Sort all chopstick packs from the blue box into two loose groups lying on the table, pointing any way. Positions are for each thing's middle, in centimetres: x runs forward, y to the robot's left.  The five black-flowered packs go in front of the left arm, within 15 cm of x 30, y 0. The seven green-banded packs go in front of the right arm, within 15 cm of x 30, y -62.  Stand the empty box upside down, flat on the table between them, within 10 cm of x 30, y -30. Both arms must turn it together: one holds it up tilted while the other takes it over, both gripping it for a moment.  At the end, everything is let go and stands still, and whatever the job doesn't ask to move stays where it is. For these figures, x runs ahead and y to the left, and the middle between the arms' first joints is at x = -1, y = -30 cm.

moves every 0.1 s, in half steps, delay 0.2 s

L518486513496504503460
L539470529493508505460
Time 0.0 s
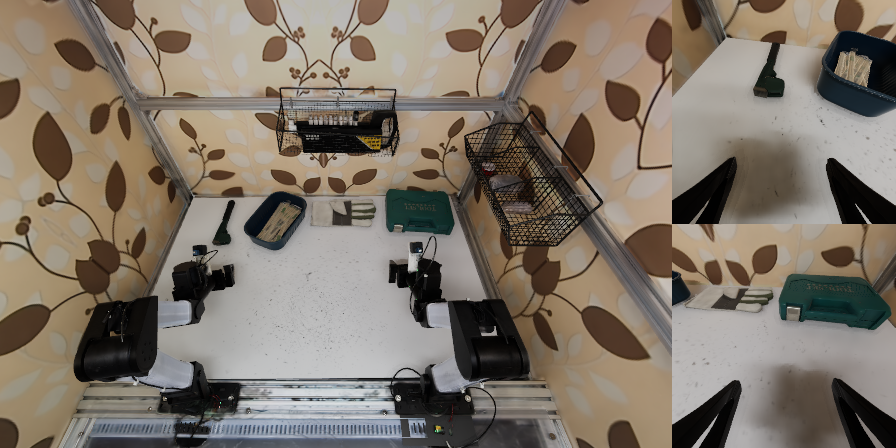C551 R554702378490542590599502510091 L400708378500553585599489507081

L562444551487514510463
L577422567486516514483
L572432560484514515491
L563458545478510515500
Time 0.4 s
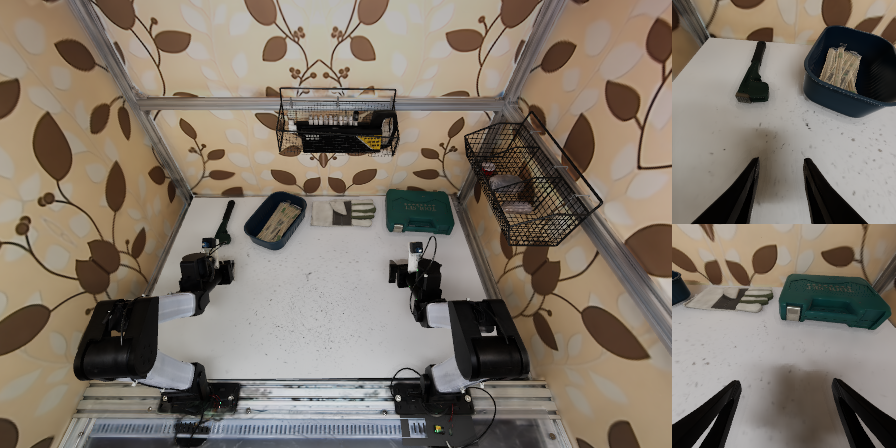C551 R554702378490542590599502510091 L412699388506556582600493497035

L551488533474508516500
L552508535470508517500
L556510538472512516500
L559504542476512516500
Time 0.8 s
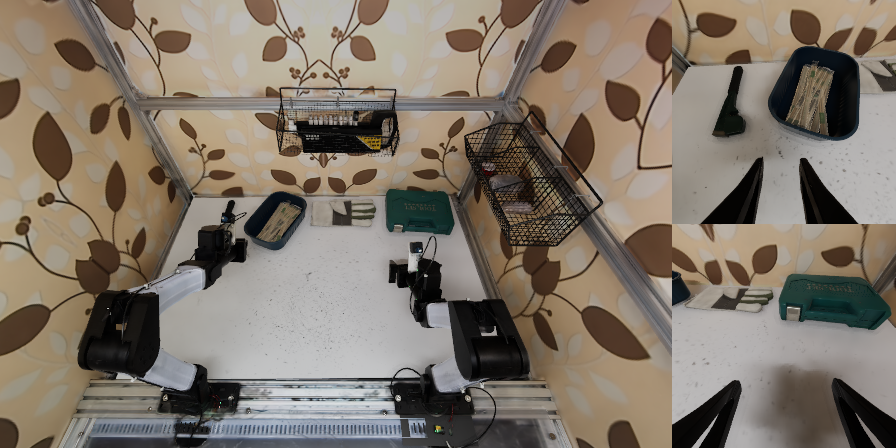C551 R554702378490542590599502510091 L422694395508563578600498491035

L561502543478512517500
L561504543478514517500
L561508543478514517500
L561510542478514517500
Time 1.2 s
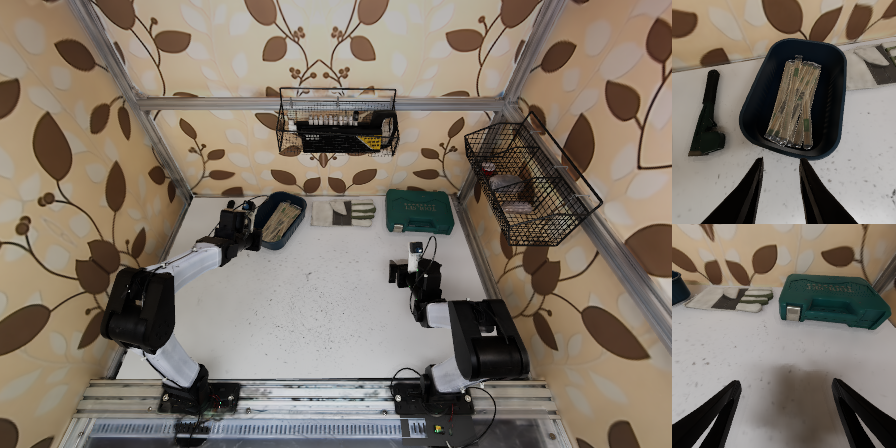C551 R554702378490542590599502510091 L436694405511571569598504481035

L561510542478514517500
L563510541478514517500
L558510538478514517500
L547512529480512517500
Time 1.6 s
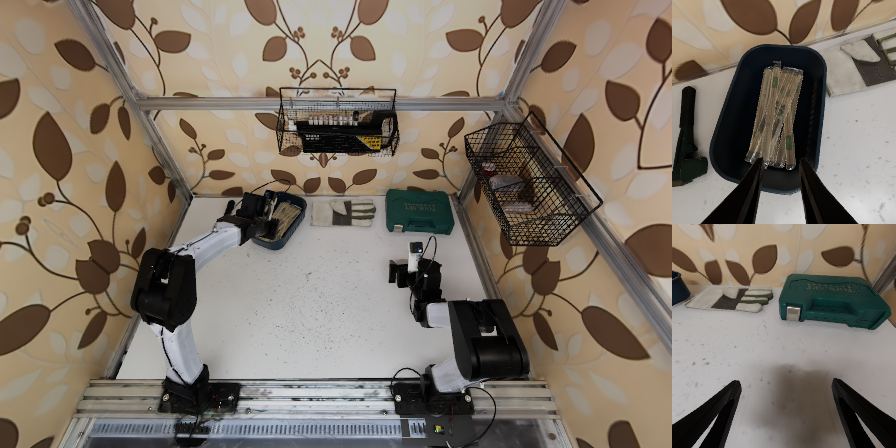C551 R554702378490542590599502510091 L446694413512577563596507473035

L537514521480510515500
L526516512482508515500
L522514509486506512500
L517514504487506510500
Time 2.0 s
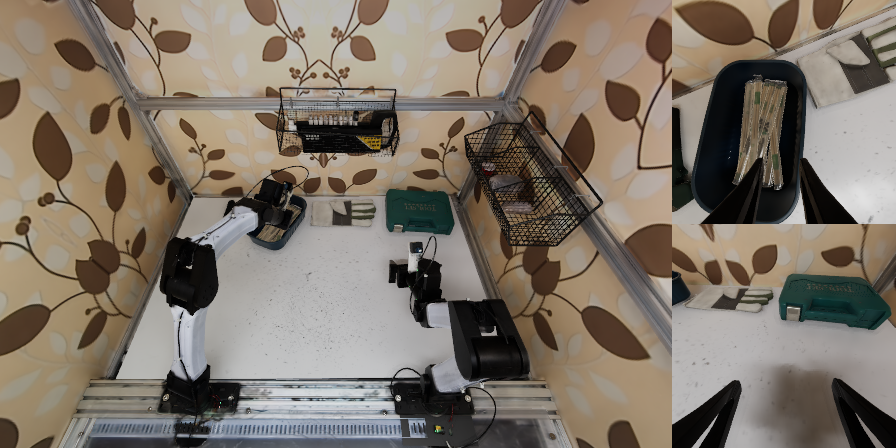C551 R554702378490542590599502510091 L455694420511581557594510467035

L515512504489506510500
L513510506491504507500
L513510506491504507500
L513510504491504507500
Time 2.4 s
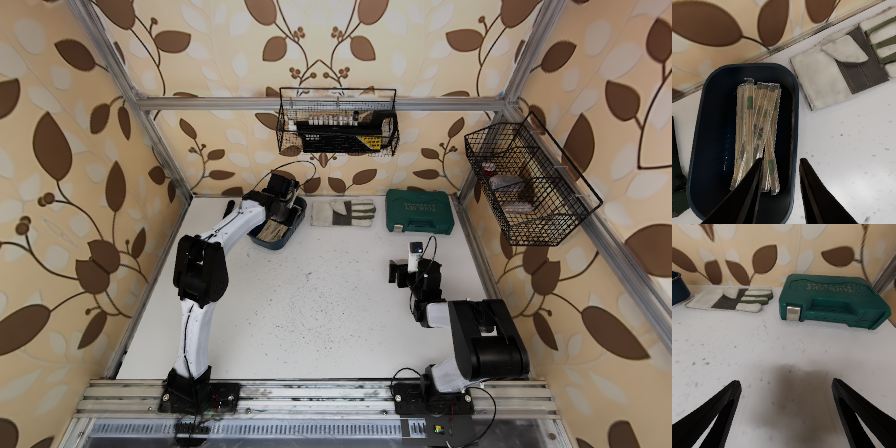C551 R554702378490542590599502510091 L458695421511584554593512464035

L513510504493504507500
L510510502493504507500
L506510499495502505500
L502508498495502505500
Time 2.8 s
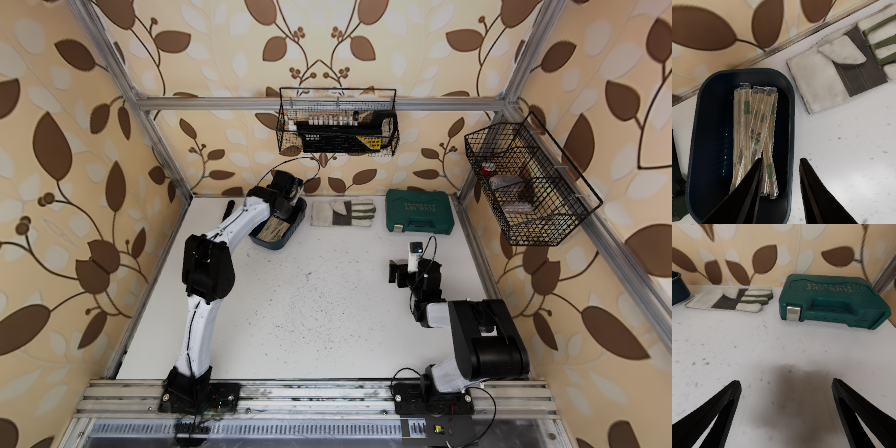C551 R554702378490542590599502510091 L460695423510585551592512462035

L499508496
L502506498
L502506500
L502506500
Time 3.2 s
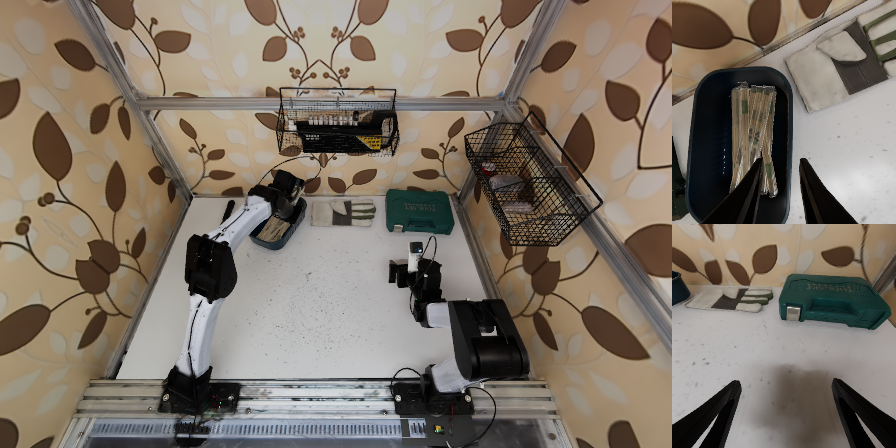C551 R554702378490542590599502510091 L460696422510586550591512461035

L500504500
hold
hold
hold
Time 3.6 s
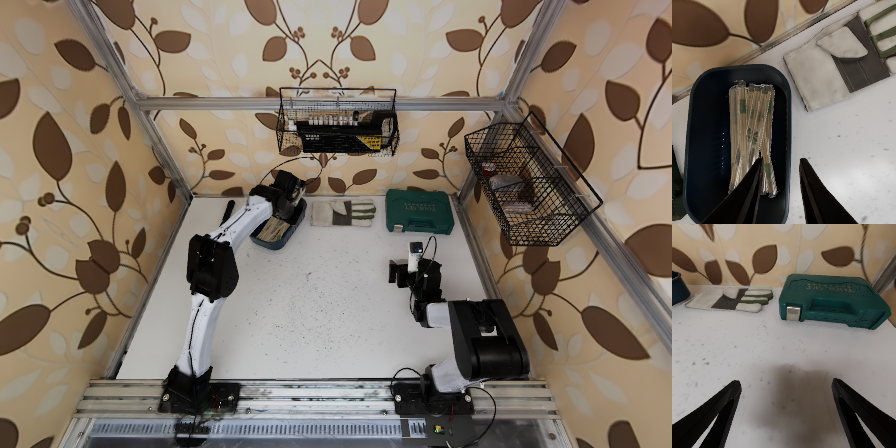C551 R554702378490542590599502510091 L460697422509587549591513461035

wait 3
L503520504
L503538506502502500500
L503552506
L503550504
L505536507
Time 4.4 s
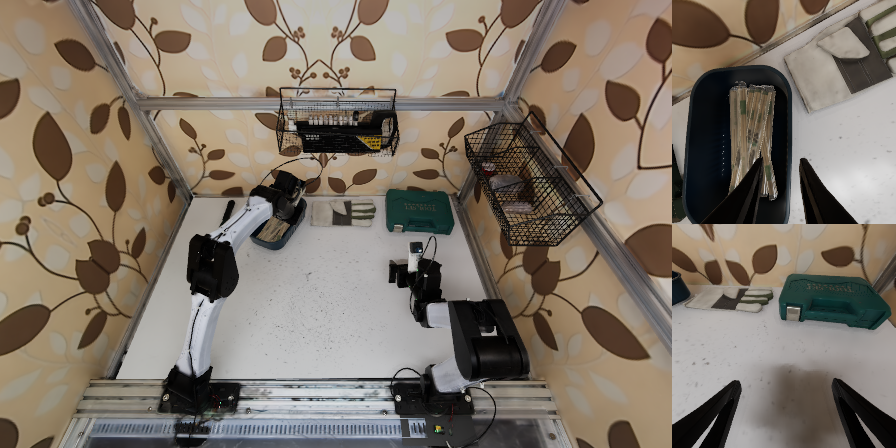C551 R554702378490542590599502510091 L460700422509587549591513460035

L505528509504502497500
L503530508
L503534504
L503534504
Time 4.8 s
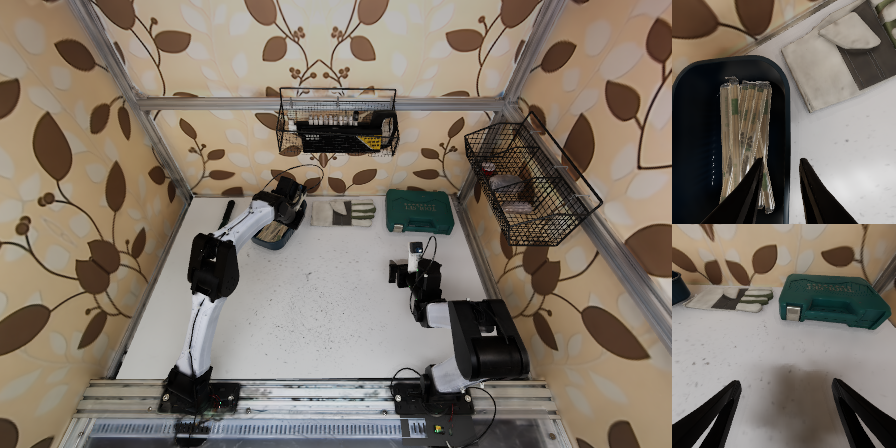C551 R554702378490542590599502510091 L460704423509586550591514460035

L502534502500502500500
L502532502
L502528500
L502524500
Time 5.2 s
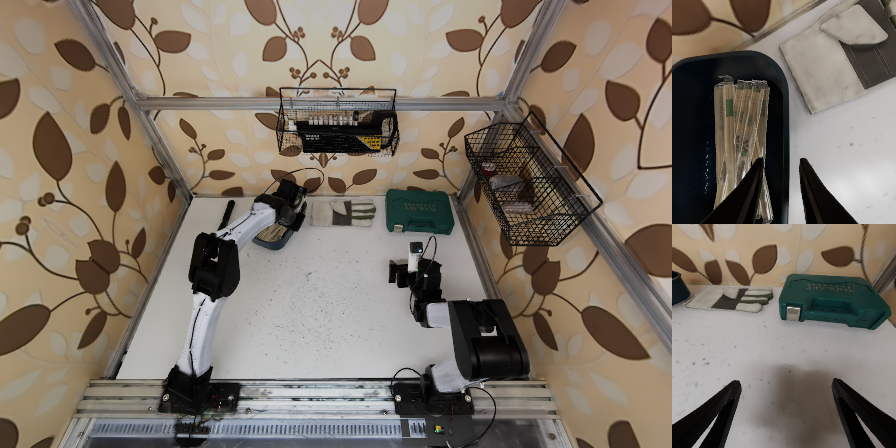C551 R554702378490542590599502510091 L461707424509586550590514459035

L502518498
L502516498
L500516498
L500516498
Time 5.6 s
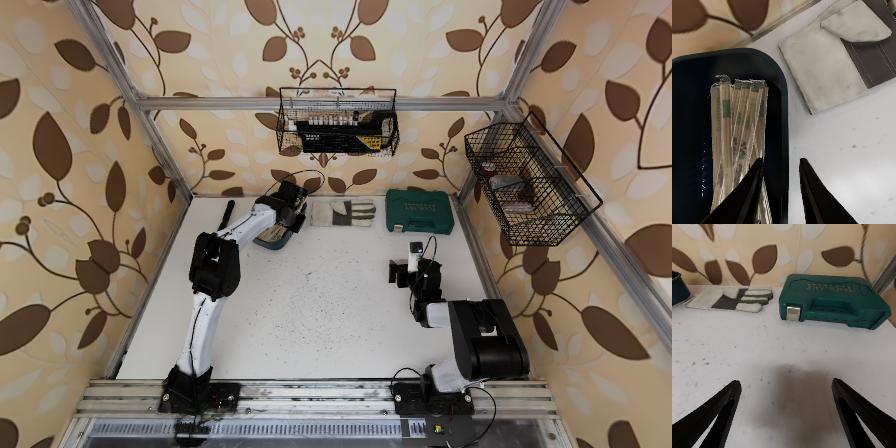C551 R554702378490542590599502510091 L461708424509586550590514459035

L500514498
L502508498
hold
hold
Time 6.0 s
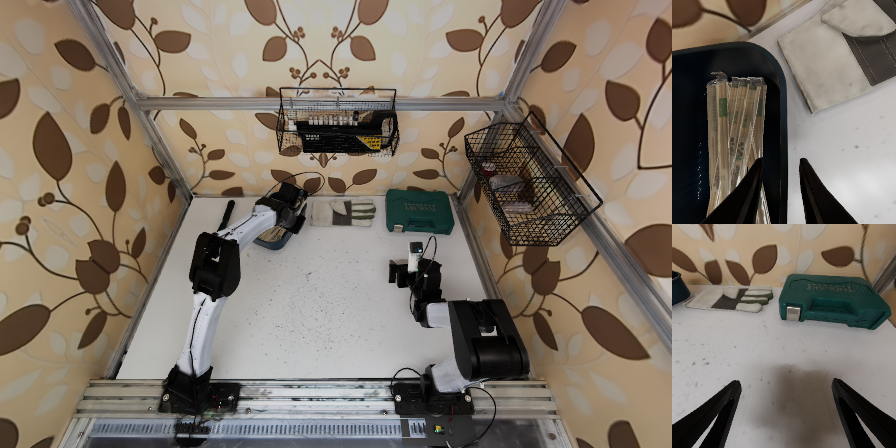C551 R554702378490542590599502510091 L461710423509586550590514459035

hold
hold
L500498500500502498465
L500500500500502498465
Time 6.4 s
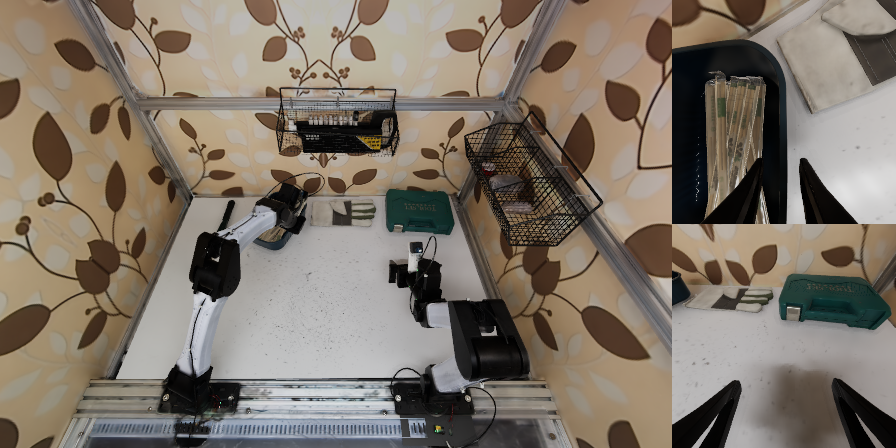C551 R554702378490542590599502510091 L461710424509586550590514459035

L500498500500502498487
hold
hold
hold
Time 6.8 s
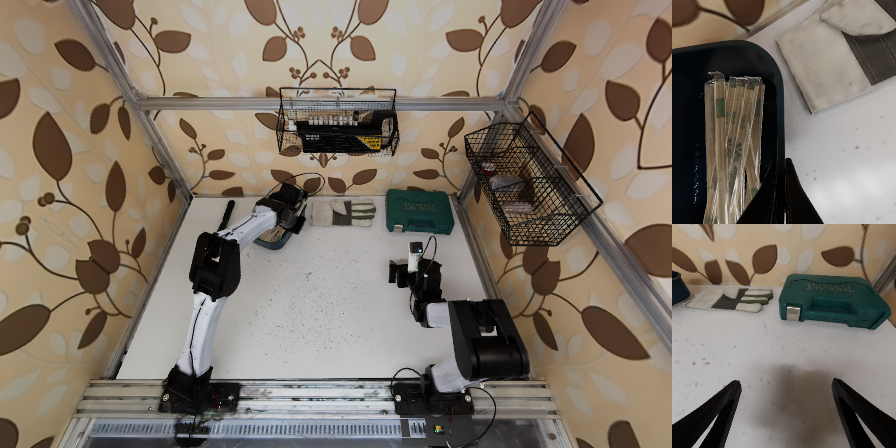C551 R554702378490542590599502510091 L461710423510586550590514458005

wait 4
L503476495
L503454491
L513446466500512500496
L519440439500520500496
L517440441500520500496
L526440433504524497496
L533442436508526497496
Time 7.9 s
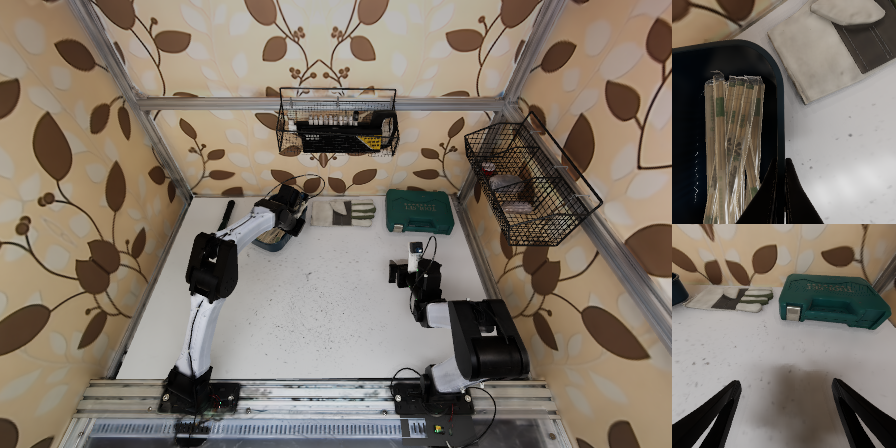C551 R554702378490543590599502510091 L463709415513588545586512451005

L531444425510530497496
L529442449512522496496
L533442453513524494496
L533442453515526494496
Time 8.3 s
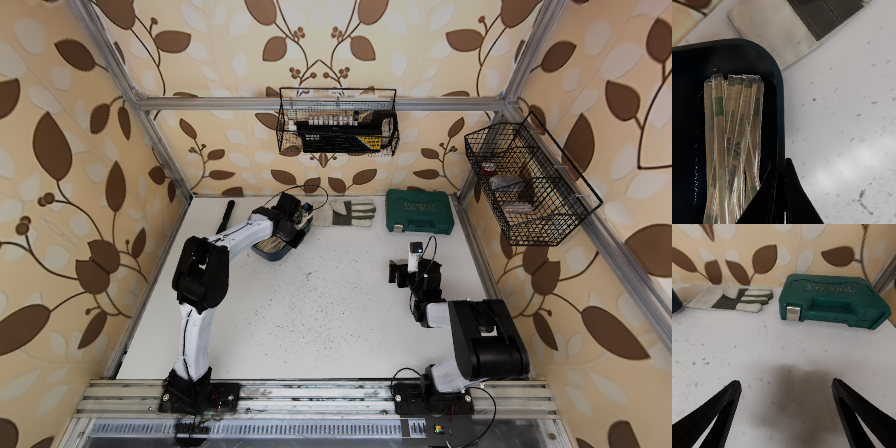C551 R554702378490543590599502510091 L466708403518590541579511440005

L533442436515530494496
L530440455513524494496
L534440457515526494496
L534442455517528493496
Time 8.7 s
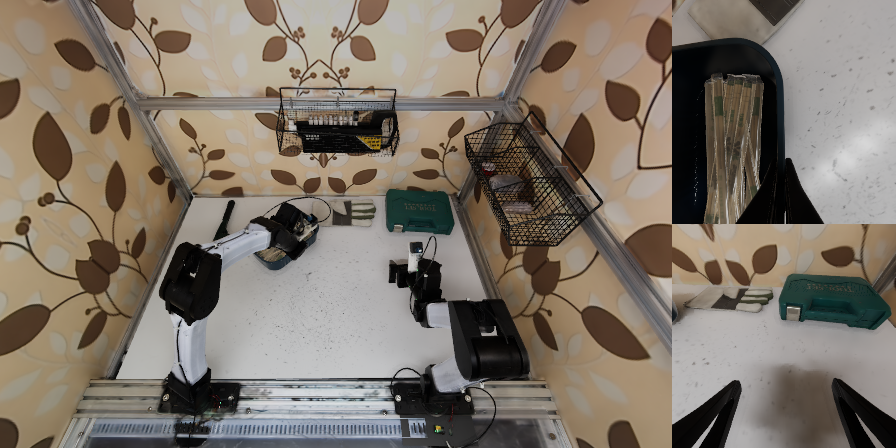C551 R554702378490543590599502510091 L470708391524590537571510430005

L529446437515532494496
L536442430515534494496
L541442433517536491496
L539444438519536491496
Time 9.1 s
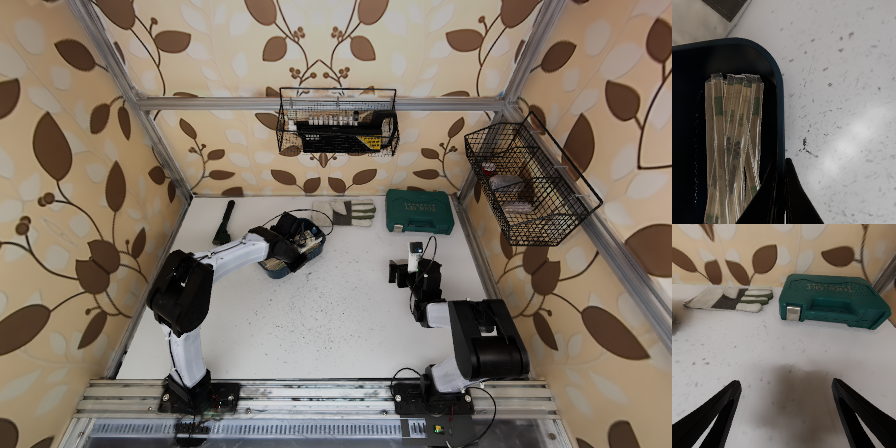C551 R554702378490543590599502510091 L473707379529590532559509420005

L539448438517536489496
L539450438517536489496
L540450441517534489496
L540454440517536489496
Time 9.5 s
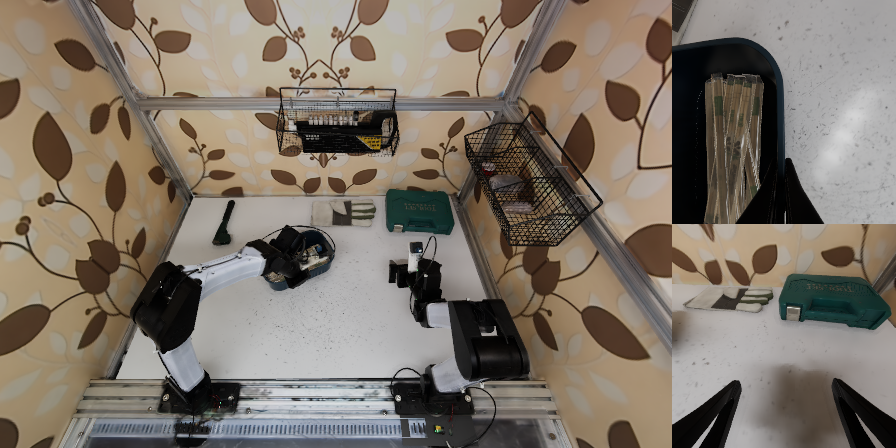C551 R554702378490543590599502510091 L477707364536590525543508410005

L539458438516536487496
L538460444516534487496
L538464442514534488496
L538464446514532488496
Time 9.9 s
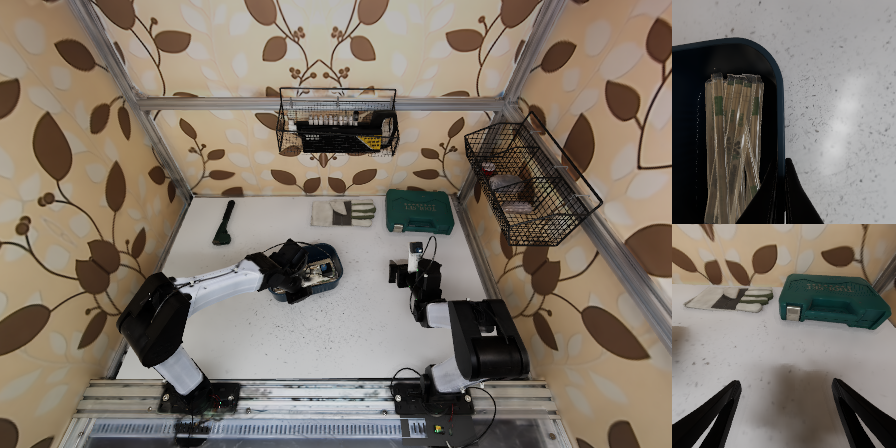C551 R554702378490543590599502510091 L481707350540590518526508404005

L535466452512530488496
L533470461512526488496
L528474472510520488496
L525478478510516488496
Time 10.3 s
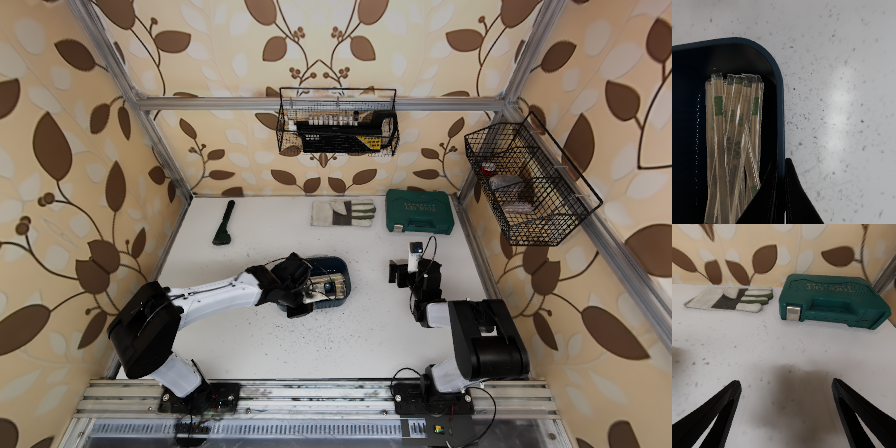C551 R554702378490543590599502510091 L485708340544589512510509401005

L522476485508512489496
L517480491507508491496
L516484496507506491496
L514488498505504491496
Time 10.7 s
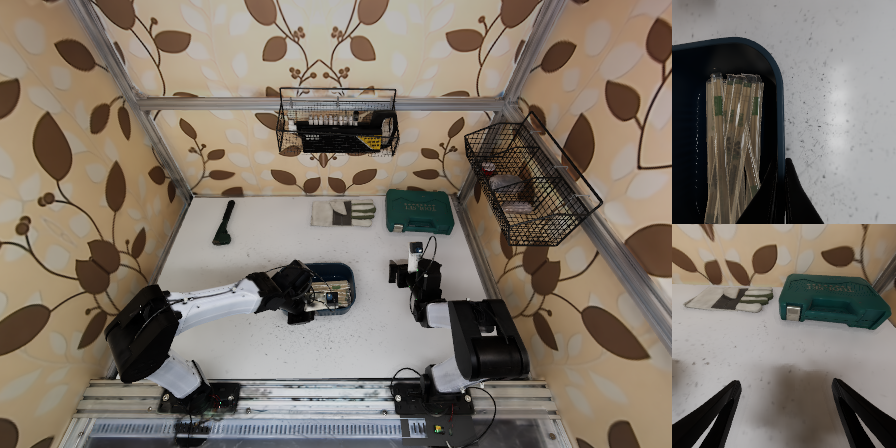C551 R554702378490543590599502510091 L486709336546588511504511401005

L512492496505504493496
L511496494503504493496
L511496494501504494496
L511494494501502494496
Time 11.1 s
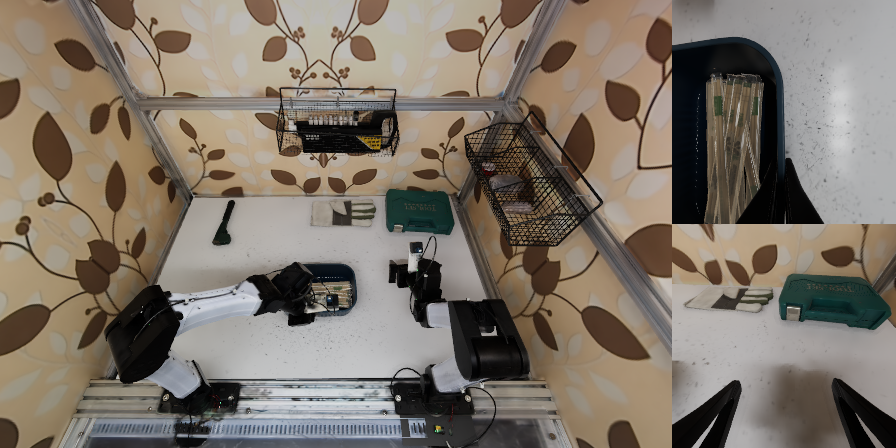C551 R554702378490543590599502510091 L487710336547587512502513401005

L509494495499502494496
L509494495
L509494493
L509494493
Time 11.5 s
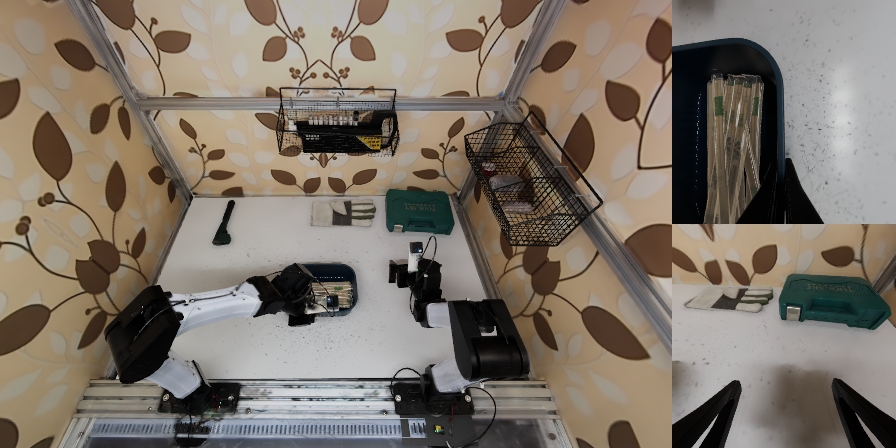C551 R554702378490543590599502510091 L487710336548587513502513401005

L507494495
L507494495
L505494495
L505494495
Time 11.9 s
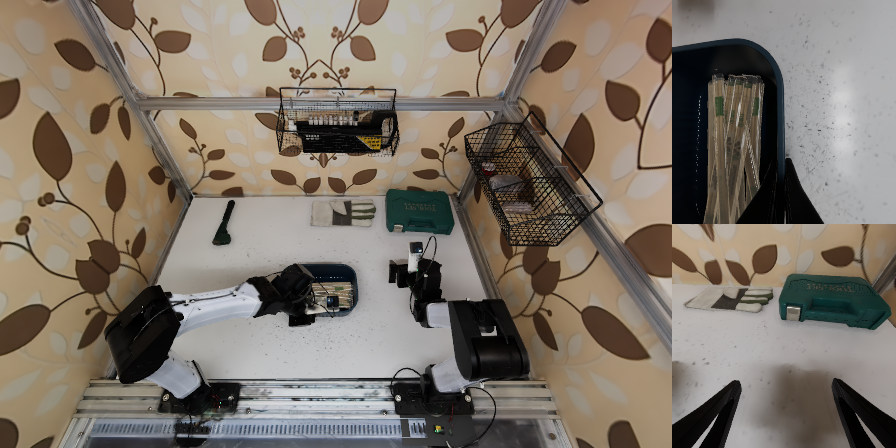C551 R554702378490543590599502510091 L487710336548587513502514401005

L505494495
L504494497
L504494497
L502496498
L502496500
hold
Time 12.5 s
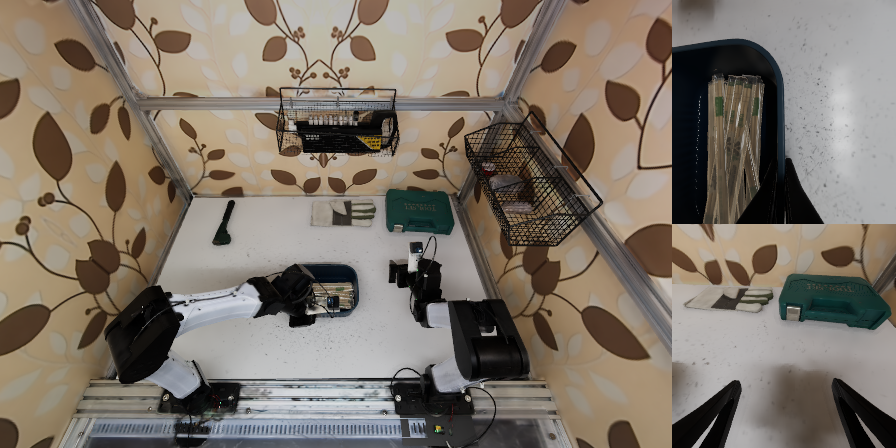C551 R554702378490543590599502510091 L488710335550586512501513401005

hold
hold
R498490498 L498498500500498500526
R494478499 L498498502500498500526
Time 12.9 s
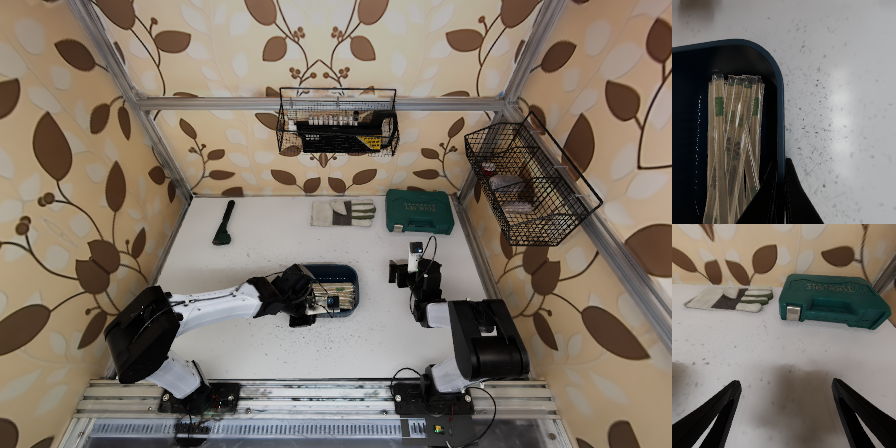C551 R554702378490543590599502510091 L488709335550586512501513401005

R488462498 L492470503502498502519
R484444498 L485442506505498503500
R467438497502494498500 L466422515503494506500
R459444494495488495500 L451416523503488508500
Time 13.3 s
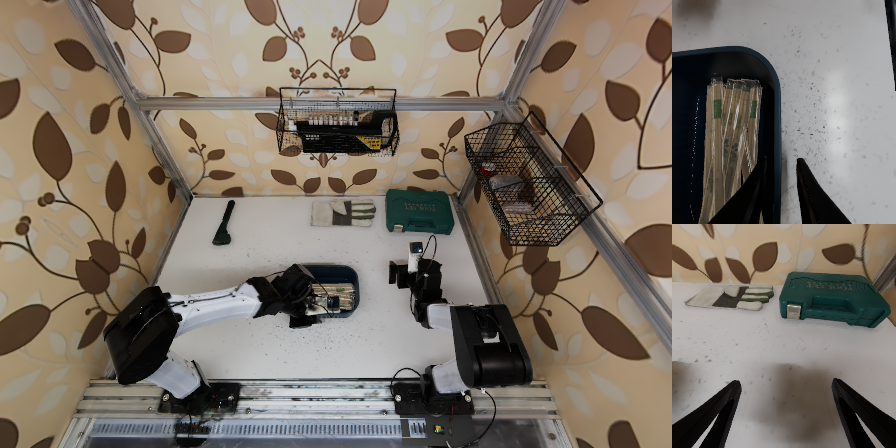C551 R553700376489543589599502511091 L488707333551585509500510401030

R458458490491486491500 L439438523500486512500
R464478487488482488460 L417474527494482517500
R467494485485478484460 L408500532491480520500
R467500485485474482460 L399512539489476520500
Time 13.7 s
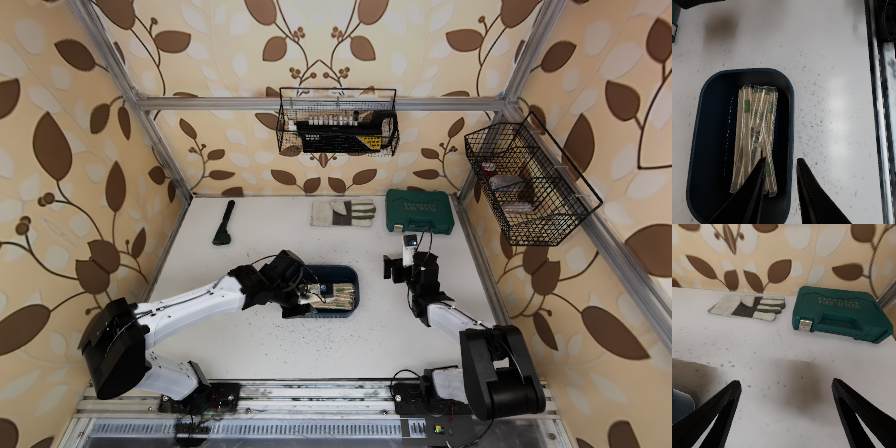C551 R547691376484544588598500518072 L484693337553584513507511401030

R470494490490478487475 L426510529494484517500
R466488491492474487484 L429504527496486515500
R464486489492472487500 L426500531496486515500
R458484490492468485500 L411500540496480515500
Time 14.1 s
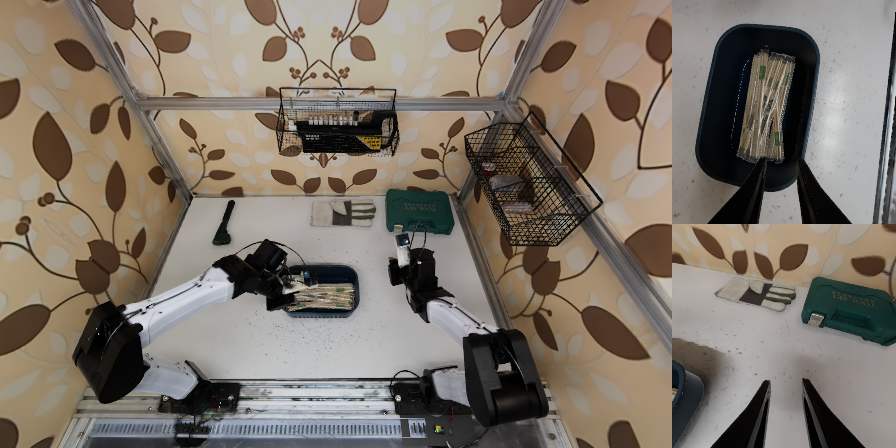C551 R544693374479554582596494529027 L470695342545588513519504402030

R464484491495474491500 L428498535498484514500
R464486489494474489500 L430500531496486515500
R464492487492472489500 L424500532496486515500
R458490488492468487500 L409504540494482515500
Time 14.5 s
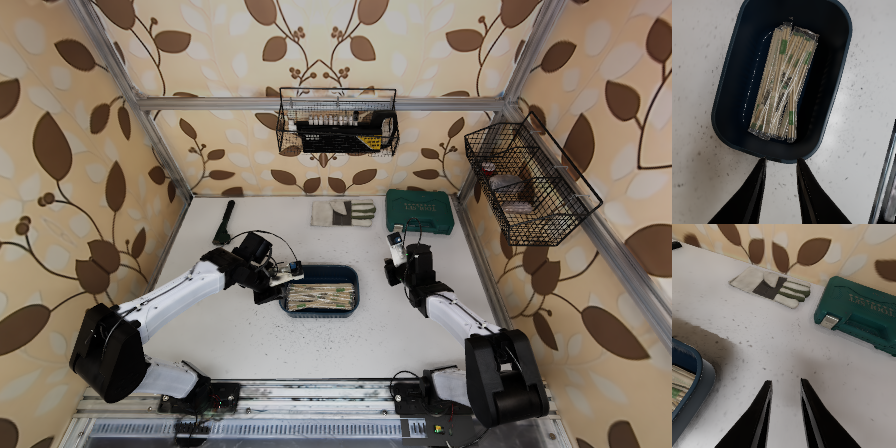C551 R539693373473559576591491540027 L460695348541590515529502404030

R467490493494474489500 L426508531494486515500
R466496489490472489500 L429512527490488516500
R464500487488470488500 L426514529489486518500
R457500486488468486500 L410516536487482518500
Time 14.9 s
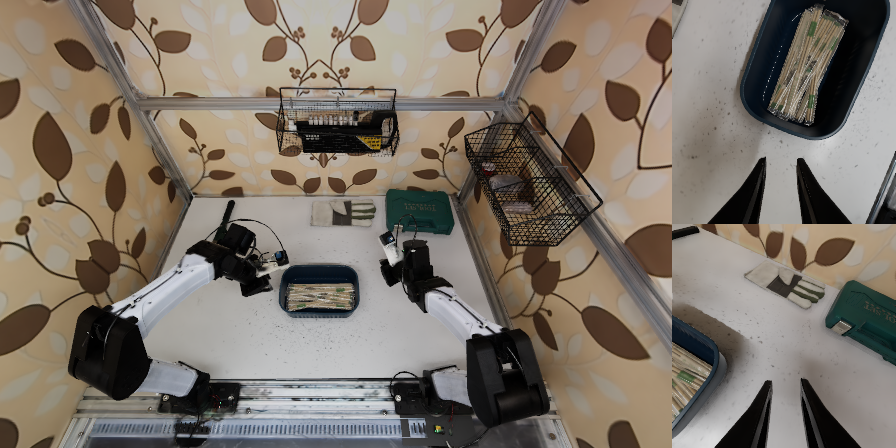C551 R536692372468562572586488549027 L451694353538591517538502408030

R464498487490474489500 L425516525490486518500
R465500485490472489500 L425516523489486518500
R465502483488470488500 L419516524487484518500
R459500484486466486500 L408516534487480520500
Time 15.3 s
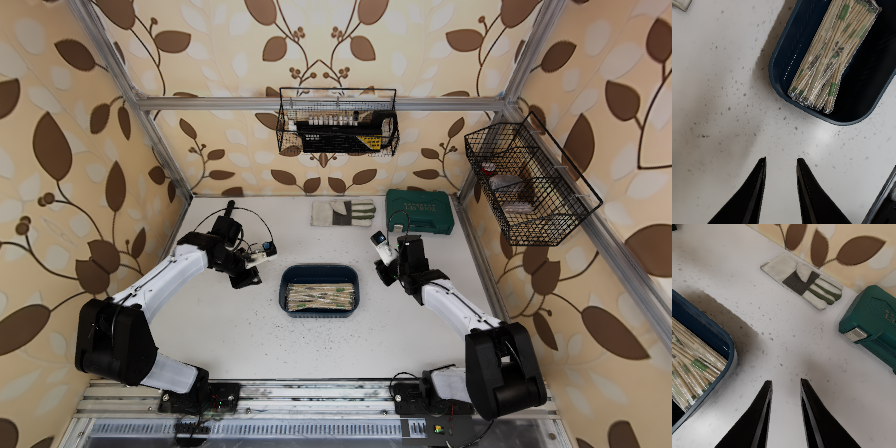C551 R532692371464568564579485559027 L441694358534592517547499412030

R449498481483460482500 L404518533487480520500
R446500476481456481500 L412518523487484520500
R443504470479452479500 L437518511489492518500
R444508466476450477500 L458516502490498516500
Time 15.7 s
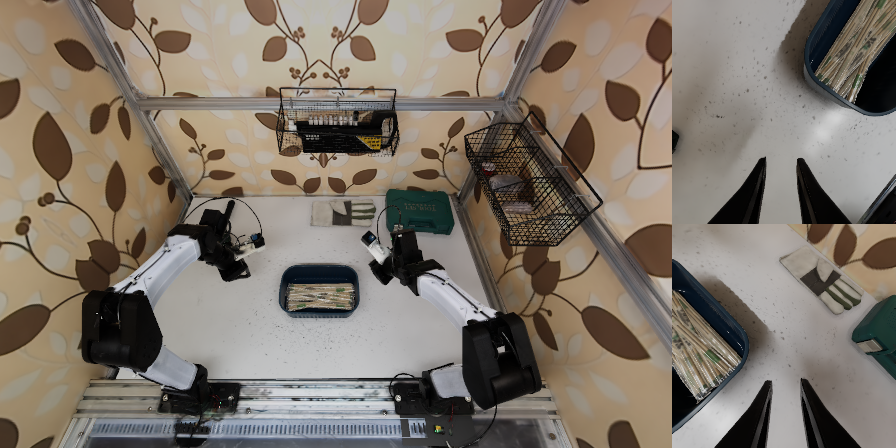C551 R524691371460576552565483574027 L429695365529594518558498419030

R446510464476450475500 L473516494490502516500
R448510461474450476500 L475514496492502513500
R449510459474450476500 L475514498492500513500
R451510457474450476500 L477516497492500513500
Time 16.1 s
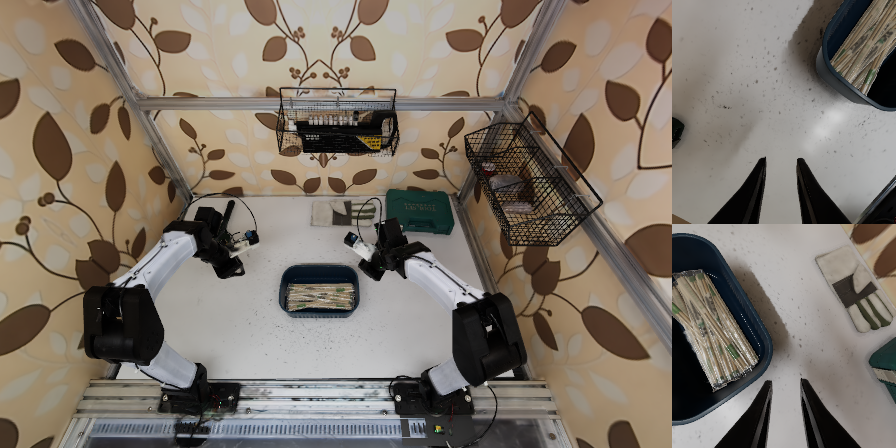C551 R516691369460584535544484588027 L427695365527595517559497419030

R453510454472450476500 L479514497494500511500
R455510454472450476500 L483508496495500509500
R455510454472450474500 L490502498
R456512452472450474500 L496500501
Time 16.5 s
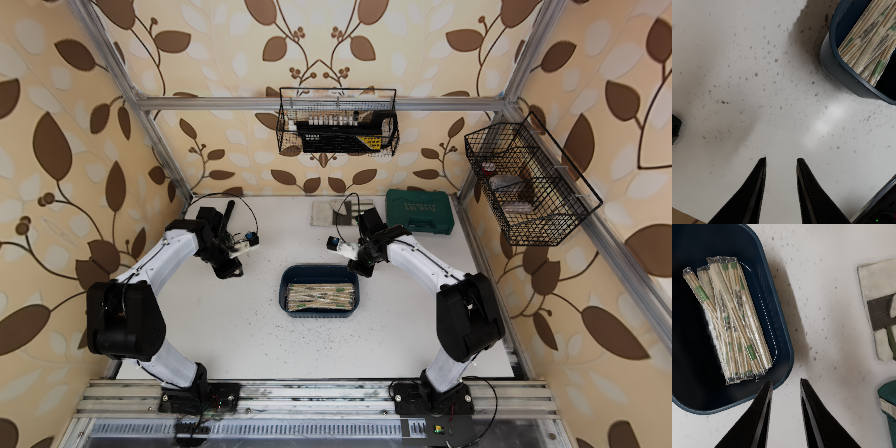C551 R508692368463591520524488596027 L425697365523596514558497419030

R452518447474458478500
R454524446477468481500
R460524451481478483500
R466520463486484486500
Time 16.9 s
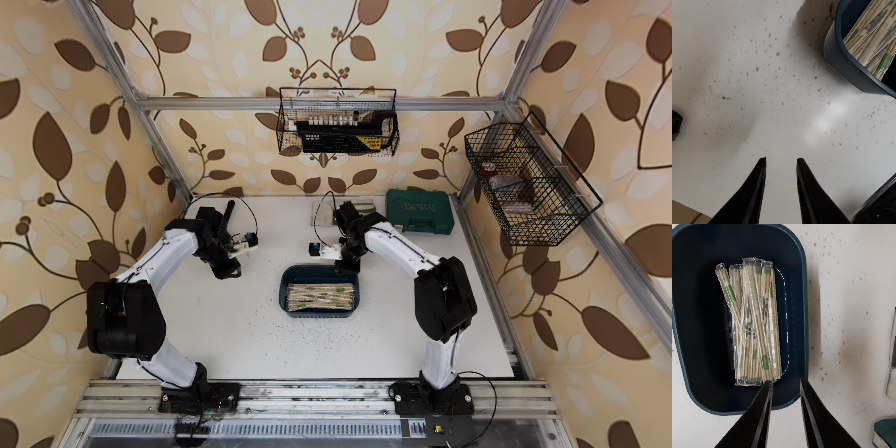C551 R498693364469595505502496600027 L424697365522597513558498419030

R478514473488488490500
R484512476491494491500
R487512480493496493500
R487512480493498495500
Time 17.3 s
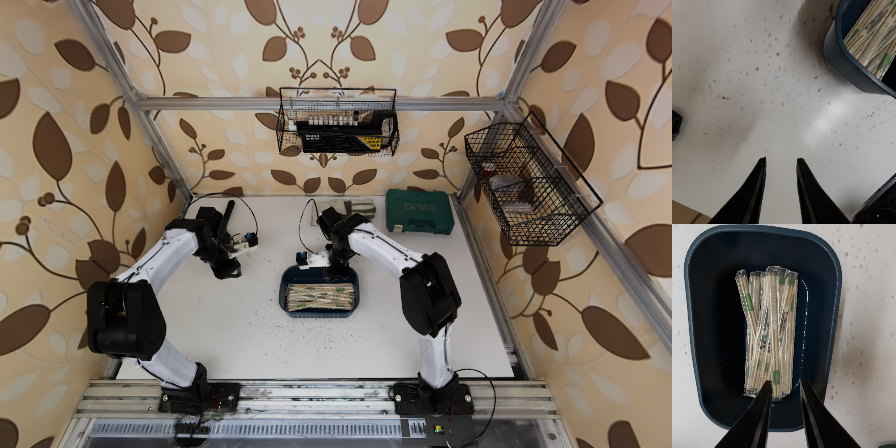C551 R492696361473596499495499600027 L424697365522597513558498419030

R485512482493498495500
R485510484493500495500
R484510486493500497500
R482508489495500497500
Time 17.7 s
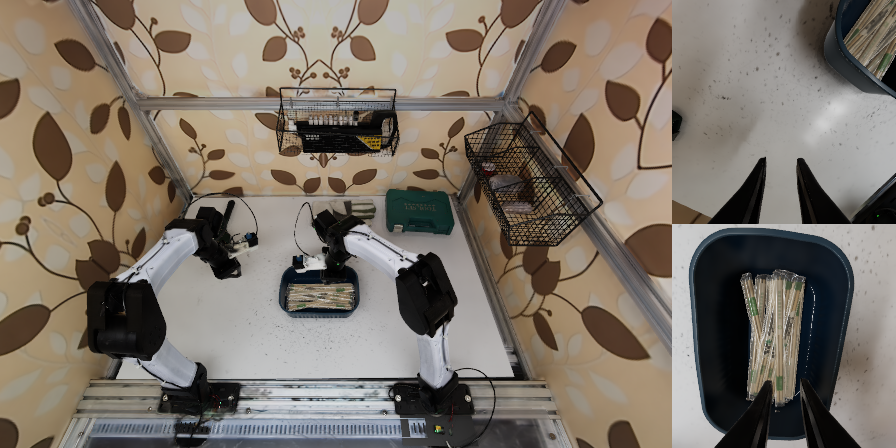C551 R490697359474596498493500600027 L424697365522597513558498419030

R488506490
R491504493
R495504495
R497502494
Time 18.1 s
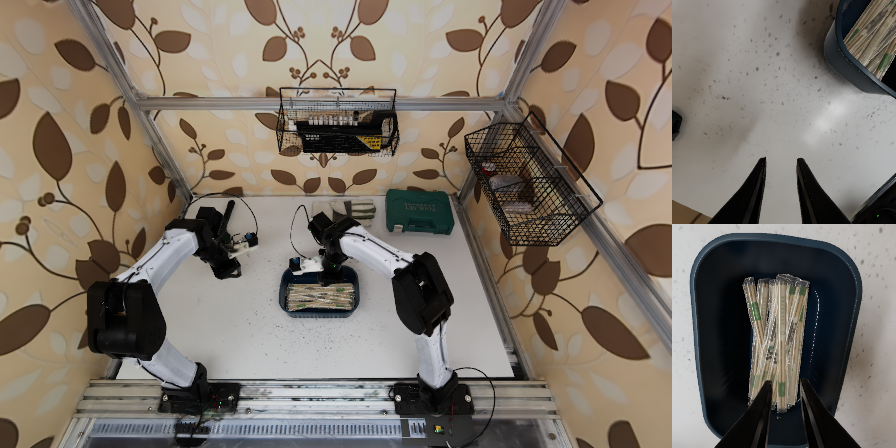C551 R488698358474597497493501600027 L424697365522597513558498419030

R497502494
R497504494
R499504492
R501502492
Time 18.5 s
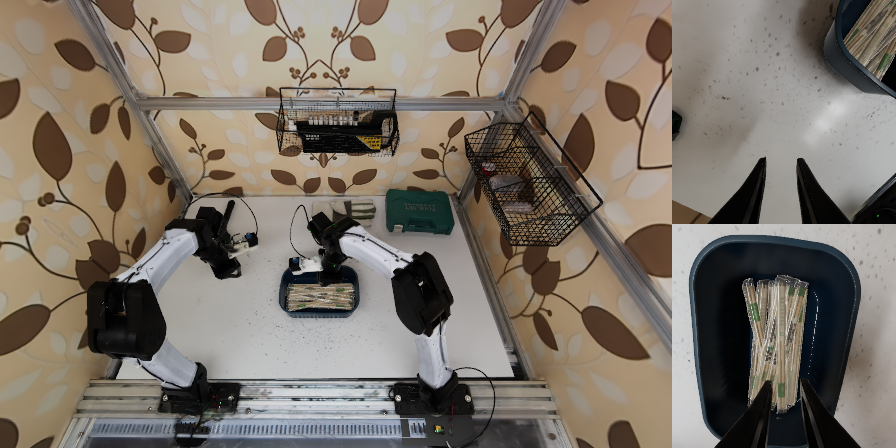C551 R488698359474597497493501600027 L424697365522597513558498419030

R503500493
R503500495
hold
hold
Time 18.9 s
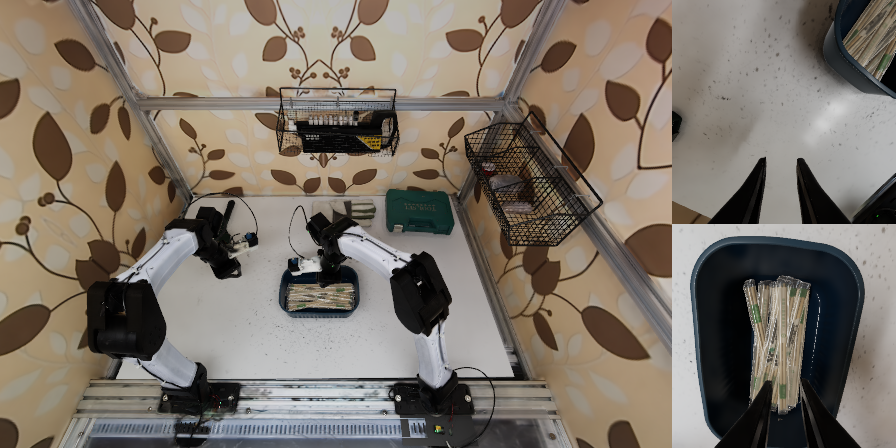C551 R488698358475597496493502600027 L424697365522597513558498419030

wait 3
R497522496
R497540494
R497548494
R497550494
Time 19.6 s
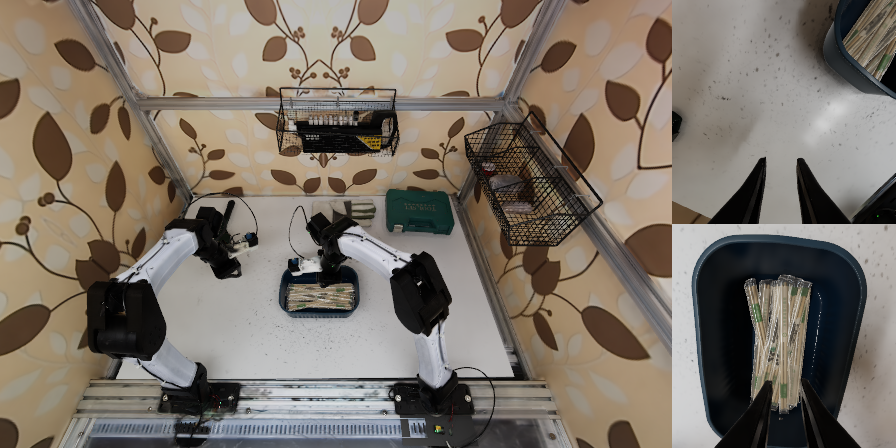C551 R488699358475597496493502600027 L424697365522597513558498419030

R494542501
R494536503
R494530503
R494526501
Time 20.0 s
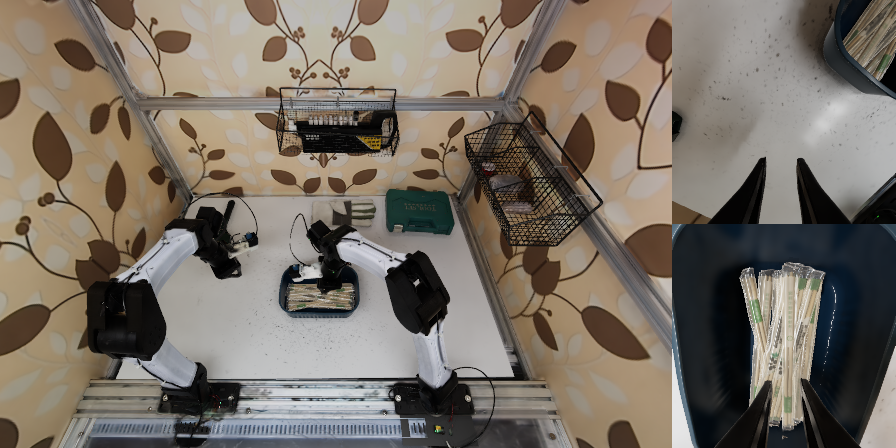C551 R488706357476597495493503600027 L424697365522597513558498419030

R496526501
R498524498
R500524498
R500524498
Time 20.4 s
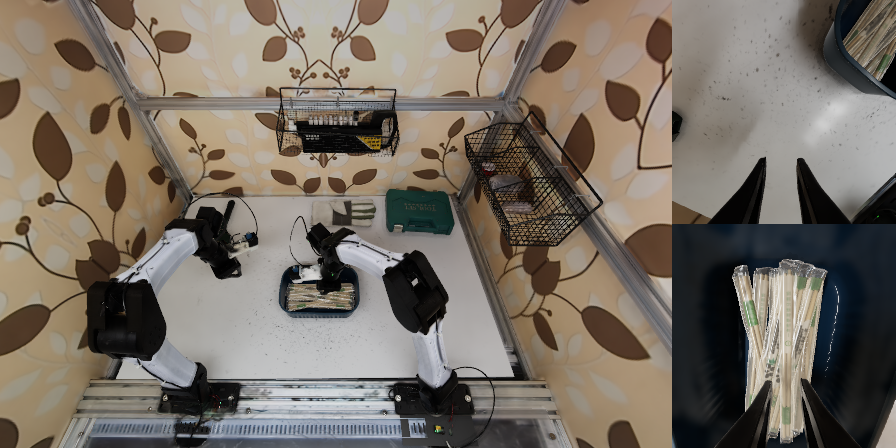C551 R488708357475597496493503600027 L424697365522597513558498419030

R500524498
R500520498
R500516498
R500510498
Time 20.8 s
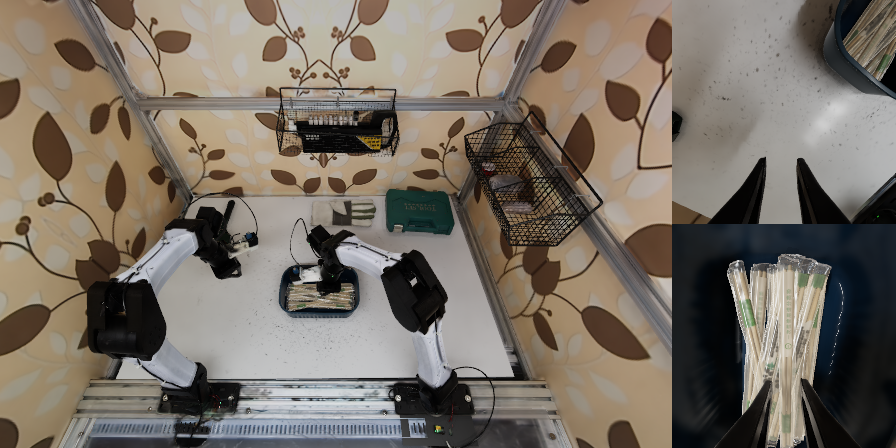C551 R488710357475597496493503600027 L424697365522597513558498419030

R502510498
R502510498
R502508498
R500504498
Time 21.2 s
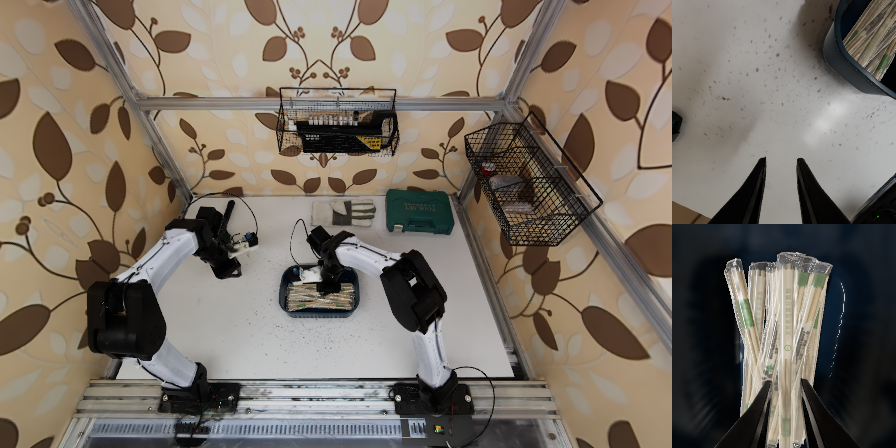C551 R488711357475597496493503600027 L424697365522597513558498419030

hold
hold
hold
hold
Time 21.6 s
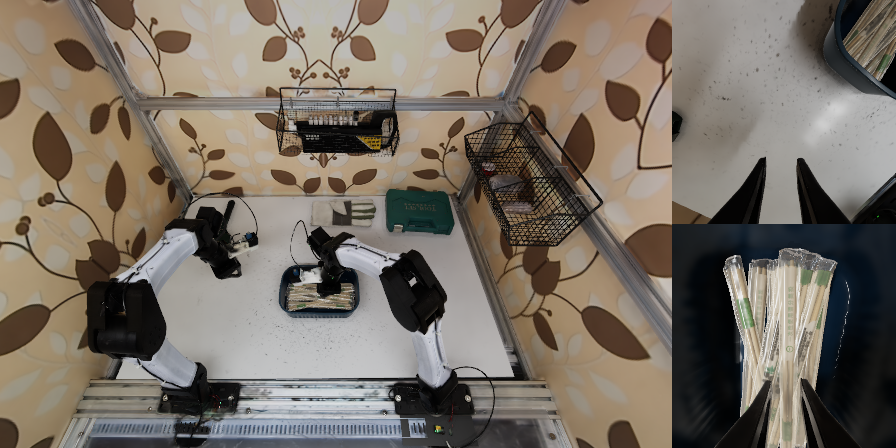C551 R487712357475597496493502600027 L424697365522597513558498419030

hold
R502500500500500500474
R502500500500500500474
R500500500500500500491
R500498502500500500493
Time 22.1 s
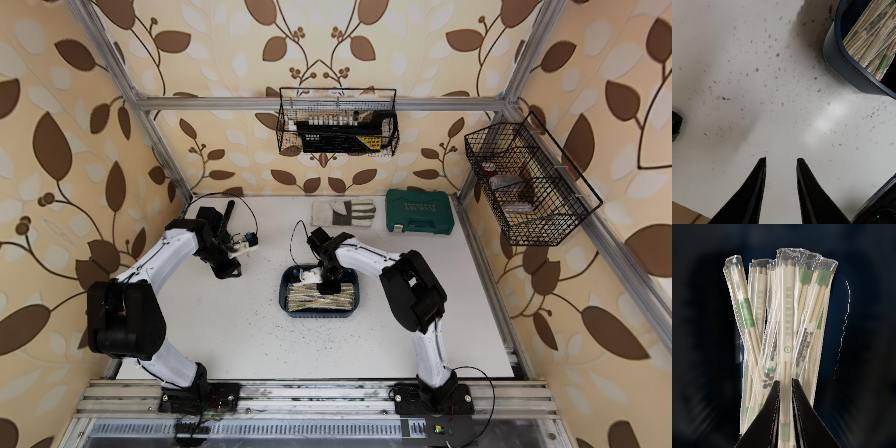C551 R488712357475597496493503600008 L424697365522597513558498419030

R500498502500498500492
R500498502500498500492
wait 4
R500490502
R500482502
R498474502
R498468502
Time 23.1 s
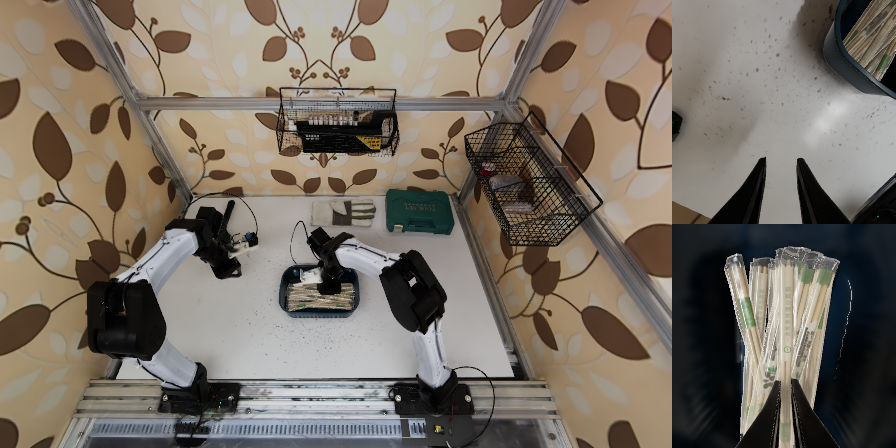C551 R488711356476597495492503600008 L424697365522597513558498419030

R500464502
R500462500
R500438500
R500414502
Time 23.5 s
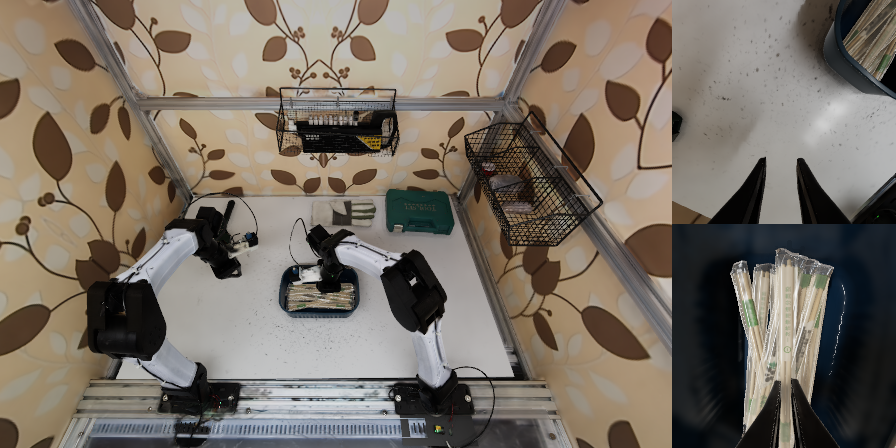C551 R488709357476597495492504600008 L424697365522597513558498419030

R516398500503508504492
R533394493503514504492
R542404486500518502492
R565428486500528502492
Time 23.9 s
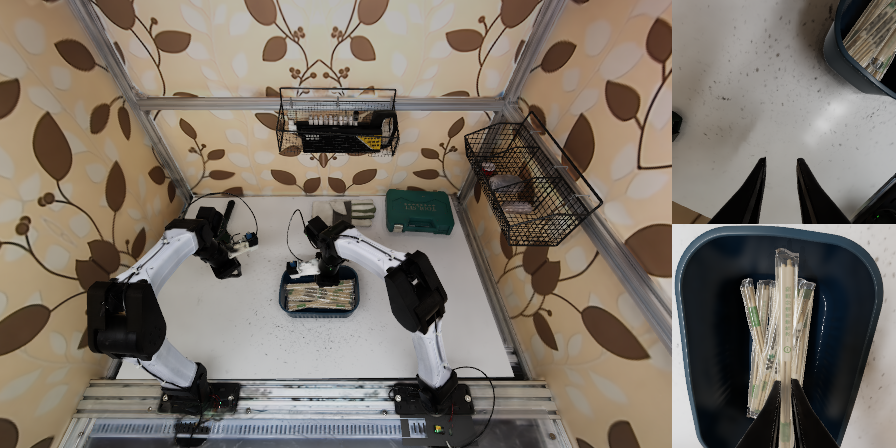C551 R487699357476597495493503600008 L424697365522597513558498419030

R579452490502538502492
R577474489502538502492
R579484490504540501492 L525500494500510500520
R576488495507542503492 L551500490500522500520
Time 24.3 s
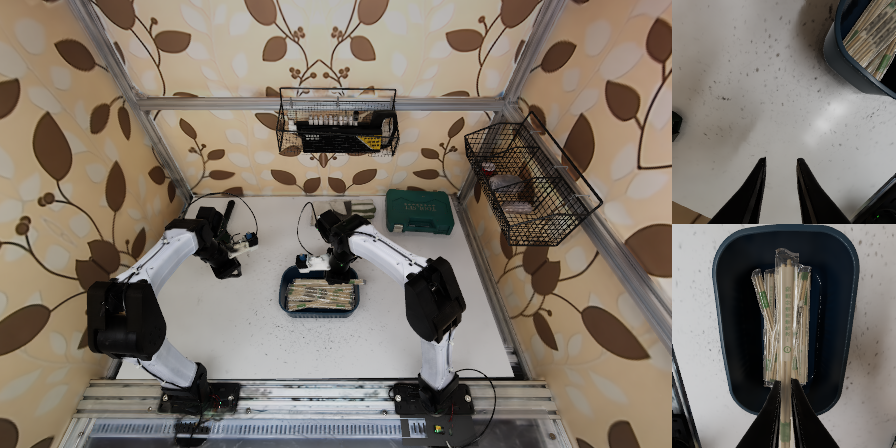C551 R498692354477597496507505600008 L424697365522597513558498419030

R567488500507538505492 L555500490500524500510
R567484502509540505492 L565500488500530500500
R567486504511540504492 L571502487500534500500
R567488500509538505492 L571502487500534500500
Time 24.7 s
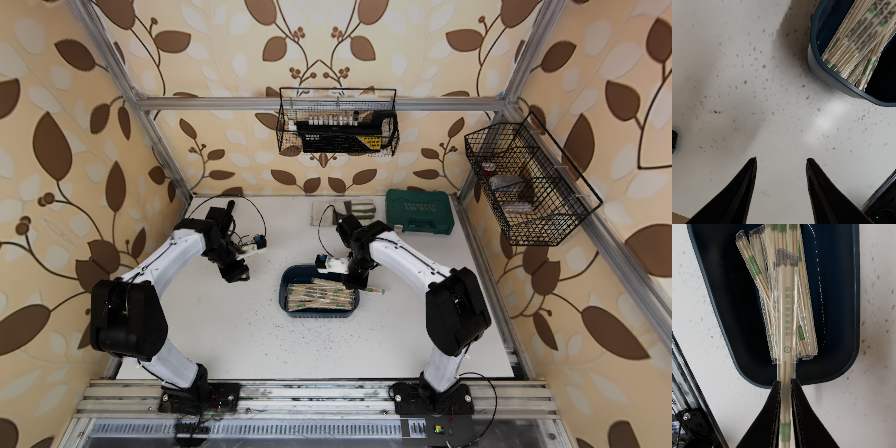C551 R510693352477597500524506597008 L432697363523597511550498413049

R573488499509540503492 L579502484500538500500
R573488501509542503492 L579502484500538500500
R568490498509538503492 L573500485500536500500
R572494497509540503492 L576502483498538500500
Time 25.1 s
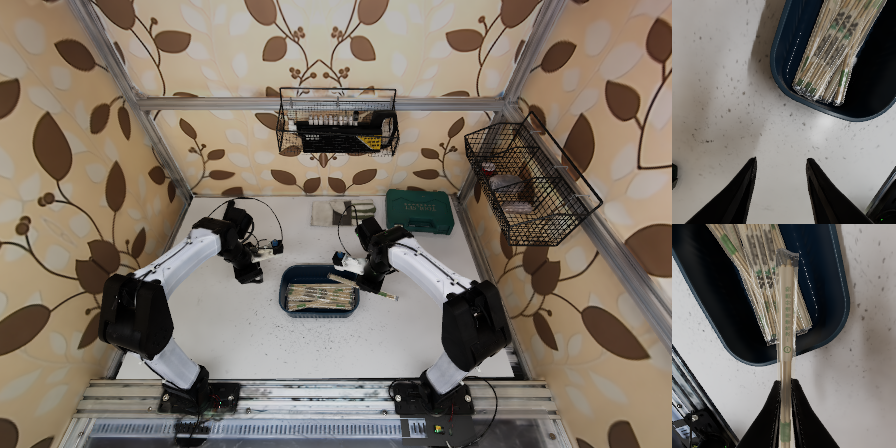C551 R523693350478597505544505590008 L447697361525597507531499405049

R576496497509540503492 L578502480498538500500
R572496497509538503492 L572502481498536500500
R572510497508534501492 L571504477496536501500
R570522498508530501492 L572504479496536501500
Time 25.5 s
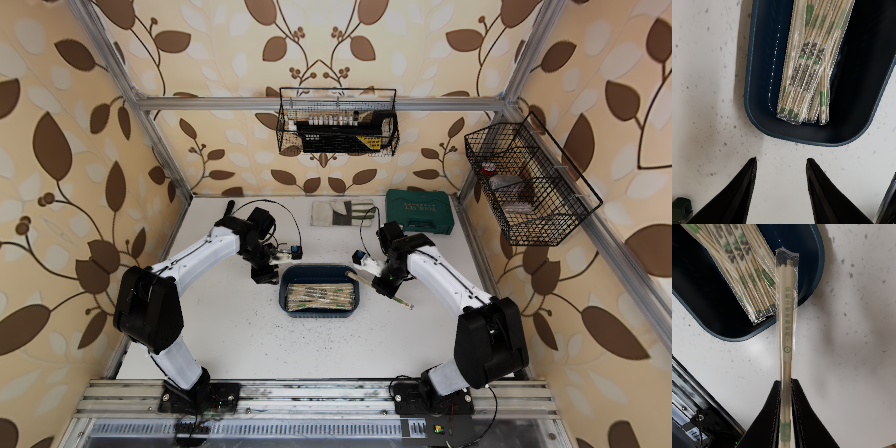C551 R533694348479597509558505581009 L458697360526596504515500401049

R576534495508528501492 L576506479496538501500
R563542499510520501492 L579514474496532501500
R547544505512510502492 L579518474496526501500
R532542509514502502492 L573522475496520501500
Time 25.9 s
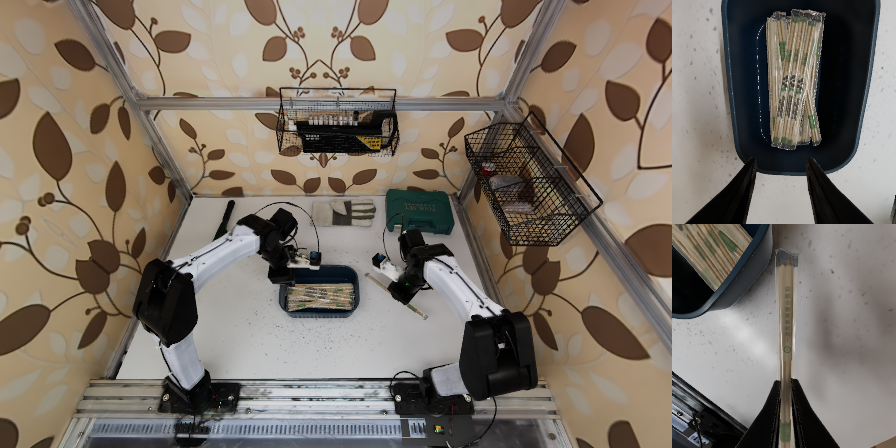C551 R546701345482598510571506570008 L473698357527596499495500400049

R522530515514500502492 L554518482496514501500
R515528516514498502492 L542518486496508501500
R508528515512498502492 L537514492
R508532511510498502492 L538514494
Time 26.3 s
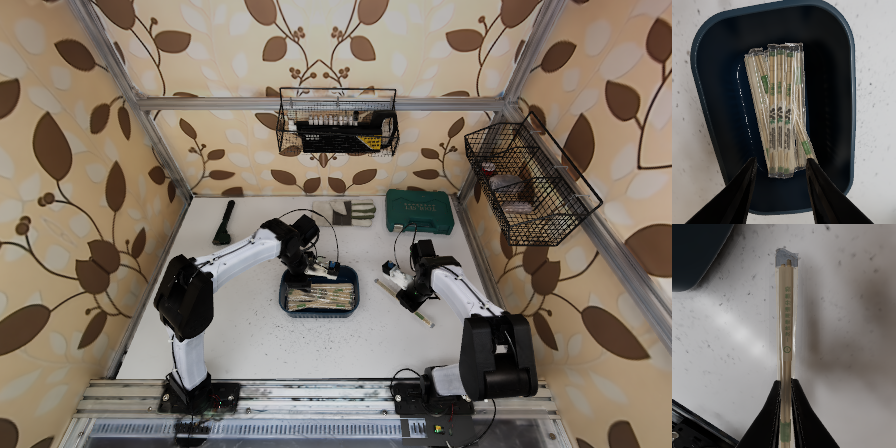C551 R550707345482598513572504569008 L482701354526597495487498401049

R505528509507498503492 L531514493
R504522512507500503492 L519508495
R499518510509500503492 L508504497
R499520508507500503492
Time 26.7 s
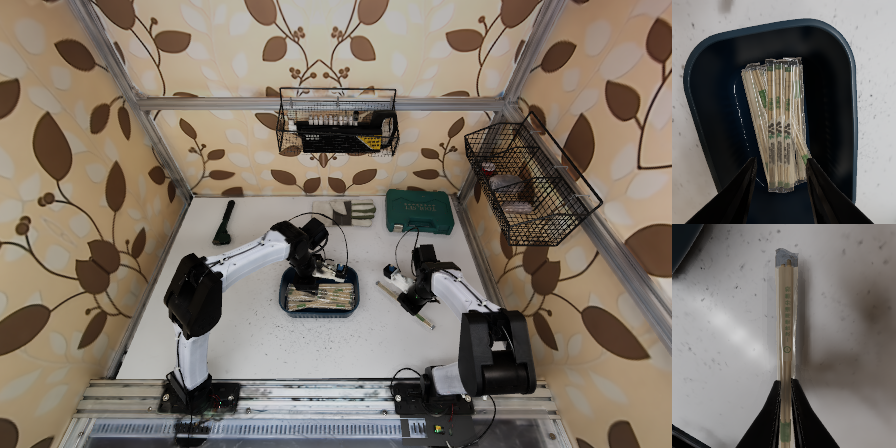C551 R551712345482598513571503570008 L486703353526597494486498401049

R499520506507500503492
R499518506507500503492
R499518504507500503492
R501512506505500503492
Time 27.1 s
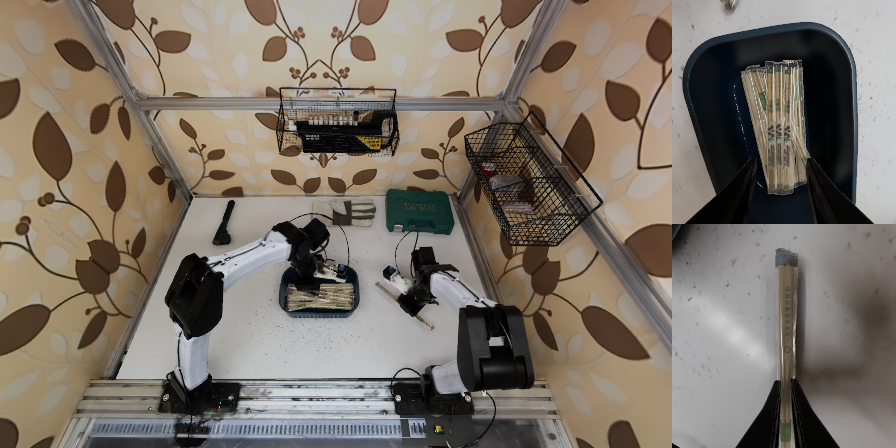C551 R551715345482597514571503570008 L487703354526596494487498401049

R499508506505500503492
R499504506505500503492
R499500504505502503492
R498500502505502503492
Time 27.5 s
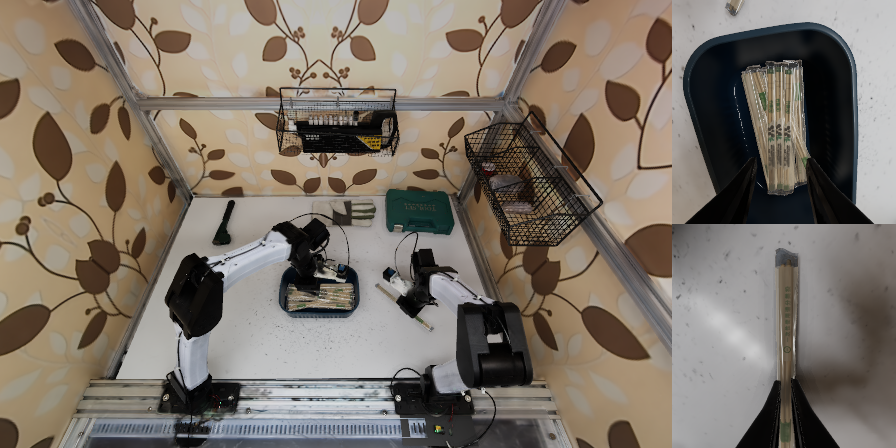C551 R551716346482597514571503570008 L487703354526596494487498401049

hold
hold
hold
R500496502
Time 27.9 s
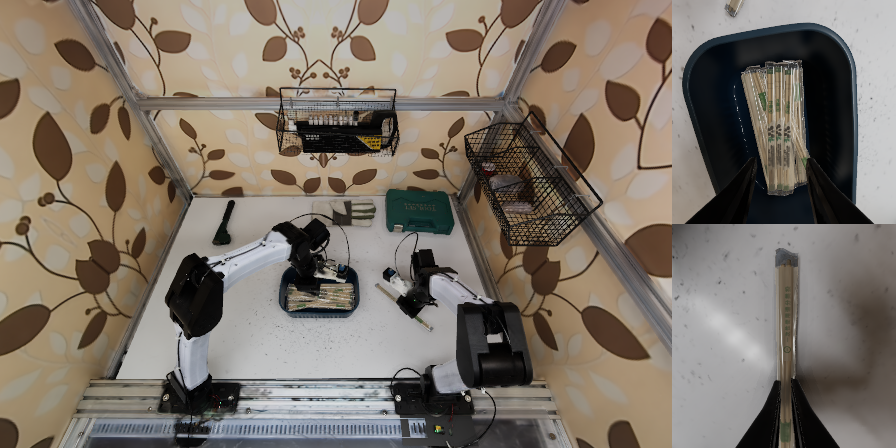C551 R551717346482597515571503570008 L487703353526596494487498401049

R500496502
R500496502
R500496502
hold
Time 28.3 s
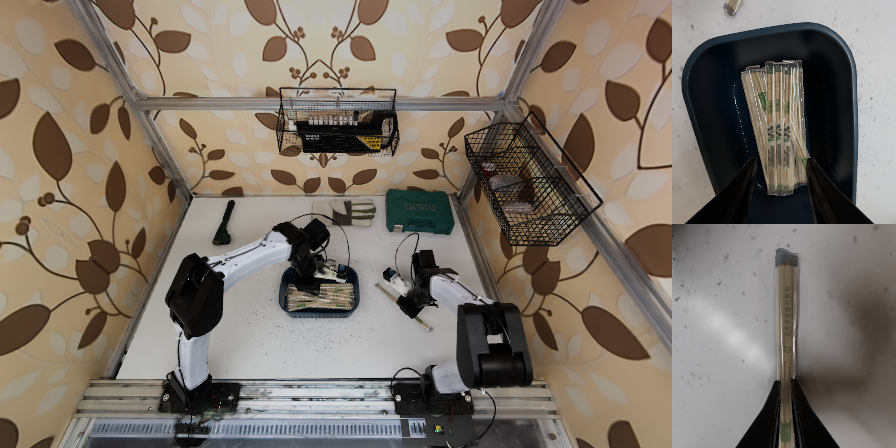C551 R551717346481597516571502570008 L487703353526596494487498401049

hold
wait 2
R500500500500500500514 L503524504
R500500500500500500509 L505548509500502500500
R500488500500500500507 L505564507
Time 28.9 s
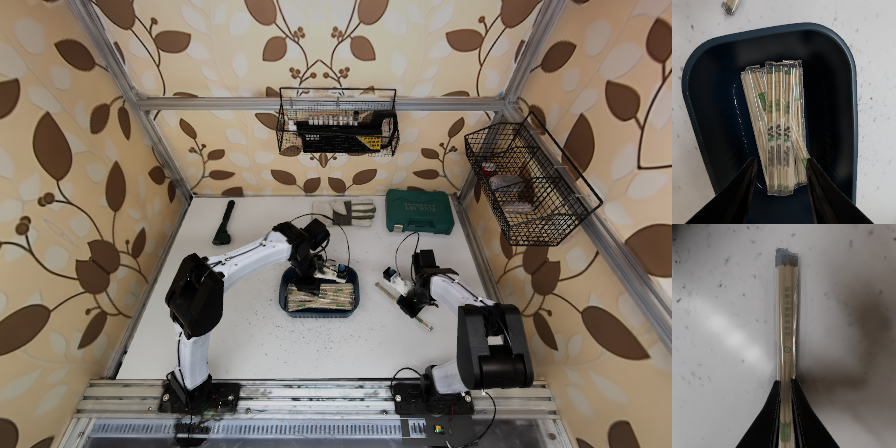C551 R551716346481597516571502570010 L487703354526596495487498401049

R500476500 L501570504
R500464500 L498552502
R500454502 L500534502
R499434510500498500500 L498522502
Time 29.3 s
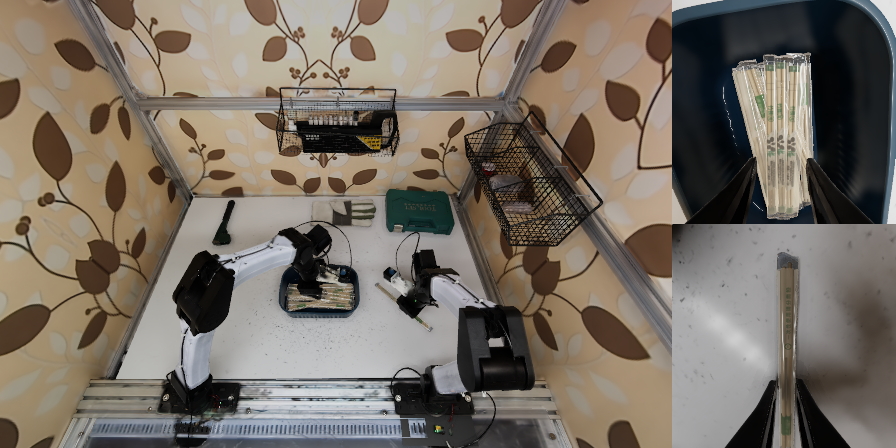C551 R551714346481597517571502570018 L488713355525596493487497401049

R498418514498496500500 L496518501
R498426512496494501500 L495516497
R496442527496488501500 L493518495
R495460531492484499500 L491518493
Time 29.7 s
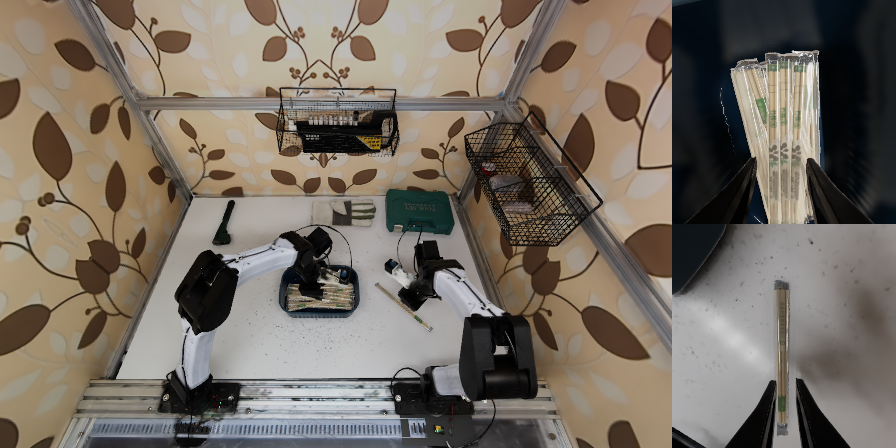C551 R551704350481596519571500570018 L489714355527596495487499401049

R494470539492480499500 L491518493
R494480539492482499500 L491516493
R494486527494484499500 L491516493
R495490523494486499500 L491514493
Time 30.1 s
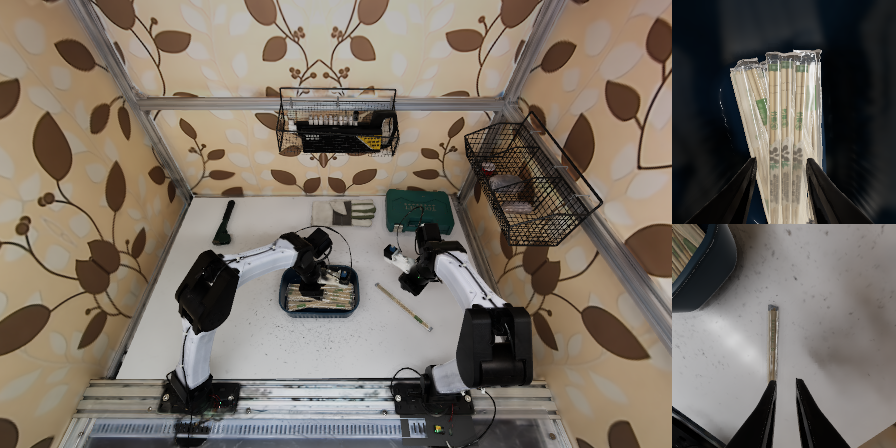C551 R550697357479596517566501575018 L489715356527596495487499401049

R495492519494486499500 L491514493
R495494519494488499500 L491512493
R496496517494488499500 L491512493
R496498515496490499500 L491510493
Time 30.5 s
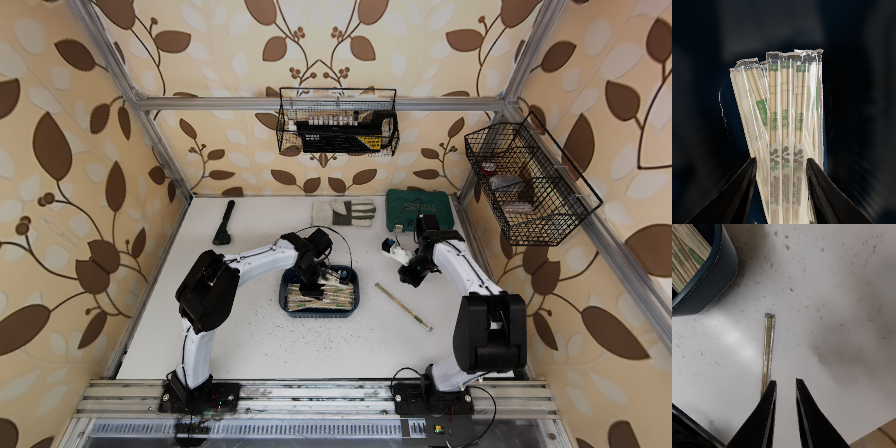C551 R550695361479596516563501578018 L489716355527596495487498401049

R496498517496490501500 L493508497
R494498517496490501500 L496504499
R496498513496492501500
R497500509496494499500
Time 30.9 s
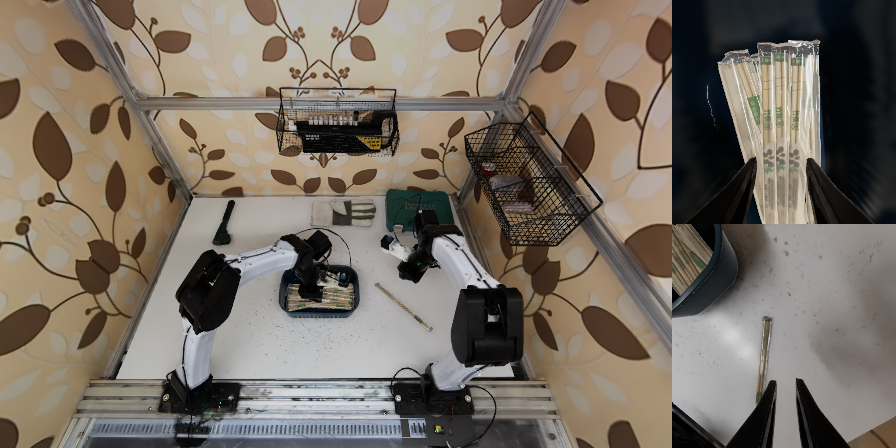C551 R549695363478596515560501580018 L488717354526596494486497401049

R498502502496494499500
R498504502496496499500
R498504502496496499500
R498504502
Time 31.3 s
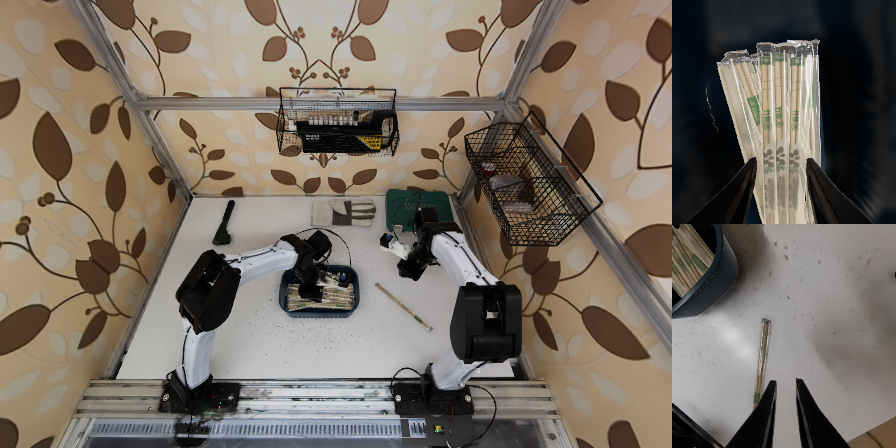C551 R549694363478596515559501580018 L488717354526596494486497401049

R498502502
hold
hold
hold
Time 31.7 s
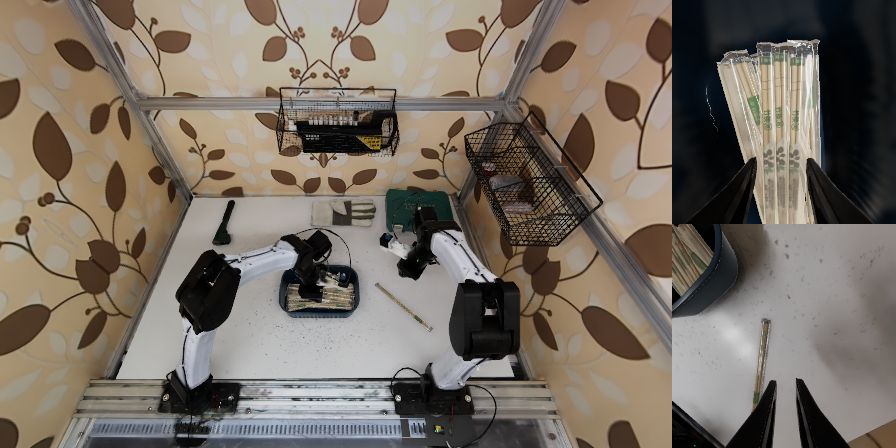C551 R549695364478597513559503581018 L488717354526596494486497401049

hold
hold
hold
L500500500500500502460
L500500500500500502460
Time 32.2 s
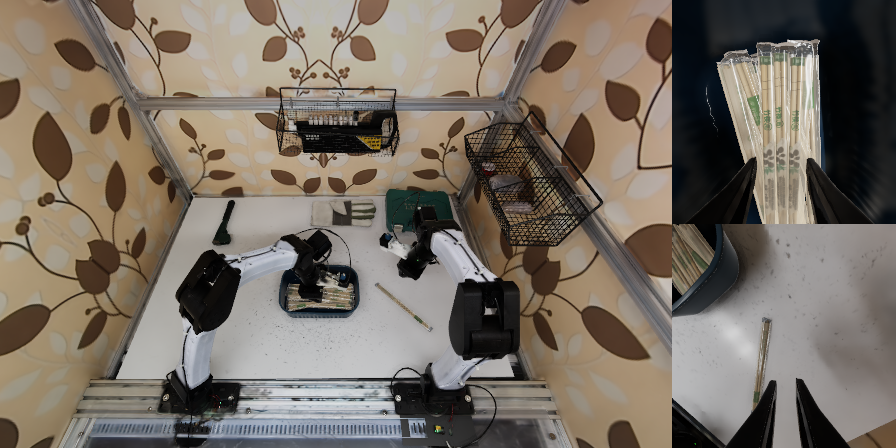C551 R549695364478597512558503581018 L488717354526596494486497401049

L498498500500500502470
L498500500500500502473
L498498500500500502473
L498500500500500502473
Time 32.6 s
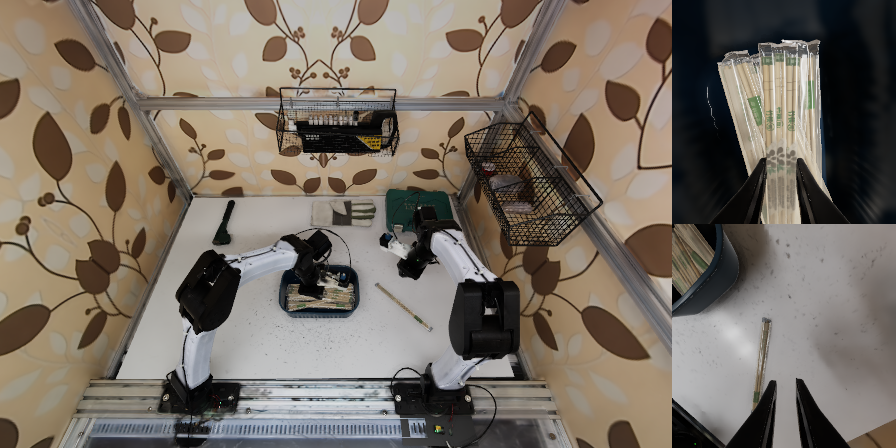C551 R549695364478597512558503581018 L488717355526596494486498401028

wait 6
L500490502
L500480502
L502472502
L504466501
L506460501
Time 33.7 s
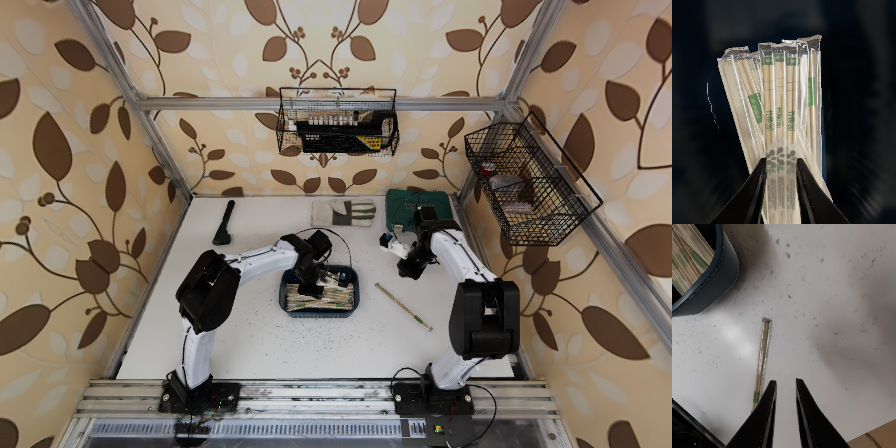C551 R549695364478597512558503581018 L487716355524597495486498401028

L506456499
L508430499501500494490
L508408499501502494490
L506412499501500492490
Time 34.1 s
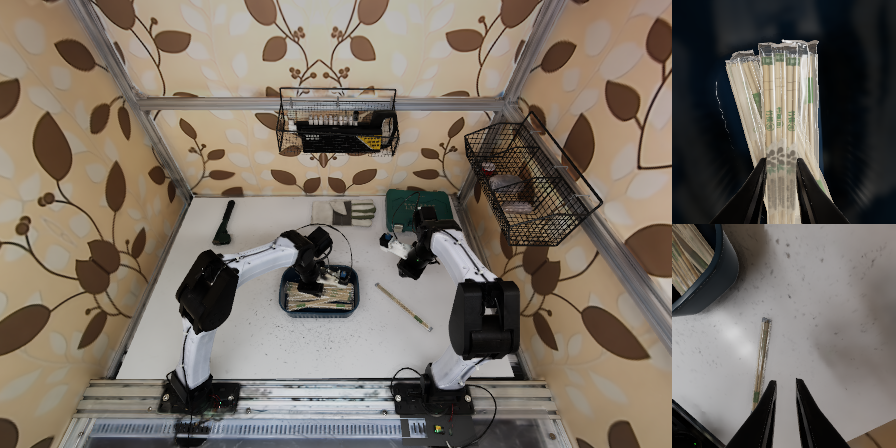C551 R549695364478597512558503581018 L487712355523597494486497401028

L487408494501494492490
L468406487499486494490
L462402487501482494490
L445418494503470491490
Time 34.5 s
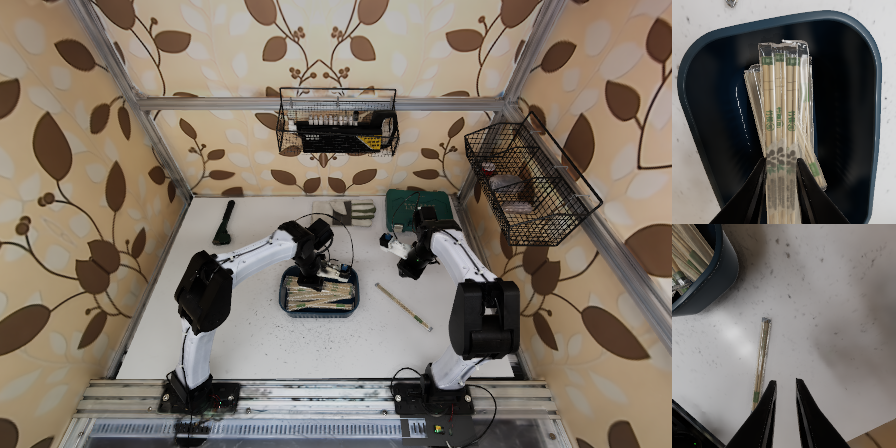C551 R549695364478597512558503581018 L486704355522597494487496401028

L427442497505460491490
L430468492501462494490
R474500500500490500505 L428480494503460493490
R447500498500482500505 L431484500505458491490
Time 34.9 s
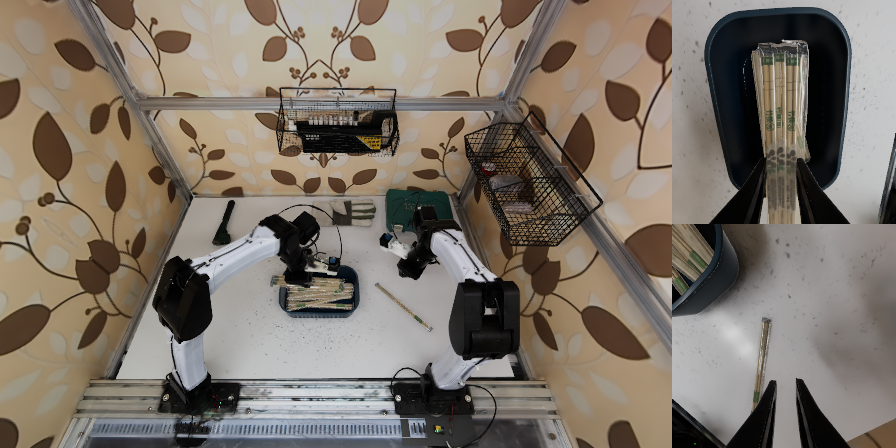C551 R549695364478597512558503581018 L475697353522597497502496400028

R441500497500480500500 L439484501505462491490
R428500494500476502500 L442478507508460489490
R424498495500474502500 L447478508510462488490
R417498496500472502500 L442482505509460491490
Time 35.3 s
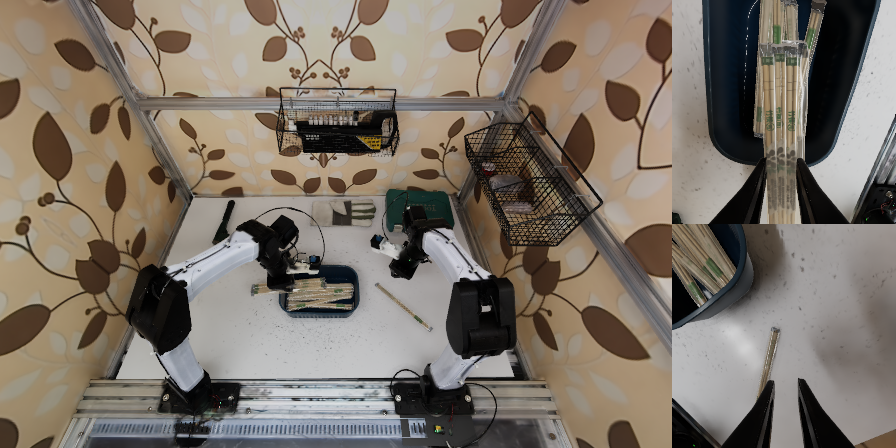C551 R540695364477597510549502587022 L463697353521598500522496403028

R410498493500470500500 L436480505509460491490
R412500491498470500500 L436482505509460491490
R416500490498470500500 L438486503509460493490
R417500488498470500500 L436486503509460493490
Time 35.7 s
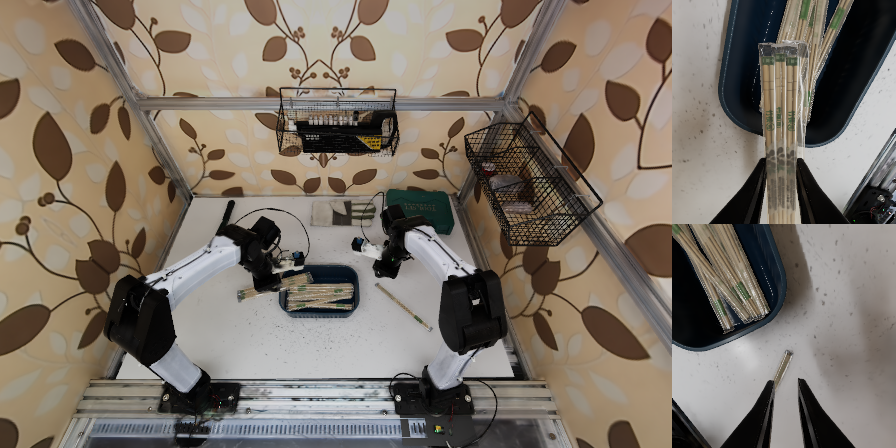C551 R525694364476597507533501594022 L451697352521598505541496409028

R417500486496468501500 L436488503509460493490
R419500484496468501500 L436488505509460493490
R417504484496470501500 L432500504509462493490
R418506480496472499500 L432512504509466493490
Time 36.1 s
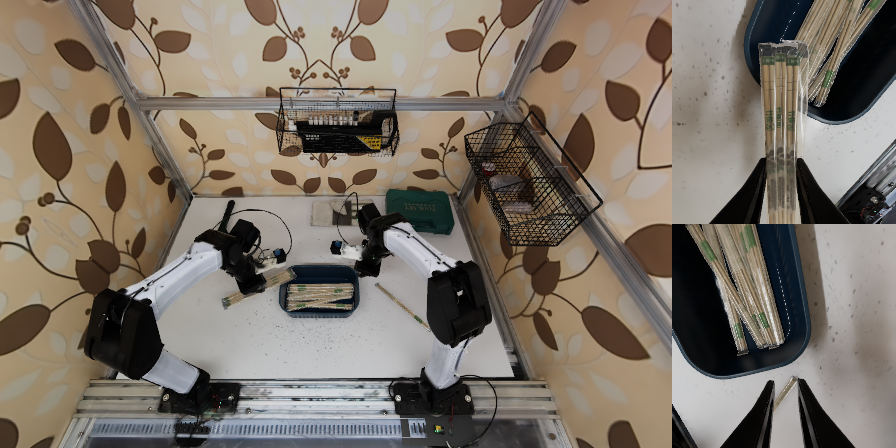C551 R513694364475597504520501598022 L441698352519598509556497417028

R416508480496472499500 L426522503509466493490
R445506484496480499500 L455510507511478494490
R447512484496486499500 L467522511513488494490
R443518484494488499500 L472534514515494494490
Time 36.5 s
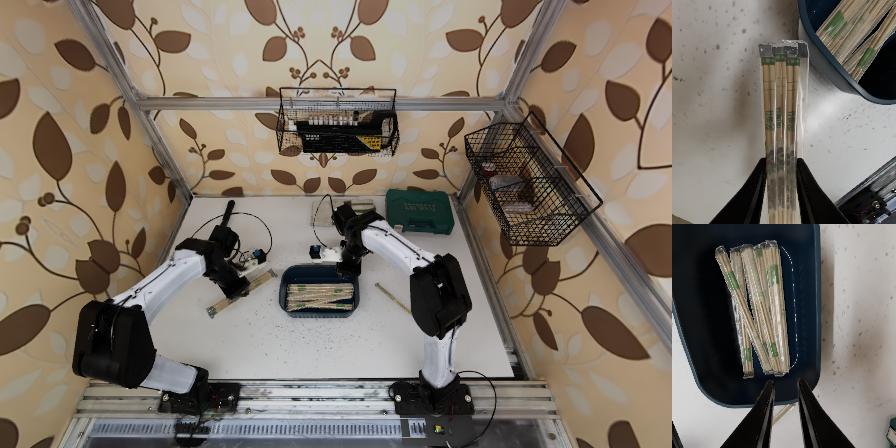C551 R499695363475597501505501600022 L427703351517598511570496429028

R433522488496490499500 L469546511513498494490
R449518485496492499500 L478528513513498494490
R463516485 L493522519515502492490
R473512494 L499524520513504492490
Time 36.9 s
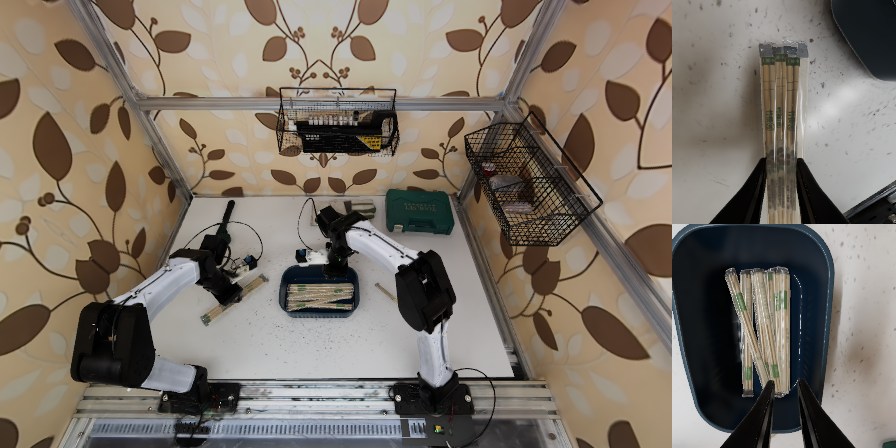C551 R490698362475597498499502600022 L422710350516598512573497431028

R469512497 L498532514509502493490
R473514494 L500526512509502493490
R481510493 L504520514509502493490
R491506497 L506516513509500493490
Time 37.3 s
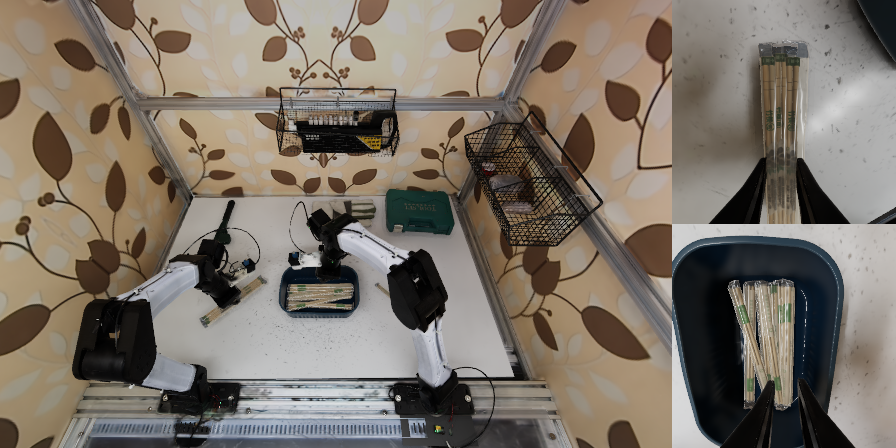C551 R487699362475597498499502600022 L421715351516598513572498431028

R494502501 L508516513509500493490
R496502501 L507516509507500493490
R496502501 L507516509507500493490
R496504499 L505516509507500493490
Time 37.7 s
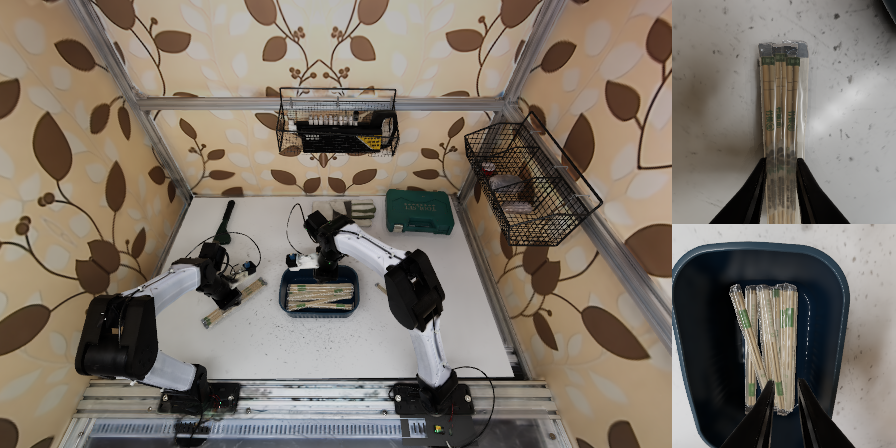C551 R486699362475597498499502600022 L420718351516598514572499430028

R498504498 L505512509507500493490
R498502498 L505506509507500493490
L505502505505500493490
L505502503505500493490
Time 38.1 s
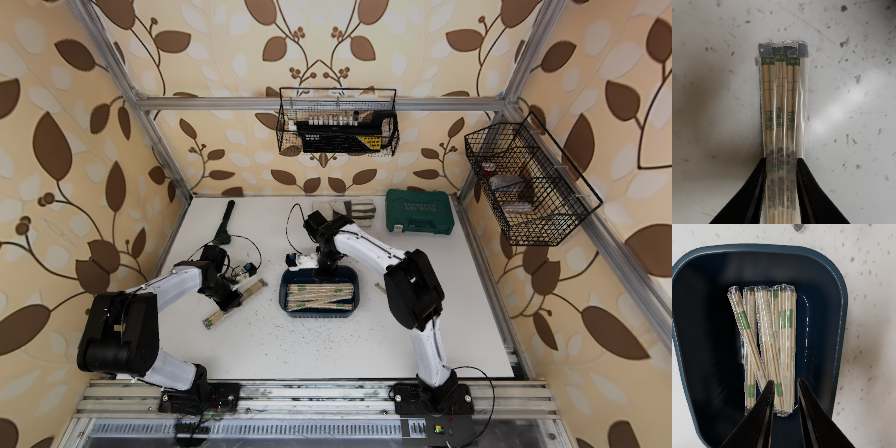C551 R486700362475597498500502600022 L421720352516597515572499430028

L506502501503500493490
L506502501503500493490
L504500501503500493490
L504500499
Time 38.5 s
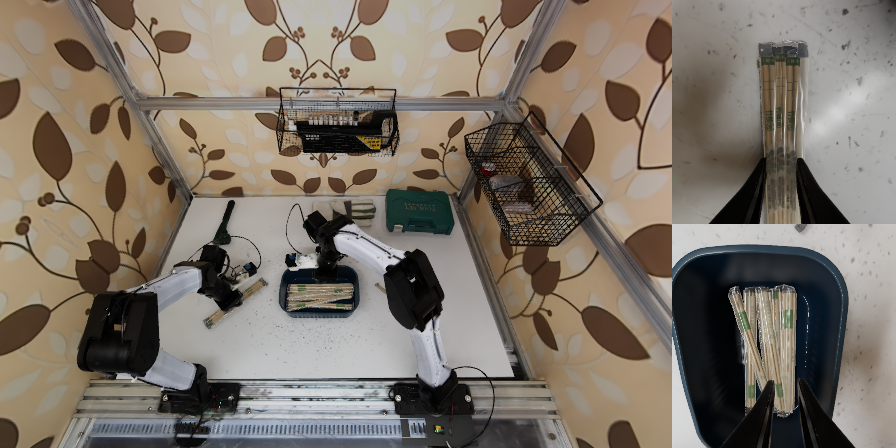C551 R486700361475597498500502600022 L421720352517597516572499430028

L504498499
L502496500
L502496500
L502496500
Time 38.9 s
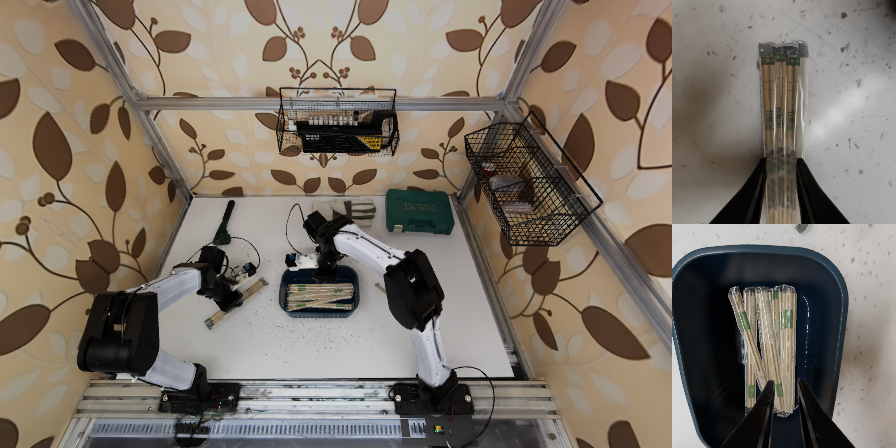C551 R486700361475597498500502600022 L421721352519597517572498430028

L502496502
L502496502
L500496502
L500496500
L500496502
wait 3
R500522486500490500540 L500498500500500500514
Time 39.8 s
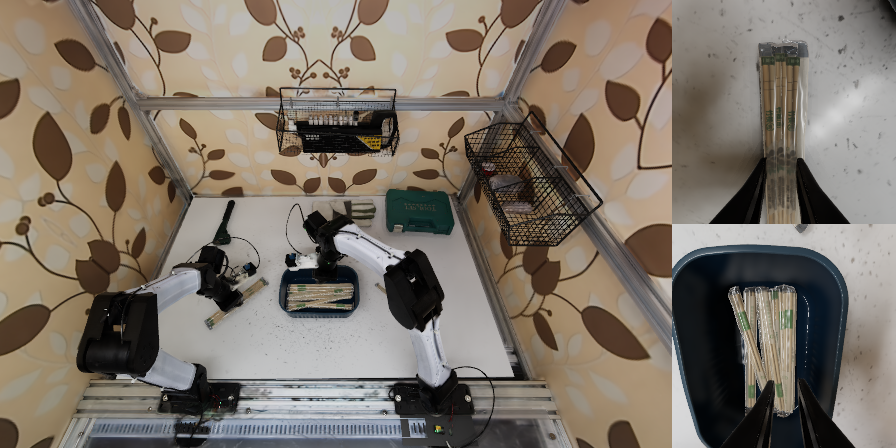C551 R486700361475597498500502600022 L421720352520597517571498430028

R502544471500482500540 L500498502500500500510
R503562465498478500535 L500488502500500500508
R503562467500478502515 L500476502
R496540486503484506508 L501464504
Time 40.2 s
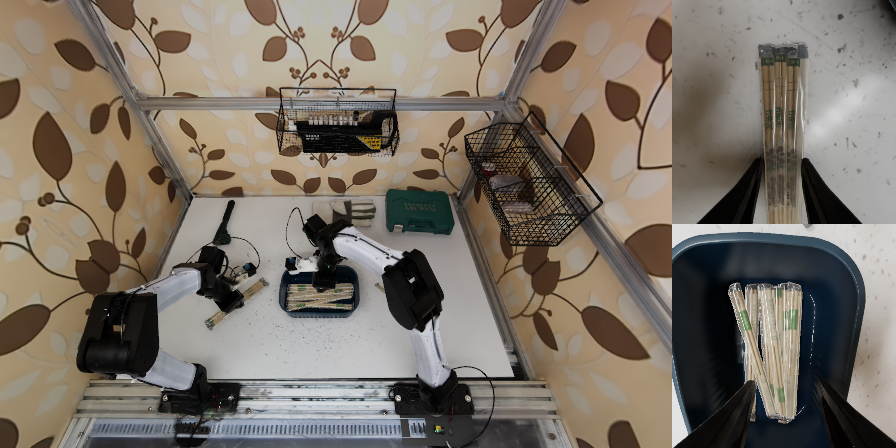C551 R487707357478597494494505600072 L421720351520597516571497430038

R493528497503490508500 L501456508
R492516499503494508500 L501440508
R495518497501496506500 L501426508500502500500
R499518492 L505426521498508500500
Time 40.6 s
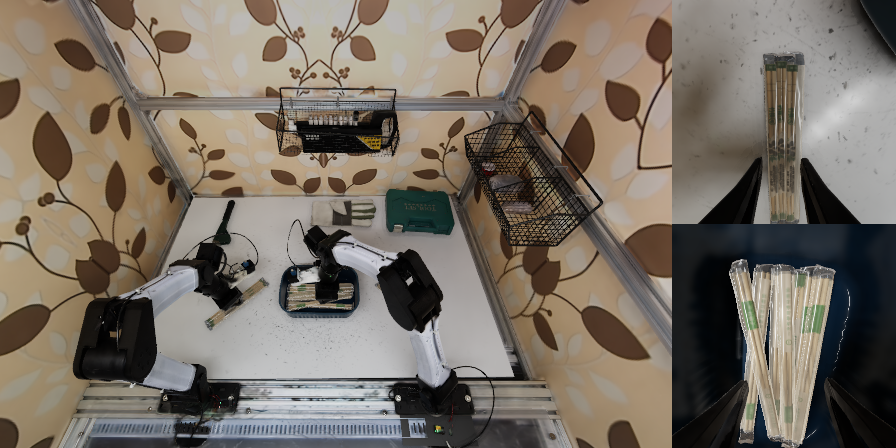C551 R486711357477597496490502599076 L421713353520596518571499430038

R501516492 L508438529496514501500
R501514492 L508458529494516501500
R502514490 L507480521490516501500
R502514490 L506492513490514501500
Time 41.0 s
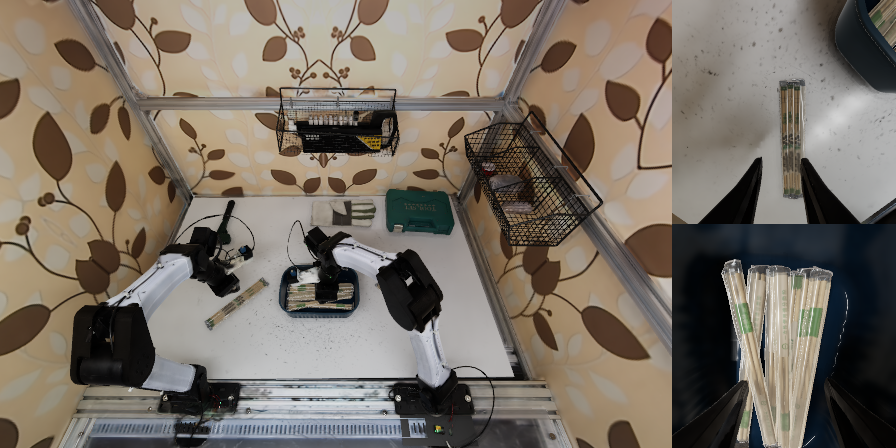C551 R486712358476597497490501599076 L422701359520596521569501427038

R504512487496496501500 L506496513492514501500
R504512487494496501500 L508496515494512501500
R504512487494496501500 L509498517494510501500
R504512487494496501500 L509500517494510501500
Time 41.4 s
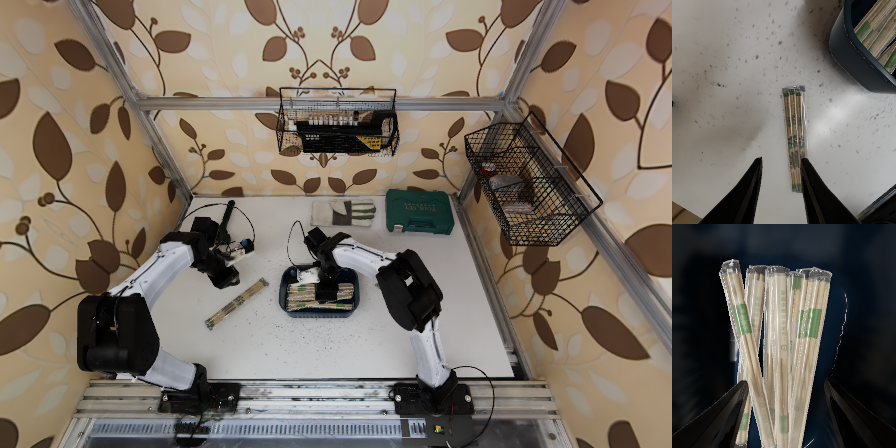C551 R486713358475597497489501599076 L422699362521596517564500423038

R502510490 L507502517496510499500
R503504493 L507502517496510499500
L506502515496508499500
L504504512496504501500
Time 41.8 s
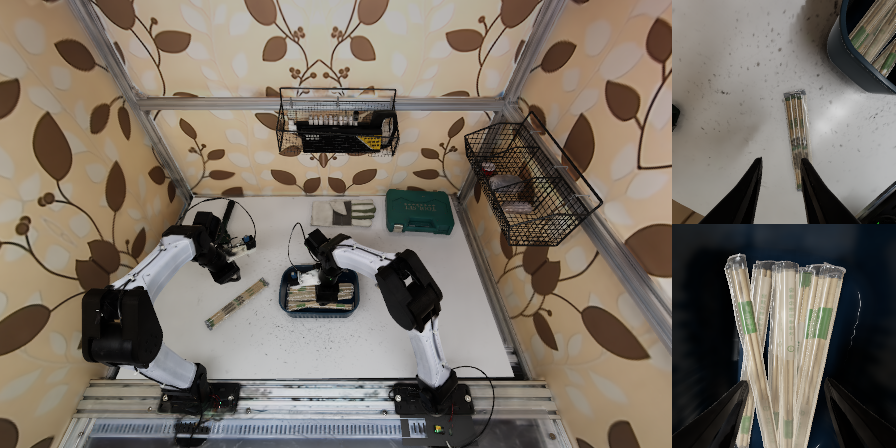C551 R486714356475597494488503599076 L423698363522596516560499420038

L503506506
L503508504
L503508504
L503508506
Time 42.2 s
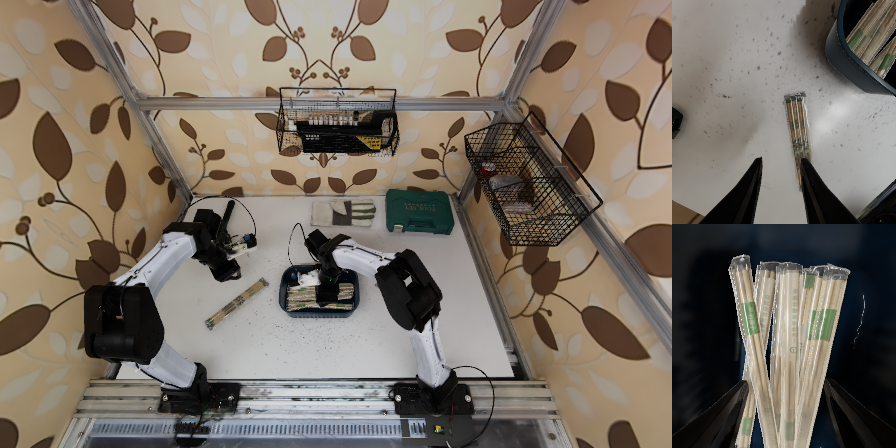C551 R486714356475597494487503599076 L423697364522596515559499420038

L503508506
L501504504
hold
hold
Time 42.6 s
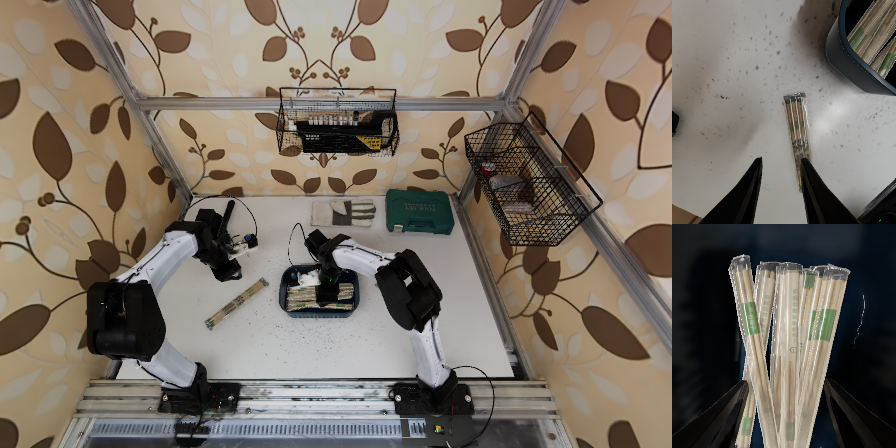C551 R486714356475597494487503599076 L424698365522597514559498419038

hold
hold
hold
R500500502502502500483
R499500504502502500483
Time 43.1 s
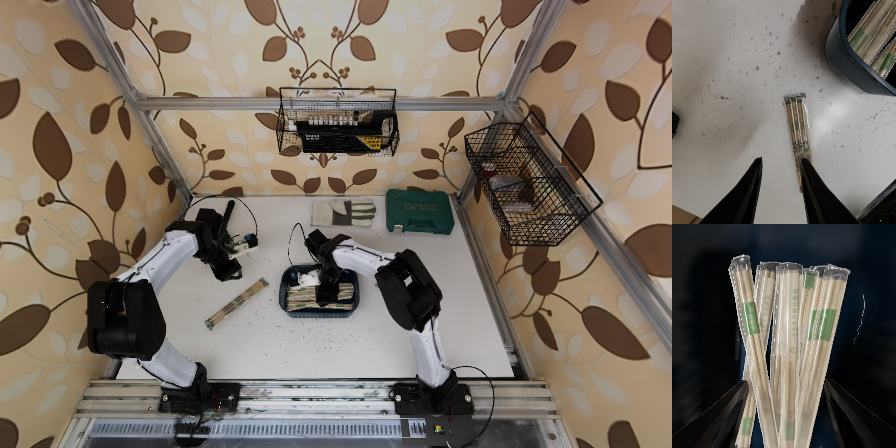C551 R486714356475597494487503599076 L424698365522597514559498419038

R499498504502502500468
R501498504500502498476
R501498504500502498488
R501498504
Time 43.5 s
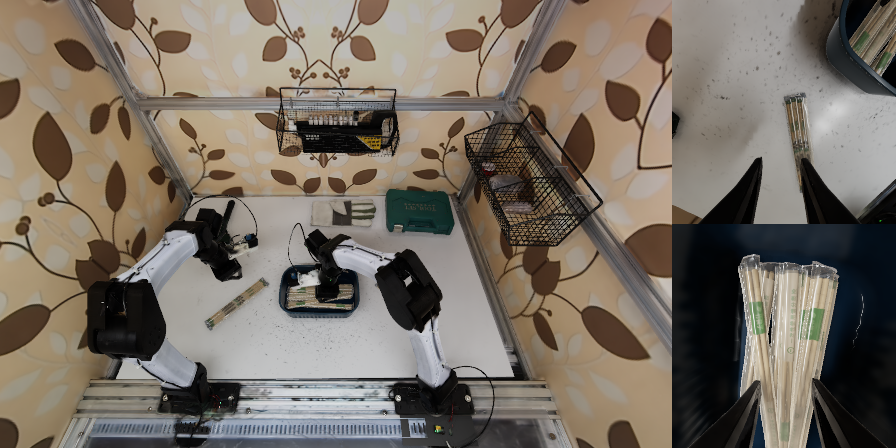C551 R486714356475597494487503599037 L424698365522597514559498419038

R501498504
R499498504
R499500504
R499502506
R499502506
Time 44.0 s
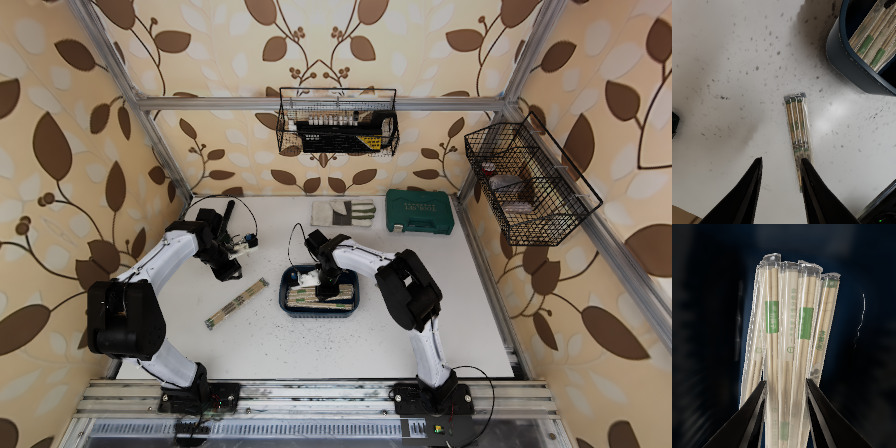C551 R486714356475597494487503599037 L424698365522597514559498419038

R499504504
R499502504502500500464
R501502504502500500464
R501504504502500500475
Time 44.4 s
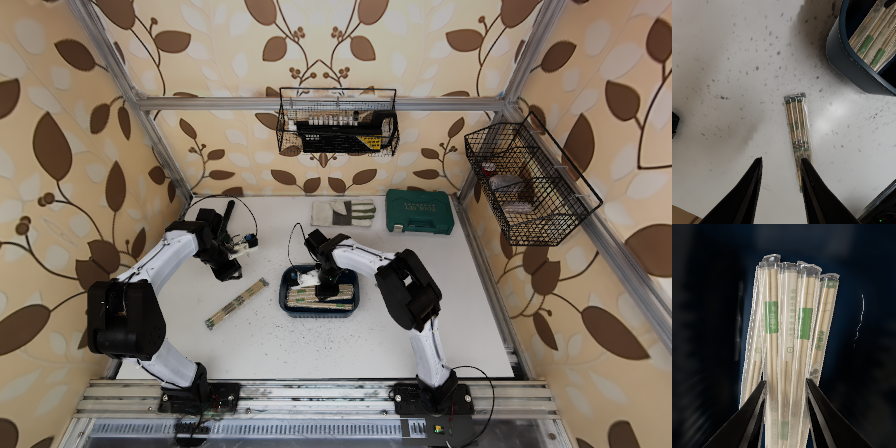C551 R486714356475597493487504599026 L424698365522597514559498419038

R501506504502500500475
R500506502502500500475
R500506502
R502506498500500500490
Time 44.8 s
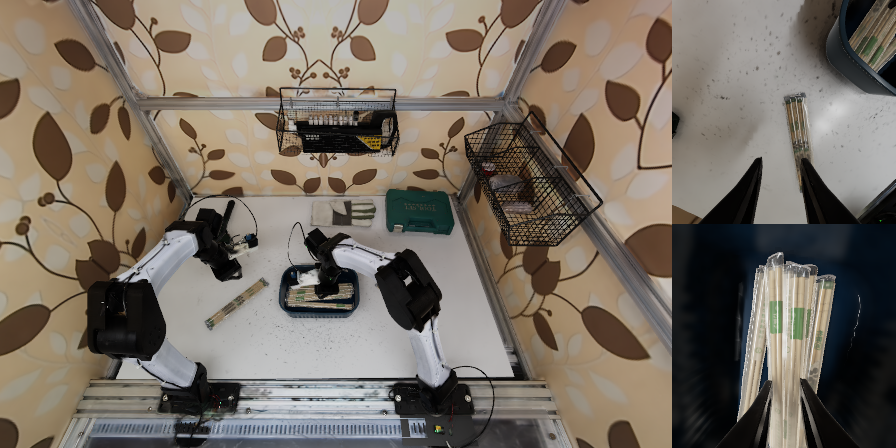C551 R485713357475597494488503599010 L424698365522597514559498419038

R503506495498500498492
R503504493498500498492
R503502495498500500492
R503502495
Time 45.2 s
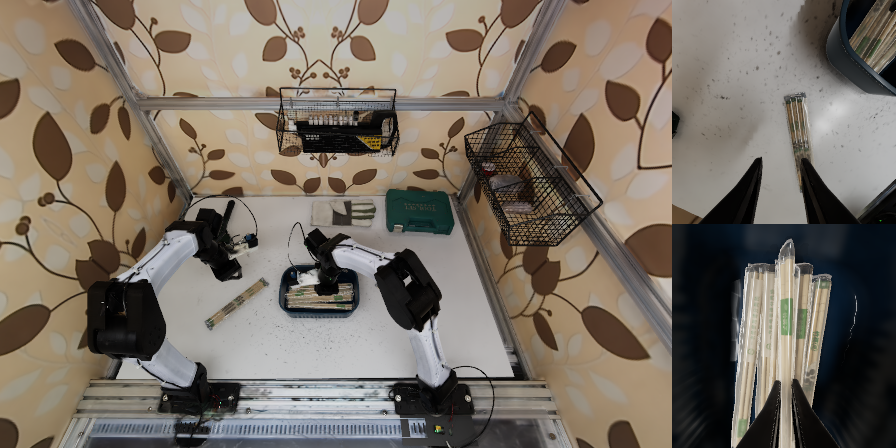C551 R485714357475597495488502599008 L424698365522597514559498419038

R503502495
R501502494
R501502494
R501500496
R501492496
R501482496
R501474496
R501466496
R500456498
R498446502
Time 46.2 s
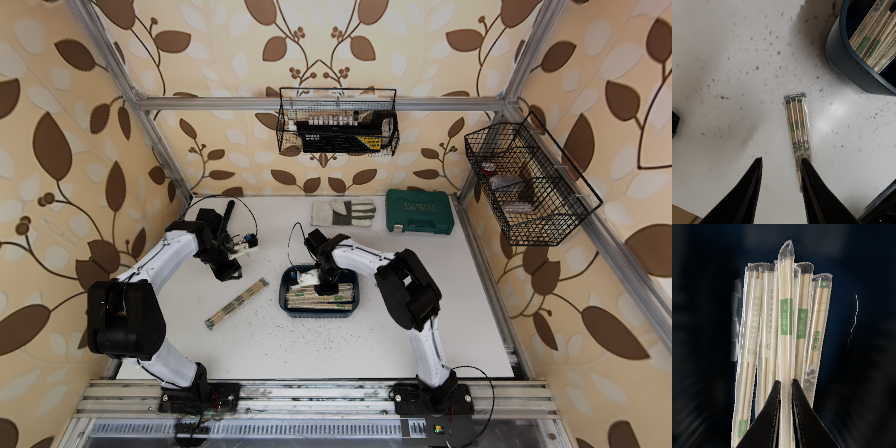C551 R486714357476597494488503599008 L424698365522597514559498419038

R495420505
R491398507505500505492
R491370507505500505492
R495352505505500505492
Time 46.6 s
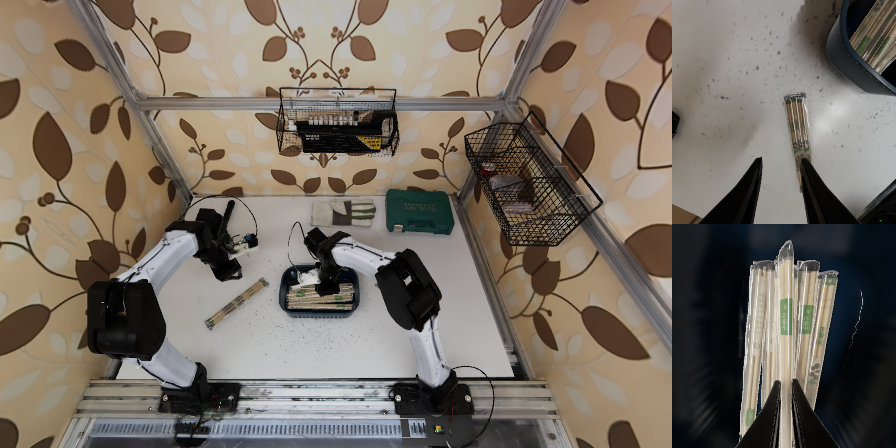C551 R486710356478597492488505599008 L424698365522597514559498419038

R500380500505500505492
R507416493
R510450486
R505462491
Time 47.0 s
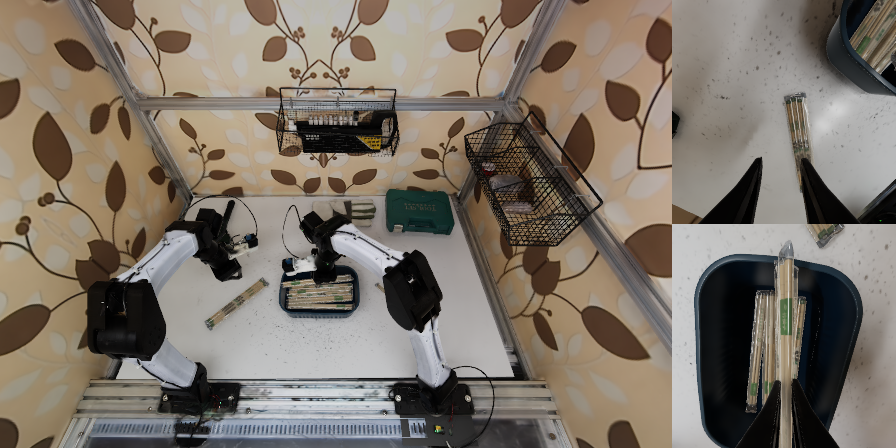C551 R485697358477597493488504599008 L424698365522597514559498419038

R502462498
R498460502505500505492
R496462503507500507492
R494466503507500507492
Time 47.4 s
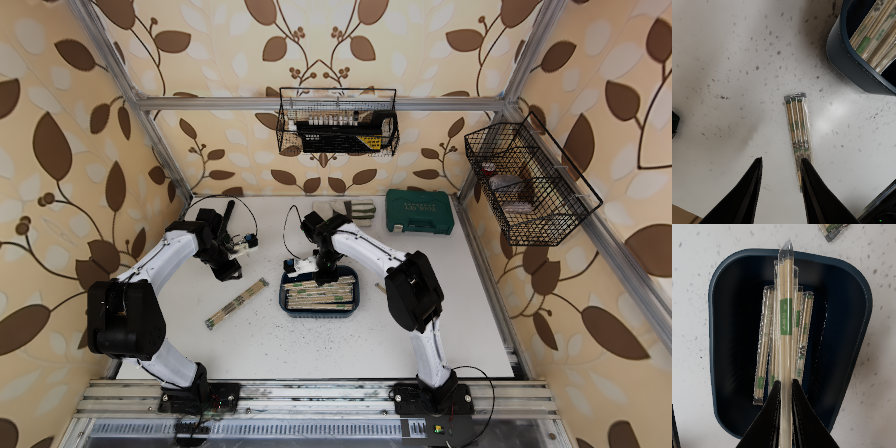C551 R486696357478597492488506599008 L424698365522597514559498419038

R496480503
R498494502
R498506502
R498508500
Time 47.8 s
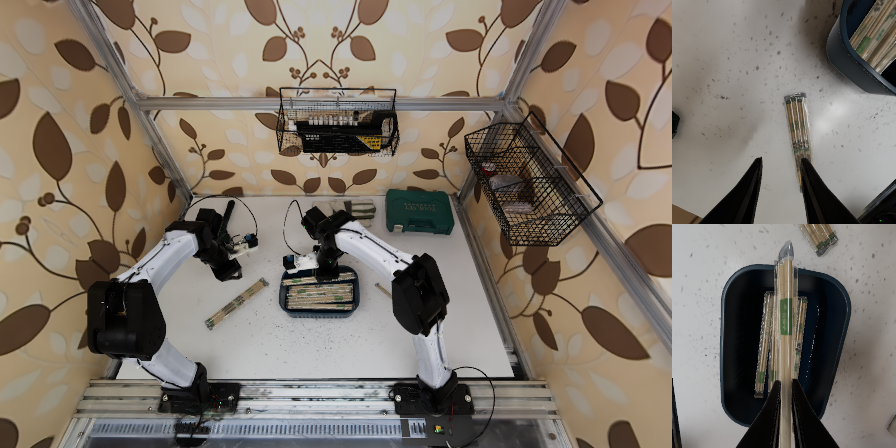C551 R486691357475597495488502599008 L424698365522597514559498419038

R498508500
R498508500
R498508500
R498508500
R498506500
R498506500
R498506500
R498506500
R500506502
R500506502
R500506500
R498504500
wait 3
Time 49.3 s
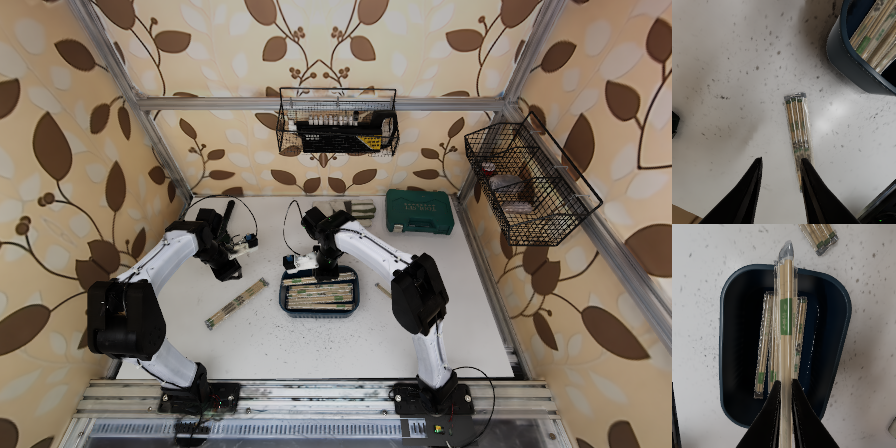C551 R486692357475597495488502599008 L424698365522597514559498419038

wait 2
R528500498500512500492
R554500496500522500492
R581498490500534500492
R594482496504540501492
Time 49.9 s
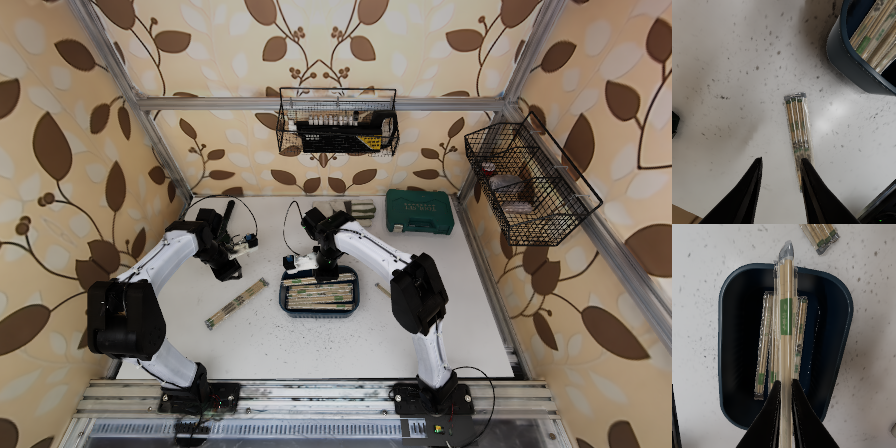C551 R488695356476597493491505599008 L424698365522597514559498419038

R577470503509538505492
R576474505511538504492 L528500496504508501485
R581484502508538501492 L555498492510516502485
R579492498506536499493 L565498490513518504492
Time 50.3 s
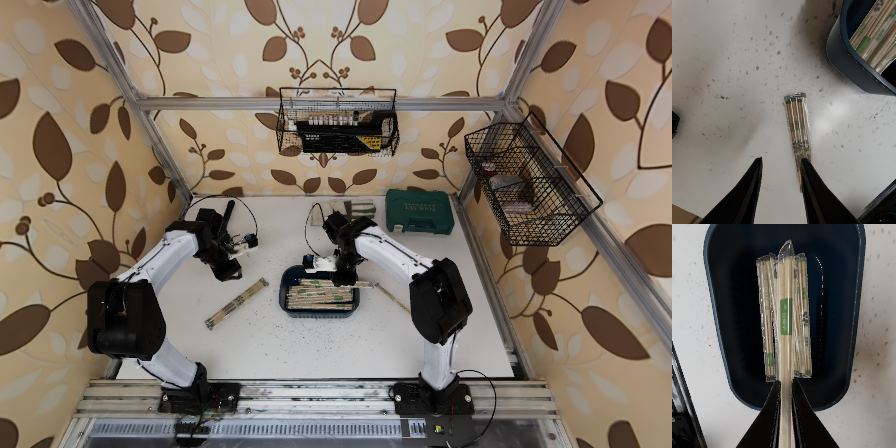C551 R501693355475597497510506599008 L424698365522597514559498419031

R577490503508534499492 L571496489517518504500
R573488501508534499492 L572490493521518503500
R579490500508534499492 L578488496525518504500
R559488501508526497492 L557490500521512503500
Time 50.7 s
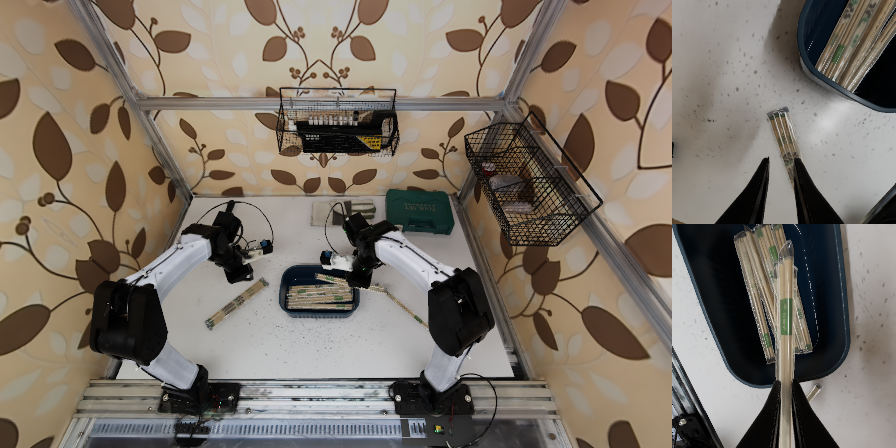C551 R512694354474597501528506596008 L436699362521597514546503411023

R561490499508526497492 L557490500521510503500
R564492498508528497492 L561488501521512503500
R580496492506532497492 L574488497525516502500
R564492498506526497492 L560488497520512501500
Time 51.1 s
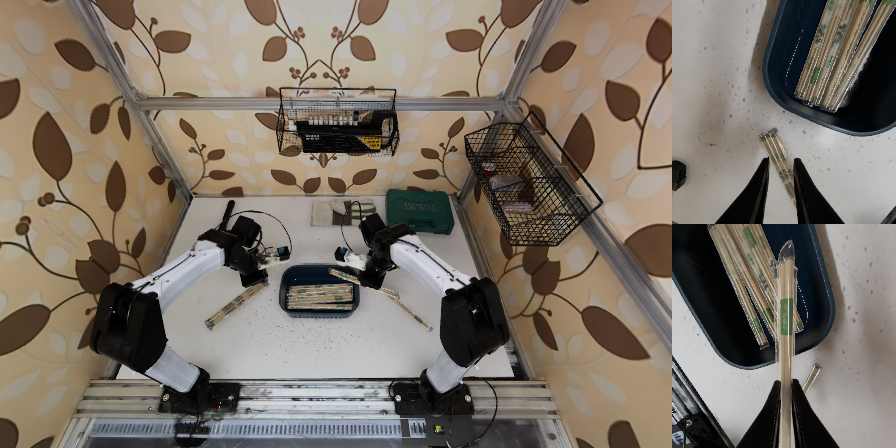C551 R521693353475597505541506591008 L447699361521596519536511407023

R562492497508526497492 L557488502520510501500
R566496494505526495492 L563488503522512501500
R581500490505532495492 L579488500524516500500
R566496496505526495492 L565490502520512499500
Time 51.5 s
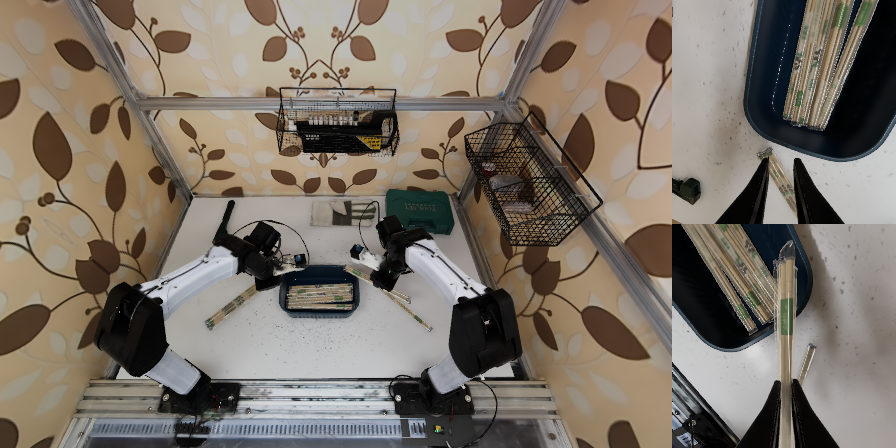C551 R530693353476597509554506584008 L458699358521595524525519405023

R566510494505522495492 L562494507518510499500
R570522492505520495492 L568496510518510501500
R583536488503524495492 L584496510520514501500
R564522495505516495492 L572490509518510497500
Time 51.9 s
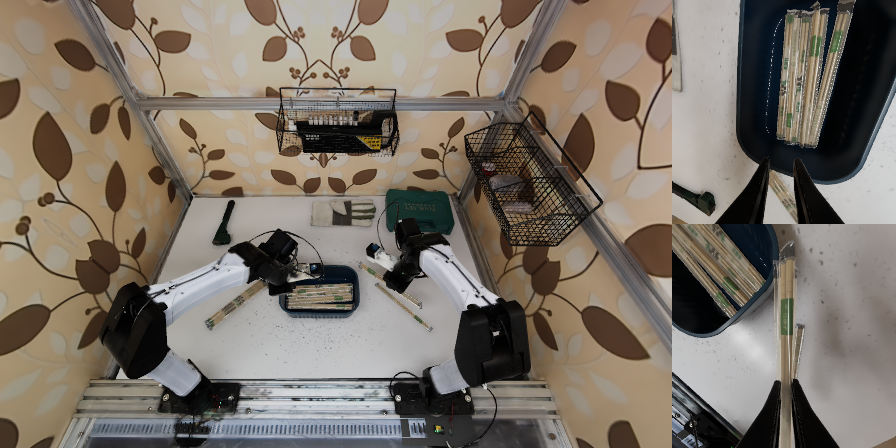C551 R543696352478597512567506574008 L470699356521594528512526404023

R547528501510506497492 L569496512518506495500
R539538502510498497492 L570500512516502496500
R540550496508496497492 L578506511514502496500
R532536499508496497492 L568504508511500494500
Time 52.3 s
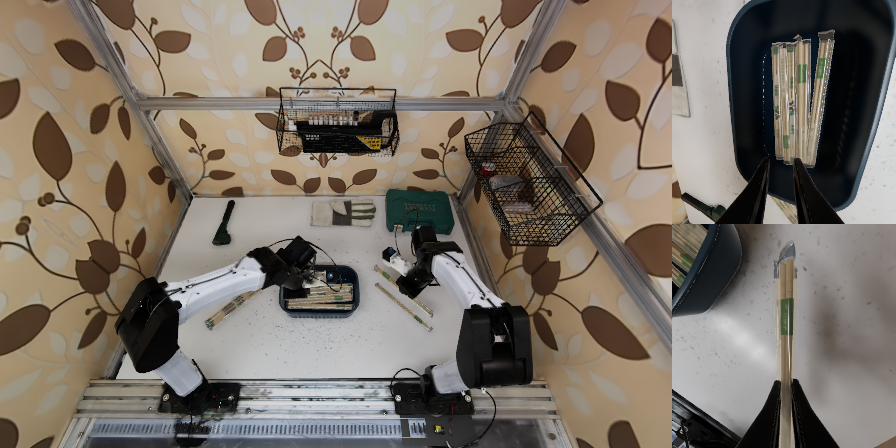C551 R551702351480597513573506568008 L481700354522592531504531405023

R521536505508494497492 L554502510509496495500
R513538504508494497492 L544500514509494493500
R514542500504494497492 L544500514509494493500
R512534498504496497492 L536502511507494493500
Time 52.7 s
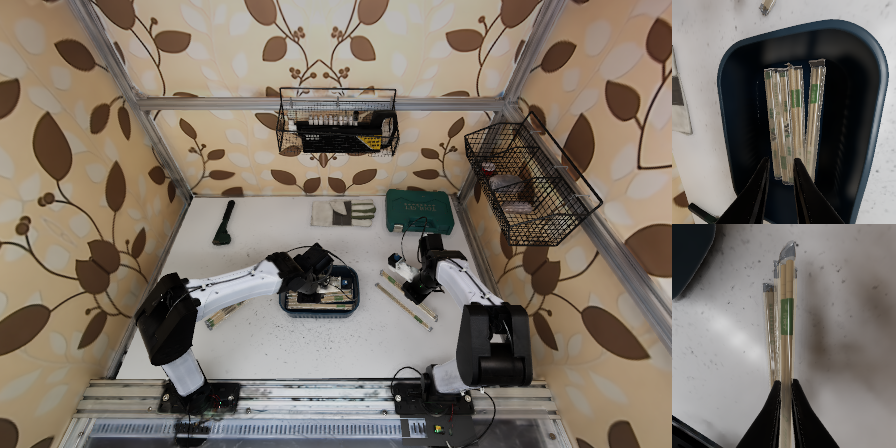C551 R554708351480597515573504569008 L489703354523592532502533406023

R510526502506496499492 L528496510507494493500
R506524501506496499492 L518492513507494493500
R506524497 L514490514507494493500
R504524497 L514490514505496493500
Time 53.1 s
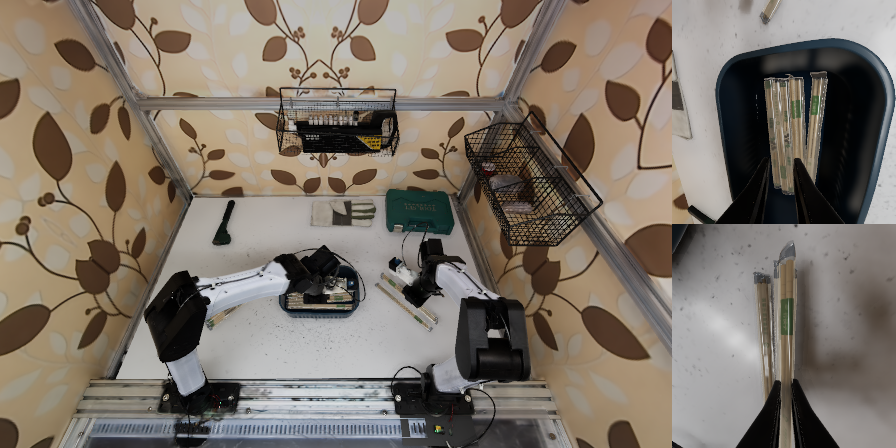C551 R555712351480597516572503569008 L491704353523592533502533406023

R505524495 L514490512505496493500
R505524495 L514490512505496493500
R505520495 L511494508503496495500
R503512495 L507496507
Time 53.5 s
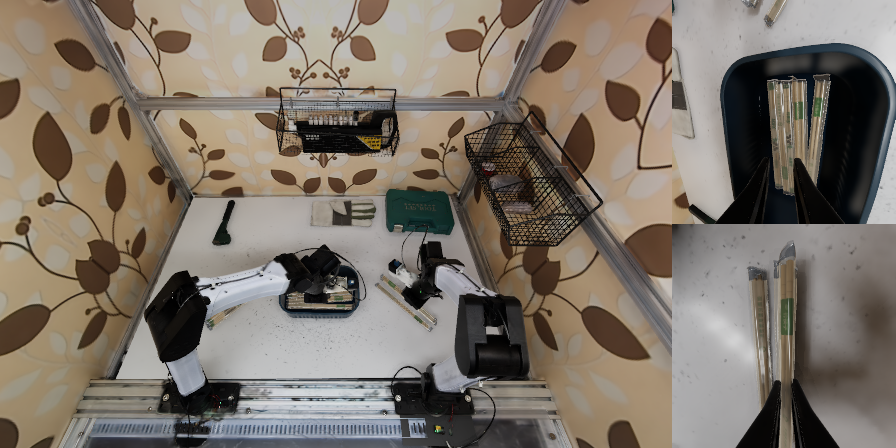C551 R555715351480597516572503569008 L492703354524591534504534406023

R503508495 L505498503
R503506493
R503506491
R505506491
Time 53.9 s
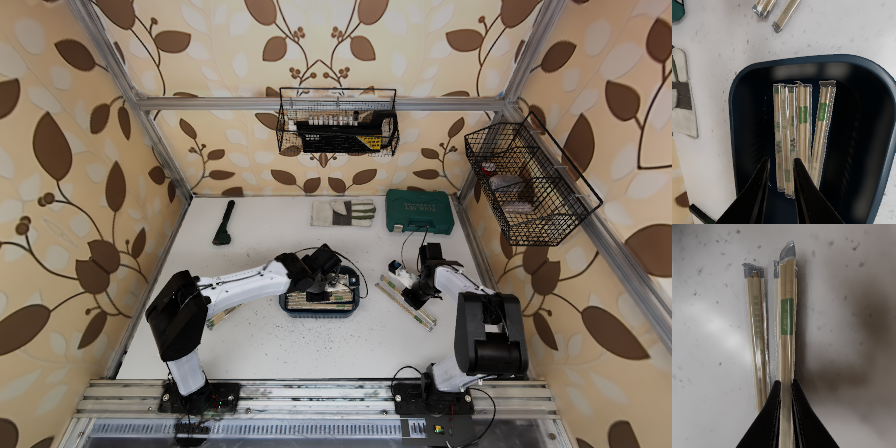C551 R555716352480597517572503569008 L493702355524590535505535406023

R505504491
R503502495
R502498500
R500498500
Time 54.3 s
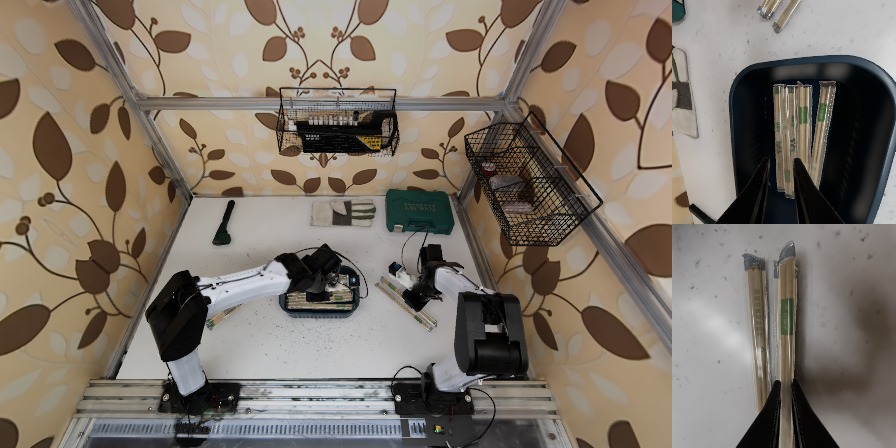C551 R555717350480597516572503570008 L493702355524590535505535407023

hold
R500498500500500500514
R500498500500500500511
R500498500500500500509
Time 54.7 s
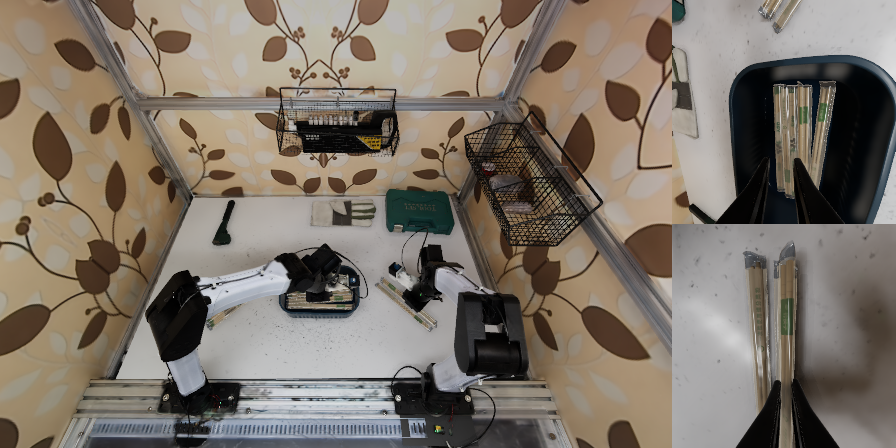C551 R555717350480597516571503570010 L493702355524590535505535407023

hold
hold
hold
R500494500
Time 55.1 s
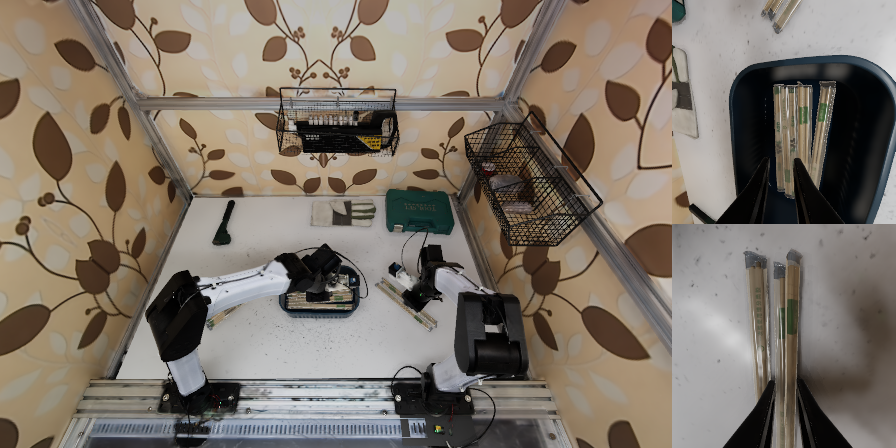C551 R555717350480597516571503570019 L493702355524590535505535407023

R500488500
R500490500
R500492500
R500494502
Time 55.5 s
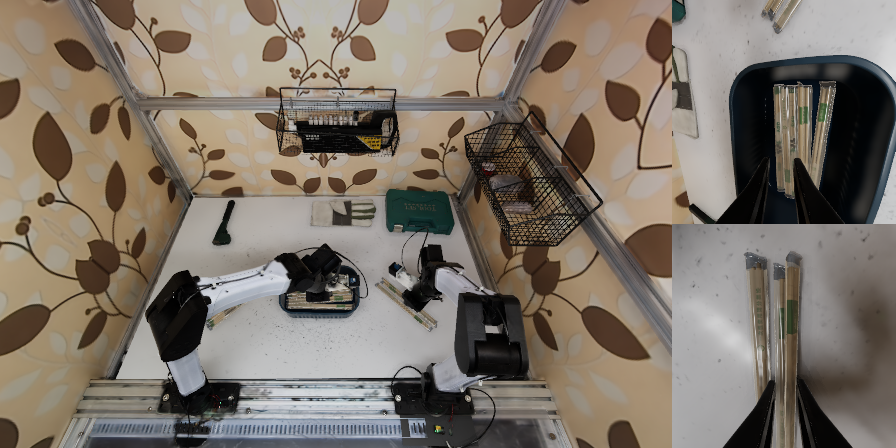C551 R555716350480597516571503570019 L493702355524590535505535407023

R500494502
R500494502
R500494502
R501494504
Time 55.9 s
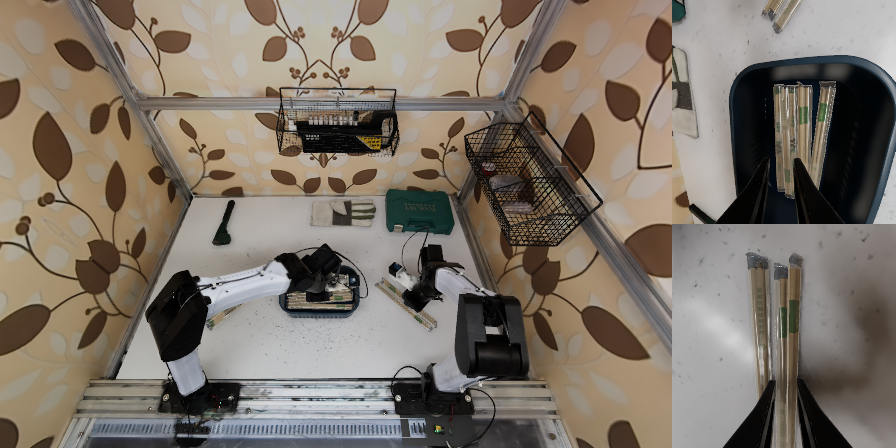C551 R555716350480597516571503570019 L493702355524590535505535407023

R501496506
R501496506
hold
hold
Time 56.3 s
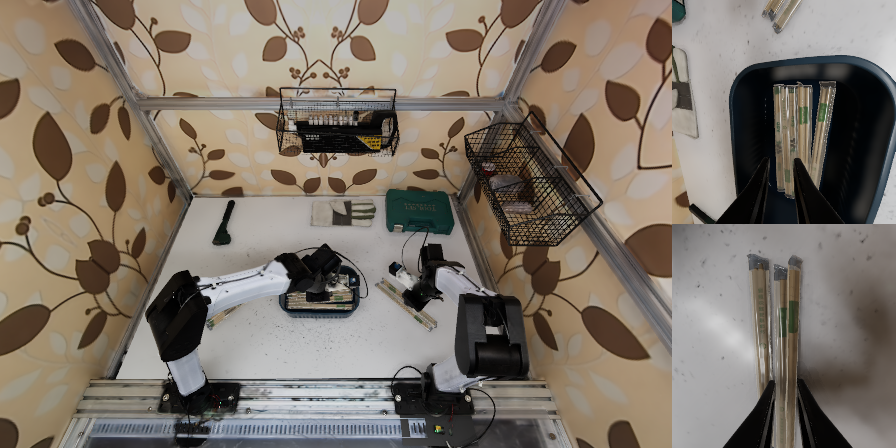C551 R555715350480597516571503570019 L493702355524590535505535407023

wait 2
R503502504
R505504505
R510504511
R512506512
R512508514
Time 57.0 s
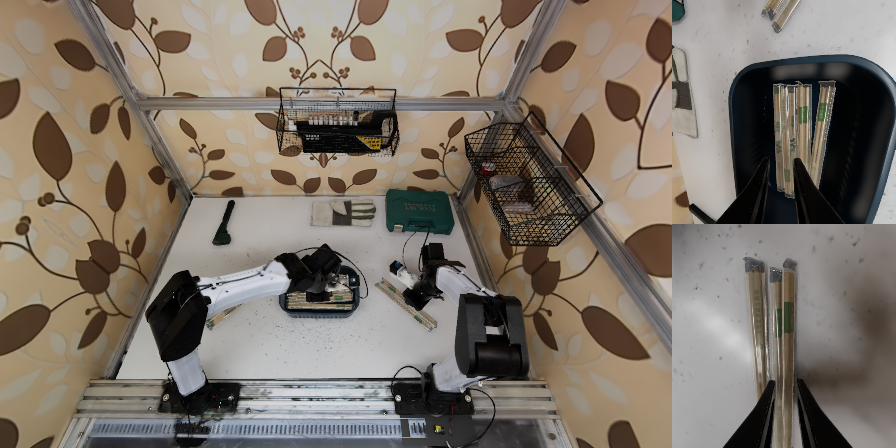C551 R556715351481597517572502570019 L493702355524590535505535406023

R510510513
R507510509
R507508507
R507508507
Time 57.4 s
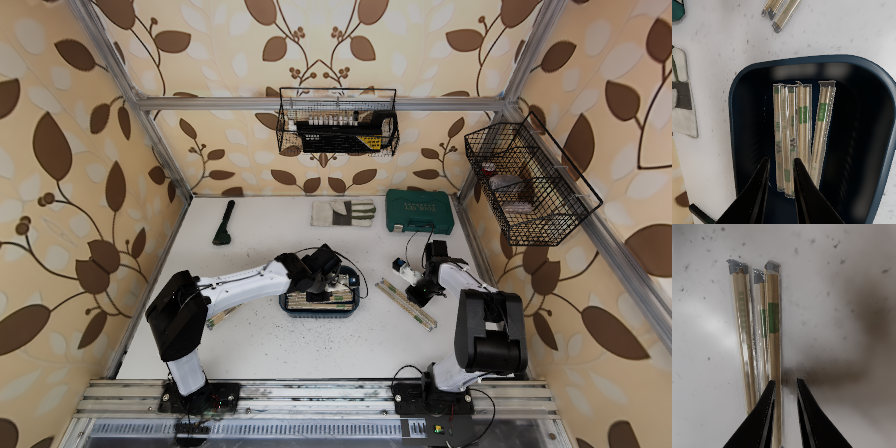C551 R559715354481597517572502569019 L493702355524590535505535406023

R505510507
R502510502
R500512498
R497510496
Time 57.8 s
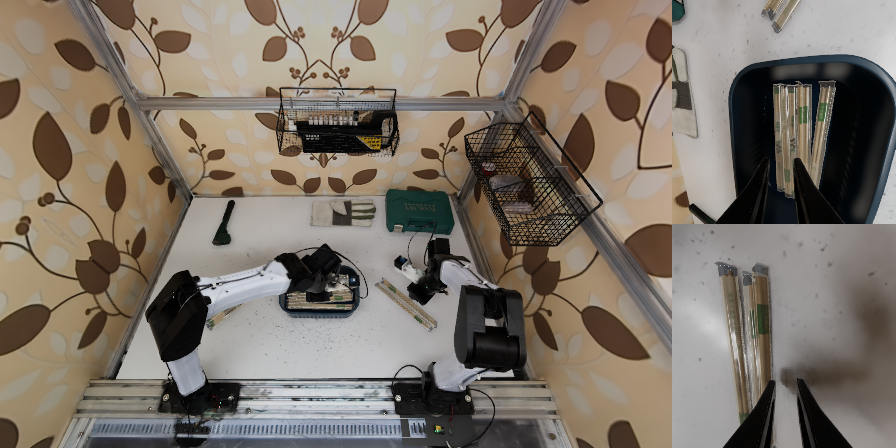C551 R560714355481597518572501569019 L493702355524590535505535406023

R497510496
R497510496
R497510496
R497508496
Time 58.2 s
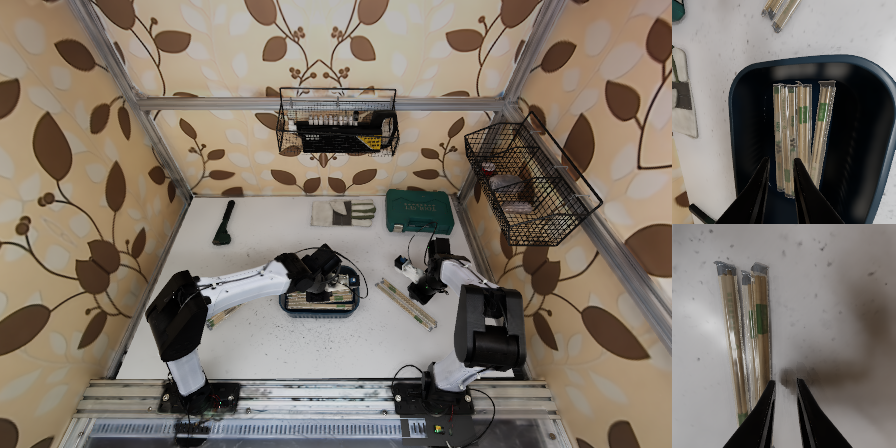C551 R560715355481597518572502570019 L493702355524590535505535406023

R498504498
hold
hold
hold
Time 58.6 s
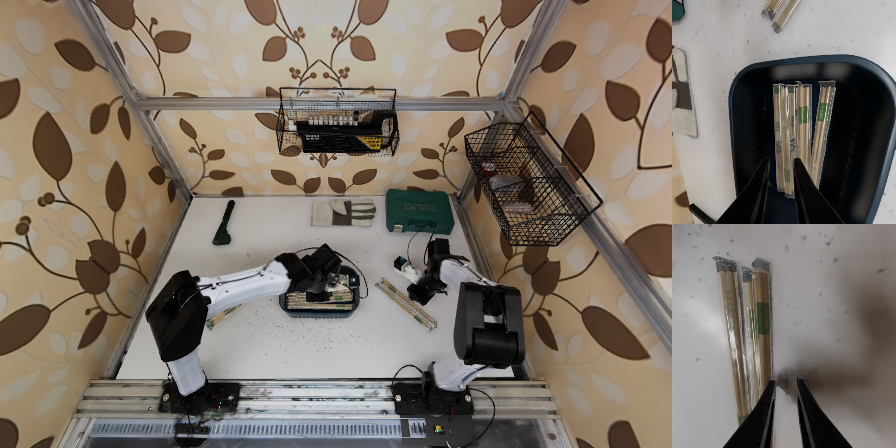C551 R560716355480597516571503570019 L493702355524590535505535406023

R495494495
R491486491
R481488483
R476488475
R476494477
R482504476
R491514481
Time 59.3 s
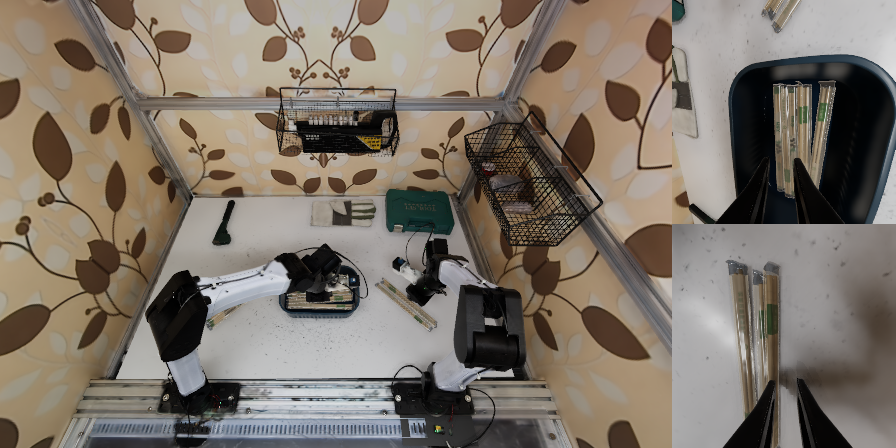C551 R557714353480597516570503571019 L493702355524590535505535406023

R494518489
R497514494
R497508496
R502506502
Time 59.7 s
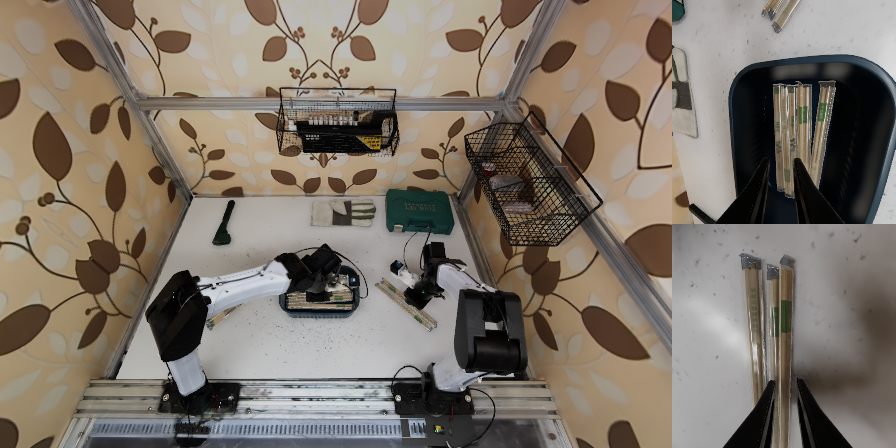C551 R557716351480597515571504571019 L493702355524590535505535406023

R507506505
R511506508
R512506512
R517504518
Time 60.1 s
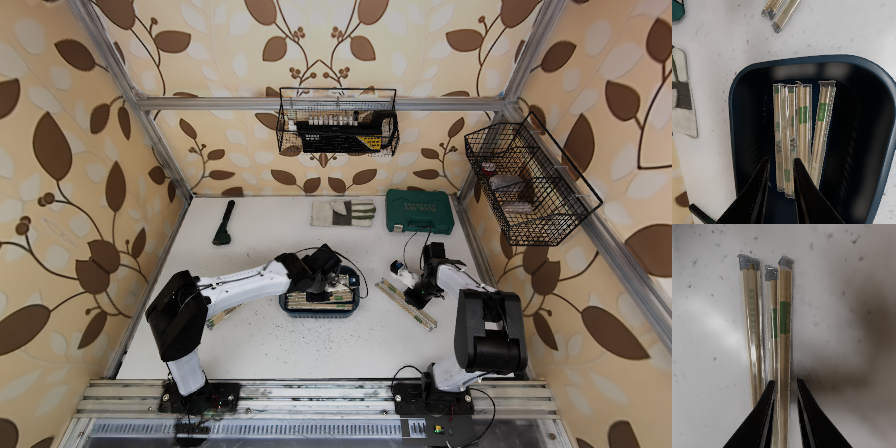C551 R557716352479597515571504571019 L493702355524590535505535406023

R519504517
R516504514
R516504514
R518504513
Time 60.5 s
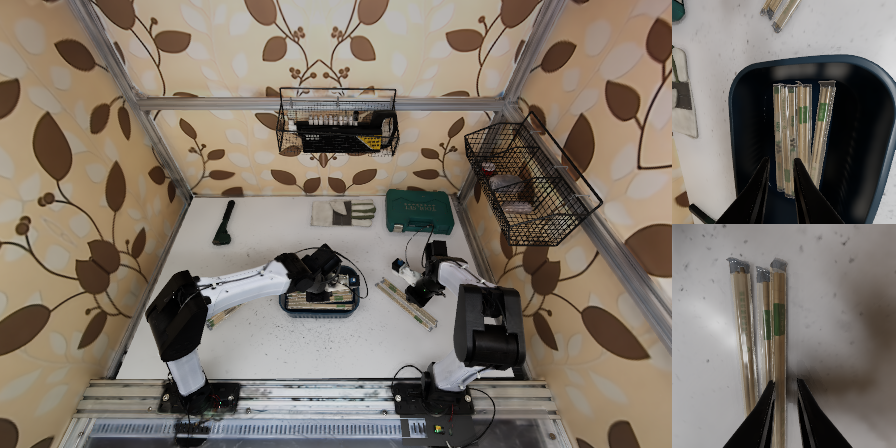C551 R558716354479596515571505570019 L493702355524590535505535406023

R516504514
R512500510
R507500507
R507500505
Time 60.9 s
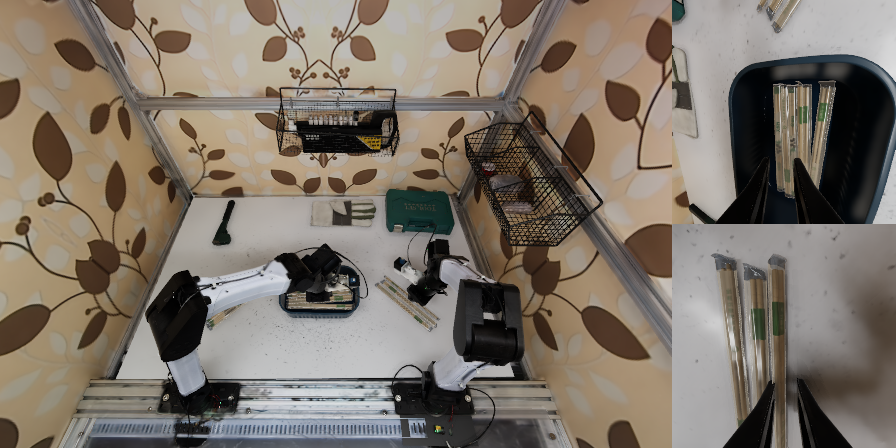C551 R560717355479597515571505570019 L493702355524590535505535406023

R507500505
R507500505
R507500505
R507500503
R505500503
hold
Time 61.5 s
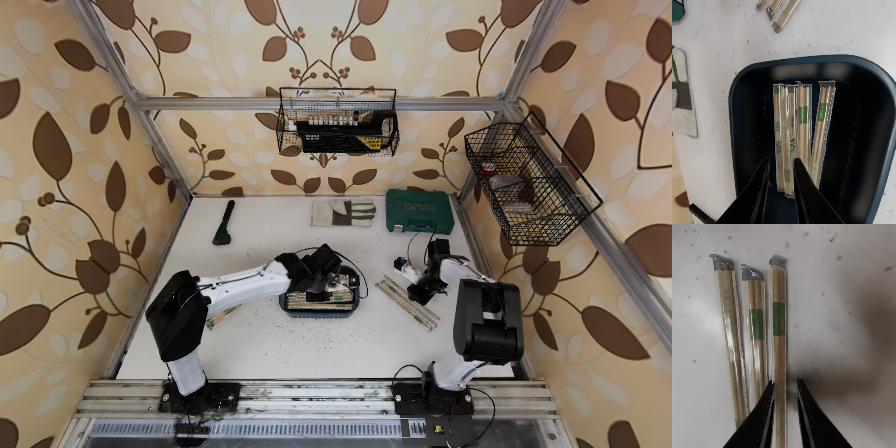C551 R560717355479597516571504570019 L493702355524590535505535406023

hold
hold
hold
hold
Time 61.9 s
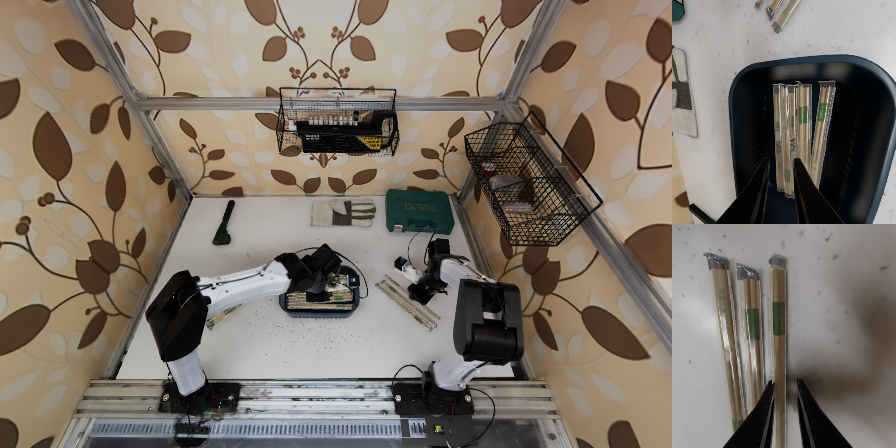C551 R561717356480597516571503570019 L493702355524590535505535406023

L500512524
L501522544
L502522542
L501526546502498498500
L506522542
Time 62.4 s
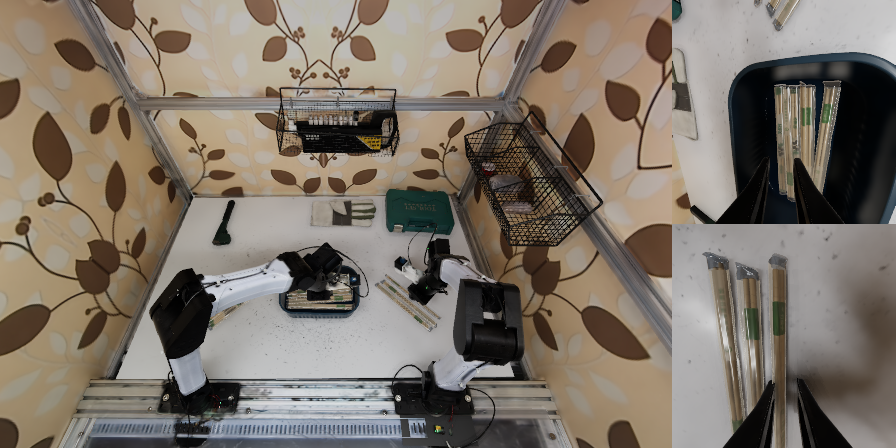C551 R561717356480597516571503570019 L493705359522591535504535406023

L510520543503498493500
L510518537503498493500
L508518525501500494500
L508516515
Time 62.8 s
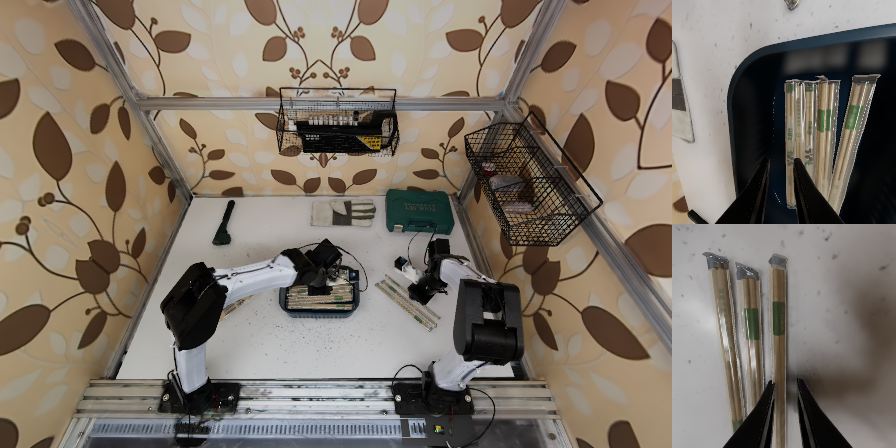C551 R561717356480597516571503570019 L492710364522591535505535407023

L508516511
L503520508
L501526506
L496530503
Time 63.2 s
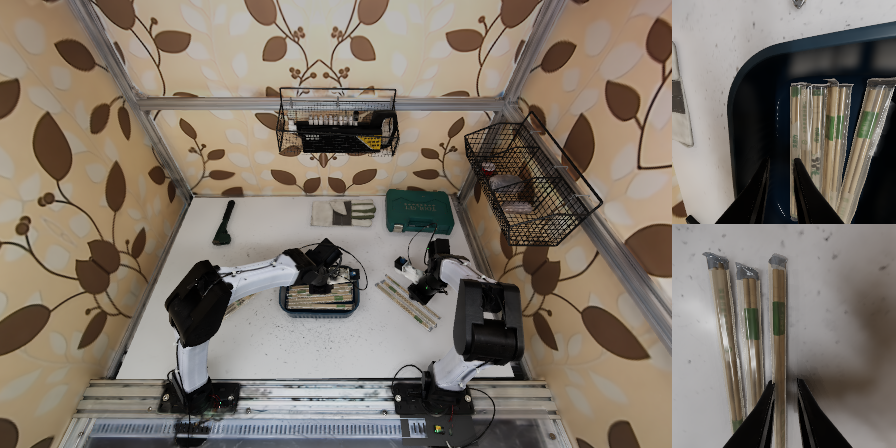C551 R561717356480597516571503570019 L494711365523590536505536407023

L494534501
L492530499
L492522501
L492518501
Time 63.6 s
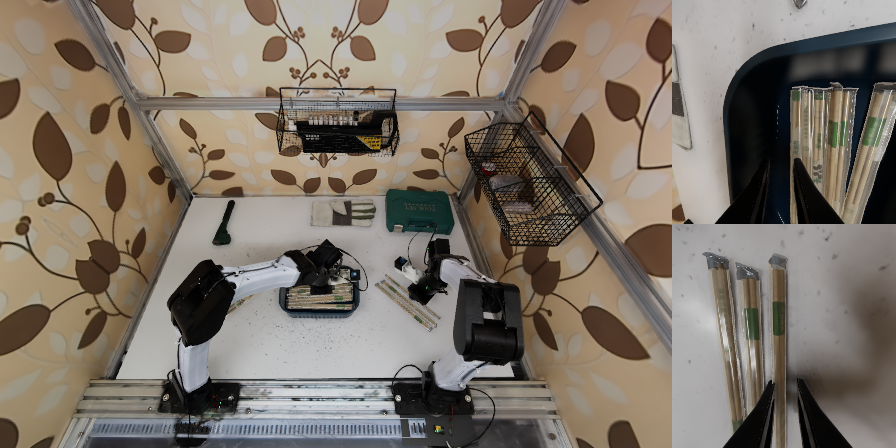C551 R561717356480597516571503570019 L494713365524590537505536407023

L492516501
L492516499
L492518499
L494516499
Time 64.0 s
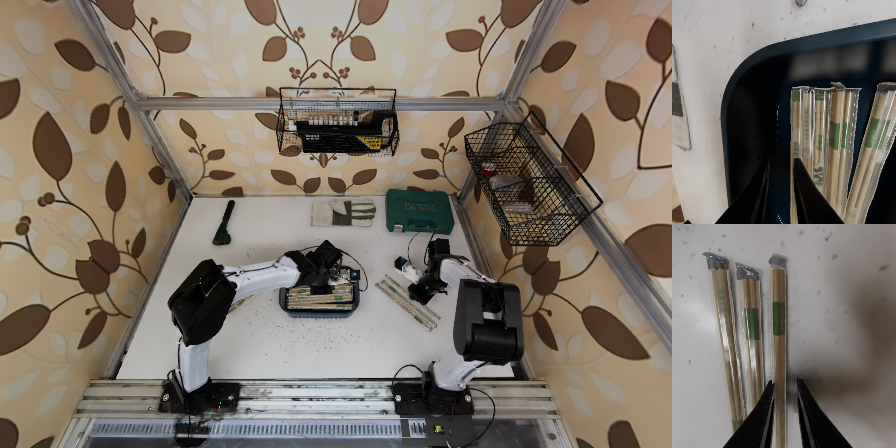C551 R561717356480597516571503570019 L494713366524590537505537407023

L496510499
hold
hold
hold
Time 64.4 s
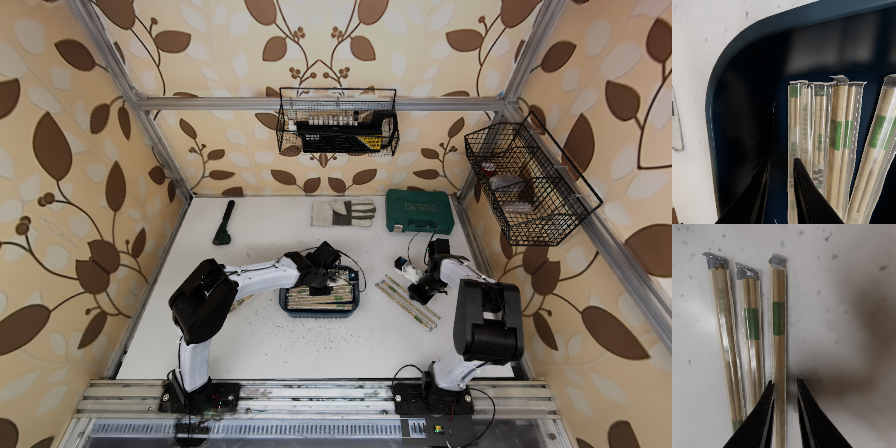C551 R561717356480597516571503570019 L493715365524590535506535407023

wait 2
L500504500
L500510502
R500488500 L502514502
R500478500 L503518504
R500466500 L502516502
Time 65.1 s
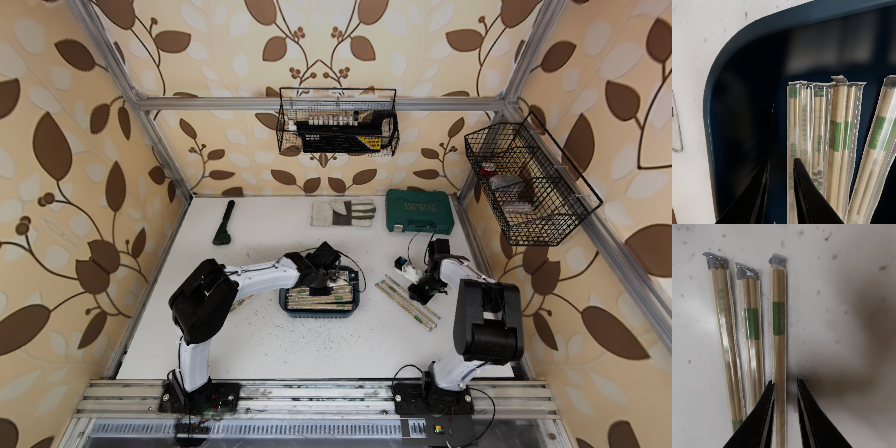C551 R561717356480597516571503570019 L494716366524590536506535407023

R500456500 L502510502
R496434501 L496506499
R494416501500498500500 L491506497
R494432499 L491506495
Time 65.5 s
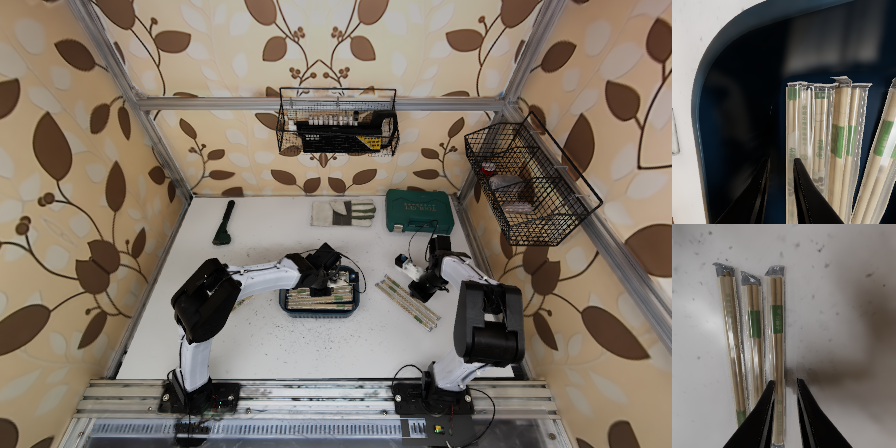C551 R561710357480597517571502570019 L494717366525590536506536407023

R476440504498490500500 L489506494
R458454504494484499500 L485506492
R451456511494480499500 L482506490
R461468512494484499500 L482506490
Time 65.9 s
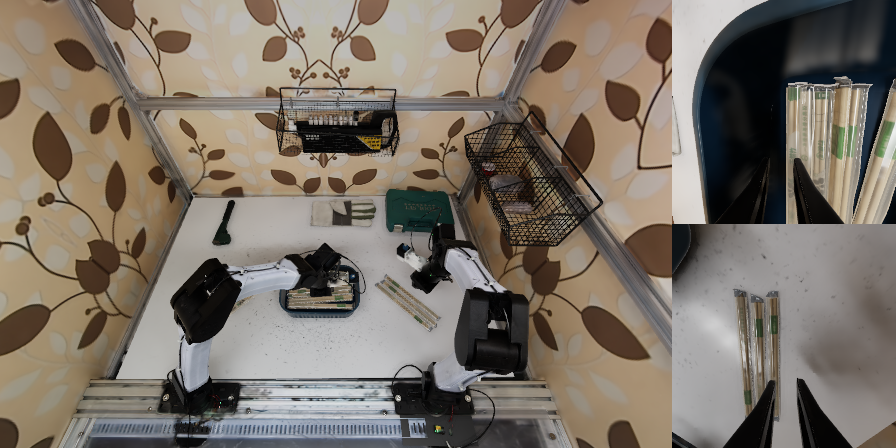C551 R558701359480596518569501573019 L494717366526589537506536407023

R470484504492486499500 L480506489497498505500
R474494502490488499500 L478508487497498507500
R474494504492488499500 L476508487497498507500
R477494507494488499500 L476508485497498507500
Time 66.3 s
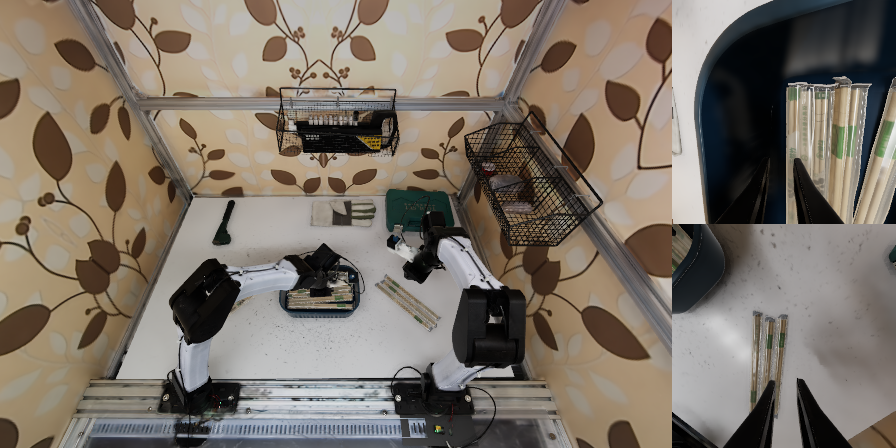C551 R553695363479596516563501578019 L494717366527589537506537407023

R482498503496490499500 L476508485495498509500
R490500498496492499500 L471508484495498509500
R493504495496496499500 L467508483493498509500
R495504497 L463508481493498509500
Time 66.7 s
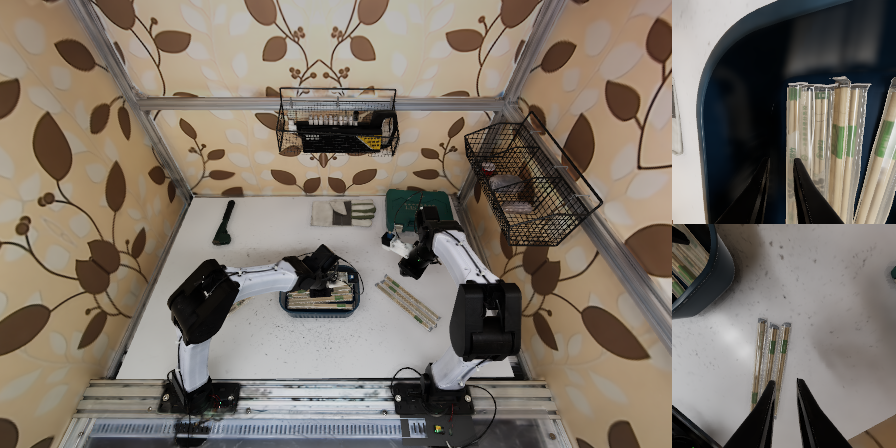C551 R550694364478597515560501580019 L494717366528588538507538408023

R496502499 L461508480494498511500
R498502498 L461508482496498511500
L463504483495498509500
L474496490499498506500
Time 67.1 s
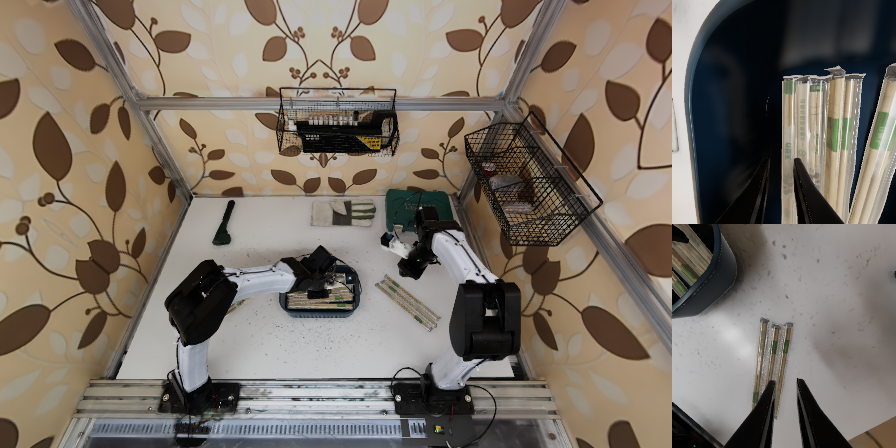C551 R550694364478597513559502580019 L491719364527589536506536407023

L478494491499498506500
L480494491499500506500
L482496490499500506500
L483496492499498506500
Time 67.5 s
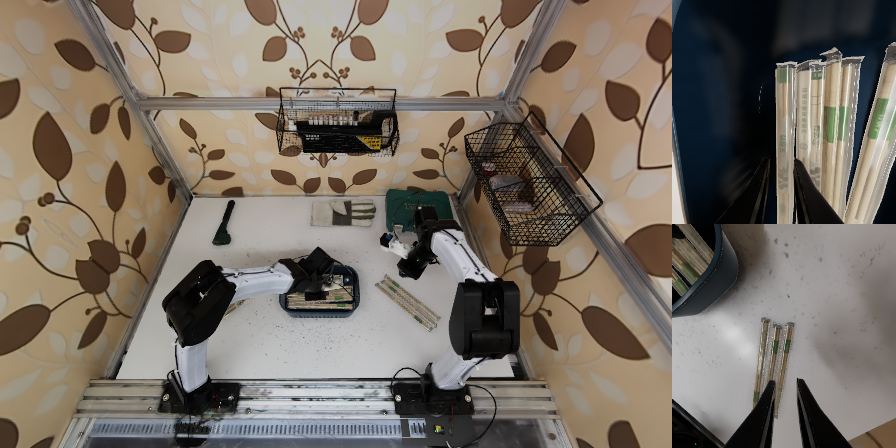C551 R550694364478597513559503581019 L490719364526589536506536407023

L483494492499498506500
L485494492
L487496494
L494494499
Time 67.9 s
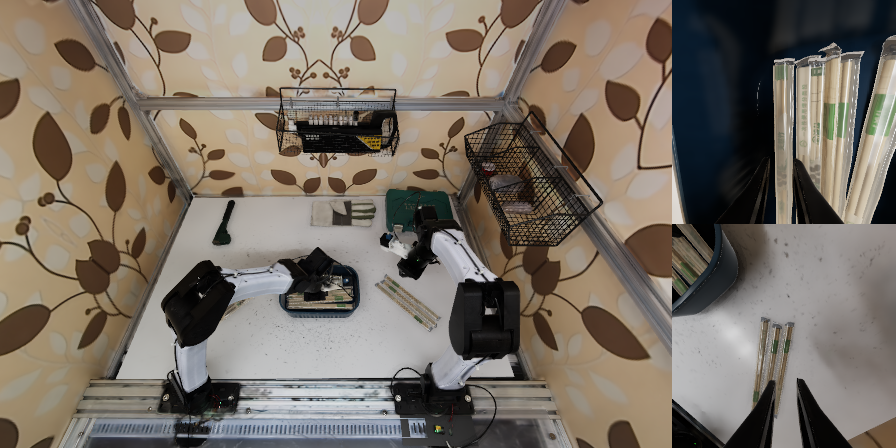C551 R550694364479597513559503581019 L489719363525590536506535407023

L500494502
L503494504
L505494505
L505494505
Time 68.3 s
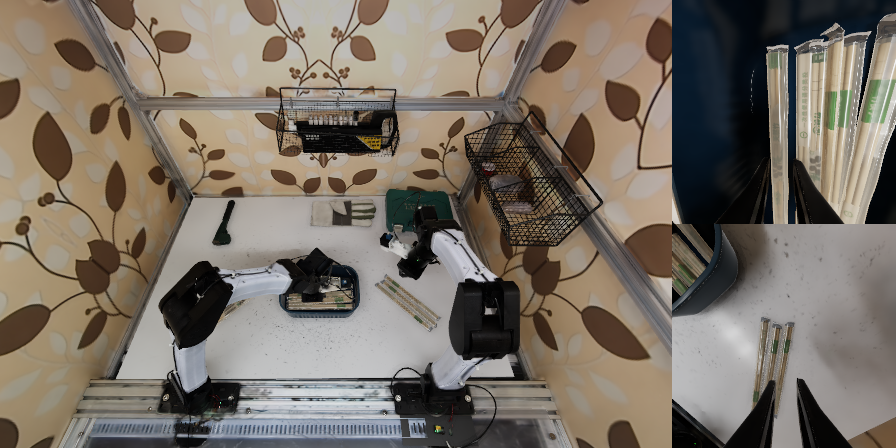C551 R550694364479597513559503581019 L487719362523591535506535406023

L505494505
L505494503
L505494503
L505494503
L505494503
L505494503
L505496503
L505496503
L505498503
L505498503
L505498503
L505498503
L505500503491500497500
L505502505484500498500
L503504506475500498500
L500518498468502501500
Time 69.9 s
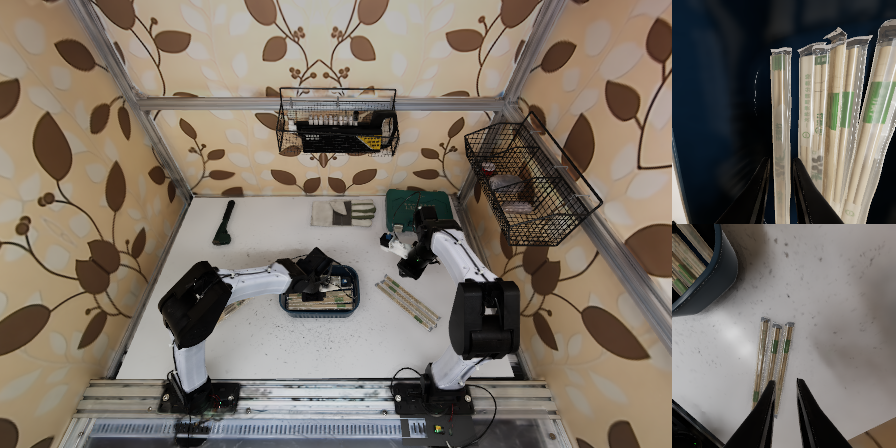C551 R550694364479597513559503581019 L489715365525590535508535407023

L493540483458504504500
L490552473455504507500
L491548469463504508500
L493542469471504506500
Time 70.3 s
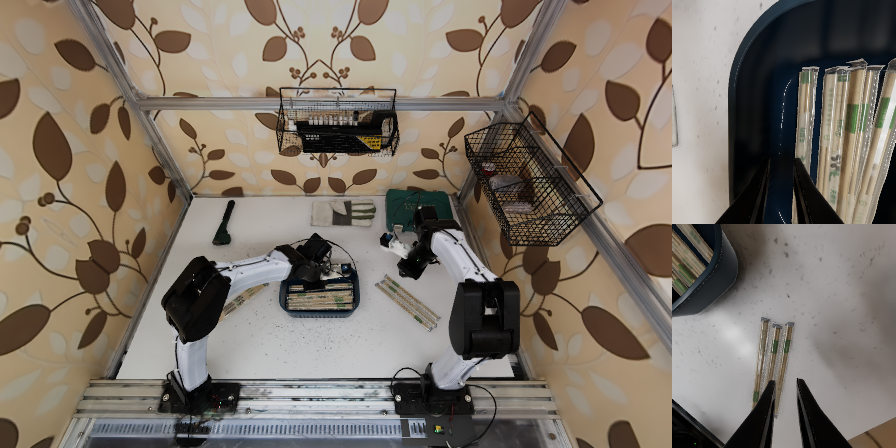C551 R550694364479597513559503581019 L489714368527592527509525404023

L494536471479504507500
L496534474483504507500
L495534479485504506500
L497534480487502506500
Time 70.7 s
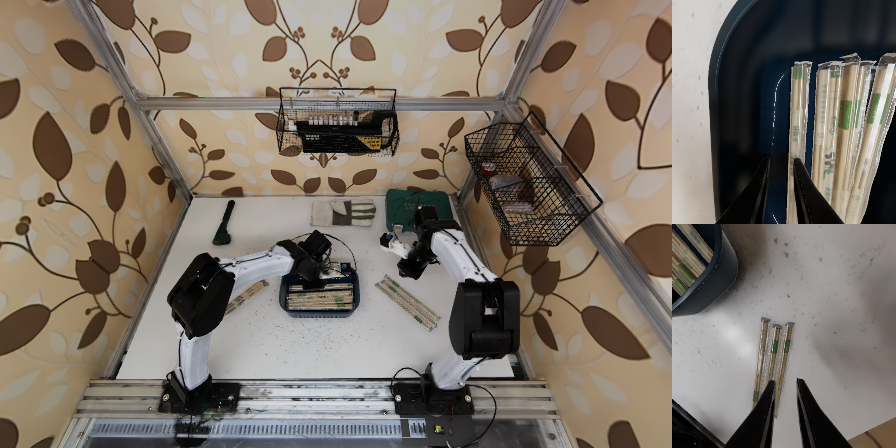C551 R550694364479597513559503581019 L489715366527594520508519402023

L498528484488502504500
L498516488492502503500
L501504494
hold
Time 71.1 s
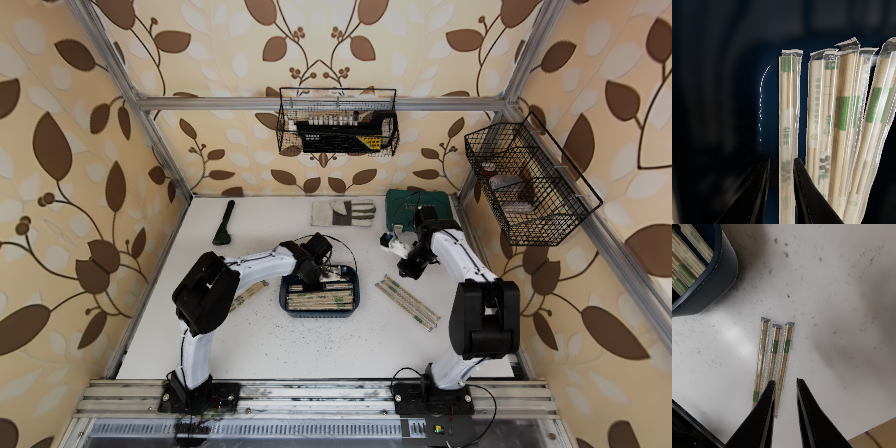C551 R550694364479597513559503581019 L488719364525596515507514401023

hold
hold
hold
L500500502500500500477
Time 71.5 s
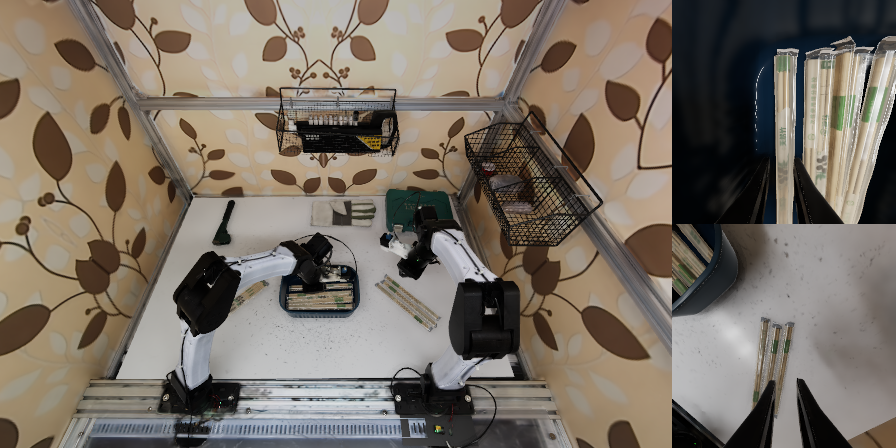C551 R550694364479597513559503581019 L488719363525596515507513401023

L500500502500500500477
L500500502500500500492
L500502500500500500492
L500502500500500500492
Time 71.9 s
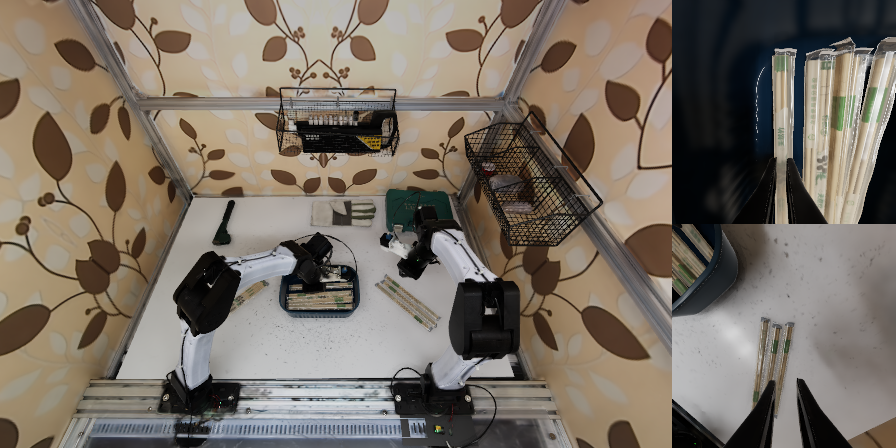C551 R550694364479597513559503581019 L488719364525596515506513401009

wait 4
L500492500
L500484500
L500476500
L500468500
L500464500
L498460498
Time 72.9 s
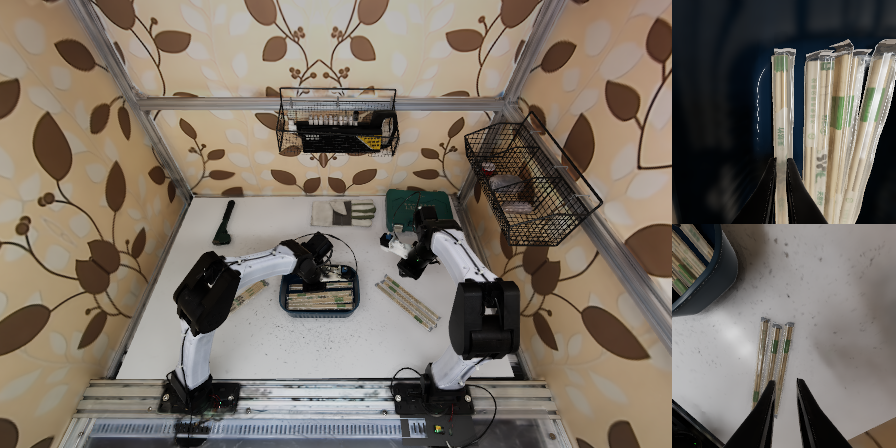C551 R550694364479597513559503581019 L488718364524596514506513401009

L500442498
L500426498
L498402498
L493384497503498495492
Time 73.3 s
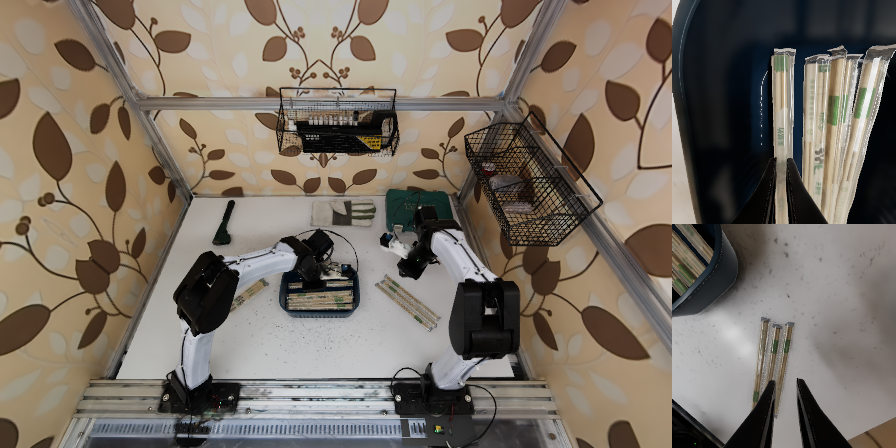C551 R550694364479597513559503581019 L488715364523596513506512401009

L489378494
L458398488501488496492
L427424485497478496492
L406446482494470499492
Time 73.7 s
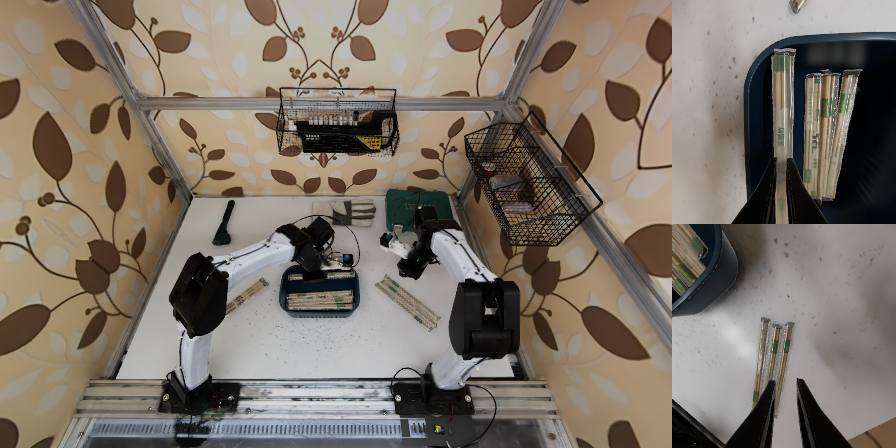C551 R550694364479597513559503581019 L489701365525596515507514401009

R479500495500492502507 L398468481492466499492
R458500492500486502507 L400482481491466497492
R442500488500480500500 L400490479491466497492
R454500491500484500500 L429488484495474495492
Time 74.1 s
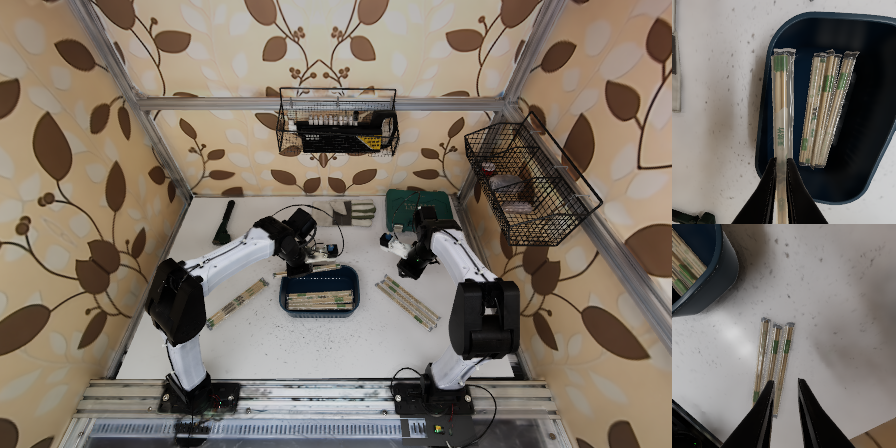C551 R548694364478597512557503582025 L475696364523596515521510403009

R448500490500482500500 L433486486497474494492
R440500489500480500500 L431486486497472494492
R423498485500474500500 L415490484497468494492
R442498490500480500500 L434486492501474494492
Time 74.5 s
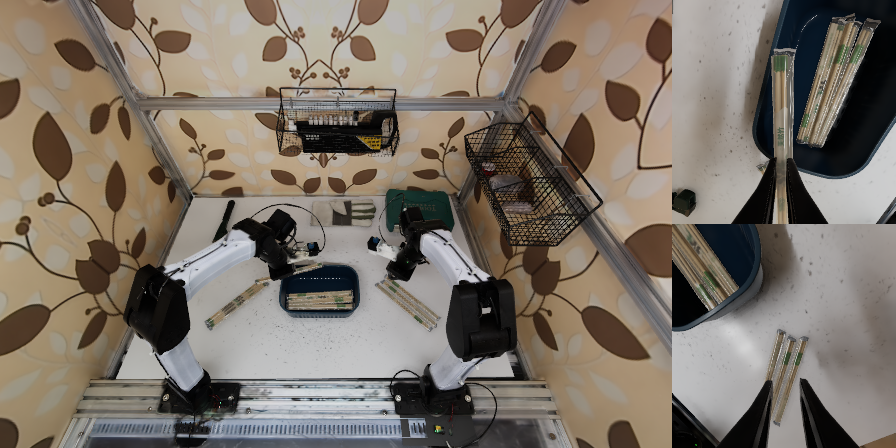C551 R539695362477597509547503588025 L463697362521597514534506406009

R446498490500482500500 L434486490501474494492
R442498488500480500500 L431488488499474494492
R427498485500476500500 L419492486497468494492
R443498486498482500500 L436490489499474494492
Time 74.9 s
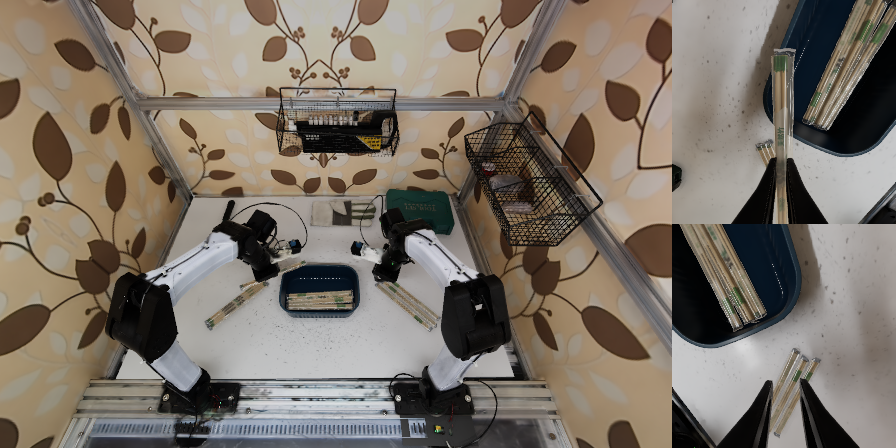C551 R528694360476597507536502593025 L451697362520597515546504411009

R446500488498482500500 L437492485499476494492
R441500486498480500500 L433498482497476494492
R427498483498476500500 L418502480497472494492
R442498480498480500500 L435498485499478496492
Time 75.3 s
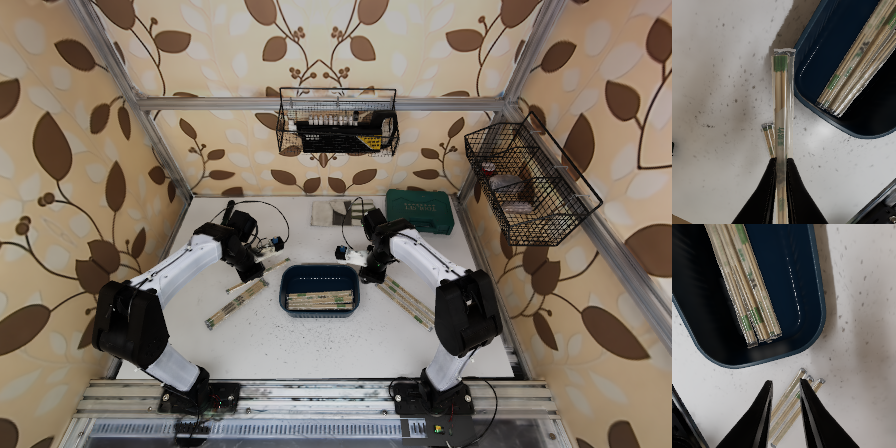C551 R518694359475597505524502597025 L440697362520597516558501419009

R444502480498482498500 L443508482500484498492
R442504480496482499500 L443520484499486496492
R428506480496480499500 L431534482499486496492
R447506482496484499500 L446522490504488497492
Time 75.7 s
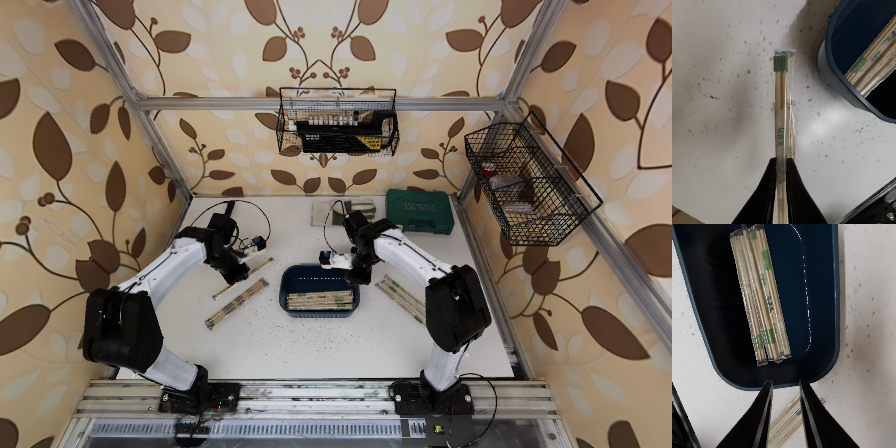C551 R505694357474597501511501599025 L427701360519597514569497428009

R448512479496488499500 L463528495508496499492
R447516482498492498500 L472534500510502499492
R439520483498494498500 L469542498508504499492
R451516485 L476526502508502499492
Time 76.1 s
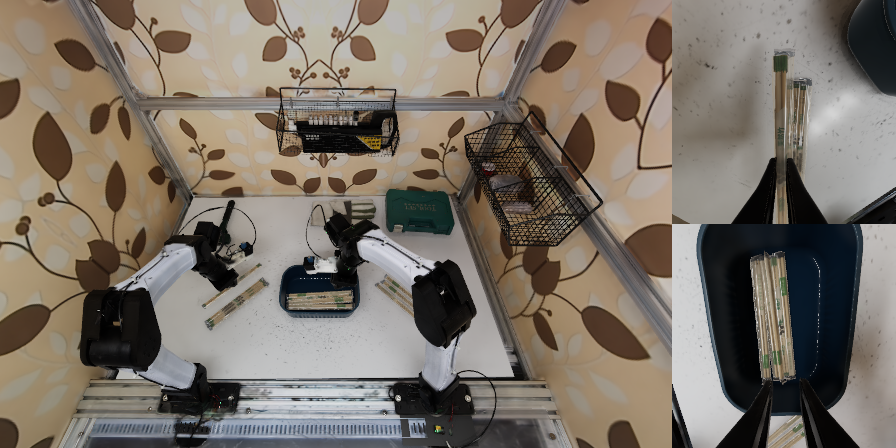C551 R497696355475597499503502600025 L420707359519597514572496431009

R465512495 L486528504508502499492
R474510502 L492534503506504499492
R472510502 L490540498
R474510500 L490534498
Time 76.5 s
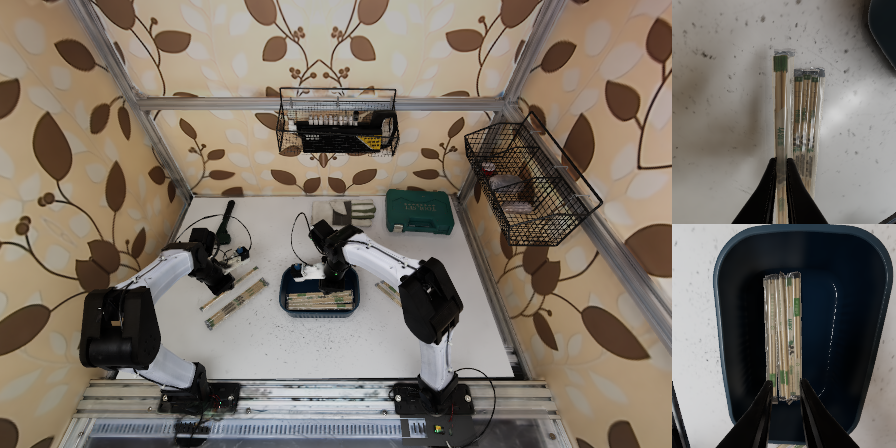C551 R490698353475597497500503600025 L417711359519597517572498431009

R482506501 L494526499
R490502503 L498522500
R497500505 L500522498
R499502504 L499524496
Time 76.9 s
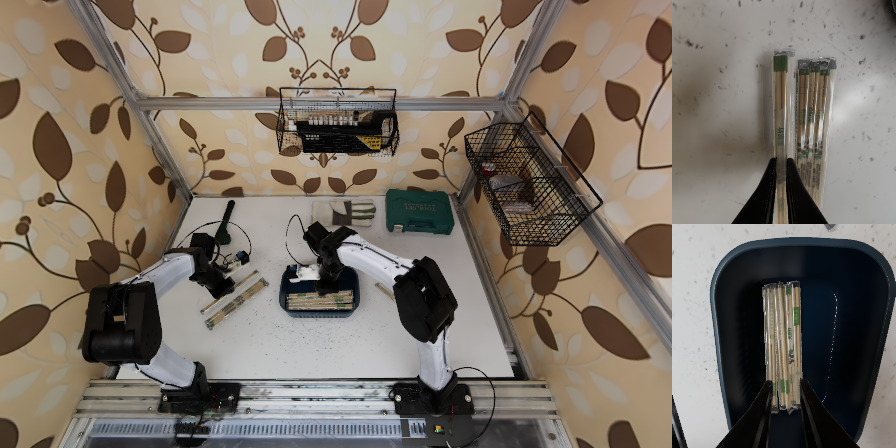C551 R487699352475597497500503600025 L416715359519597517571498430009

L499524496
L497524494
L497516496
L497510494
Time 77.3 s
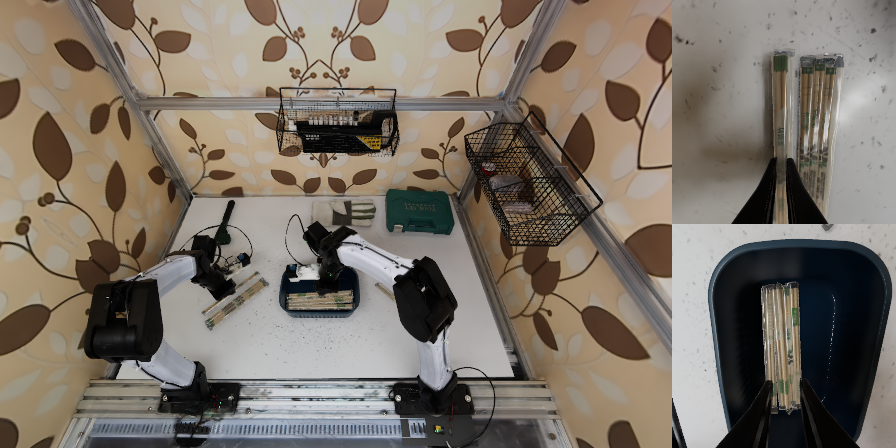C551 R487699352475597498501503600025 L416719359519597517571498430009

L499506494
L499506492
L499506492
L499506492
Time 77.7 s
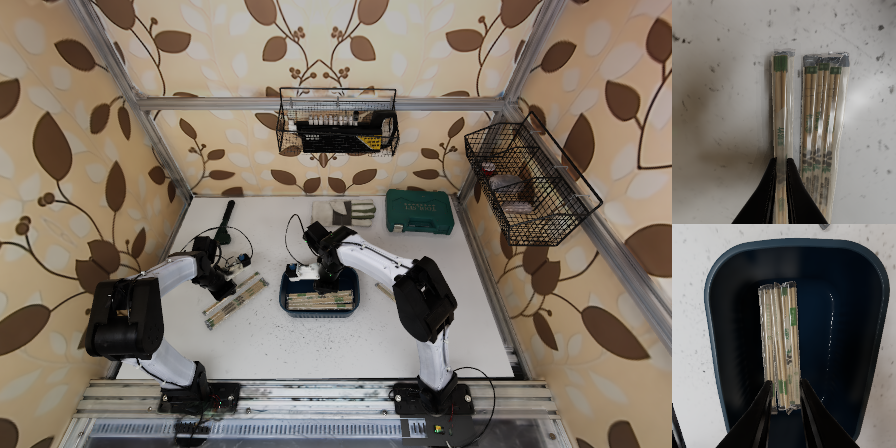C551 R487700353475597498502503600025 L416719360519597518571499430009

L499504492
hold
hold
L500496502
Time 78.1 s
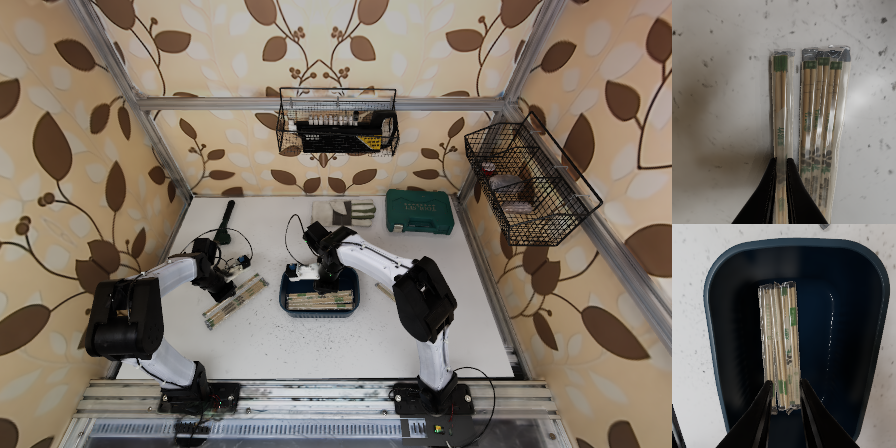C551 R487700353475597498502503600025 L415721358519597517571498430009

L500496502
L500496502
L500496502
L500496502
L500496502
L500496502
L500496502
L500496500
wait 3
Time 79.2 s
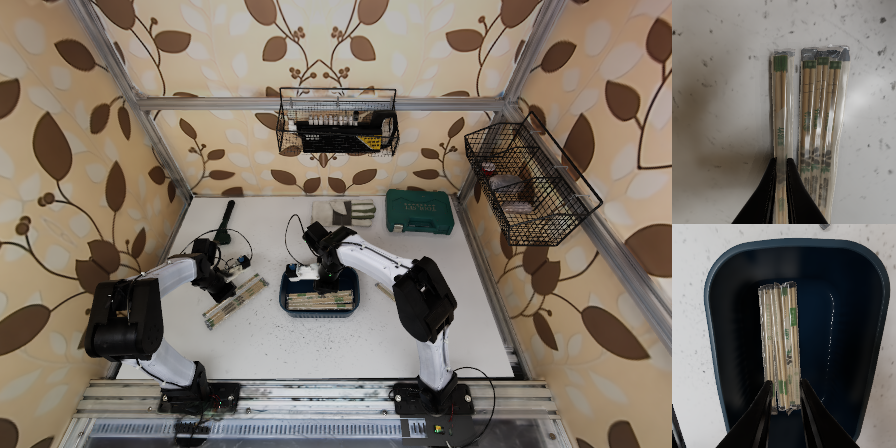C551 R487700353475597498502503600025 L415720359519597518571499430009

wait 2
R498524498500494500500 L500500500498500500514
R493550497500486500500 L500500500498500500509
R493568495498486500500 L500490500498500500507
R499576492498486500500 L500480500
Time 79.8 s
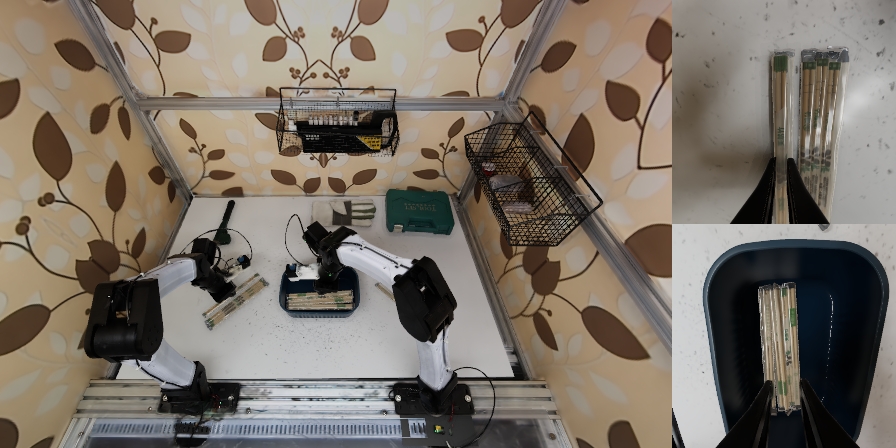C551 R486701353475597499500502600025 L415720359519597518571499430019

R499558492498490500500 L500468502
R497538496501492504500 L499456506
R496524499501494504500 L501436506
R499522494 L505422503
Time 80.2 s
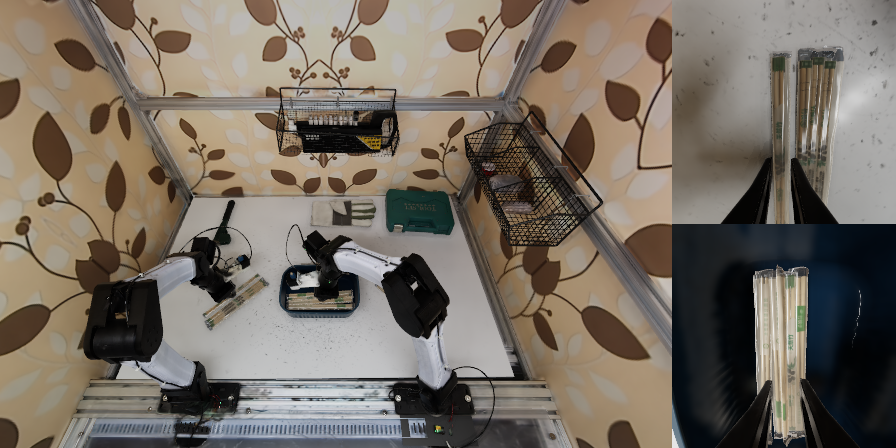C551 R486711353476597497496502600025 L415717358519597517571498430018

R501518492 L504440501
R504518489 L517450504498508498500
R504518489 L525464504494514499500
R504518487 L530464510494516499500
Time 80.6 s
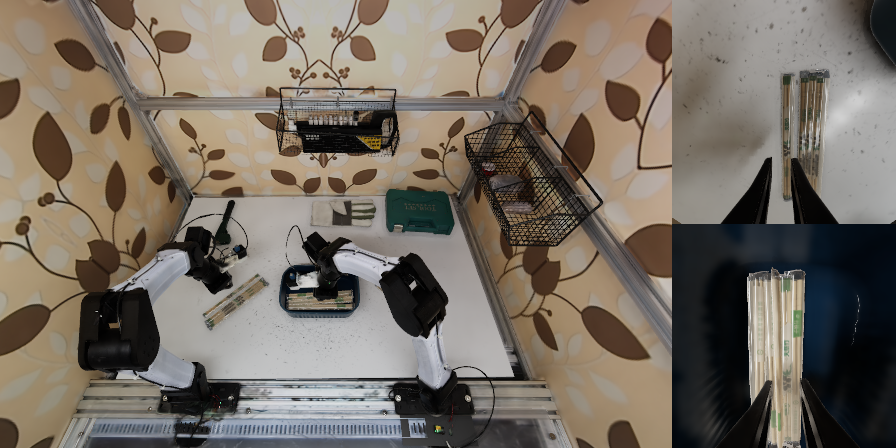C551 R485712354475597498495501600025 L416706361519596519571500429018

R506518487 L530468514496516499500
R506516487 L524482509492514499500
R506514487 L516496502490510499500
R506514487 L516500502492510501500
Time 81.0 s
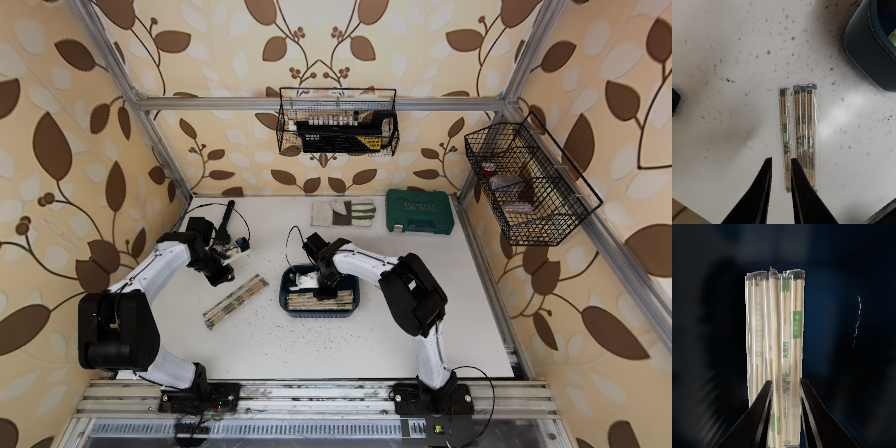C551 R485713354475597498495501600025 L419700363521596519566501425018

R506514487 L517500504494510501500
R504510487 L519498507494510501500
R503506493 L518498511496510501500
R499502496 L516498512496510501500
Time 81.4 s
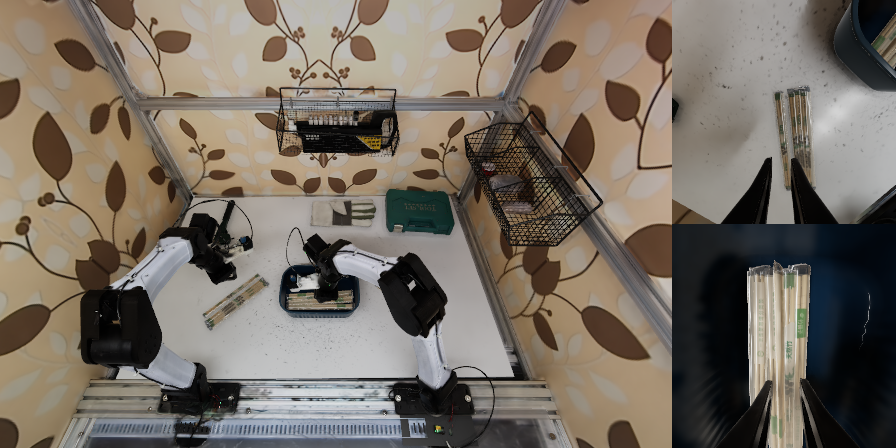C551 R486714353476597497494502600025 L421699363521596517563500422018

L516500510496510501500
L511502508496508501500
L509504505496504499500
L507506503
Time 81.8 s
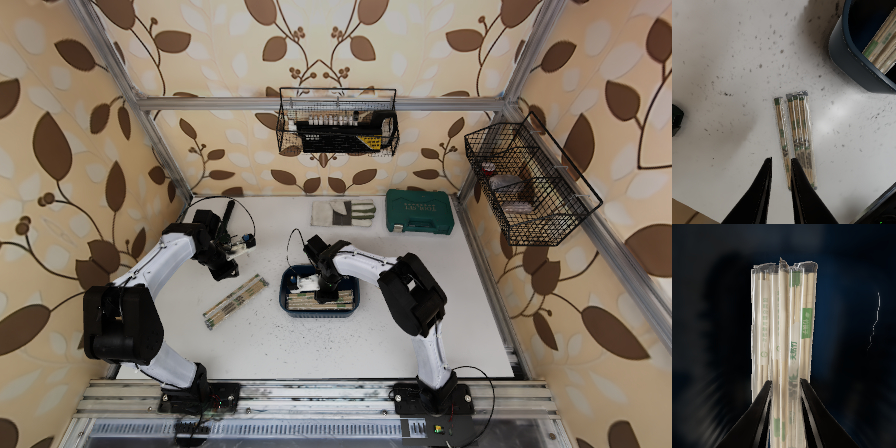C551 R486714352475597496494503600025 L423697365522596516560500420018

L507506503
L505506503
L505506505
L505506503
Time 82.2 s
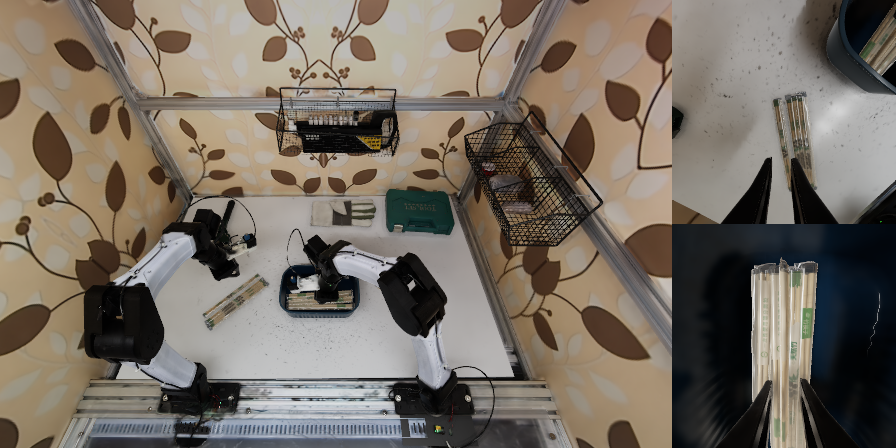C551 R486714352475597496494503600025 L423697365522596515560499420018

L504504501
hold
hold
hold
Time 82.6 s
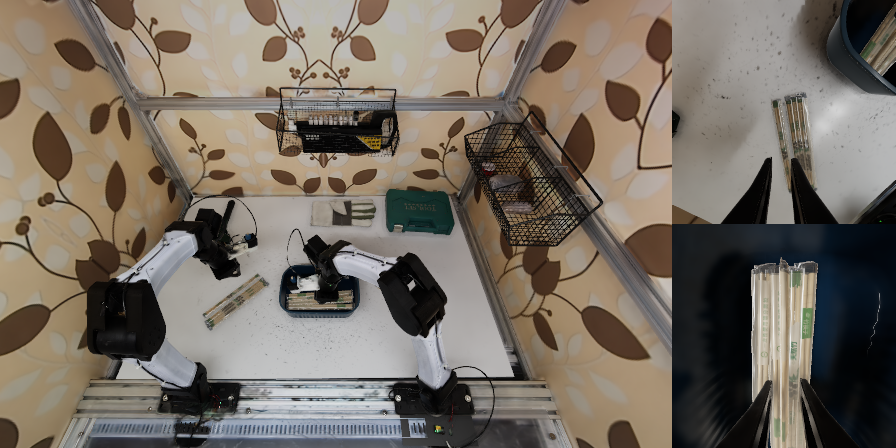C551 R486715352475597496494503600025 L424698365522596514559498420018

hold
hold
R500502500
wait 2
R500502502500500500474
R500502502500500500474
R500502500500500500491
hold
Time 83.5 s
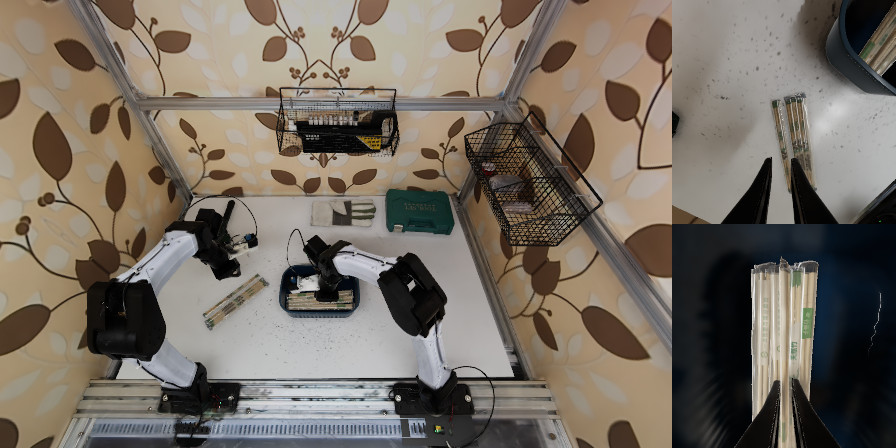C551 R486715352475597496494503600004 L424698365522596514559498420018

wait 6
R502492500
R502482500
R500474500
R502466500
R500456502
R499448504
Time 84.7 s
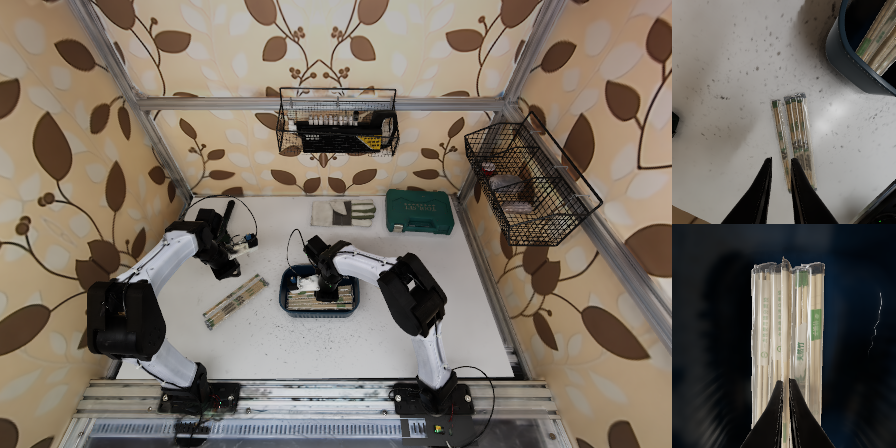C551 R486715352476597495494503600004 L424698365522596514559498420018

R497424505
R497400505
R511368506505506503496
R529344504505512503496
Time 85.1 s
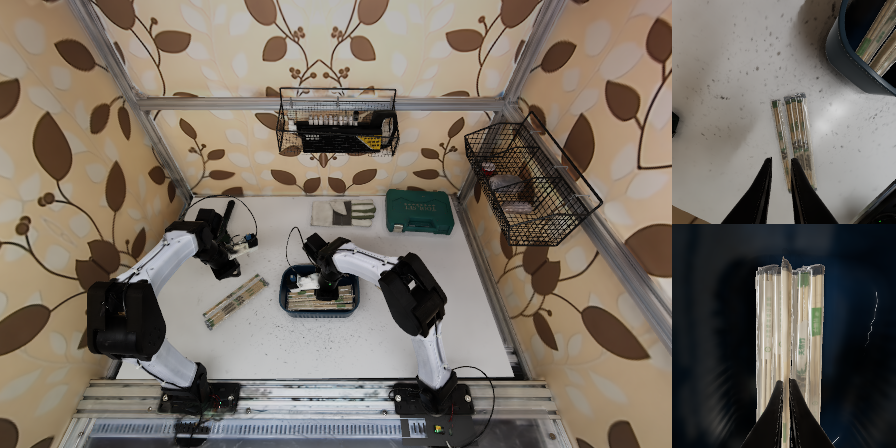C551 R486710352477597494494505600004 L424698365522596514559498420018

R561370503505522503496
R587410503502530502496
R610450506500538498496
R585476501497530496496
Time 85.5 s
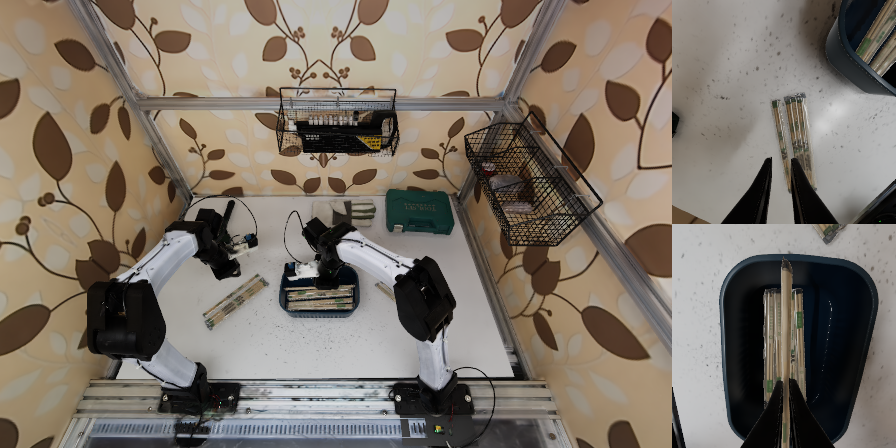C551 R490693353474596498499501600004 L424698365522596514559498420018

R577482503500528498496
R578478509504530501496
R591476511506536501496
R571468518509530503496
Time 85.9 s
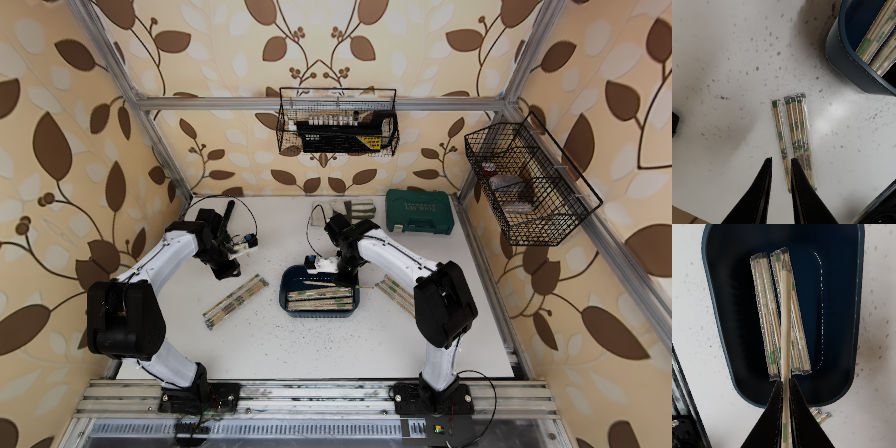C551 R503695352477597497513506599004 L424698365522596514559498420018

R568470520510530502496
R573476517509530503496
R589482515508536501496
R571476516509530503496
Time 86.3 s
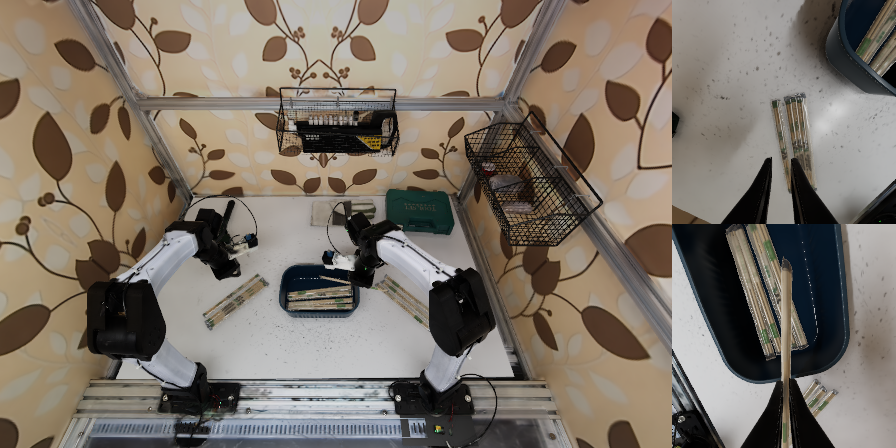C551 R514694354476597500527506596004 L424698365522596514559498420018

R569474516510528502496
R573476515510530501496
R587480513508534501496
R571478514508528501496
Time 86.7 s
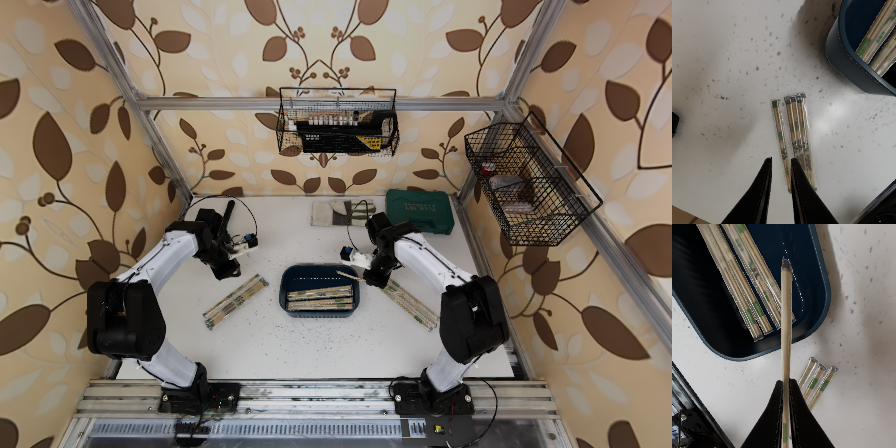C551 R526694355477597504541506591004 L424698365522596514559498420018

R571480514510528501496
R575484513510528499496
R589486511508534499496
R573482513508528499496
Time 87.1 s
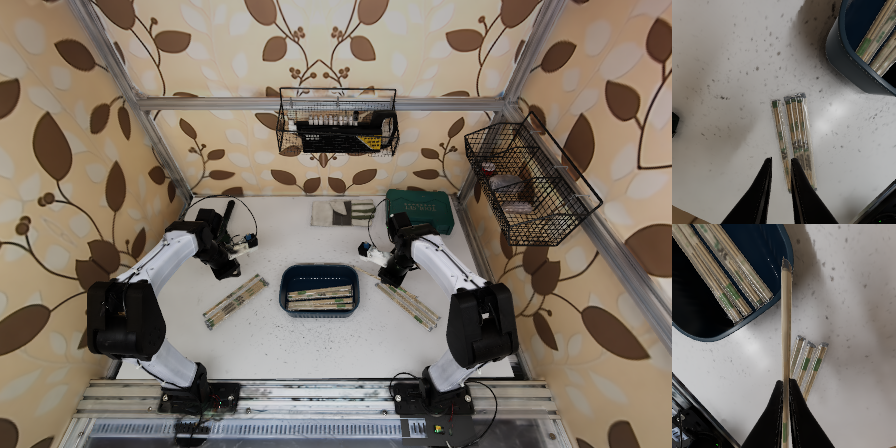C551 R537695357477597508554506584004 L424698365522596514559498420018

R569492512510522499496
R570504512510520499496
R580514510508520499496
R567504512510516499496
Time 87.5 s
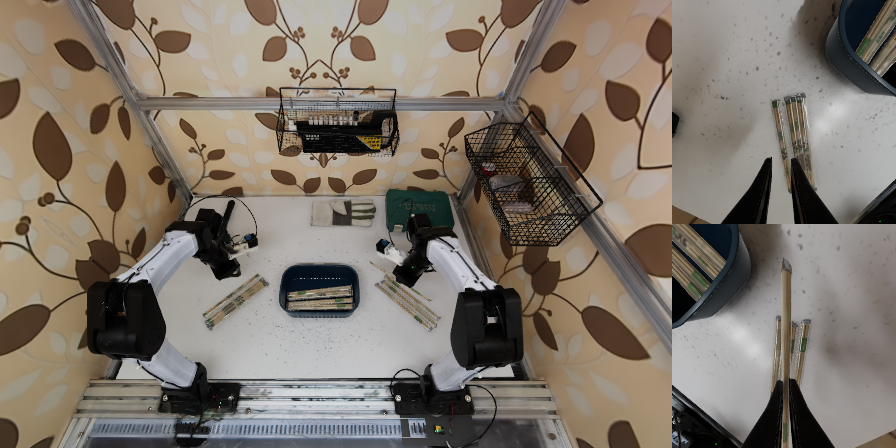C551 R548697358479597510566506575004 L424698365522596514559498420018

R555516514510508499496
R548534513510502499496
R548544511508500499496
R544552514506500499496
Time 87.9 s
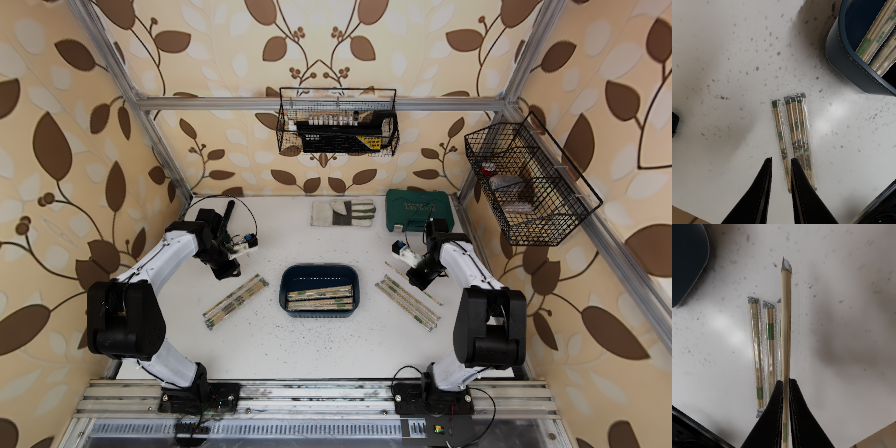C551 R558702358480597513571505570004 L424698365522596514559498420018

R533550517508498501497
R519550517510496501496
R512550514510498501497
R509528517510498501497
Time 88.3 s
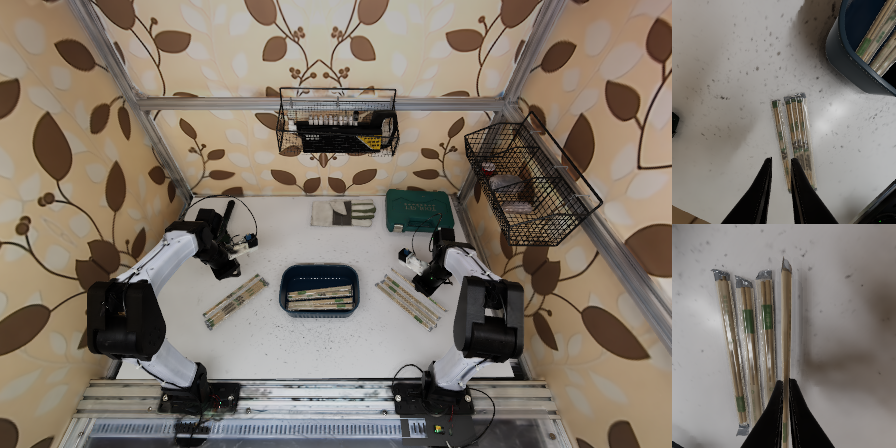C551 R564714358481597512572506570004 L424698365522596514559498420018

R507508519510500501496
R510502515508500499497
R510502515508500499497
R510502515508500499514
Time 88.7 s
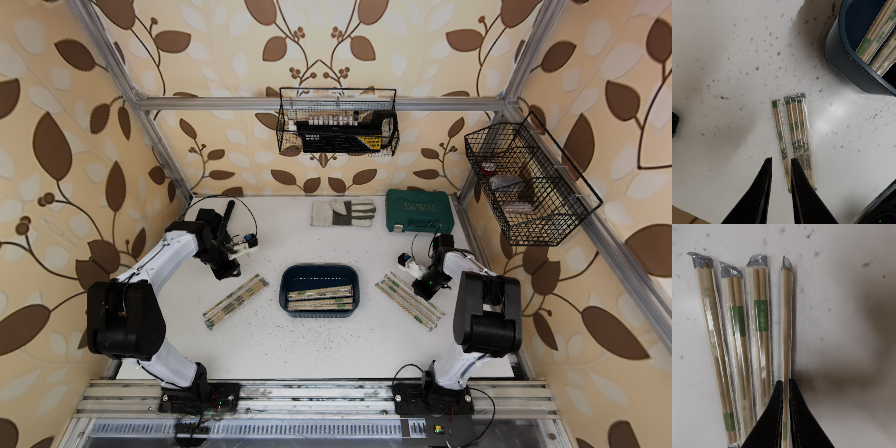C551 R563716358480597513571506570004 L424698365522596514559498420018

R508502515508500499514
R510502515508500499511
R507496507
R504492501
R500494498
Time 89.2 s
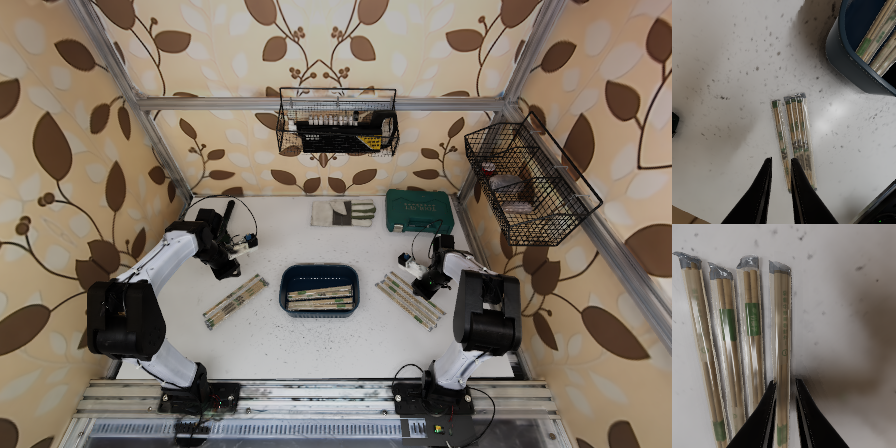C551 R565717360480597516571502570017 L424698365522596514559498420018

R497482496
R495472497
R493460497
R492450501
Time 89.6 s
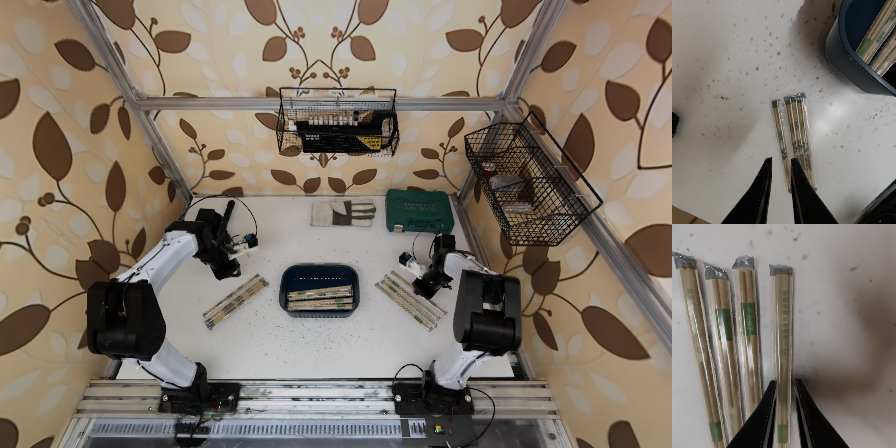C551 R565717359480597515571504570017 L424698365522596514559498419018

R488436504
R486430502
R471408496
R456390492498498500500
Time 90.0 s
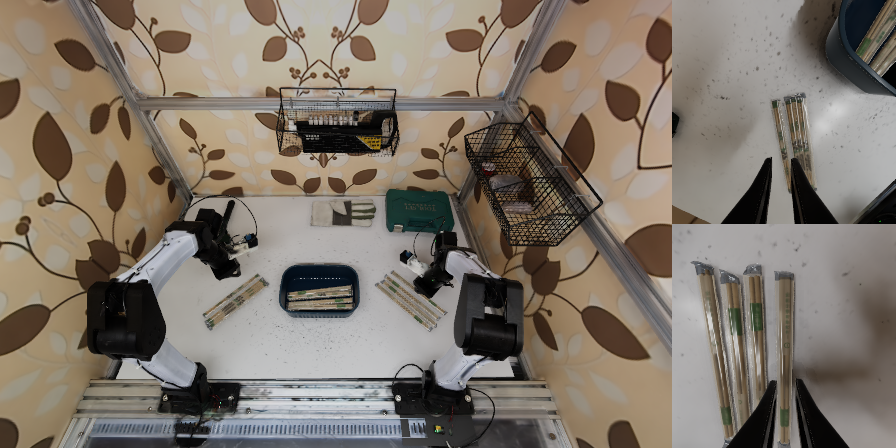C551 R565711360480597516571502570017 L424698365522596514559498419018

R435398487498490500518
R426418479496482499518
R422444467492480499510
R420466465492476499500
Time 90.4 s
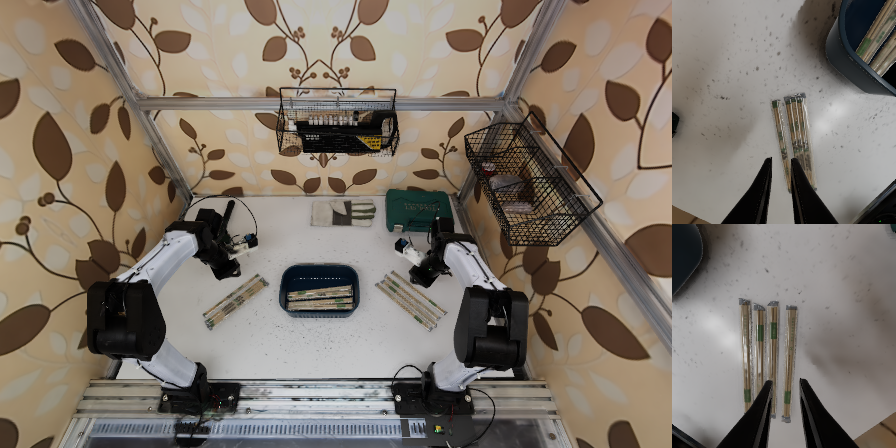C551 R556697361479596518566500575034 L424698365522596514559498419018

R419474472496474499500
R426478479500474498500
R425478485502474498500
R421480487504472499500
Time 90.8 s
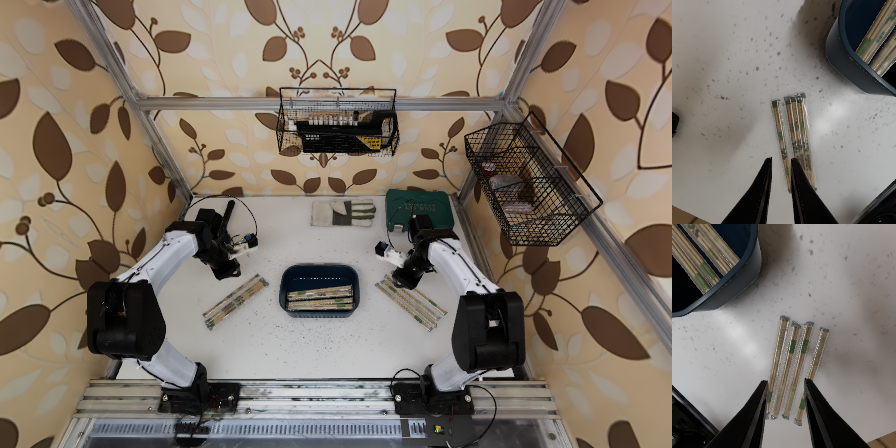C551 R542695356477597509552504585034 L424698365522596514559498419018

R428484491504474499500
R426490489502472498500
R422494491500470498500
R424494493500472498500
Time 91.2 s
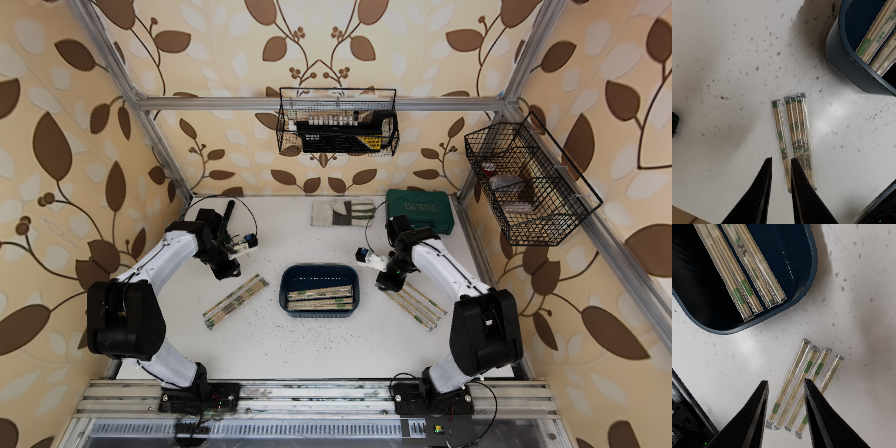C551 R529694354475597506536503593034 L424698365522596514559498419018

R422494491500468498500
R421494487502468498500
R426494489502468500500
R421496485500468498500
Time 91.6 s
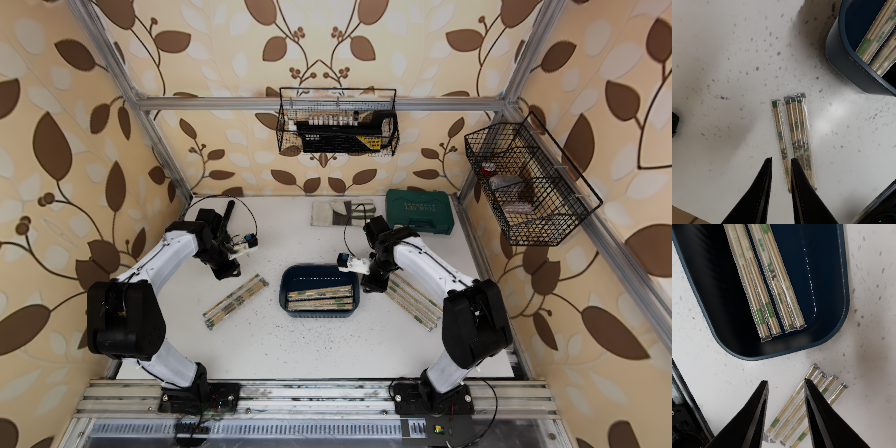C551 R518694353474597502521503598034 L424698365522596514559498419018

R419498488500470500500
R415498486500470500500
R419504484500476500500
R425506487500482500500
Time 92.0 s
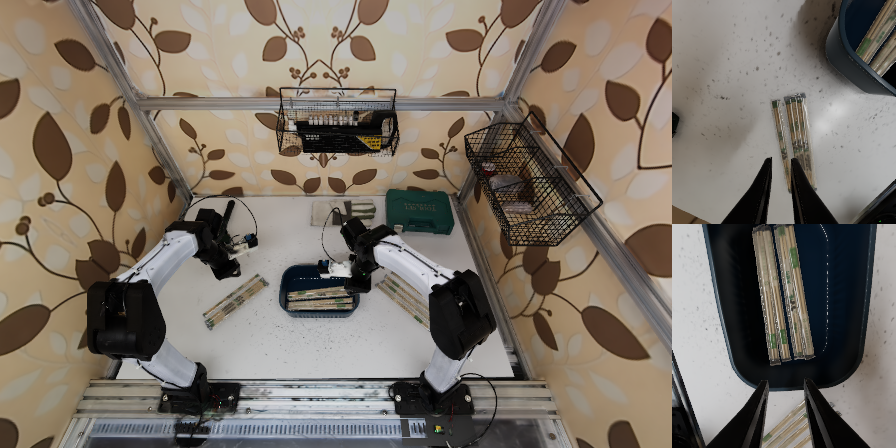C551 R504696350475597498503503600034 L424698365522596514559498419018

R436508489500488500500
R445506494502492500500
R453504497
R458502500
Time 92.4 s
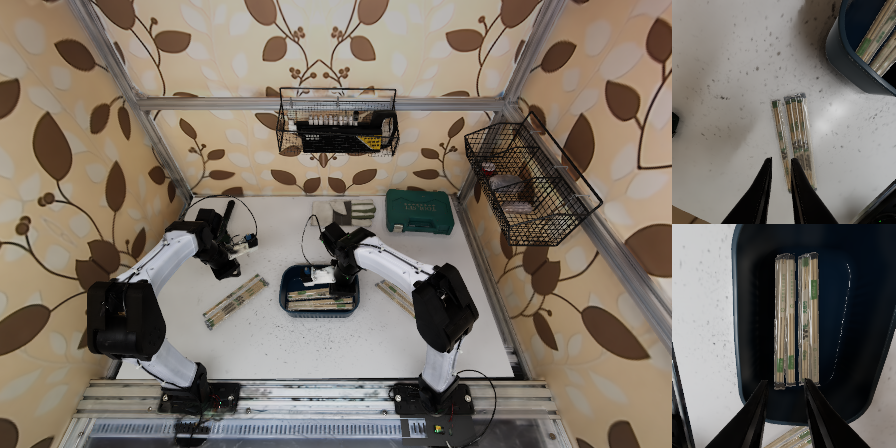C551 R496698348476597495494504600034 L424698365522596514559498419018

R464500501
R468500503502502502500
R472500504
R472502504
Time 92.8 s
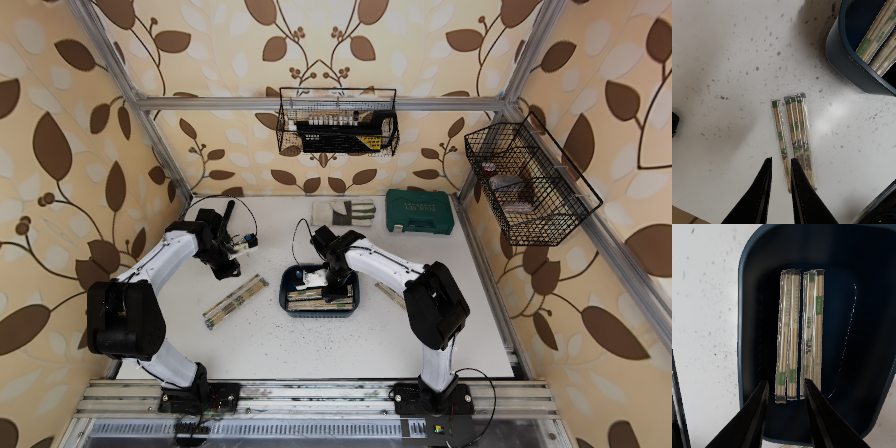C551 R491699347475597494493504600034 L424698365522596514559498419018

R470502502
R472500502
R476496502
R482494505
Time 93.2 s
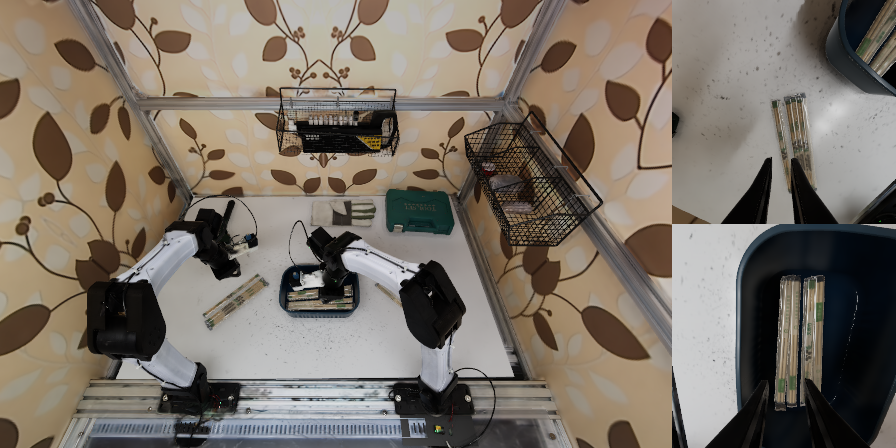C551 R489700347475597494493504600034 L424698365522596514559498419018

R486494504
R486496504
R488496504
R490496503
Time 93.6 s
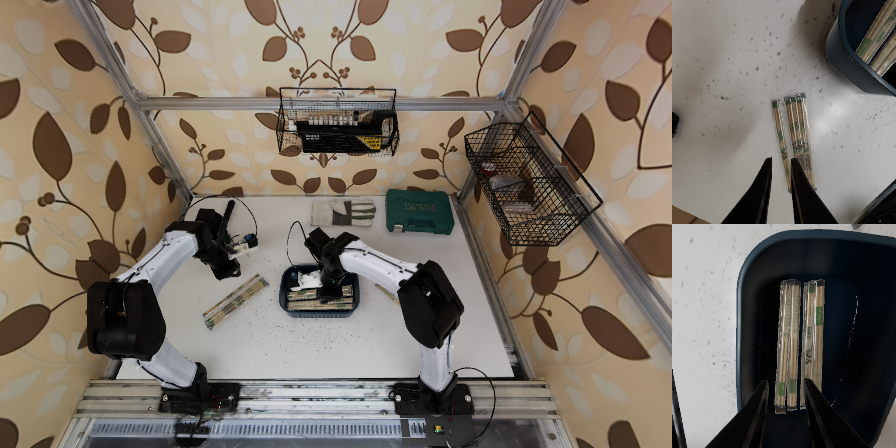C551 R488700347475597495493504600034 L424698365522596514559498419018

R494498503
hold
hold
hold
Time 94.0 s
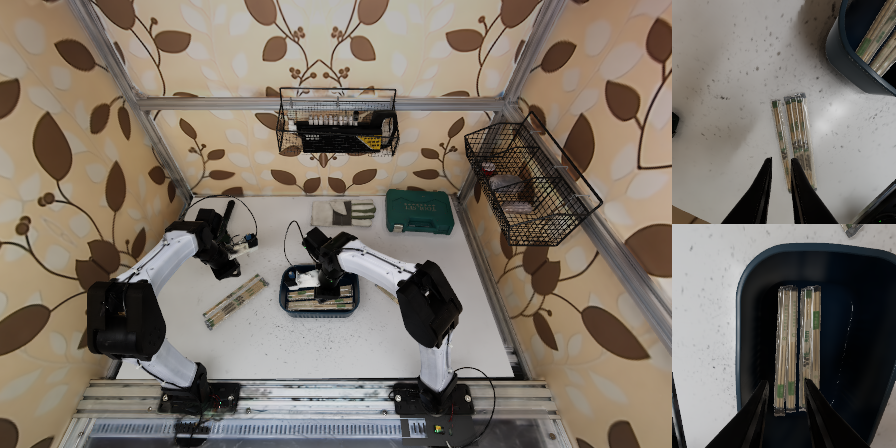C551 R487700348475597496494503600034 L424698365522596514559498419018

hold
hold
R500524500492500499500
R500546500486502498500
R500550500484502498500
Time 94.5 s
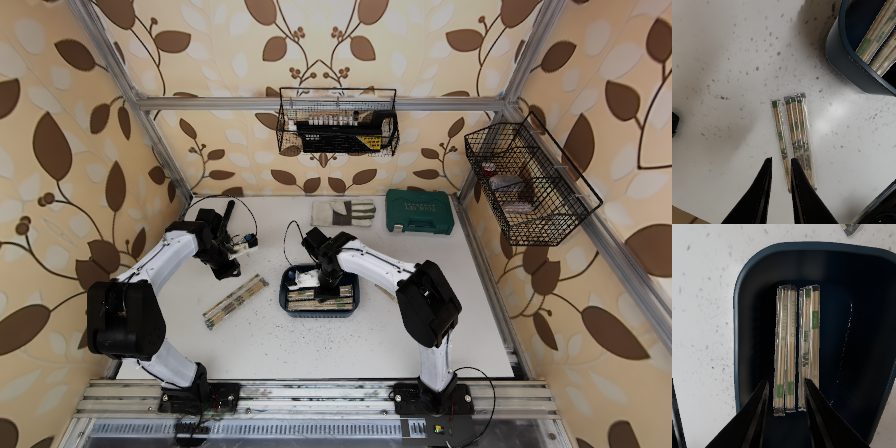C551 R487700348475597496494503600034 L424698365522596514559498419018

R500548498484502502500
R498534500489502506500
R500530502491504505500
R504530499490504503500
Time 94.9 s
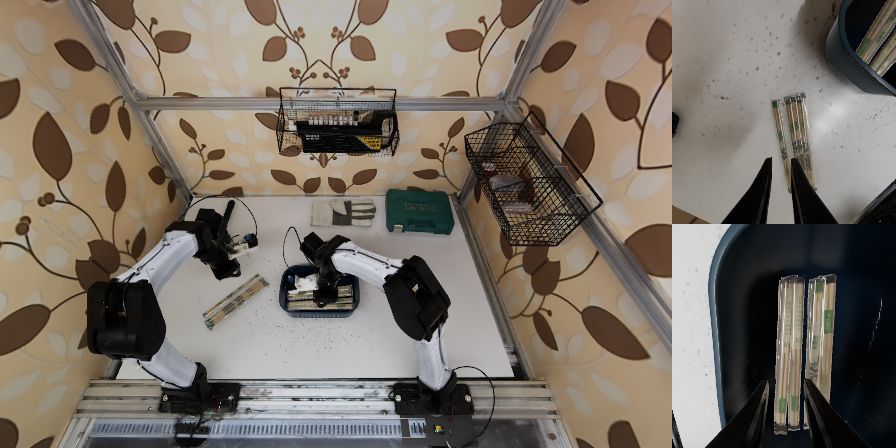C551 R486708348477597490494509599034 L424698365522596514559498419018

R507532495490502501500
R509530493492502501500
R511528492492502501500
R511526492492502501500
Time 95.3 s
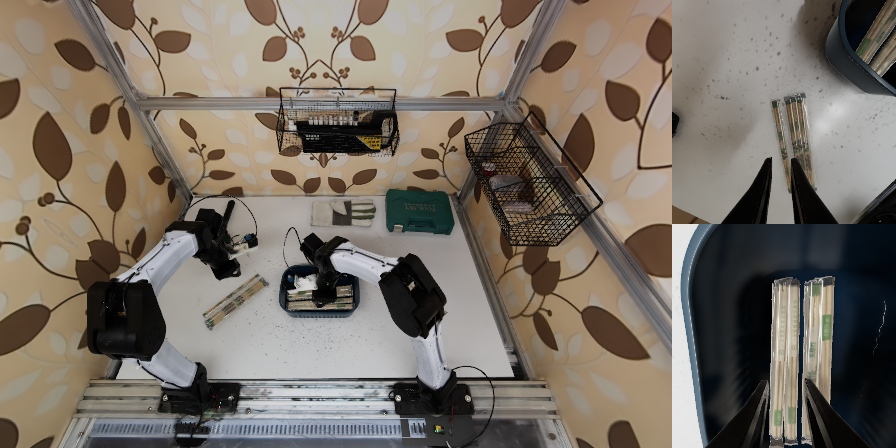C551 R485711348476597489495510599034 L424698365522596514559498419018

R509524493492502501500
R511524492492502501500
R513526492492502501500
R513522492494502501500
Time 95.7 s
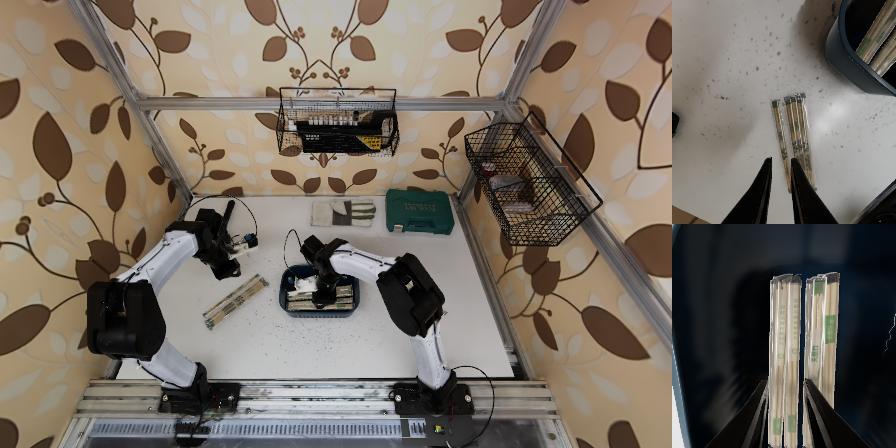C551 R485713348476597489495510599034 L424698365522596514559498419018

R513518492494502501500
R511514492494502501500
R511512492494502501500
R511510492492502501500
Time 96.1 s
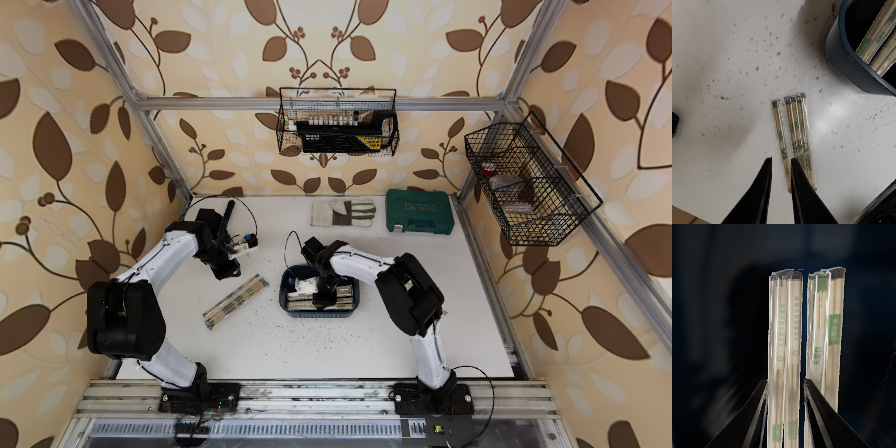C551 R485714348476596489495510599034 L424698365522596514559498419018

R513510492492502501500
R511508492494502501500
R507506493
R501502496
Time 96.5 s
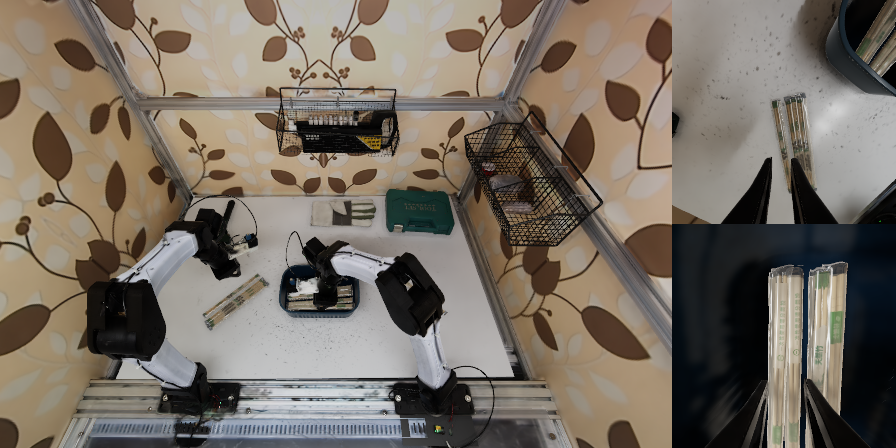C551 R486716348476596487496512599034 L424698365522596514559498419018

hold
hold
R500500498500498500465
R500500498500498500465
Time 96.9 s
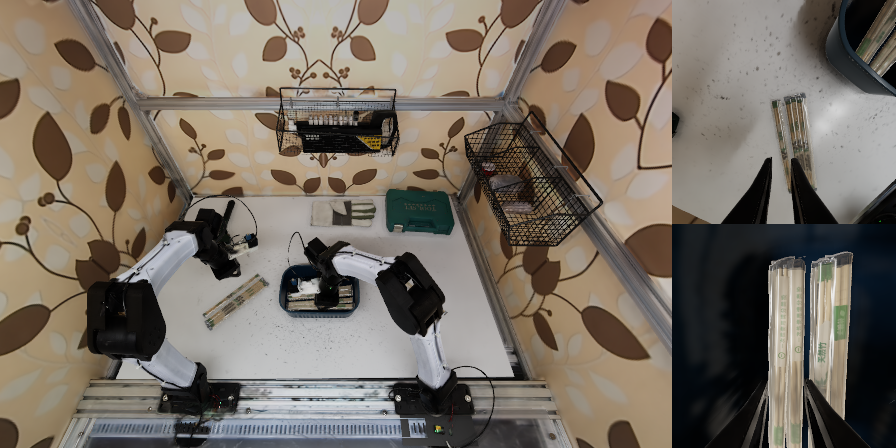C551 R486716348476596487496513599034 L424698365522596514559498419018

R500498498500498500483
R500498498500500498483
R502498500500500498483
hold
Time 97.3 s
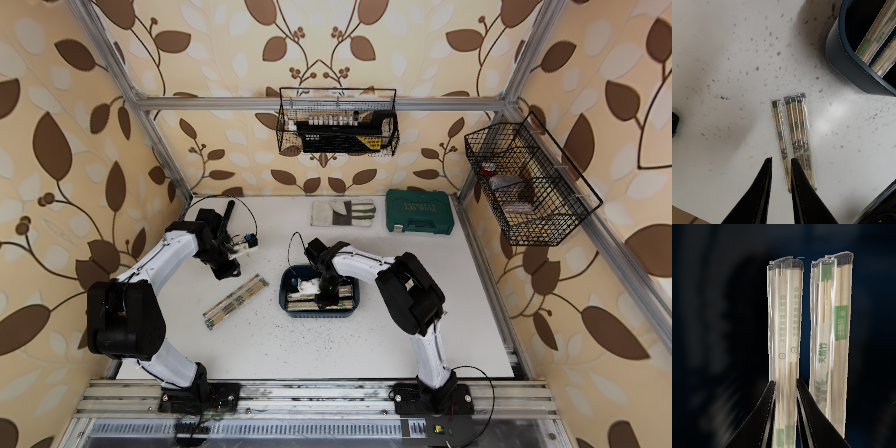C551 R486716347475596486496513599018 L424698365522596514559498419018

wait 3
R498490502
R500480502
R500472502
R497466507
R495460507
R495456509
R495440507
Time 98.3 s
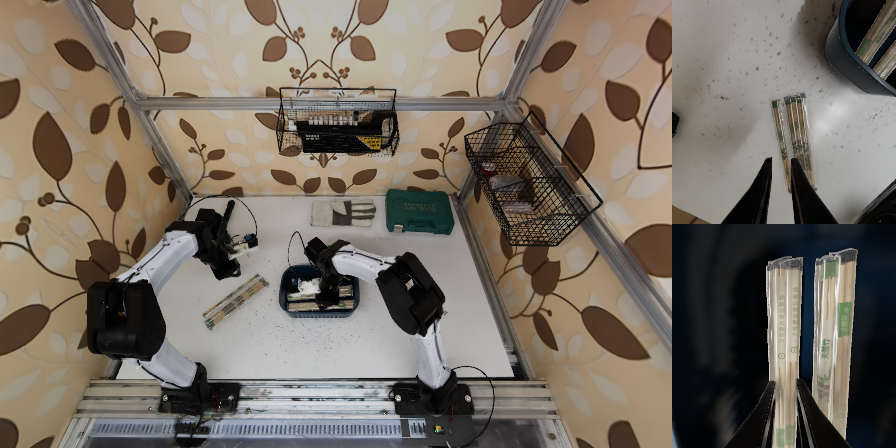C551 R487714347477596485496515599018 L424698365522596514559498419018

R495422509505500503490
R497400509507500505490
R503386508507502505490
R509382503507502503490
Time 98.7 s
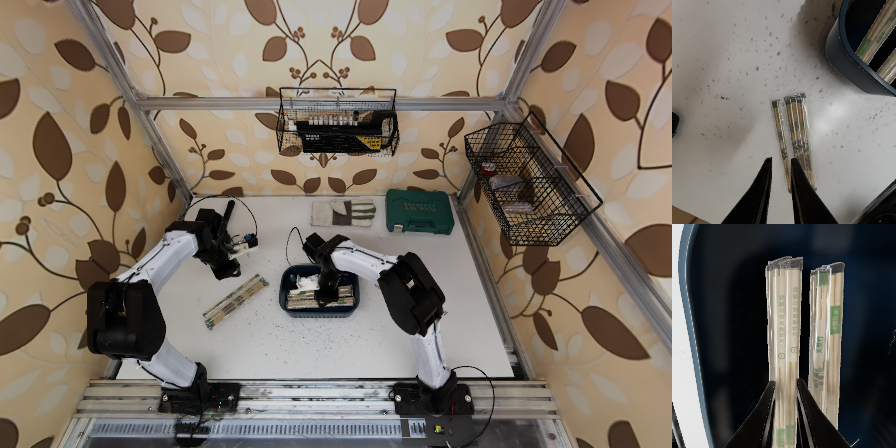C551 R486708348477596484496515599018 L424698365522596514559498419018

R535404507507512503490
R566428510504520501490
R589448513504528497490
R595468516504532497490
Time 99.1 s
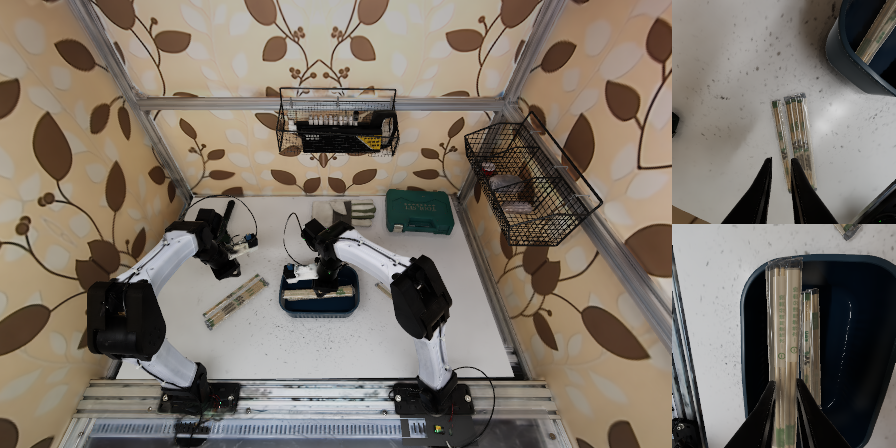C551 R488694349474596487499513599018 L424698365522596514559498419018

R593484516506532497490
R591492517508532497490
R563490519508524499490
R560488525512524500490 L520500497500506500500
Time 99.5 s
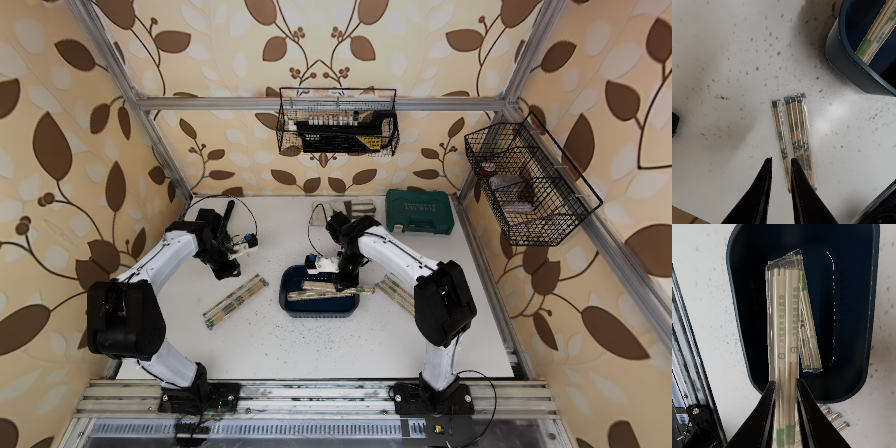C551 R506692350475596490517514597018 L424698365522596514559498419018

R565488527512526500490 L540500494500512500500
R583492526512530500490 L556500494500516500500
R565488527512524500490 L542498496500512500500
R565488527514524500490 L546498495500512502500
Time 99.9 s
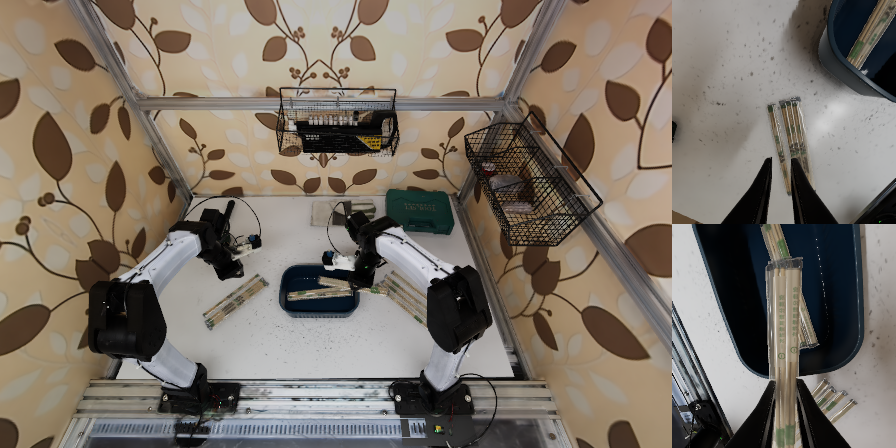C551 R517692353475597494530513595018 L430698363524596512553498415018

R567490526514526500490 L556498496500514502500
R583494526514530498490 L572498493500518502500
R567490526512524498490 L554500494498512500500
R565490527514522498490 L550500495498510502500
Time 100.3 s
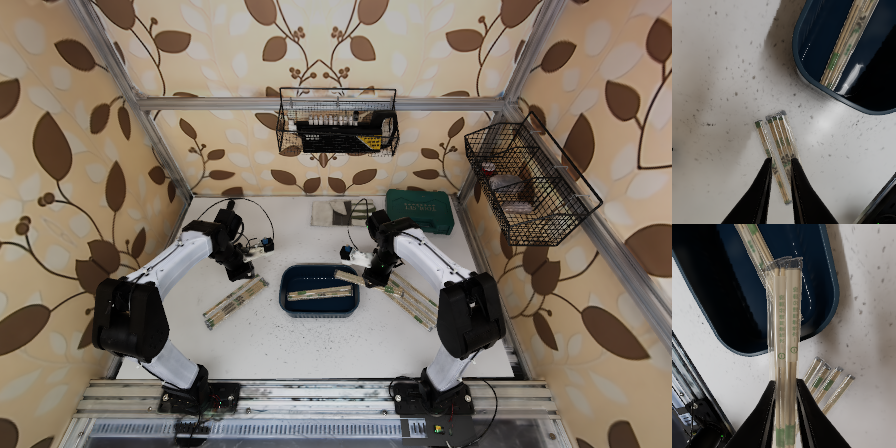C551 R528693355475597500542511590018 L441698362525596510543498410018

R569492526514524498490 L554500496500512502500
R580494524514528498490 L568500494500516502500
R566490524514522498490 L553500492498512502500
R564494525514520498490 L552500494500512502500
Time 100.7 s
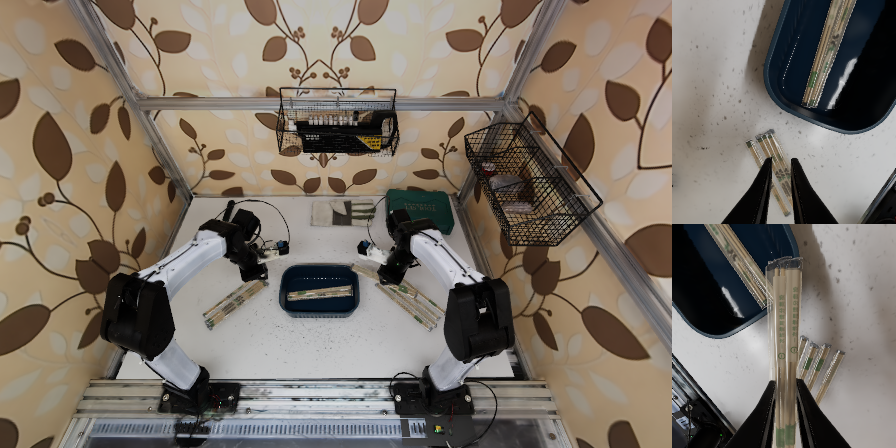C551 R540693358476597505555510583018 L451698360526596507534498406018

R569498526512520496490 L556500494500512502500
R583502526512522496490 L568500492498516502500
R566498523512518496490 L551502492498512502500
R562512521512512496490 L549504493498510502500
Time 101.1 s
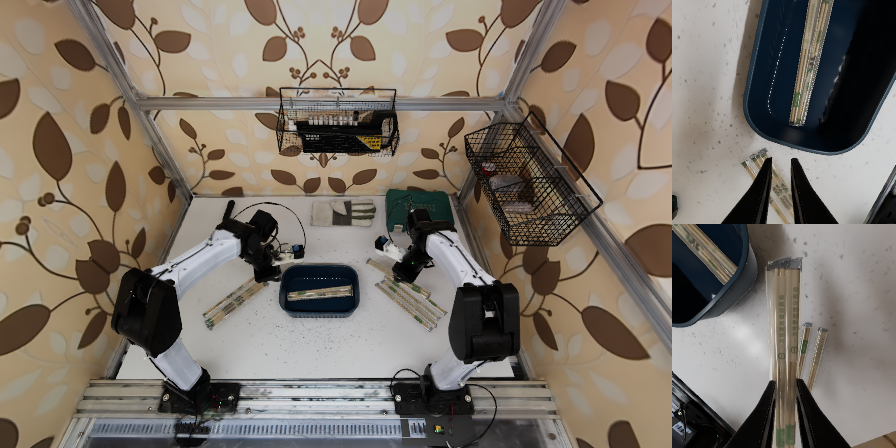C551 R549694360477597508564508576018 L460698359526596506526499403018

R562524521512510496490 L553506488498510502500
R572536524512510496490 L569506490498514502500
R558526524510508497490 L553508490498510502500
R546540525508502497490 L551514490497506505500
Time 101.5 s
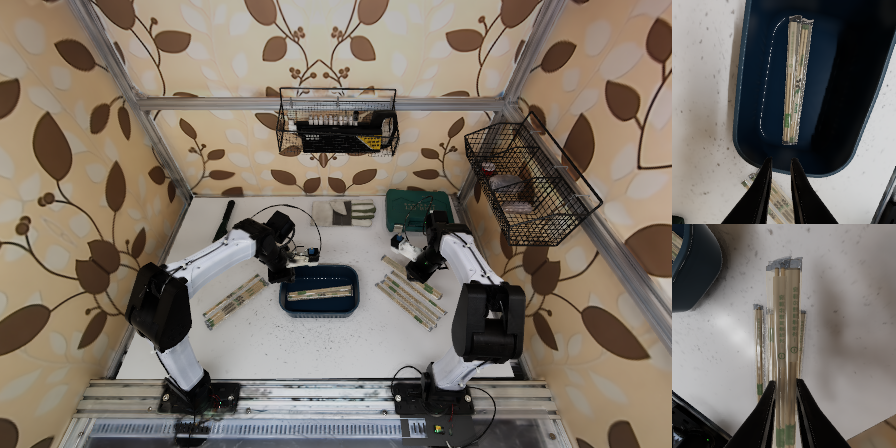C551 R561698361479597513571506570018 L472698357527596503515499401018

R538550523508498497490 L551518490497502505500
R539558518506498497490 L558520493498500502500
R537554517506498497490 L553522490
R527544520510496499490 L540520496
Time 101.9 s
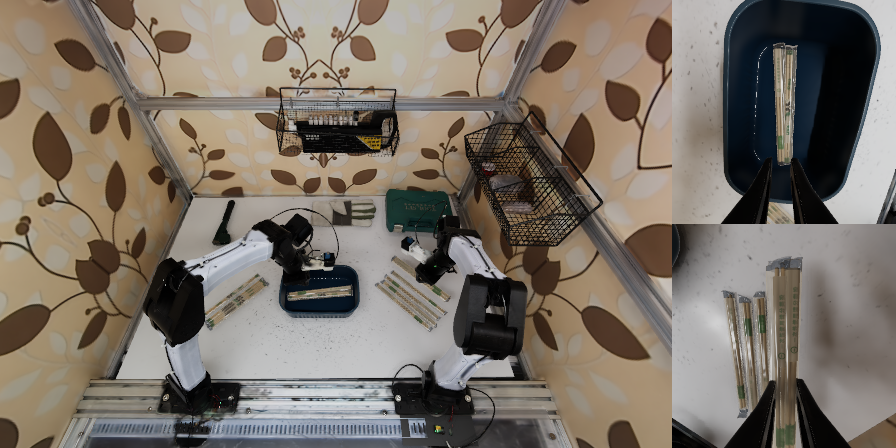C551 R566704362480597513572506569018 L480700356527596501511498401018

R519538519510496499490 L531514505
R513530516508496499490 L522510509502494502500
R509526517508498499490 L511506508
R506522513506498499490 L505502507
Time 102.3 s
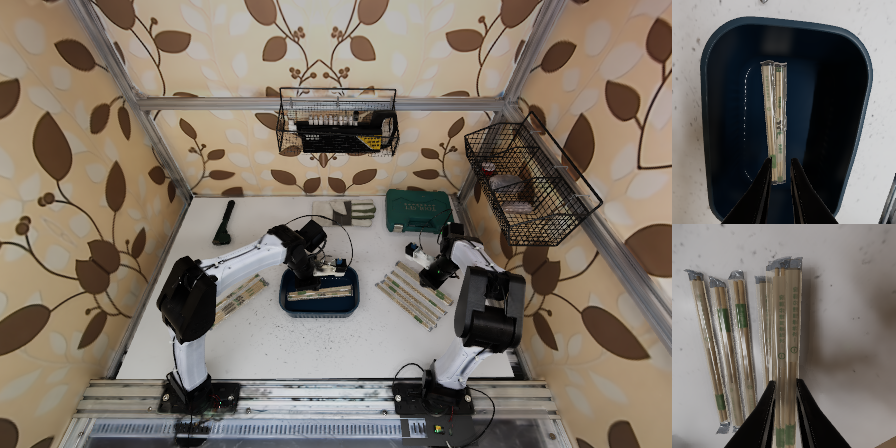C551 R569711363480597513572505569018 L486703354526596500511497401018

R505522509 L501502508
R505522509 L499502506
R505524507 L499504506
R505524507 L499504504
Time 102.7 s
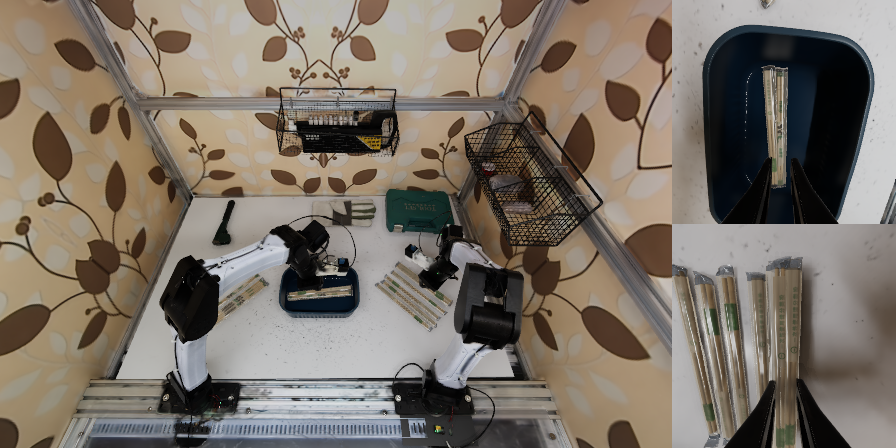C551 R569714364481597514571504570018 L487703355527596500512497401018

R505518507 L499504504
R505512507
R505506507
R505506505
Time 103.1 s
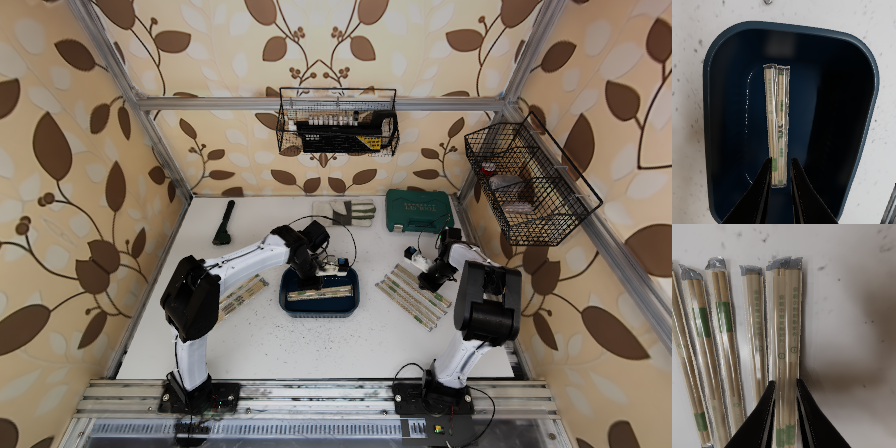C551 R569716364481597514571504570018 L486703355526597501513498401018

R505506503
R503506504
R503504504
hold
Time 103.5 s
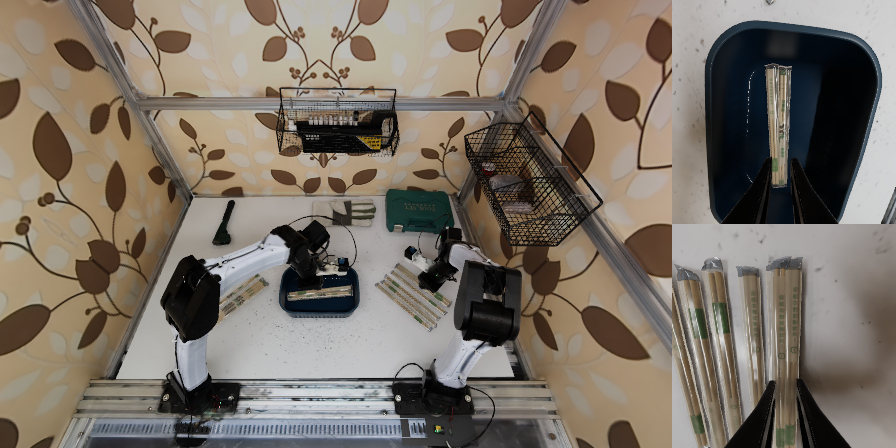C551 R570716365481597515571503570018 L487703355526597501513498401018

hold
hold
hold
hold
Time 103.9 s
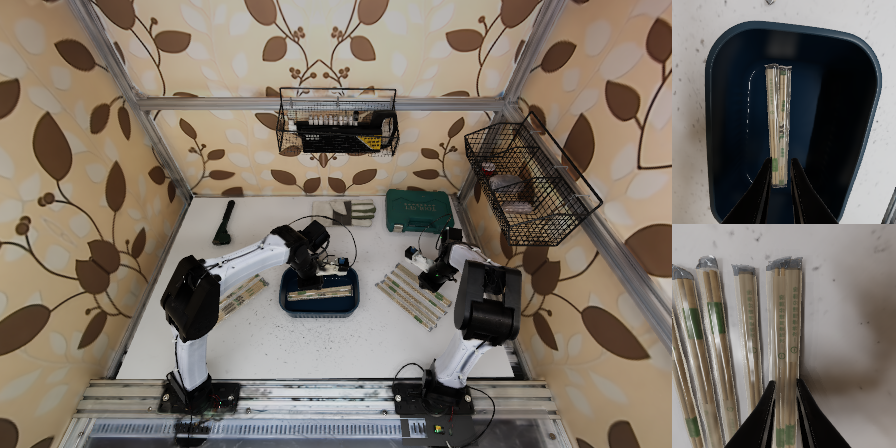C551 R570717365481597516571503570018 L487703355526597501513498401018

hold
L510518502
L521534505500502500500
L519532505
L517534506
L515526508502502498500
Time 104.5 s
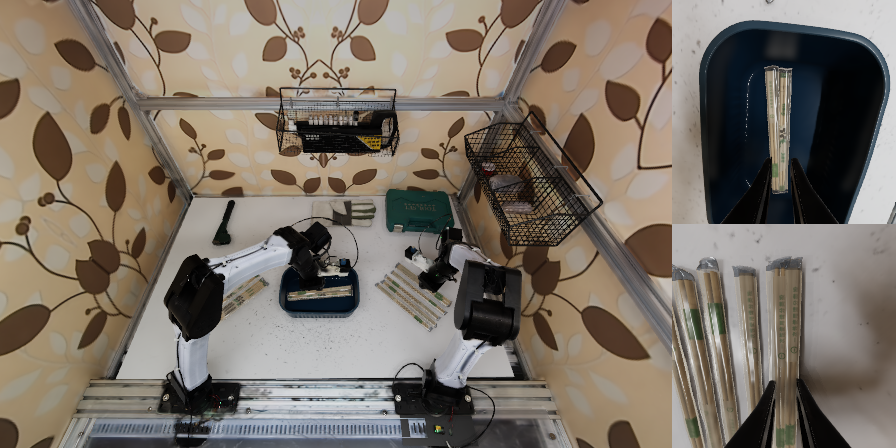C551 R570717365481597516571503570018 L489708355525597500512497401018

L515526508
L513528504
L508526499
L504524497
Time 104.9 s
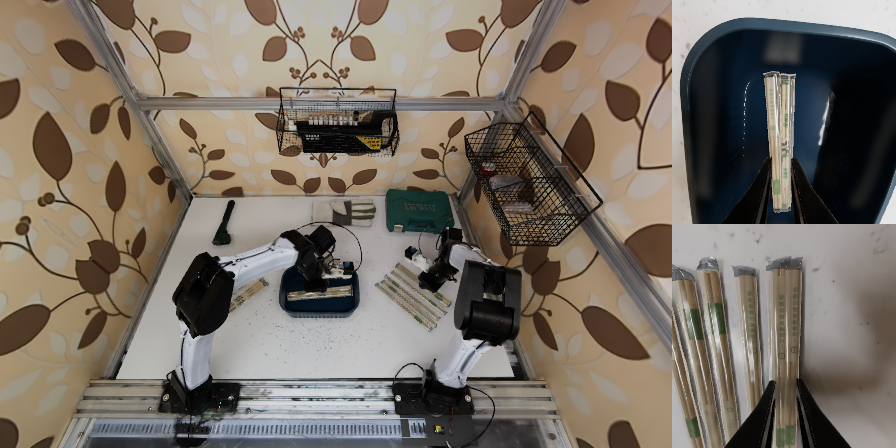C551 R570717365481597516571503570018 L491711357526597501511498401018

L499526496
L495530495
L493536491
L493530491
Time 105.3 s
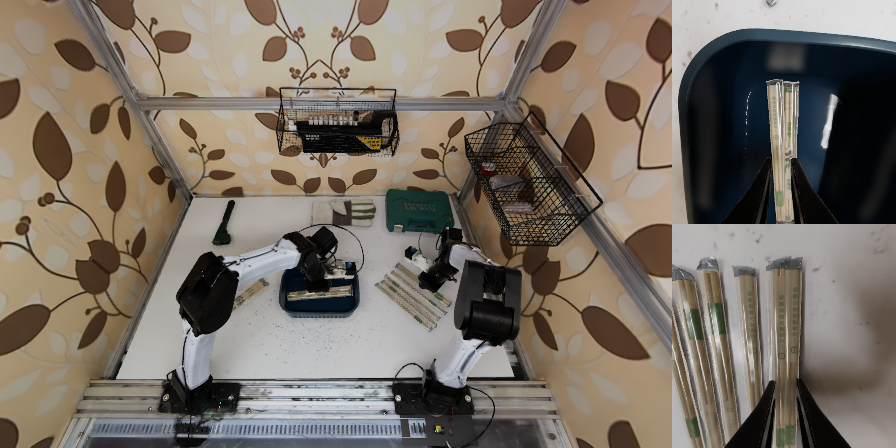C551 R570717365481597516571503570018 L493713358527596502511499401018

L490524489
L491518491
L490516489
L490514489
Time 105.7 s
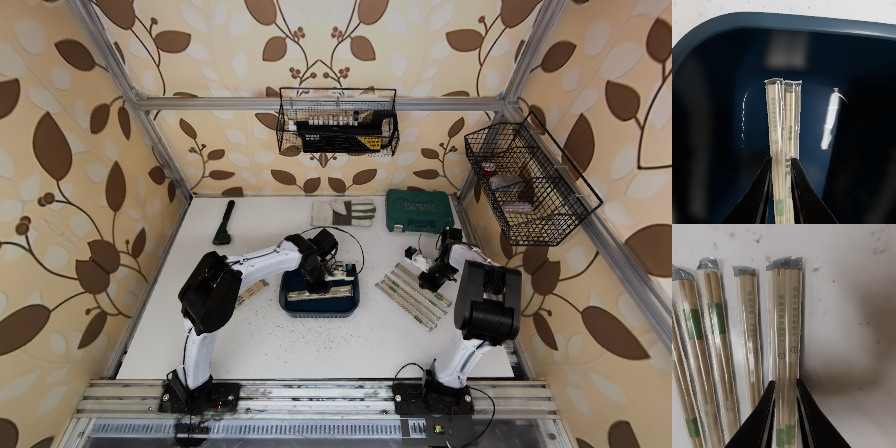C551 R570717365481597516571503570018 L493715358527596502511499401018

L490514489
L491512491
L495506495
L497502496
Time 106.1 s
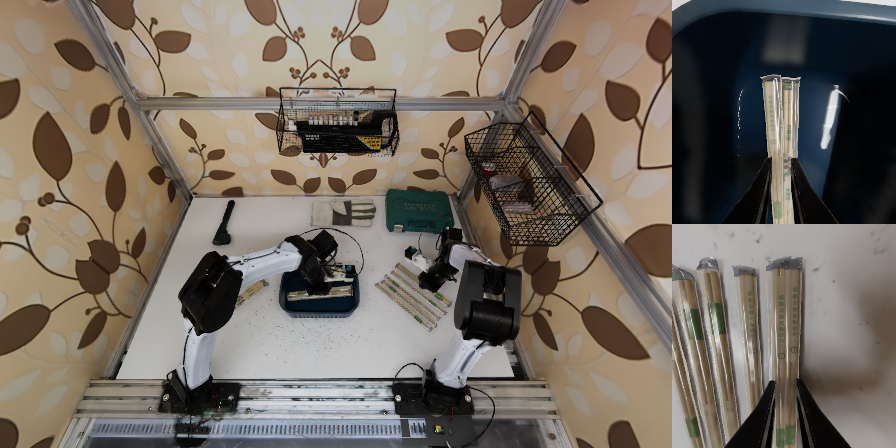C551 R570717365481597516571503570018 L492716357526596501511498401018

hold
hold
R500500498500500500514 L500506498
R500500500500500500510 L500510498
R500490500500500500508 L499514496
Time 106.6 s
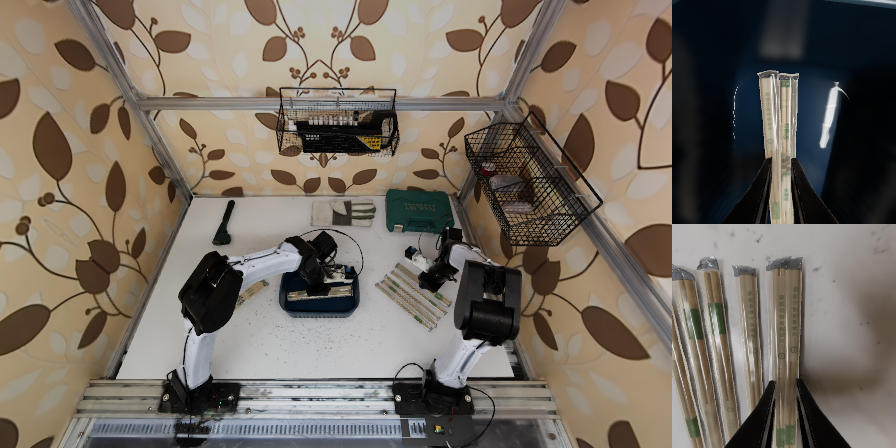C551 R570717365481597516571503570019 L491717357526597501511498401018

R500480500 L501514496
R500470500 L503512495
R501458506 L503508493
R502436512506500499500 L505508491
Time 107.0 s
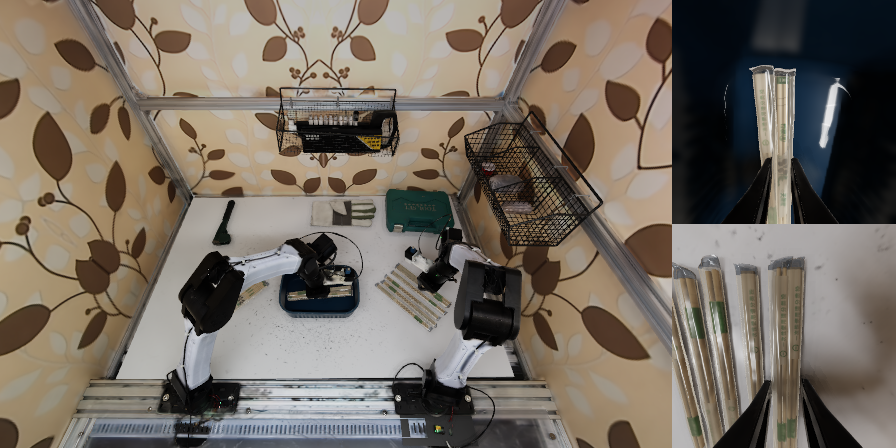C551 R570717364480597514571505570028 L491719356526597500511498401018

R500416514508500499500 L502510488
R479404509510494499500 L502510488
R456402505508490499500 L502510488
R447416498506488499500 L500508488
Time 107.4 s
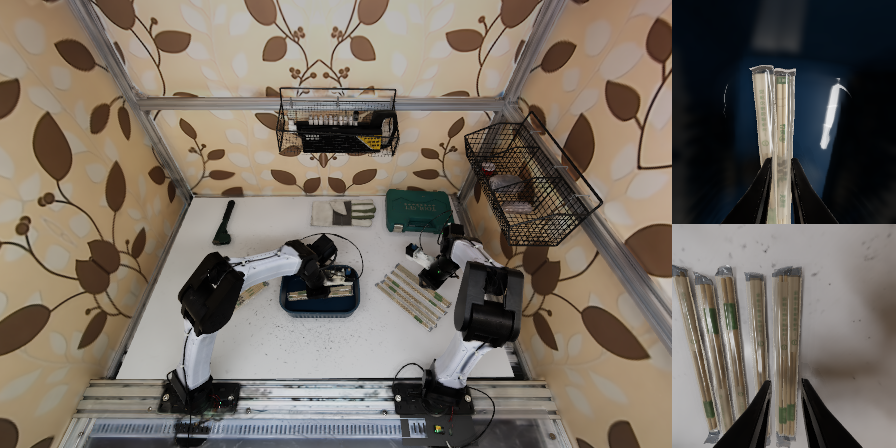C551 R570709365480597514571504570028 L491719356526597502512499401018

R435436496502486500500 L500510488
R438452493502488500500 L498508488
R445460496504490499500 L498508488
R453462499506492499500 L498508488
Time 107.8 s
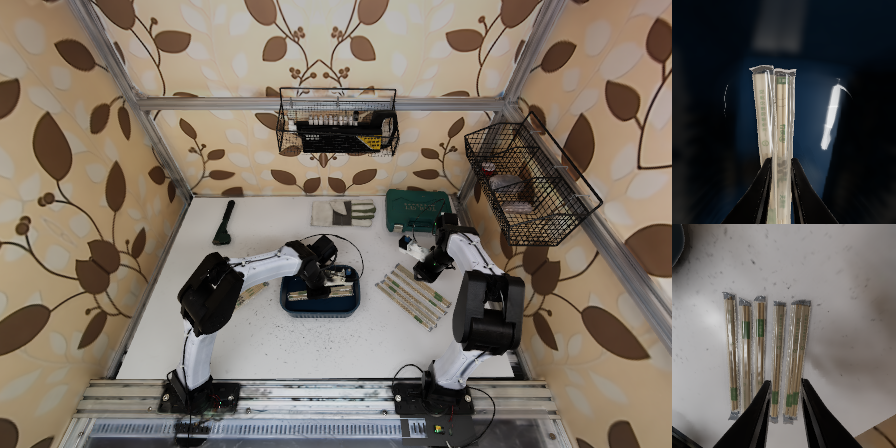C551 R561701365479597512565505576028 L492719356526596503512499401018

R464462505508496499500 L498508488
R471462508510496499500 L498508488
R475464510510498499500 L498510488
R477464509510498499500 L500508488
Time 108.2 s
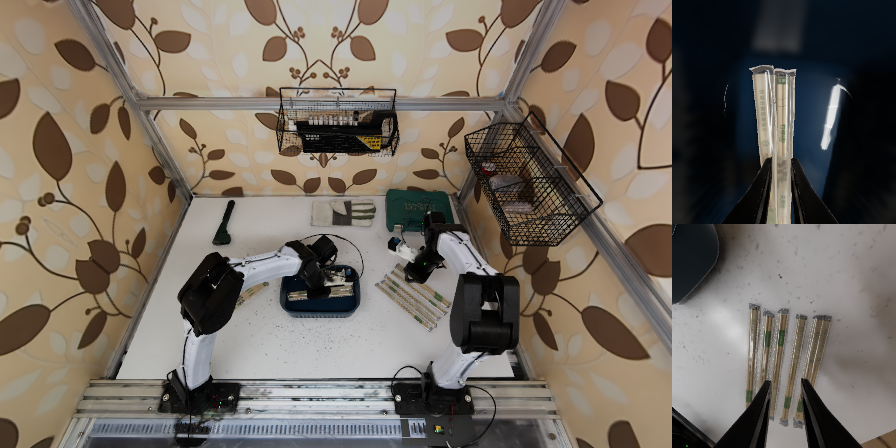C551 R554700363478597509561506579028 L492719356526596503512499401018

R479464511510498499500 L498508488
R479464511512496498500 L498508488
R479464509512496498500 L498508488
R483466509510498499500 L498508488
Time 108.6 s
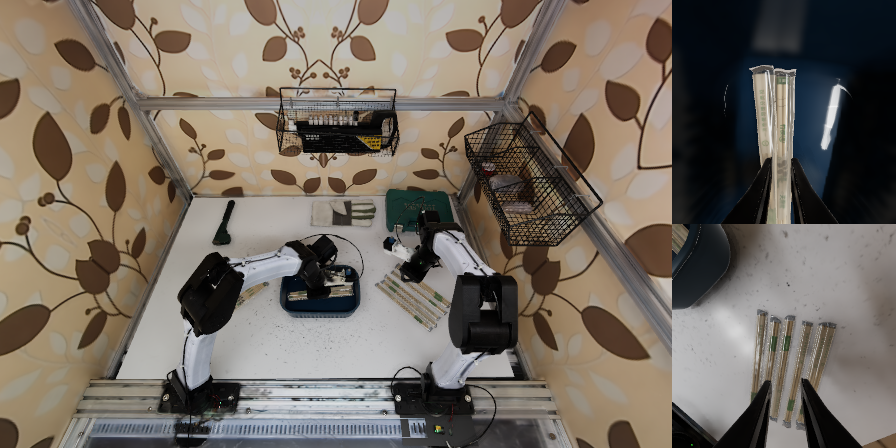C551 R551699363478597509559507581028 L492719356526596503512499401018

R489468510510500499500 L498508488
R494470513510502499500 L498508488
R496470513512502498500 L500508488
R496472513512500498500 L498508488
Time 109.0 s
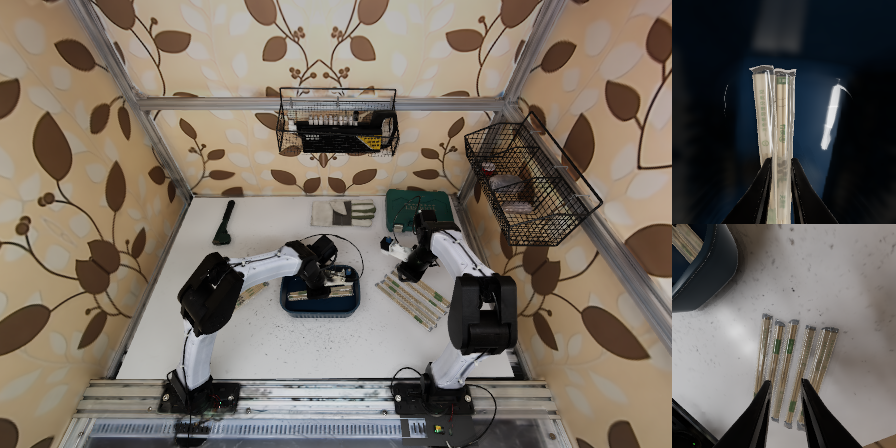C551 R550698363477597508558507581028 L492719356526596503512499401018

R496472513512500498500 L498508488
R496474511510500499500 L500508488
R499484506506500499500 L498508488
R500494502 L498508488
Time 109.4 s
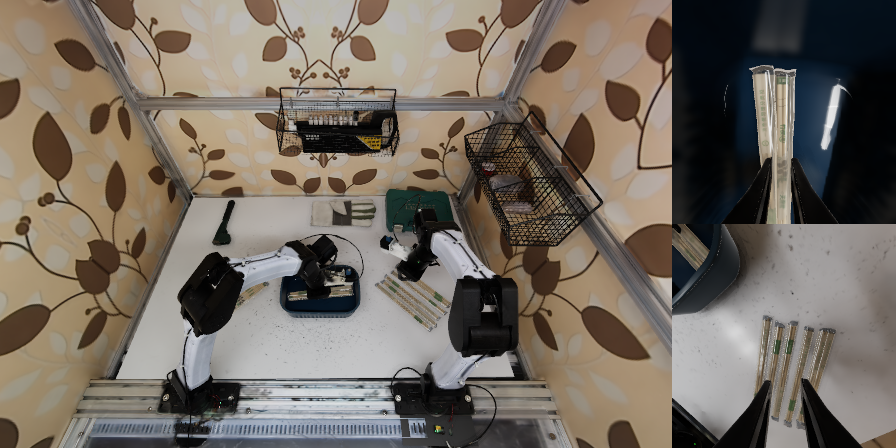C551 R550696364477597512558504581028 L492719356526596503512499401018

L498508488
L498508488
L498508488
L498508488
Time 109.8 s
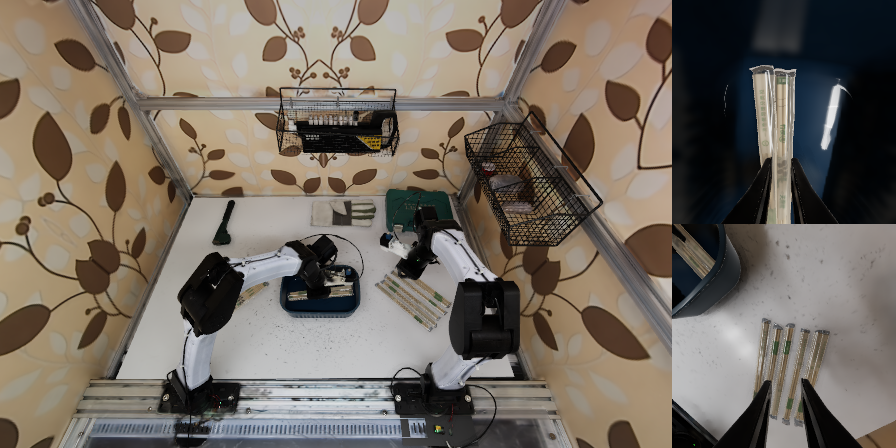C551 R550695364478597513558503581028 L492719356526596502512499401018

L501500490
L501490494
L501490494
L501492494
L501492494
L501492494
L501494494
L501498494
L503502495
L504504497
L502508498
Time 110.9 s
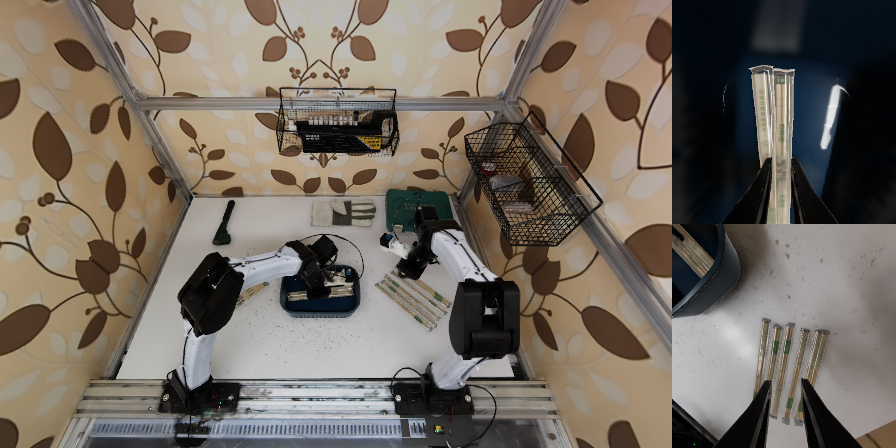C551 R550695364478597513558503581028 L492719355525597502511499401018

L502510502
L502510502
L502508502
L502506502
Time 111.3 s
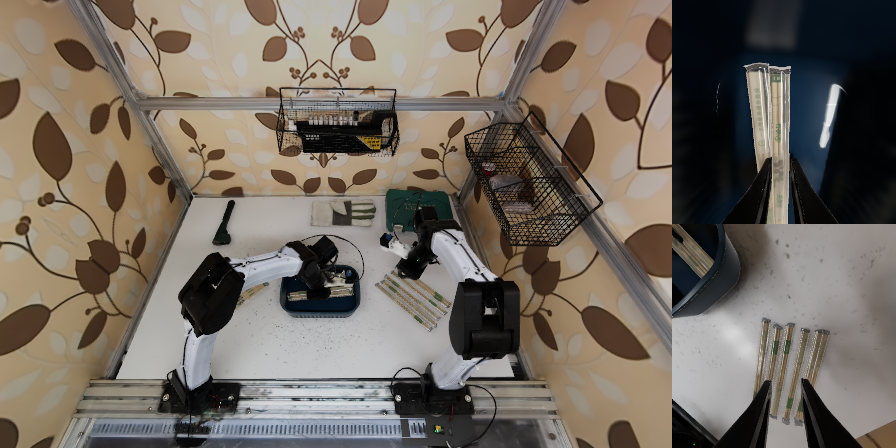C551 R550695364478597513558503581028 L491719355525597501511498401018

L502504502
L502506502
L502506502
L502506502
hold
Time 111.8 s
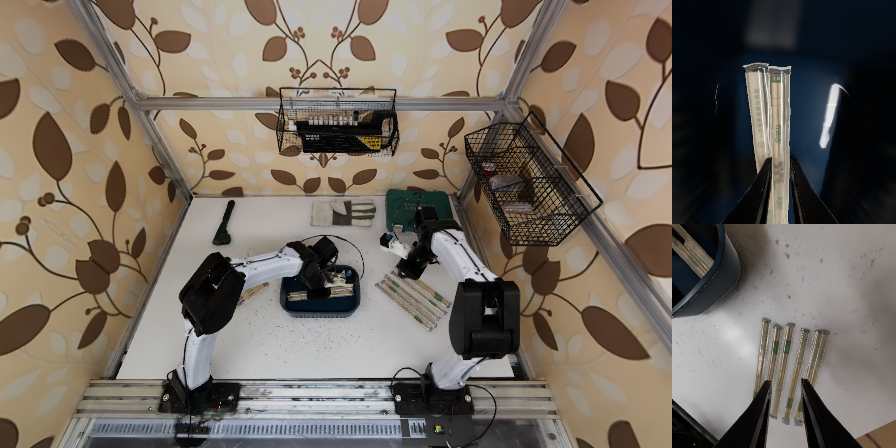C551 R550695364478597513558503581028 L492720355525597501511498401018

hold
hold
hold
hold
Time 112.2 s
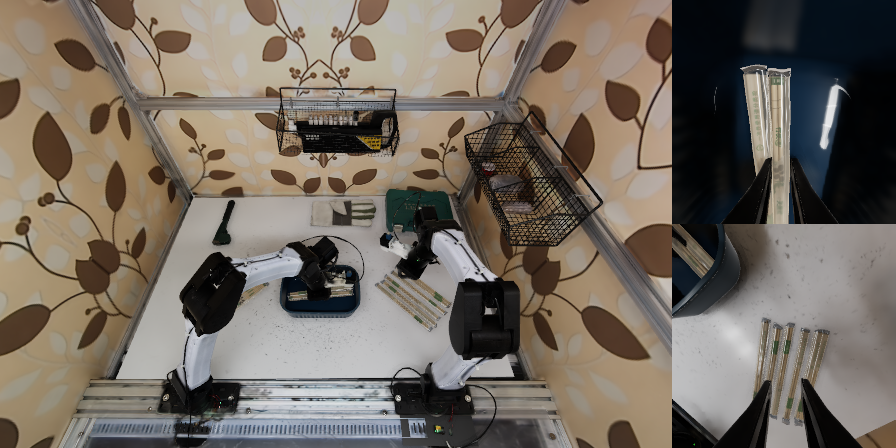C551 R550695364478597513558503581028 L492720355526597501511498401018

L498500498500500502483
L498500498500500502483
L498500498500500502492
L496500499500500502492
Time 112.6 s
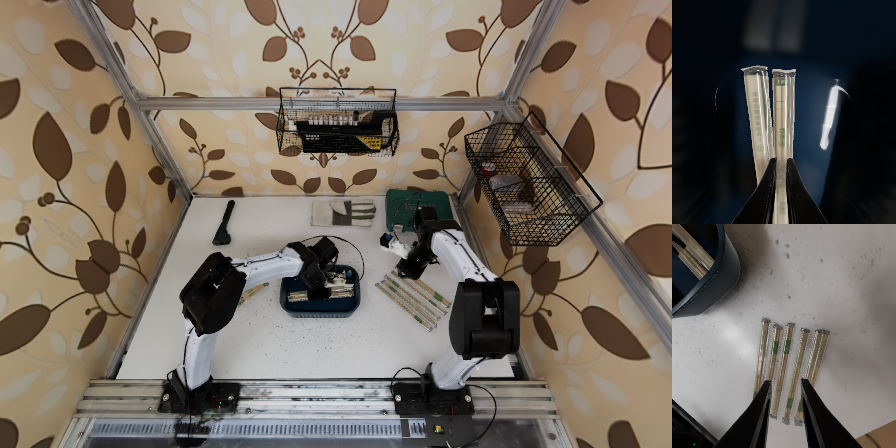C551 R550695364478597513558503581028 L492720355526597501511498401009

L496500501500500502492
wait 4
L498492498
L498482498
L498474500
L500466502
L501458504
L505450505
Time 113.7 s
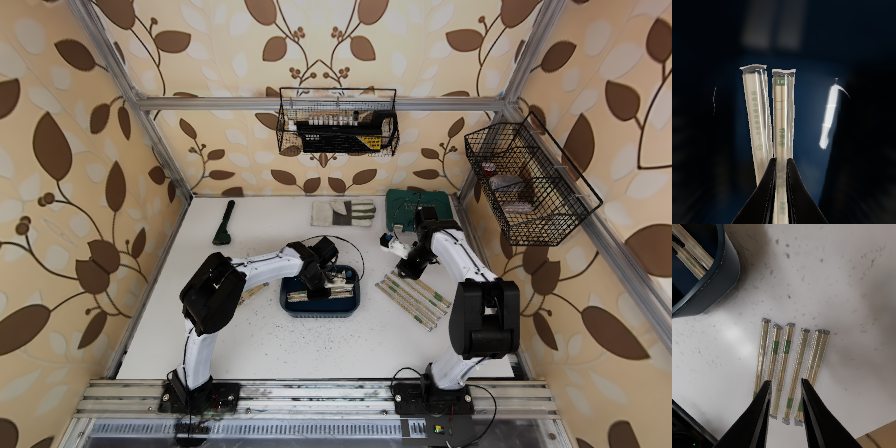C551 R550695364478597512558503581028 L491720354525597500511497401009

L507428509505500495492
L510406511507500493492
L506382511507500493492
L501368510507498493492
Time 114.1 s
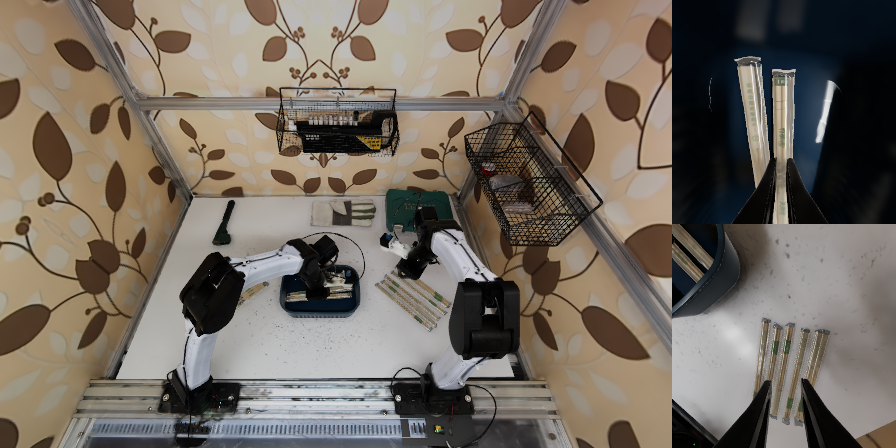C551 R550695364478597512558503581028 L491717354522597498511495401009

L495362507507498493492
L494392501505498493492
L462422502503490495492
L432444504503482495492
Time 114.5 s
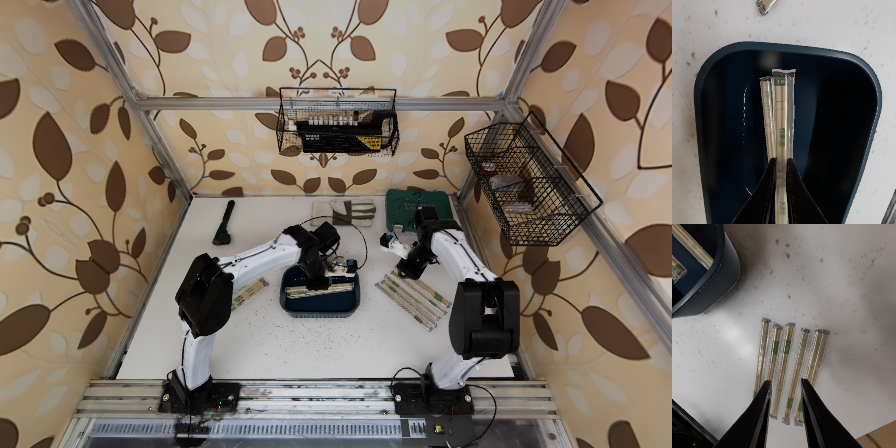C551 R550695364478597512558503581028 L492702355524597500511497401009

L413450511503474495492
L435454510505478495492
R482500499500492500500 L441460513507478493492
R463500497500484500500 L437470513507476493492
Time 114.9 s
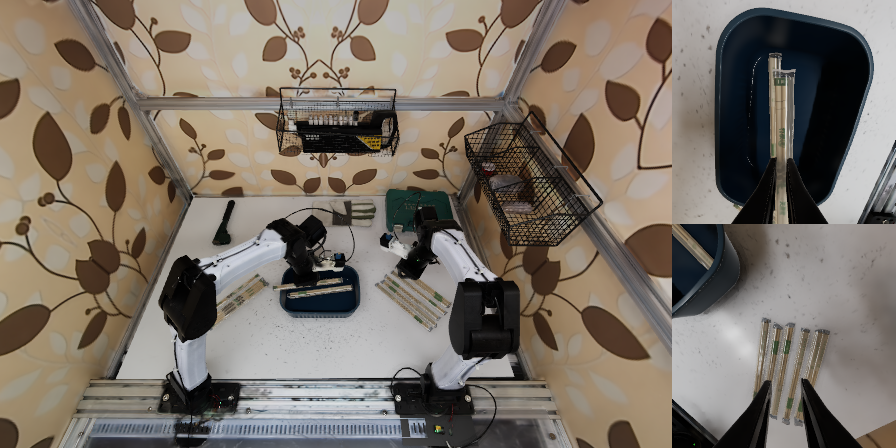C551 R549695364478597512558503581028 L479698356523597501522496403009

R447500496500478500500 L421476514507472495492
R459498498502482500500 L438470521511476492492
R455496499502480500500 L441468525513476492492
R447496498502476500500 L439472523513476492492
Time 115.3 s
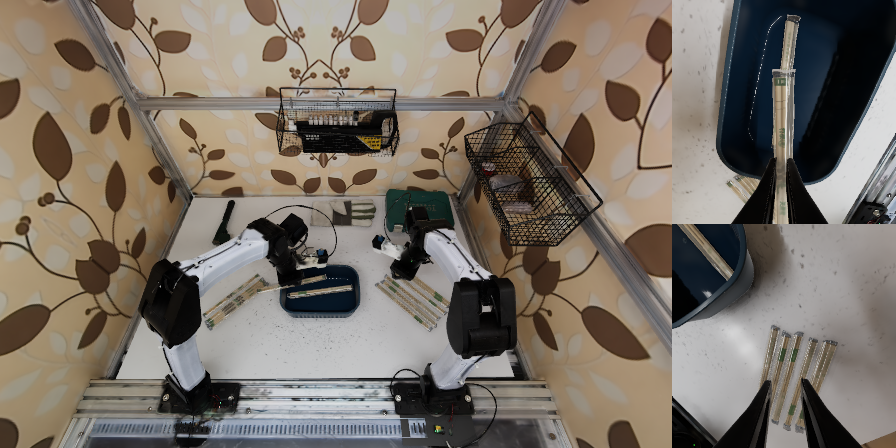C551 R542695363477597510551503586028 L468699356521598501533494406009

R433496498502470500500 L425476523513472492492
R449496495500476500500 L441472523513478494492
R451496495500476500500 L443472523513478494492
R447496496500474500500 L439472525513478494492
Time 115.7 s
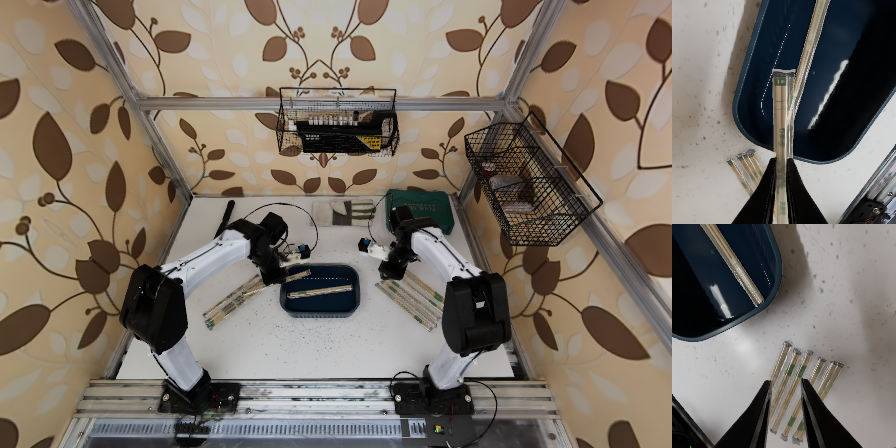C551 R532695363476597507537503593028 L455699359521598505545495411009

R432498494500470500500 L422478522511474494492
R447498494500476500500 L436476522511478494492
R450498493500476500500 L440476521513480494492
R447496494500474502500 L438480519514480496492
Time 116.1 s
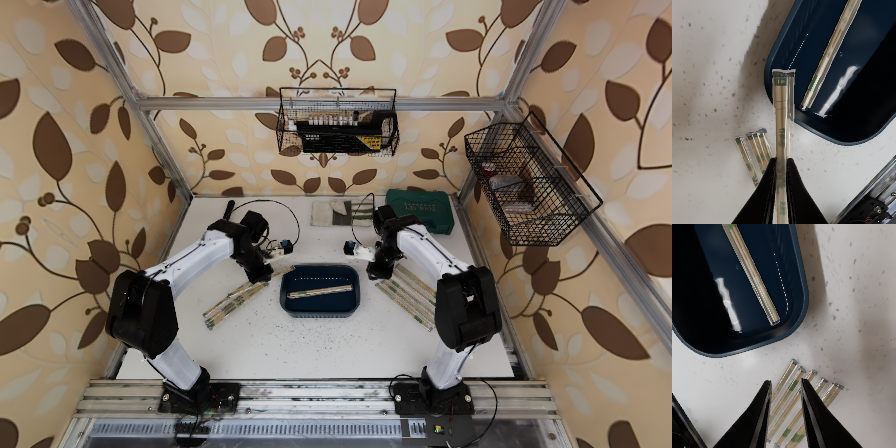C551 R523695362475597504525503597028 L444699361520598507556495417009

R432496494500468502500 L424482519514478496492
R446498492500474502500 L438480521514482496492
R444500492498474502500 L443490523514486496492
R442500492498474500500 L445502522514490496492
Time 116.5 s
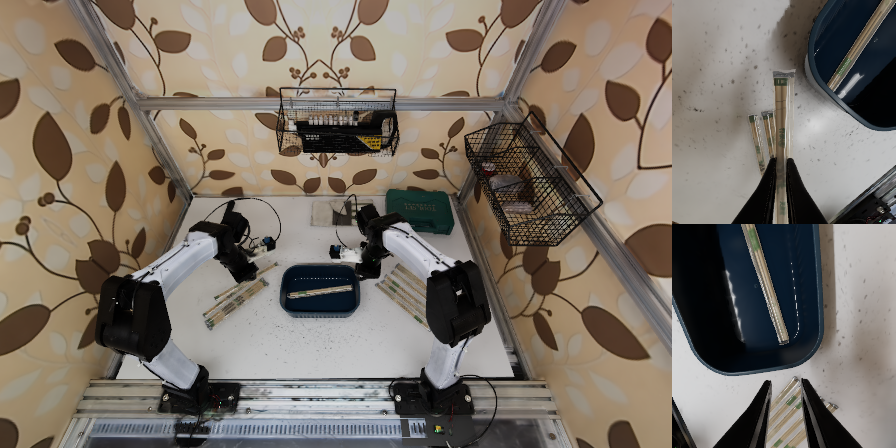C551 R513695362475597500510502599028 L431700362519598510567495426009

R426500493500470502500 L432512520514488496492
R442502490498474502500 L447504522514490496492
R442508488498480502500 L463512524514498496492
R438514491498484500500 L473524524514502496492
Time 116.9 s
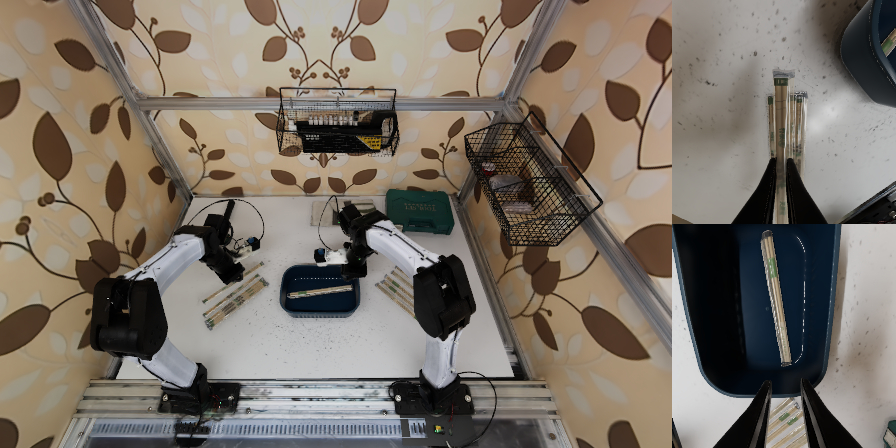C551 R502695361475597497496502600028 L421705363517598512573496432009

R428518493498486500500 L473536520512504496492
R440516491498488500500 L475532520510502497492
R455514495 L481530523512504496492
R465512499 L490526526514504496492
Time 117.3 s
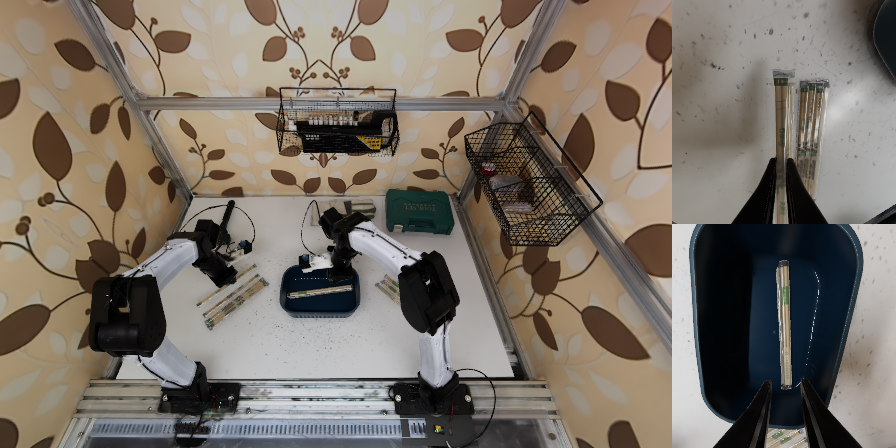C551 R492698359476597494487503599028 L416711363517598512573496432009

R466512503 L493526521512504496492
R470512502 L495520521510502497492
R481508505 L499514520510502497492
R491502507 L501510520510502497492
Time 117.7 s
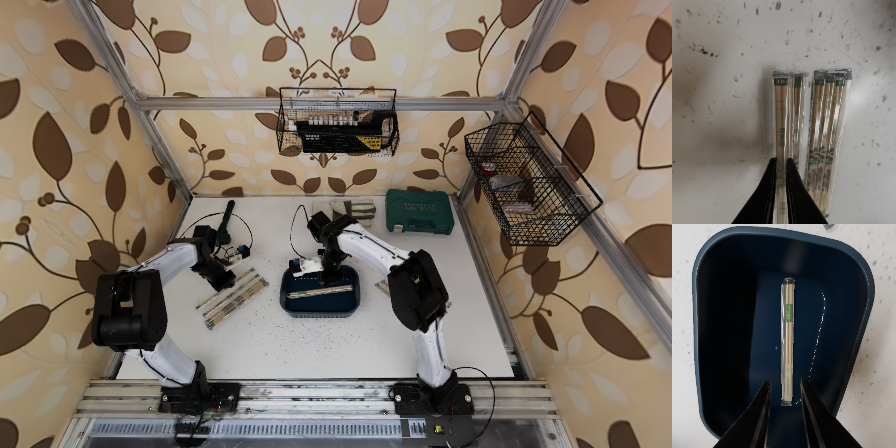C551 R488700358476597493486504599028 L414716364517598513572496431009

R495498509 L500510516510502497492
R495498509 L500510516509500495492
R495498509 L500510514507500495492
R495498509 L500510516507500495492
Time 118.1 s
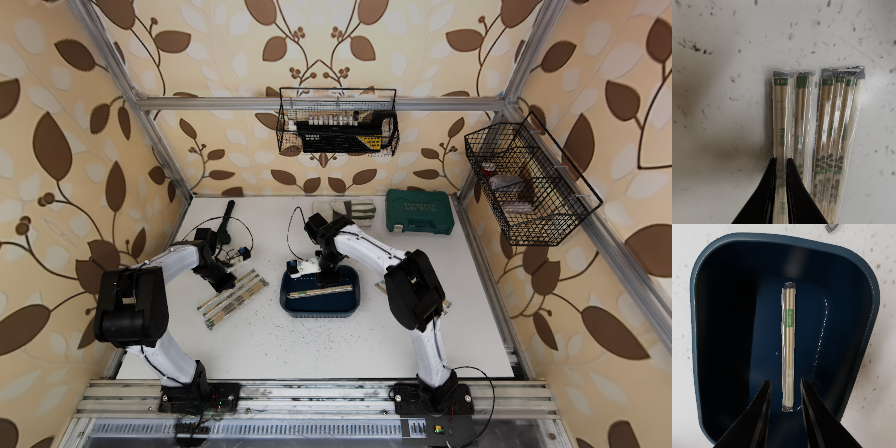C551 R487700358476597493487504599028 L414719364518597514572497430009

R497500507 L502506516508500497492
R499500504 L504502514508500497492
L502498512508500497492
L501498510506500497492
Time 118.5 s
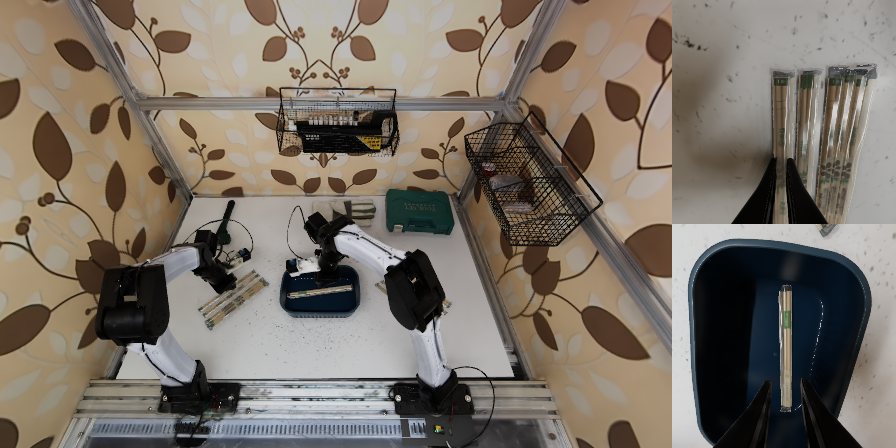C551 R486700359475597494487503599028 L414721365518597515572497430009

L501498508
L501496508
L501496506
L501496506
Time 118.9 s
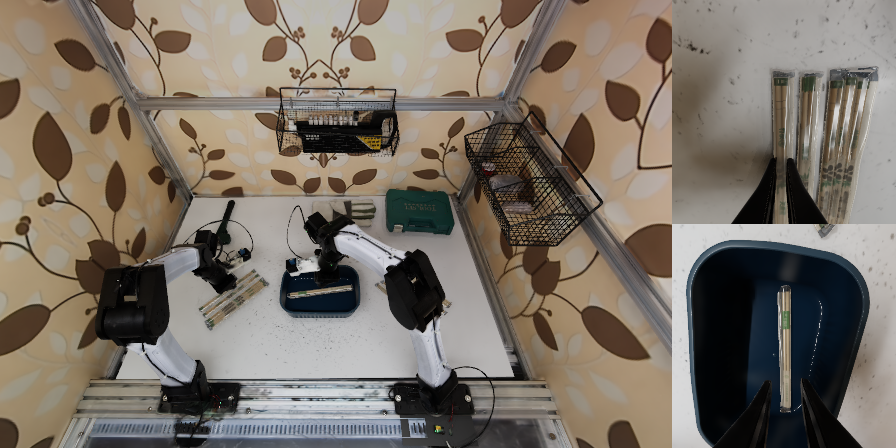C551 R486700359475597494488503599028 L414721366518597516572498430009

L501496504
L503496504
L502498502
hold
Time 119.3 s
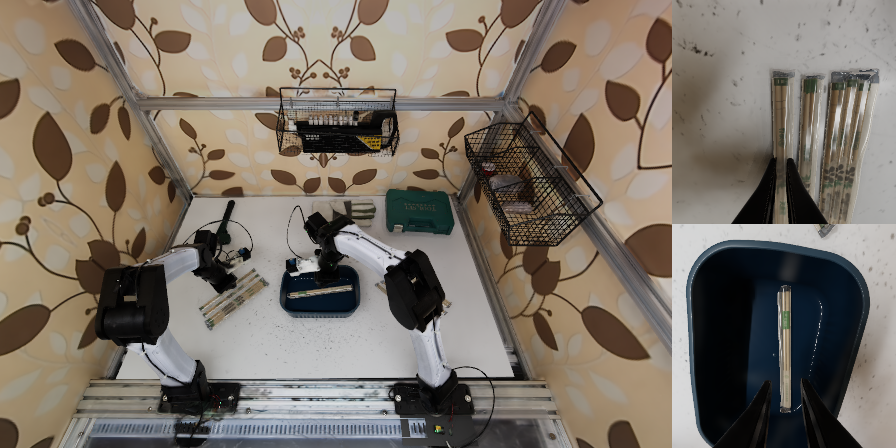C551 R486700359475597494488503599028 L414721366519597517572498431009

hold
R502530500 L500498500500500500514
R504558501500496500500 L500498500500500500509
R506576499 L500488500500500500507
R506582497 L500476500
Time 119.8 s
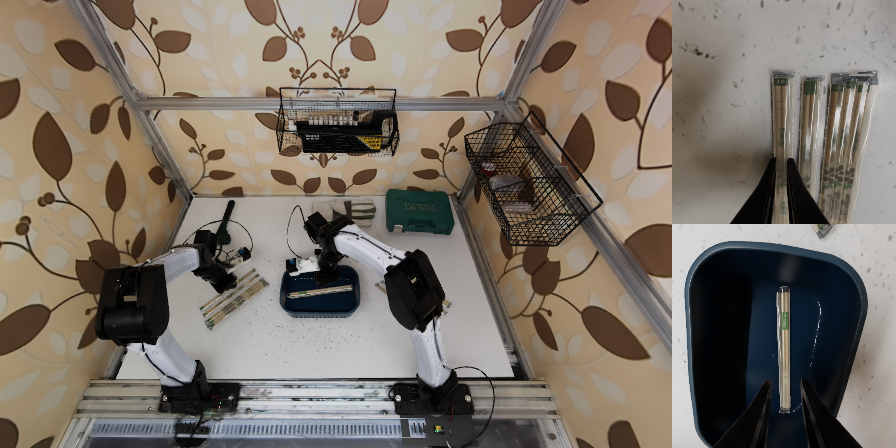C551 R486702360475597495488502599028 L414721366519597517572498431019

R500562500 L500464500
R498542502 L501452504
R500528502 L501426508504502501500
R502524500 L503408508
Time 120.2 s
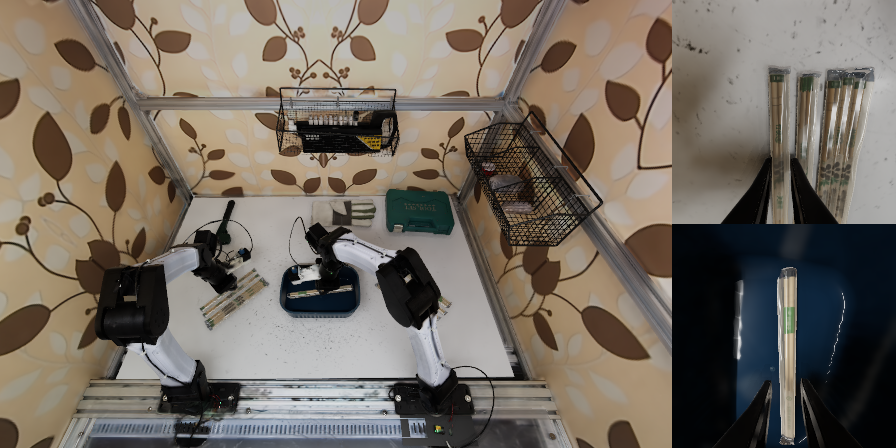C551 R486712359476597494487503599028 L414718366519597515572497431018

R506520497 L505422503
R505520495 L518432495500510500500
R507518493 L526448486498514500500
R509518491 L532450487498516500500
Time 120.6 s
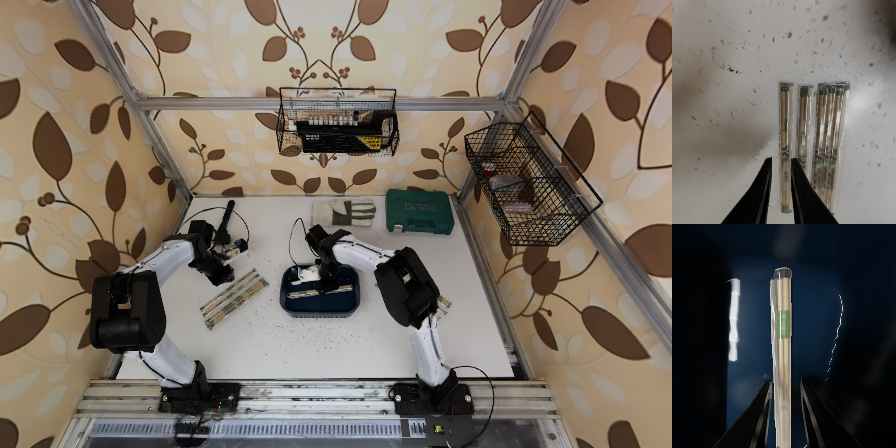C551 R485714360475597495487502599028 L414709368519596519572499430018

R511518490 L533448491500516500500
R509518491 L526448496502514500500
R509516491 L518458497502510500500
R509516491 L516464496502510500500
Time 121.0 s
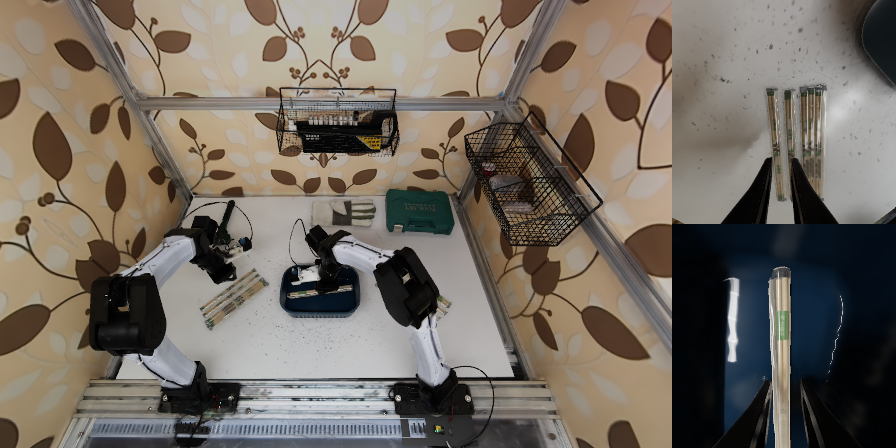C551 R485714360474597495487502599028 L419704366521597515566497425018

R511514490 L518468495502510500500
R511514490 L520466497504510499500
R509510493 L522466499504510499500
R504504497 L522466501506510499500
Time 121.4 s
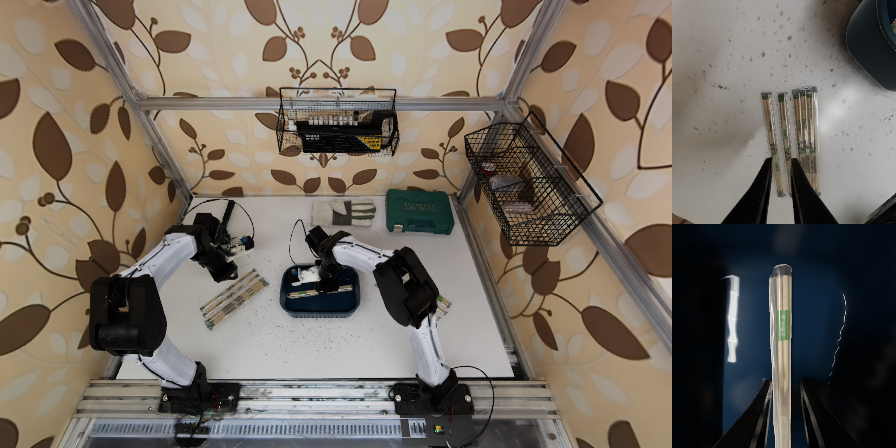C551 R486716359475597494486502599028 L421703365521597513563496422018

L518466501506508499500
L512470502506506499500
L507472503504504501500
L505474503
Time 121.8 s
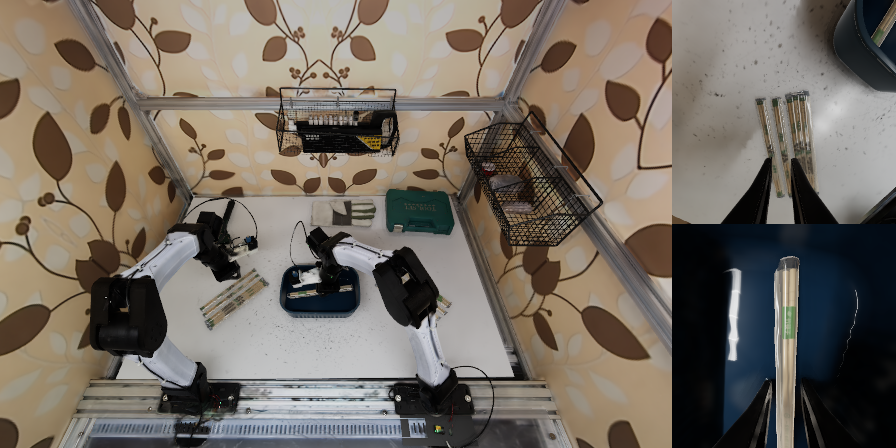C551 R486716359475597494485503599028 L423702365522597512560496420018

L505474505
L505478503
L503480504
L500486500
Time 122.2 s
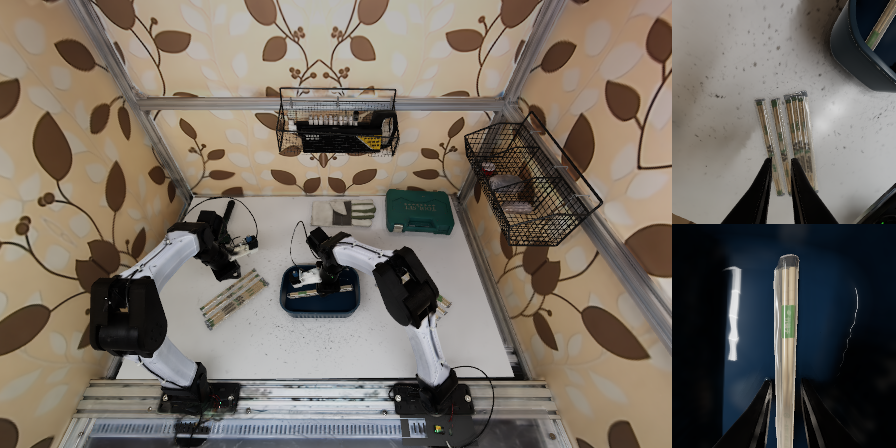C551 R486716359475597494486503599028 L424700365522597513559497419018

L498494500
hold
hold
hold
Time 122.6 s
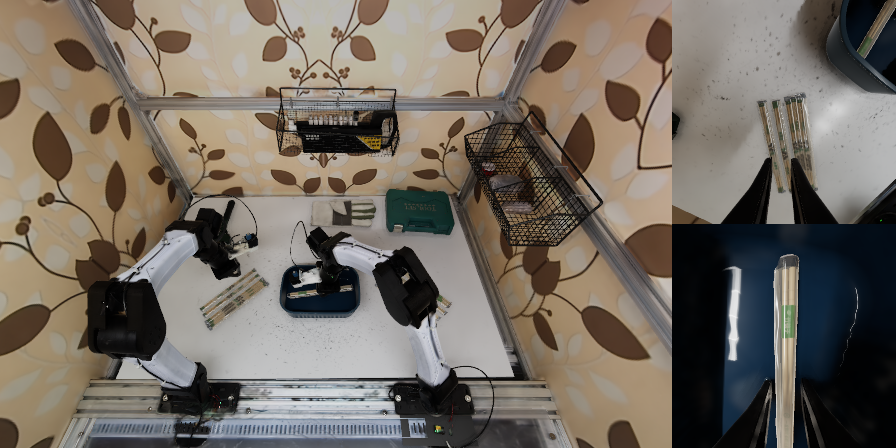C551 R486716359475597494486503599028 L424698365522597513559498419018

hold
R500500498500500500472
R500500498500500500472
R500500498500500500491
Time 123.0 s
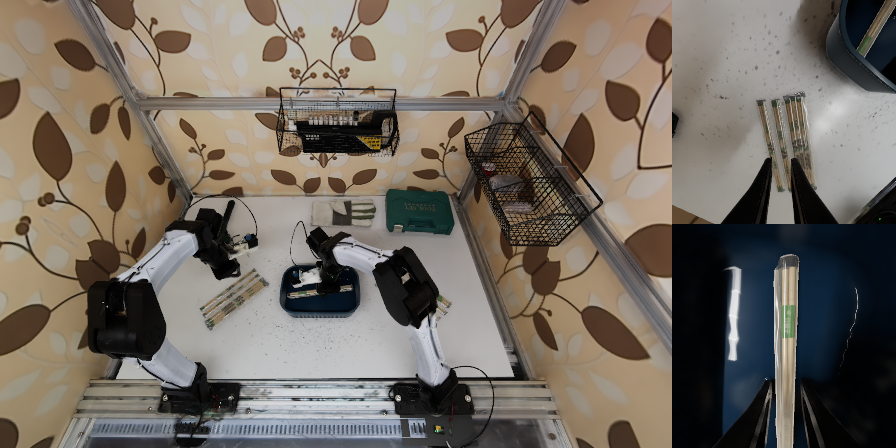C551 R486716359476597494486503599009 L424698365522597513559498419018

R500500500500500500492
R500500500500500500492
R500500500500500500492
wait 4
R500490500
R500482500
R500474500
R498464502
R496456503
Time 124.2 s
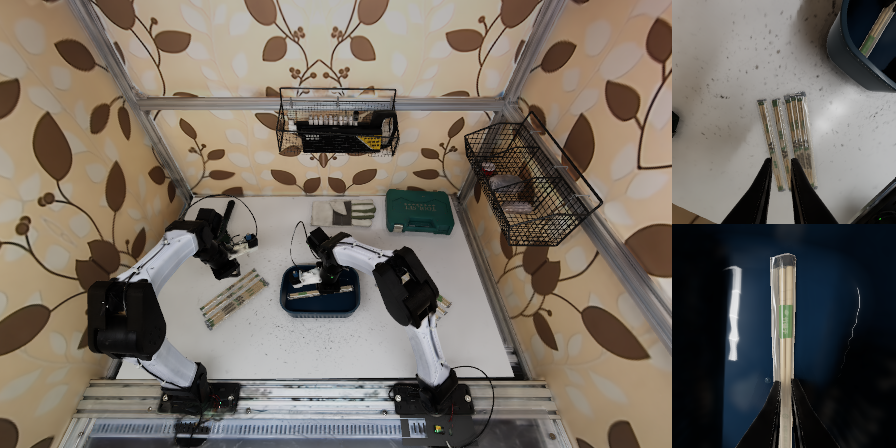C551 R487716359476597493486503599008 L423698365522597513559498419018

R495448507
R493428509505500503492
R493408509505500505492
R497386509507502505492
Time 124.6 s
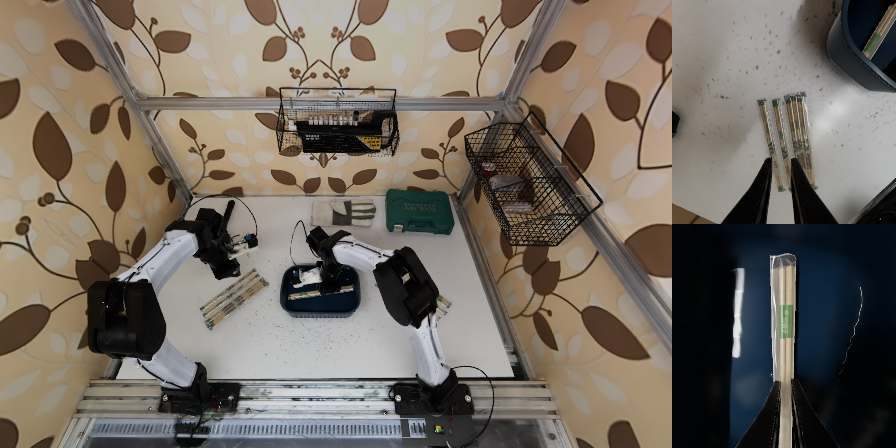C551 R487714358477597491486506599008 L423698365522597513559498419018

R505374505507504505492
R510366502505504505492
R512392500505504503492
R541420502505514503492
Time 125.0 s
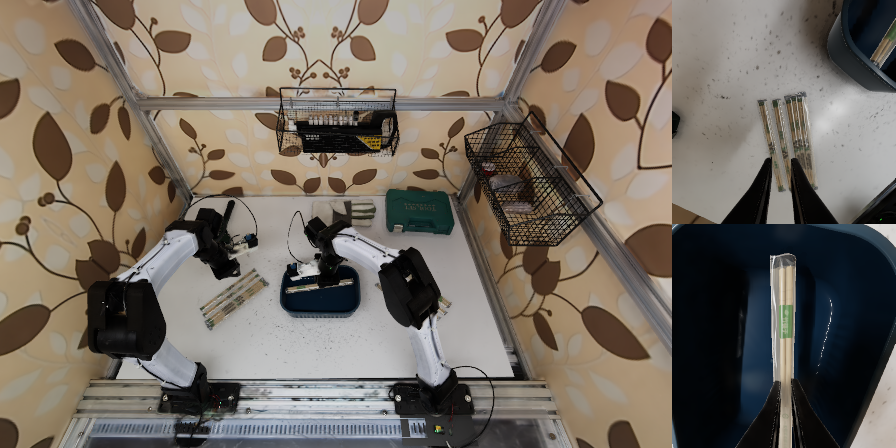C551 R486702360476597492486504599008 L423698365522597514559498419018

R569444500502522502492
R590450505502530502492
R566454508504524501492
R560462509507526503492 L510500497498494498516
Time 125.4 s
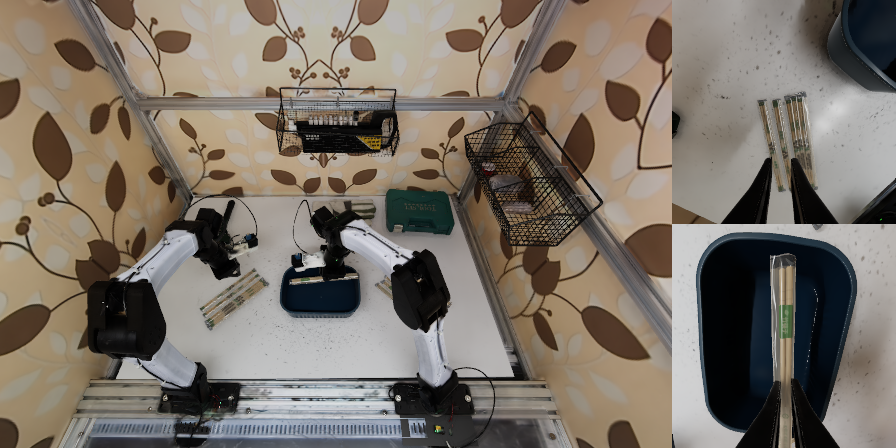C551 R497694361476597494496505600009 L423698365522597514559498419018

R566472506506526501492 L518500495494488499516
R582478508506532501492 L523500494492482499509
R563472517509526503492 L515500494492482501500
R564470523513528504492 L517500489488476502500
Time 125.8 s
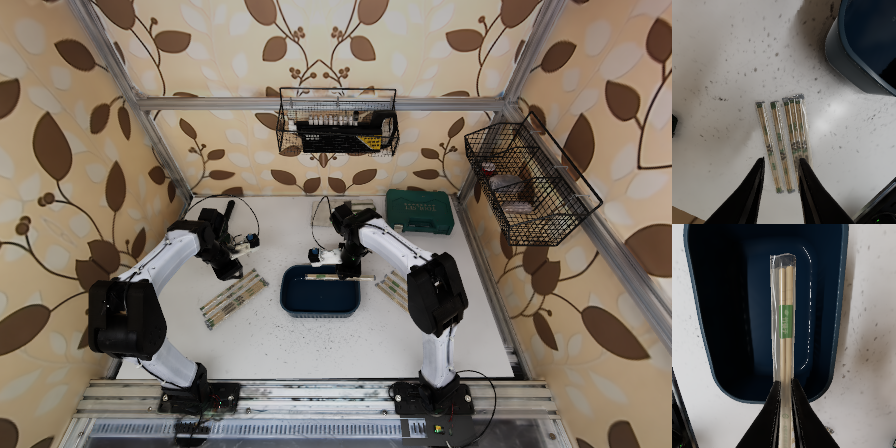C551 R506694360477597494508508599008 L426698365522597513560497420033

R566474521512528502492 L520500485484470502500
R579478517510532502492 L528500484482464503500
R563474519512526502492 L520502483484470502500
R564474523512526502492 L517502481482468503500
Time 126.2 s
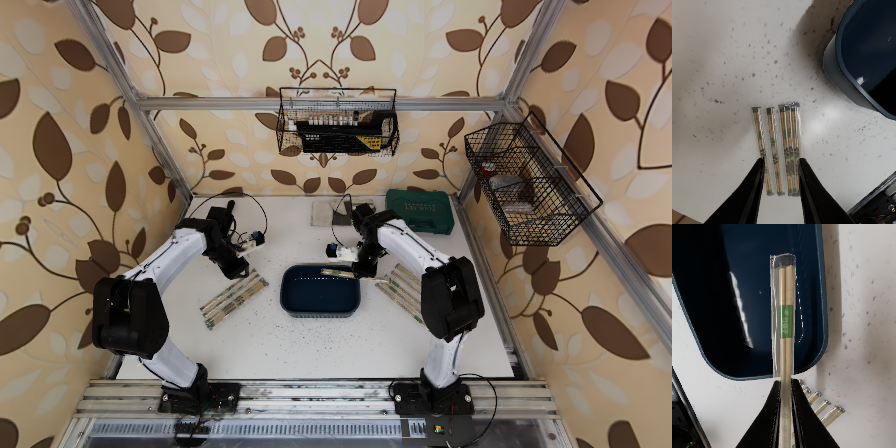C551 R518694362476597497522508597008 L431698365520597511567495426033

R566476521512526500492 L519502481482464505500
R580478520512530500492 L527500480481462505500
R565476519512526500492 L519500481484470504500
R565476519512526498492 L517500481482466503500
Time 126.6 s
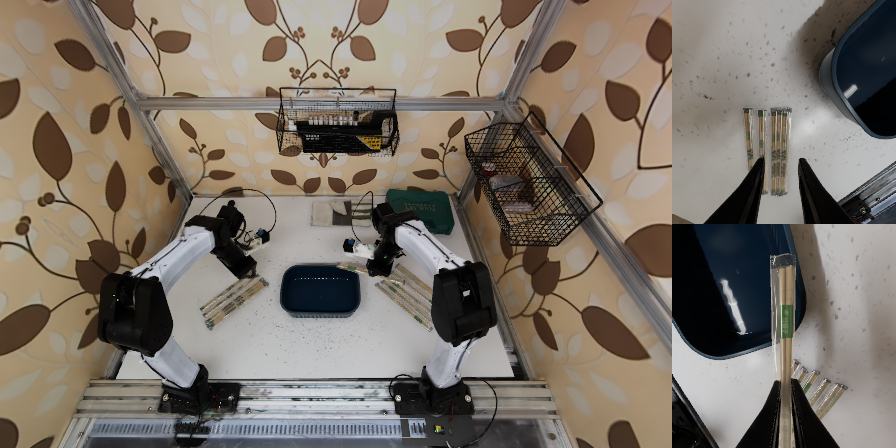C551 R529695364476597501536508593008 L435698364518598508576491436033

R569478518512526498492 L517502479481464505500
R584480518510530499492 L523502480479462505500
R569478516510526499492 L519502479482470505500
R567480518512524496492 L517502479482468505500
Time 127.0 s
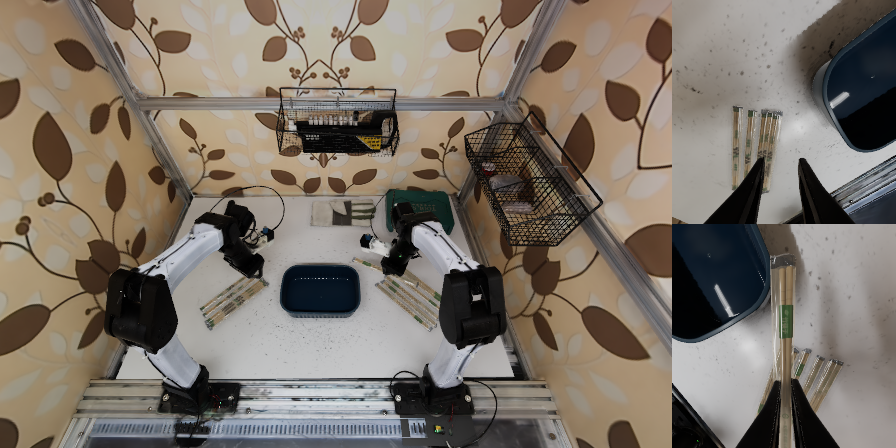C551 R543695365476597506551508586008 L441697363517598504585488448033

R569484516512524496492 L517500477482466505500
R581486516510528497492 L525500478481462505500
R571484516512524496492 L517502479482470505500
R567494516512520496492 L517502479481468505500
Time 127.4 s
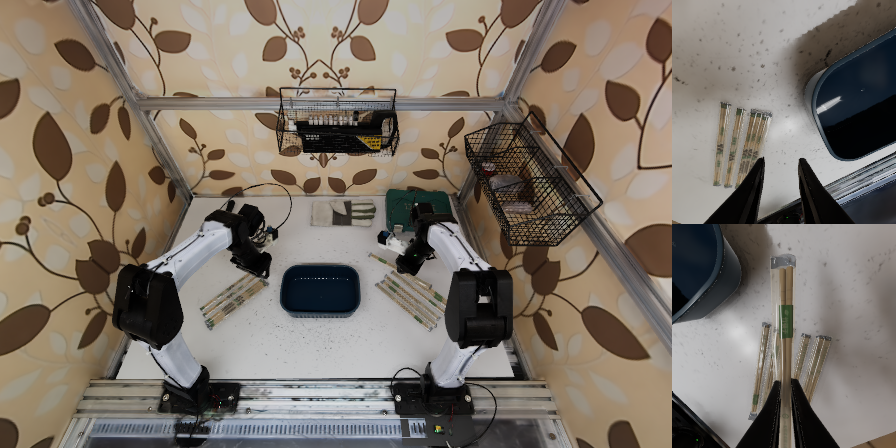C551 R554696367477597509562508578008 L445697362516599501591486460033

R565506517510516497492 L519500479481466505500
R576516519509516495492 L527500478479462505500
R561512519509512495492 L521500477482470503500
R551532517507504495492 L522500474480466503500
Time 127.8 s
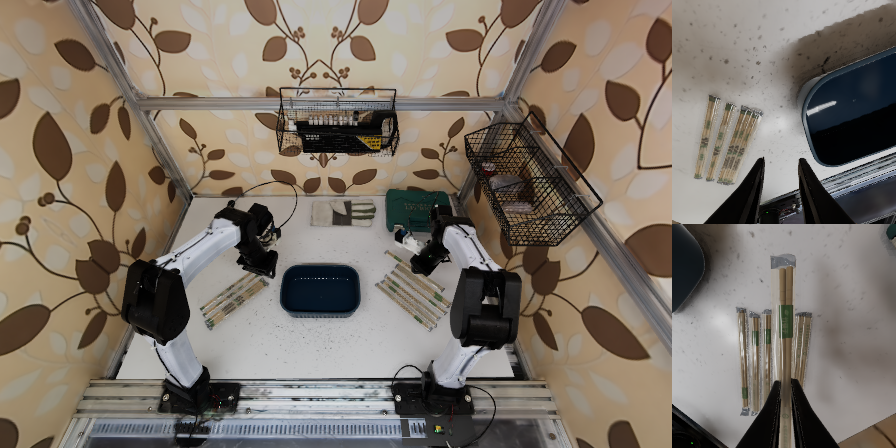C551 R563698368478597513570506571008 L449697362515599497595485471033

R545546516505498495492 L522500472478464503500
R547552515506496497492 L527500476478464503500
R541548518508498497492 L526502474478468503500
R529538518510496497492 L517502475481472505500
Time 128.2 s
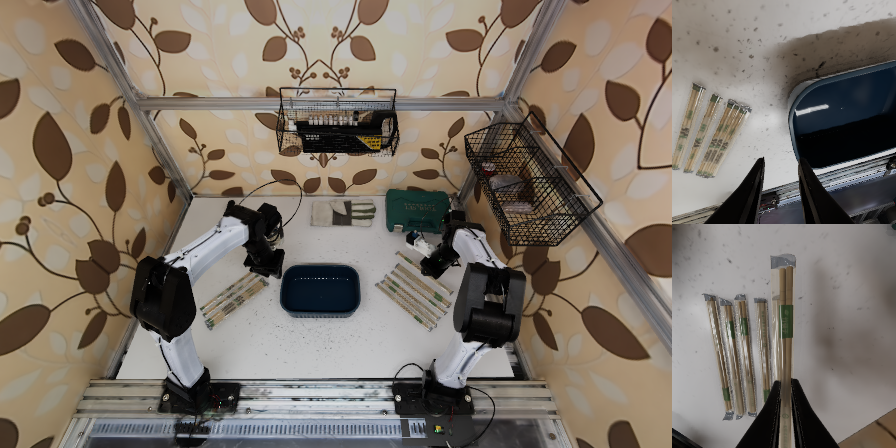C551 R571705368479597513572507569008 L454697360515599494598484485033

R517530520510494497492 L511500476482474505500
R513520518510494497492 L505500479484480504500
R511516517508496497492 L499500482486486504500
R508514513506498497492 L495502482488490504500
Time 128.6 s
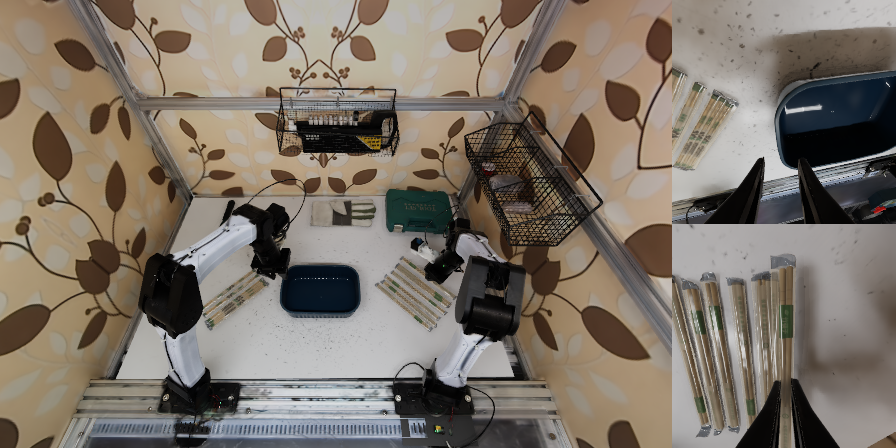C551 R574712369480597514572505569009 L457697359516598490599484497033

R506514511506498499492 L493502483490492503500
R505516509 L493502483490494503500
R505514507 L491502483490496503500
R505514509 L494502485492496503500
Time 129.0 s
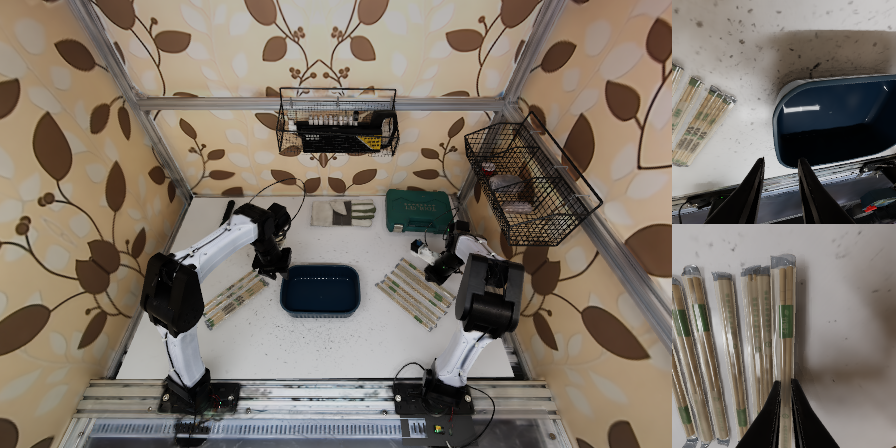C551 R575715369480597514572505570008 L457697359516598489599484499033

R503508510 L495502491494498503500
R503504510 L497502494
R503498510 L497502496
R503496508
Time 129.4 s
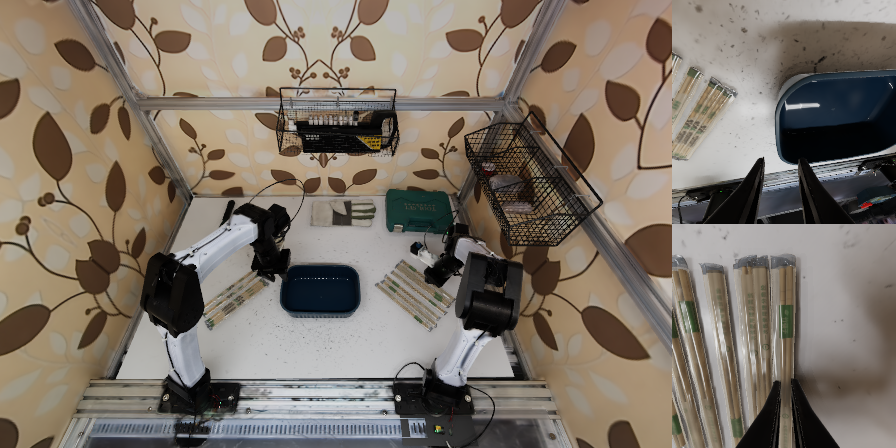C551 R575717369480597515572504570009 L457697357514598486599486501033

R503498506
R503498506
R503498506
R503498504
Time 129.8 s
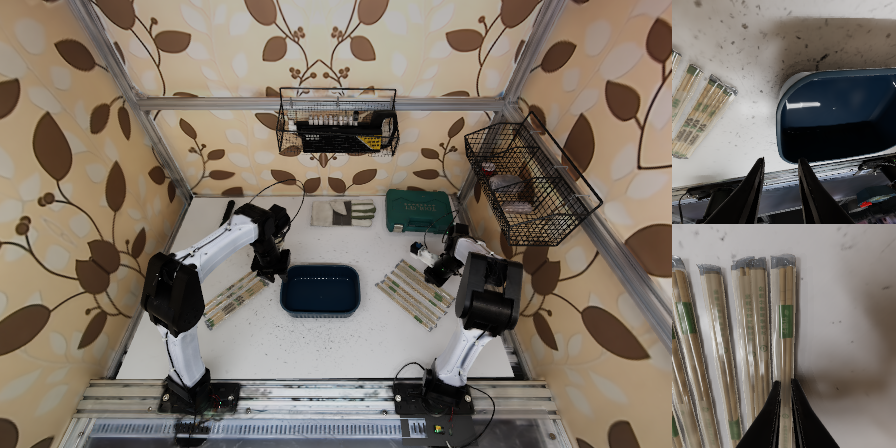C551 R575717370480597515571504570009 L457697357514598486599486501033

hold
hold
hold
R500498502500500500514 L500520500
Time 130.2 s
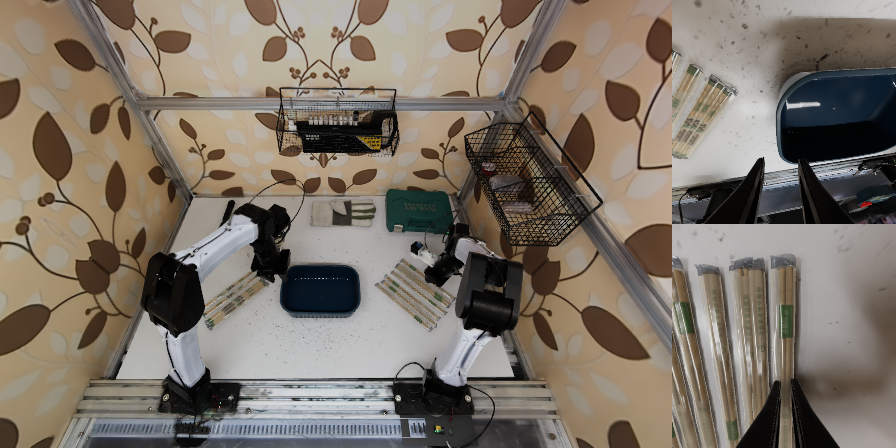C551 R575717370480597516571503570008 L457697357514598486599486501033

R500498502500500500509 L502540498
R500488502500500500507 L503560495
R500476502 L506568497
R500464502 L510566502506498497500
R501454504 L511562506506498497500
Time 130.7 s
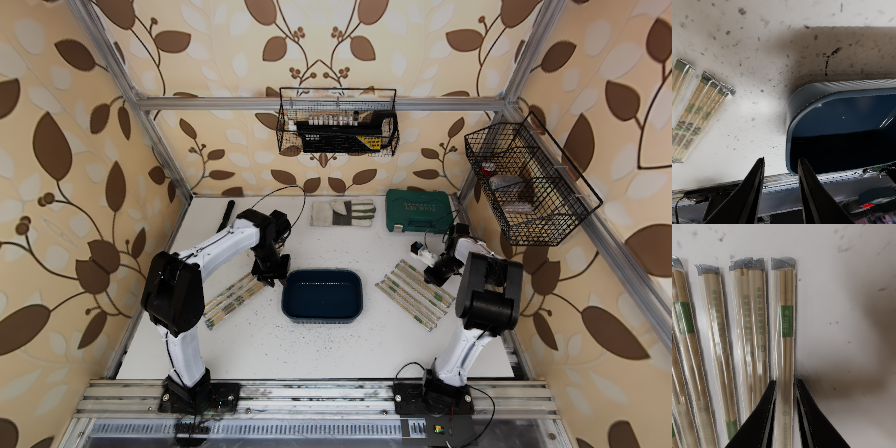C551 R575717370480597516571503570018 L456704354513598483599487501033

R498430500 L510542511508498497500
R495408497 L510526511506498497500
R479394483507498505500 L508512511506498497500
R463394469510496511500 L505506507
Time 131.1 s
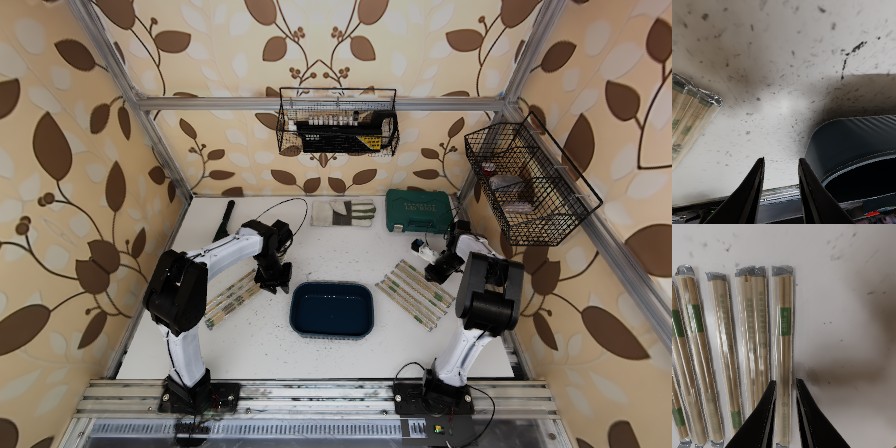C551 R575710371480597515571504570018 L457711355514598485599486502033

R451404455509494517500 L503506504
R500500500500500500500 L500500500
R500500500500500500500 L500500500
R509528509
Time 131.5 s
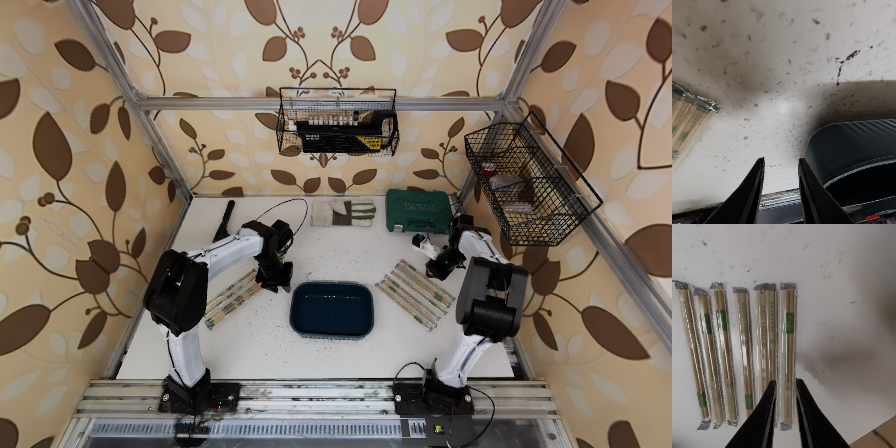C551 R573703369476596517570505571018 L457711355515598486599485502033

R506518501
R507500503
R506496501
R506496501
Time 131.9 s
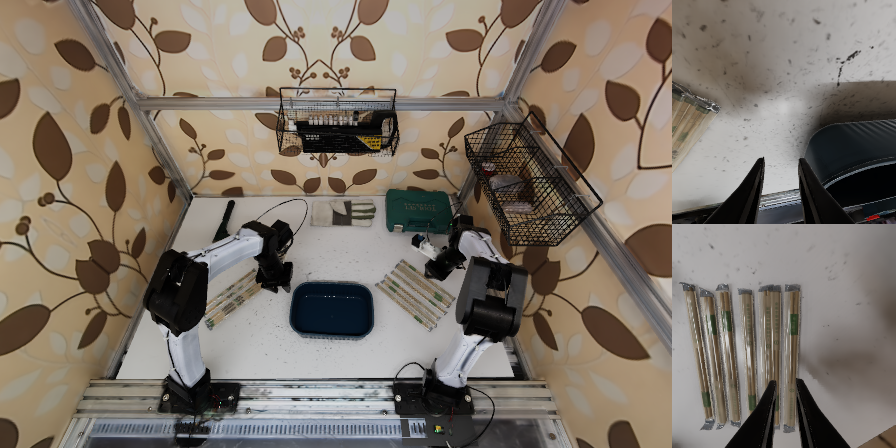C551 R573707370476596515570507571018 L457711355515598486599485502033

R506496501
R481496493 L500476500
R455498484 L500454500
R433490472502500500500 L503424495
R418478468 L507402491
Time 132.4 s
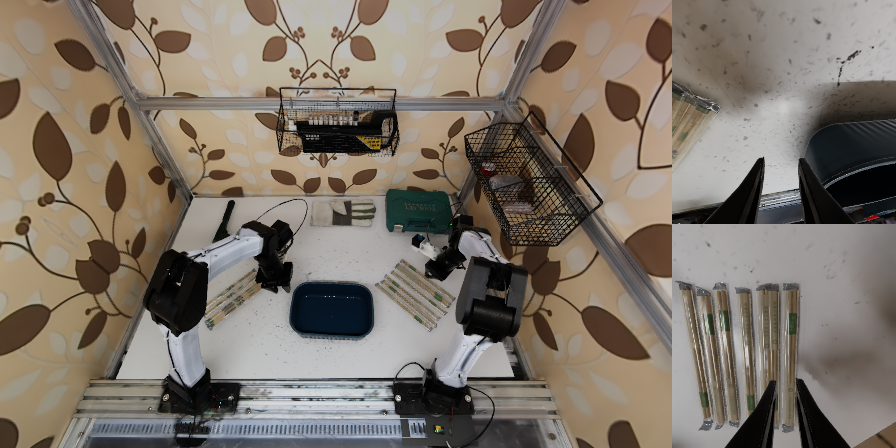C551 R570708368477596514570507571018 L457709355514598485599486502033

R436472477507502503500 L506410485500502500500
R453458471509504507500 L513434464500504500500
R462448459508502513500 L518458447
R458438448509500517500 L525474436498506500500
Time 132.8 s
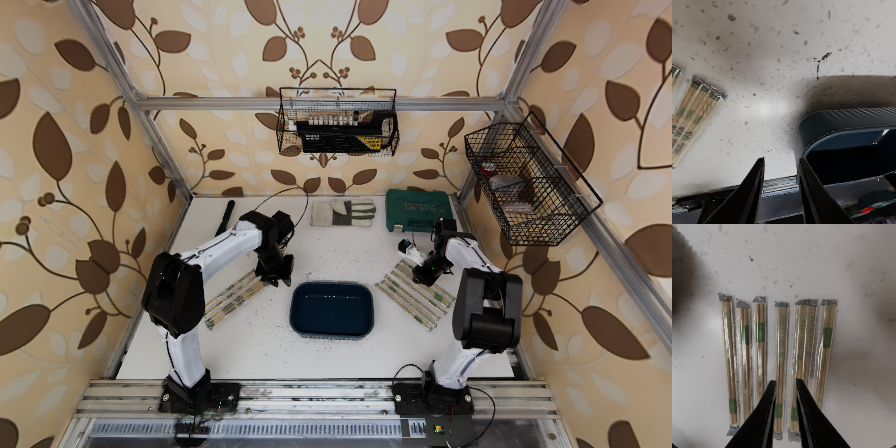C551 R561705363476596516569505573018 L460700354514598486599485501033

R451432443509496521500 L520480442
R449440441505494521500 L512484460
R451452443501494522500 L508486473
R456462450499494520500 L505486481502498498500
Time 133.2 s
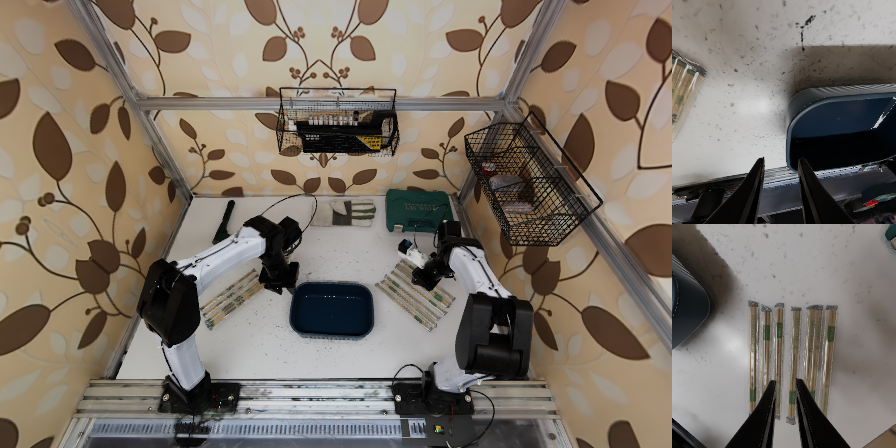C551 R557695357470593523568504574018 L464699346513598484599486497033

R463472455496494517500 L506486485
R466476463498494514500 L505484491
R471478466498494512500 L503484495
R471480470500494512500 L502484498
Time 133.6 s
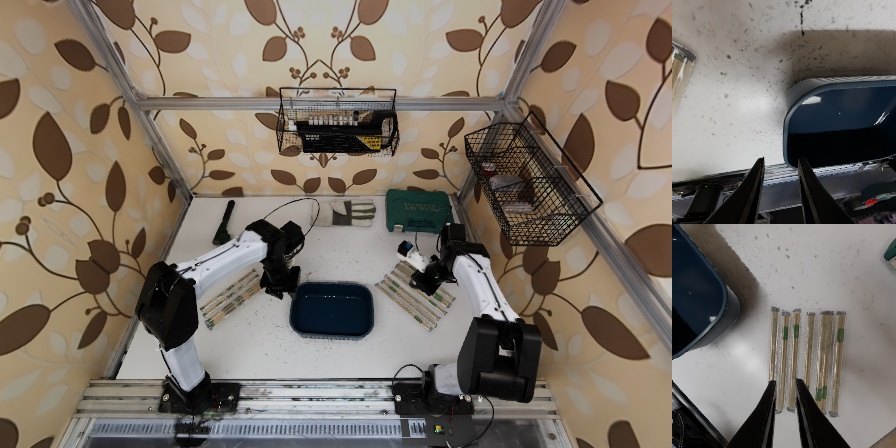C551 R555691352465591523567507574018 L464699344512598484599487498033

R474482472500494512500 L502484498
R474482474499494510500 L502484498
R476482475499494510500 L502484500506502497500
R476484477499494510500 L502486500
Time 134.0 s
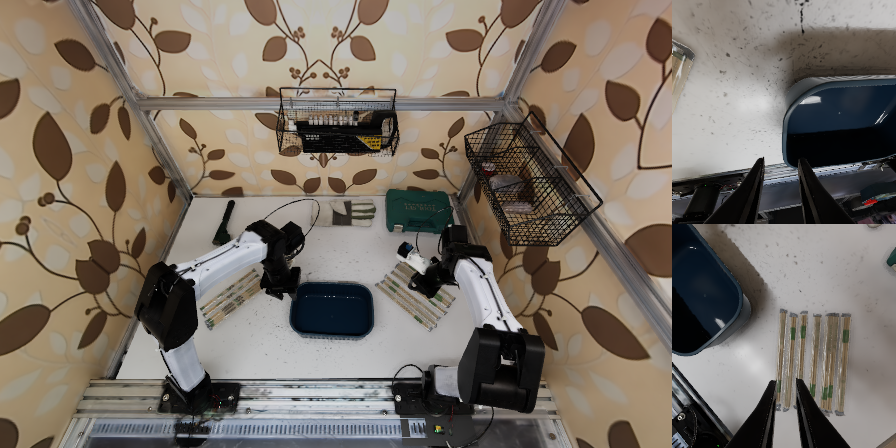C551 R553688349462590523566509575018 L464698344513598484599487498033

R479486481499496508500 L500492500
R482490485499496508500
R482492487501496506500
R484492488501496506500
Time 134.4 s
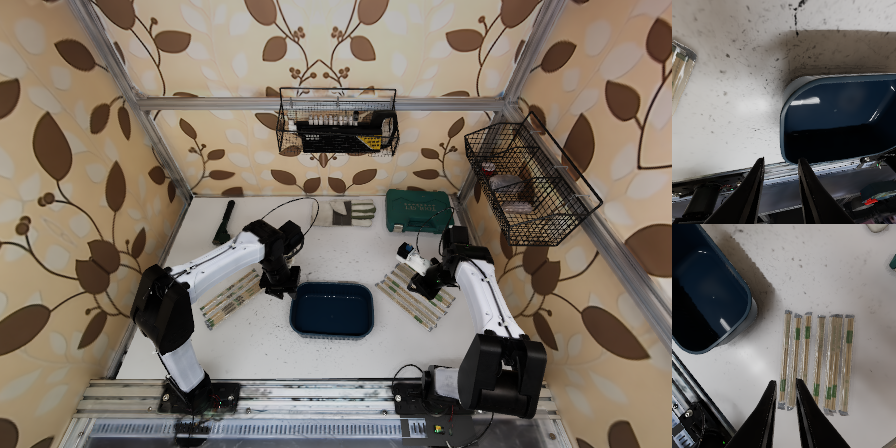C551 R552687348461589523565510575018 L465697343514598486599485497033

R484494488501496506500
R484494490499496506500
R486496490
R491498493
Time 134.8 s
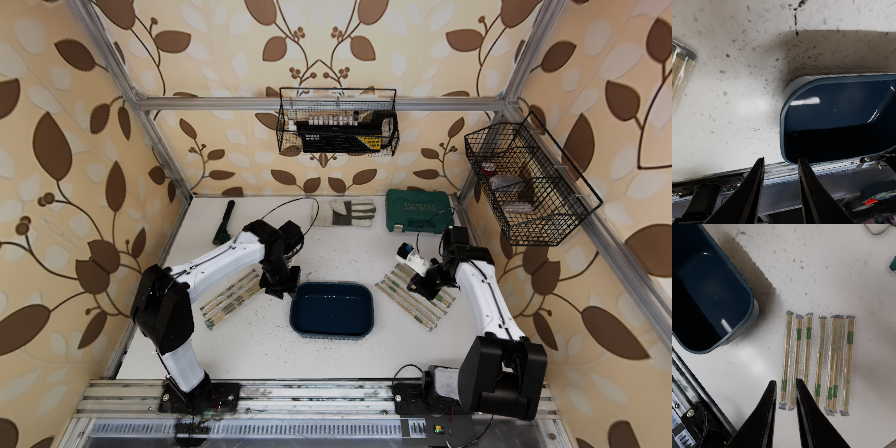C551 R551687348459588523565510576018 L465697343514598486599485497033

R495498497
hold
hold
hold
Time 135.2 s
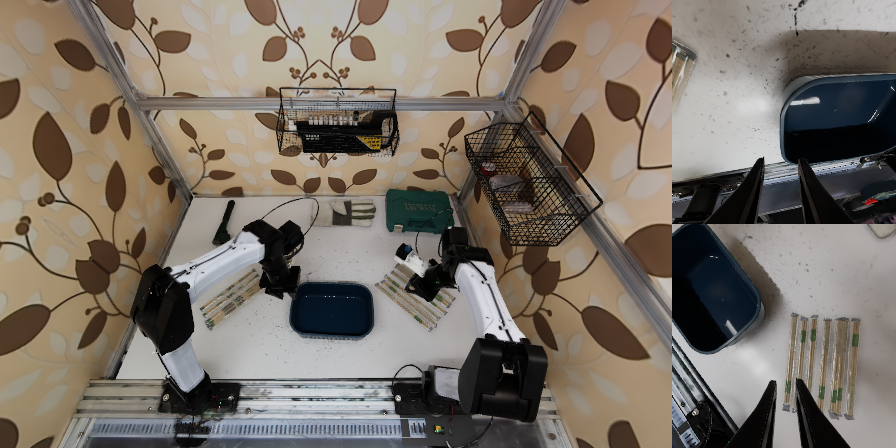C551 R550686347458588522564512576018 L465697343514598486599485497033

hold
L504512483500498500500
L509524466500494500500
L509540468
L512544484502494498500
L511542504503494495500
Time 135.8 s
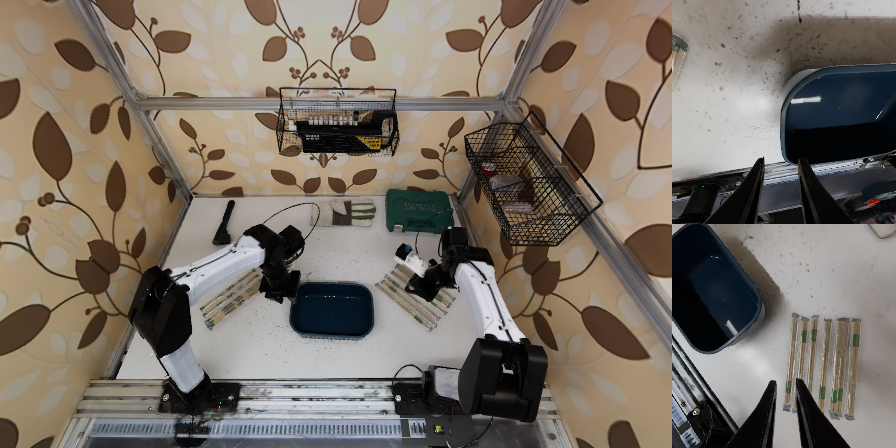C551 R550686347457588522563512576018 L465701338513598484599487497033

L511536508503494495500
L509530509504496497500
L509528507
L505528505
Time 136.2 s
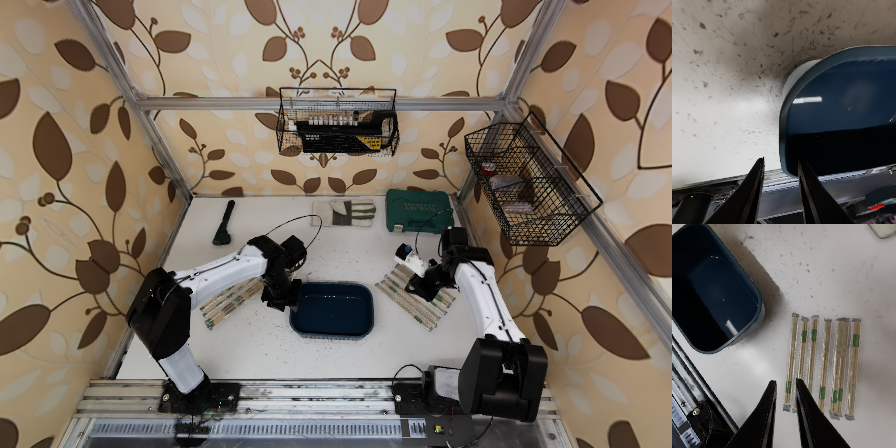C551 R550686347457588522563512576018 L465705338514598485599486498033

L505530505
L503532504
L502532502
L502532502
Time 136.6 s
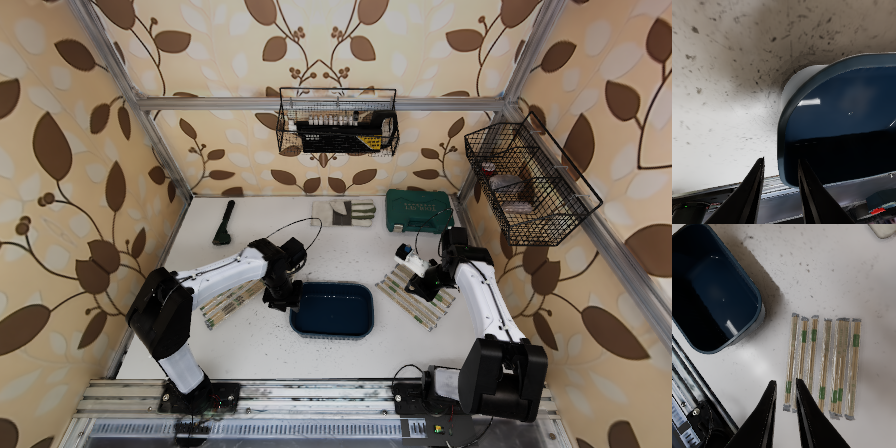C551 R550686347457588522563512576018 L466707338515598487599484498033

L502526502
L502522502
L500522498496496503500
L498520498494496503500
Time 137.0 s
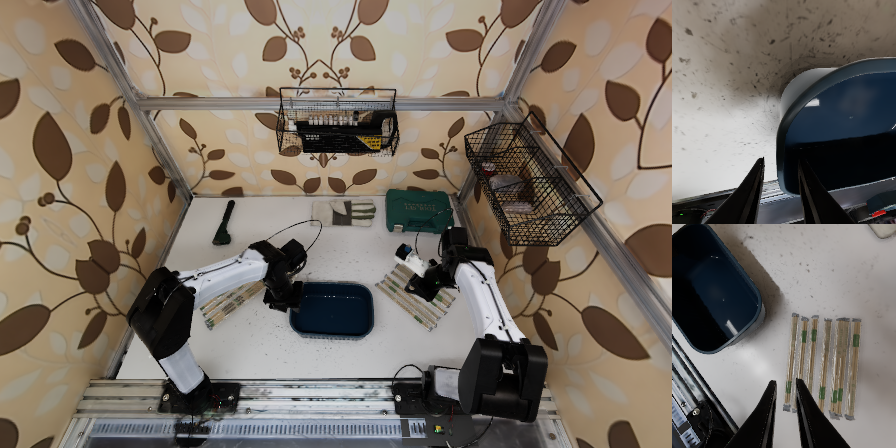C551 R550686347457588522563512576018 L466709339516598488599484498033

L497520496495496505500
L500516498
L500510500
hold
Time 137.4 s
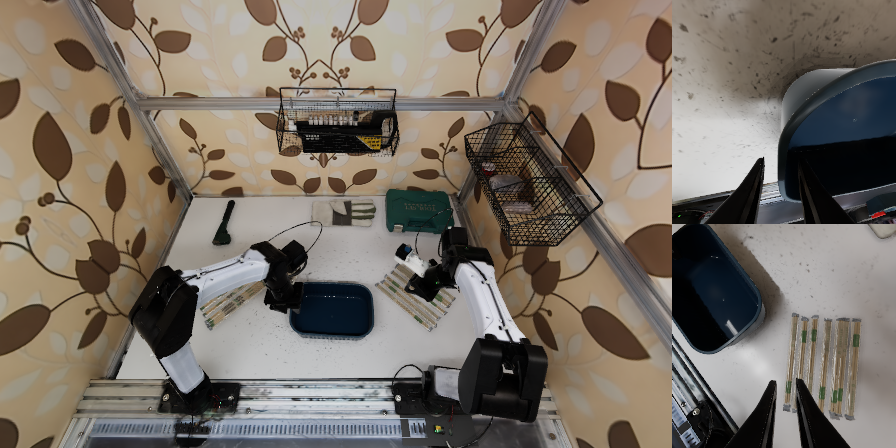C551 R550686347457588522563512576018 L466711338515598486599485499033

hold
hold
L500500500500502500467
L500500500500502500467
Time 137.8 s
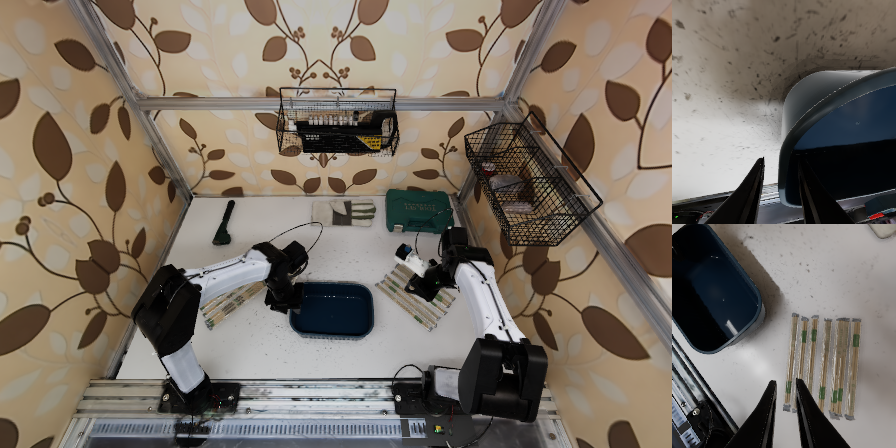C551 R550686347457588522563512576018 L466711339515598486599485500023

L500500500500502500487
hold
hold
hold
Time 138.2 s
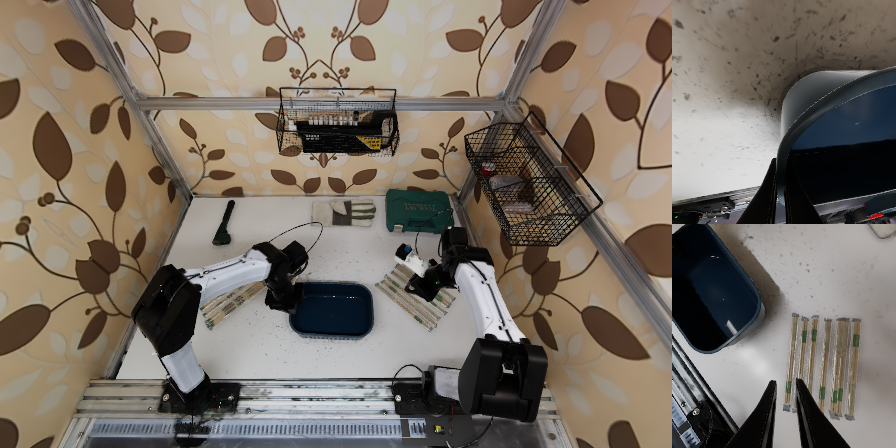C551 R550686347457588522563512576018 L466711339515598486599485500005

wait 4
L498478502502500500496
L499456504504502497496
L496450517515504494496
L496448529526506486496
L496448541539508478496
L497450551548510473496
L499454563554510470496
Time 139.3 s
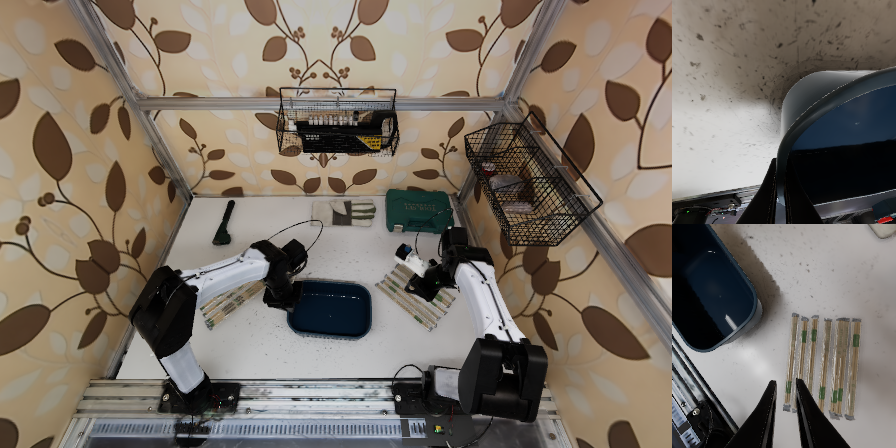C551 R550686347457588522563512576018 L464708340514599491599486495005

L505458572558510467496
L510458579561512465496
L514454583563512464496
R492496499505498507540 L519448588565512464496
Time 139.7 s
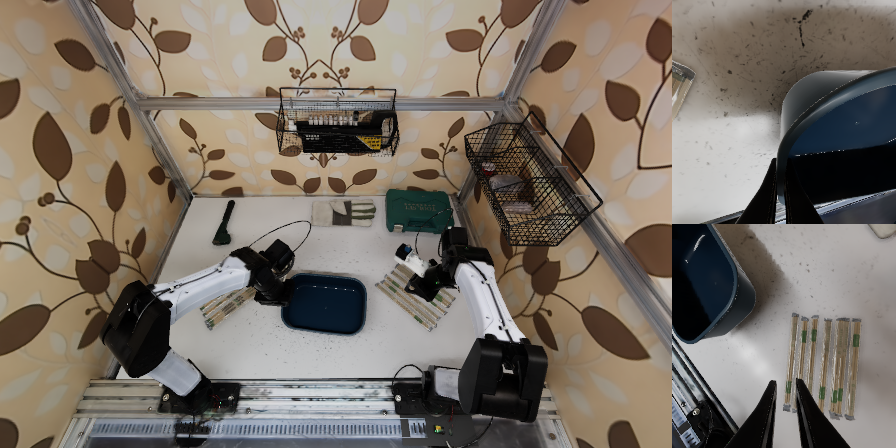C551 R550686347457588522563512576018 L461707345522597510597479487005

R483492496508494515540 L522442592567514462496
R471486494514490528540 L522440594569514461496
R460480492520486538534 L524436593569514461496
R456472492523484545524 L528432595571516459496
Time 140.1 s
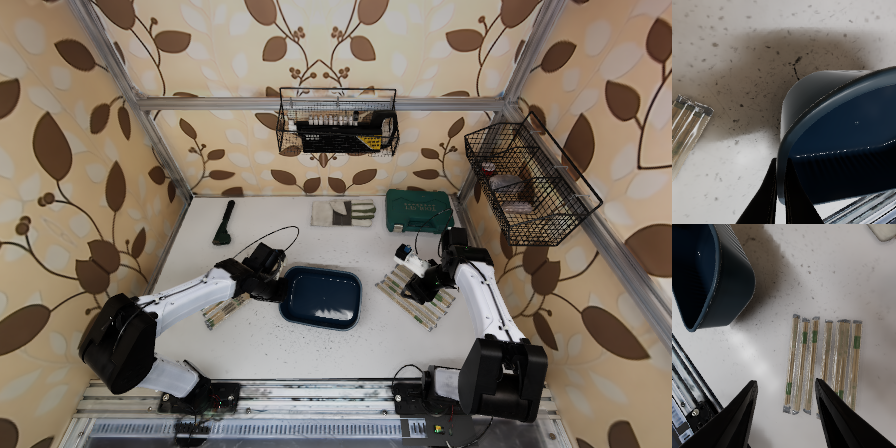C551 R548686346452585522560513579074 L459707354534589531593473475005

R453468495525482549508 L528432595573516459496
R451464495528480550500 L526432593573516459496
R448464494528480550500 L526430591573518461496
R448460494528480550500 L526428591573518463496
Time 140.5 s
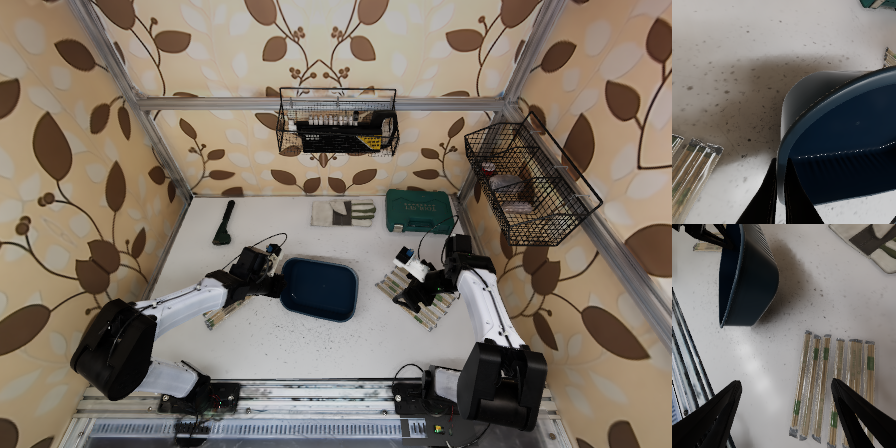C551 R543685345434571525551517584090 L459706364546574549588469464005

R450458493528482552500 L526424591573518463496
R453458495528482552500 L523420586574518465496
R454458493528482552500 L520416580574518465496
R455458495528482554500 L517410576574518465496
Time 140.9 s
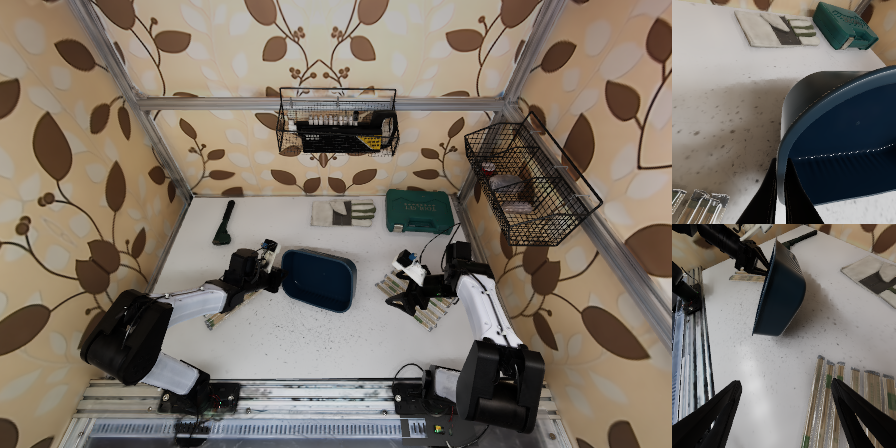C551 R537682343420555525540518590090 L460705374556557560582469453005

R452458493528482554500 L515404573576518464496
R446468504523486547500 L515402558568516470496
R444472514518488538500 L516400542559514473496
R447474522515490530500 L516400528551512478496
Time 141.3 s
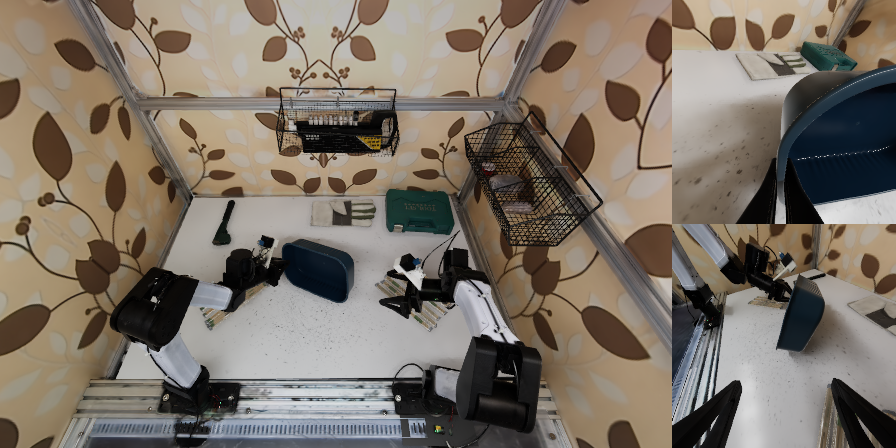C551 R529681343408533523529515595090 L460704384564536567576471442005

R459470526514494526500 L514402524546512481496
R473472522511498521500 L509412521538510482496
R479476519508500515500 L509422517532508485496
R482476517506498511500 L508424515530506485496
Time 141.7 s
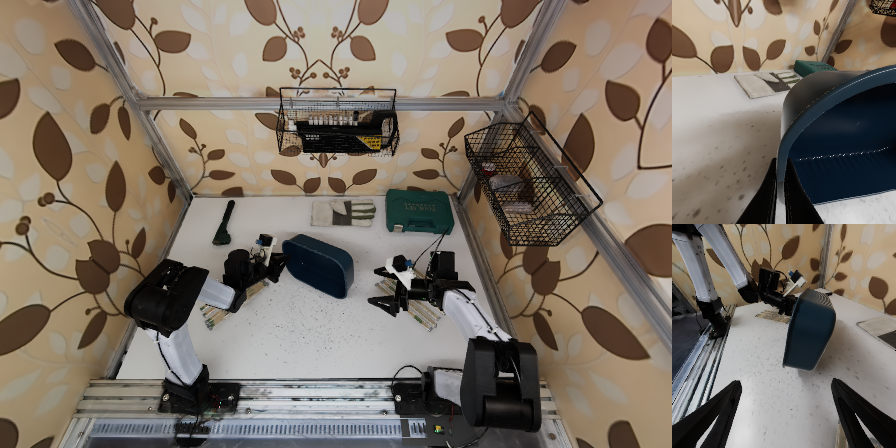C551 R523680345405523521525514596090 L461700385568528568574474438005

R482482513505498509500 L510426513528506488496
R483488511503498508500 L508430513527506488496
R483496511 L508432513525506488496
R486500512 L506436513523504489496
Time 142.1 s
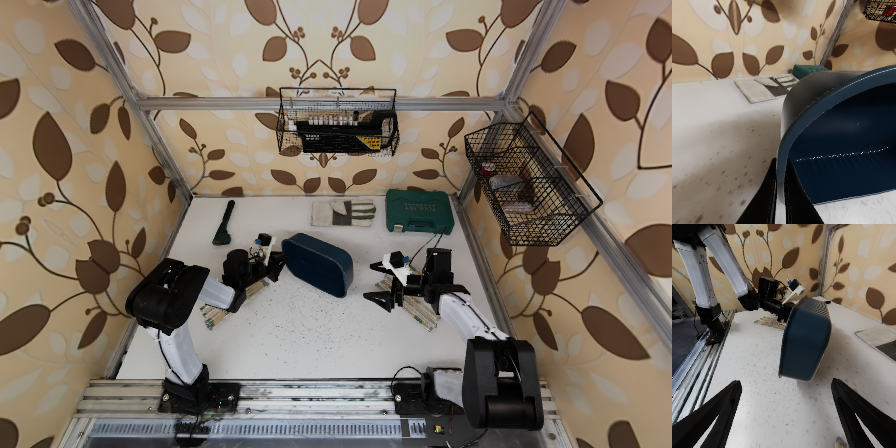C551 R521678347404520521524511597090 L461699386568525568573475436005

R490502512 L504446512519502491496
R495504507 L503458506515500492496
R499504504 L500472502509500495496
R498504502 L500480502506500497496
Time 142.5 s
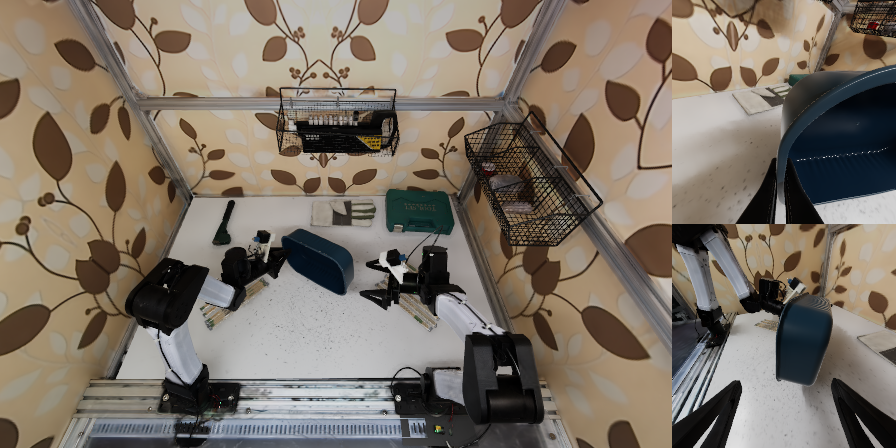C551 R519678349404518520523511597090 L462693387571517569571478433005

R500504502 L498488500
R500504500 L498492500
R500504500 L498494500
hold
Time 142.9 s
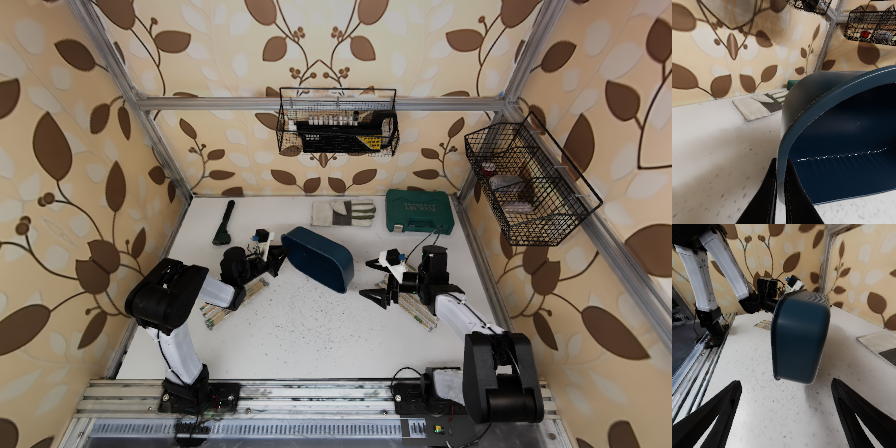C551 R519678349404518521523511597090 L462691387571515569570478432005

L500506500
L500506500
L500506500
L500506500
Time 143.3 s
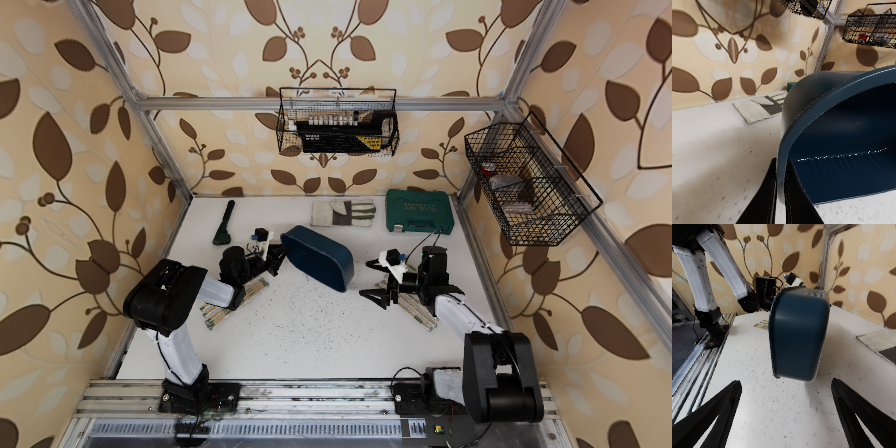C551 R519678349404518521523512596090 L462690387571514569570479432005

L500506500
L500506500
L500504500
hold
hold
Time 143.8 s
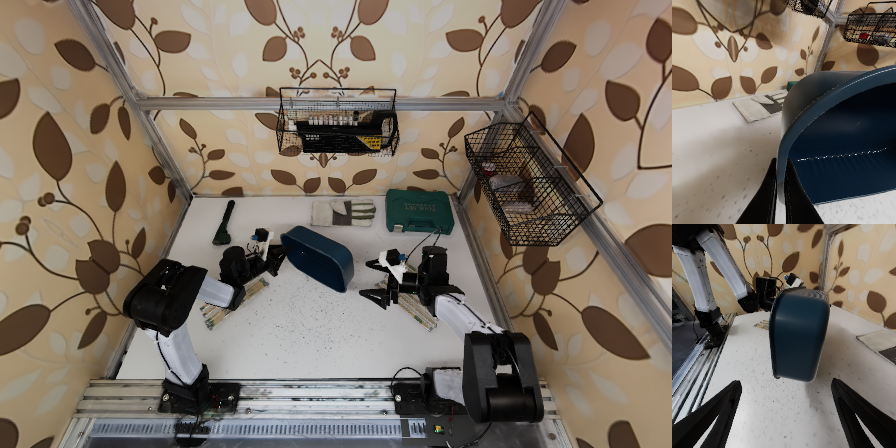C551 R519678349404518521523512596090 L462691387571515569570478432005

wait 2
R482506515
R468508529500502500500
R466506531
R470500533504506499500
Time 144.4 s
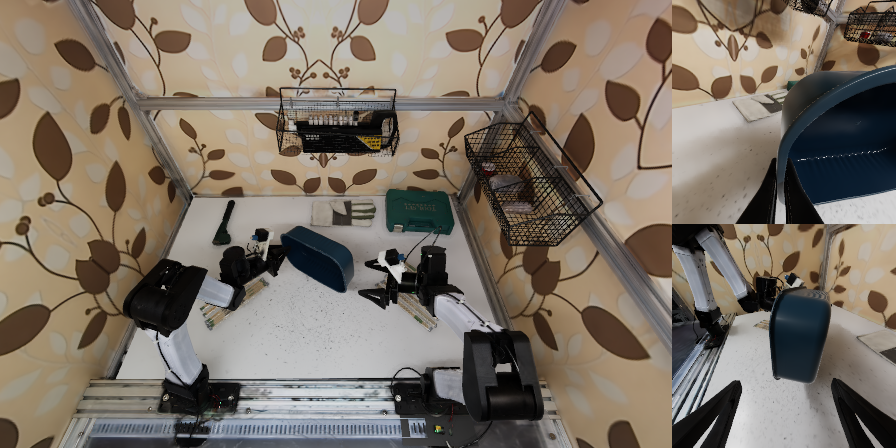C551 R516680350404518519522514597090 L462691387571515569570478432005

R474494530506508501500
R474494528506506501500
R481494523504506501500
R487492520504506501500
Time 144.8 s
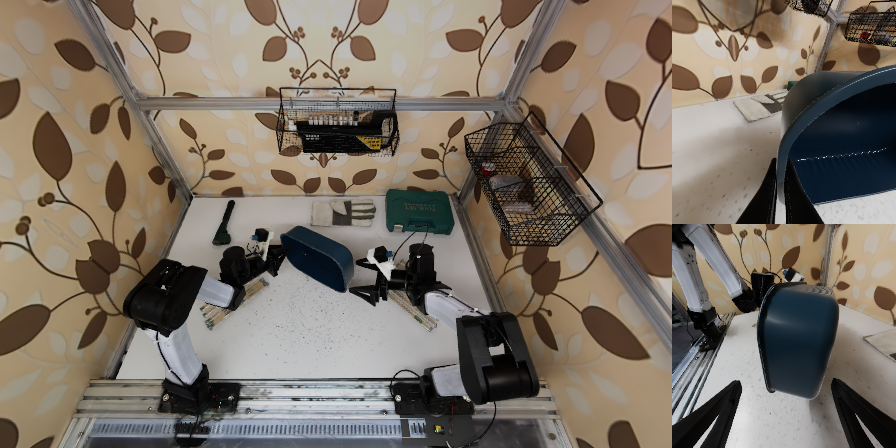C551 R511681353404519520523514596090 L462691387571515569571478433005

R487490518506506501500
R485492518506504501500
R484494516
R484494516
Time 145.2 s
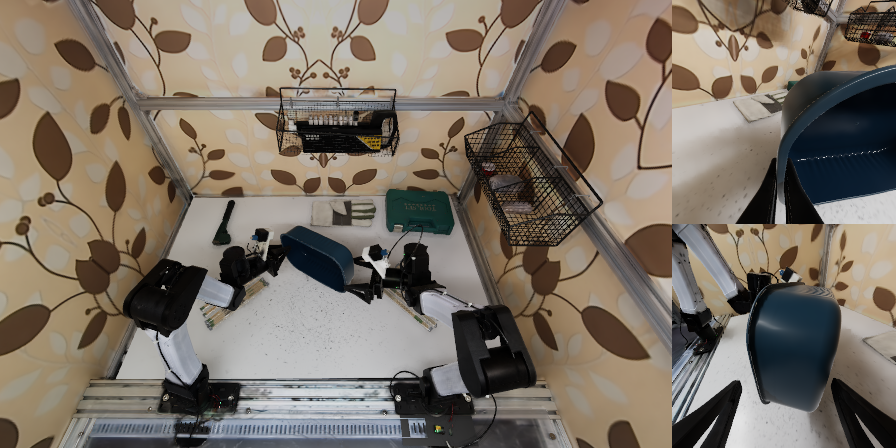C551 R508682354404519521524514596090 L462691387571515569571478433005

R488492516
R492488515506502501500
R498488514506502501500
R498486512506502501500
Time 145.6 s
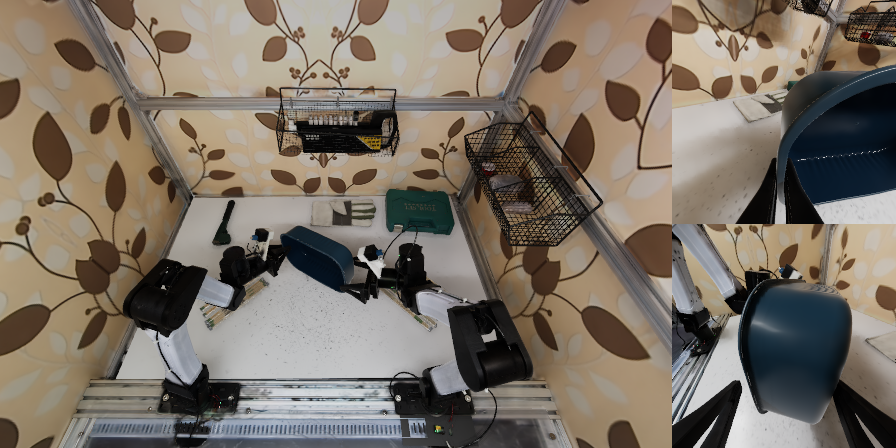C551 R506683355404519521524514596090 L462691387571515569571478433005

R498484512506502501500
R498484512506502501500
R500484512
R499486510
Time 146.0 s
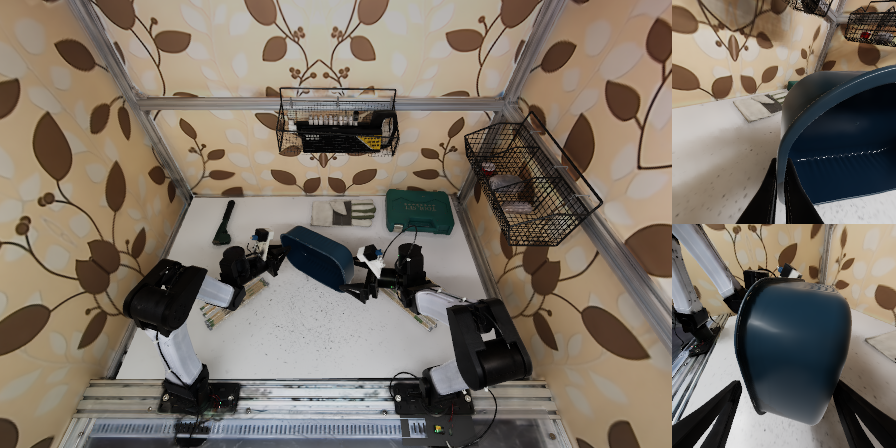C551 R506683355404520522525514596090 L462691387571515569571478433005

R499492506
hold
hold
hold
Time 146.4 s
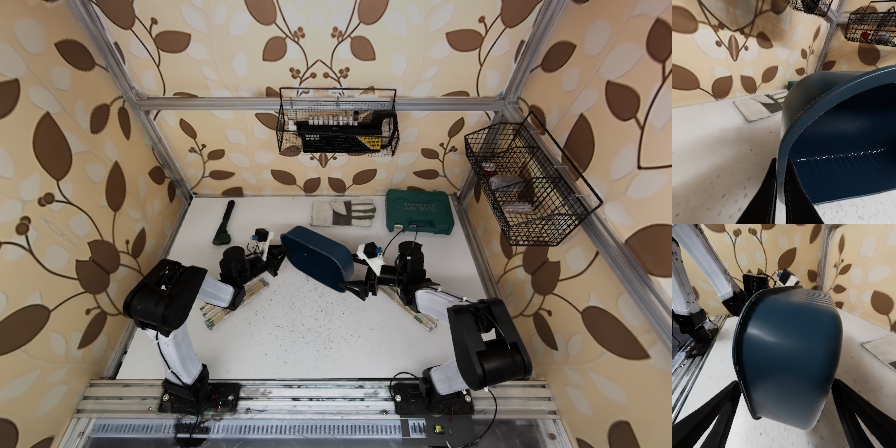C551 R506681357404519523525512596090 L462691387571515569571478433005

R500500500498500500460
R500500500500500500460
R500500500500500500460
R500500500500500500460
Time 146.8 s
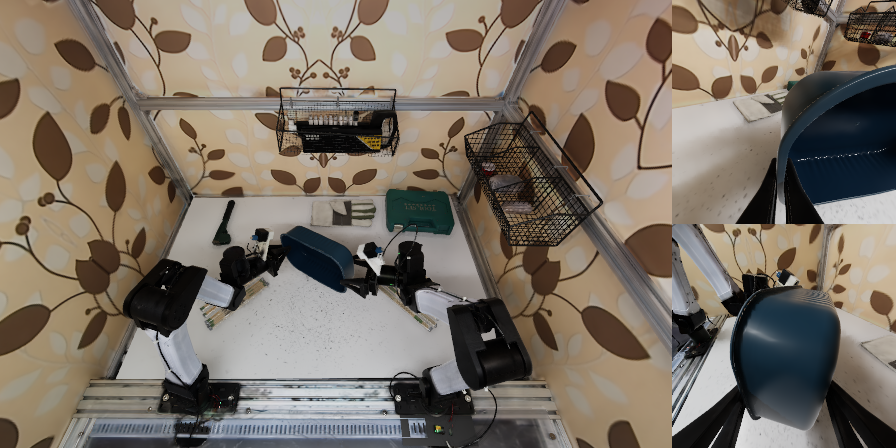C551 R506681357404519523525512596074 L462691387571515569570478433005

R500500500500500500460
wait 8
L500500500500500500526
L500500500500500500526
L500502500500500500519
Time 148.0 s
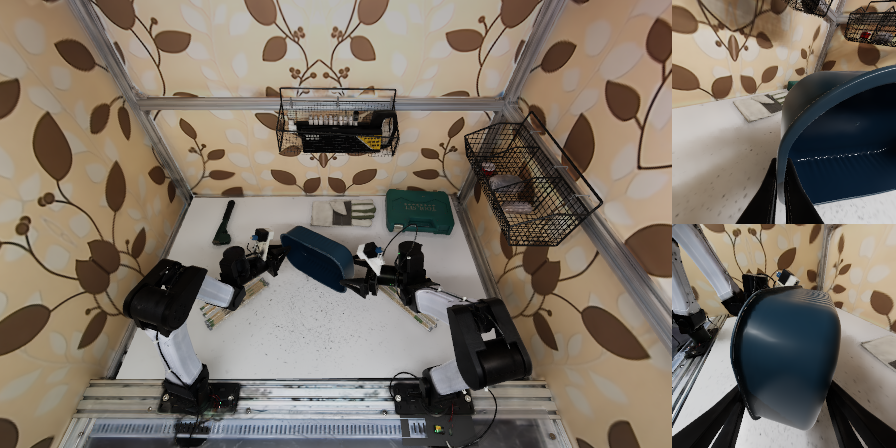C551 R506682357404519523525512596074 L462691387571515569570478432020

R500496498 L500504500
R500494498 L498506500
R500494498 L500506500
R500494498 L479502479
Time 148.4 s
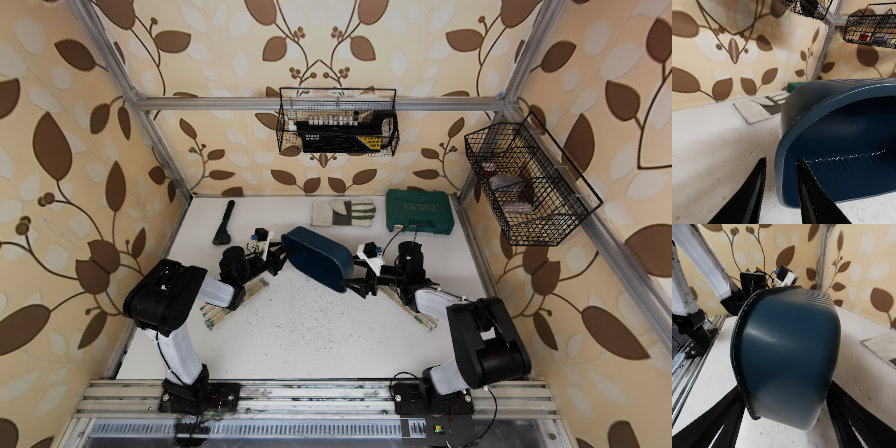C551 R506682357405519523526513596074 L462690387571514569570479432030

R500494498 L457498458
R500494498 L457498458
R500494498 L446496464
R500494498 L439500471
R500494498 L429508470496504503500
R500496498 L426508481494506503500
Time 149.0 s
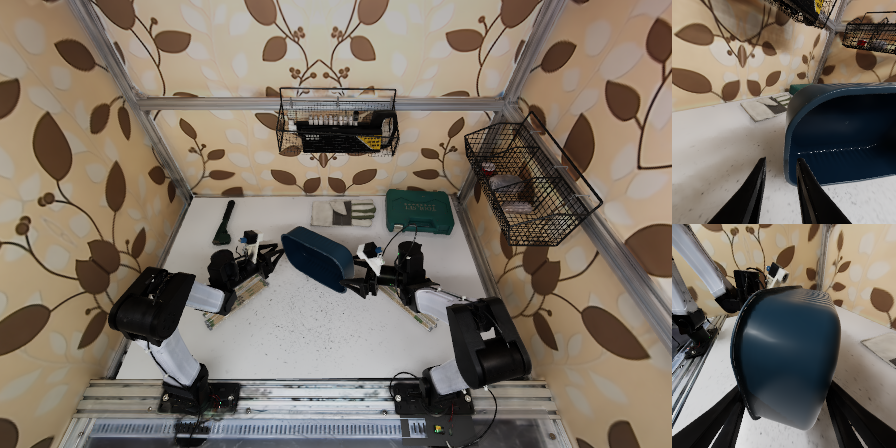C551 R506682357405519523526513596074 L450687383568512572573479435030

R500496498 L432510492494510503500
R500496498 L443516496492510501500
R500498498510498497490 L452512501494512501500
R499502496519496491490 L462512500494512501500
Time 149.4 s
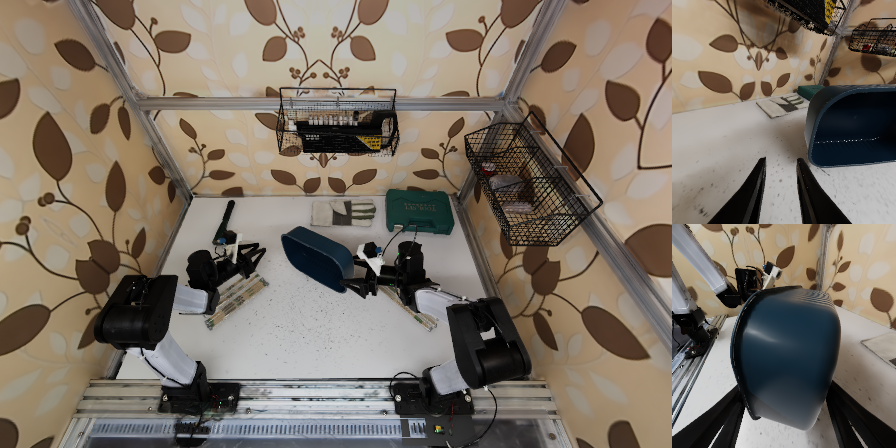C551 R506682357405519523526512596074 L437686384567512573574479436030

R499508496530494483490 L477518495492510501500
R500514498537494476490 L493526491490510499500
R498518500542494471490 L506530489490508499500
R500520502544494469490 L507526491490508499500
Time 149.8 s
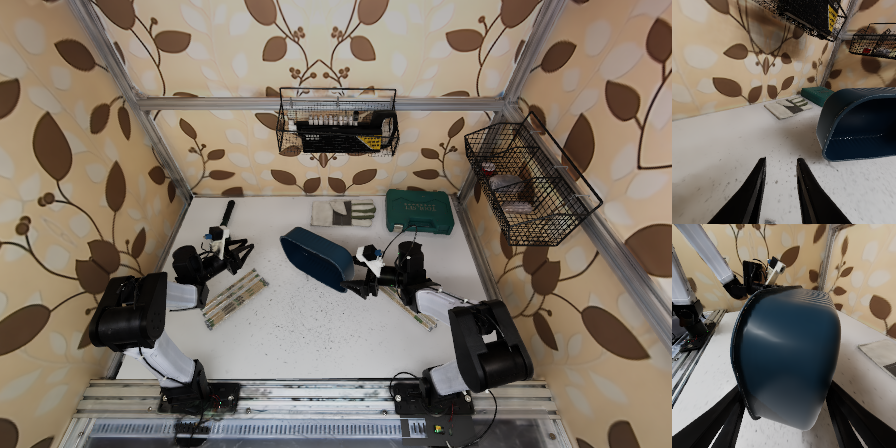C551 R506682356405522522522497597074 L432684385569511572572480434030

R502524502546496469490 L505526493490504499500
R503526504546496467490 L503524493492504499500
R503526504546496467490 L501522496492504499500
R505526503546496467490 L501514496494502501500
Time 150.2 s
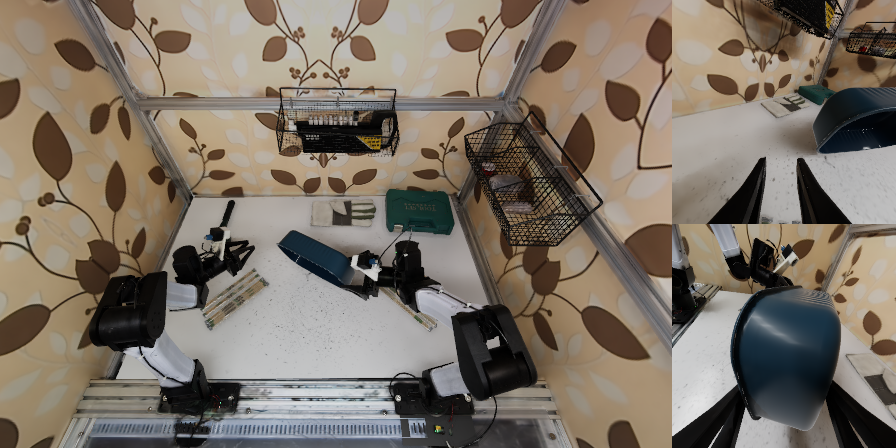C551 R505683355407528524517476595074 L433685385570512570571479433030

R505524505546496467490 L500506498
R505524505548496467490
R505530505548496467490 L498496500
R507534503546496467490 L498494500
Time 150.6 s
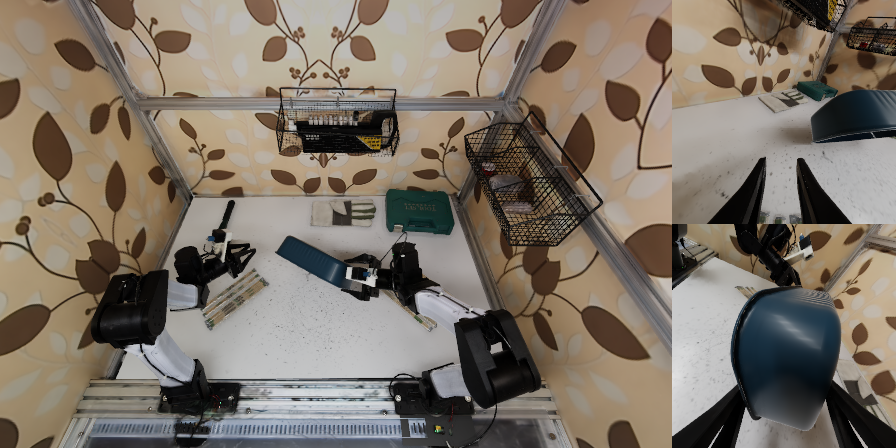C551 R505685355411535528509452587074 L433688384571515569570477433030

R509540503544496467490 L498494502
R510548501543496465490 L498494502
R510550501544496467490 L498494500
R509546503546496467490 L498494500
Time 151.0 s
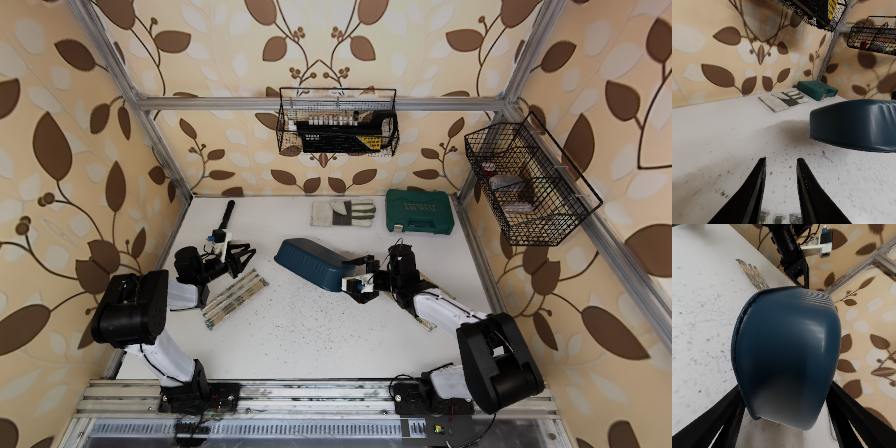C551 R505688355415541533497433574074 L433688384571515569570477433030

R509542505548496469490 L500494500
R507540509550496468490 L500494500
R509542509550496468490 L500494500
R510542511550498468490 L500496500
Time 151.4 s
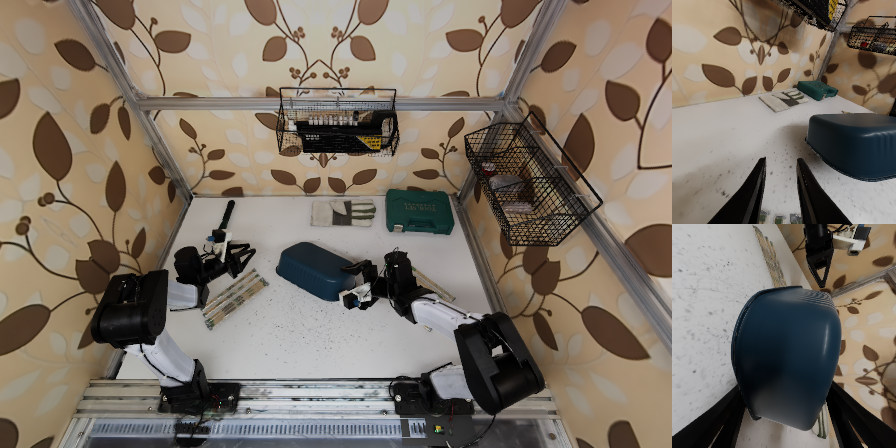C551 R505694354420545539483420558074 L433688384571515569570477433030

R510542511546498471490
R510542511541500474490
R510542513533500479490
R508540511526502484490
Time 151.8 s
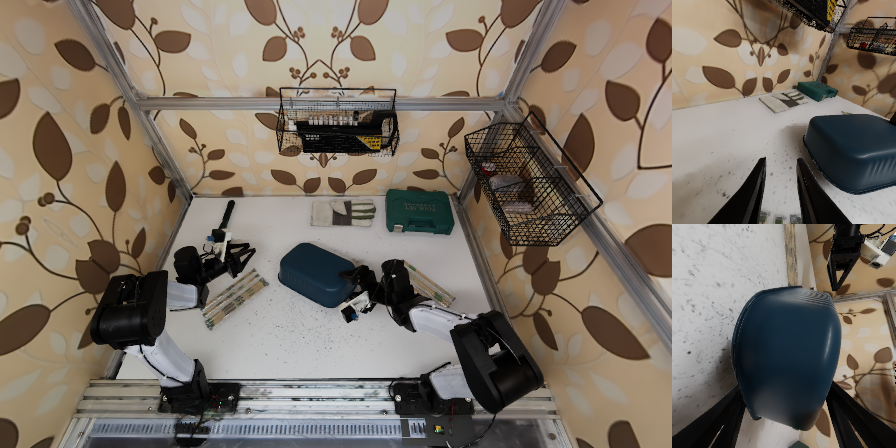C551 R506698354424546546470413538074 L433687384571515569570477433030

R508536511519502489490
R507532507513504492490
R507528507508504497490
R507528505506504497490
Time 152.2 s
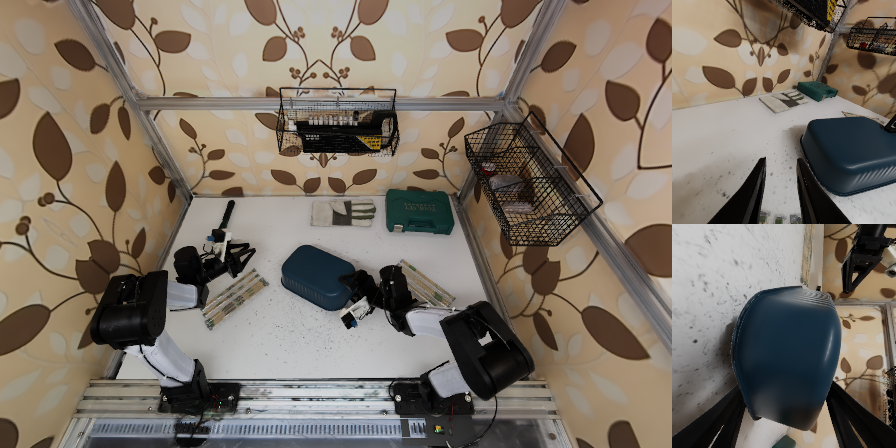C551 R506703355426546549464411529074 L433687384571515569570477433030

R505530503
R506532501
R506526501
R508520499
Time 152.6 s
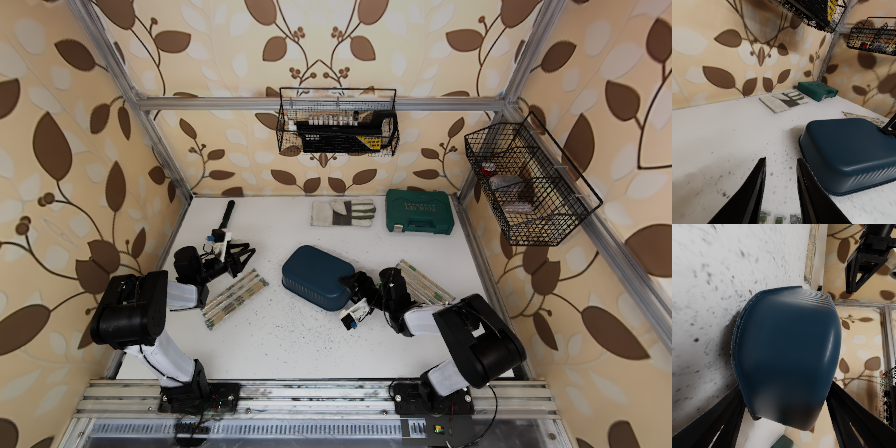C551 R506705355426545550463411526074 L433687384571515569571477433030

R508516499
R508516499500506498490
R508518499497506496490
R508520497497506496490
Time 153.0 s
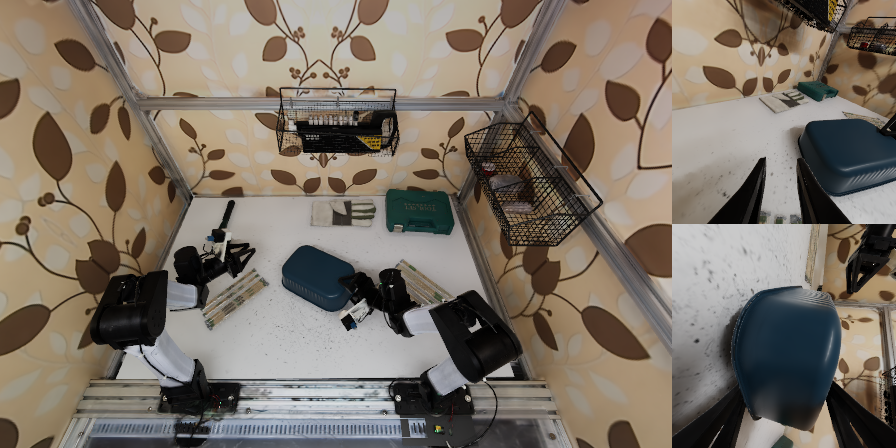C551 R506705355426544550464410525074 L433687384571515569571477433030

R506518497
R504514497
R504510499
R504510497
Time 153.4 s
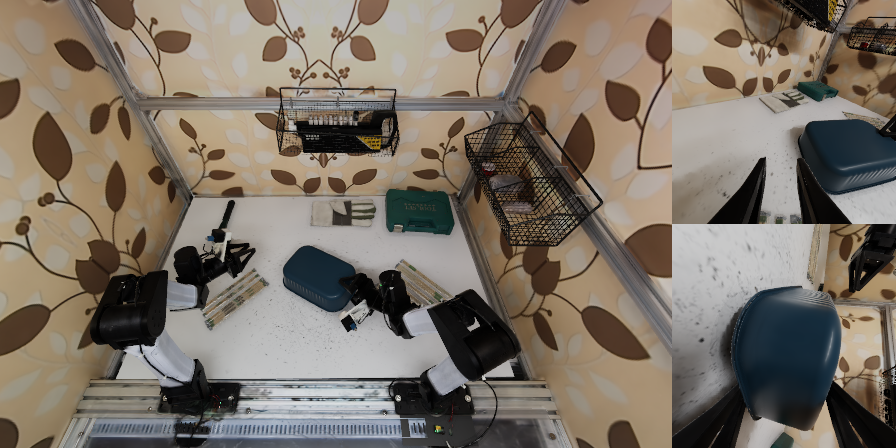C551 R506706355427545552463410525074 L433687384571515569571477433030

R504510497
R504510497
R504508497
R504508497
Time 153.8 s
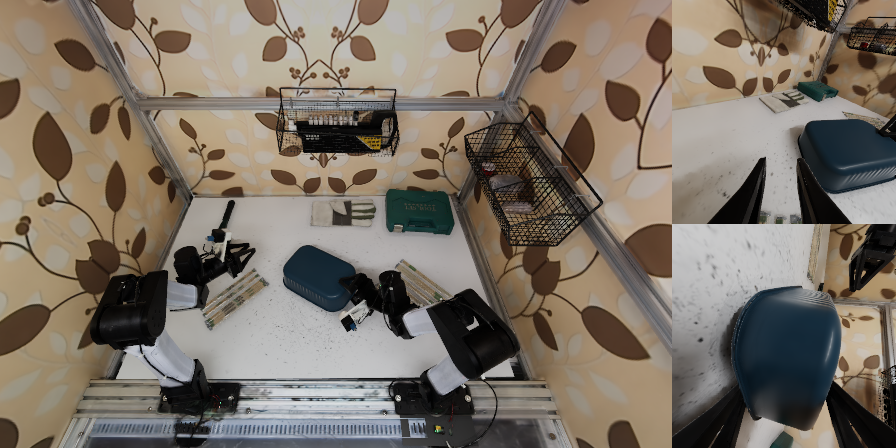C551 R506706356427544552463410525074 L433687384571515569571478433030

R504508497
R504508497
R504508497
R504508497
R504508497
R504508497
R504508497
R501508496
R501508496
R501508496
R501508496
R500504498496500499514
R500500498496500499512
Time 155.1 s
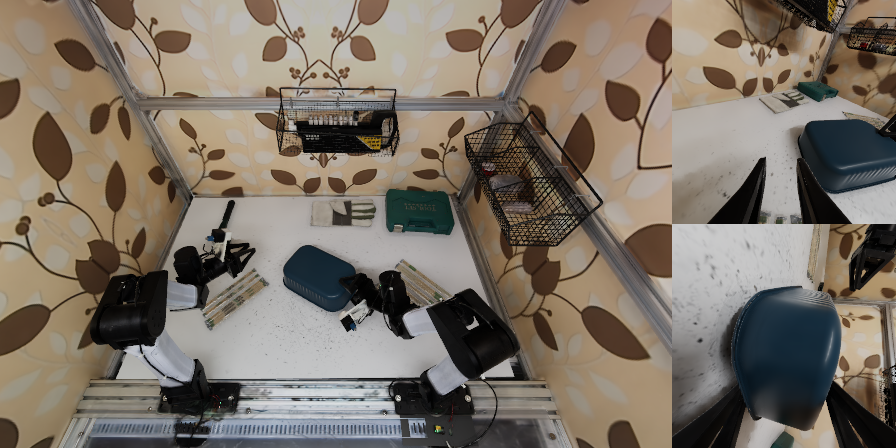C551 R506706356427544552464410525074 L433687384571514569571478433030

R500500498498500498511
R495484505505498503500
R507480495505498503500
R522478485505498503500
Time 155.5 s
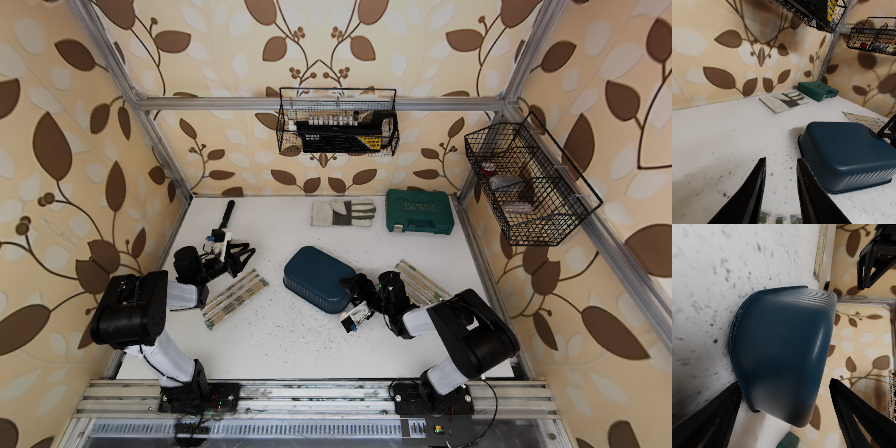C551 R507708355429548551462412529086 L433687384571514569571478433030

R540462468505496503500
R549450462507496505500
R534446471511492504500
R524434470511490504500
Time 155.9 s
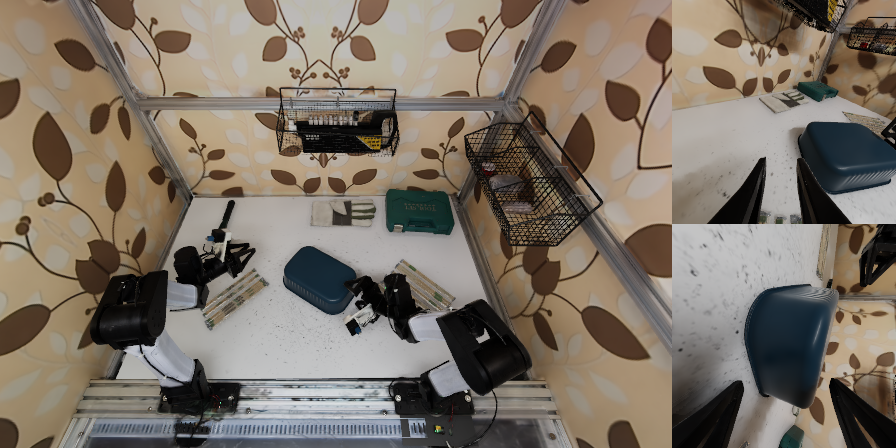C551 R514706351431549553462413532086 L433687384571515569571478433030

R523428466507488503500
R522424470507488503500
R517426477507488503500
R502448486507488503500
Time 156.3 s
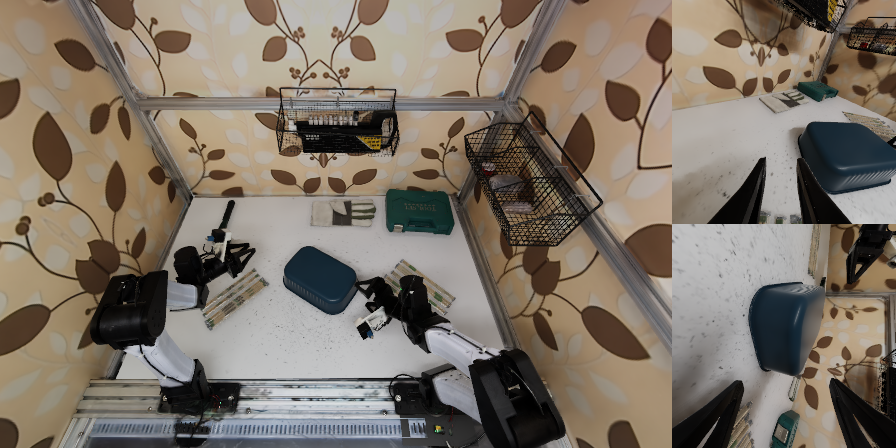C551 R520698346431548554463412531086 L433687384571515569571478433030

R495464491507488503500
R490470498509490505500
R489464506513490506500
R490458512517492506500
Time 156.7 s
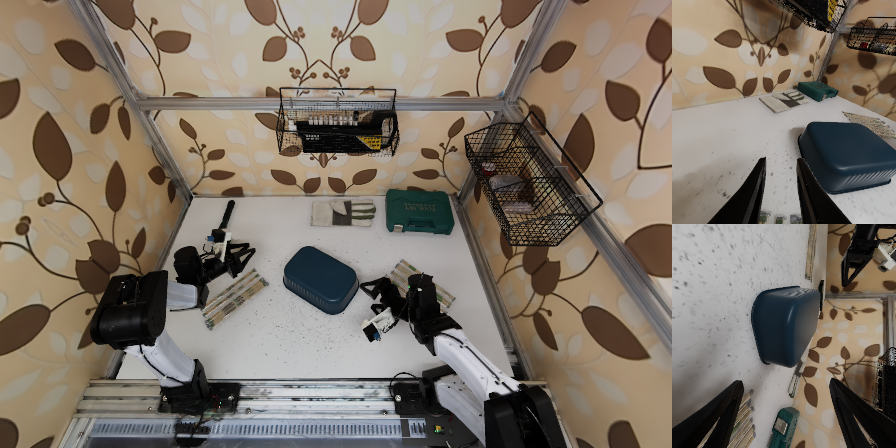C551 R522697343430551550462414535086 L433687384571515569571478433030

R488456514519492507500
R490458516519494505500
R492466513517496506500
R496474511513498504500
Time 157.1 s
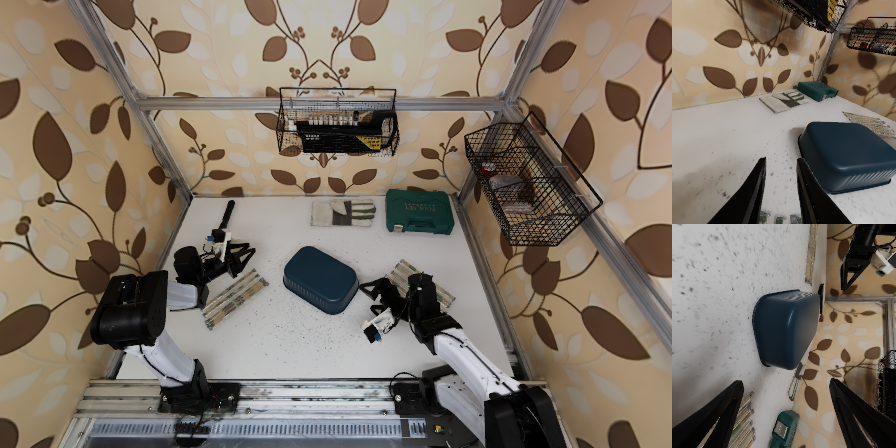C551 R521695343428549549462413532086 L433687384571515569571478433030

R499484506506500501500
R501492504
hold
R502504500
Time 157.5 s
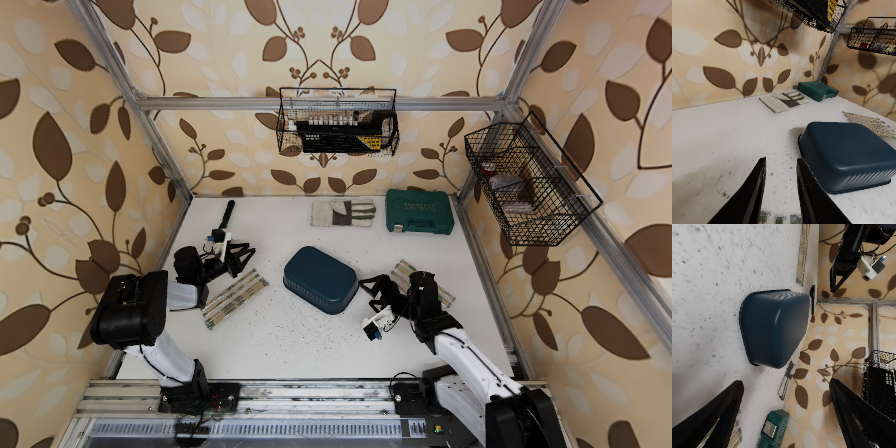C551 R520691345427545551463411526086 L433687384571515569571478433030

R502508498
R502508498
R502506498
R502506498
R502506498
R502506500
R500504500
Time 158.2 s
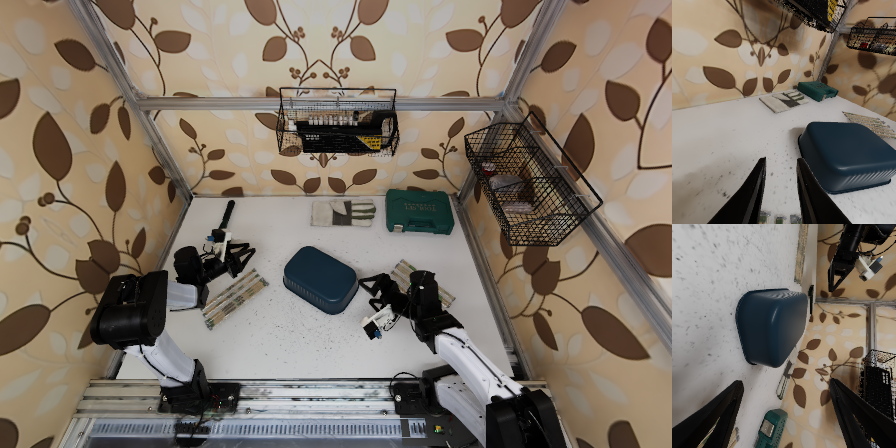C551 R520691345427545551463411526086 L433687384571515569571478433030

hold
hold
hold
hold
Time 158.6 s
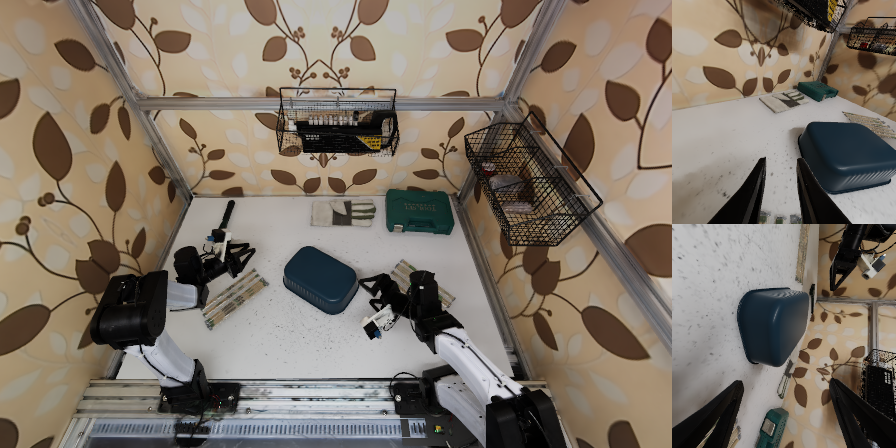C551 R521691345428546552463411527086 L433687384571515569571478433030

hold
hold
hold
hold
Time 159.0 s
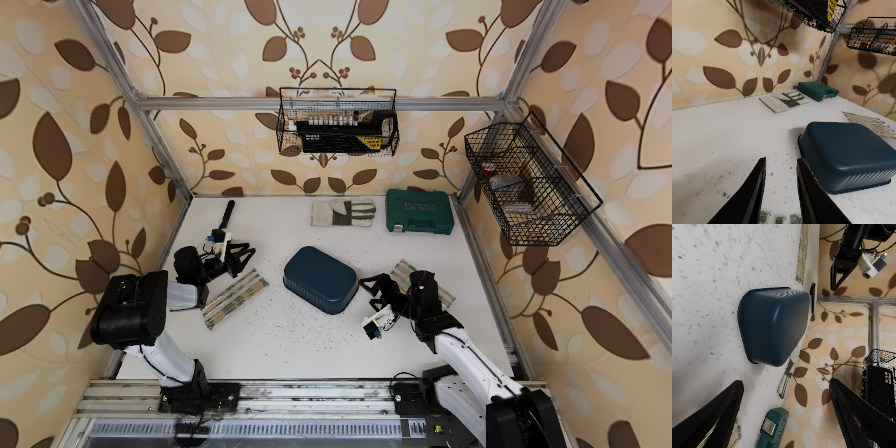C551 R521691345428546552463411527086 L433687384571515569571478433030

hold
hold
hold
hold
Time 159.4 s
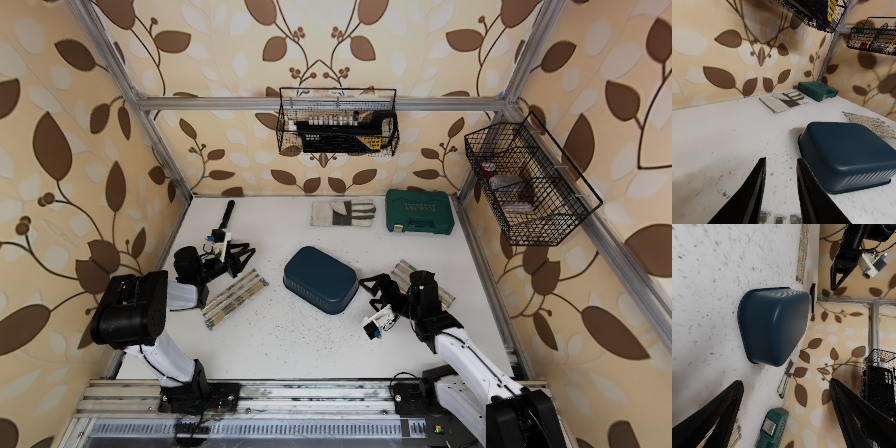C551 R521691345428546552463411527086 L433687384571515569571478433030

hold
hold
hold
hold
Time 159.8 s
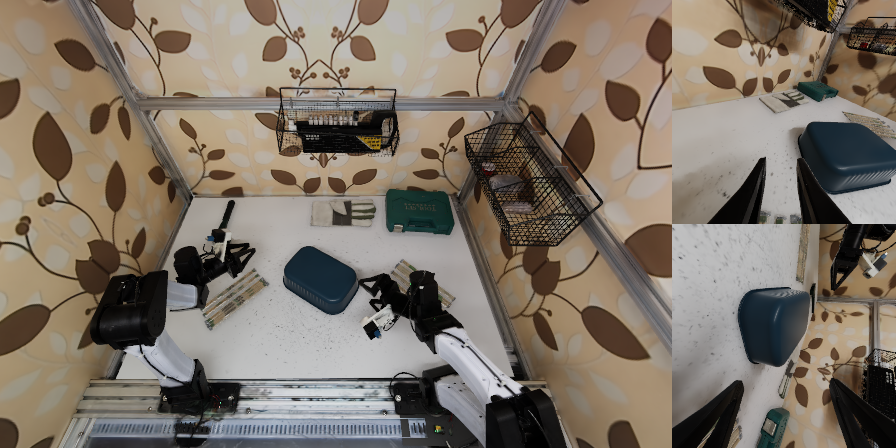C551 R521691345428546552463411528086 L433687384571515569571478433030

done
